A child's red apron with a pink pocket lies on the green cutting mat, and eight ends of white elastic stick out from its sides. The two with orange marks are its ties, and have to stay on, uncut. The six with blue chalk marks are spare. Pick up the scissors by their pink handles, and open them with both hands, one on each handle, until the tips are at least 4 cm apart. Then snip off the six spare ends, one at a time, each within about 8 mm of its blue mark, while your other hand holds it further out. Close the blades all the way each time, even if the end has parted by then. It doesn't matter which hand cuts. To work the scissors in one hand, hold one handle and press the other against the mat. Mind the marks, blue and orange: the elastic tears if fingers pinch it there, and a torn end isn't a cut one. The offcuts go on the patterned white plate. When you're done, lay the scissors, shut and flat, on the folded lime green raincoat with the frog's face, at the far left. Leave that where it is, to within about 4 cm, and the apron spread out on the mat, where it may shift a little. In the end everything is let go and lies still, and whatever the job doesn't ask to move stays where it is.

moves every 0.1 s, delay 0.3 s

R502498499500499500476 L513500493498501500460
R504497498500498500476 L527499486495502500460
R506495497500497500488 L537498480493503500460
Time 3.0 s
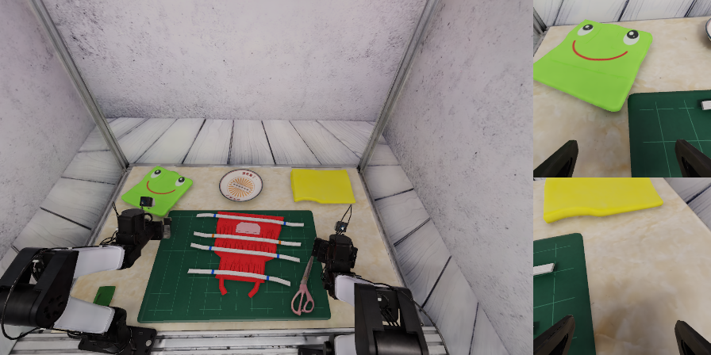C546 R569705361523558578596499472088 L406701382498555584600503500087

R504494498 L526497483494501500472
R503493498501497499500 L521498484493498501482
R502493497500496499500 L524499483492498501495
R504493496500496499500 L532496481492499501500
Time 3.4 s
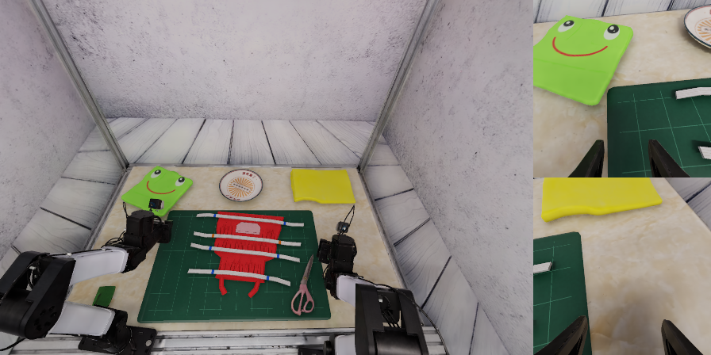C546 R571705361523558578596499473064 L418701377505558581600502492025

R503493497500496499500 L523495485494498501500
R503494497500496500500 L520496484494497501500
R503495497500496500500 L522498482493497502500
R504493497501496500500 L530497479492499502500
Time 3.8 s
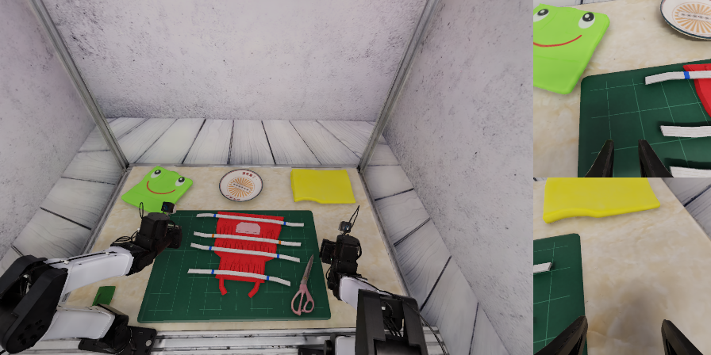C546 R572703360521558579597499475064 L429701372508564576599502488021

R502493499501496499500 L521495485494498502500
R502493499501496499500 L519498485494497502500
R502493498501495499500 L521503482492497503500
R504491498501496499500 L529504478491499504500
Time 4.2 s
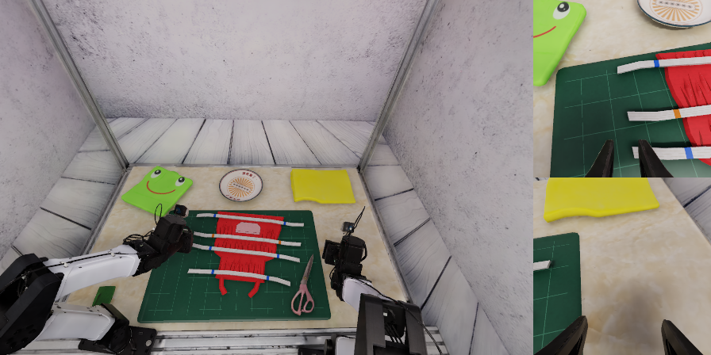C546 R573703359519558579597500477064 L438700367510569572599502485021

R503491499501496499500 L521503483493498503500
R502492499501496499500 L518503484493497503500
R503492499501495500500 L520503482492497504500
R504490499501495500500 L529503479492499504500
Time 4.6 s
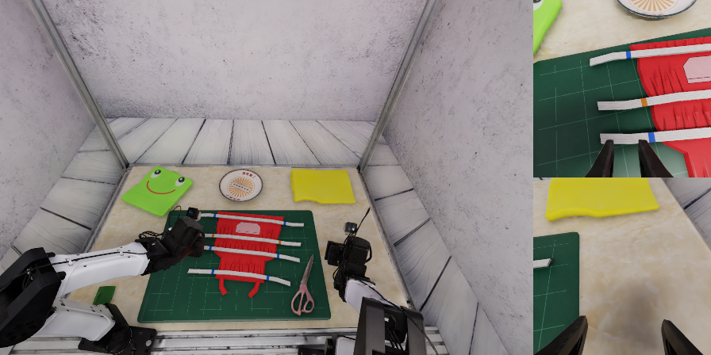C546 R575702358517558580598499480064 L449700362512573567598501482021

R503490501502496499500 L521502483493499504500
R502489502502495499500 L518503483493498504500
R503488502502495499500 L520504482493498505500
R505487502503495499500 L528504480492499505500
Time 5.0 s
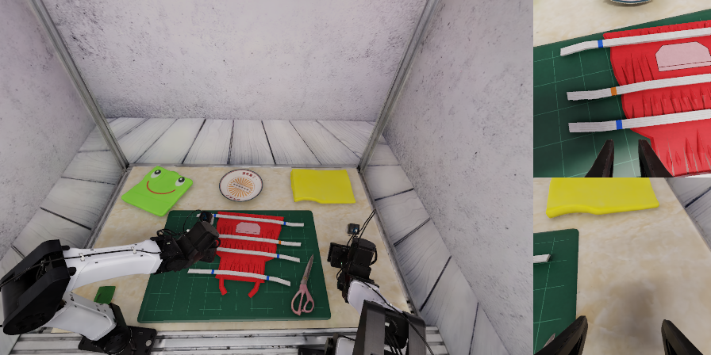C546 R576702357515559579598500482064 L460700356514578562598500479021

R503487503503496499500 L521503483494499504500
R502487503503495499500 L518504483493499504500
R503487502503495499500 L520504481493500505500
R505486502503495499500 L529505478491501505500
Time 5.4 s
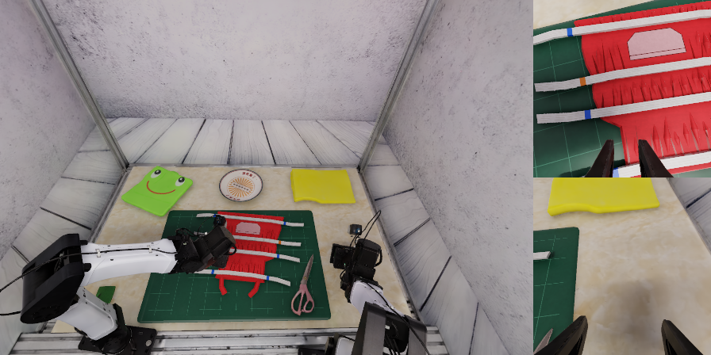C546 R578701356512559580599500485064 L472700350515582555597499476021

R503487502503496499500 L522505481492501504500
R502488503502495499500 L520506480492501504500
R503488502502495499500 L521507478491501505500
R505487501503495499500 L529508475490502505500
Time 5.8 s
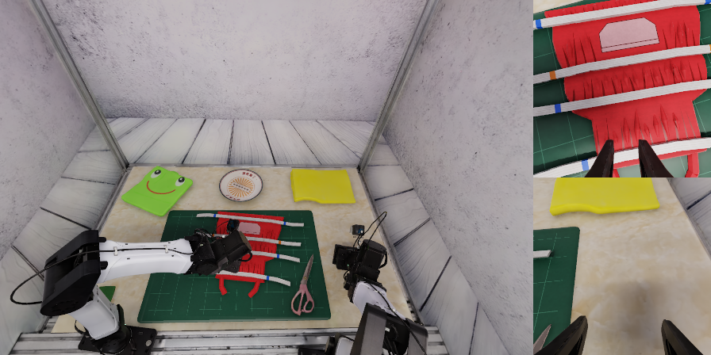C546 R579700355510559580599500487064 L482700346516585550596498474021

R503488502503496499500 L522507479492502505500
R502489502503495499500 L519508479492501505500
R502488502502495499500 L520508479491501506500
R505488501502495498500 L528508476491502506500
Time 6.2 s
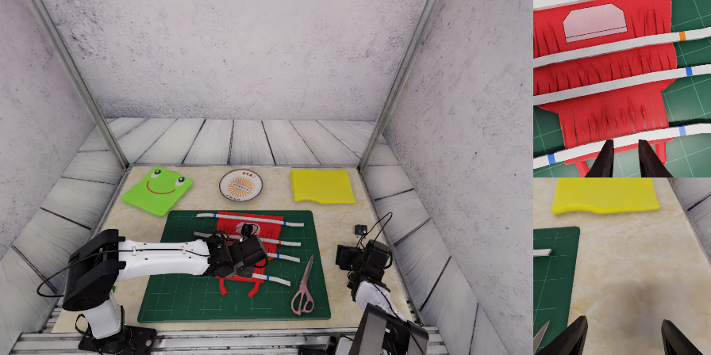C546 R581700354508559580599500490064 L493701340517588544596496471021

R503488502502495498500 L520508479492502506500
R503489501503495499500 L517509478492502506500
R503489501503495499500 L518509478491502507500
R504488501503495499500 L527510476491502506500
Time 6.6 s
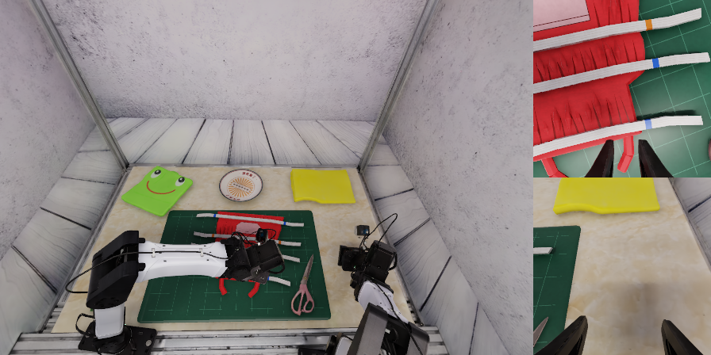C546 R582699354506559580600500493064 L504702335519591538595494468021

R502488502503495499500 L519510479492502506500
R502489502502495499500 L516511477492502507500
R503490501502495499500 L517511477491502508500
R504490501502495499500 L524511477491503507500
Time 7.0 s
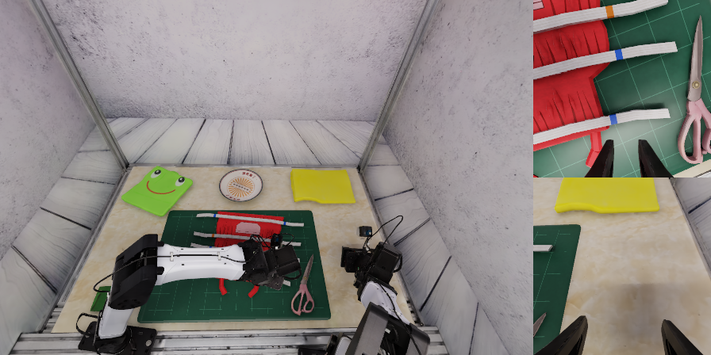C546 R583698353504559581600500495064 L515703330520593531593491465021

R503491501502495499500 L516512478492503507500
R501492501502495500500 L508513479492502508500
R501493501501495500500 L504511482493501509500
R501494501501496500500 L506510484494501508500
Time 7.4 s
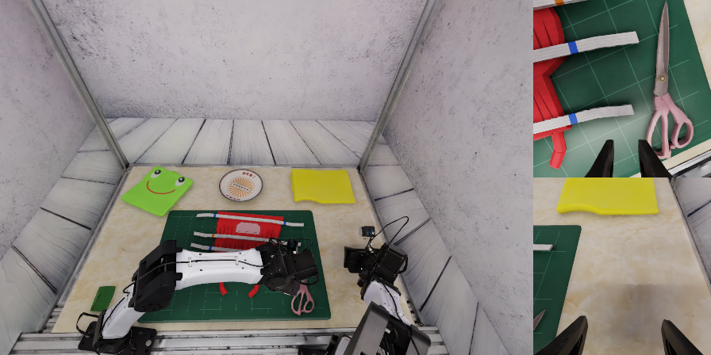C546 R585697352503558581600499497064 L525704325521595524592489463021

R501494502501496500500 L503511485495501508500
R500495501501496500500 L498512486495501508500
R500495502501497501500 L495511488496501508500
R500495502501497501500 L495510489496501507500
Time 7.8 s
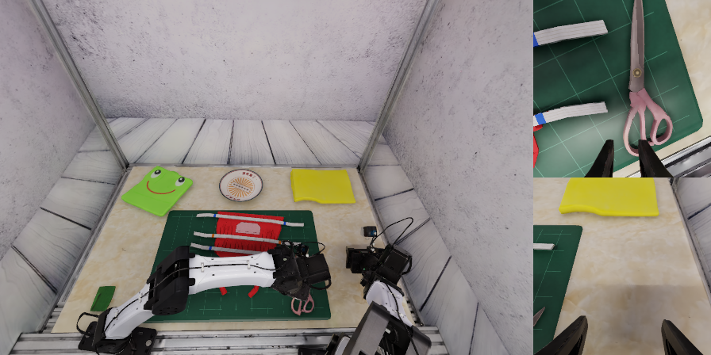C546 R586696352501558581600499500064 L531705321521596519591488461021

R501495502 L496509490497501507500
R501495502 L497510490497501507500
R501495502 L498511490497501507500
R500495502 L494511491497500507500
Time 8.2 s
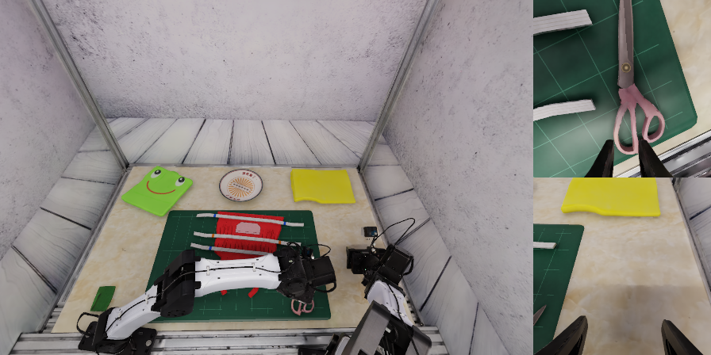C546 R586696352500558581600499501064 L533705319520597516591488461021

R500495502 L491510492498500508500
R500495502 L488509493498500507500
R500495503 L490508494499500507500
R500496502 L489509495499500507500
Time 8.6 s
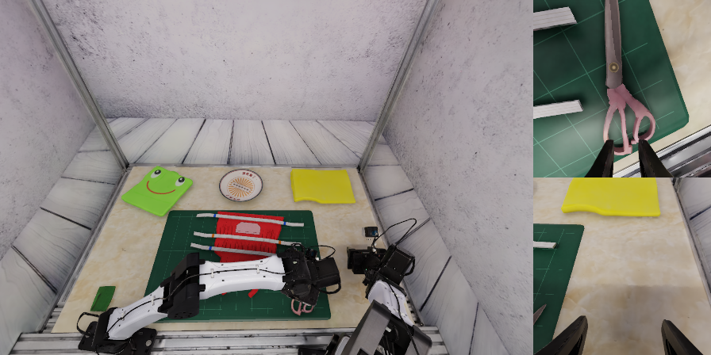C546 R586696351499558581600499501064 L536706318520597515591487460021

R500498501 L489509495499500506500
L491508496499500505500
L493507497499500504500
L495506499499500503500
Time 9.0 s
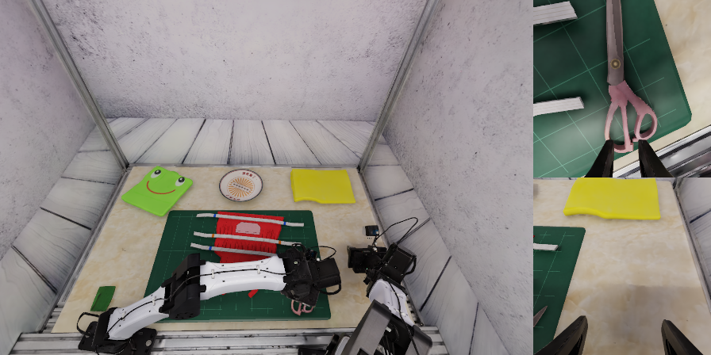C546 R586695352498557582600499503064 L534706317518597514591489460021

L496505500
L499503500
hold
hold
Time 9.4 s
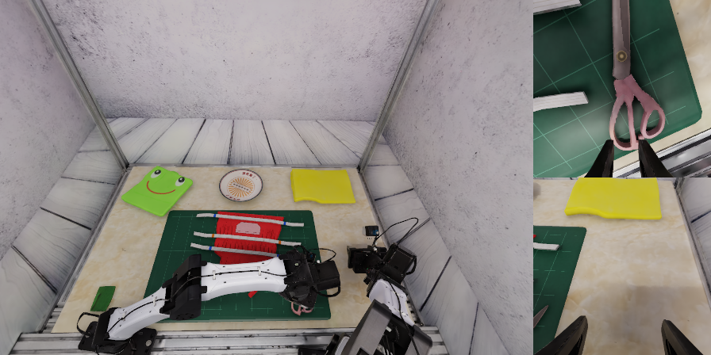C546 R586695352498557582600500503064 L533707317515598514591492460021

hold
L498502501500500501500
L497504501
L495507501500500502500
L495507501500500503500
L498503502
L498504502500501501500
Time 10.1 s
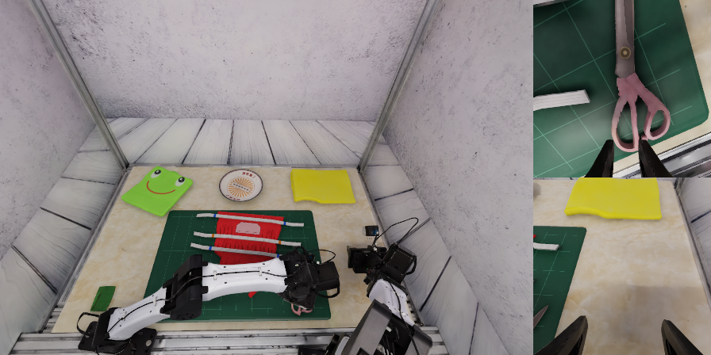C546 R586695352498557582600500503064 L531710316512598513591494460021

L497506502500501502500
L497507502
L498508501500501502500
L497510501500501503500
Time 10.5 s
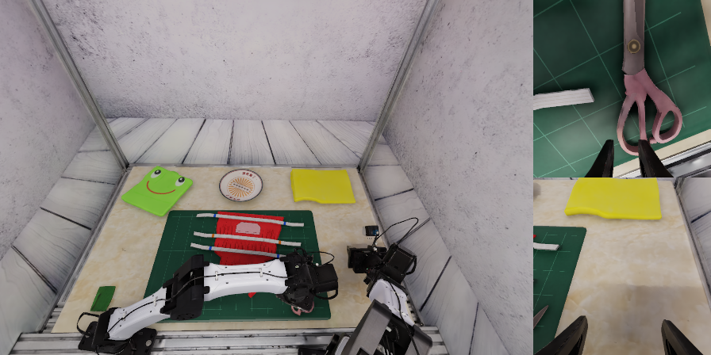C546 R586695352498557582600500503064 L530711316510599512592496460021

L498509502
L498508502500501502500
L498507502
L499509502500501502500
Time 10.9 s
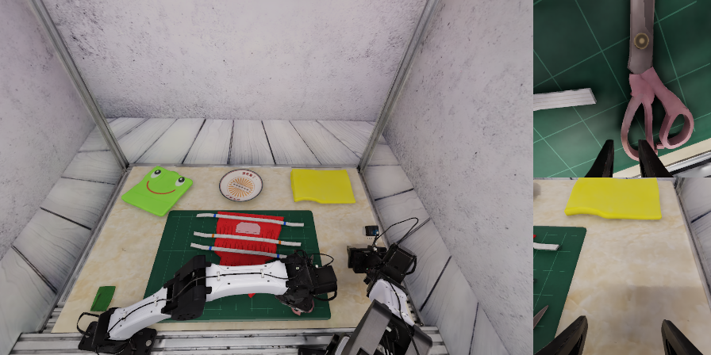C546 R586695352498557582600500503064 L529714316507599512592498460021

L498511501
L499510501500501503500
L499508502
L499508502
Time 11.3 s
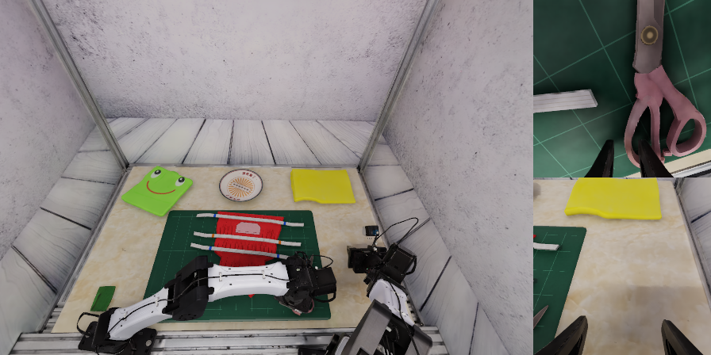C546 R586695352498557582600500503064 L528717316505599512592500460021

L498511502500501502500
L498513501500501503500
L500500500500500500500
hold
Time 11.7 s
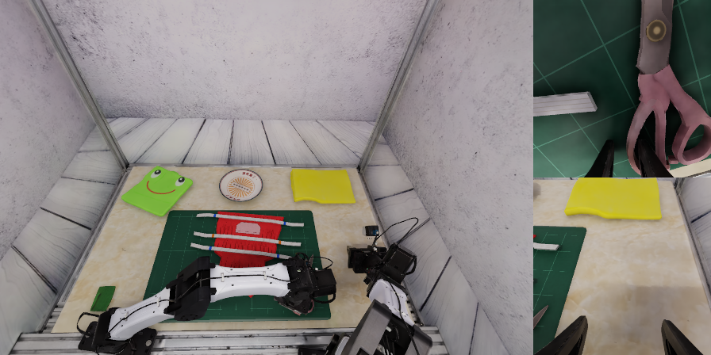C546 R586695352498557582600500503064 L528718316504599511592501460021

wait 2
L500501501500500500480
L500501501500500500480
L499501500500500500493
L499501500500500500494
L499501500500500500494
hold
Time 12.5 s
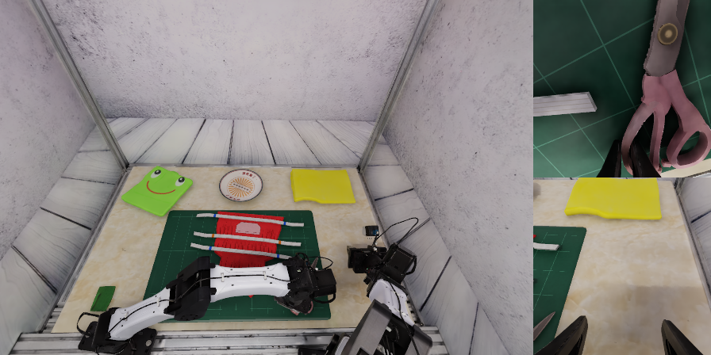C546 R586695352498557582600500503064 L528718316504599511592500460007

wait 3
R487494497501500504500 L499492503500500498494
R473488493502501509500 L499483505501500495494
R462483489503502513500 L499475506501501492494
R464490488501502512500 L500474504501501493494
R463500485498503515500 L499466511501501489494
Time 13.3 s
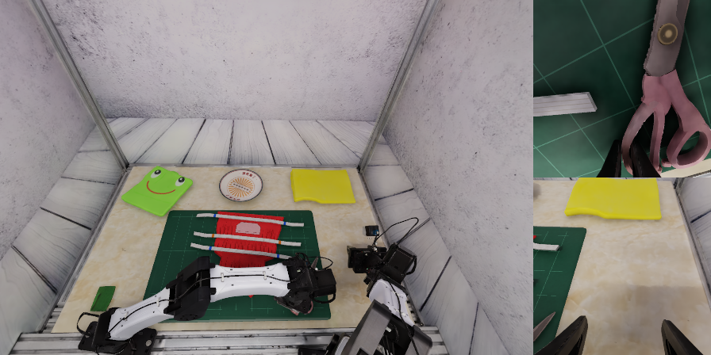C546 R585693352497556583600501502064 L528718316505599512592500460007

R461505483496504518500 L499459519501501484494
R454504482497504519500 L495452524501501481494
R465503484497504515500 L504451523502500480494
R467505485496505516500 L509450525503501477494
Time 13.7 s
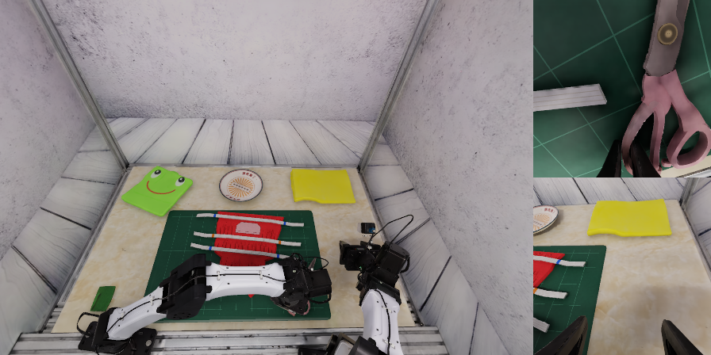C546 R574686350492550586599510503064 L523718316506599510591498459007

R466508485495506517500 L506453524503502476494
R458508484496506518500 L498456526502503476494
R470509486496506514500 L503457524503502478494
R474510488496508514500 L507455526504503476494
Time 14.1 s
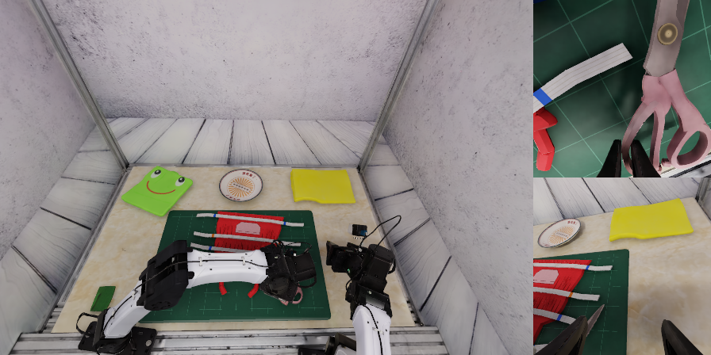C546 R563682348487547587598521503064 L519712321515598509591490461007

R473510488496509514500 L507456526504503475494
R463510487496508515500 L500457527504504474494
R476511490496508512500 L504458525504503477494
R481508492498511512500 L506456527505503476494
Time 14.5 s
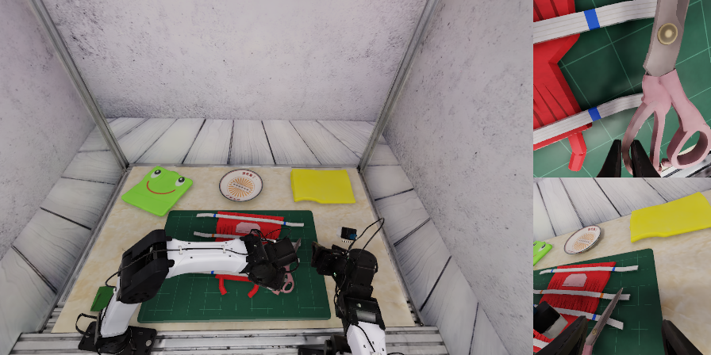C546 R548679344480543588593536504064 L512709328527596507589477461007

R481508493498513512500 L507457526506504475494
R468508491499510513500 L500458526505505474494
R481503495501511510500 L503459524505504477494
R484503498502513511500 L505457527506504476494
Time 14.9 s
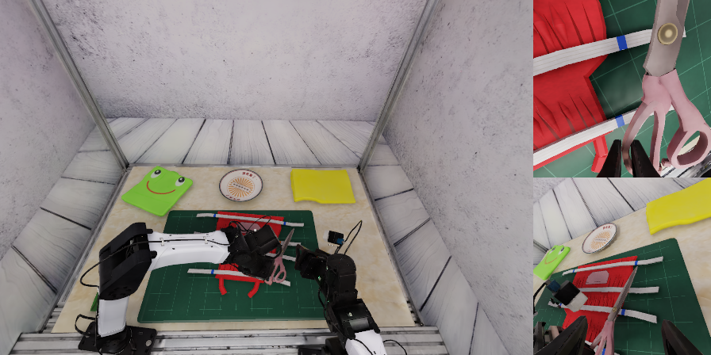C546 R535679341475542587588547503064 L506707334539592506586466462007

R482502499503514512500 L505458526507505475494
R470502496504511513500 L500459527507505474494
R481500499504511511500 L503459525507504477494
R482497500505512512500 L504458526508504476494
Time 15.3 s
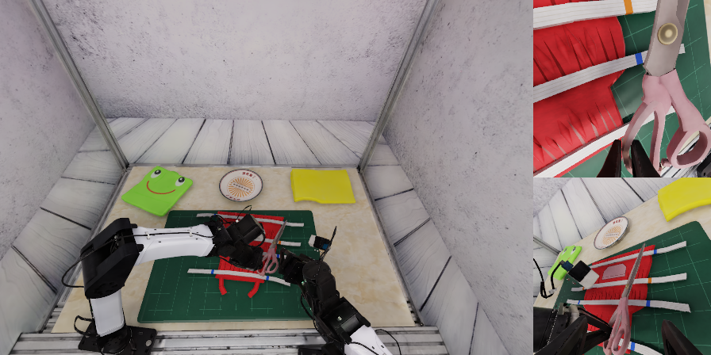C546 R525680338473540587584554501064 L501705340548588505583457464007

R479496500505512513500 L504458526509506474494
R468494496506510515500 L498459527508506473494
R477492499506510513500 L501459526509505476494
R488490516506510511500 L509458518510505480494
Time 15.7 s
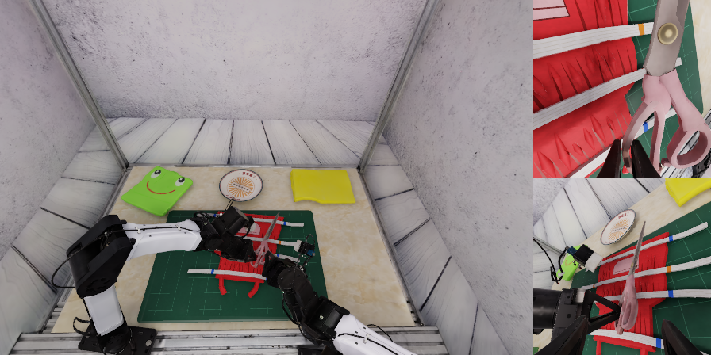C546 R512682336473538588579561498064 L496704346559580503576445465007

R497487528507509510500 L517457510511506484494
R497491532506506508500 L518459506511506486494
R496492521505502506500 L516461506510505488494
R492491516505499505490 L515462506510504488494
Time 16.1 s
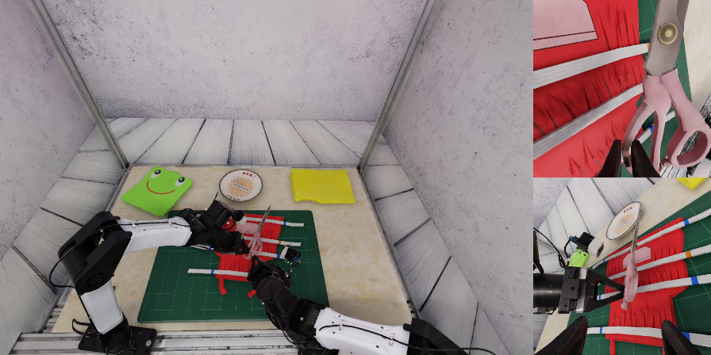C546 R506685338476537590576565494064 L491704352567574504571438467007

R491491514504499504490 L514462506510504488494
R492494515503499503494 L513466506509504489494
R494496512503499502500 L510476505507503493494
R495496510503499501500 L506489503503501497494
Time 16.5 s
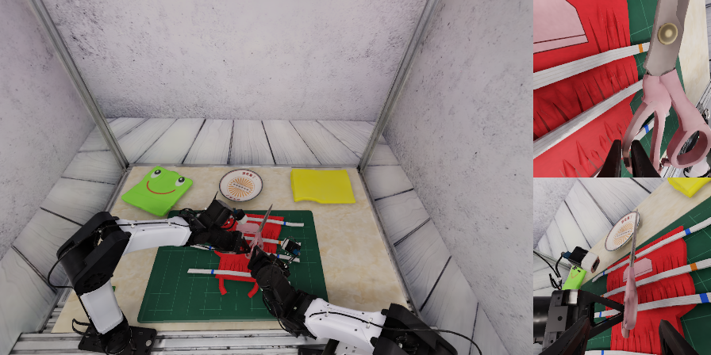C546 R505686345477534591573568493055 L493700353570571504568436464007

R495497509503499501500 L503497502
R496497510503499501500 L502499502
R497497510 L501499502
R497496508 L501500502
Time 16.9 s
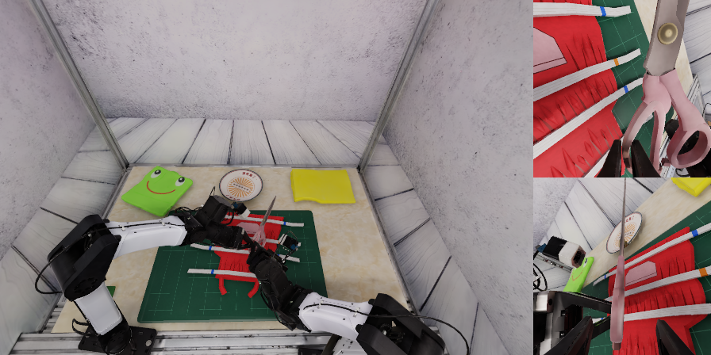C546 R503687348477534591573568493055 L495694353575566506562434458007

R497495504502499501477
R497494502502499501477 L499503500
R499495501502500500488 L499503500
R500496501 L499504500
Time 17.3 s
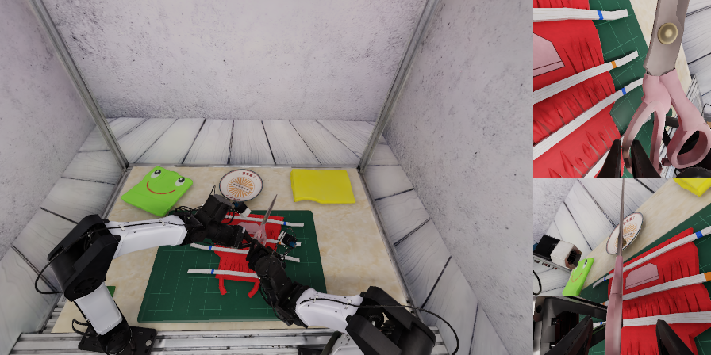C546 R503687351476533591572569494044 L496693354575566507562434458007

R500496501 L499504500
R500497501 L499503500
R501498500 L499503500
L499503500
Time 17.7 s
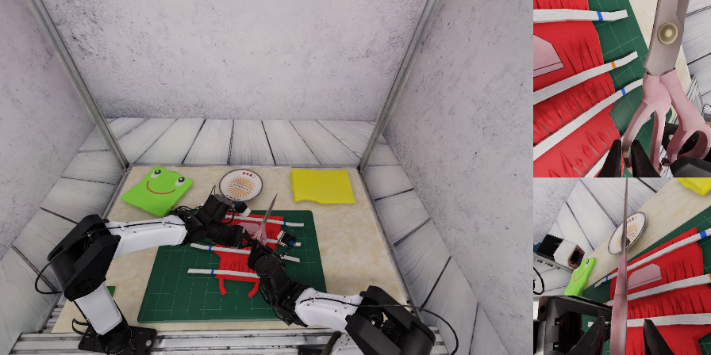C546 R502687351476533591572569494032 L496693354575566507562434458007

L499503500
L499503500
L499503500
L499503500
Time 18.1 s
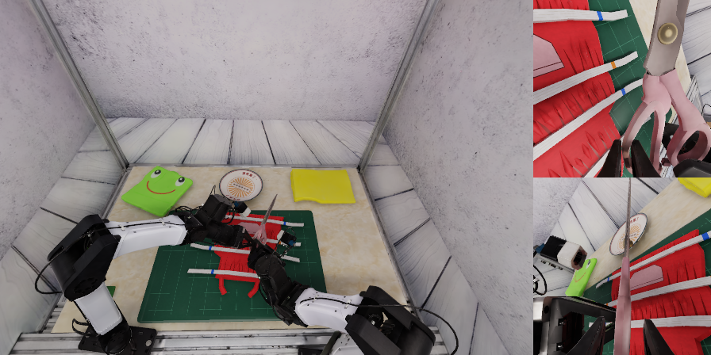C546 R502686351476532592572569495032 L496693354575566507562434458007

L499503500
L500502500
L500502500
L500502500
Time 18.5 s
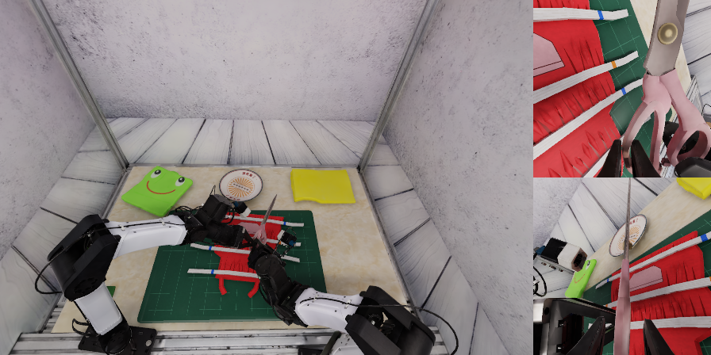C546 R503686351476532592572569495032 L496693354575566507562434458007

hold
hold
hold
hold
R500501500500500500468
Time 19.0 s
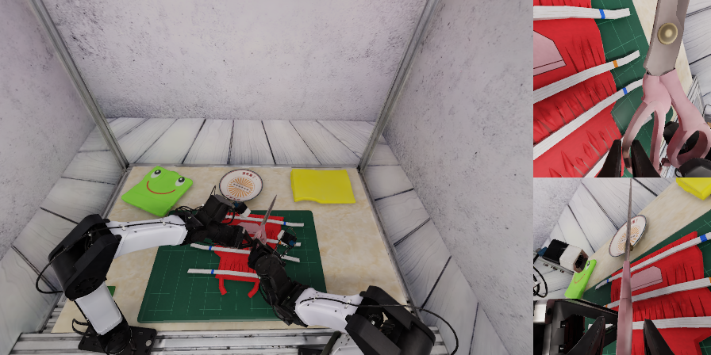C546 R503686351477532592572569495032 L495694354575566507563434459007

R500501500500500500468
R504496499494494500488 L497503504506506499494
R507492499489488500492 L493507508512511499494
R509489498484482500492 L491510512517517499494
R508489499481480499492 L489512512519520499494
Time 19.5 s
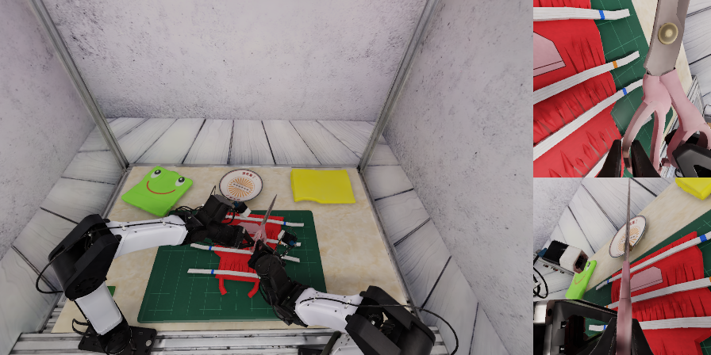C546 R503686351476532592571570494009 L496694354575566507562434458007

R505493498482482500492 L489513509516518500494
R503496497484485500492 L491512506514516501494
R500499496489490500492 L494509501509512501494
R499500496493493500492 L496506498506509501494
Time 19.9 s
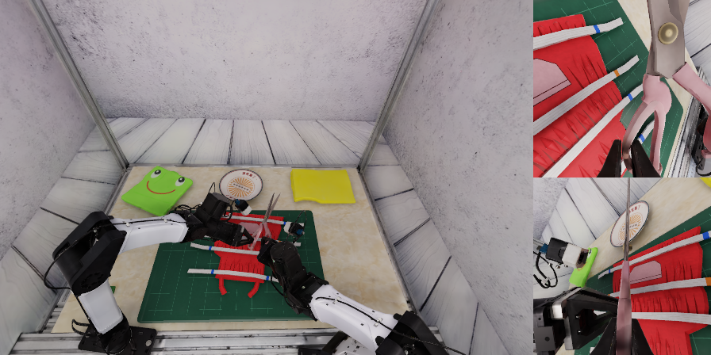C546 R507681352462545581572569496009 L494696359577563507554441439007

R498500496496496499492 L497503497504506500494
R498500497498497499492 L498502498503505500494
R498500497498497499492 L498501498502504500514
R498500497498497499492 L498501498502504500509
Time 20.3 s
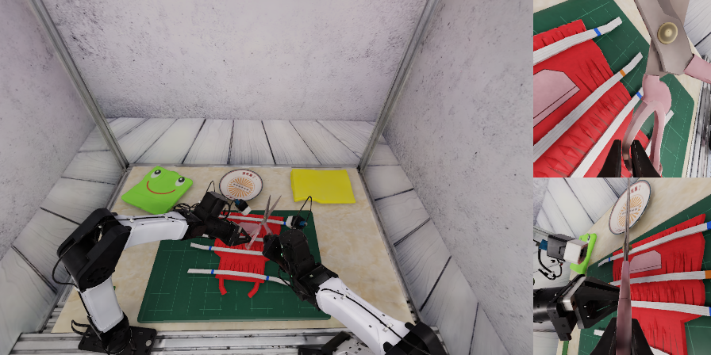C546 R508681352456550574571570495009 L493698360577564506550446432007

R498499498 L499501498501503499506
R497493501 L499501498
R497489504503500503492 L499501498
R497489505504500503492 L499502498
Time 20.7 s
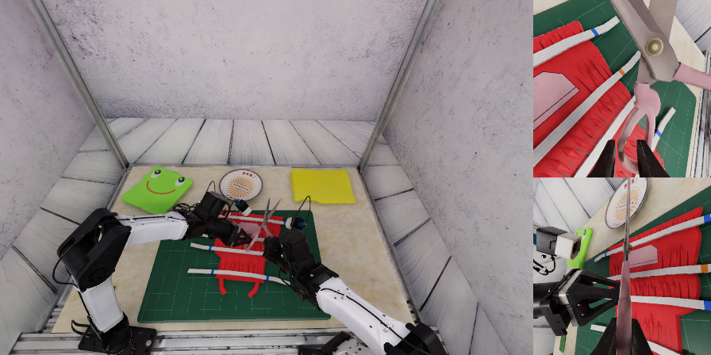C546 R508684350456555571574567493009 L493698360577563505547448429016

R498491504504501503492 L498502499
R498492504503501502492 L491496499
R498492504503501502492 L483490498
R499493503503501502492 L472481497
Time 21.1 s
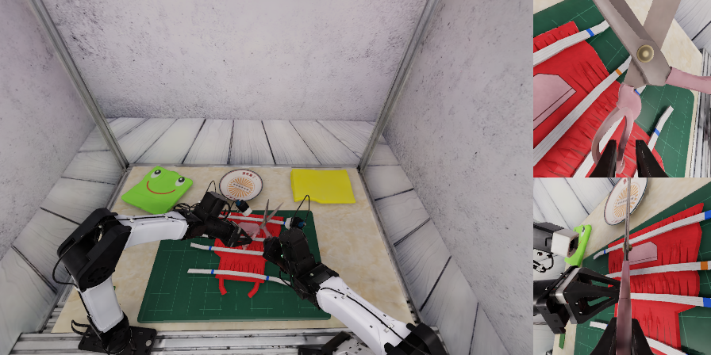C546 R508683350455555571574568494009 L493697359578563504546448428016

R500496502 L464471495
L470473494
R492499488496499499492 L469485488503504502525
R483499476492498498492 L465499483505508504525
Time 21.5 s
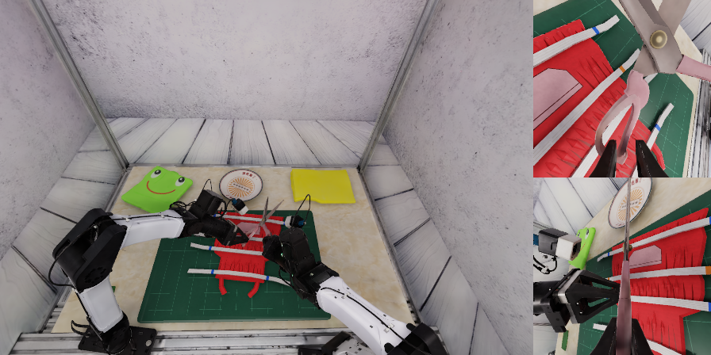C546 R507681351454552572572569496009 L487694361578563505547447430016

R475498465488496496492 L457505480506510505513
R482502471489498496492 L465503483506508503500
R487509470486499494492 L469500483508510502500
R489514467484500492492 L470501481509511502500
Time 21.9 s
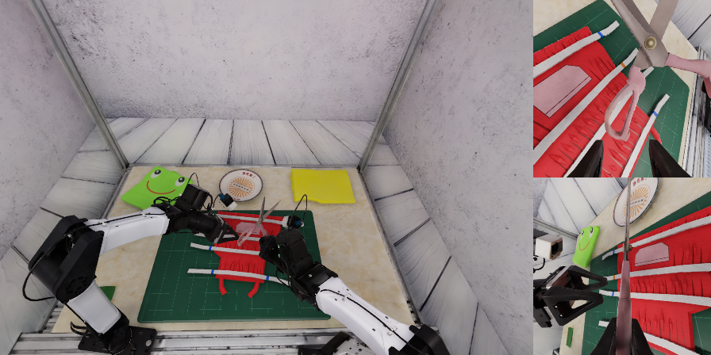C546 R501677346451552570571570498009 L477691359577564505545451425040

R483513461483499491492 L464503480510512503500
R489512469486499492492 L471502483508510502500
R491516470486500490492 L475503482508511502500
R491520468484500489492 L476505480509512502500
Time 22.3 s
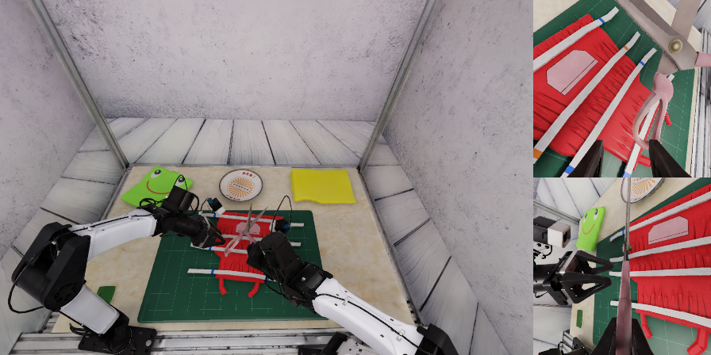C546 R492674337448559562572569495009 L467692356576565505540459418040

R485518462483499488492 L472508477510512503500
R490516470486499490492 L478505480508510502500
R493517471487500489492 L481506481508510502500
R492519469486500488492 L483508480508511502500
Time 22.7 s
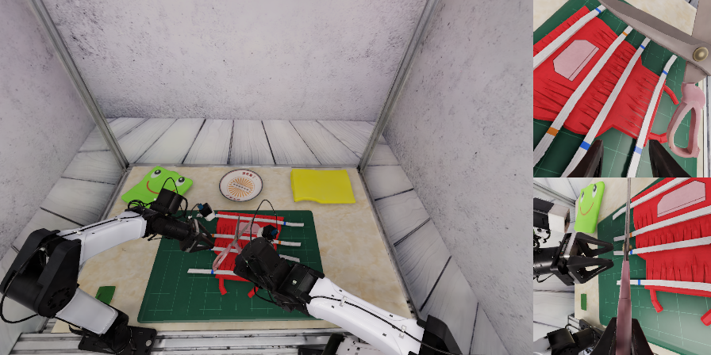C546 R485673327447566553574566491009 L459694353575566504533468411040

R486518462485498488492 L480512478509511502500
R491517469487499489492 L485508480507509502500
R494521470487500489492 L488509481508510501500
R493525468487499488492 L490511481509511502500
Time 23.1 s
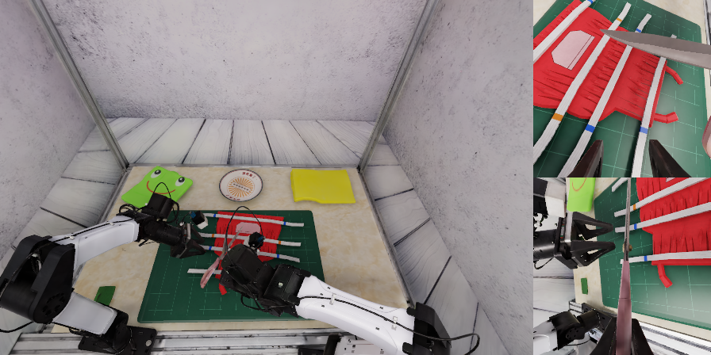C546 R477673318447573543577563488009 L454697350574567504525478406040

R487528462486497487492 L489515479509511502500
R492525469488498488492 L491511483508509501500
R495528472488498489492 L493511485509508501500
R498530475489499490492 L495510487509508501500
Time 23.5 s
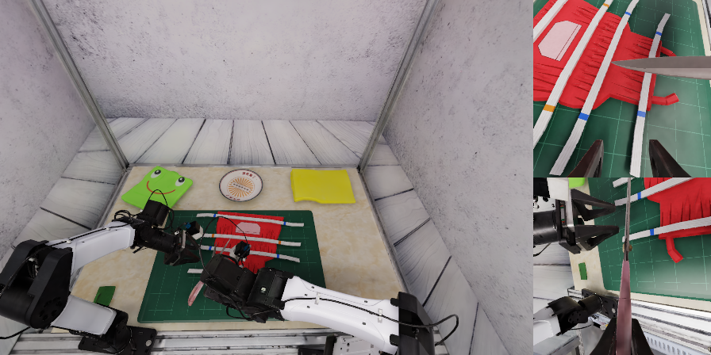C546 R470674309448578534579559485009 L450701345573569502516486402040

R497532474490498490492 L495511486508508502500
R497531475491497490492 L496510488507507502500
R498526479492498491492 L496509489506505502500
R499521484493498492492 L496508490505504502500
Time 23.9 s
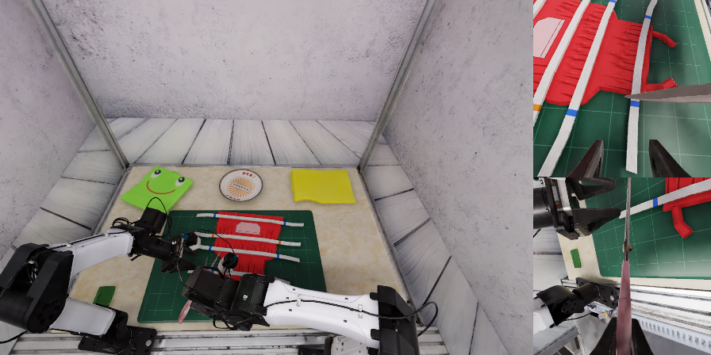C546 R465679302450583526582555482009 L449705342572569501508494400040

R502516489495499493492 L497509493503502502500
R505514492496499494492 L497509495
R507514493497499494492 L497511495
R508513493498499494492 L496513495
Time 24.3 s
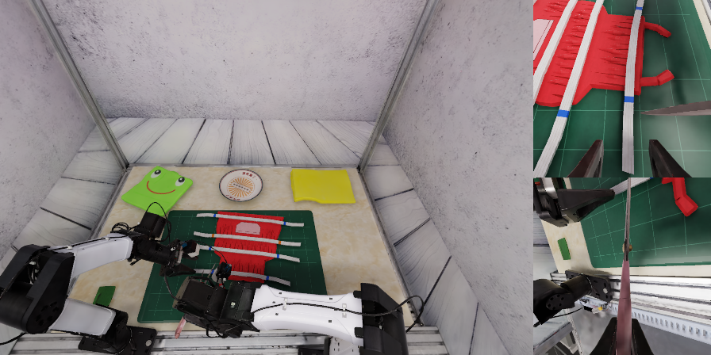C546 R462683298452585521583552480009 L449707340572569502503500400040

R508514494498499493492 L496515494498500502500
R509514494498499493492 L496516494498500503500
R509514495498499493492 L497512493498500503500
R509512496498500493492 L497509494498500502500
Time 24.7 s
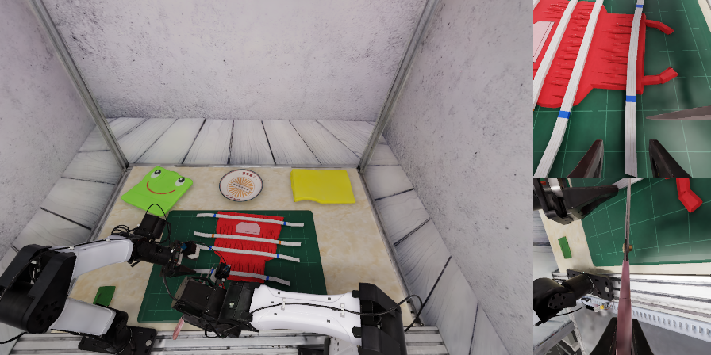C546 R462683298451585520583552480009 L449708341573568503502502400040

R508510497499500495492 L496507494497499502500
R506506498499500497492 L496507493497499502500
R503503499 L497506492496499502500
R503502500 L497506491496499502500
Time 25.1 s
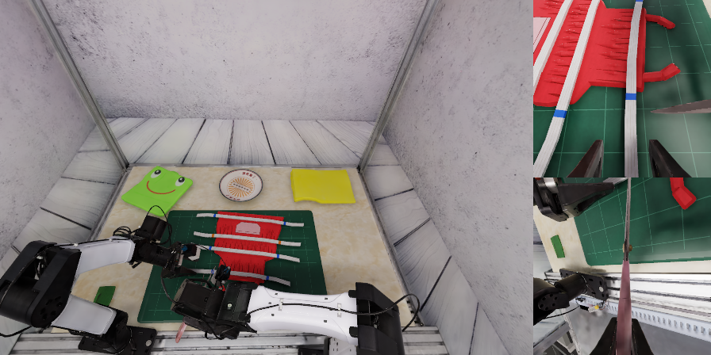C546 R463685297455587519585548479009 L449710341573569504502503400040

R502502500 L497505493497499502500
R502502500 L497504495497499502500
R502501500 L498502497
hold
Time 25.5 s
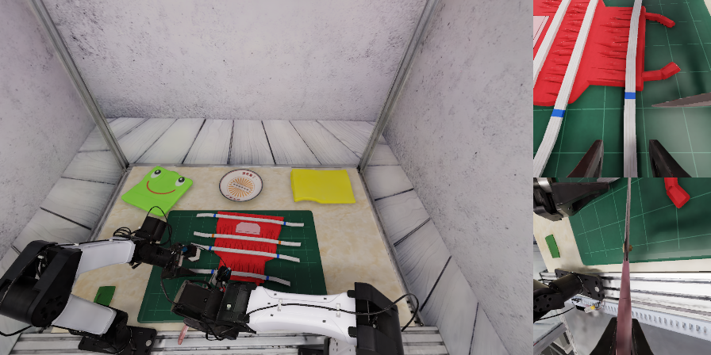C546 R464686297456588519586547479009 L448711340572569503502503400040

hold
hold
hold
hold
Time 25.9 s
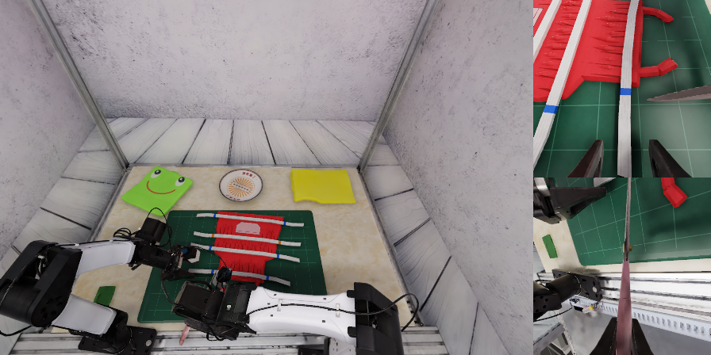C546 R464686296457588518586546479009 L448712339571570502502501400040

hold
hold
hold
R499498501
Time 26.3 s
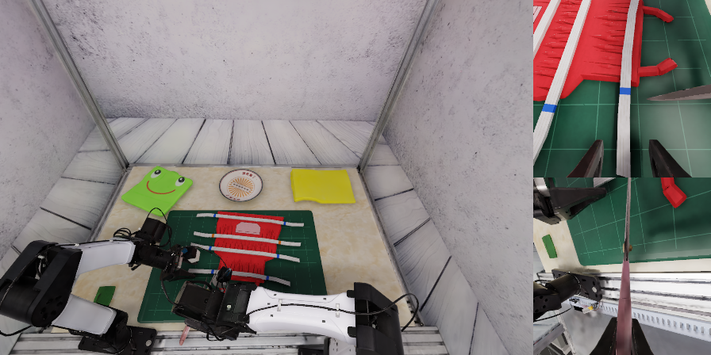C546 R464686296457588518586547479009 L448712339571570502503500400040

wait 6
L505503506502501500500
L510506510504502499500
L509511509503502499500
R499498500 L506515506
R499498500 L499516501500501500486
R500498500 L494518495498501501486
R500498501 L494515494497501501466
R500498500 L496511495498501501473
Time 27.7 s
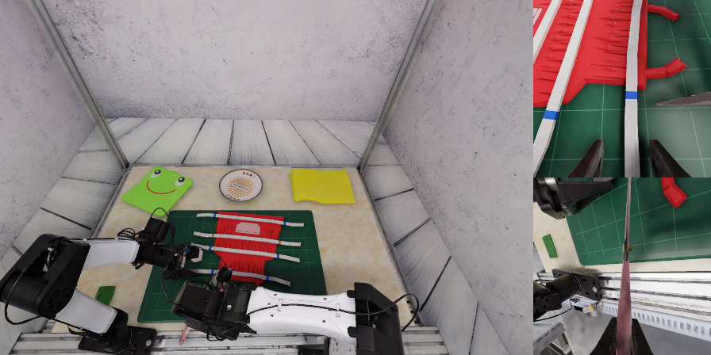C546 R464686296457588518586547479009 L449714341572570503502503400037

L497495500500503507490
R499499500 L497484504500505513490
R500499501 L496478507501506519490
R500498501 L496478507502507522490
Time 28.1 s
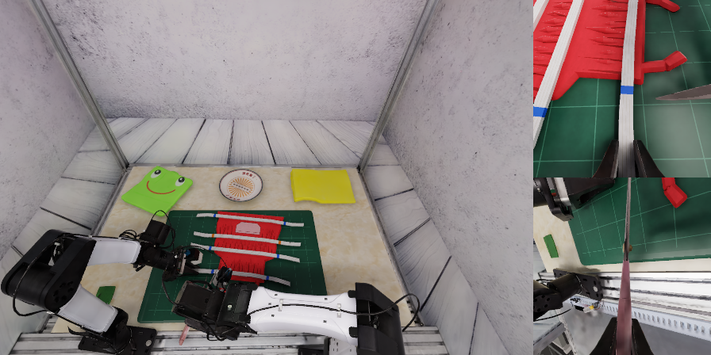C546 R464686296456588518586547479009 L449717340571570501501501400011

L495482503501507523490
R499498500 L495485500501507524490
R499498500 L497485500501506524490
R499498500 L499485499502506524490
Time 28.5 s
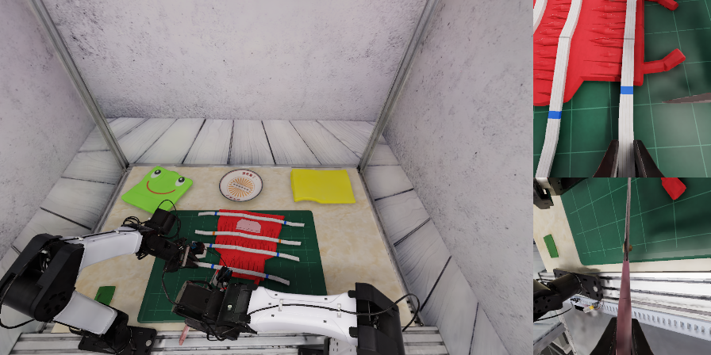C546 R464686296456588518586547479009 L449709344557582500494503400011

L502486499501506524490
R500499500 L503487498501505525490
R499508510505503498492 L504492498500503522490
R498515518509505497492 L502496497500502519490
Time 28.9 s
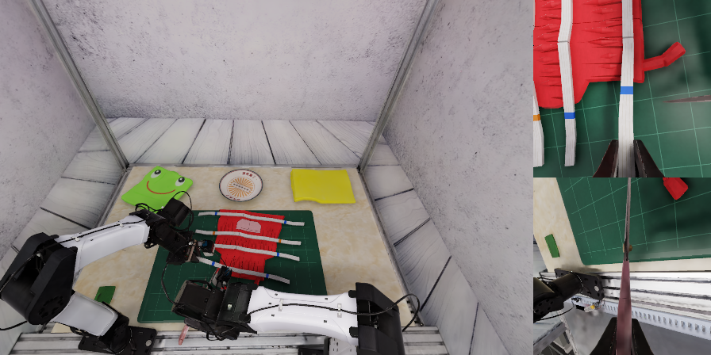C546 R464685296456588518586547479009 L451702345538593501485507401011

R497519522511506497492 L500499498499500515490
R496524522513507496492 L499501498499500512490
R497526520513507495492 L500501498499500509490
R498527518513507495492 L501502498499500508490
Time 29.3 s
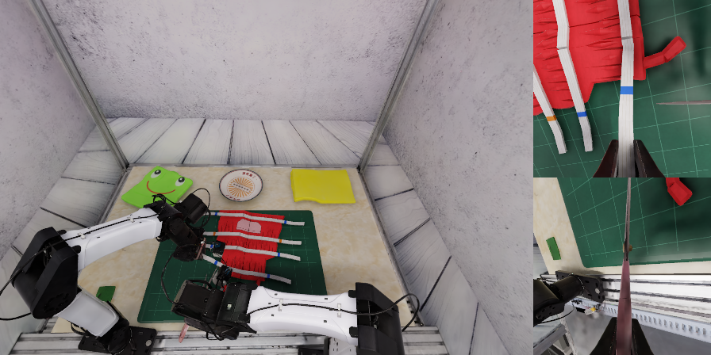C546 R463686299457587523585548480009 L455698345521598502479507402012

R499525516512507495492 L501501498499501507490
R500521512510506496492 L502502499498501506490
R500520510510507496492 L500503499498500505490
R501521509511508496492 L500503499498500504490
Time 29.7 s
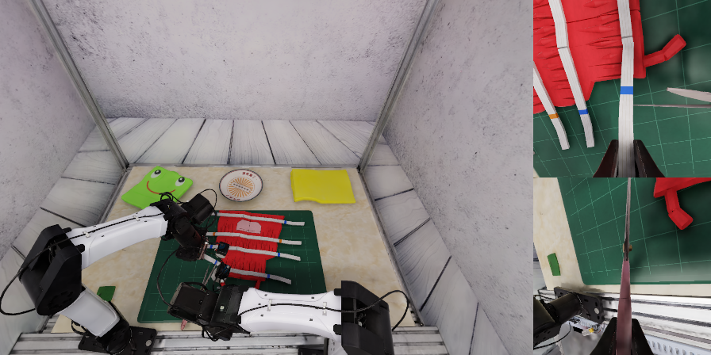C546 R462689303460586532586548480009 L455698345516599503478507403012

R502523507512508495492 L500503498498500503490
R503523507512508494492 L500503499498501503490
R505521507510507495492 L500503499
R506518507507506495492 L500502498
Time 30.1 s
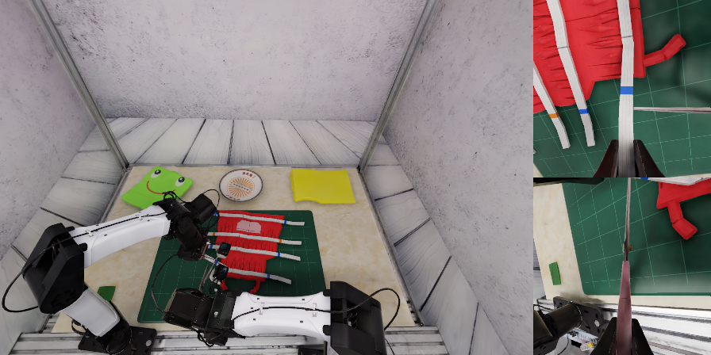C546 R460691305462583541585549480009 L455698345513599503478506403012

R508515506505505496492 L499501498
R508514505504504496492 L499500498
R508515504504503496492
R507515504504503496492
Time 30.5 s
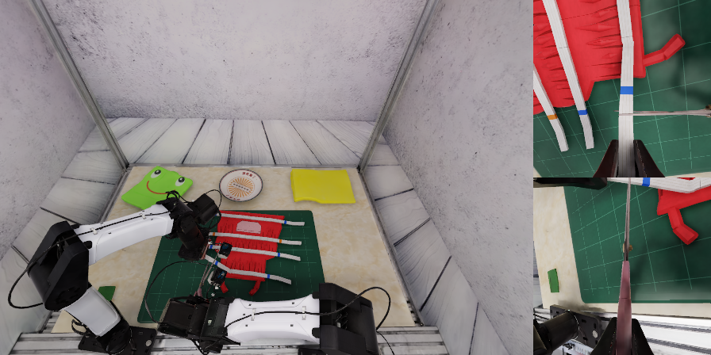C546 R459693306464581547585549480009 L456698345511599502478504403012

R507514503503502495492
R505510501502501496492
R504505500
R503502500
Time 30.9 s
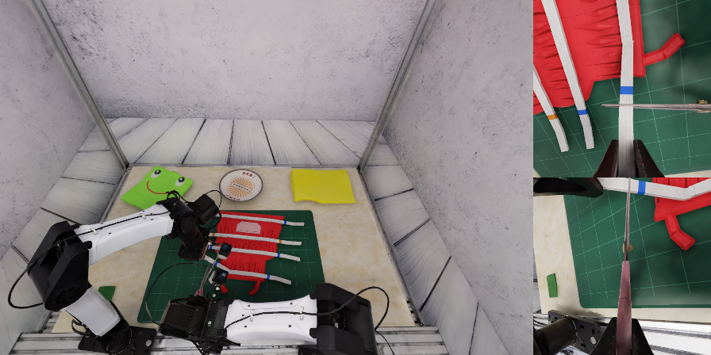C546 R460696307467580550585548479009 L455698344511599502478504403012

hold
hold
hold
hold
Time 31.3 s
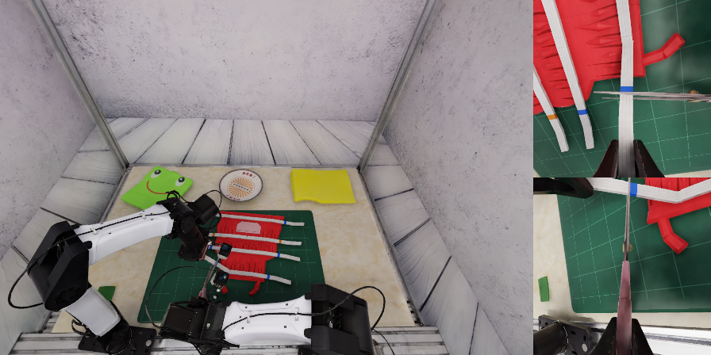C546 R461697307469580551586547479009 L455698344511599501478504403012

R500500504503502500492
R501500508507505500492
R501500512510507500492
R500501512510507500492
R500504509508506499492
R501506507507505498492
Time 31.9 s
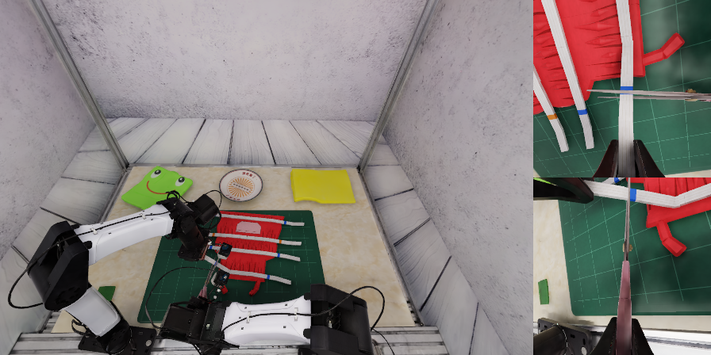C546 R461697308471578556586547479009 L455698344511599501478504403012

R501508505507504498492
R501506504506503498492
R501503503504502499492
R502501503503502499492
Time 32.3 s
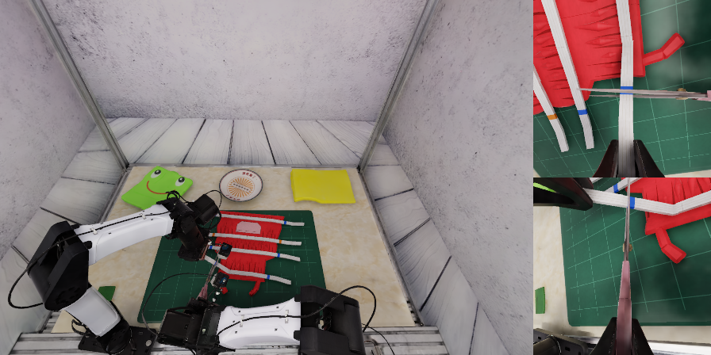C546 R461699309473575560586547479009 L455698344511599501478504403012

R502501503
R502501503
R502501503
R502500503
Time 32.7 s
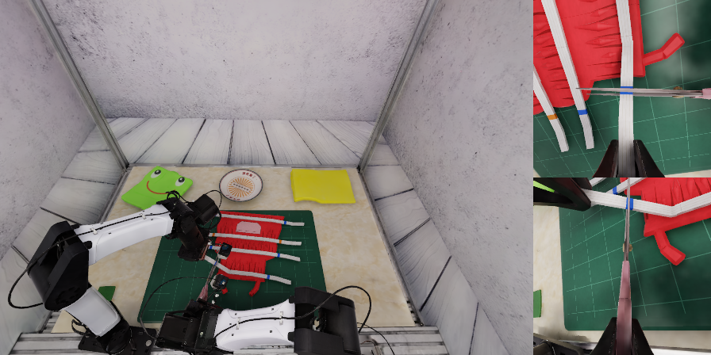C546 R461700309475574562586547480009 L455698344511599501478504403012

R502500502503501499492
R502501501504502499492
R502502500505501498492
R502502500506501498492
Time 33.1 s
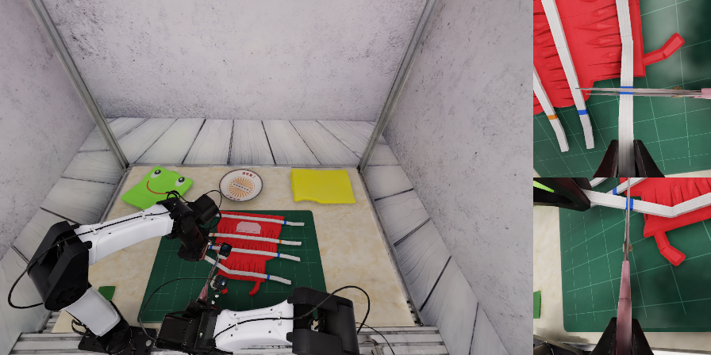C546 R461701309475573563586547480009 L455698344511599501478504403012

R502502499506501498492
R502501498506501498492
R502501498506500497492
R502501498506500496492 L498501501
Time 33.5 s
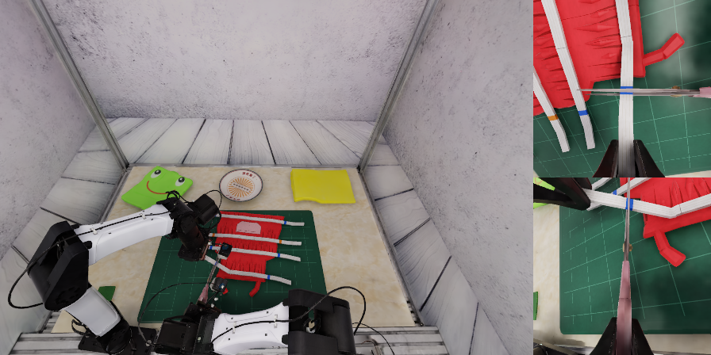C546 R461702309477571567587546481009 L456698344512599501477503403012

R500504498505501497492 L499501502
R498508499504503497492 L500501502
R496511500504504498492
R493509499504505499492
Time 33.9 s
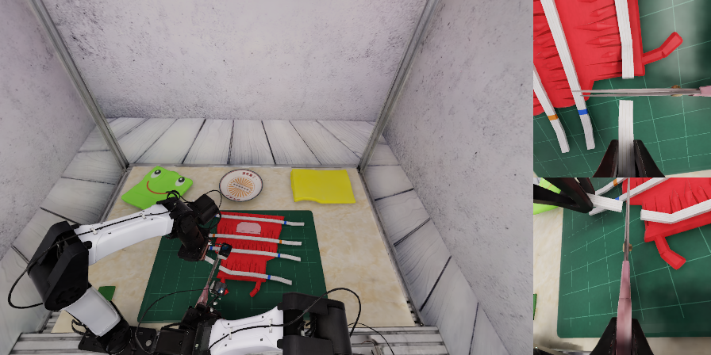C546 R461702309479566572587546483009 L455698344511599501477503403012

R491505499503505500492
R490502499503504501492
R492502499503504501492
R493504499503504500492
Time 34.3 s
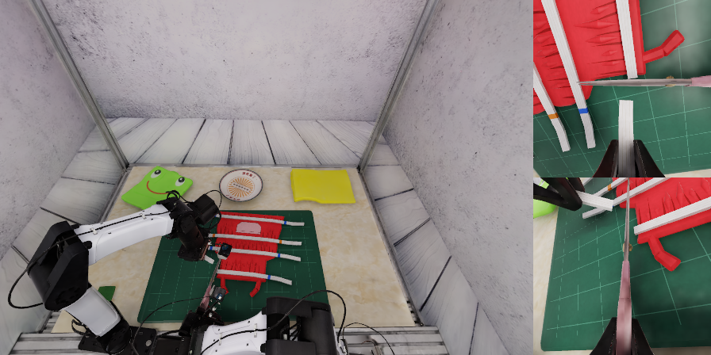C546 R461707309485563576588544482009 L455698344511599501477504403012

R493505499503504499492
R495505498501503499492
R498504497
R501505497497500498492
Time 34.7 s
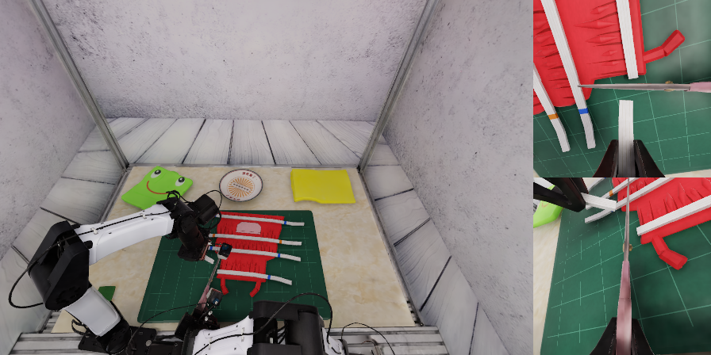C546 R458708310487558581586546480009 L455698344511599501477504403012

R500505497496500497492
R500505497496499497492
R500505497496499497492
R500505497496499498492
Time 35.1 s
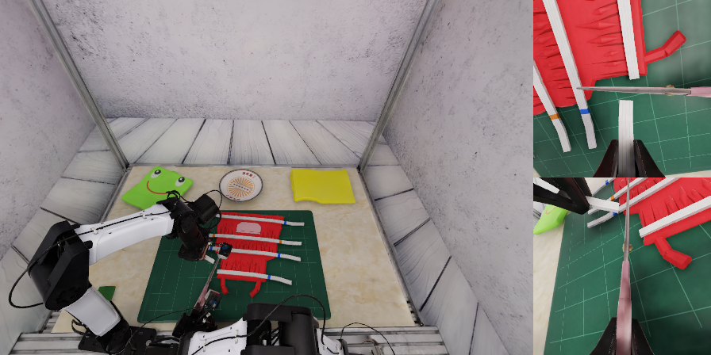C546 R458708310488556582585548480009 L455698345511599501477504403012

R500505497496499498492
R500504497497499498492
R500504497497499499492
R500504498
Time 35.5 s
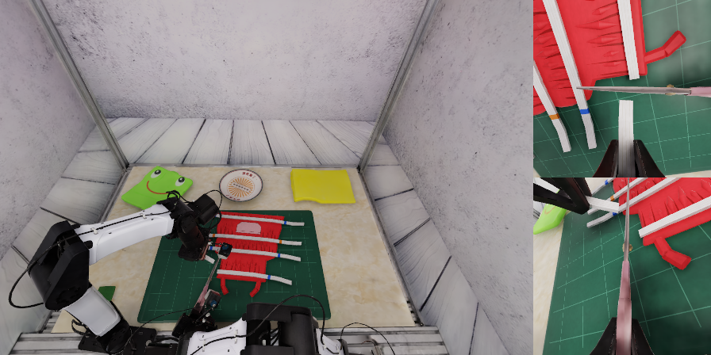C546 R458708310489556582586547479009 L455698345511599501477504403012

R500504498
R500504498
R500504498
R500504498
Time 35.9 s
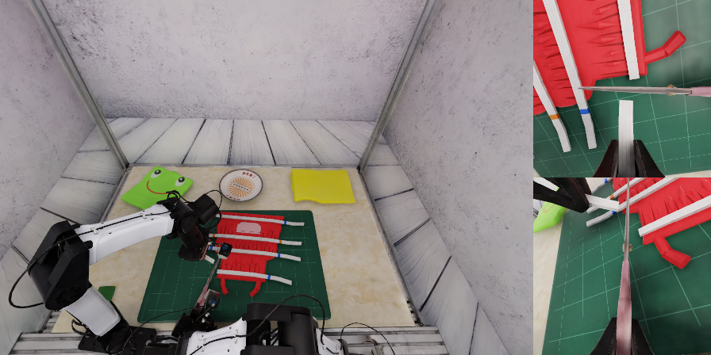C546 R458708310489557581586546479009 L455698345511599501477504403012

R500504498
R501504498
R501498498 L499498514500497497490
R502493498498499501492 L498496529501494494490
R503489499497498502492 L498493541502492492490
R503484498497498502492 L503491549503490489490
R505480499497498503492 L509491548503491488490
R504475501499498504492 L513493546503491487490
R506472502500498505492 L514495546503491487490
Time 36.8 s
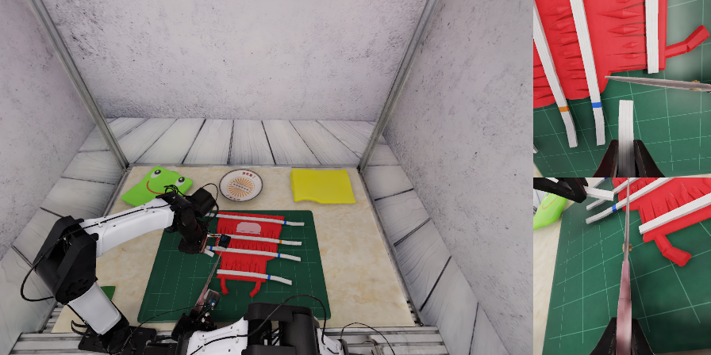C546 R458708309488559580587546479009 L454698352513599502485504401012

R505469503501499506492 L514495547503490486490
R504467505501500507492 L514495548503489486490
R503468505501500507492 L514495549503488486490
R504469506501500507492 L514495549503487485490
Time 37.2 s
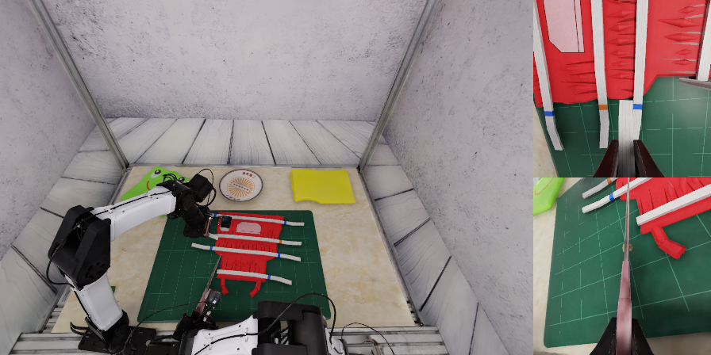C546 R459707306485565574588543479009 L456698367522597507495508400012

R505471506502500506492 L514495549503487485490
R505471506502500506492 L514495549503487485490
R505472506501500506492 L514495550503487485490
R505471507501500506492 L514494550503487485490
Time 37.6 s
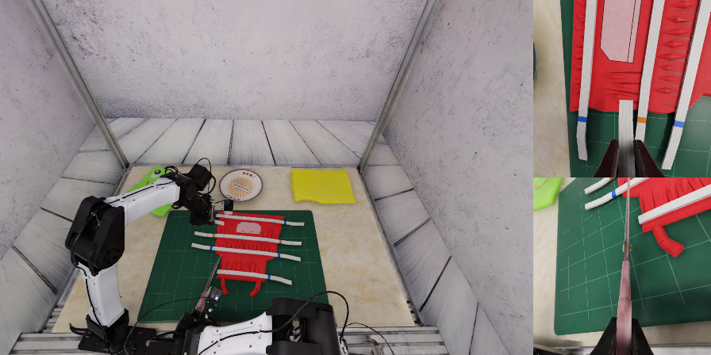C546 R459703305481569570587544480009 L459700382532594512509510401012

R505471507501500506492 L513494551503487485490
R505471507501500507492 L513495552504487485490
R505472507501501507492 L512495551504487485490
R505471506501501507492 L512495551504487485490
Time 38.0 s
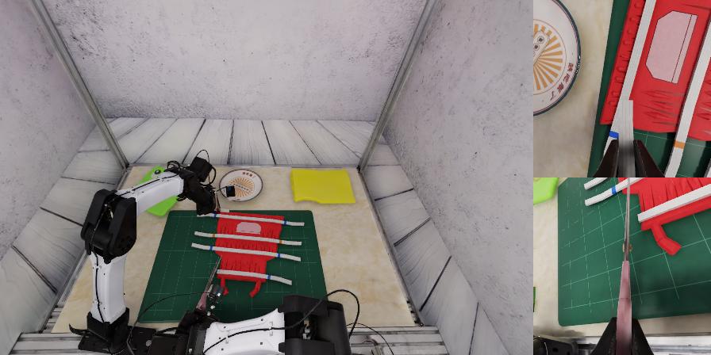C546 R461700304479572566588543480009 L462701394539590517521510403012

R505470506501501506492 L512495552503487485490
R505469507501500506492 L511494552504487485490
R505466507501500507492 L510495552504487485490
R504464508502501507492 L510495552503487486490
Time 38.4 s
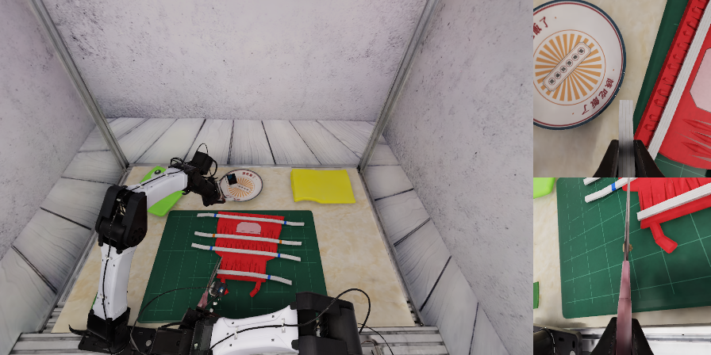C546 R462697303477576561588543480009 L465703410547585526536508407012

R503463507502501507492 L510495552504487486490
R502463507502501507492 L509498552504487486490
R500460508502501508492 L508502549503487486490
R498458509503502509492 L507503549503487486490
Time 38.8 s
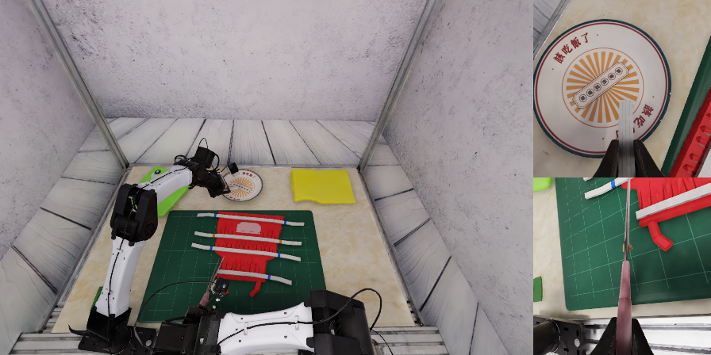C546 R464694302476579556589542480009 L469704425552578534548506412012

R498455509503502509492 L505509541503489488490
R498453508503502509492 L503514533503491489490
R499458509503502509492 L501512522503495492490
R499465510504503509492 L500506516503497494490
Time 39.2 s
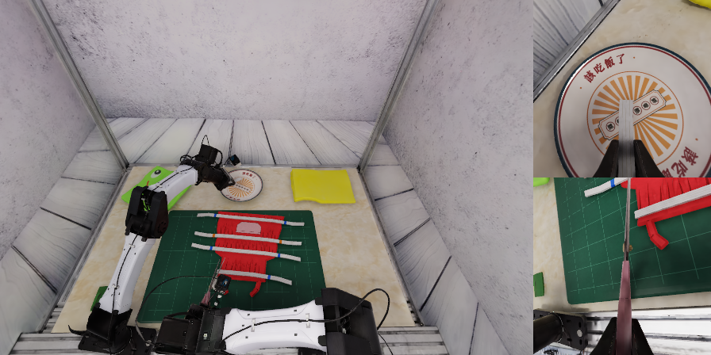C546 R465690301475581553589541480009 L472708438555573541559502419012

R499471510505503508492 L500496513504498495490
R498473510506503508492 L500489513505499495490
R496473511506503509492 L500487512506499496515
R495472511507504509492 L499488511505499496515
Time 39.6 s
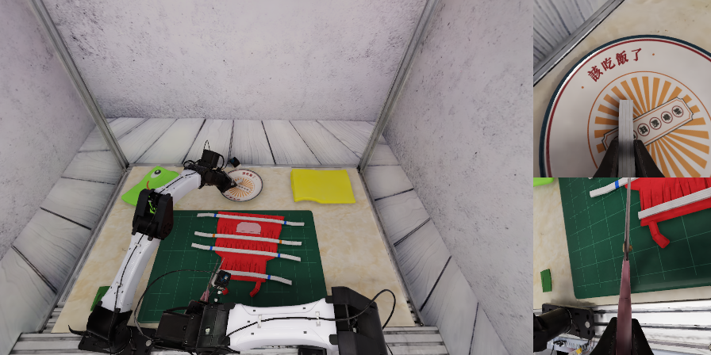C546 R466686301474582550589540480009 L472716441555572542562498422012

R495474511506504509492 L498489510504499497513
R496480510506504507492 L498491509504500497500
R498489508505503504492 L498492508503500497500
R499496505503502502492 L499493507503500498500
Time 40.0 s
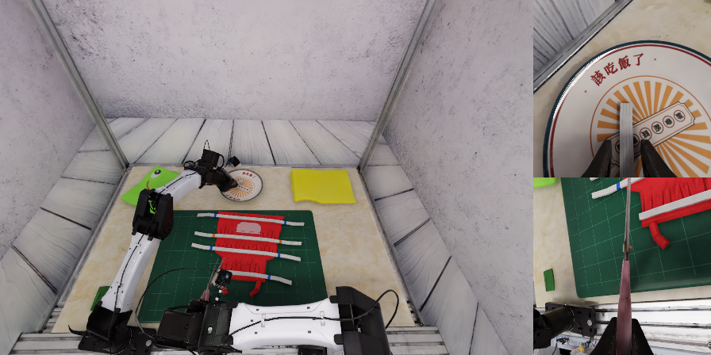C546 R465682302471581551588544480009 L472714442556570544562499422025

R499501505500500501492 L496484495502502499515
R499503506497498501492 L493477483501504500515
R500505507495496501492 L490469473499506501508
R500507504493493500492 L486456468503509500500
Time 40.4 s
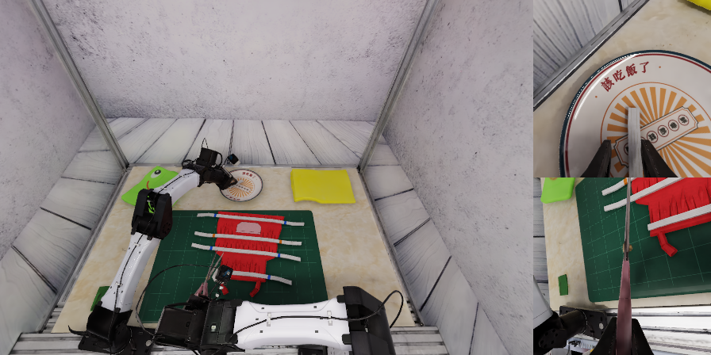C546 R465679304469577555585548480009 L472712444558567546563500422032

R500510500492491499492 L484451465505512500500
R500513497491489498492 L482459460505514500500
R500516496490489498492 L483470459505516500500
R500516496490489498492 L484480455504517501500
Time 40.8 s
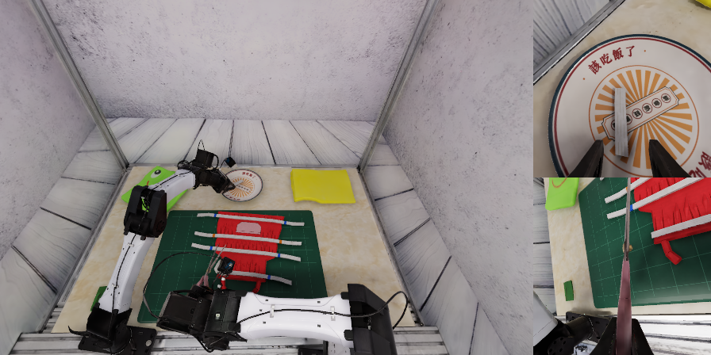C546 R465677309467577554584550479009 L467709434560570539558496419040

R499514496490489499492 L485484452504518501500
R499512493492490499492 L492483465504514500500
R498512493492490500492 L492482465504514500500
R498512493491489500492 L491483461504515500500
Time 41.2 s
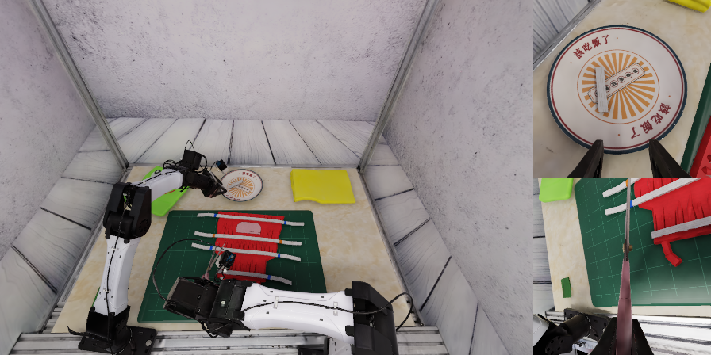C546 R465679311466580549585548480009 L461706424564570533549496413040

R499513496491489500492 L487486450503517501500
R499511494492491500492 L490486461502514500500
R498511492492490500492 L491486461502514500500
R497511492491490500492 L492489456502515500500
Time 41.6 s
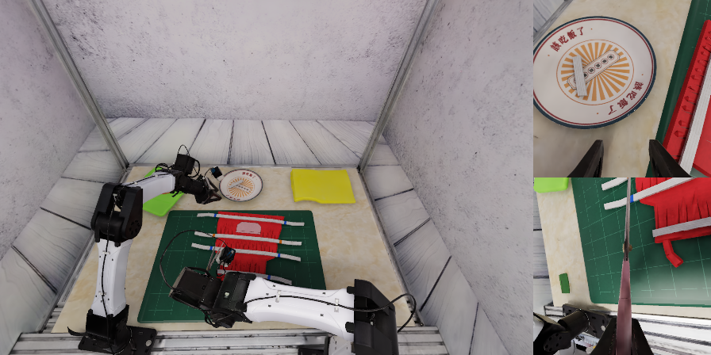C546 R466680314463583543586548482009 L457705413567570525537498407040

R498512495490489501492 L489493445500517501500
R497511494492491501492 L492491457501514500500
R496511493492490501492 L492490458501514500500
R495512492491489501492 L492493453501515500500
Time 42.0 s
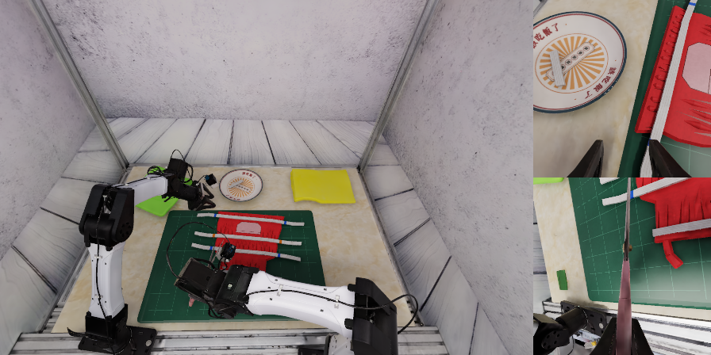C546 R466681315462584537587547483009 L453705402569570517525499403040

R496512494490489501492 L490496443500517500500
R496512494491491500492 L493494454499514499500
R495512493491490500492 L494494455500514499500
R493513492490489501492 L494496452500515499500
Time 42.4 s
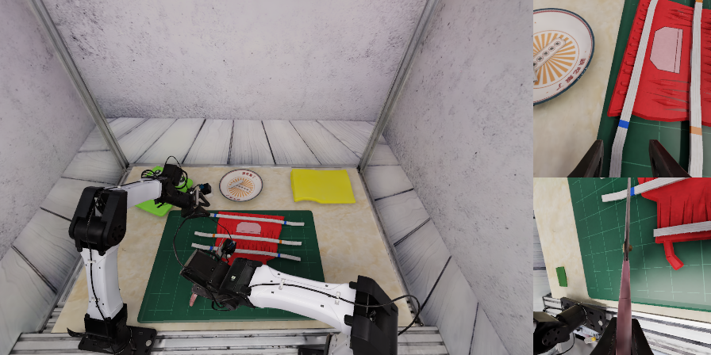C546 R467681317460585533587547485009 L451705394570570512515501401040

R494514494489489500492 L492498442498517500500
R493513494491490500492 L494495453498513499500
R492511492491490501492 L495495455499513499500
R492510492491490501492 L495496455498512499500
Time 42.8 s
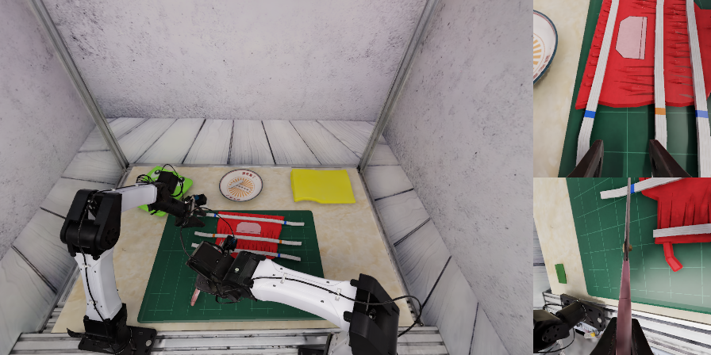C546 R468682319458587527587547486009 L448707382571571502501501400040

R492509493491490501492 L495497454498512499500
R493509493491491501492 L496496458497511499500
R493509491491491501492 L496495462498510499500
R494509490492492500492 L497494467497508499500
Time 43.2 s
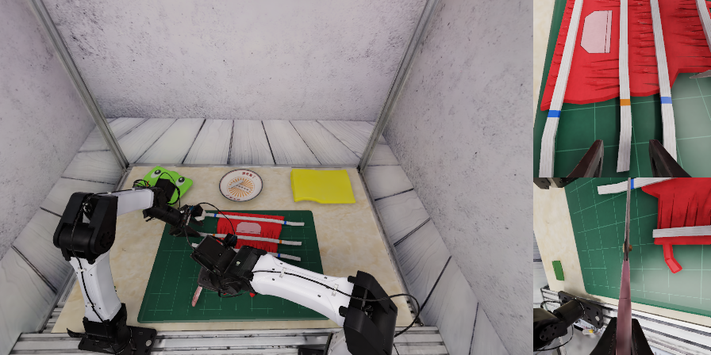C546 R467683320457587523588547488009 L446709373570571495491502400040

R493509490493492500492 L498496473497506499500
R493509489493493500492 L499498478497504499500
R494508489493494500492 L499501480496503499500
R494508489493495500492 L499503482496502499500
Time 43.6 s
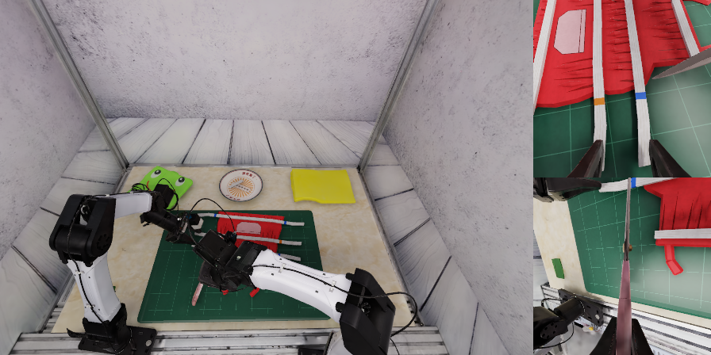C546 R467683321456588520588547489009 L445710368570571491485503401040

R494508490494495501492 L500504484497502499500
R495507491495495501492 L500506484496502499500
R497505492496496501492 L500504484496502499500
R498503495497498500492 L500503484495501499500
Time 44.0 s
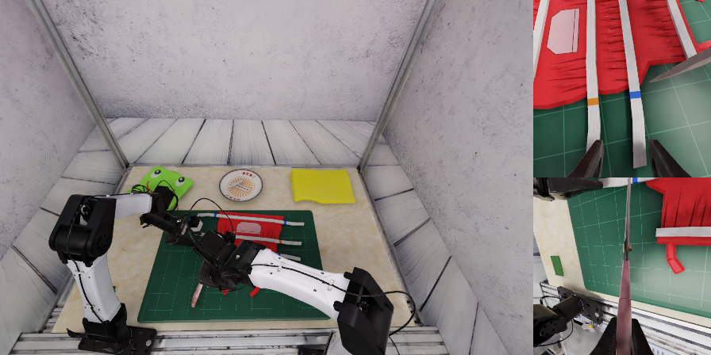C546 R467684320456588517588546490009 L445711366570571490483503402040

R500502498 L500503483494501499500
R500502499 L500503482494501499500
L500502482494501499500
L500502482493501499500
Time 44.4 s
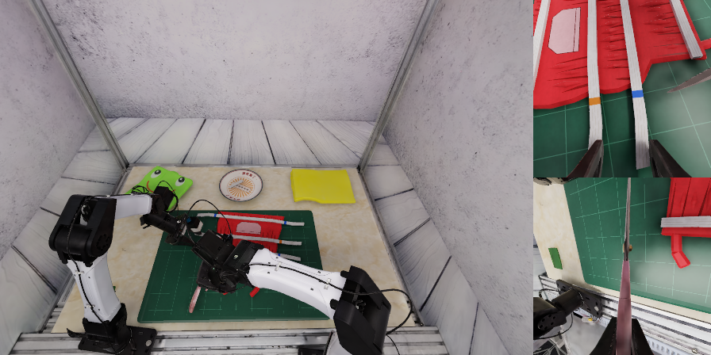C546 R466685318455588512588546491009 L445711367570571492483505402040

L500500485494501499500
L500498490496501499500
L500499492
L500499495
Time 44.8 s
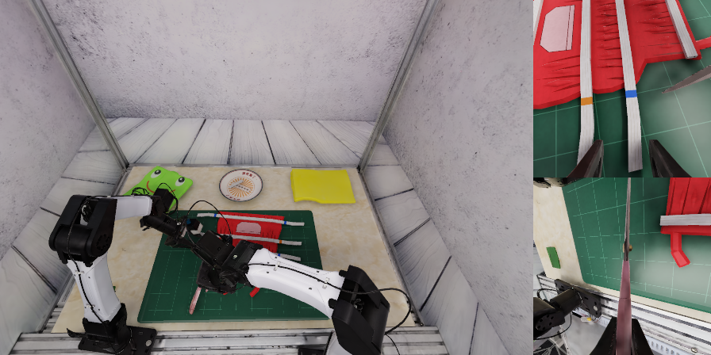C546 R466686318455589511588546491009 L445712364570571489483502402040

L500499498
L500498501
L500498501
L500498502
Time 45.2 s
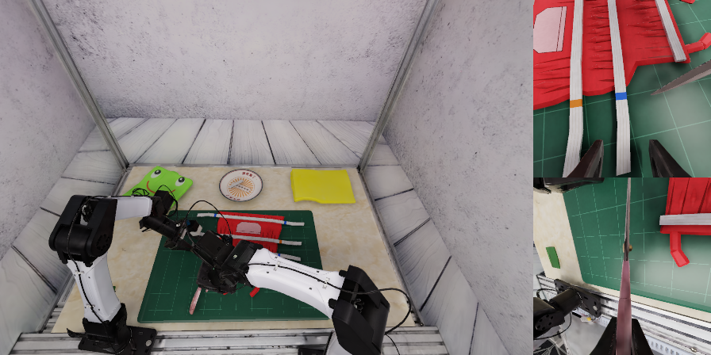C546 R466686318455589511588546491009 L445712362570570487482499402040

L500498502
L500498502
L500498502
L500499502
L500498502
L500499502
L500499502
L500499502
L500499502
L500499502
hold
L502504505502501500500
R500500501 L503509508503501500500
L502514508503501500500
L501519505
L498524500499501501486
R500500501 L495528495496501501486
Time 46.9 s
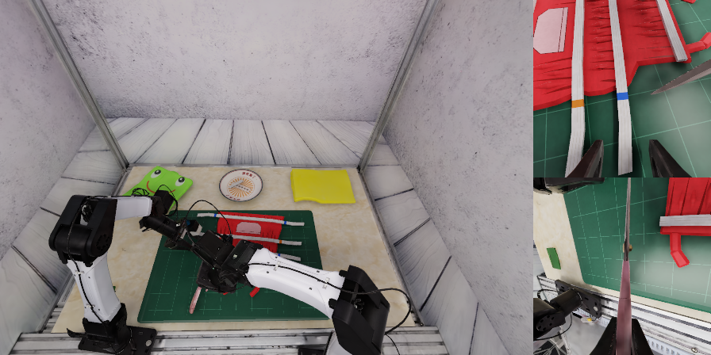C546 R466685318455589512588546491009 L445712364571570489482502402040

L495524493496501501466
R500500502 L496520492496501501473
L498501494497500509489
R500501501 L497486495498500517490
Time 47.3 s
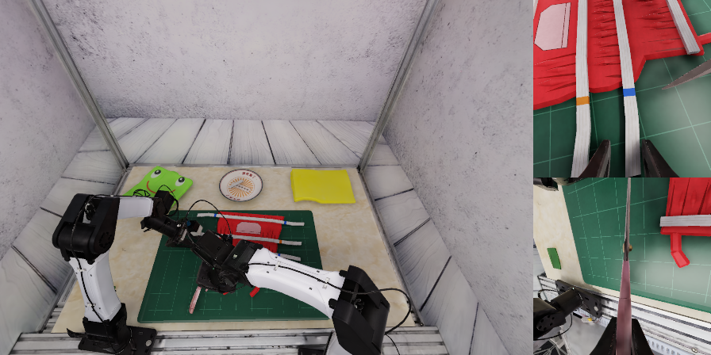C546 R466685318455588512588546491009 L444716365571570489481504402012

L496486496498499517490
R500501500 L496482497500499521490
R500501501 L495485495499498524490
L498484494498498527490
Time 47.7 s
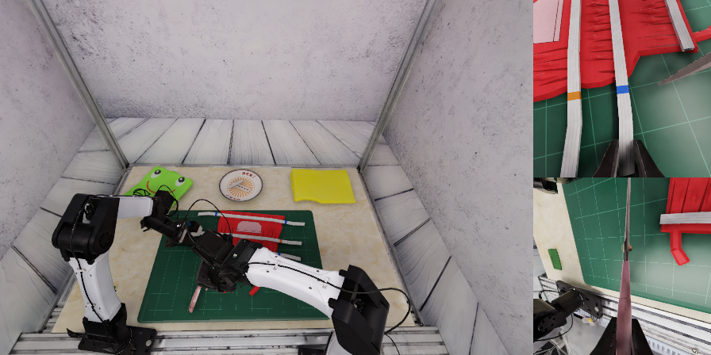C546 R465685319455589512588546490009 L444712365565575489480503402011

L500481495499498529490
R499500500 L501481494499497530490
R499499500 L502482494500496530490
R495509505506503500492 L504485494500495527490
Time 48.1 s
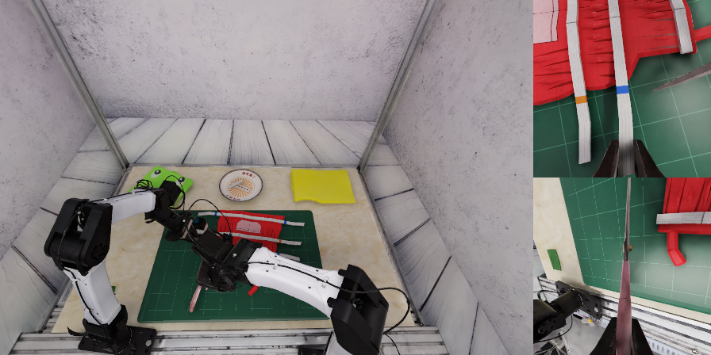C546 R466686319455589512588546490009 L445707365550586491479502402011

R493517508511505500492 L504489494500495523490
R493519510512506500492 L501494496500495518490
R493522509512507499492 L500498497500495514490
R493518512512508500492 L499501498499496512490
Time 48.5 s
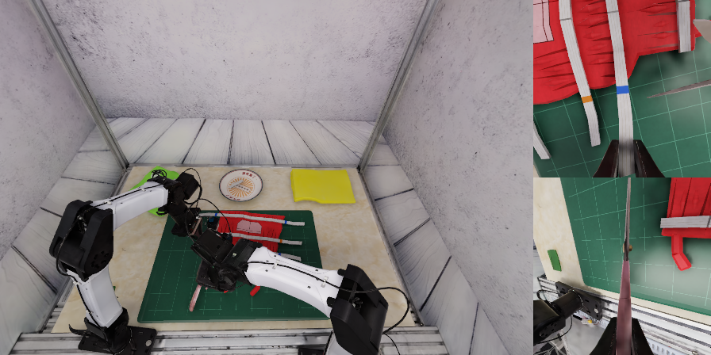C546 R465686321455588516588546491009 L449700364525597493479498402011

R493516513512509500492 L501502499499497510490
R496515511510508500492 L502503500499498509490
R498513509508507500492 L501507500499498508490
R499512507509507499492 L500509500499498507490
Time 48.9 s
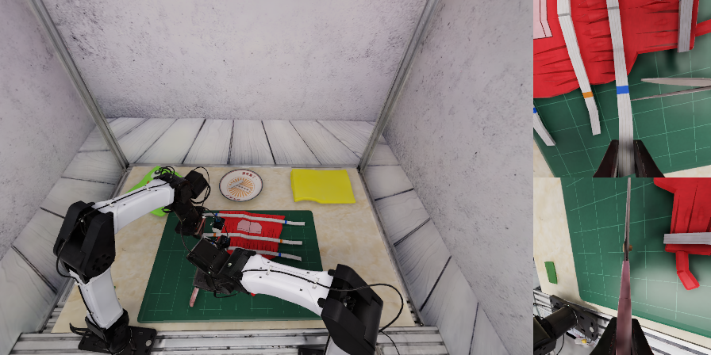C546 R463691323457586527588546492009 L450697363516598494482497402011

R499513505510507499492 L499509501499499506490
R498514503511508499492 L499509501499499505490
R499515503512509499492 L499509501499499505490
R501512504509507499492 L500509501499499505490
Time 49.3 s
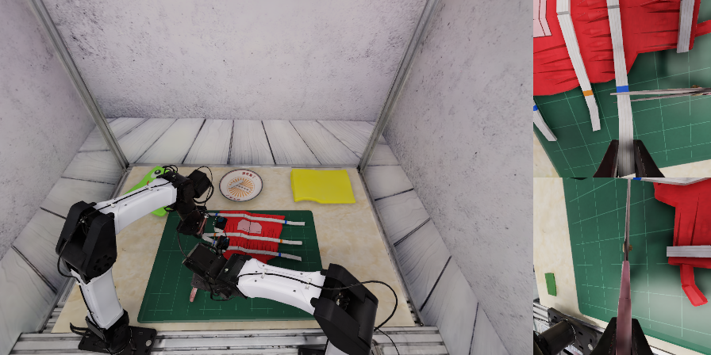C546 R461693325459584535588547492009 L450696363514599495483497402011

R503509504506506499492 L499508501499500504490
R505506504504505499492 L499505501499500503490
R505506503503504499492 L498502501
R504506501503503499492
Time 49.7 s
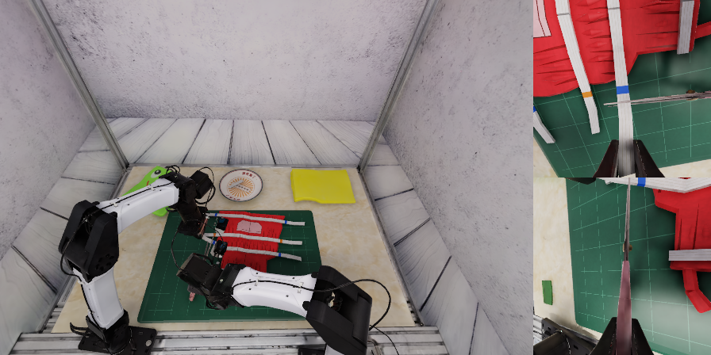C546 R460696325461581542588547492009 L451698363511599494483496402011

R504506501502503499492
R504506500502503499492
R503505500
R502504499
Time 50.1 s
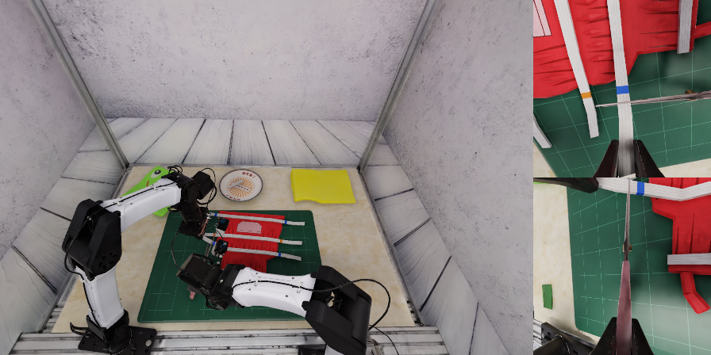C546 R460696326461581545588547491009 L451698363510599493483495402011

R501502499
hold
hold
hold
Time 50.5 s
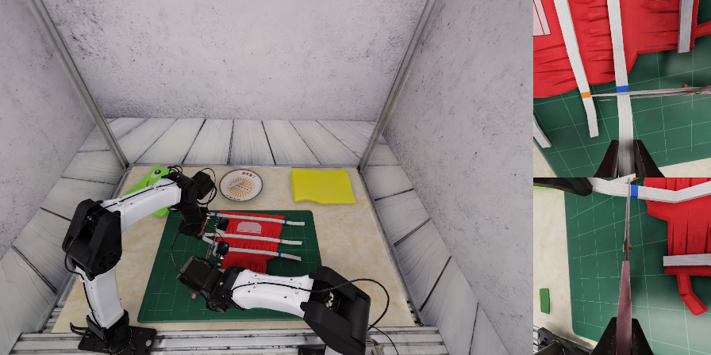C546 R461697326463580547588547490009 L450698363509599493483495402011

hold
R500501503503501500492
R499501507506503501492
R497501511509505502492
R496500514510506502492
R497501511508505502492
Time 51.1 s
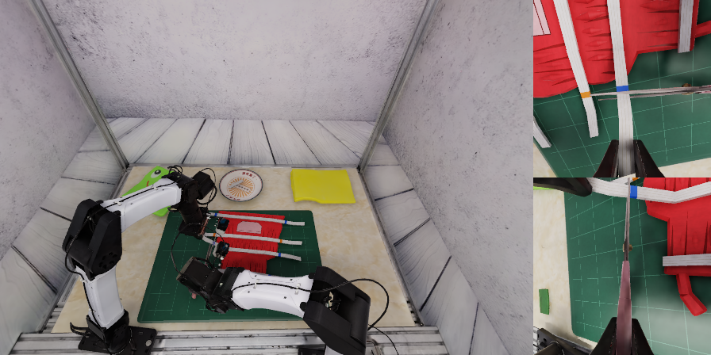C546 R461697326463579548588546490009 L450698363509599493483495402011

R498502508506503501492
R499505504504502500492
R500507502504501499492
R500507501503501499492
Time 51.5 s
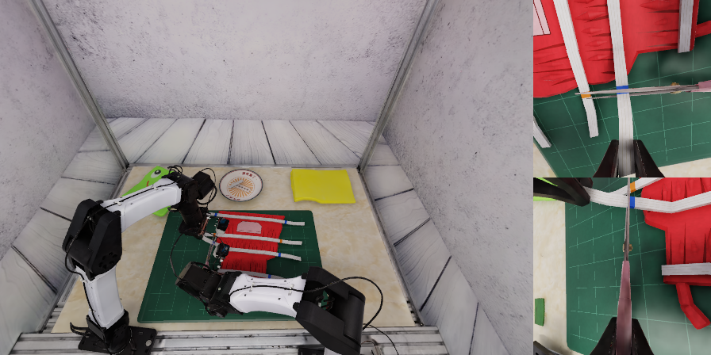C546 R460699328465576555588547490009 L450698363509599493483495402011

R500504501
R500501502
hold
hold
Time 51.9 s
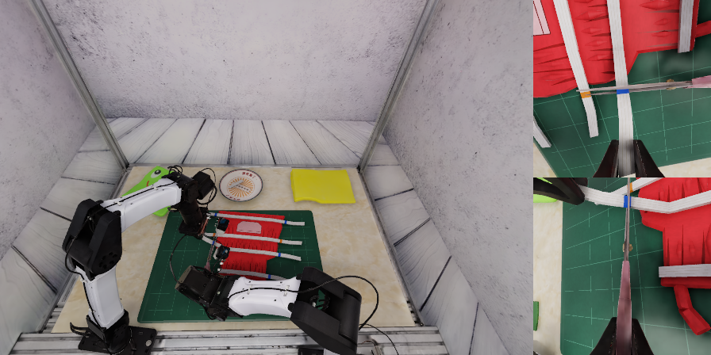C546 R461702328467575557588546491009 L450698363509599493483495402011

hold
hold
R499501502502501499492
R499501503504502499492
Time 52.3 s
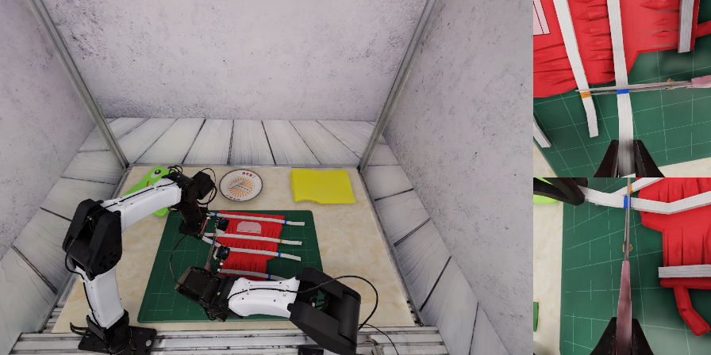C546 R461702328467575558588546491009 L450698363509599493483495402011

R499502503505502499492
R498503502505501498492
R498503503505501498492
R499502502505501498492
R499501502506502498492
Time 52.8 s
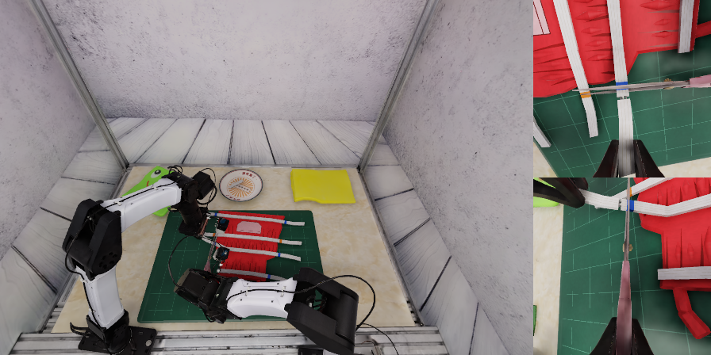C546 R460703329469573561589546491009 L450698363509599493483495402011

R499501501507502498492
R499503500507503498492
R499505498507503499492
R499507497506504499492
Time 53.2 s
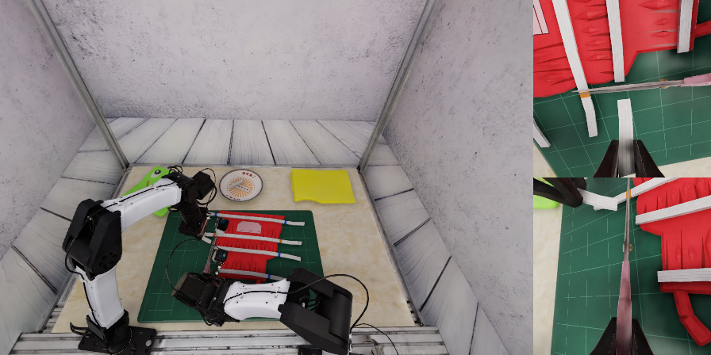C546 R460704329471571564589544492009 L450698363509599493483495402011

R499507497505504499492
R499505498504504500492
R499504499504504501492
R498504498504504500492
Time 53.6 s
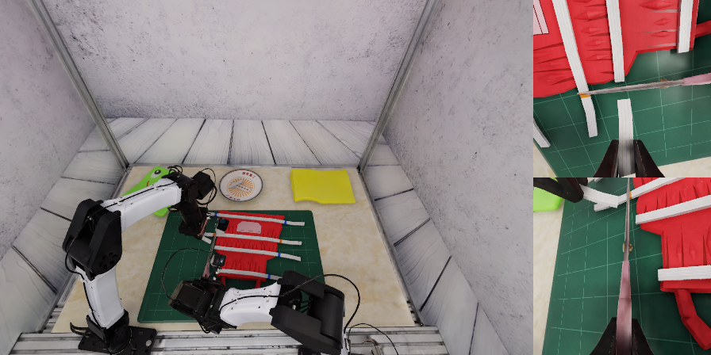C546 R459707328474568569590542493009 L450698363509599493483495402011

R498507497504504500492
R499508496503503499492
R500508497
R501508497
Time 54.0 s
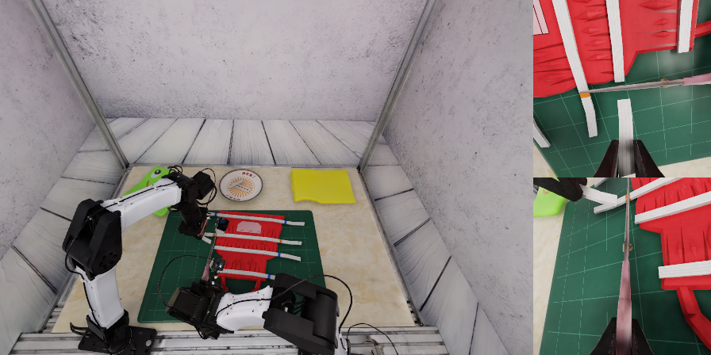C546 R458708328475563574589544492009 L450698363509599493483495402011

R502508497497500497492
R502508497497500497492
R502508497497499497492
R502508497497499496492
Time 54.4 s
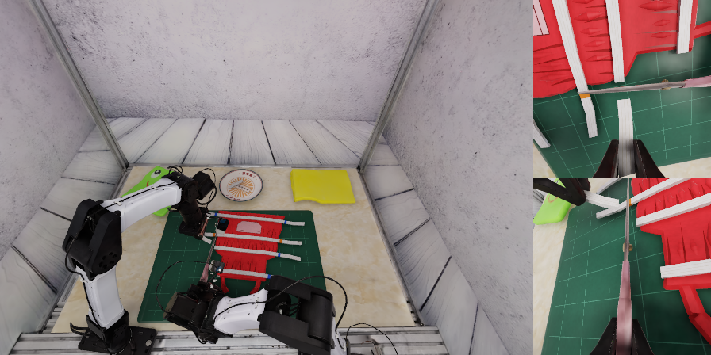C546 R458708328476561576588546491009 L450698363509599493483495402011

R502507496497499496492
R503507496497499496492
R503507496498499497492
R503507497498499498492
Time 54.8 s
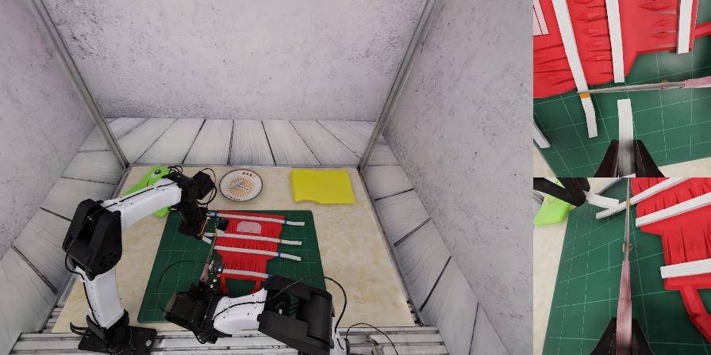C546 R457708328477561576588546491009 L450698363509599493483495402011

R502506497498499498492
R502505497 L500498515501496497490
R502504498 L500495529502492494490
R501503498499499499492 L501493540503490492490
R501502499 L502497545503487490490
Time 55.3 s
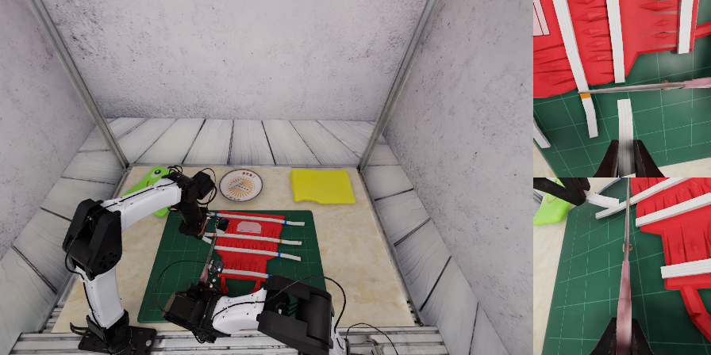C546 R457708328477561576588546490009 L451698363510599493483495402011

R501501499 L507500543503486489490
R501501499500500500492 L510502535502487490490
R501500500 L513503536503487489490
R501499500 L514502539503485487490
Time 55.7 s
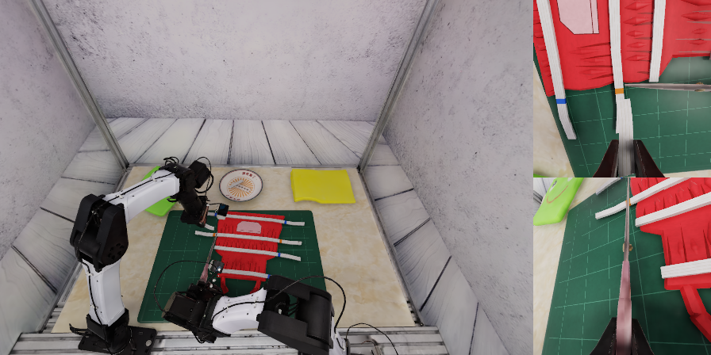C546 R457708328477561576588546490009 L451696376518598499492500400011

R500499500 L513501537503486488490
R500497501501500501492 L513502540503485488490
R500496501 L514502542504485487490
R499496501 L513502539504486488490
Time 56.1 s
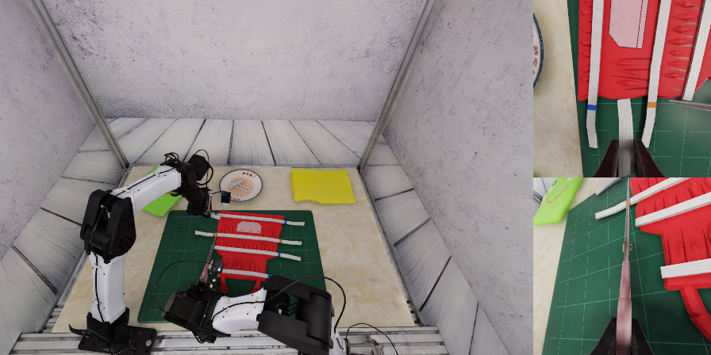C546 R457708328477561576588546490009 L455697388529595505507503400011

R499495502 L512503541504485488490
R499494502502501502492 L513502544504484487490
R499493502 L512501541504486488490
R499492503502501502492 L512502544504485487490
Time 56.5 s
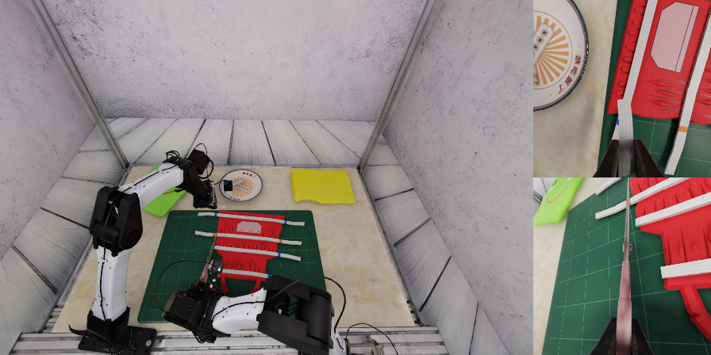C546 R457708328477561576588546490009 L459699398538592512520504402011

R498491503502501502492 L512503546505484487490
R498491503503501503492 L511502542505486488490
R498490504503501503492 L511503544505485487490
R498489504503502503492 L512502547505484486490
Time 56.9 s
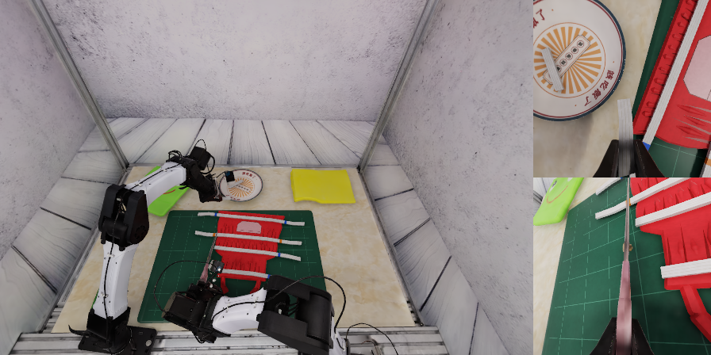C546 R457708328477561576588546490009 L463700410545587520534505406011

R499489504503502503492 L511501545505486487490
R499488505503502503492 L511504546506485487490
R498487505504502503492 L511507546506485487490
R498486505504502504492 L510507544506486488490
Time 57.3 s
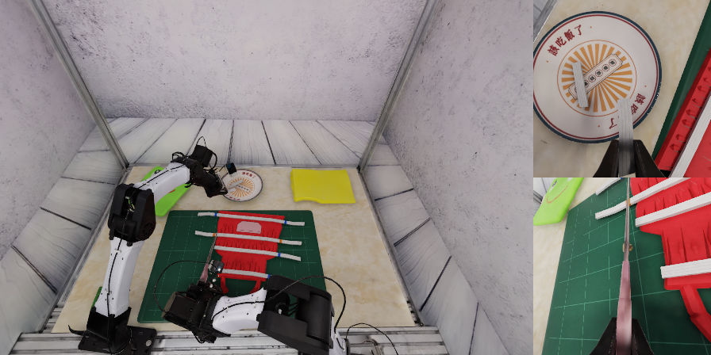C546 R457708328477561576588546490009 L467703422551581530546503411011

R497485506504502504492 L508513539505488489490
R497484506505502504492 L505518533505489491490
R498484506505502504492 L503516524504492493490
R498484506505502504492 L500512518504495495490
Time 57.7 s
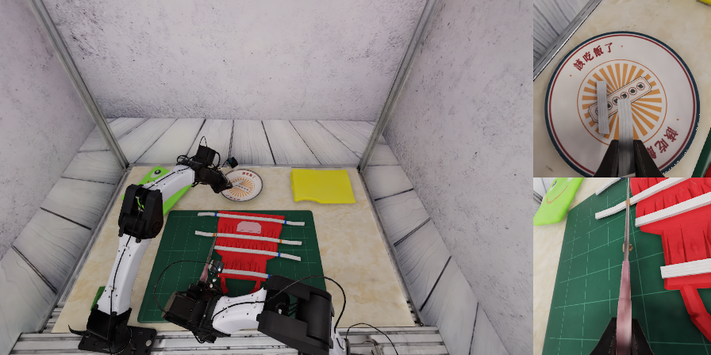C546 R457708328477561576588546490009 L470707432554575538557500418011

R498484506505503504492 L499504514504496497490
R498484506505502504492 L498499511504497498490
R498484506505502504492 L498499509504498498516
R498485506504502504492 L497500508503498499516
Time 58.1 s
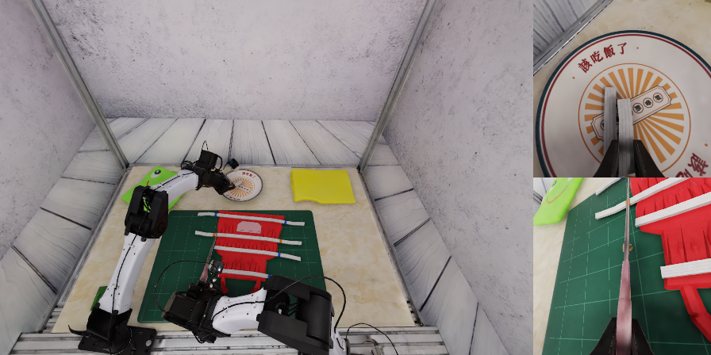C546 R457708328477561576588546490009 L471712435555572541561498421011

R498485506504502504492 L497501507503498499513
R498485506504502504492 L496502506
R497486505504502504492 L496503505
R497487505503502504492 L496504503
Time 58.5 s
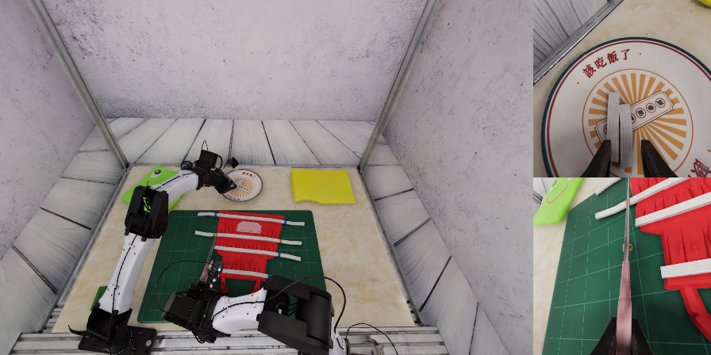C546 R457708328477561576588546490009 L472711437556571543561499421026

R495485510499500505492 L492491494500501500514
R493484516494499505492 L487480486500504501514
R491483520490497505492 L483467478500507501508
R490486521487496505492 L479451475503511500500
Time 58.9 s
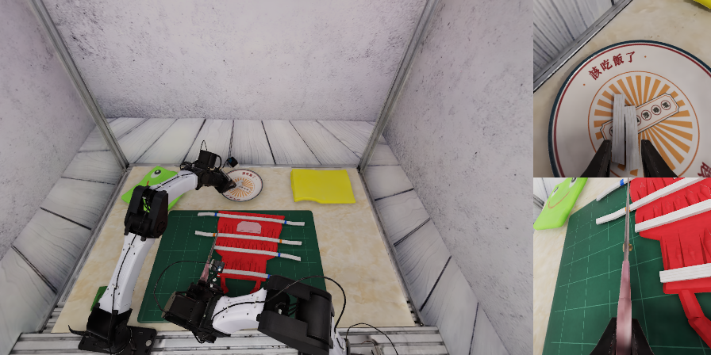C546 R458706329478559578588546490009 L470712438556570545562500422032

R491490516485493503492 L473451469504514500500
R491494511483492502492 L471458466504517499500
R492494509482491502492 L474470462503520499500
R492493508481491503492 L478478459503522499500
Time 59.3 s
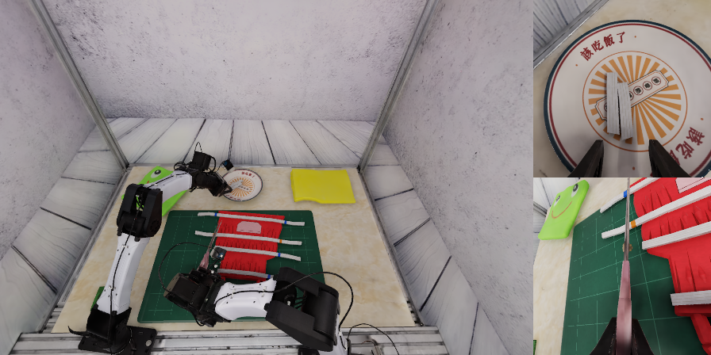C546 R457701337476563574586550486009 L463709431558572539558498419039

R493494506482491503492 L482482457503523499500
R492493506482491503492 L485484455504524499500
R491492507481491504492 L486484454504524499500
R491493508482491504492 L488484457504523498500
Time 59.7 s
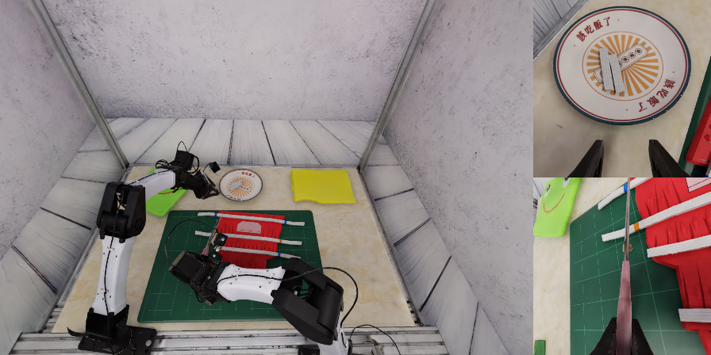C546 R457699343473572564586549482009 L452708421563572529545497411039

R491497508484492503492 L490485459504522498500
R491505505485492501492 L493487462504520498500
R491512503486493500492 L495487464503518498500
R491515501487493499492 L497486468503516497500
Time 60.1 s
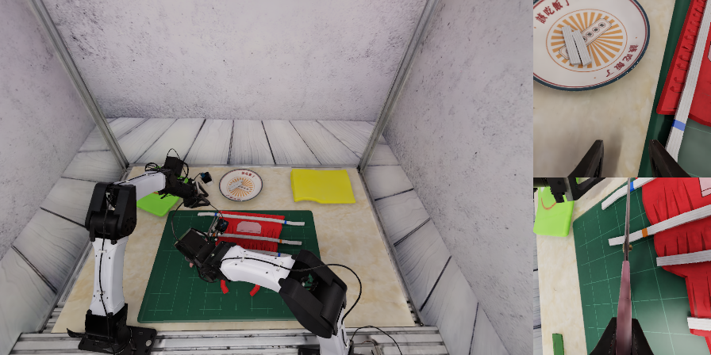C546 R456692349467577554584551479009 L446710410567572518528498404039

R493515500488494499492 L498484473503514497500
R494514498490495499492 L500482479503510497500
R494514495491495500492 L502483485502507497500
R494515494492496500492 L504484489502505497500
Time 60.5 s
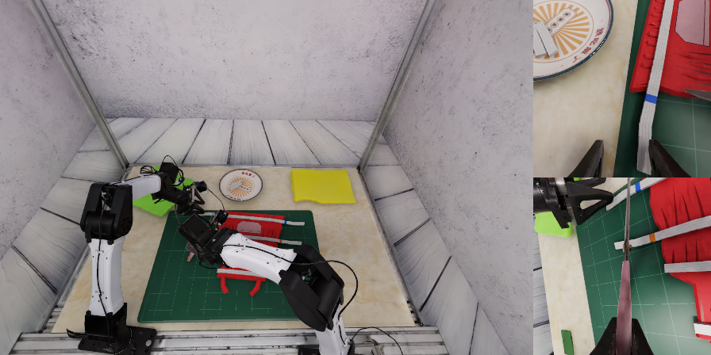C546 R455691352465580548584550479009 L443713402568572509515499401039

R494514494493496500492 L504487492502504497500
R495514495493497500492 L504489492501503497500
R495514495493497500492 L504491494501503497500
R496512495494497500492 L504492495501503497500
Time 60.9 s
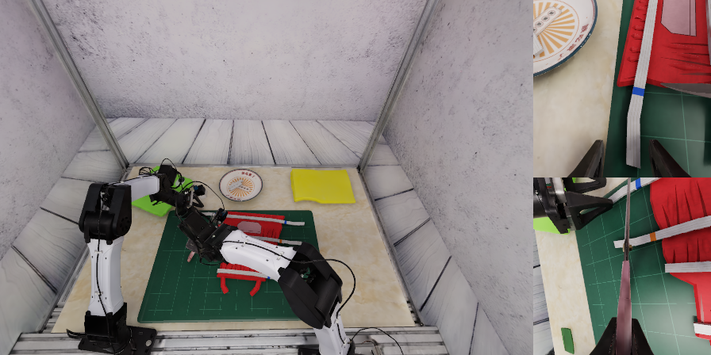C546 R455691352465581546585549479009 L443714400569572507511500401039

R497508496496498500492 L504491494501503497500
R498503498 L504491493500502497500
R498499500 L504491493499502497500
R499497501 L504490493499502497500
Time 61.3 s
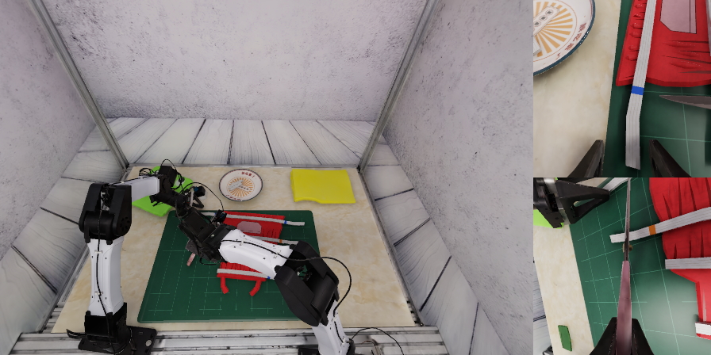C546 R454695351464584541585547478009 L443714401569572508510501401039

R499497502 L504489494500502497500
R499498502 L504489494500502497500
R499498502 L504490494500502497500
R500498502 L503490495
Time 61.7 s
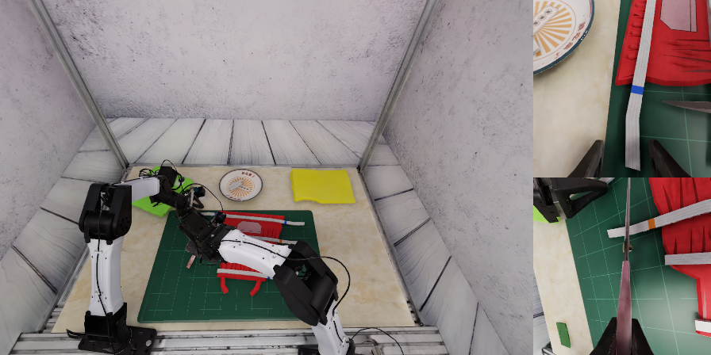C546 R454695351464584540585547478009 L443714400569572508510501401039

R500498502 L502491496
R500498502 L501492498
R500498502 L500495499
R500498502
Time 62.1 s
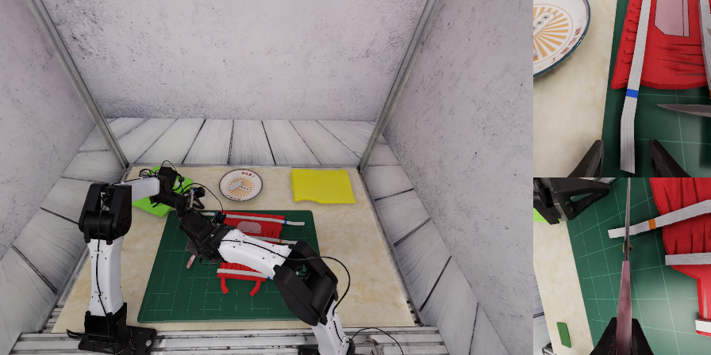C546 R454695351464584540585547478009 L444713399571570506509500400039

R500498502
R499498501
R499499501
hold
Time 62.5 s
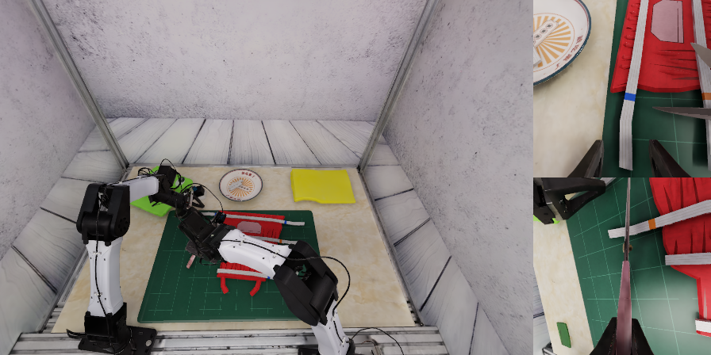C546 R453695351464584540585547478009 L444711399571570507508501400039

hold
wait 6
L501507502500501501490
L503513503500502501490
L502519504501502501494
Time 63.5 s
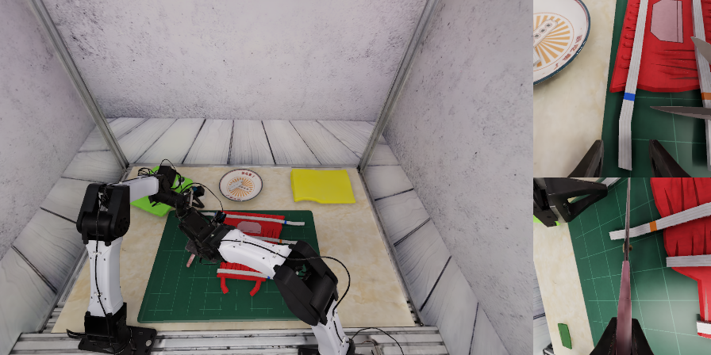C546 R453695351464584541585548478009 L444711399571570507508501400039

L501524505
L498530502
L496533497497501501500
L496528496497500501470
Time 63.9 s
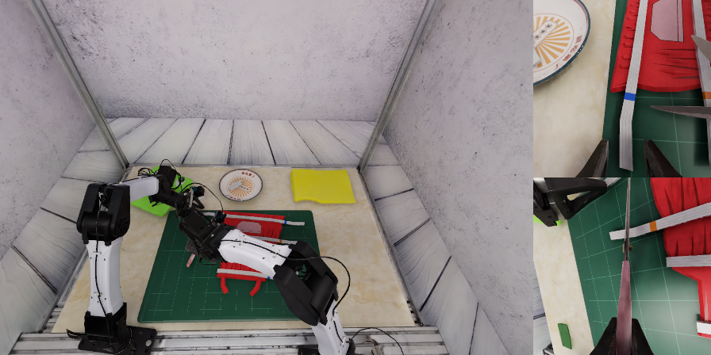C546 R453695351464584541585548478009 L444712399571570507508502400030

L496522497497500501470
L498517499498500501489
L498516499498500501490
L498516498497500501490
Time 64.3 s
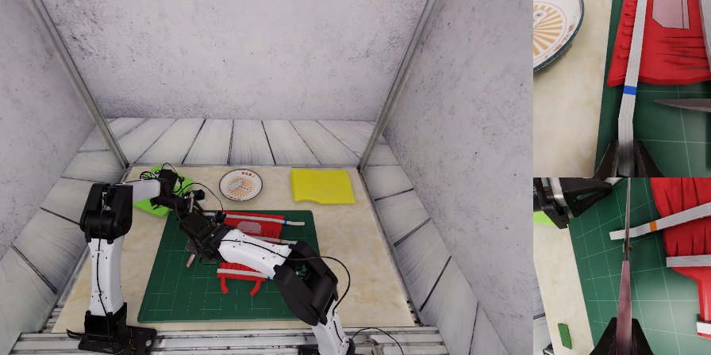C546 R453695351464584541585548478009 L443716399571570506507502400011

L498502500498500508490
L497487502499500515490
L496483502499500517490
L495478503501500522490
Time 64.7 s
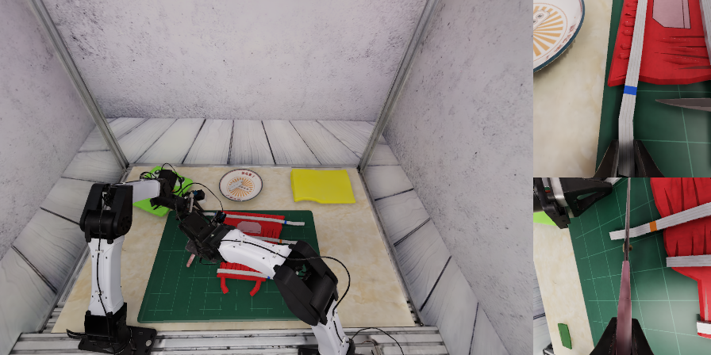C546 R453695351464584541585548478009 L443717399572569507507503400011

L495473503503501526490
L496469502505501530490
L497468502505500532490
L499468500505499532490
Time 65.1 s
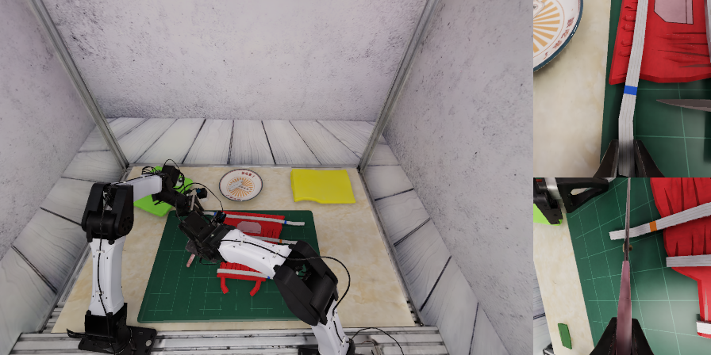C546 R453695351464584541585548478009 L443713400561579504505502400011

L500468500505498532490
L503471499505497529490
L506475498505497525490
R503500511 L506479498504497520490
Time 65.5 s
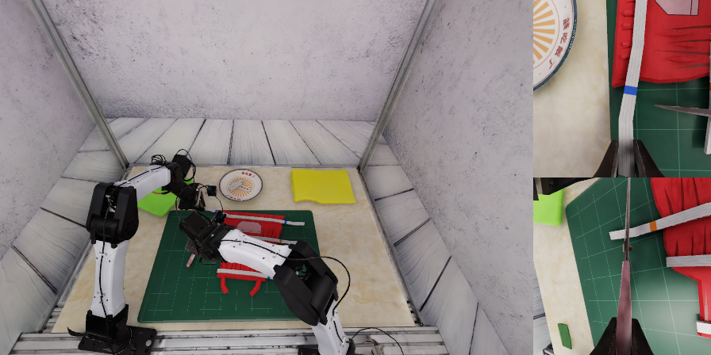C546 R453695351464584541585548478009 L445706400537593506499507400011

R505500520 L505483498503497516490
R505501520 L503488499502497512490
R505504519 L500495499501497508490
R503506513499497498492 L499499500500497505490
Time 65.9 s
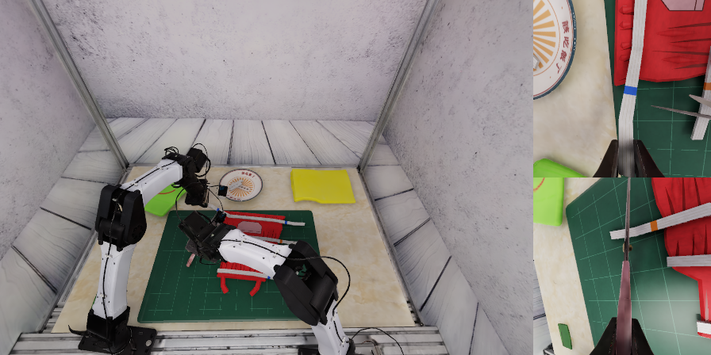C546 R454694353463583542585548477009 L449700400517598511497512401011

R501507510498496498492 L500499500500498503490
R501507508498496498492 L501499500500498503490
R502507506498497498492 L501499500500498503490
R501509503501499498492
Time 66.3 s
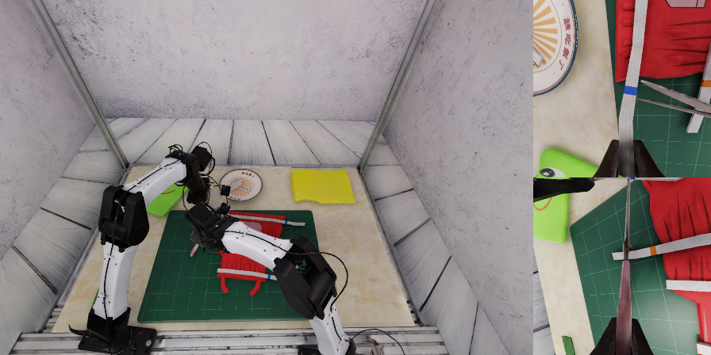C546 R455694360464582544584549477009 L449699400513598512497512401011

R499512500503500497492
R497514500506502496492
R498517501508504496492
R498518498505503496492
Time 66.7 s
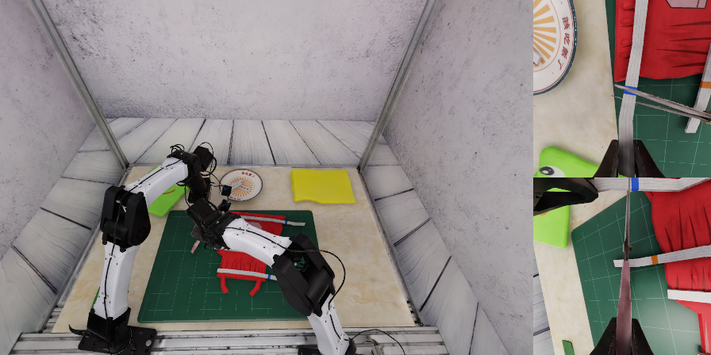C546 R456693363464582545584549477009 L449699400511599512498512401011

R500517497503502496492
R502514498500501497492
R503513498
R503513497
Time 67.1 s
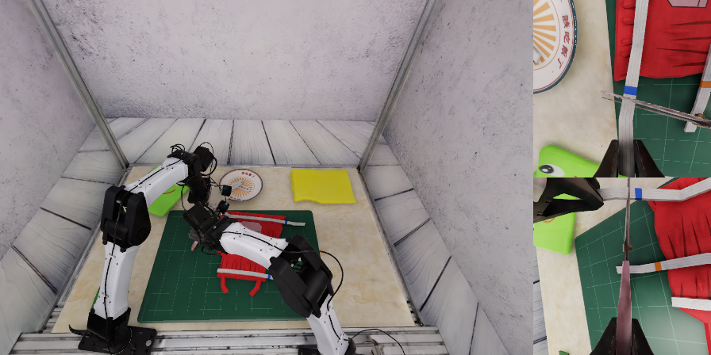C546 R454694364467579552584550478009 L449699400510599511499512401011

R503513497
R503512496
R503510496
R502507496
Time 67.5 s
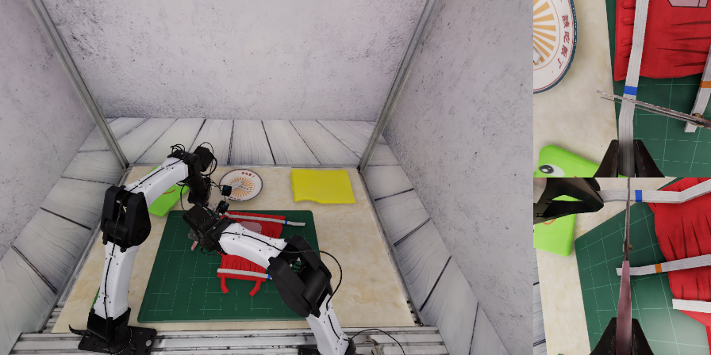C546 R454695364467578553584550478009 L449699400510599511499512401011

R500503497
R500501498
hold
hold
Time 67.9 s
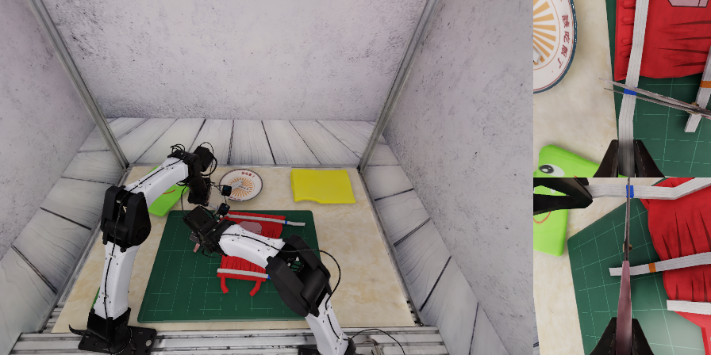C546 R455698364469580552585548477009 L449699400510599512499512401011

hold
R500500503504502499492
R499499508508504499492
R499498512511507499492
R499497515512508500492
R499499513511507500492
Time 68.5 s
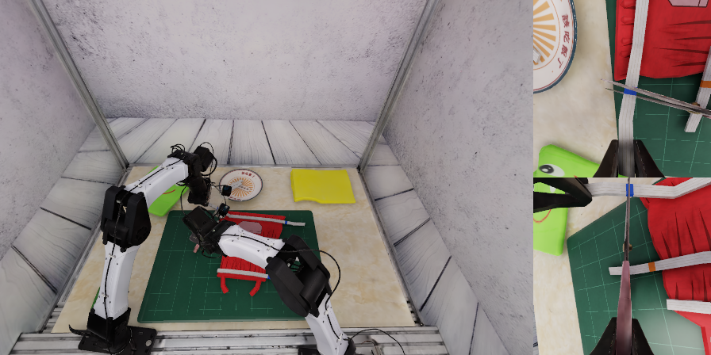C546 R455698364470579554585547477009 L449699400510599512499512401011

R499501509509506500492
R498503506507505499492
R499505504507504499492
R499506503506504499492
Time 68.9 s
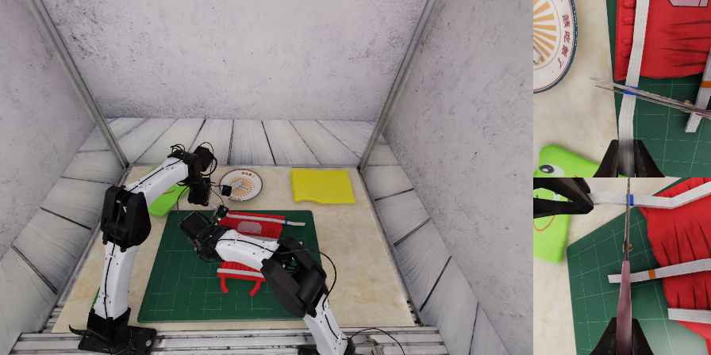C546 R454700365474575561585547478009 L449699400510599512499512401011

R500503503504503500492
R499500504503502500492
R500498504502502501492
R500497504502502501492
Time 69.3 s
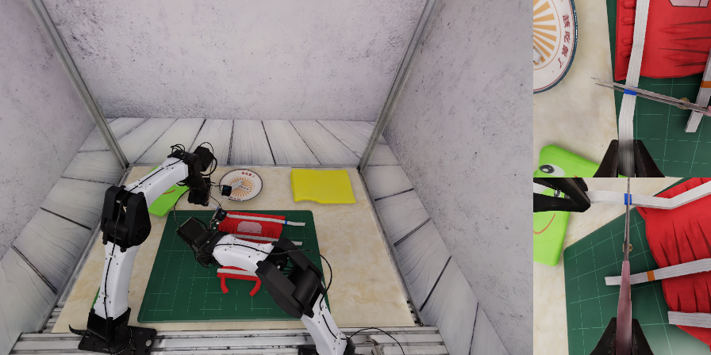C546 R454702365477573565586546478009 L449699400510599512499512401011

R500497504
R500497504
R499498505504502501492
R498499505505503501492
R498500505506503500492
R498501504506503499492
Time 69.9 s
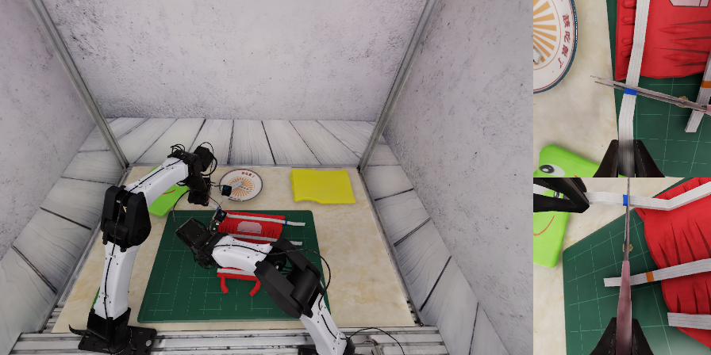C546 R454702365478572566586546478009 L449699400510599512499512401011

R498502504506503499492
R499502503506503499492
R499502502506503498492
R499502501507504498492
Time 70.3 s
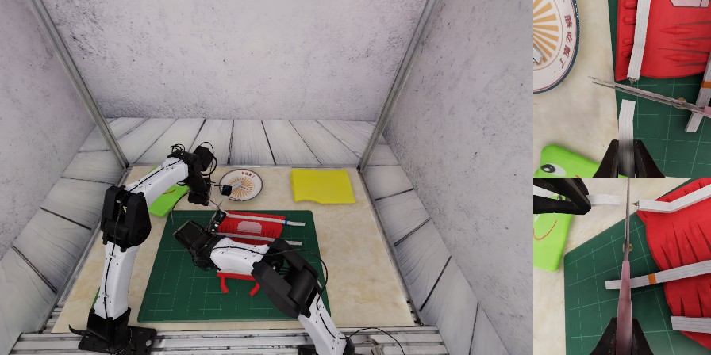C546 R453703366480569569585547478009 L449698400510599512499512401011

R499505500506504498492
R499507499505503498492
R500509498504503498492
R501510498503503498492
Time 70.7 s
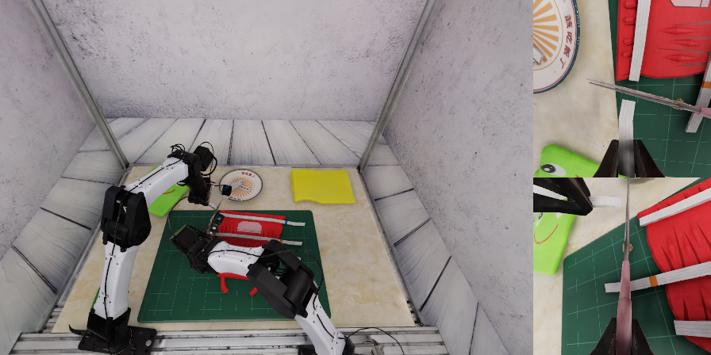C546 R452705366483565574586547478009 L449698400510599512499513401011

R501510497503503497492
R501510497503503497492
R501510497502502497492
R501510497502502497492
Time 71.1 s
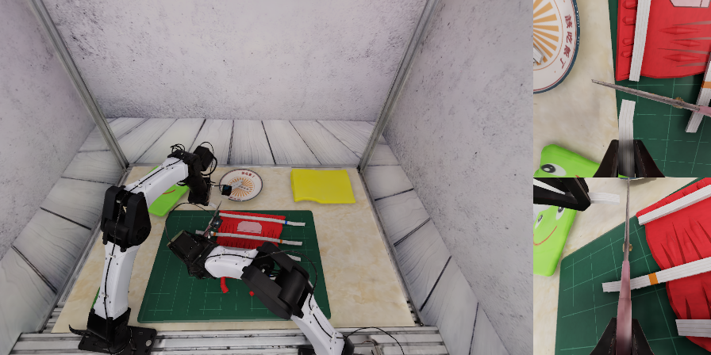C546 R452707365486563577586546478009 L449698400510599512499513401011

R501513496501502497492
R502513496500501497492
R503513496498500497492
R503513496497499497492
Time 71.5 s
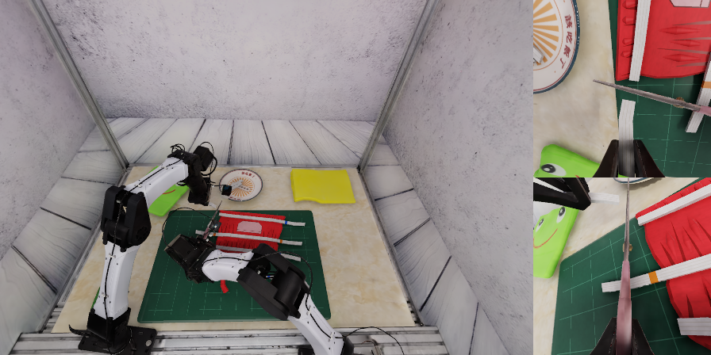C546 R451708365488559580586546478009 L449698400510599512499513401012

R503513496497499497492
R503513496497499497492
R504513496497499496492
R504513496496499496492
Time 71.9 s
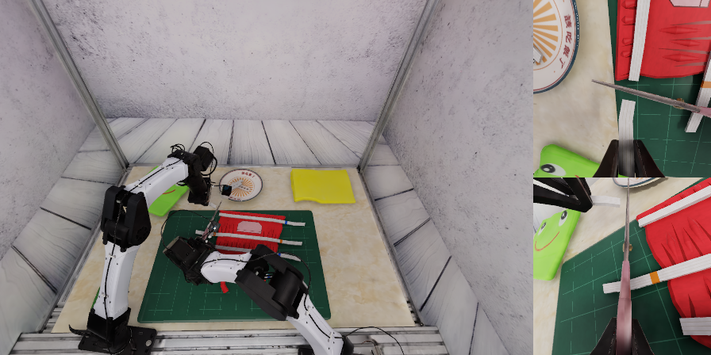C546 R451708365489557581585547478009 L449698400510599512499512401012

R504513496496499496492
R504512496496499496492
R504512496497499496492
R503493493499499504492 L493483511501496495490
R502473490501499512492 L486465523502492490490
R507463479496495516492 L490459532503488484490
R508453471492490520492 L491463535503484481490
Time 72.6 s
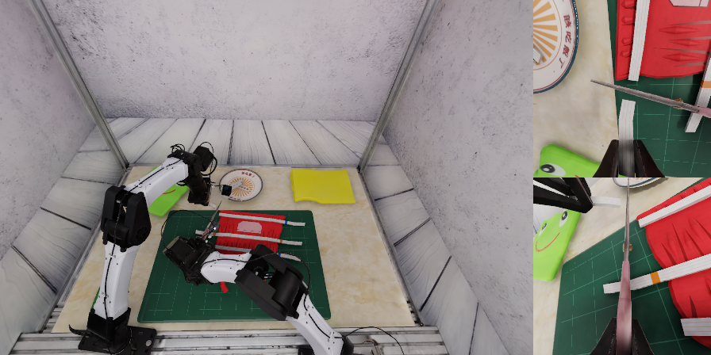C546 R451708365489557581585548478009 L449698400510599512499512401012

R506441473490488520492 L503485524500485482490
R502429480491488522492 L516501517498486482490
R496424490495490522492 L520508513498488484490
R501423493497494522492 L523509517500489484490
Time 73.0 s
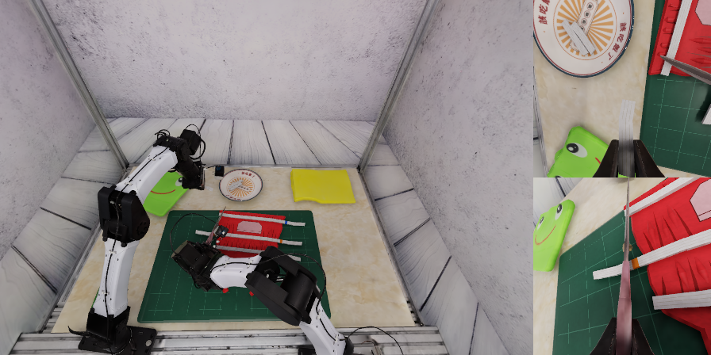C546 R457707356480565573583551477009 L445685412523595521515518403012

R506426493499496520492 L524510520502488485490
R510427490499496520492 L525513522502488485490
R506436494501498517492 L521510518502491488490
R513443493501499522492 L525511521503490486490
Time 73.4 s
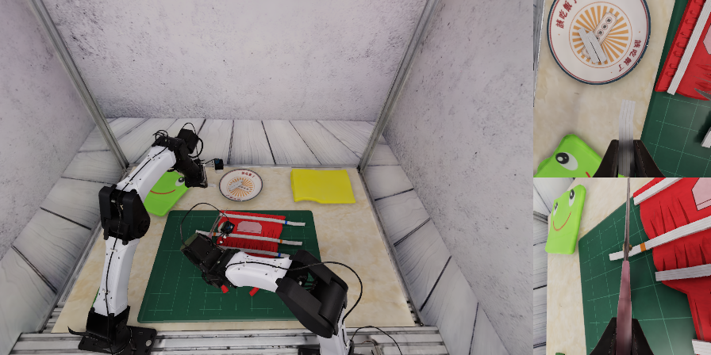C546 R458695351467568565578558479009 L448688414532592521526513404012

R520451489500499526492 L529513523504488484490
R520455491501499525492 L526512521504489485490
R518451495502499531492 L529512525505488483490
R515448498504499536492 L532512530507487481490
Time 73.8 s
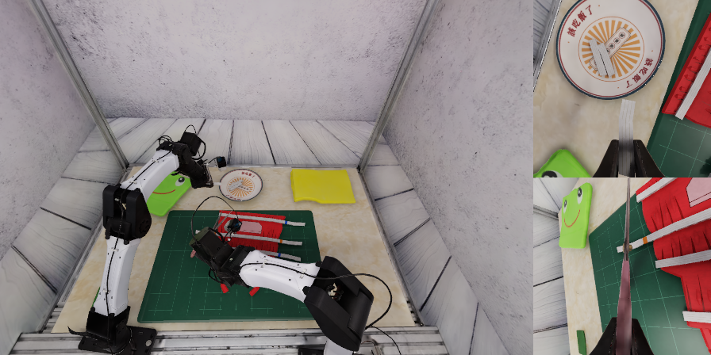C546 R466689345459570558573563475009 L454693419539588526539509408012

R509450500505499532492 L527509527507489484490
R509449503505499533492 L527516527506489484490
R508445506506498535492 L529519528506488483490
R508447505507497533492 L525516526506489485490
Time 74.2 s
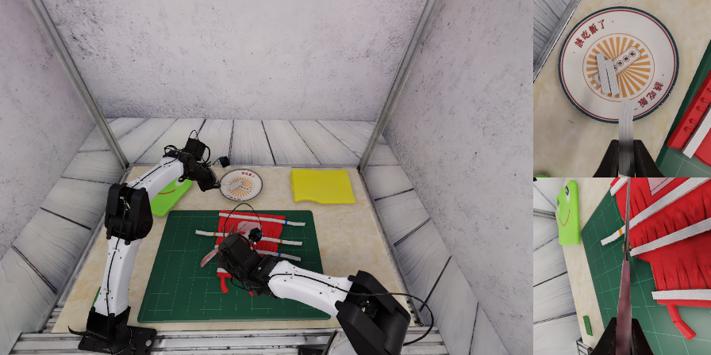C546 R479691340451569553563570467009 L460699423547582532551505414012

R515446509507497533492 L522519522506491487490
R516444510508496536492 L519520519506493489490
R510445509509496531492 L514511516506495491490
R513445511510495531492 L511507513506497493490
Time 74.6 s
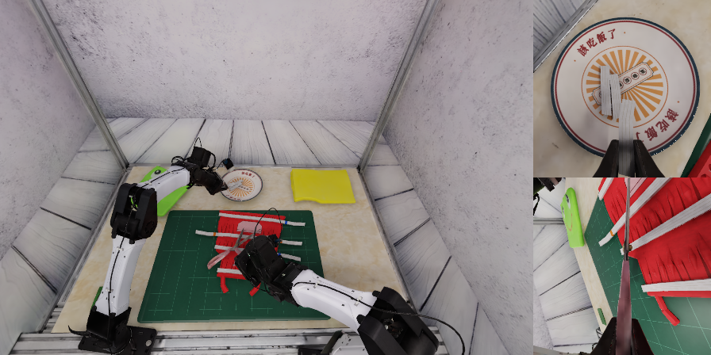C546 R486691339440562550548578460009 L465708428551577539560500420012

R513443513510493533492 L509502510505499495490
R512445513512494529492 L508499509505500496490
R516446515512494528492 L507499507504500497490
R515444516513492529492 L507499505503500497490
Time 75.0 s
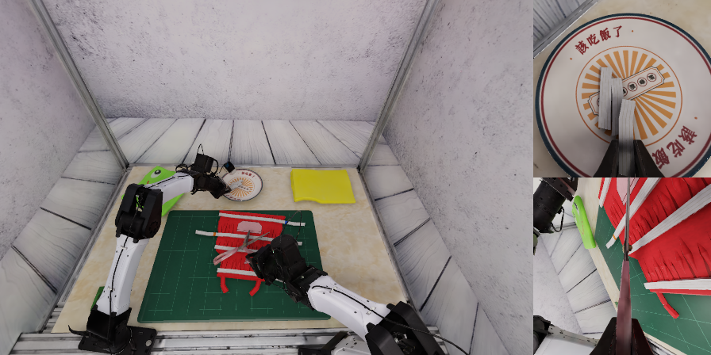C546 R496690341429552547529583452009 L467713430553573542563499423012

R516448517514492526492 L507498505503500497490
R519454518513493525492 L506498505503500497515
R519454517513491525492 L506498504503501497515
R519453516514491523492 L505499503502501498513
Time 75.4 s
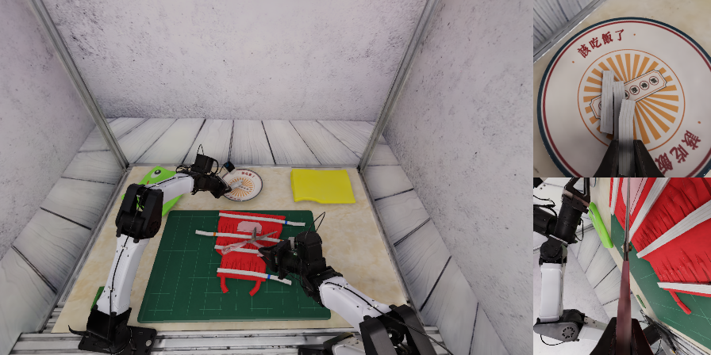C546 R506688347422539549508584446009 L467713431554573543563499423012

R511453511517492516492 L503486496500499496500
R499452503520491510492 L499473490498498494500
R494454500521492506492 L496460487496497493500
R496460501519494504492 L496445488496495487500
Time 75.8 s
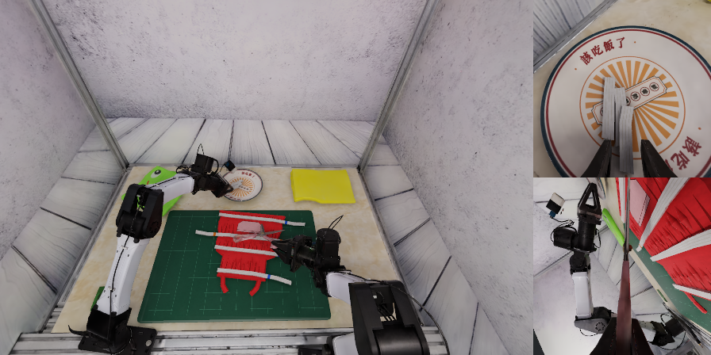C546 R514688352416526548491580441009 L469712432555570544563499423025

R497464502518496502492 L495438487495492482500
R498466502517496502492 L496444485493491479500
R499469503515497501492 L494450487491490478500
R499472504514498501492 L493454489490490477500
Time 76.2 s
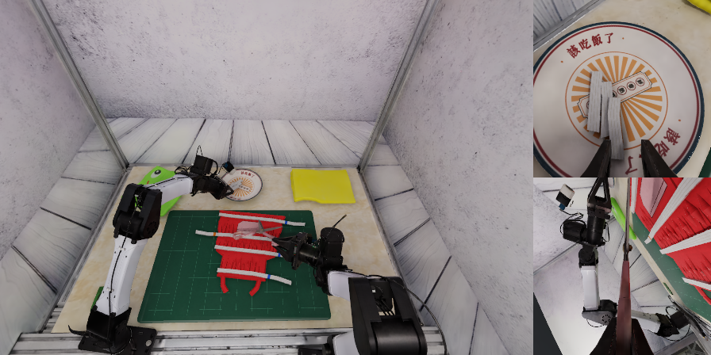C546 R513685351413521545490582444009 L469710427559570540565489425025

R499478504511499500492 L494455488490490477500
R500487504507500500492 L496452486490491477500
R501495503503501500492 L497450486491492476500
R501500502 L498448485490493476500
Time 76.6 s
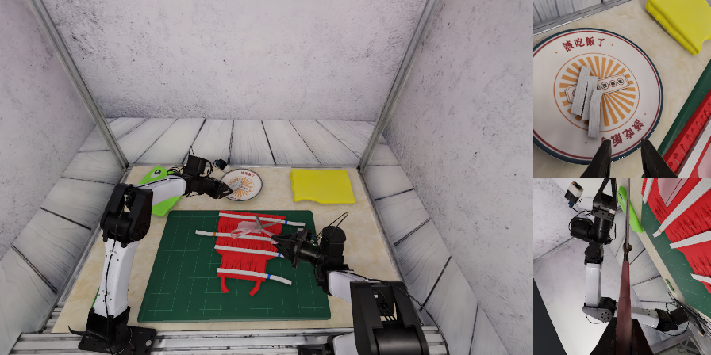C546 R512678351411514544491588453009 L468704420569563536567463436025

L497449484490494477500
R501502501 L497451482489495478500
R501502501 L498453480488495478500
R501502501 L498454477487496479500
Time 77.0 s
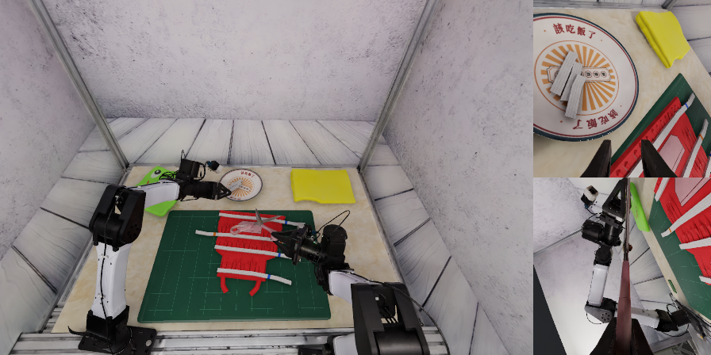C546 R512676352411512544491589456009 L469699413578553533562440450025

R501502501 L498455476486497479500
R500502501 L499455475486498480500
R500502501 L499456474486498480500
R501502501 L499458471485499481500
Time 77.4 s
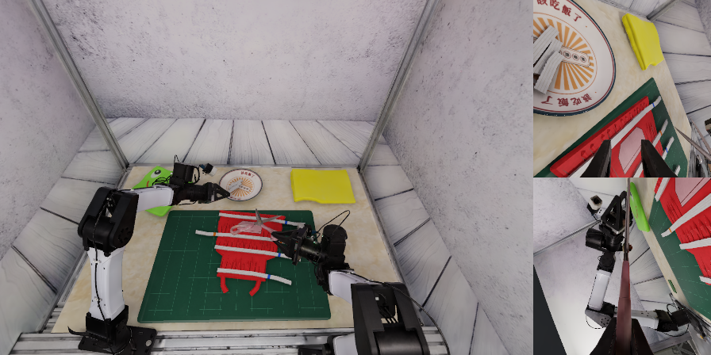C546 R512676352411512544491589456009 L469694404586544527551421466025

R501502501 L499460470484500482500
L500460468484501483500
L501462467484502483500
L502464464483503484500
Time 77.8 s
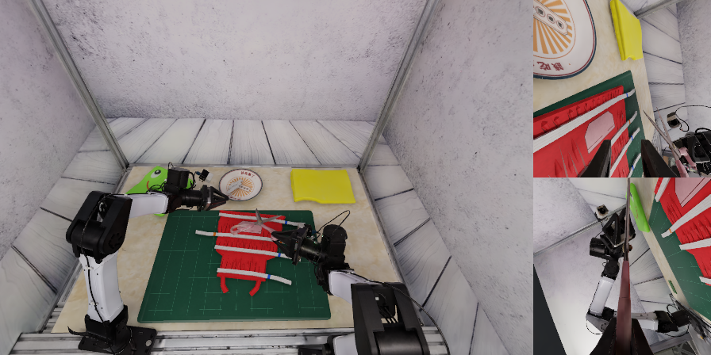C546 R512676352411512545491589456009 L470689394592534520537408485025

L503465463483504485500
L503466461482505486500
L505467459482506487500
L507470457482507488539
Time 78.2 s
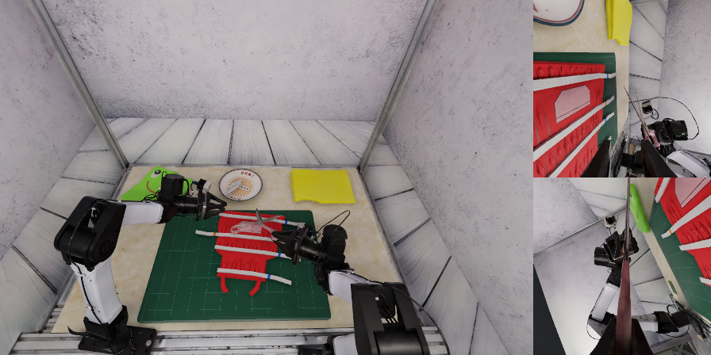C546 R512676352412513545490589456009 L470685383596524513523403507025

L507472456482507489538
L507474455482508490520
L507474455482508491500
L518475470489506493500
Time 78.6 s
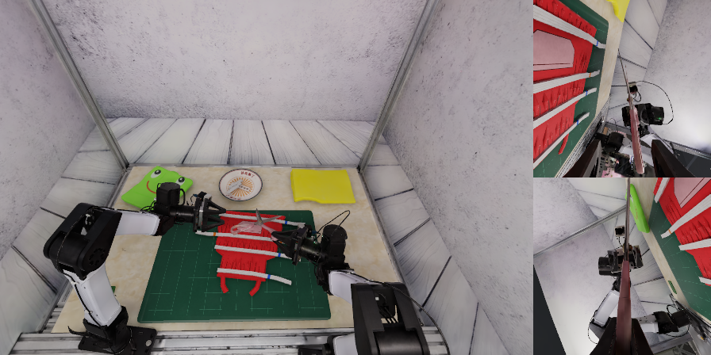C546 R512676352412513545490589456009 L472683369599516502514406530063

L525477484496503495500
L528480496502500496500
L519485504503497497500
L516489510503495498490
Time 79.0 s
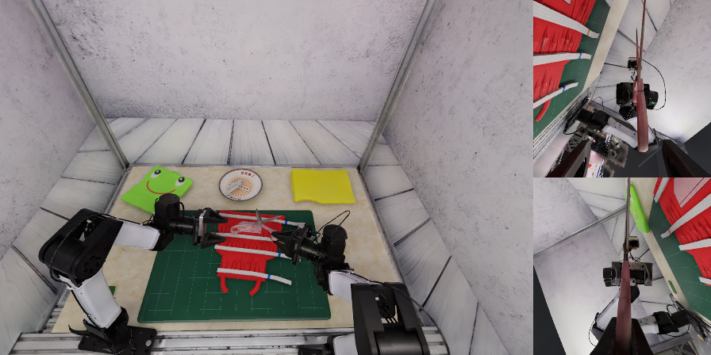C546 R512676352412513545490589456009 L476681357599510492512412546064

L515490512503495498490
L516490511504495498494
L514490510504495499500
L512491511504495499500
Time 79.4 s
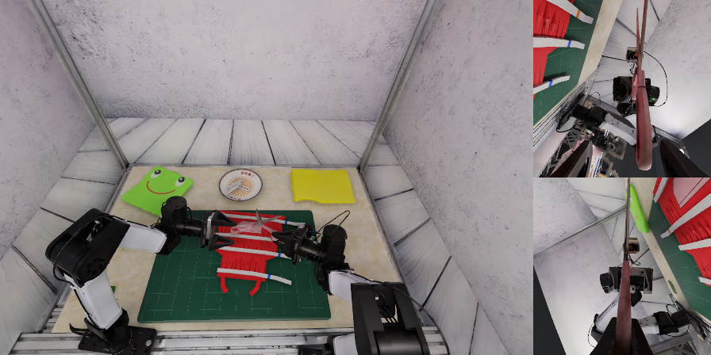C546 R512677352412513545490589456009 L483679355599508489512412546055

L511490512504495499500
L511491511503496499500
L511492510503496499500
L509492509503496499500
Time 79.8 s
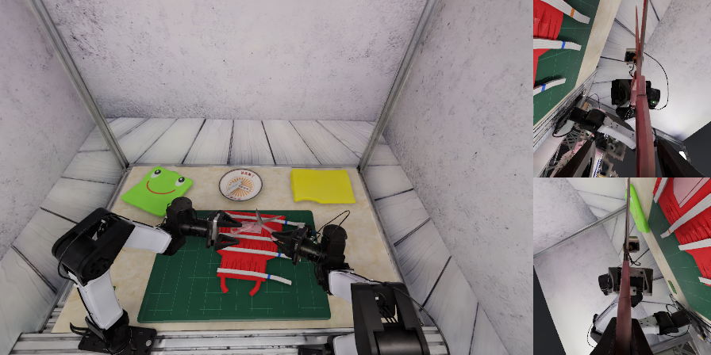C546 R512677352412513545490589455009 L487679354599508490512412546055

L506491510504496499478
L503491510504496498478
L502490510504496498488
L502491510504496499500
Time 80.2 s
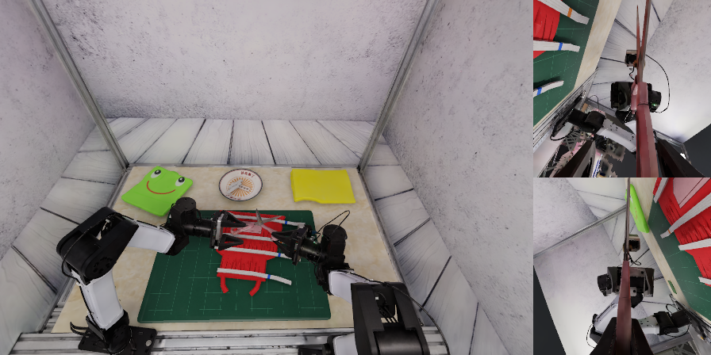C546 R512677352412513545490589455009 L489679354599508490512412547049

L502491509504496499500
L501492508503497499500
L500494505502498499500
L500495502
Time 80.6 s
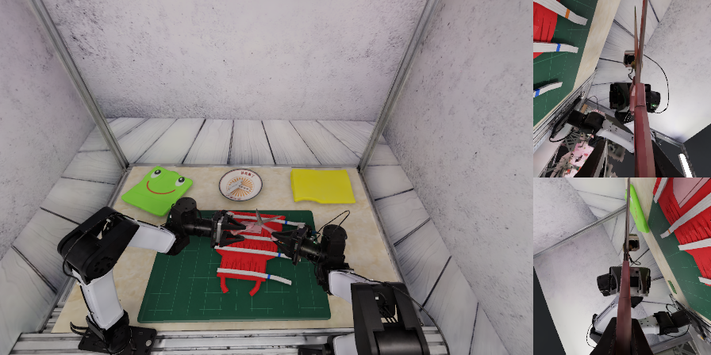C546 R512677352412513545490589455009 L490679355599508491511412546033

L500496501
L499496500
L499496500
L499496500
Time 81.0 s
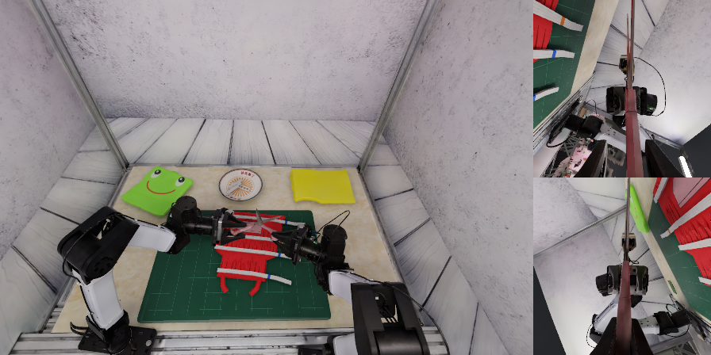C546 R512677352412513545490589455009 L490678357599508493510411545033

L500496500
L500496500
L500497500
L500497500
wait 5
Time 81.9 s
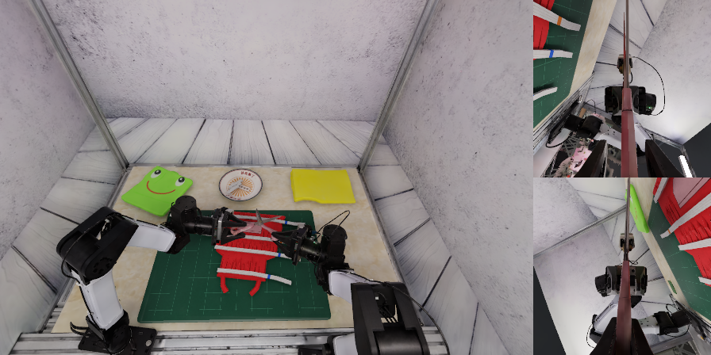C546 R512677352412513545490589455009 L490677357600507493509411544033

L500500500500500500468
L500500500500500500468
R500500500501500500522 L500500500500500500488
R500500500500500500522 L500500500500500500492
R500500500500500500517 L500500500500500500492
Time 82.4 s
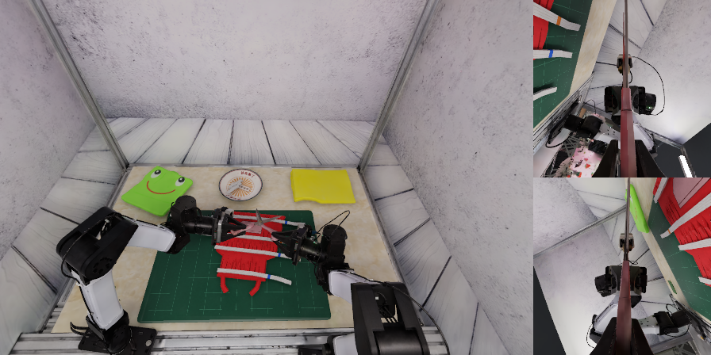C546 R512677352412513545490589455009 L490677357600507493509411544011

L500500500501500500492
hold
hold
R511500494
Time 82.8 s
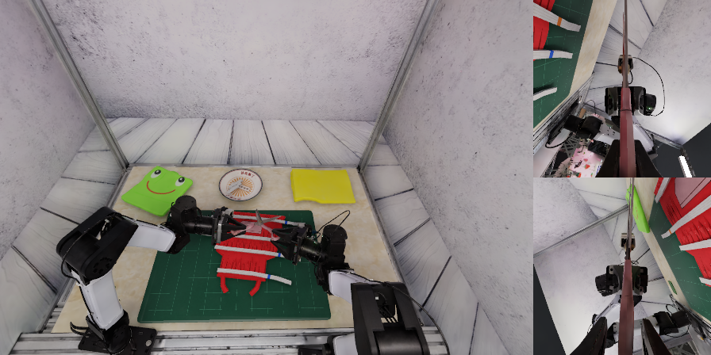C546 R512676352412513545490589456029 L490677357600507494509411545009

R522498488
R532497481
R534497473
R527502472498496499500
R515509476501494495511 L503501484503500507492
R506513482506492491510 L506502470506500513492
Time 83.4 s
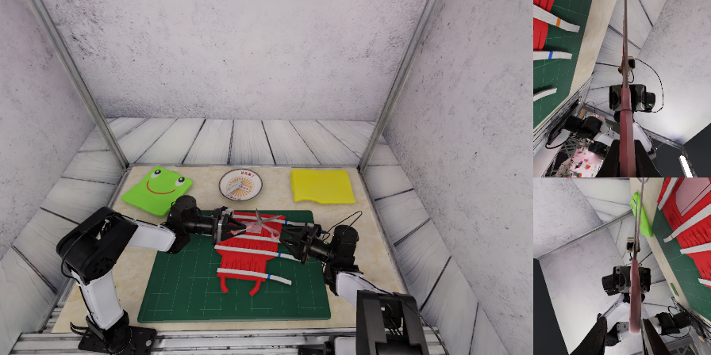C546 R521673351413512549489590458029 L490677357600507494509411544009

R501510488507493491506 L506502469505500513492
R503509491511494489500 L506509464506500517492
R504509492513495488500 L505523464504498522492
R503508493511495490500 L502527471501497521492
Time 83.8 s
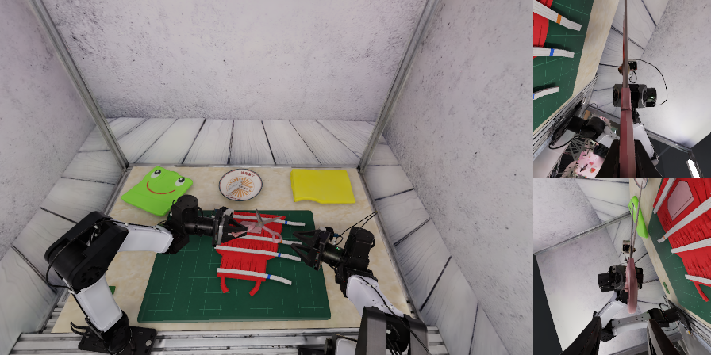C546 R528674347413515548496593464039 L492672351599513494514408537009

R502508493512495488500 L502524466503498521492
R502509493513495487500 L502524467505496522492
R502509494510496489500 L501521474504496519492
R503511494511496488500 L502517470506497520492
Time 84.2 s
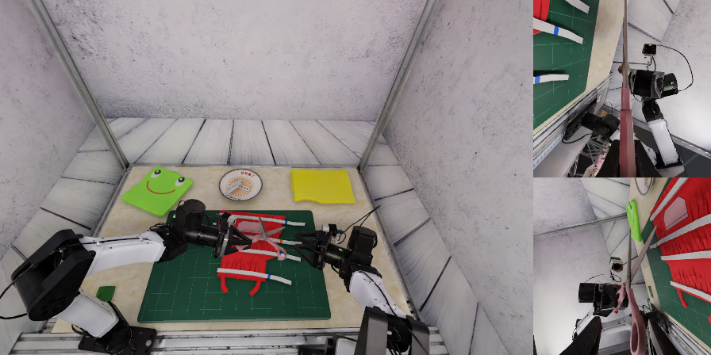C546 R530675347414519547508597476039 L495674340596529494529410531009

R504513495512495486500 L502515471507496522492
R503512495510496488500 L502510478506495518492
R503513495510495487500 L504505474507496518492
R502515493511494486500 L503507474508495520492
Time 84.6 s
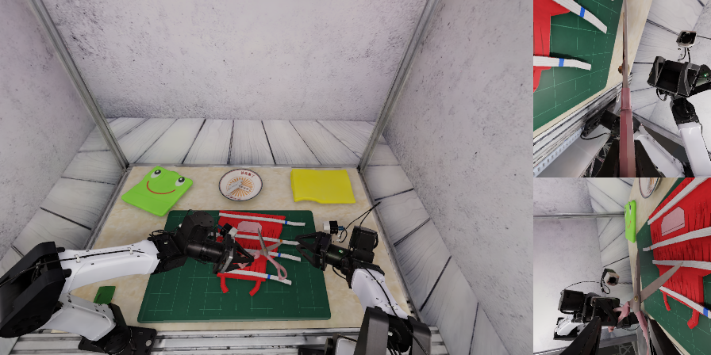C546 R531677346414522546520597490039 L497679328588547497546415526009

R501513494509495488500 L501507481507494518492
R501514493510495487500 L501508475508495518492
R500515493511494486500 L500511474508493520492
R500513493508494488500 L499510482507492518492
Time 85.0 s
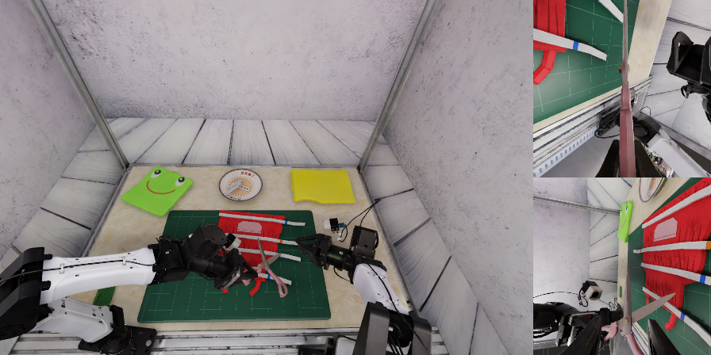C546 R532679346415527546531595502039 L499679318580560500558421519009

R500513493509494487500 L501515478507493519492
R499514493510493486500 L500525479507492522492
R498513492508493488500 L498529483507491521492
R498514492508492488500 L499530478507493522492
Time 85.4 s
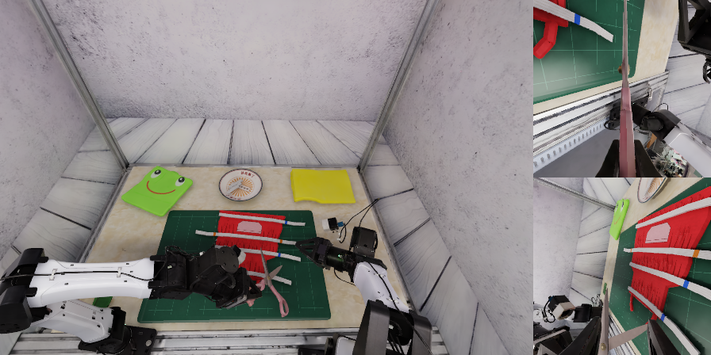C546 R533682345417532545544588517039 L502677305571570505570429511009

R497514491509491487500 L498529478509492522492
R496514491508492488500 L499526482509492520492
R494515490509490487500 L495522491507493515492
R493517488510488485500 L490517504505492510492
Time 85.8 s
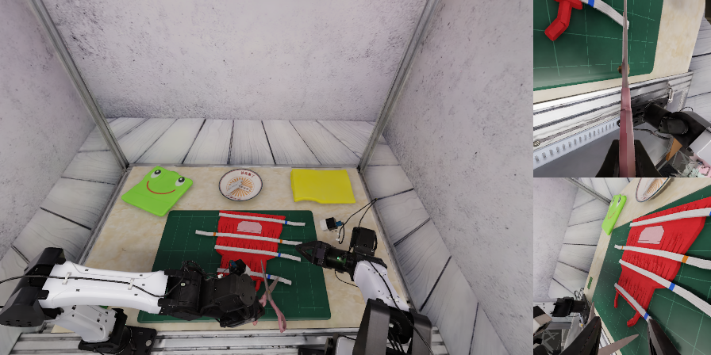C546 R534685345419538545553579530039 L504683296556582512582443507009

R492519487511486484500 L490512510504492507492
R492521486511485483500 L493510510503494505492
R492522485511485483500 L495510508502495505492
R491523484511484483500 L495510507502496505492
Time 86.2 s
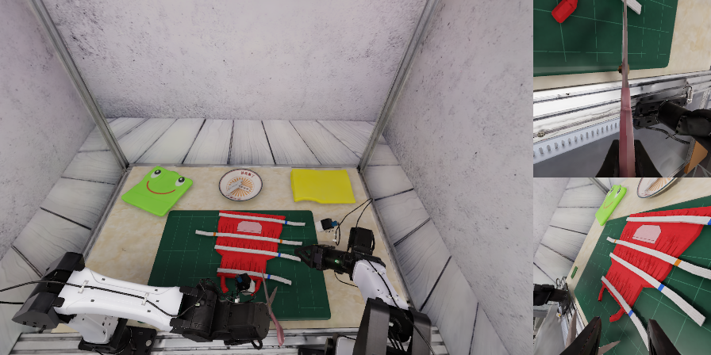C546 R533687344421543543560568543039 L505686291550586515586449506009

R490524483511483483500 L496509506502496504492
R489526481510483483500 L497507504501497503492
R489528479509483483500 L499503503
R489529477508482484500
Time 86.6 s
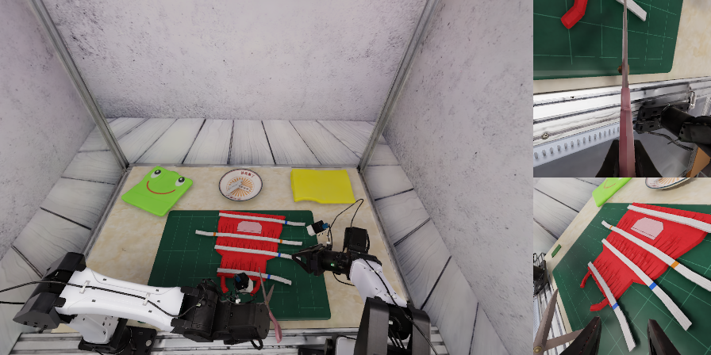C546 R531691343423550540563546563039 L503688292546587518587452508009

R489528478509481484500
R489527479509481484500
R488528478509480484500
R488528478508480485500
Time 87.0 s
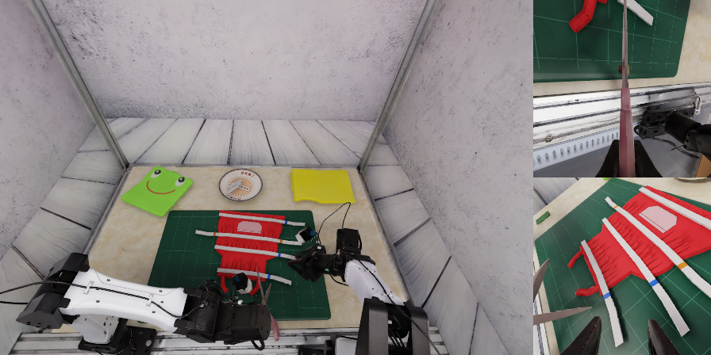C546 R529696340426558534557526578039 L503689293545587520588453509009

R489527479508480485500
R490526479507482487500
R492522481504486489500
R496522483501491493500
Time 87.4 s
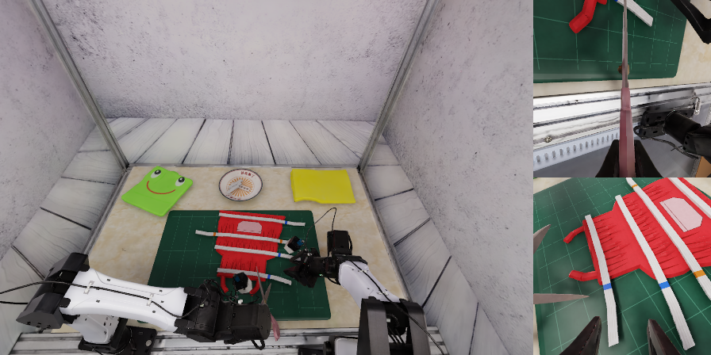C546 R525702337429565528543507590039 L503689293545587520588453509009

R498521486498495496500
R499521486496497498500
R499520486495498499500
R498518487496498499500
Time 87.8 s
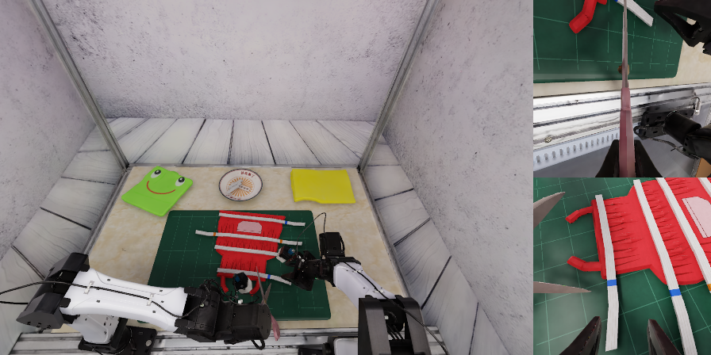C546 R523705336432569526533497594039 L503689293545587520588453509009

R498518487495498499500
R498515486495498499500
R498512486495499499500
R498510485495499500500
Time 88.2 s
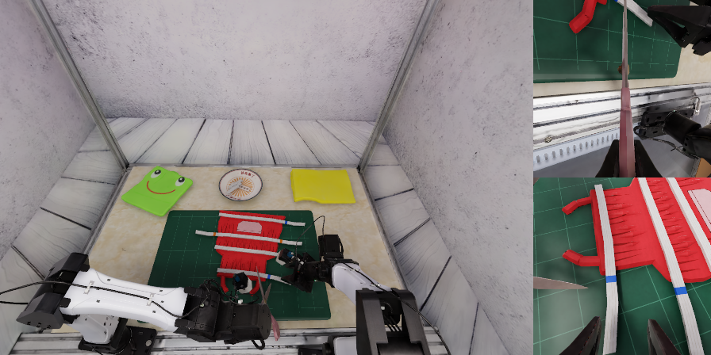C546 R523709336432569526533496594039 L503689293545587520588453509009

R498510485494499500500
R498509484494499500500
R498509484494499500500
R498508486494499500500
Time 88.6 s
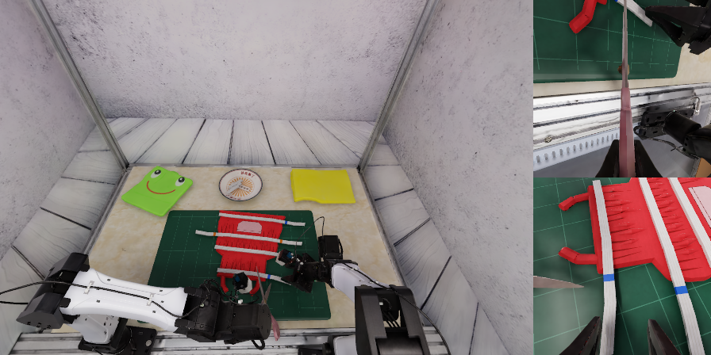C546 R523709336433569527533495594039 L503689293545587520588453509009

R498505490496499500500
R499502494497499500500
R499502496
R500501497
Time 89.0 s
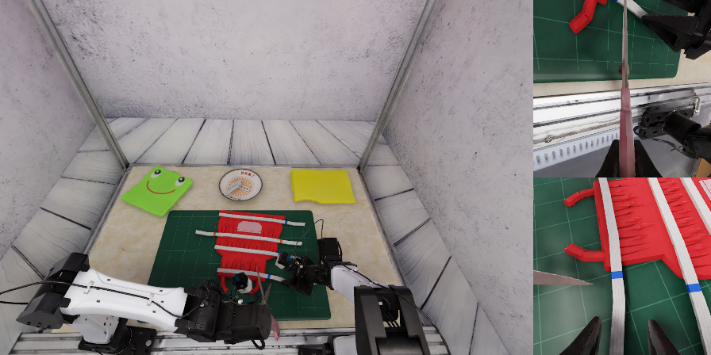C546 R523711333433570524532499595039 L503689293545587520588453509009

hold
hold
hold
hold
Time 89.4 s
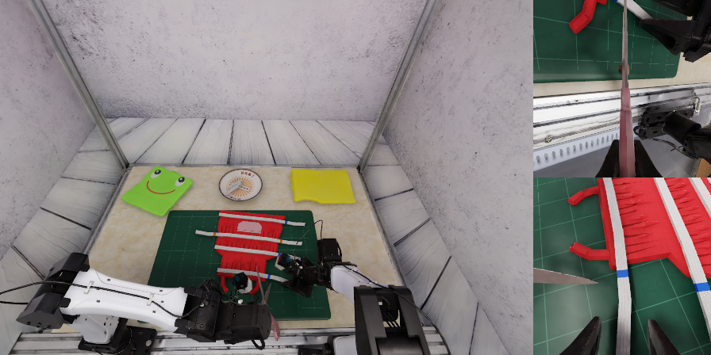C546 R523712332433571522531501595039 L503689293545587520588453509009

hold
R499503506502502500500
R498506510504503501500
R498510509504502500500
R499511507503501500500 L501500499
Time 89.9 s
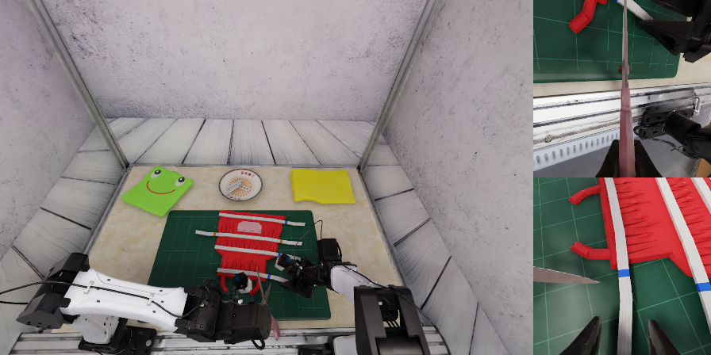C546 R523712332433571522531500595039 L503689293545587520588453509009

R502512503502501500486 L501499499
R506513498500501500486 L502499500
R506509498500501500466
R505506499500501500473
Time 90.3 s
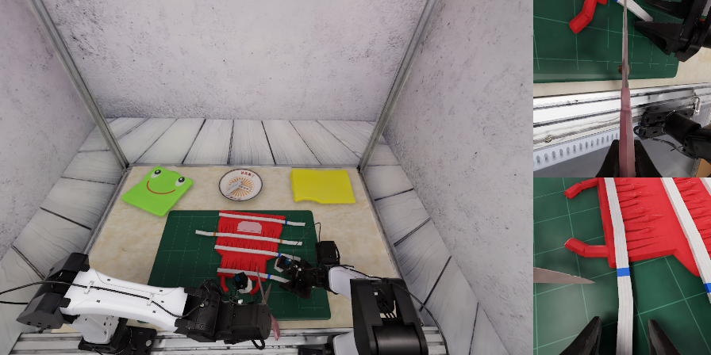C546 R522716332432570522531500595034 L503689293545587520588453509009

R505495502498498492489
R506484505497495485489 L500501500
R508478510498493479489
R508475510498491477490 L501500500
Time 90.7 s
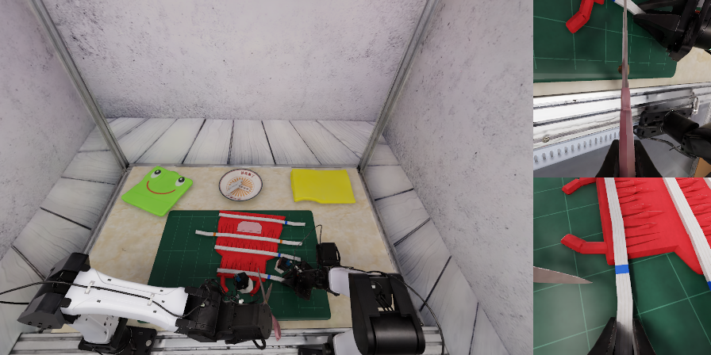C546 R523717332432569522531500595011 L504688293545587519588453509009

R508478507498492477490
R507480506498492476490
R504480506499492476490 L500500500
R502481506499492476490
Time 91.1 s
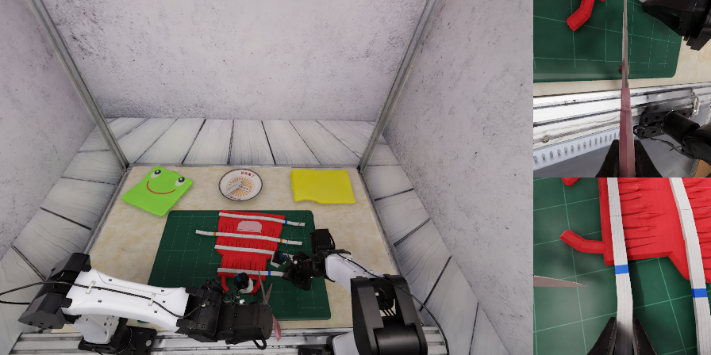C546 R523710336445583514521497598012 L504688293545587519588453509009

R499482506499492476490
R497483506500492476490 L500500500
R496485505501494479490 L503509510506497501492
R496487504501496482490 L506517518510494501492
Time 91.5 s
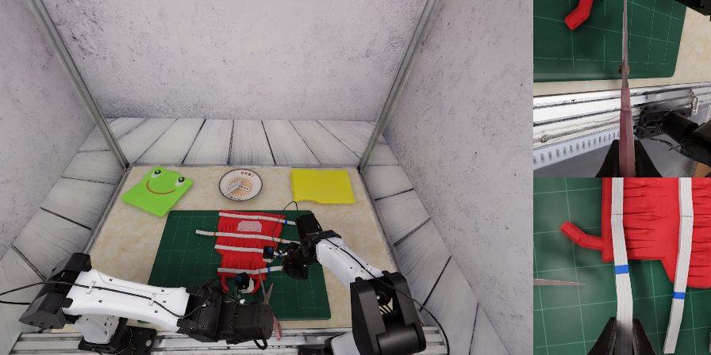C546 R522704339464593510508493599012 L504688293545587519588453509009

R500491503500499487490 L506517519511494501492
R501493503500501490490 L506515522513493500492
R501493502501501493490 L504511523513493499492
R500493502501501494490 L503511523513493499492
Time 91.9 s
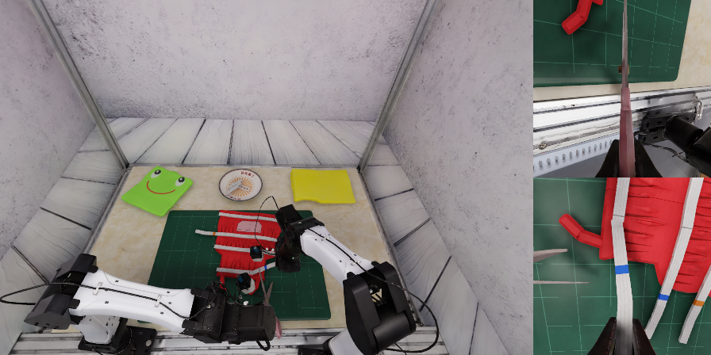C546 R518701340480598509497491600012 L506692295542587524589454509009

R499493502501501495490 L501512522512494500492
R499494503500501495490 L499512519511494501492
R499495502500501497490 L496510515508495501492
R500495502 L496510513508496502492
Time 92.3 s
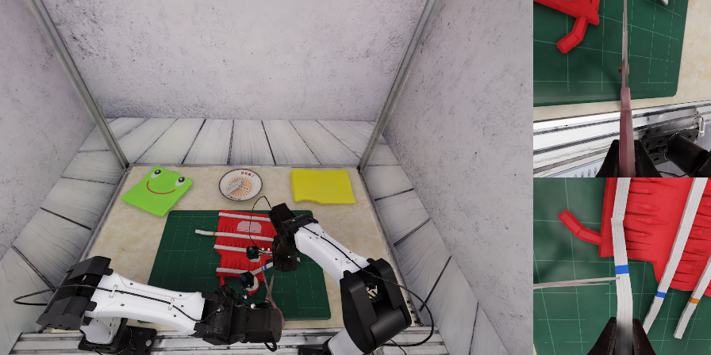C546 R518700340486599509496490599012 L508695300542584534587452509009

R501495502 L496510512508495502492
R501495502 L497512513509495502492
R501495502 L497513512510495502492
R500496502 L497510510509496502492
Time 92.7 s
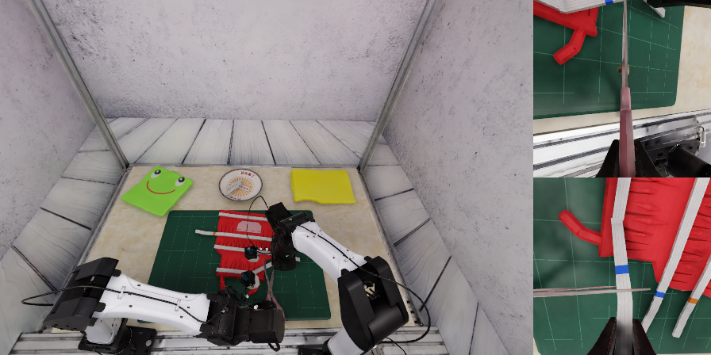C546 R517700340488599509495491599012 L509696302541582539587452509009

R500497502 L496506508507497501492
R499498502 L495504506505497501492
R499499502 L495503504505498501492
R498499502 L495503503504498501492
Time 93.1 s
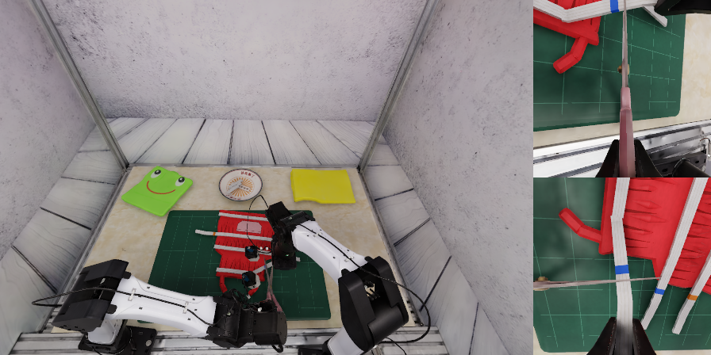C546 R518699340489599508496491600012 L510699304539581544587452509009

R498500502 L495503504504498501492
R498500502 L495504504503499501492
R499499502 L495504502
R499499502 L496504501
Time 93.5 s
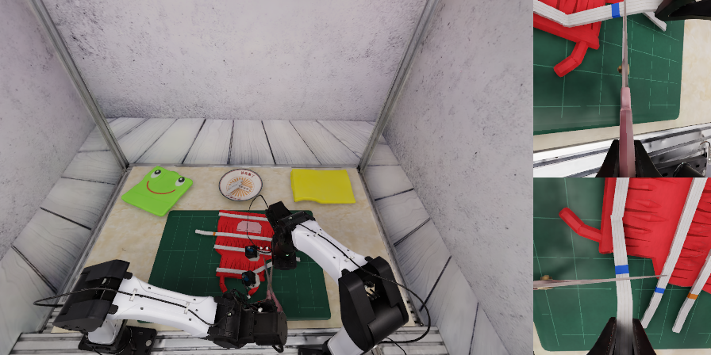C546 R518699340489599508496491600012 L510699305539580546587452510009

R499499502 L498502500
hold
hold
L499501503504498501492
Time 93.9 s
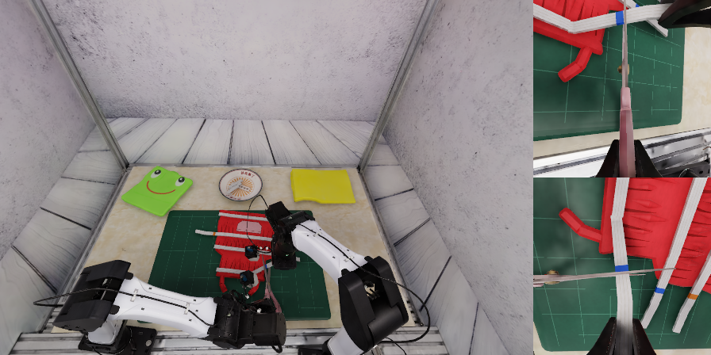C546 R518699340489599508496491600012 L509700306538579548587452510009

L499502507507495501492
L500502510509494501492
L501504506508495501492
L503504503506497501492
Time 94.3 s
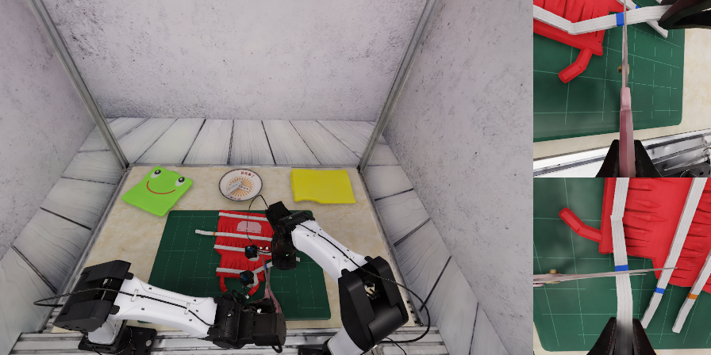C546 R518698340489599508496491600012 L509700307537578551587452510009

L505502500505498500492
L506499500503499499492
L506496499
L507495499
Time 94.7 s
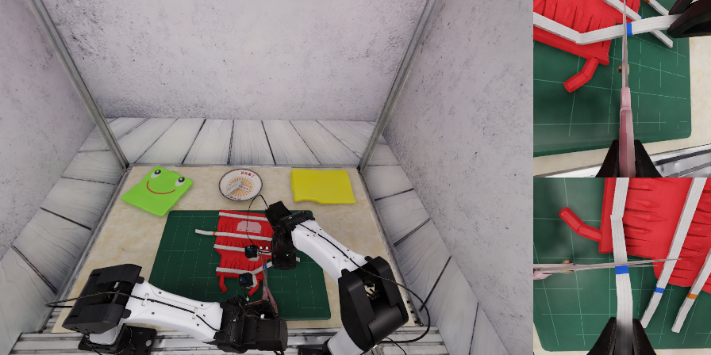C546 R518698340489599509496491600012 L508703309533575557588454510009

L506495499
L506495499
L506495499
L506496500502499499492
L505497502503499499492
L502499503504498500492
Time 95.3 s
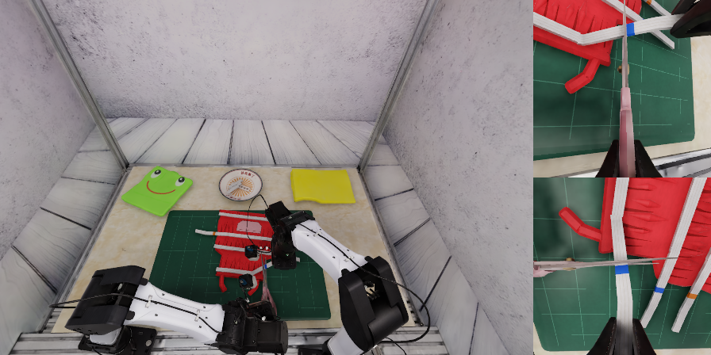C546 R518698341489599509496491600012 L508704309532575559589455510009

L500501503504498500492
L500502504504498500492
L500502504504498501492
L500502505504498501492
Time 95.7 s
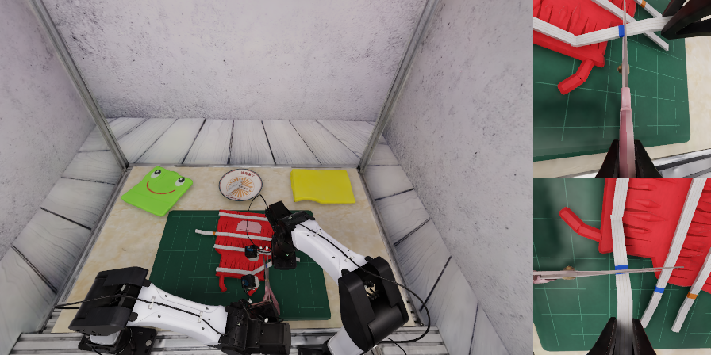C546 R518698341489599509496491600012 L510703309532572561588453509009

L500502505504498501492
L500506505506497502492
L501509504507496502492
L501512503508496503492
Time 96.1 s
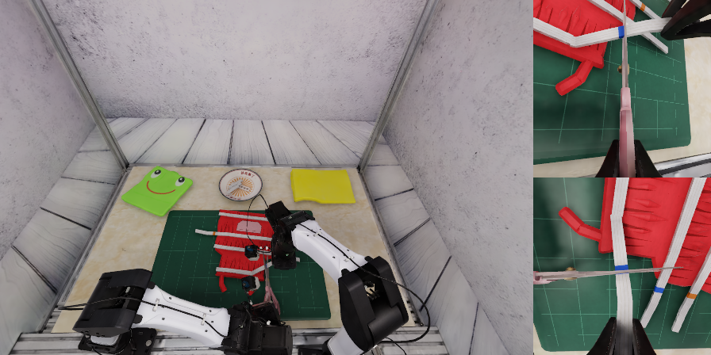C546 R518698341489599509496491600012 L510704309531571563588453510009

L499511501507496502492
L499509500506496502492
L498508501506495502492
L498508501506495502492
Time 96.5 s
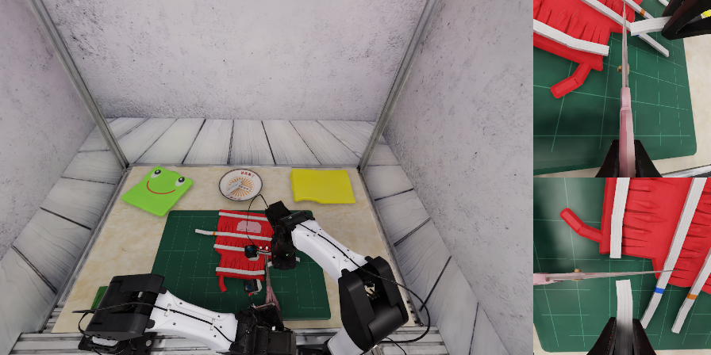C546 R518698341489599509496491600012 L512707310528566569588453509009

L496509501506496503492
L495509501506496503492
L494507502504497503492
L493507502502498504492
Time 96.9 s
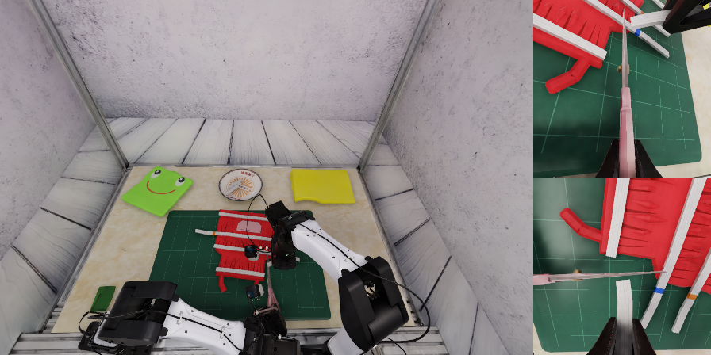C546 R518698341489599509496491600012 L513710310526562574588453510009

L492507502500499504492
L492507502500499505492
L492507501500499505492
L491507501500499505492
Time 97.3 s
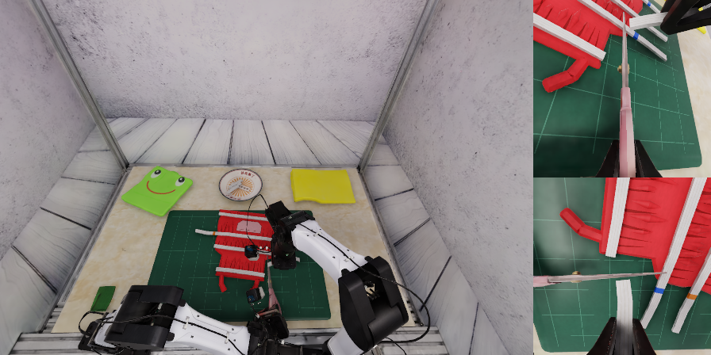C546 R518698341489599509496491600012 L514710310525559577587451510009

L492507501500500505492
L492506501500500505492
L493506500499500504492
L494506500499500504492
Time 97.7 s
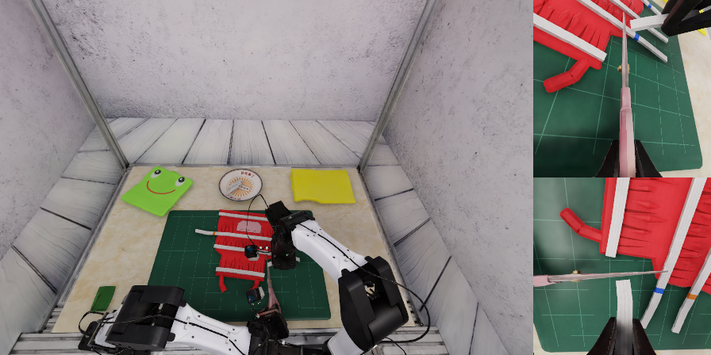C546 R518698341489599509496491600012 L513710310524558578587451510009

L495506500499500503492
L496506500499501503492
L497506499
L497506499
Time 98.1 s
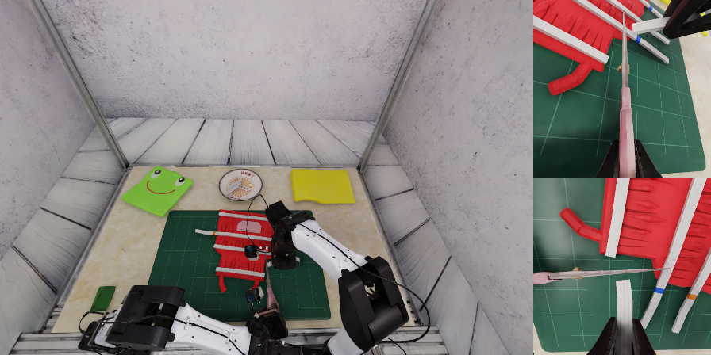C546 R518698341489599509496491600012 L513710310523558578587452510009

L497506499
L497506500
L497506499
R500498514501503503490 L497502499498501502492
R499496530503506506490 L497498498498501501492
R497493543504508509490 L497494498498502500492
R494494536503506509490 L497494498
R488495535503506511490 L497490498497502499492
R483497535503506512490 L499486497496502498492
R480498543504509515490 L500482496496502497492
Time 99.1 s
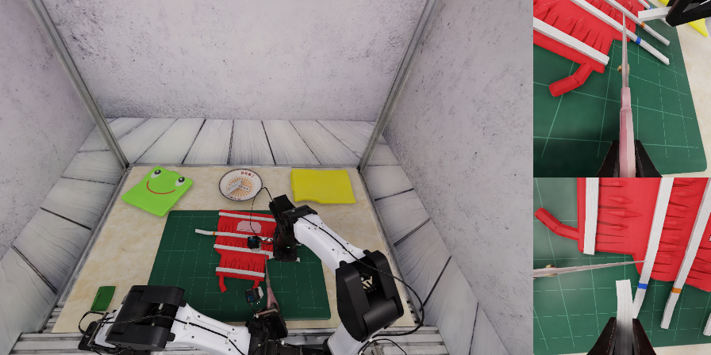C546 R519698348487598512503488599012 L512710311523558578588453509009

R483499535503507512490 L501482496496502496492
R482498536503508513490 L502479496496502495492
R480497539504509514490 L503475496495503494492
R478497546505510516490 L504472496495503493492
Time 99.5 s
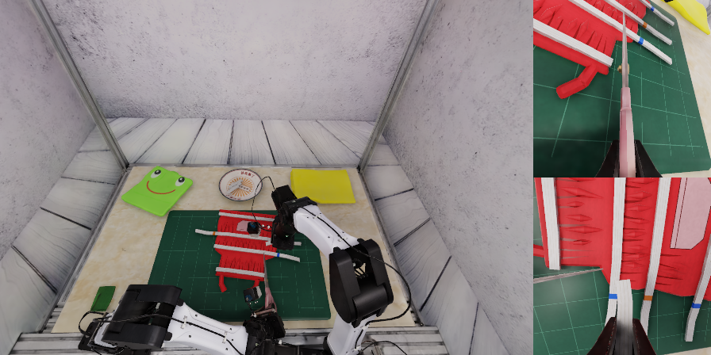C546 R516698360478596517512486598012 L510710310522559577589455509009

R483498536504508513490 L506471496496502492492
R482498537504509513490 L508469497497502491492
R481497540504509514490 L509466497497502490492
R479497549505511516490 L509464498496502489492
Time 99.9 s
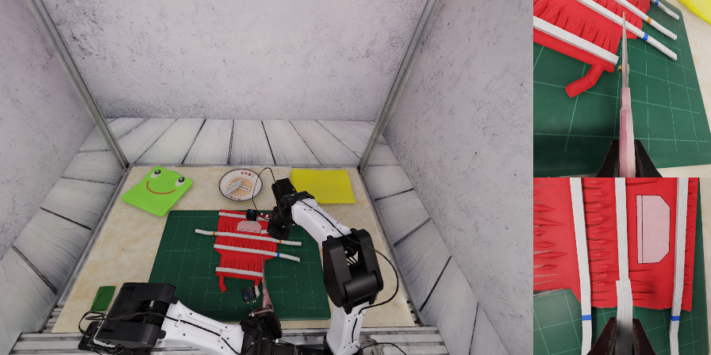C546 R512698370472593521520484597012 L508710309522563575590458509009

R483497538504508513490 L511464498497501488492
R483497538504509514490 L512462499498501487492
R481496540504509515490 L512462500498501487492
R479497549506510516490 L511461500497501487492
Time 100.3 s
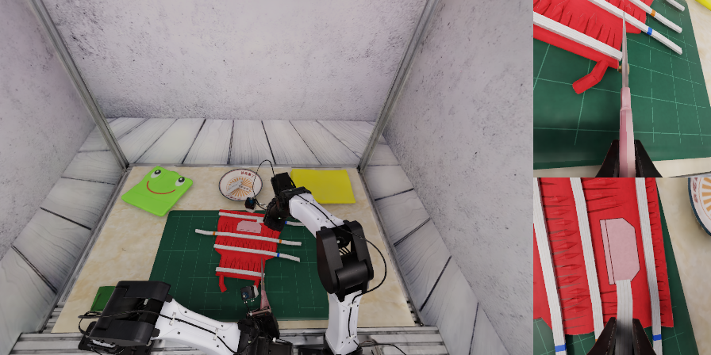C546 R508699382464589528532483593012 L507709308523567571591460508009

R484498539505508513490 L513461501498500486492
R484498539504508514490 L513460501498500486492
R482496542505509515490 L512460502498500486492
R479495551506510516490 L511459502498500487492
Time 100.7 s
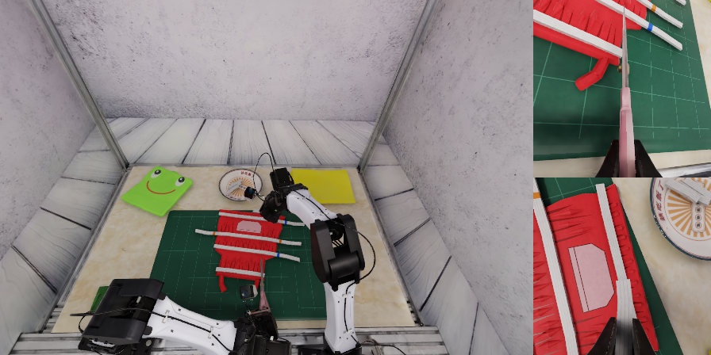C546 R504700393459584535541484590012 L506707307524570568592461508009

R484497539505508513490 L511460503498500487492
R484497538505508514490 L511459503498500486492
R484497541505509515490 L511458502498500486492
R481496550507510516490 L511456502498500486492
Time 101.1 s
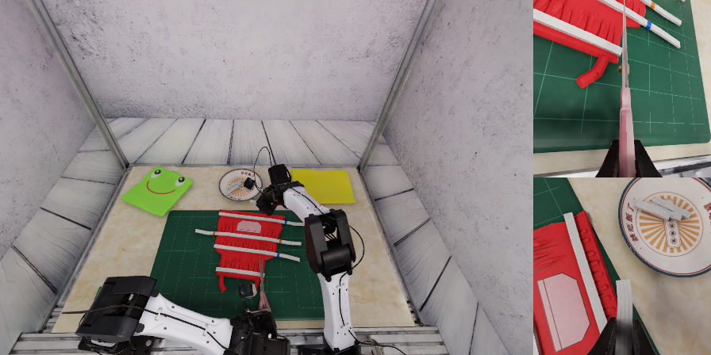C546 R500701404454579541551485585012 L506705306525572565592461508009

R485497540506508513490 L512458502499500486492
R486497539505508513490 L512458503499500486492
R485496541505509514490 L512457503498500486492
R482495550507510516490 L512455503498500486492
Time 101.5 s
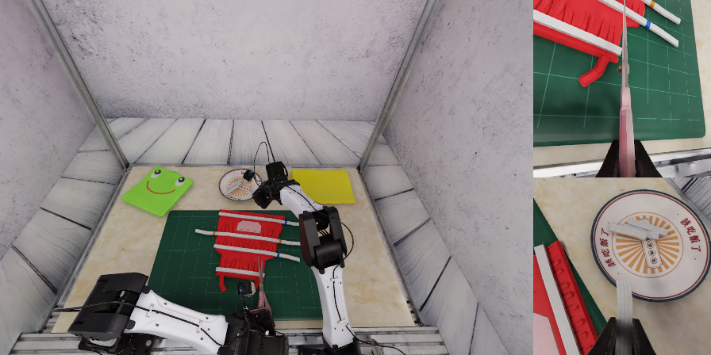C546 R496702415450572548560488579012 L505703305526574562592461508009

R486498537505507513490 L513456503499499486492
R486502536505507513490 L513455503499499486492
R485503538505508514490 L514454503499499486492
R482503547507510515490 L516450502499499485492
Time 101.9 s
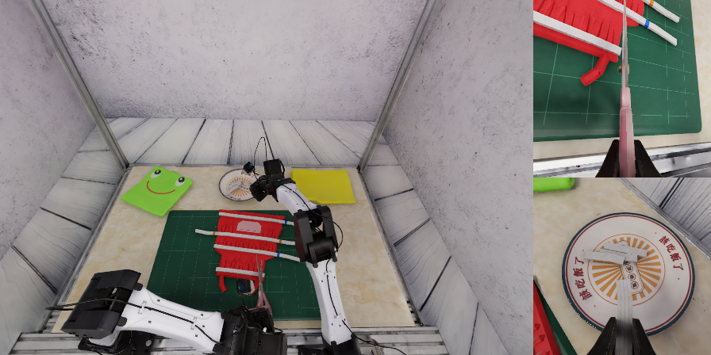C546 R493703427448565556568491573012 L504700305527576560592461508009

R486503534505507512490 L517450503499499484492
R490512527504506510490 L517447503499499483492
R492518522504506508490 L516445503499500483492
R493515520505505507490 L517448503499499484492
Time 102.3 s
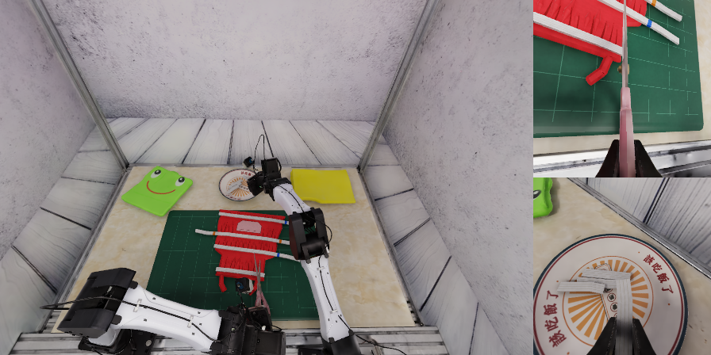C546 R489706438447557562574496567012 L503699304526577558593463508009

R495515513504503505490 L518452504500499484492
R495506507503502504490 L517456504501499484492
R495496508505501503490 L516460505501498484492
R495492508505501503515 L516460505501498484492
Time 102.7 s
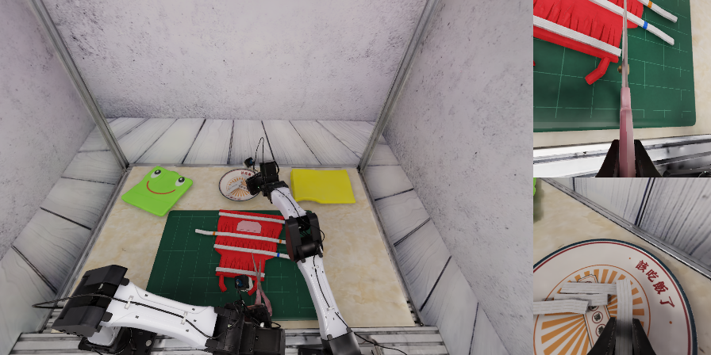C546 R488713442447556564577500564011 L503695304527578556592463508009

R496493507505500503515 L516460504501498484492
R496495506505500502513 L516463504501498485492
R496498505504500502500 L513471503501499488492
R496500504503500502500 L508484504502499493492
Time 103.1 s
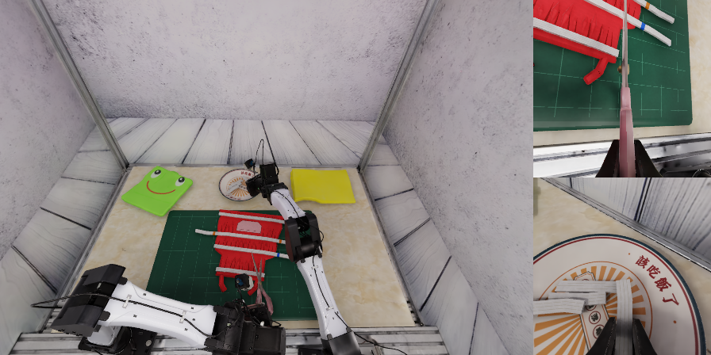C546 R488713442447554565577501563024 L504692304529578556591460508009

R497502503 L503496503502499497492
R502490492500499500514 L500501504500501500492
R508476483500497499514 L498501504498503501492
R512462475500496499508 L496502504497505502492
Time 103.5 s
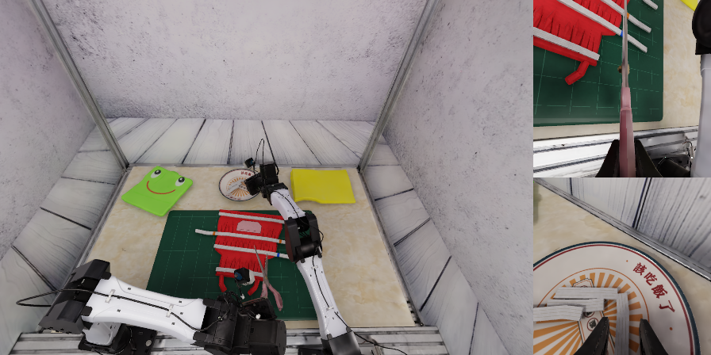C546 R488713444446552566578500563025 L507684304537574556586450509009

R511456482501497500500 L496503501496506502492
R515460478502495499500 L495505498495507502492
R521467472502493499500 L495507496493508503492
R528473462501491497500 L495509497492509503492
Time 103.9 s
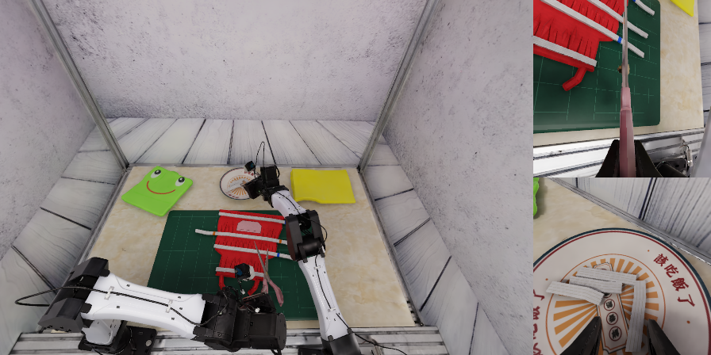C546 R489712438445554564576501564039 L507683307538573556586450508009

R522469475504493499500 L496508496493508503492
R519464476506492499500 L496509495493509502492
R518467472506490499500 L497509494493509502492
R521473461503488498500 L496509495492510502492
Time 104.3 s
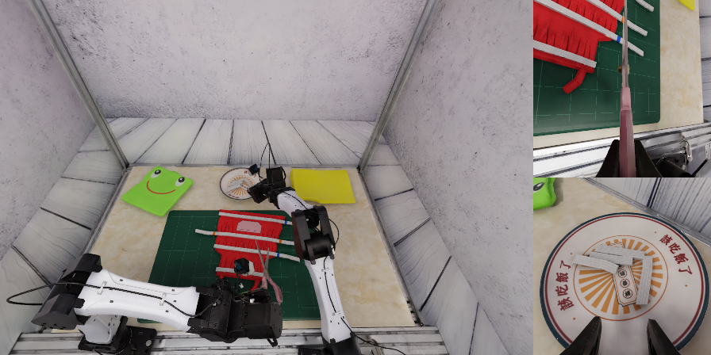C546 R494710429444559559574503568039 L506682309540575552587450506009

R517474470504490499500 L498507495493508502492
R518474470504490499500 L498508494493509502492
R519477465503489499500 L498509493493509502492
R521481456502488498500 L497509494492510502492
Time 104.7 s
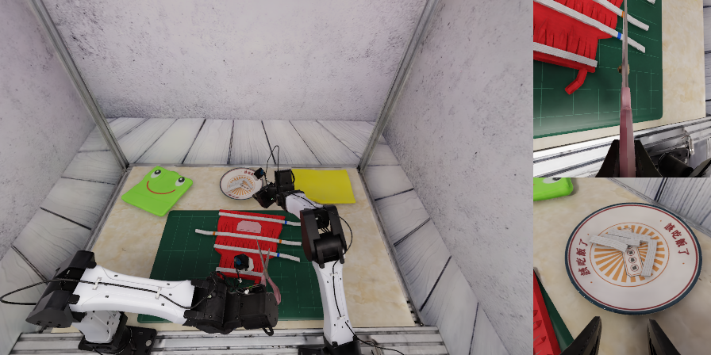C546 R501707419441559554568501573039 L505682310542578547587451503009

R517480466502490499500 L498508494493509501492
R516481465502490499500 L498508493493509501492
R517484460501489498500 L499509493492510501492
R520489450499488498500 L498509493492510501492
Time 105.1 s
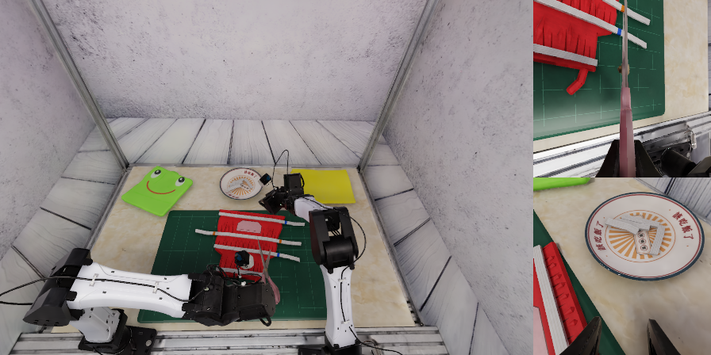C546 R507705410438560550563500578039 L504683311543580542588453501009

R516488460499490498500 L499508493493509501492
R516488460500489499500 L499508492493509500492
R516491456499488498500 L499508492492510500492
R518495446497487498500 L498508494491510500492
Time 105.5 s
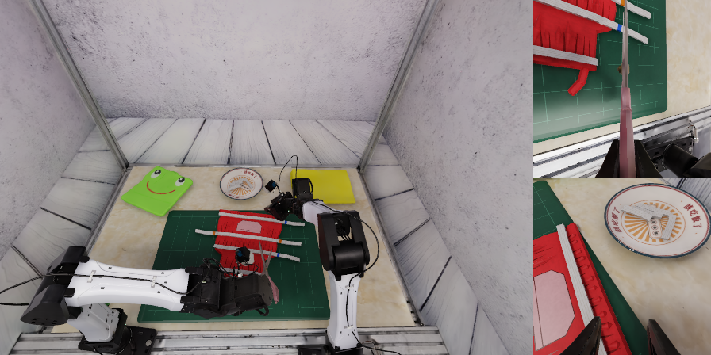C546 R512705401436562546558498582039 L503684312544582537589454498009

R515493456498489499500 L499507493492509500492
R514493455498489499500 L500507492492510500492
R513494451498488499500 L500507490492510500492
R516497443496487499500 L499508492491511500492
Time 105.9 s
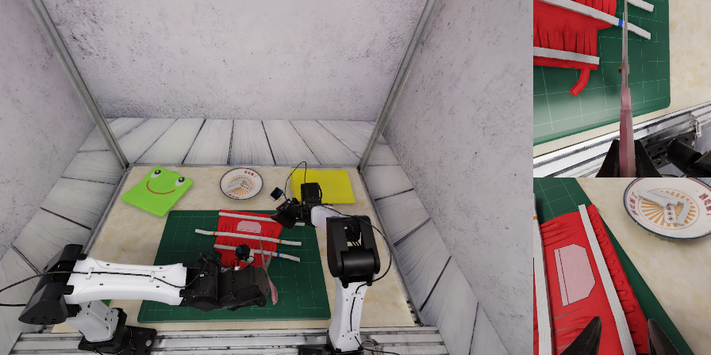C546 R518705391435564540550497586039 L502685313545584531589454496009

R512495453497489500500 L499507491492509499492
R511496453497489500500 L499507491492510499492
R511498449496488500500 L500507490492510499492
R513500441495488499500 L500507492491511499492
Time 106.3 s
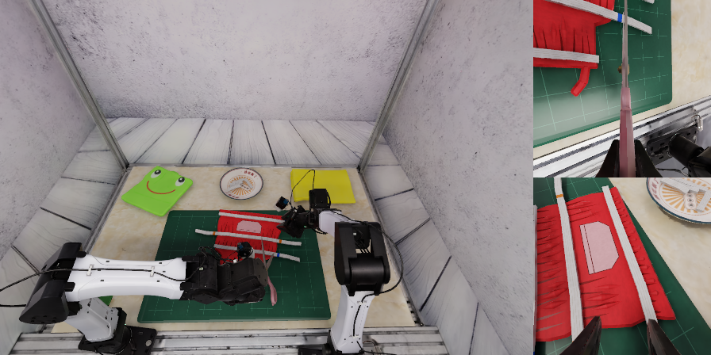C546 R524705380434567534543496590039 L502685314545586525589455493009

R511497451496490500500 L500506492492509499492
R509497451496490501500 L500507491492509499492
R507498453496489501500 L500508489492510499492
R507499451495490501500 L500508489492510499492
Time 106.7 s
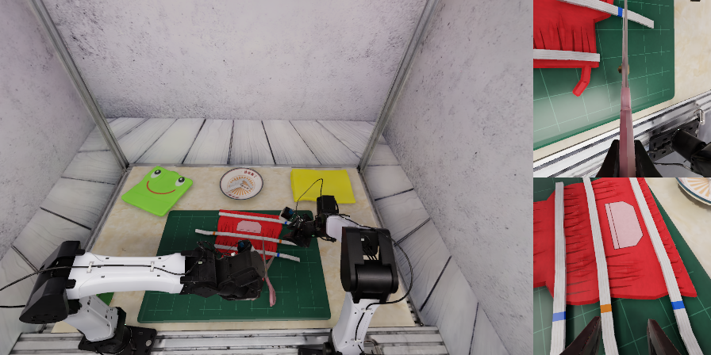C546 R528707370434569528536496593039 L501686315546587519589455490009

R505498455496491502500 L500508490493509499492
R503496459496492502500 L500507490493508499492
R501495464496493503500 L501507489493507499492
R499497471496495503500 L501506489494506499492
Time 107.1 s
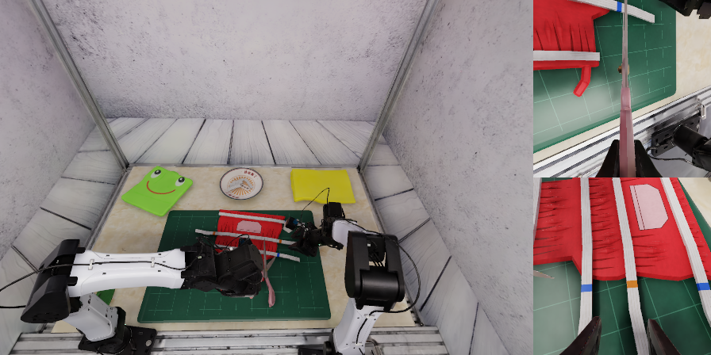C546 R532709362434571523529496596039 L500687316547587514588455487009

R497500475496496504500 L501506489495505500492
R496502478496497504500 L501506489495505500492
R496503480496498504500 L501506489495504500492
R497504482496499504500 L501506491495503500492
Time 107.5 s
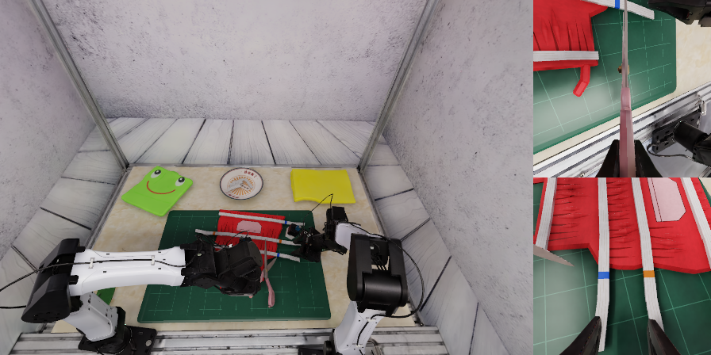C546 R533710358434572520524495597039 L500687316548587512588454486009

R497506483496499504500 L500505493497502500492
R497504484495499504500 L501503496
R497503483495499505500 L501502498
R497501483495499505500 L502500499
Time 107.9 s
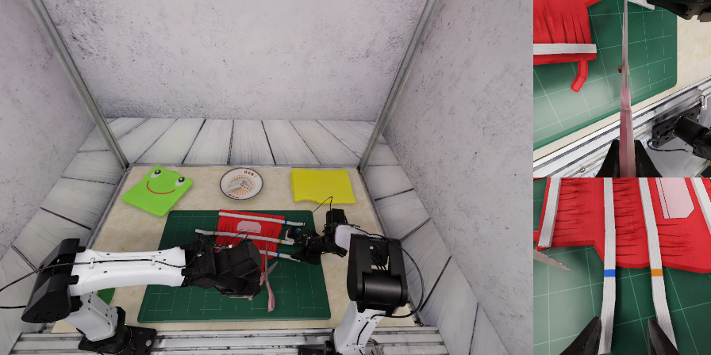C546 R533711357434572520524495597039 L500688314548588507587454485009

R497500483495499504500
R496500482494499504500
R496500481494499505500
R496499484495499504500
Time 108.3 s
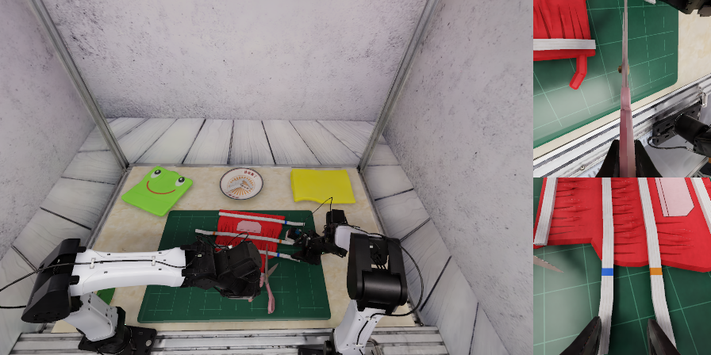C546 R533712357434572520524494597039 L500688313548587506587453485009

R497498488496499503500
R498497494
R499497497
R500497499
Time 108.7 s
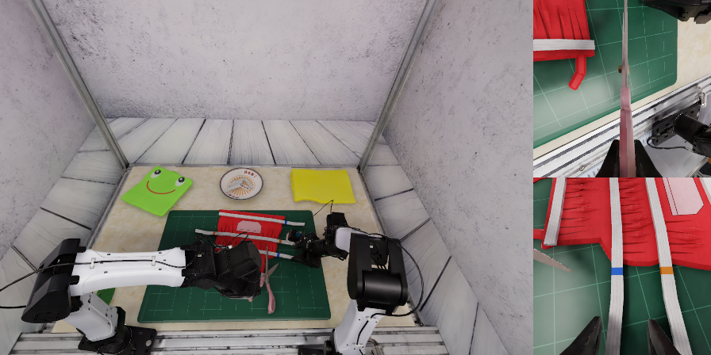C546 R532713354431571517523499597039 L500688313548587506587453485009

R500497501
R501497501
R501498502
R501499502
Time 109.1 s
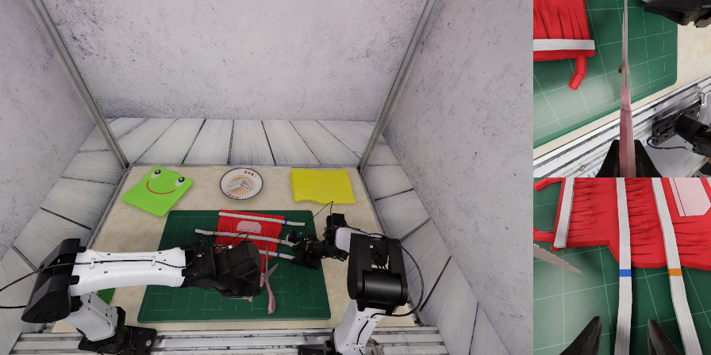C546 R532712352430570515522501597039 L500688313548587506587453485009

hold
hold
R500504507502504500500
R499508512504508500500
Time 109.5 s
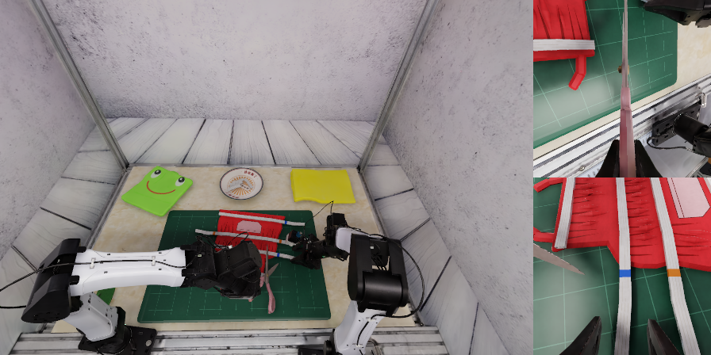C546 R532712353431570516523500597039 L500688313548587507587453485009

R499513507503506499500 L500501500
R499515503502502499500 L501501500
R503516500501500499486
R505520496499500499486
R504519494498500499466
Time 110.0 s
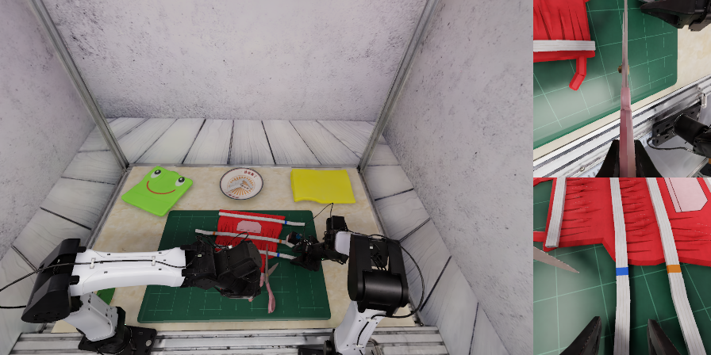C546 R532714353431570520527499596039 L500688313548587507587453485009

R502516495498500499474
R501497500497500492489
R502482501496500484489 L502499500
R504475501495501476489 L502499500
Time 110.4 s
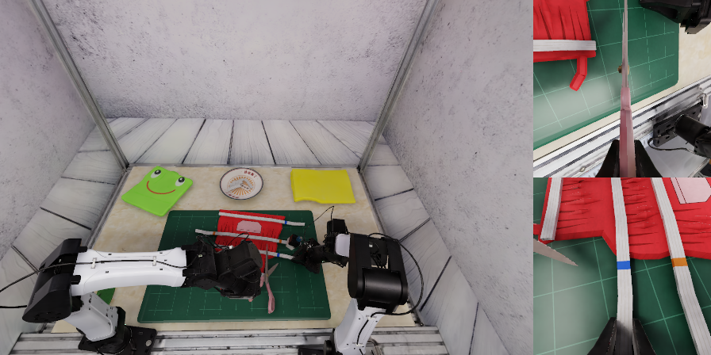C546 R533717352431569520527498596011 L500688313548588507587454485009

R505473501495501472490 L502498501
R503478500493503472490 L502497501
R503482499492504472490 L502497500
R500483499492505471490 L503497500
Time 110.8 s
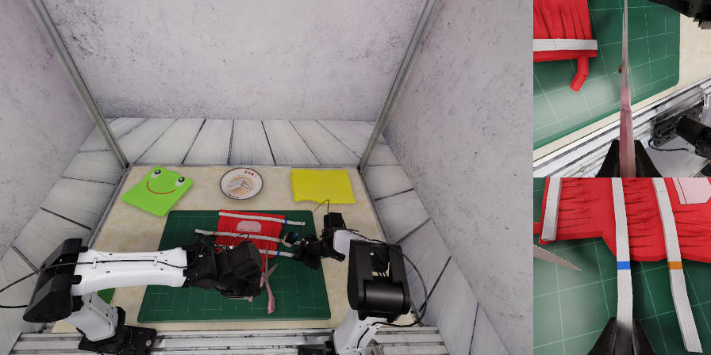C546 R532709353443580519524494597011 L500689313547588507587454485009

R498481500493505471490 L502497500
R496482502495505474490 L507507505506497498492
R495485502496505477490 L510516509511494497492
R500493502496506483490 L509518508510494498492
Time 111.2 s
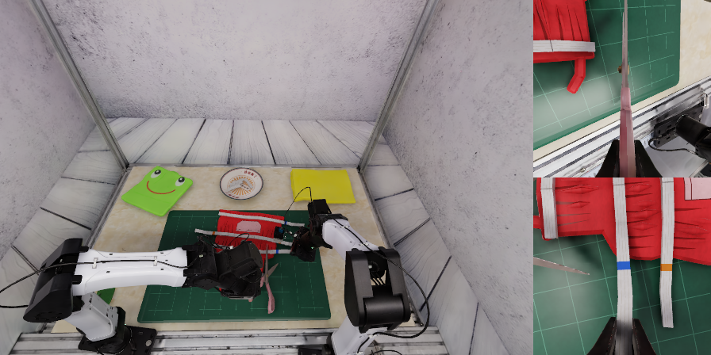C546 R530704353466593513522495597011 L501689314548588507587454485009

R501498503497505487490 L507521510510494499492
R502501504498505490490 L506518514510494499492
R499501506499503491490 L506515515510494498492
R498500507500503492490 L505514513509495499492
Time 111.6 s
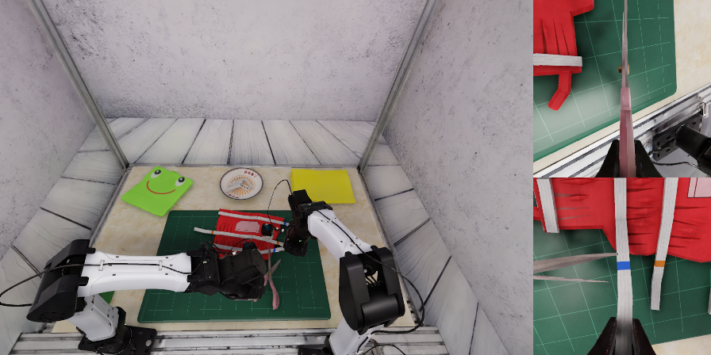C546 R527699352482598510523495597011 L504692316549586516587453485009

R498501507500502492490 L503513510508496500492
R500501507500502494490 L500512507506497501492
R501502507500502495490 L498512504505497501492
R501502507501502496490 L498514503505497501492
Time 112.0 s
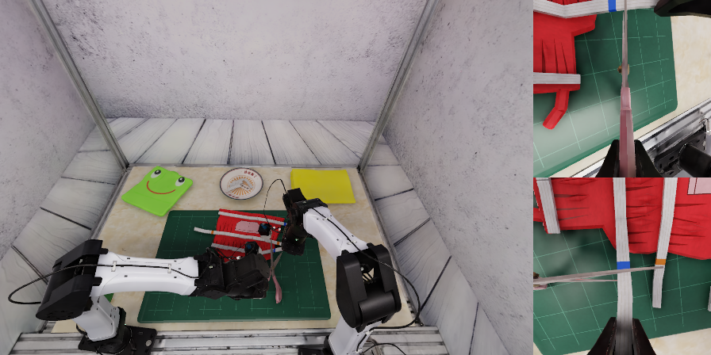C546 R526698352487599509524495597011 L507694320550583525586452485009

R501503507501502496490 L498516503506497501492
R501503507501501496490 L498517503507496501492
R501502507501501496490 L497516502506497502492
R501501506501501497490 L495513501504498502492
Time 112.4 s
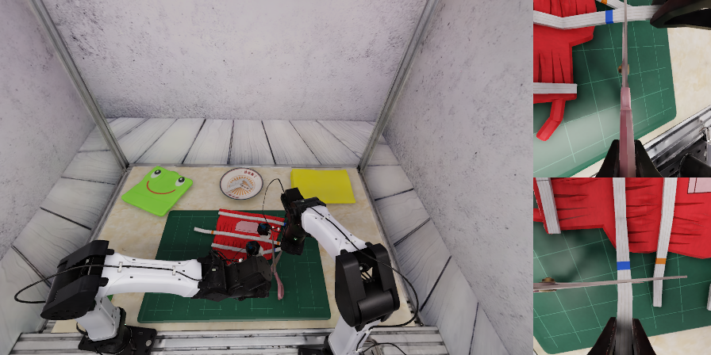C546 R526698352488599508524495597011 L508695321551580531586451485009

R501500504 L494511501502499503492
R501500502 L493510500501499503492
L493510500501499503492
L493510500501499503492
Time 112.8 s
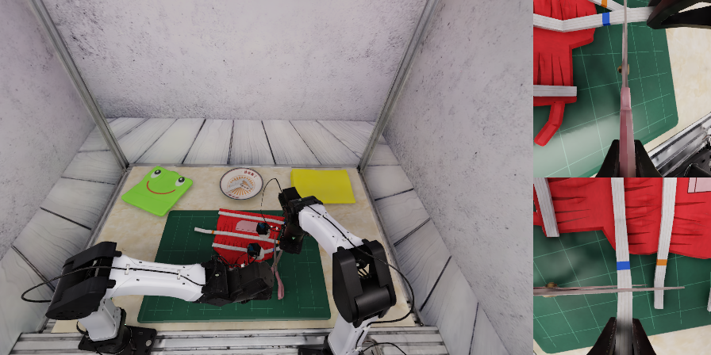C546 R526698353491599508525494597012 L510697322551578536586451485009

L493509500501499503492
L493509499501500503492
L494508498
L496505498
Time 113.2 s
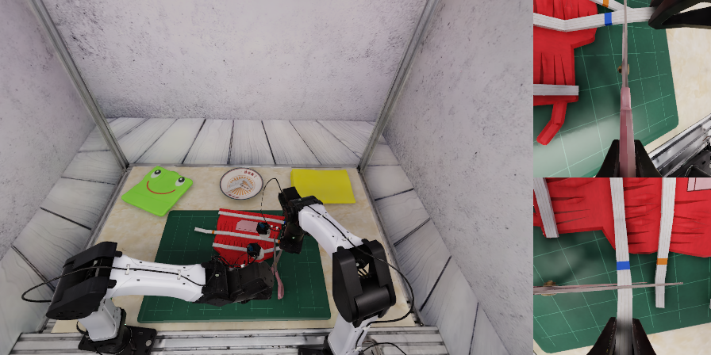C546 R526698353492599508525494597012 L509698323551578537586451486009

L499502499
hold
hold
L501499503503498499492
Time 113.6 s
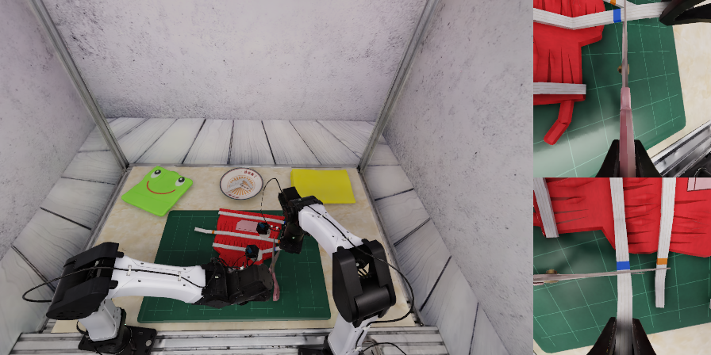C546 R526698353492599508525494597012 L508700322549579537587453486009

L503499507506496497492
L505498511509495496492
L506497514510493495492
L505499511508494496492
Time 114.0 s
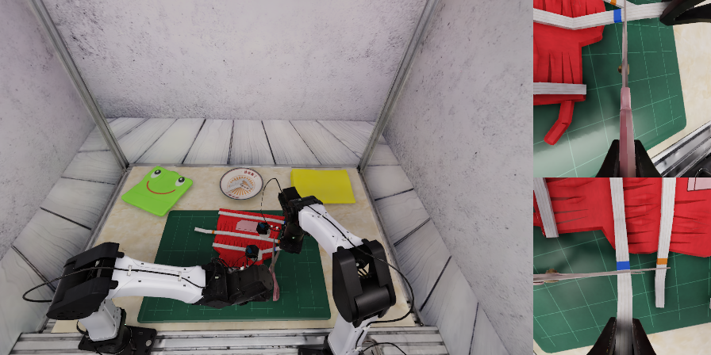C546 R526698353492599508525494597012 L508700322549578539587453485009

L503501507506496497492
L500504504504497498492
L499506503504497499492
L499504502503498499492
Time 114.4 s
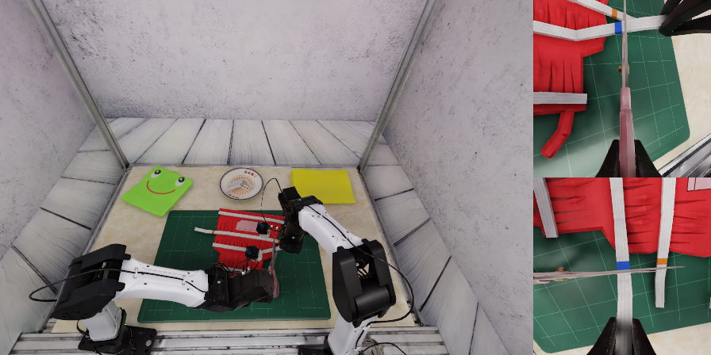C546 R526698353492599508525494597012 L509701324548574546587453485009

L500502502
L500499502
L501498502
L501498502
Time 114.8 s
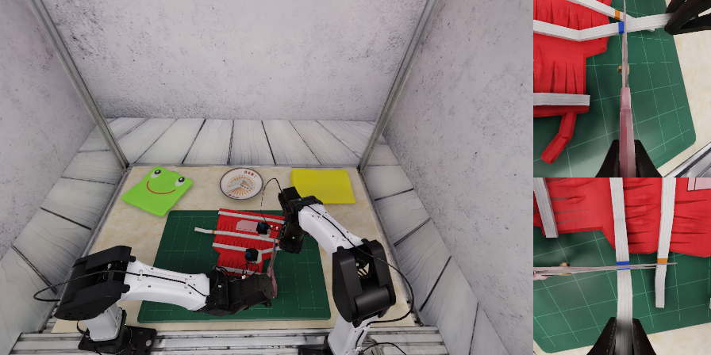C546 R526698353492599508525494597012 L508703324547574548587454484009

L501498502
L501498502
L502498503502498499492
L503499504503497499492
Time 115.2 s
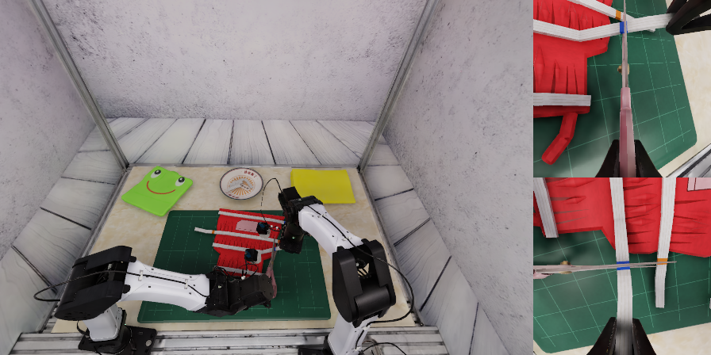C546 R526698353492599508525494597012 L508704325547573549587454484009

L503500504504497499492
L504501505505497499492
L503501505505497499492
L503501505505497499492
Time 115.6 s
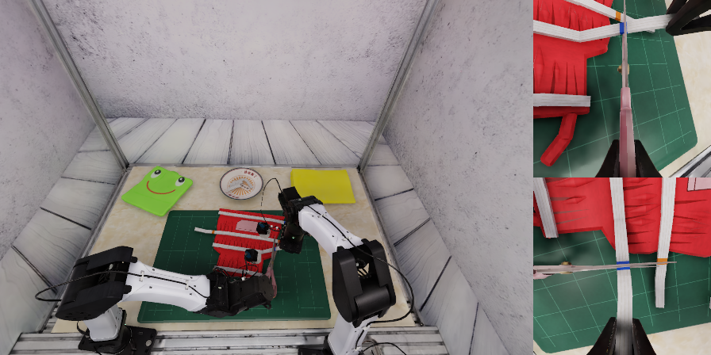C546 R526698353492599508525494597012 L508704325547572551587454484009

L503502505506497499492
L503503505506497499492
L502505502506497500492
L501508500506497500492
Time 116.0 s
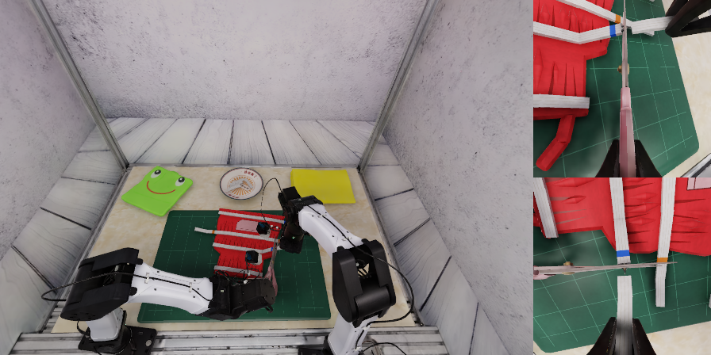C546 R527698354492599509525493597012 L509705326547569555587454485009

L500510499506497500492
L499510499505497501492
L499510499505497501492
L499508500505497501492
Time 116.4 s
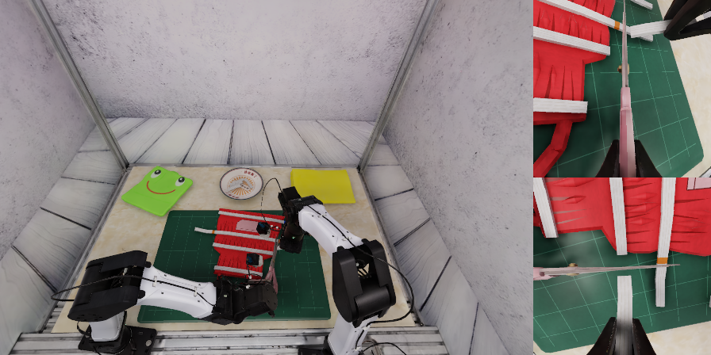C546 R527698354492599509525493597012 L510707326546565560587454484009

L499508500505496500492
L499509499504496500492
L498509499504497501492
L497509499502498502492
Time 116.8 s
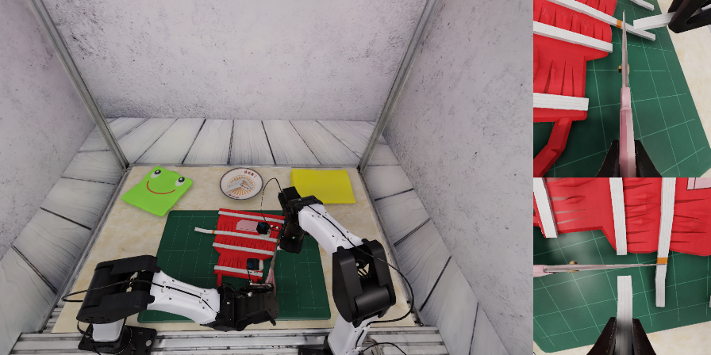C546 R527698354492599509525493597012 L511709325544563564588455483009

L496509500
L496509500500500503492
L495509499499500504492
L495509499499500504492
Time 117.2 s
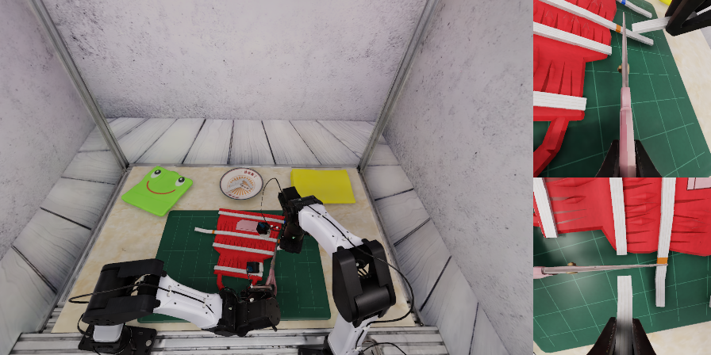C546 R527698354492599509525493597012 L511710325544559568587454484009

L495509499499500504492
L495509499499500504492
L495508499499500504492
L495508499499501504492
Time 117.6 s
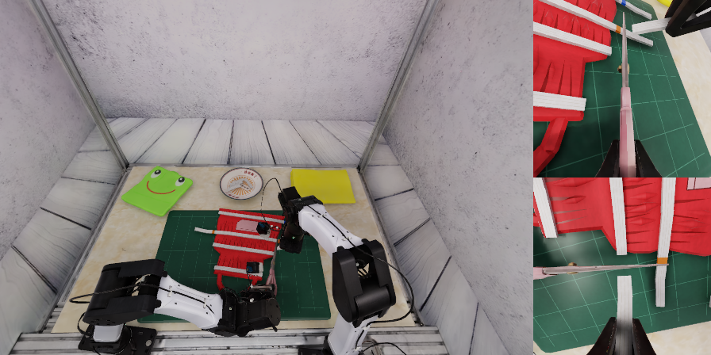C546 R527698354492599509525493597012 L512710325544558568587453484009

L496508499499501504492
L496507499499501504492
L496507499499501504492
L496507499499501504492
R498497515502502504490 L496507499499501504492
R495495530504505507490 L496507499499501503492
R493491543506507510490 L496507499499501503492
R496490536506506508490 L496507499499501503492
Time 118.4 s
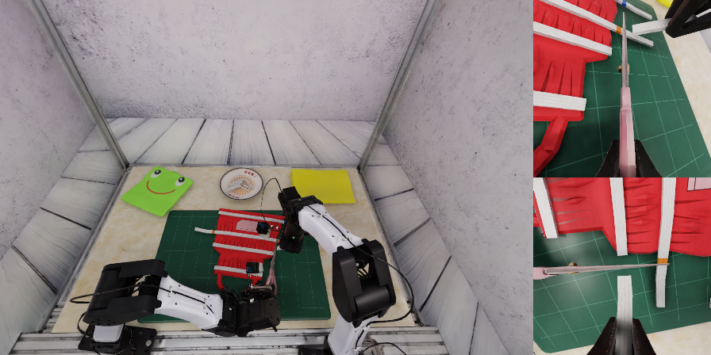C546 R526698354492599508525494597012 L512710325544558569587453485009

R491491536507507509490 L496507499499501503492
R485493537506507510490 L496507499499501503492
R480495544507509512490 L497507498499501503492
R485496536506508510490 L496507498499501504492
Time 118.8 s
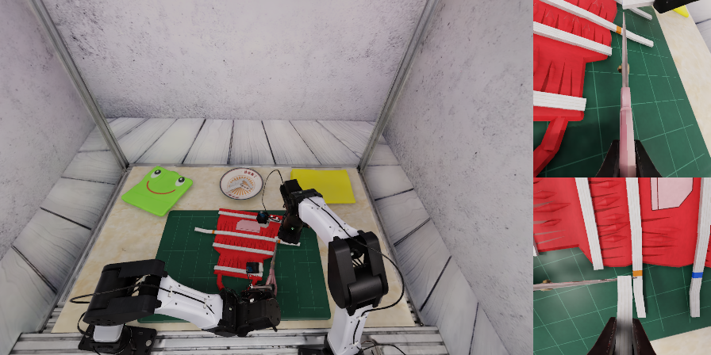C546 R524697364485598513530492595012 L512710325544558569587453485009

R486495536507509510490 L496507499499501504492
R484493540507509511490 L496507499499501503492
R480492549509510513490 L496507499499501503492
R485493539507508511490 L496507499499501503492
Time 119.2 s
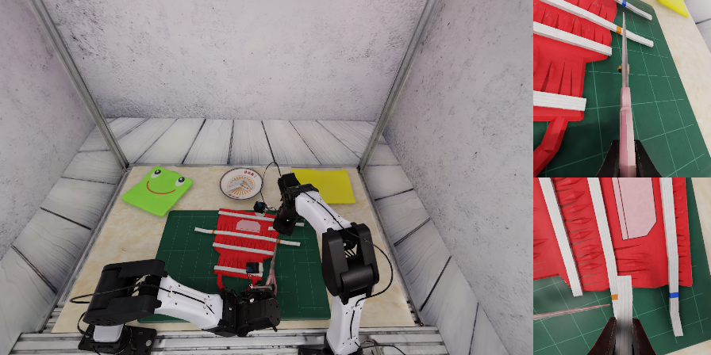C546 R519698372478596517535492593012 L512710325544558569587453485009

R485494538507509511490 L496507499499501503492
R484493541508510512490 L496507499499501503492
R481493550509511513490 L496507498499501503492
R486493540508508510490 L496507498499501503492
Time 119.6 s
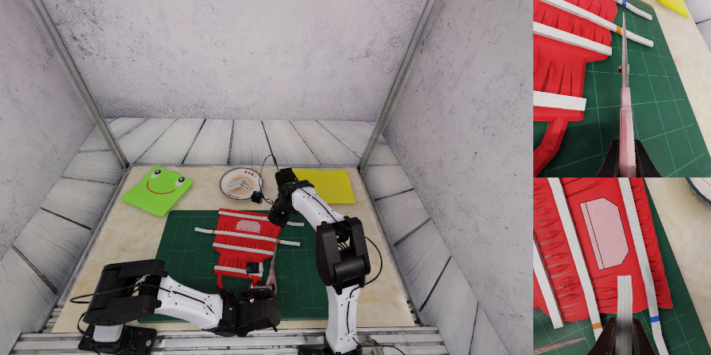C546 R513699383470593523543491590012 L512710325544558569587453485009

R485492540508508511490 L496507499499501503492
R483491542508509512490 L496507499499501503492
R479491550510510514490 L496507499499501503492
R484493540508508511490 L496507499499501503492
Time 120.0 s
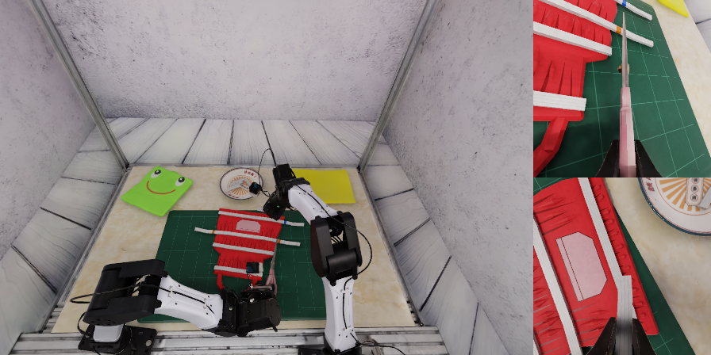C546 R509700393464588530551491586012 L512710325544558569587453485009

R485493539508508511490 L496507499499501503492
R482491543509509512490 L496507498499501503492
R478490551511510514490 L496507498499501503492
R482491540509508511490 L496507499499501503492
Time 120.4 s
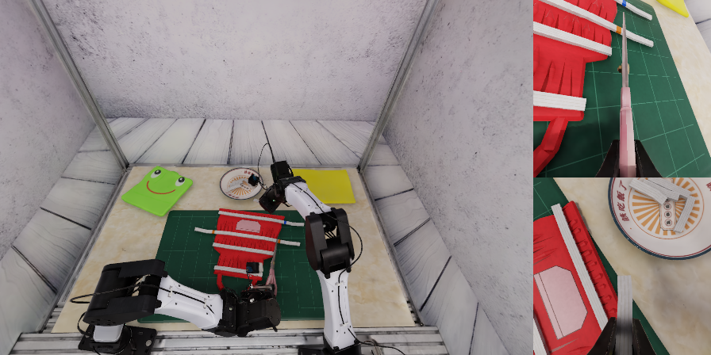C546 R505701403459584537558492581012 L512710325544558569587453485009

R481492538508507511490 L495494500497502501492
R479490541509508512490 L495481500495503499492
R475489550511509514490 L495468498493504496492
R481491538509507511490 L496468498494503496492
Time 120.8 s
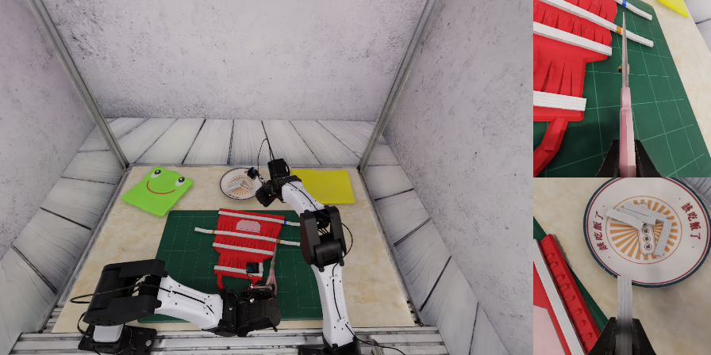C546 R500702413455578544565494576012 L512710325544558569587453485009

R481495537508507511490 L497460498492504494492
R481496539509508512490 L500452498491505491492
R478496547511509514490 L500443498489506490492
R481503539509508512490 L502432498490506489492
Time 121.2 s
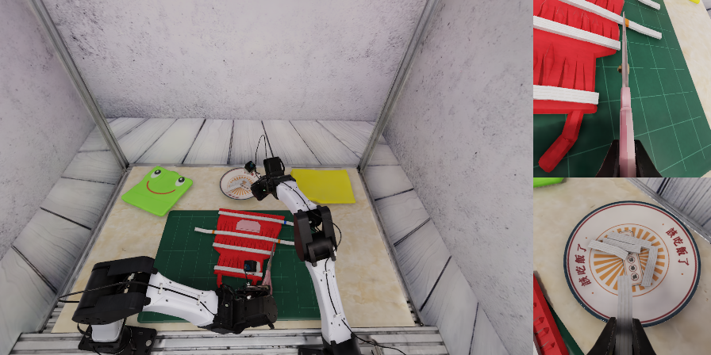C546 R494704425452571551570497571012 L507709323541567562590459485009

R486507531508507509490 L504427497491506489492
R490506523507505507490 L508426496492506489492
R494500519507504506490 L510438498495505488492
R497495516507504504490 L511452500498503488492
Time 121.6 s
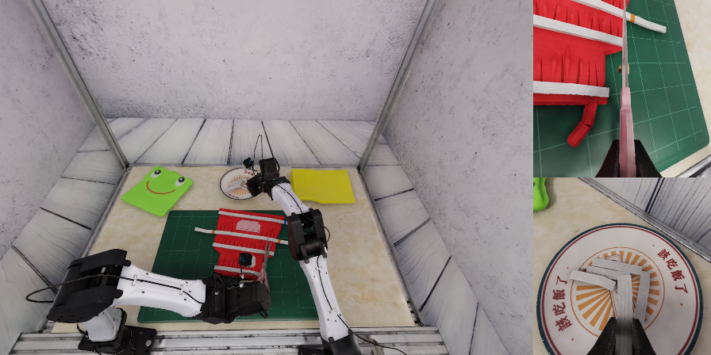C546 R489709435449563558575500566012 L502701322541575551590459487009

R498490514507503503490 L510463502501502489492
R498487513507502503490 L513465503502501488492
R498487512507502502515 L513464504502500487492
R499489511506502502515 L514463504502500487492
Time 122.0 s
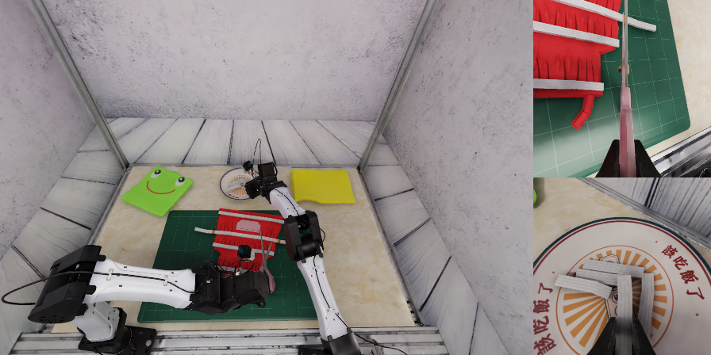C546 R488713437448562559576502564012 L502694321543578546590459486009

R499490510506502502513 L514464505502500487492
R499490510506502502500 L513469505502500488492
R499491508505502501500 L510480504502500492492
R500494506503502501500 L506493502501500496492
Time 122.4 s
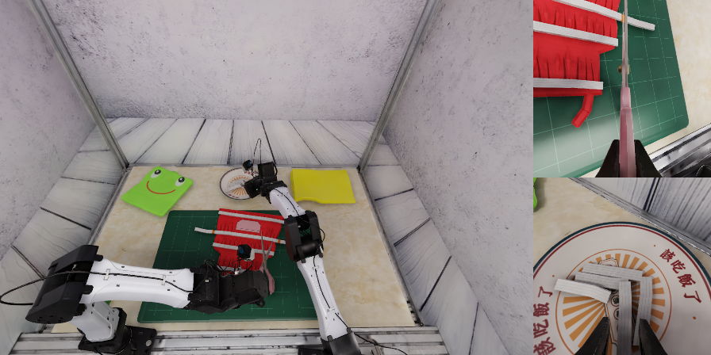C546 R487713437448561560576502564025 L502692321545577545589457486009

R507486497502499500514 L503500505499501499492
R514477487501496499514 L502502509497502500492
R521468479500494498508 L501502512495503501492
R516456485502494500500 L502502507496503501492
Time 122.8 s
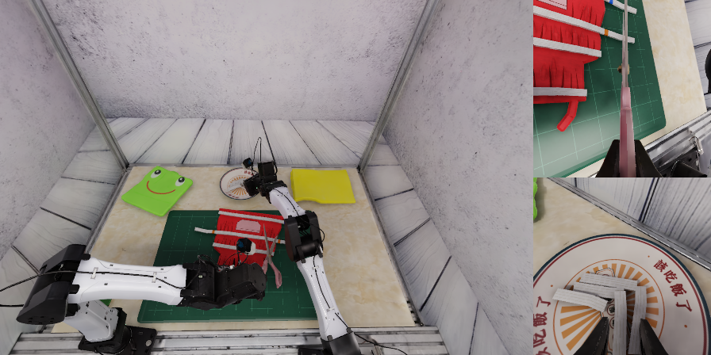C546 R487710440448557563577500564028 L505685322551573546585450485009

R524449486505492500500 L502504505495505502492
R531459479504488499500 L501507504494506503492
R537472468501485498500 L500508507493506504492
R528476476502487499500 L500509505494504504492
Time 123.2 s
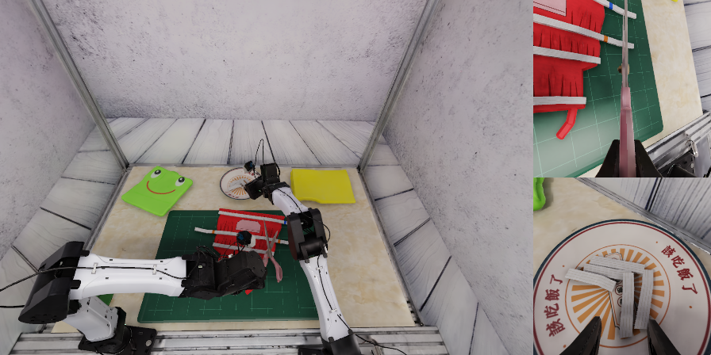C546 R491707435446559560575500567039 L505683326553573543584448485009

R526477474502485499500 L500512503493505505492
R526479469502483498500 L500515502492506506492
R529483460500480498500 L499517506492506506492
R522482466501483499500 L499517503493505506492
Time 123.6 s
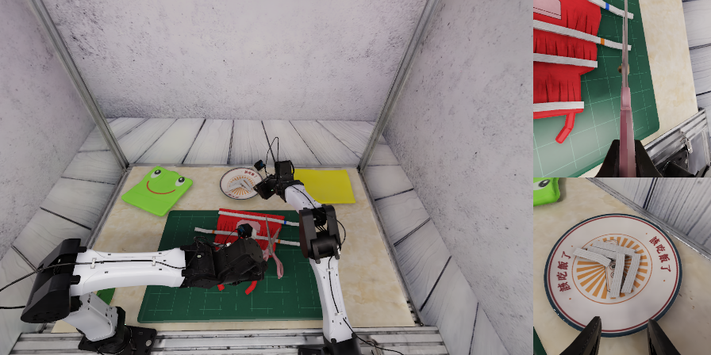C546 R501705430443560556569499572039 L506681329555574539583446485009

R526482467501483499500 L500517502493506505492
R527485462500482499500 L501517502492506505492
R530488455499480498500 L501517506491506505492
R522487462499483499500 L500516504493505505492
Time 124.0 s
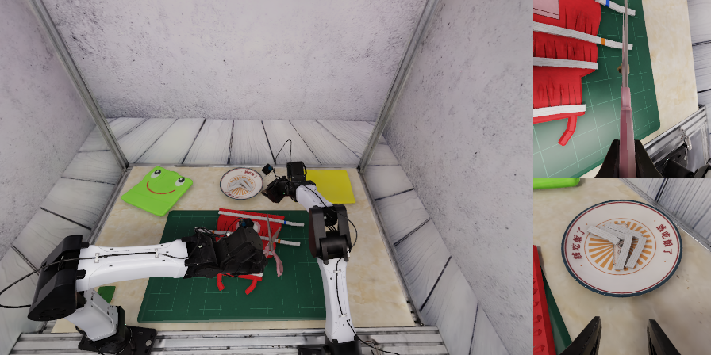C546 R509704423437561548559497581039 L505682333555577533583447485009

R523487460499483499500 L500517503492506505492
R523489457498481500500 L500517502492506505492
R526490451498479500500 L500518505491506505492
R528491448497478500500 L499519507490506505492
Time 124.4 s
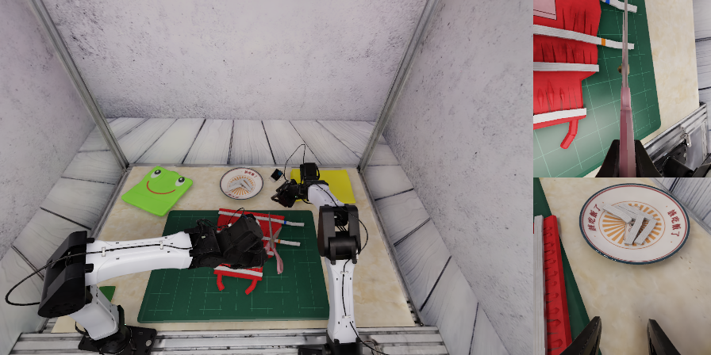C546 R520705416433563539546495588039 L506682336555579527584447485009

R530491448498478500500 L499519506490507505492
R527490449498478500500 L499519504490507505492
R522490451498478501500 L500519502490507505492
R517493453497480502500 L500519500490507505492
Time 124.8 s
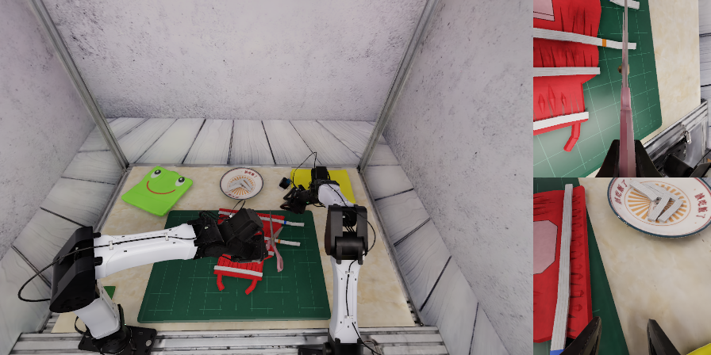C546 R529708406430567526530495595039 L506683341555581521584448485009

R513497456495482503500 L500518499490507505492
R510502458493485503500 L498518498491506504492
R508503463492488504500 L498517497492505504492
R505501467492491504500 L498517495493504504492
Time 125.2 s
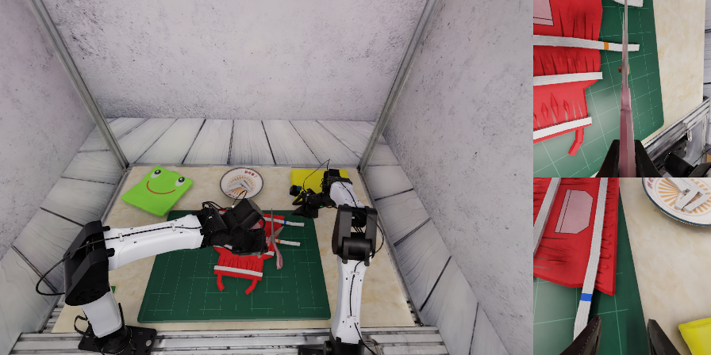C546 R537707398429569516513490599039 L506685344554583514584448484009

R502502474492494504500 L500515494494503504492
R500503478493497504500 L500515494494502503492
R499505481492498504500 L499515494494502503492
R499507482492499504500 L499515494495502503492
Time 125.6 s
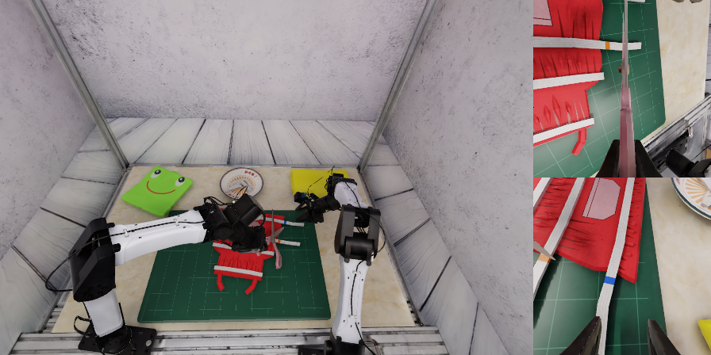C546 R539708393428569509503490599039 L506685345554584511584448483009

R499510482492499504500 L499515495495502503492
R499510482492500504500 L499513495496501503492
R499507482492500504500 L499508497497501502492
R499505482492500504500 L499502498
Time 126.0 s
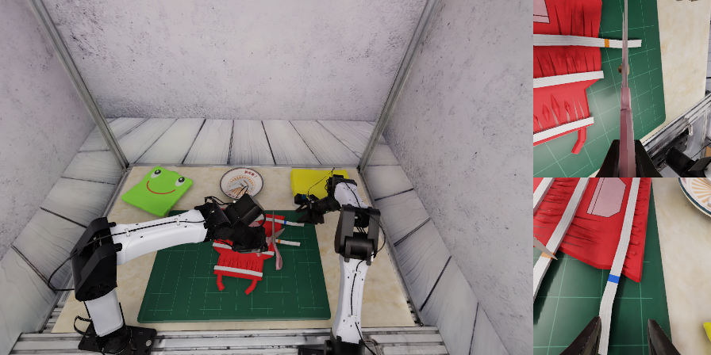C546 R539710393428569508502490599039 L506687344553584508584449483009

R499503482492500504500
R499502482492500504500
R499502481491500504500
R499502481491500504500
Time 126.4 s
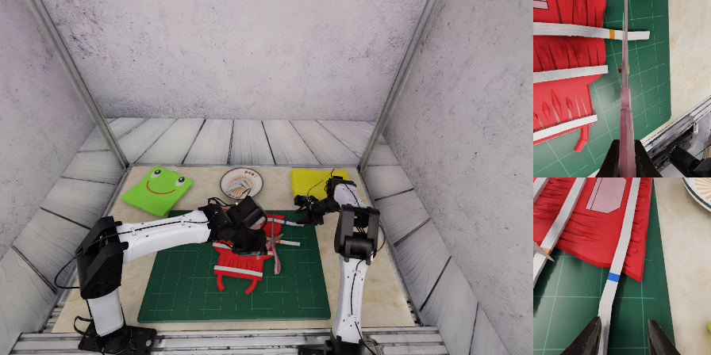C546 R539711393428569509502489599039 L505689343551586505585450484009

R498501483492500504500
R498499486493500504500
R497497491496500503500
R498497495498500502500
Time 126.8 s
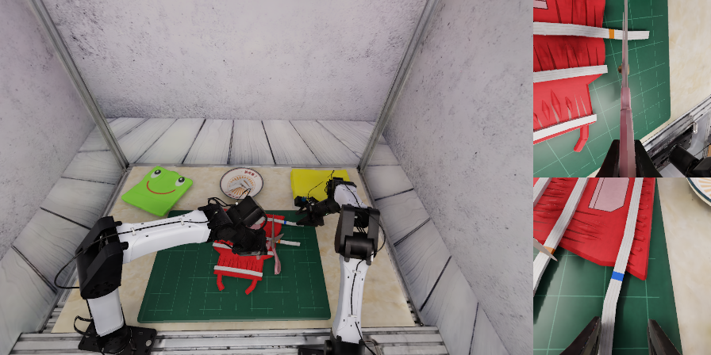C546 R540712391428569506502493600039 L505689343551586505585450484009

R498498498
R499498500
R500498501
R500498501
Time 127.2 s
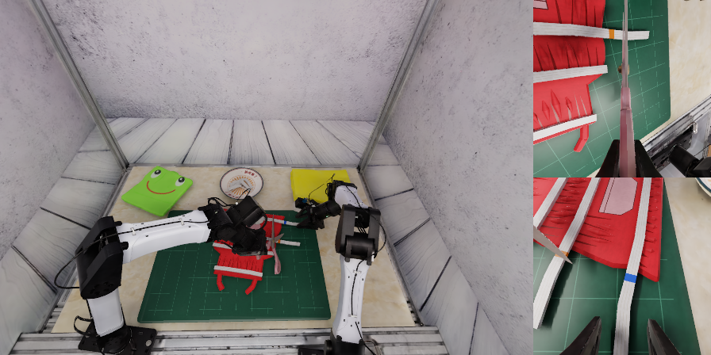C546 R539712388426567503502497600039 L505689343551586505585450484009

R500498501
R500498501
R500498501
R500498502
R500498502
R500497502
R500497502
R501497502
R501498502
R501498502
R500498502
R502504507503503499500 L501500500
R504510512505506499500
R504515507503504499500
R504515502501502500500 L502500500
R506515499500501500486 L502500501
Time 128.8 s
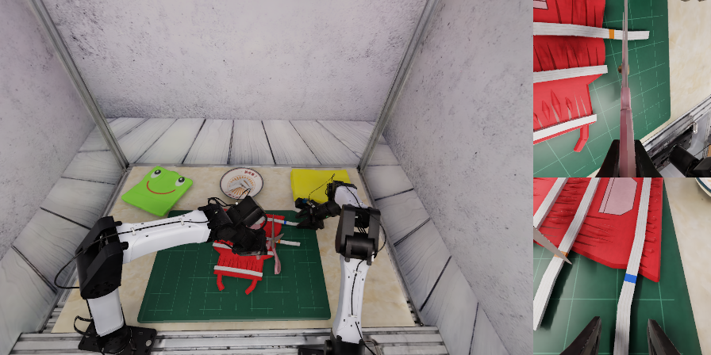C546 R539714389426567505503496600039 L505689343551586505585450484009

R507519495498501500486 L502501500
R505518494497501500466 L502502500
R503516496498500500473 L501503499
R503501495496502493489 L502503499
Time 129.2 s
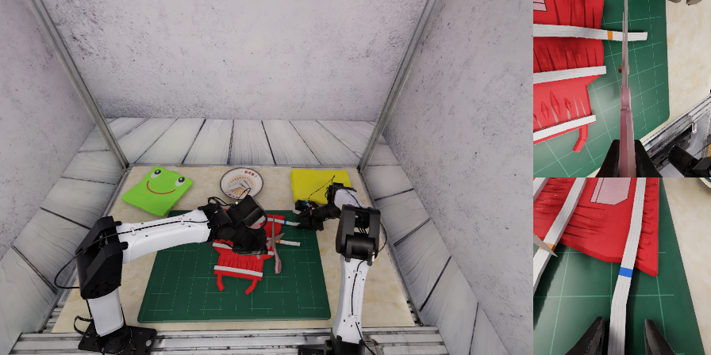C546 R540717389426567508505494600026 L506688344552585506585449484009

R503486493495504487489 L502504499
R504485493495504487489 L502504499
R504481493495505483490 L501505499
R502482492494507481490 L501505499
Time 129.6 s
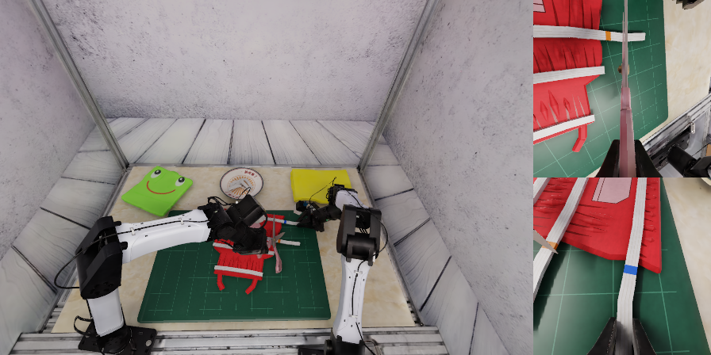C546 R541716388427568508507496600011 L506688344552585506584449483009

R501484490491508479490 L502505499
R500482490491509478490 L502505498
R499482491491510477490 L507506506504496498492
R498481493490510477490 L512505515510492496492
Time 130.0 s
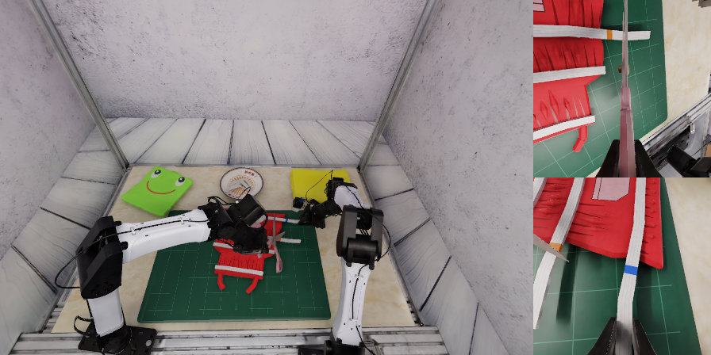C546 R541710387440580508510497599011 L507688344552585506584449483009

R495479495491510477490 L513508516512491495492
R493478497491510477490 L511513512512492496492
R492482496491509479490 L509516511510493497492
R492485497492509481490 L509515513510493498492
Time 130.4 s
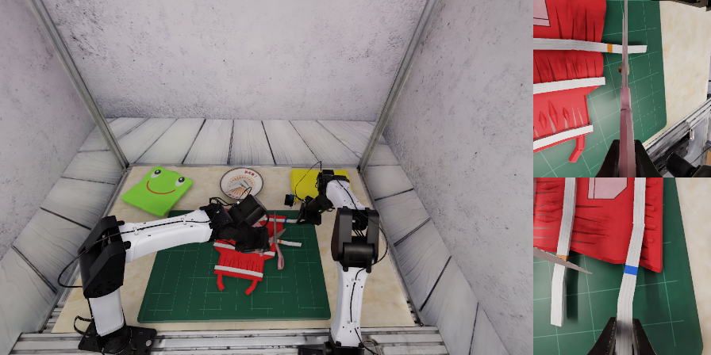C546 R539706386456590505516503599012 L508688347554584512584448484009

R494494496491508484490 L510513515510492498492
R497504495490507486490 L509513515511492497492
R501511495491506490490 L508513513511492497492
R504513495493504493490 L507513512511492497492
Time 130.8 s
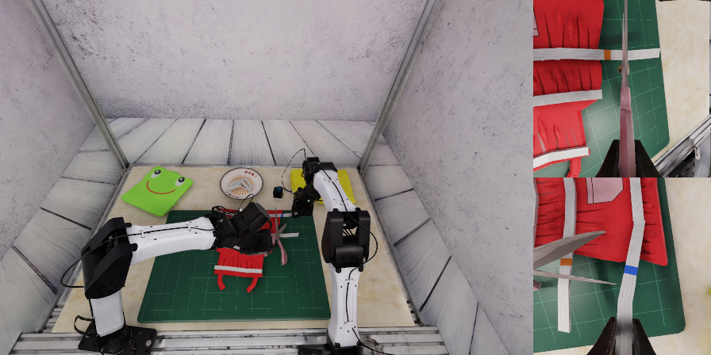C546 R533695387474596504524502597012 L511693350554581524584448484009

R504511495495503495490 L505509509508494498492
R503510497496501496490 L502509505505496499492
R502510498496501497490 L499510501503497500492
R502510498496500497490 L498512498502498501492
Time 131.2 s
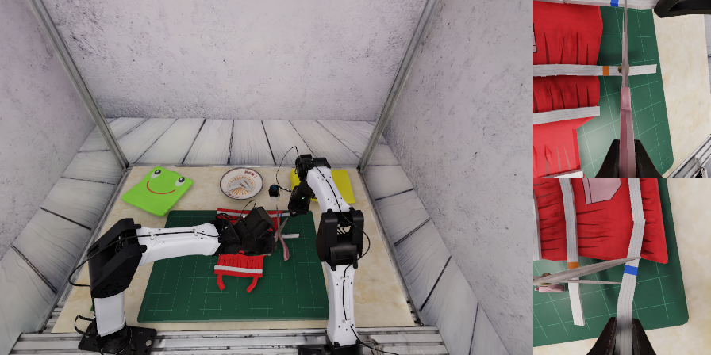C546 R533696386480598501528505596012 L514696353554577534584448484009

R501509499497500497490 L498515496502499502492
R500506499 L497517494501499503492
R499502499 L497517494501499503492
L495516495500499503492
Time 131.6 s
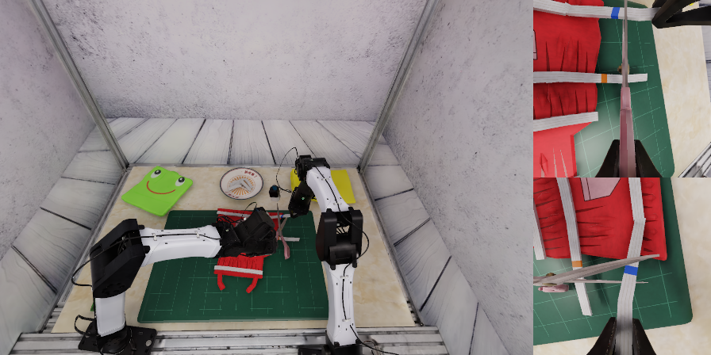C546 R534698386482598498529507595012 L515696354554576536584447484009

L495514496500499503492
L494513497500499503492
L494513497500499503492
L494513497500499503492
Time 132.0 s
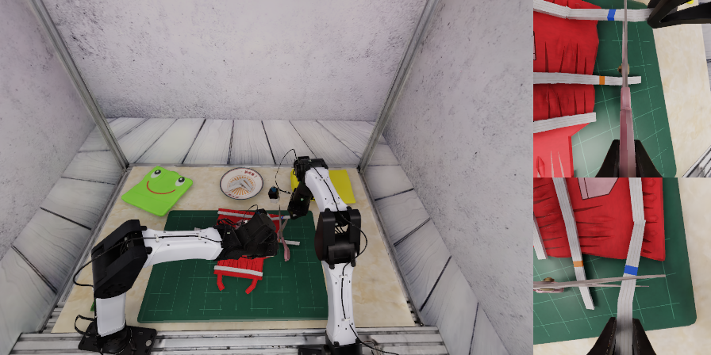C546 R534698385483599497529507595012 L515697353554575537584448484009

L495511497
L497507498
L499502499
hold
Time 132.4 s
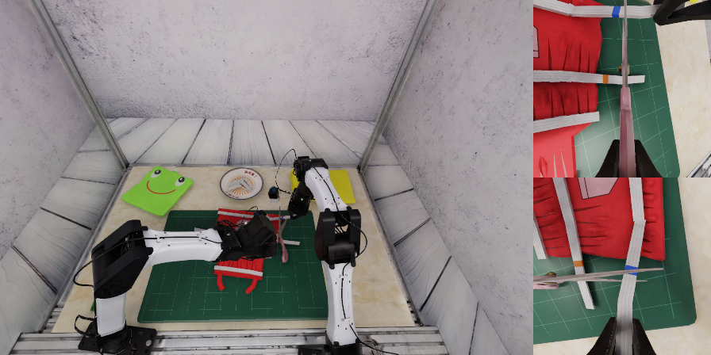C546 R534698385483599497529507595012 L514700353553576537585449484009

hold
hold
L502498504503498498492
L504497507505497497492
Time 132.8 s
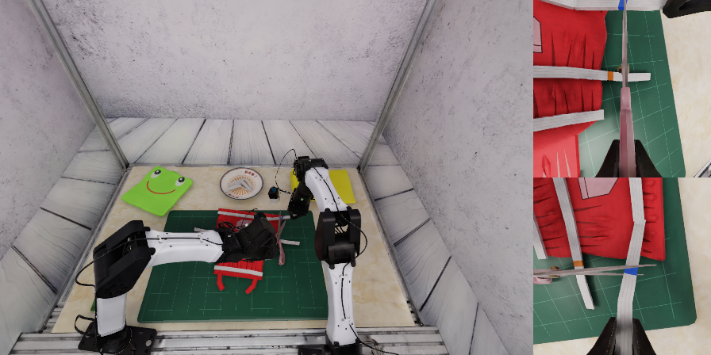C546 R534698385483599497529507595012 L514701352552577537585450485009

L506496511507495496492
L508494514509494495492
L509493514509494495492
L509496513510494495492
L509499513511493495492
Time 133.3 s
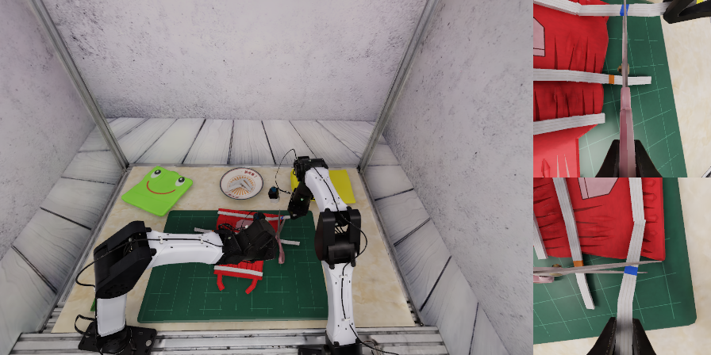C546 R534698385483599497529507595012 L514701354551575543585450485009

L507502510510494496492
L505503508508495497492
L503503506505496498492
L502504504504497499492
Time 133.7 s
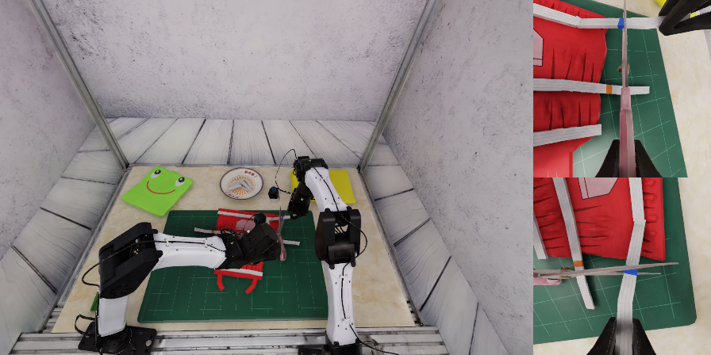C546 R534698385483599497529507595012 L516702355551571549585449485009

L501503503503498499492
L501501503
L501500503
L502499503
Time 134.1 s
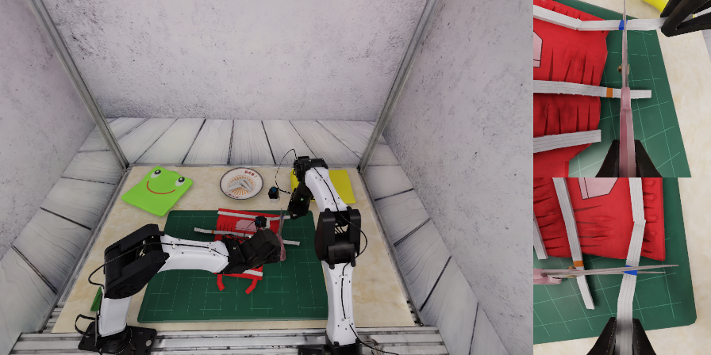C546 R534698385483599497529507595012 L517705356550568554585450485009

L502499503
L502499503
L502499502
L502499503502499499492
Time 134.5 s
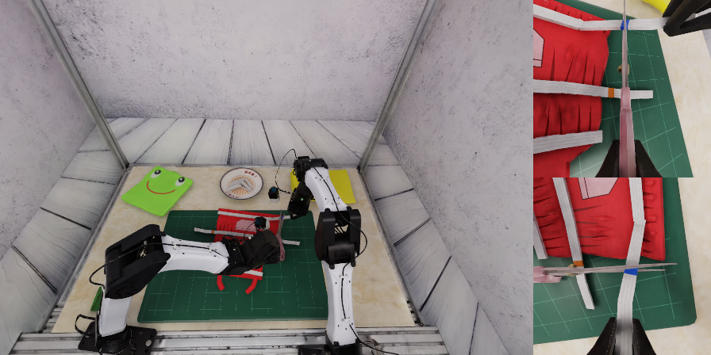C546 R534698385483599497529507595012 L517705356550568554585450485009

L503499504504498499492
L503500504505497498492
L503501504506497499492
L503501504507497499492
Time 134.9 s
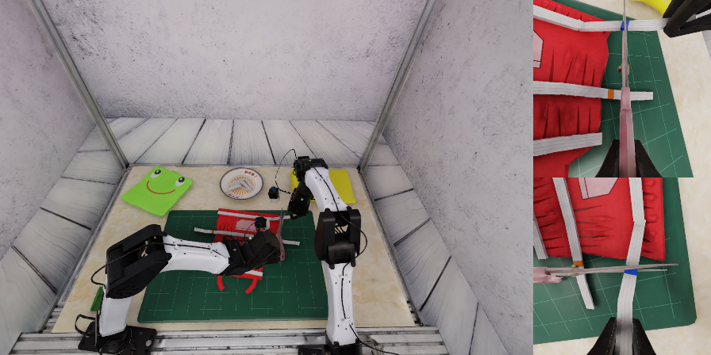C546 R534698385483599497529507595012 L517705356550567555585449485009

L503502503507496499492
L502502502507496499492
L502502501507496499492
L500505500506497500492
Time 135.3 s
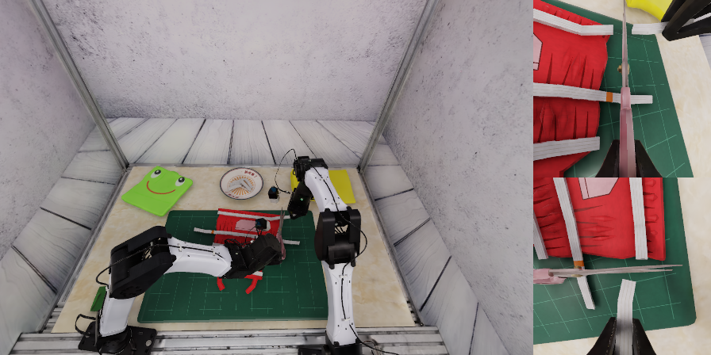C546 R534698385483599497529507595012 L518706357548563561585449485009

L499508499504498501492
L498510498503499502492
L498510497
L498511497501500503492
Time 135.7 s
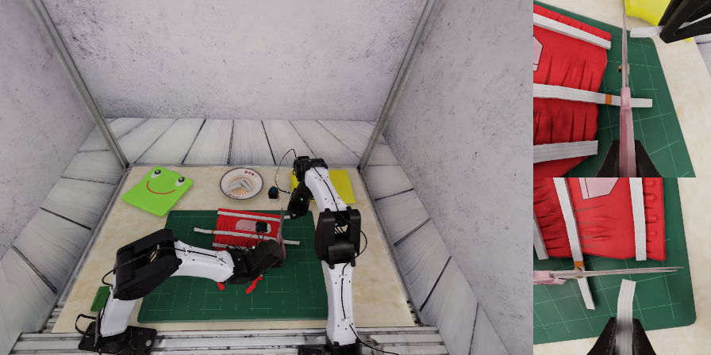C546 R534698385483599497529507595012 L519707357547558566585449485009

L498512496501500503492
L497512496501500504492
L497513495501500504492
L496513495500500504492
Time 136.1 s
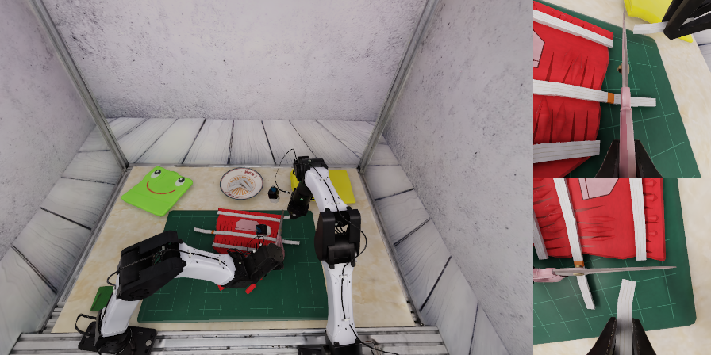C546 R534698385483599497529507595012 L519709357546557568585450485009

L496513495499501505492
L495513496499501505492
L495513496498501505492
L495513496498501505492
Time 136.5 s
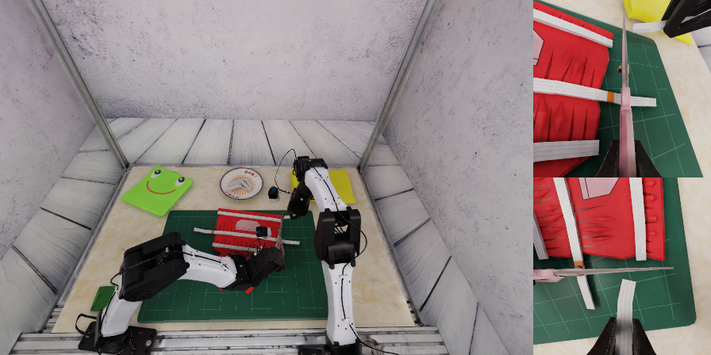C546 R534698385483599497529507595012 L519710356545555570585450484009

L495513496498501505492
L495513496498501505492
L495513496498501505492
L495513496498501505492
L495512496498502505492
L495512496498502504492
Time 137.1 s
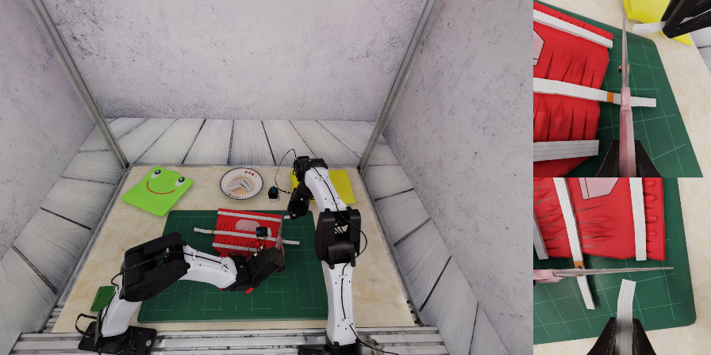C546 R534698385483599497529507595012 L519710356545555570585450484009

L496511496498502504492
L496511496498502504492
L496511497497501504492
L496511497497501504492
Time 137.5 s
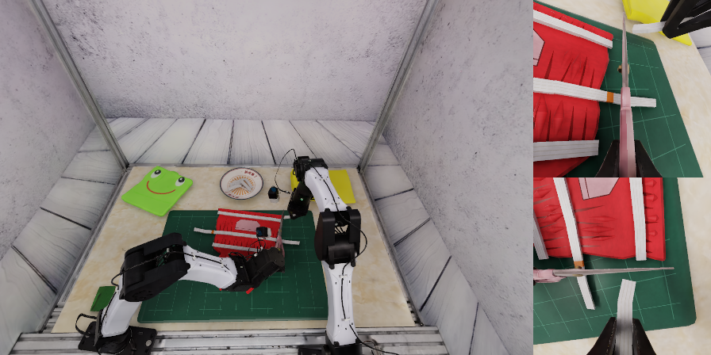C546 R534698385483599497529507595012 L519710356545555571585450484009

R502492502502503503490 L498497497499500497492
R504485504504506506490 L499482497501499489492
R502479507506508508490 L495477490498500482492
R502473512509509509490 L491472482495501477492
R496469517512510509490 L487466476490505476492
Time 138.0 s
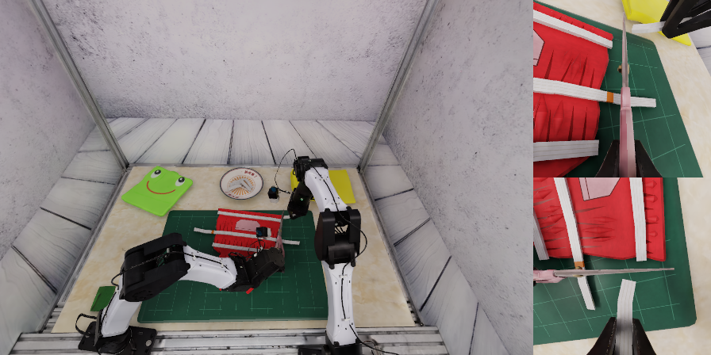C546 R533698385482598497529508595012 L519710356546554571585449484009

R491471519512510510490 L488459474488508474492
R487477520511509509490 L491446480488509476492
R485482521510509508490 L495433487490508477492
R484485521509508508490 L499420495493506477492
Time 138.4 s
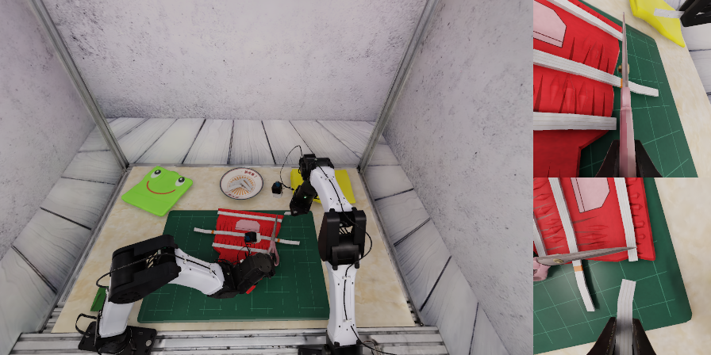C546 R533694388474597504537506593012 L511710349554554565577438487009

R488486517508506506490 L505425503497503478492
R485489518508505506490 L499426507499500481492
R481490520508505506490 L491431509500498485492
R477492522509505506490 L482428511500496486492
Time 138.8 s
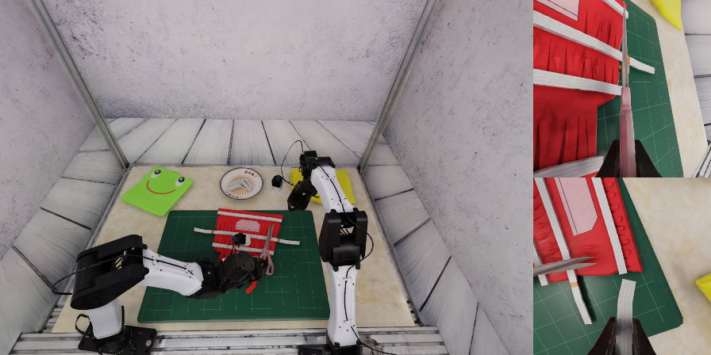C546 R531692392469594511545504589012 L505702343562557553572431490009

R475495524509506506490 L475428516501494487492
R475497526508506507490 L470434518502494488492
R476500526508507507490 L466444519501494491492
R483502522506505505490 L477454514502495491492
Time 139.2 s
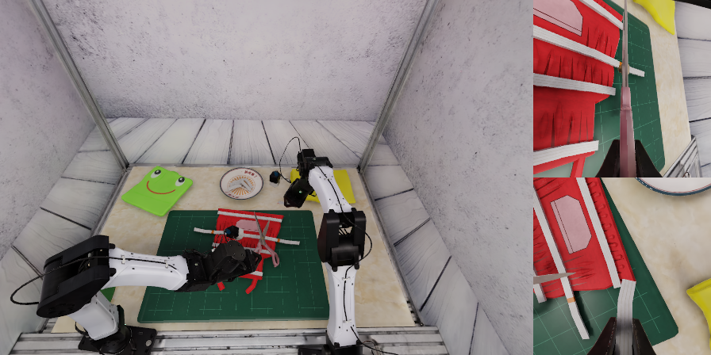C546 R526691396466592517548502587012 L499693344562559551571430495009

R482503523506505505490 L477457515503496492492
R480505523505505506490 L475458516503496492492
R477505526506506506490 L467455521503495492492
R481501523507504505490 L477453518506496491492
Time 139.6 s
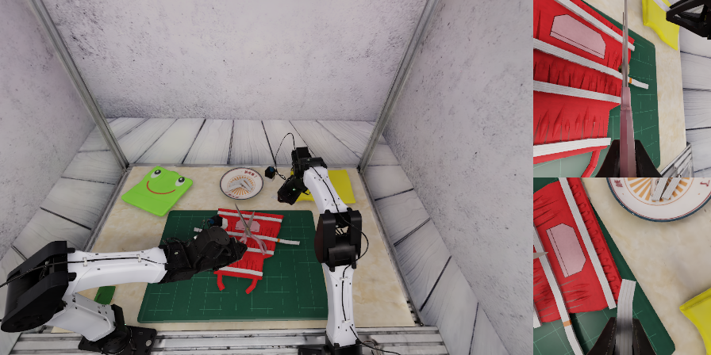C546 R521691400463590523553500585012 L488689347557564552574432502009

R481498525508504505490 L479454517506497491492
R480496527509505506490 L477457518506498492492
R478499529509506507490 L469456522506497493492
R481499524507504506490 L478455521508497492492
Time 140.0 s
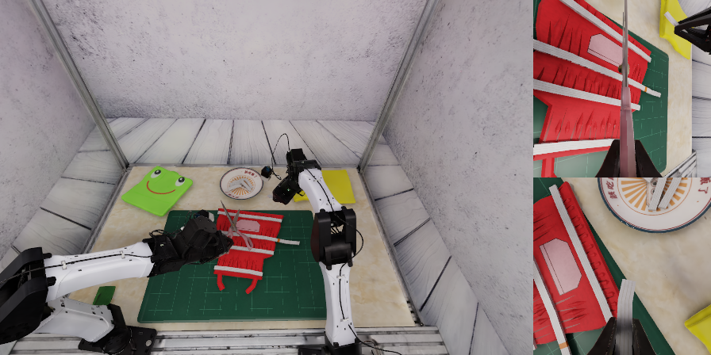C546 R517694404460588526556501583012 L477687351551568552576436509009

R480499525508504506490 L480454520508498492492
R479499526508505506490 L479453522508498492492
R477498529509506506490 L473450527509497493492
R480497525508505505490 L482446526512497491492
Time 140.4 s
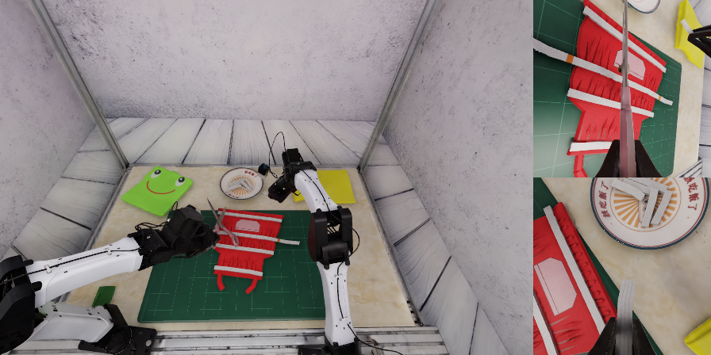C546 R512695408458586531560501580012 L465688355545573551578440516009

R480497526509505505490 L484445526513499492492
R481497528509505506490 L481447528512499493492
R479497531510506506490 L473447533511498494492
R482497527509505505490 L481449529513498493492
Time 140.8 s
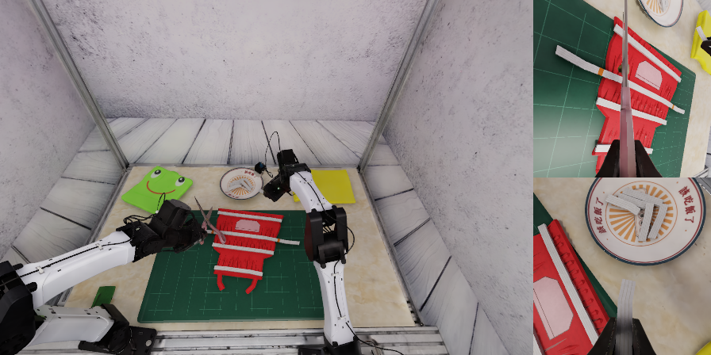C546 R508697411456583534563501578012 L455688358540577549580444523009

R481497526509505505490 L482453528512499495492
R480496527510506505490 L480457529511499496492
R479496531511507506490 L473455534511498497492
R483496527510506504490 L480456532513498497492
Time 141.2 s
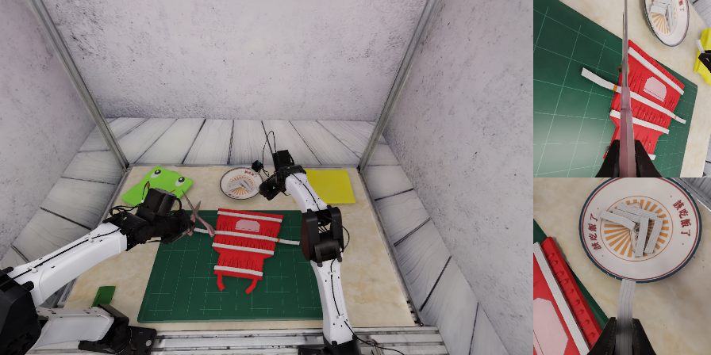C546 R504698416455580538566501575012 L445684363537579549579446528009

R483497528510506504490 L480458531512499498492
R483496529510507505490 L478459532512500498492
R481497532511507505490 L471458538511498499492
R485496526510506504490 L477458533513498498492
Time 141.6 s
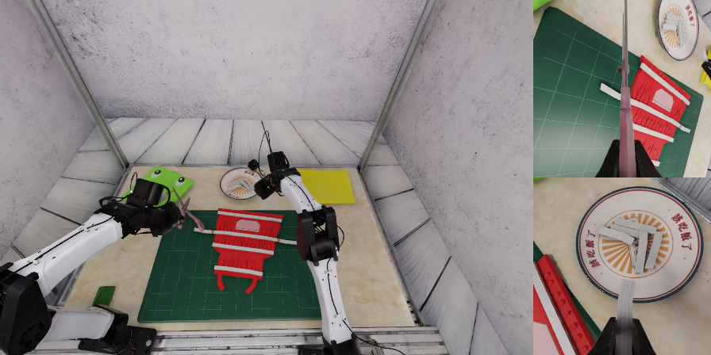C546 R498700420453577543569502572012 L436683369533582547580449533009

R484498526510506504490 L478459532513499499492
R484499526510507505490 L476460533512499500492
R482501530510507505490 L468461539512498501492
R485500525509506504490 L475461535513498501492
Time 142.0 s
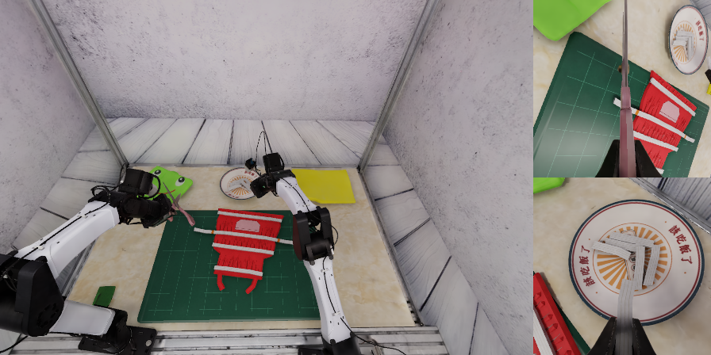C546 R494702424452574547572502570012 L427682375530584545580452537009

R488499522509505503490 L476465533513499501492
R490497520509505503490 L474467535512499502492
R490498521510505503490 L467469541512498502492
R491498519509504503490 L473468536513497502492
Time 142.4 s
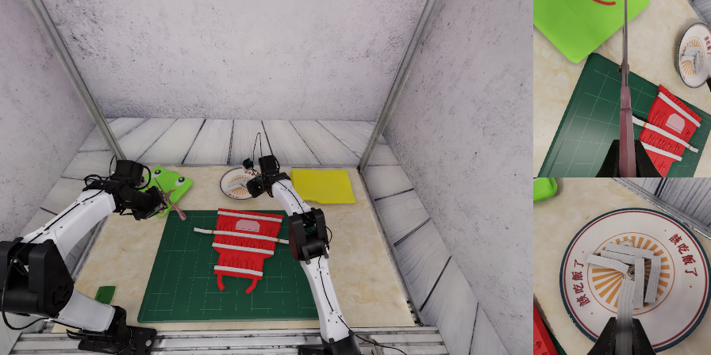C546 R490706428451571551574503567012 L418681381526586544580456541009

R491501517508504502490 L474470535513498502492
R492501517508504502490 L473472536513498503492
R492502518508504502490 L465475543513497504492
R493500516508503502490 L471474537513497504492
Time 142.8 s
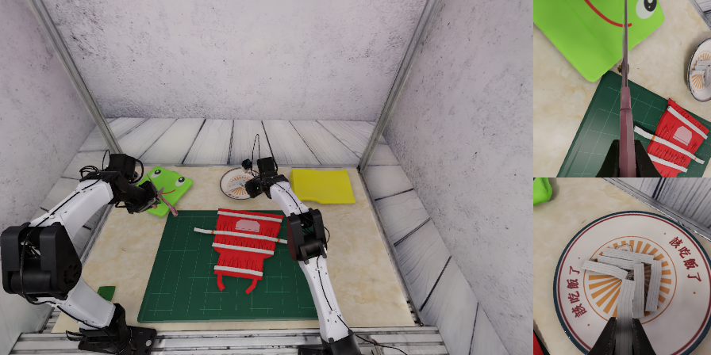C546 R489708430451569553576503565012 L409684387522588541580459544009

R494499515508503502490 L482469528514498503492
R495498514508502501490 L492463521515499502492
R495498513508502501490 L493461521516499502492
R496500511506502501490 L494460521516499502492
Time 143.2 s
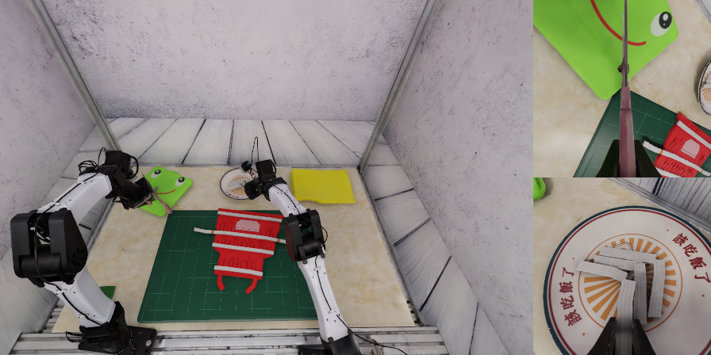C546 R488711431452569554577503564011 L402687393520590539579462547009

R496501510506502500515 L494460521516499502492
R497501509505502500515 L496463519515499502492
R497501509505502500513 L496470514512499501492
R497502509505502500500 L497479508508499501492
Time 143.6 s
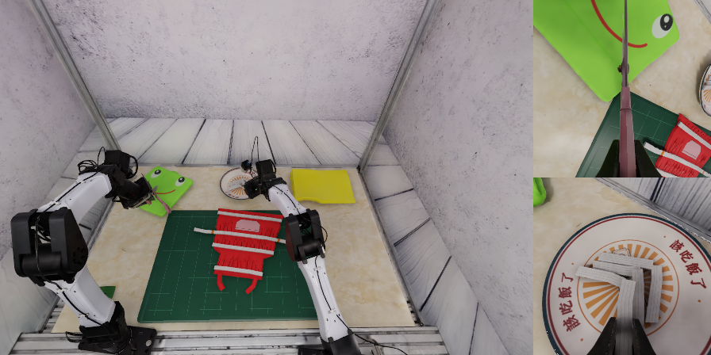C546 R488710432451567556577503564013 L402685394519589542580461546009

R497501508504502500500 L498489504504499500492
R497499506503501500500 L498498501
R499486504 L495516506500499500492
R500472503 L493529512
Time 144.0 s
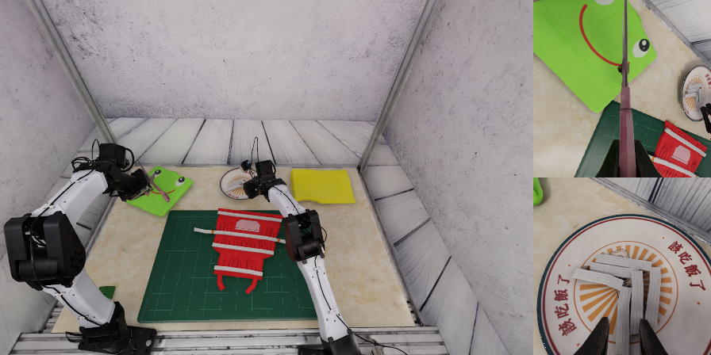C546 R487711433452566557577501564025 L401677398518584551580457541009

R501469503 L494532512
R503466497 L495546515499498501492
R506463492 L496554518500497502492
R507465491 L497549516501497502492
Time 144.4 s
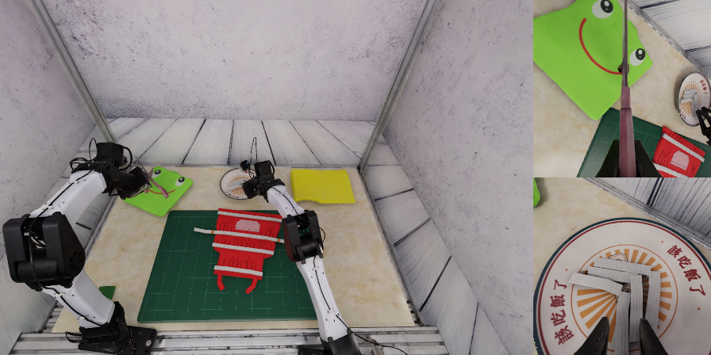C546 R486709434452565559578499563025 L399678401517581555580456540009

R512451486 L499548520504496504492
R516440482 L500545525508494506492
R515446484 L500537521506495505492
R516442484504500502500 L504538518505495504492
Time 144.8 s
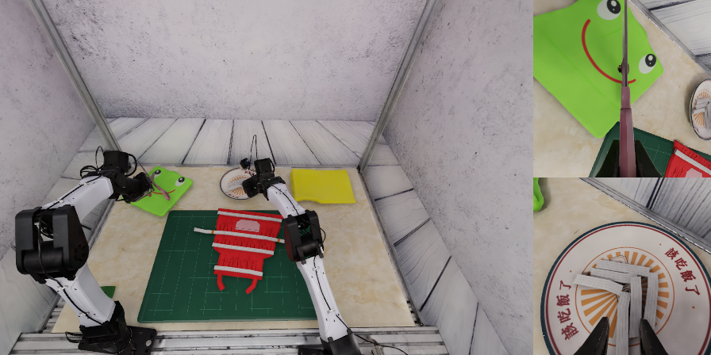C546 R487707433453566558578500563025 L398688405515581557580456541009

R520446481503500501500 L504539514503495503492
R519459483 L504535509502496503492
R514463492503500501500 L504538507500496502492
R510471496503499501500 L505540505499496502492
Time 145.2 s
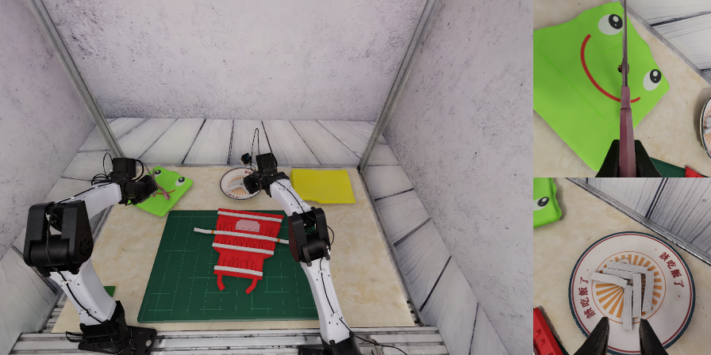C546 R490696427453567558578501563025 L397695412507575566580456541009

R507479496 L506541504498497502492
R507481495 L507543502497497502492
R507481495 L505536503496499501492
R506481496 L503528504495500499492
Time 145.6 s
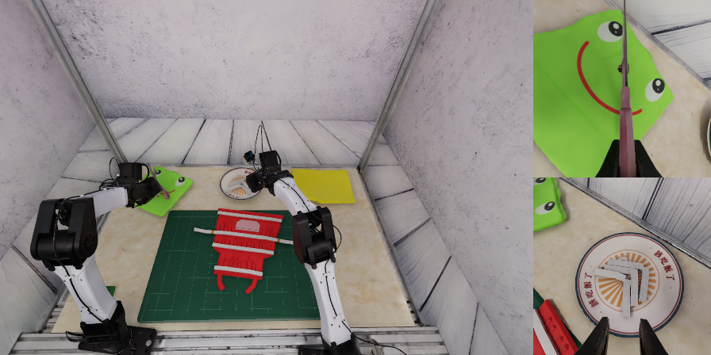C546 R492692426453566559578500562025 L398700416504572570580456541009

R503482498 L502524502494500499492
R501489498 L502519501495500499492
R499498498 L503515502497500499514
R499503499 L501513503499500499510
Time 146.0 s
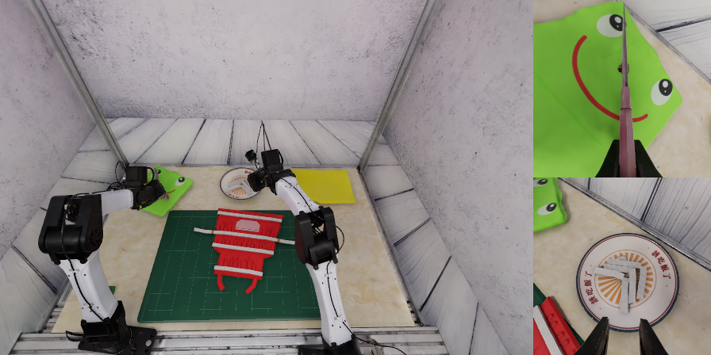C546 R494688425452565560578499563025 L398704418503572569580457542009

R499504499 L498515500498500499520
R499503500 L495520496497500499511
R499503501 L489524491496500499513
R499502501 L485529487495500500506
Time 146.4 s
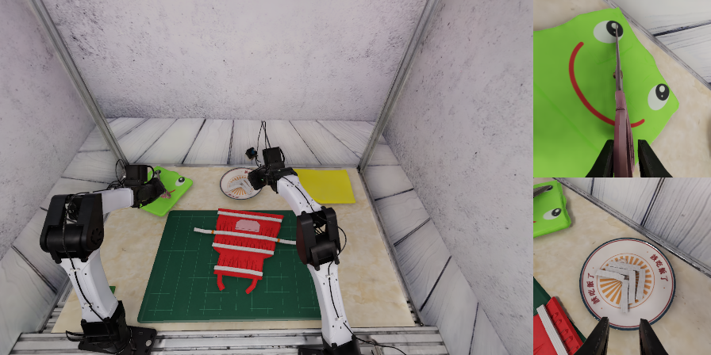C546 R493686425452564559577500563025 L398702420503570571580456540023

R499502501 L484532482494501500500
R499502501 L486535479493502500500
R500502501 L487532478493503499500
R500502501 L486528479494503499500
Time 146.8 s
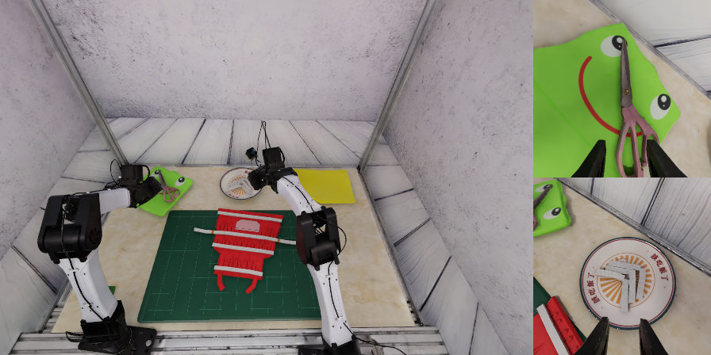C546 R493686425452565559577500563025 L392703420500568573579455541035

R500502501 L487520480494503499500
R500502501 L489513480495503499500
R500502501 L495498479495503499500
R500502501 L500489476495503499500
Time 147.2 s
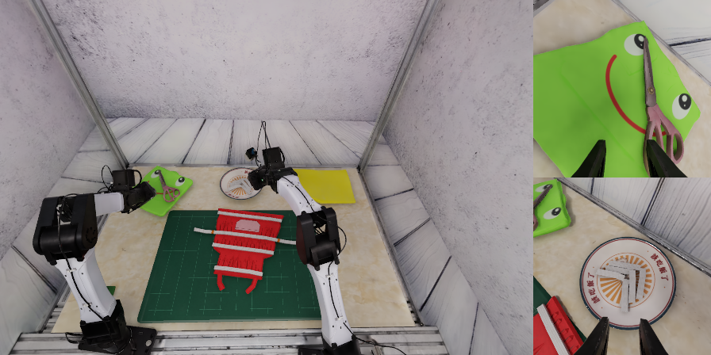C546 R493686425452565559577500563025 L386706416500570572579456542035

L503487477494503499500
L505493476494503498500
L505503475492503498500
L506509475491502497500
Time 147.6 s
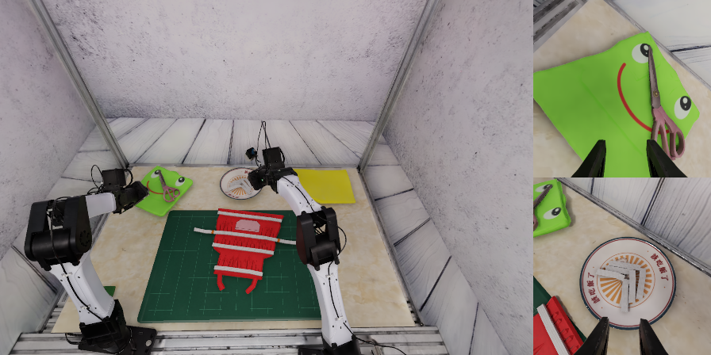C546 R493686425452565559577500563025 L382698414500567574580456541035

L506511476491502497500
L507513478491502497500
L506515479491502498500
L506515480492502498500
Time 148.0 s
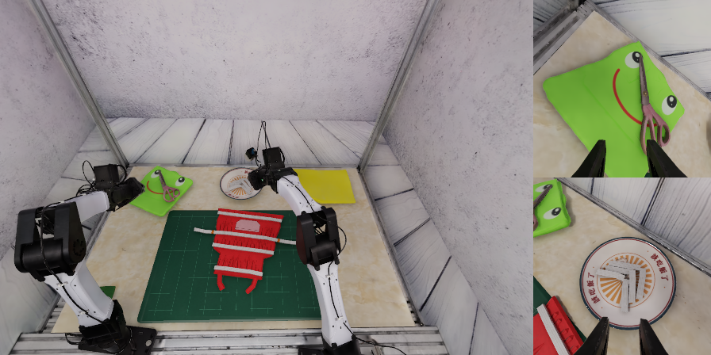C546 R493686425452565559577500563025 L382693411500567574580456540035

L506514481492502498500
L505513481493502498500
L505515483493502498500
L505517484493502498500
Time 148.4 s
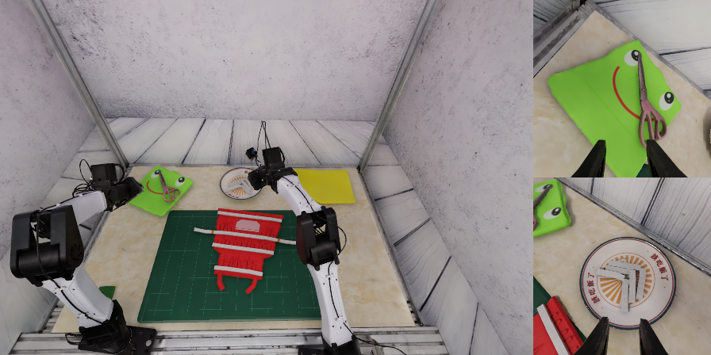C546 R493686425452565559577500563025 L382690409500568573580456540035

L506520485492502497500
L506521486492501497500
L506521487493501497500
L506520488493501498500
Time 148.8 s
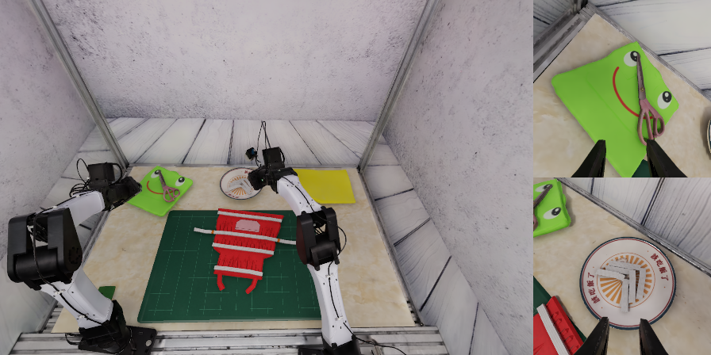C546 R493687425452565559577500563025 L382688407500568573581456540035

L505517489494501498500
L504511493496501499500
L502506497
L501503499
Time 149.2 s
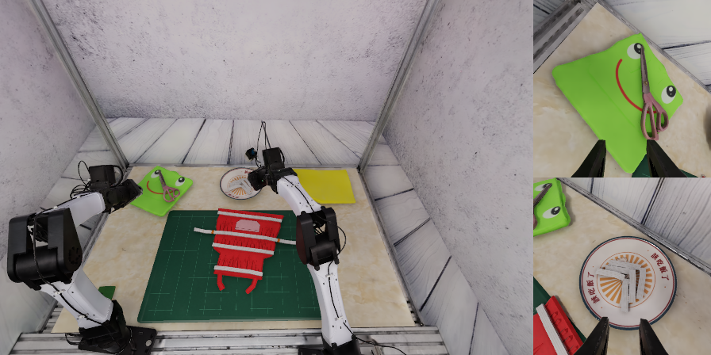C546 R493687425452565559577500563025 L383692405502571570580457542035

L501502500
hold
hold
hold
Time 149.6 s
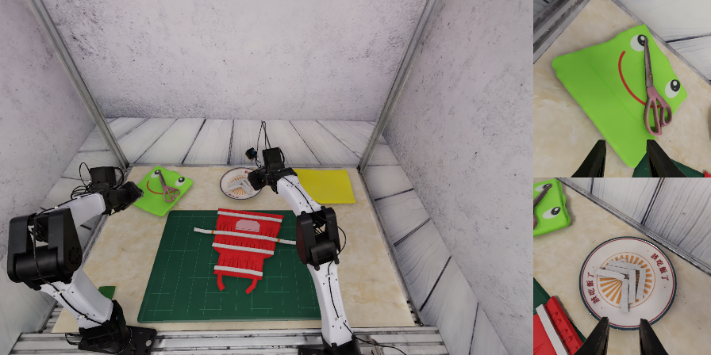C546 R493687425452565559577500563025 L383693404502572569580457542035

hold
hold
hold
hold
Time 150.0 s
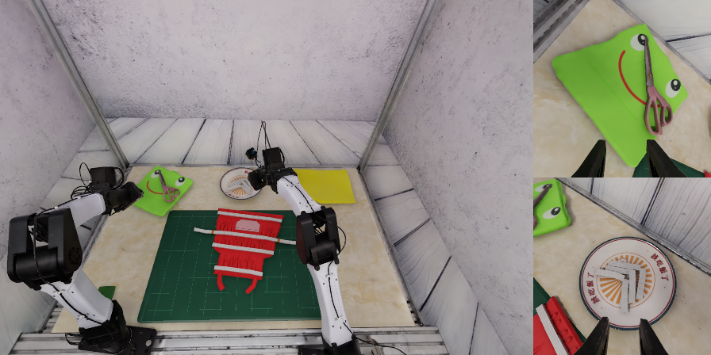C546 R493687425452565559577500563025 L383693404503572569580457542035

hold
hold
hold
hold
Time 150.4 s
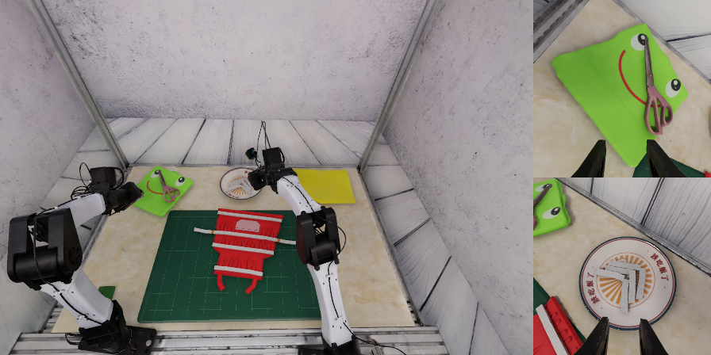C546 R493687425452565559577500563025 L383693404503572569580457542035

hold
hold
hold
hold
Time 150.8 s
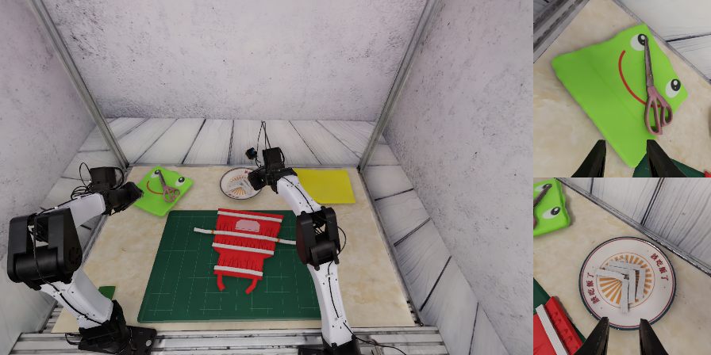C546 R493687425452565559577500563025 L383693404503572569580457542035

done
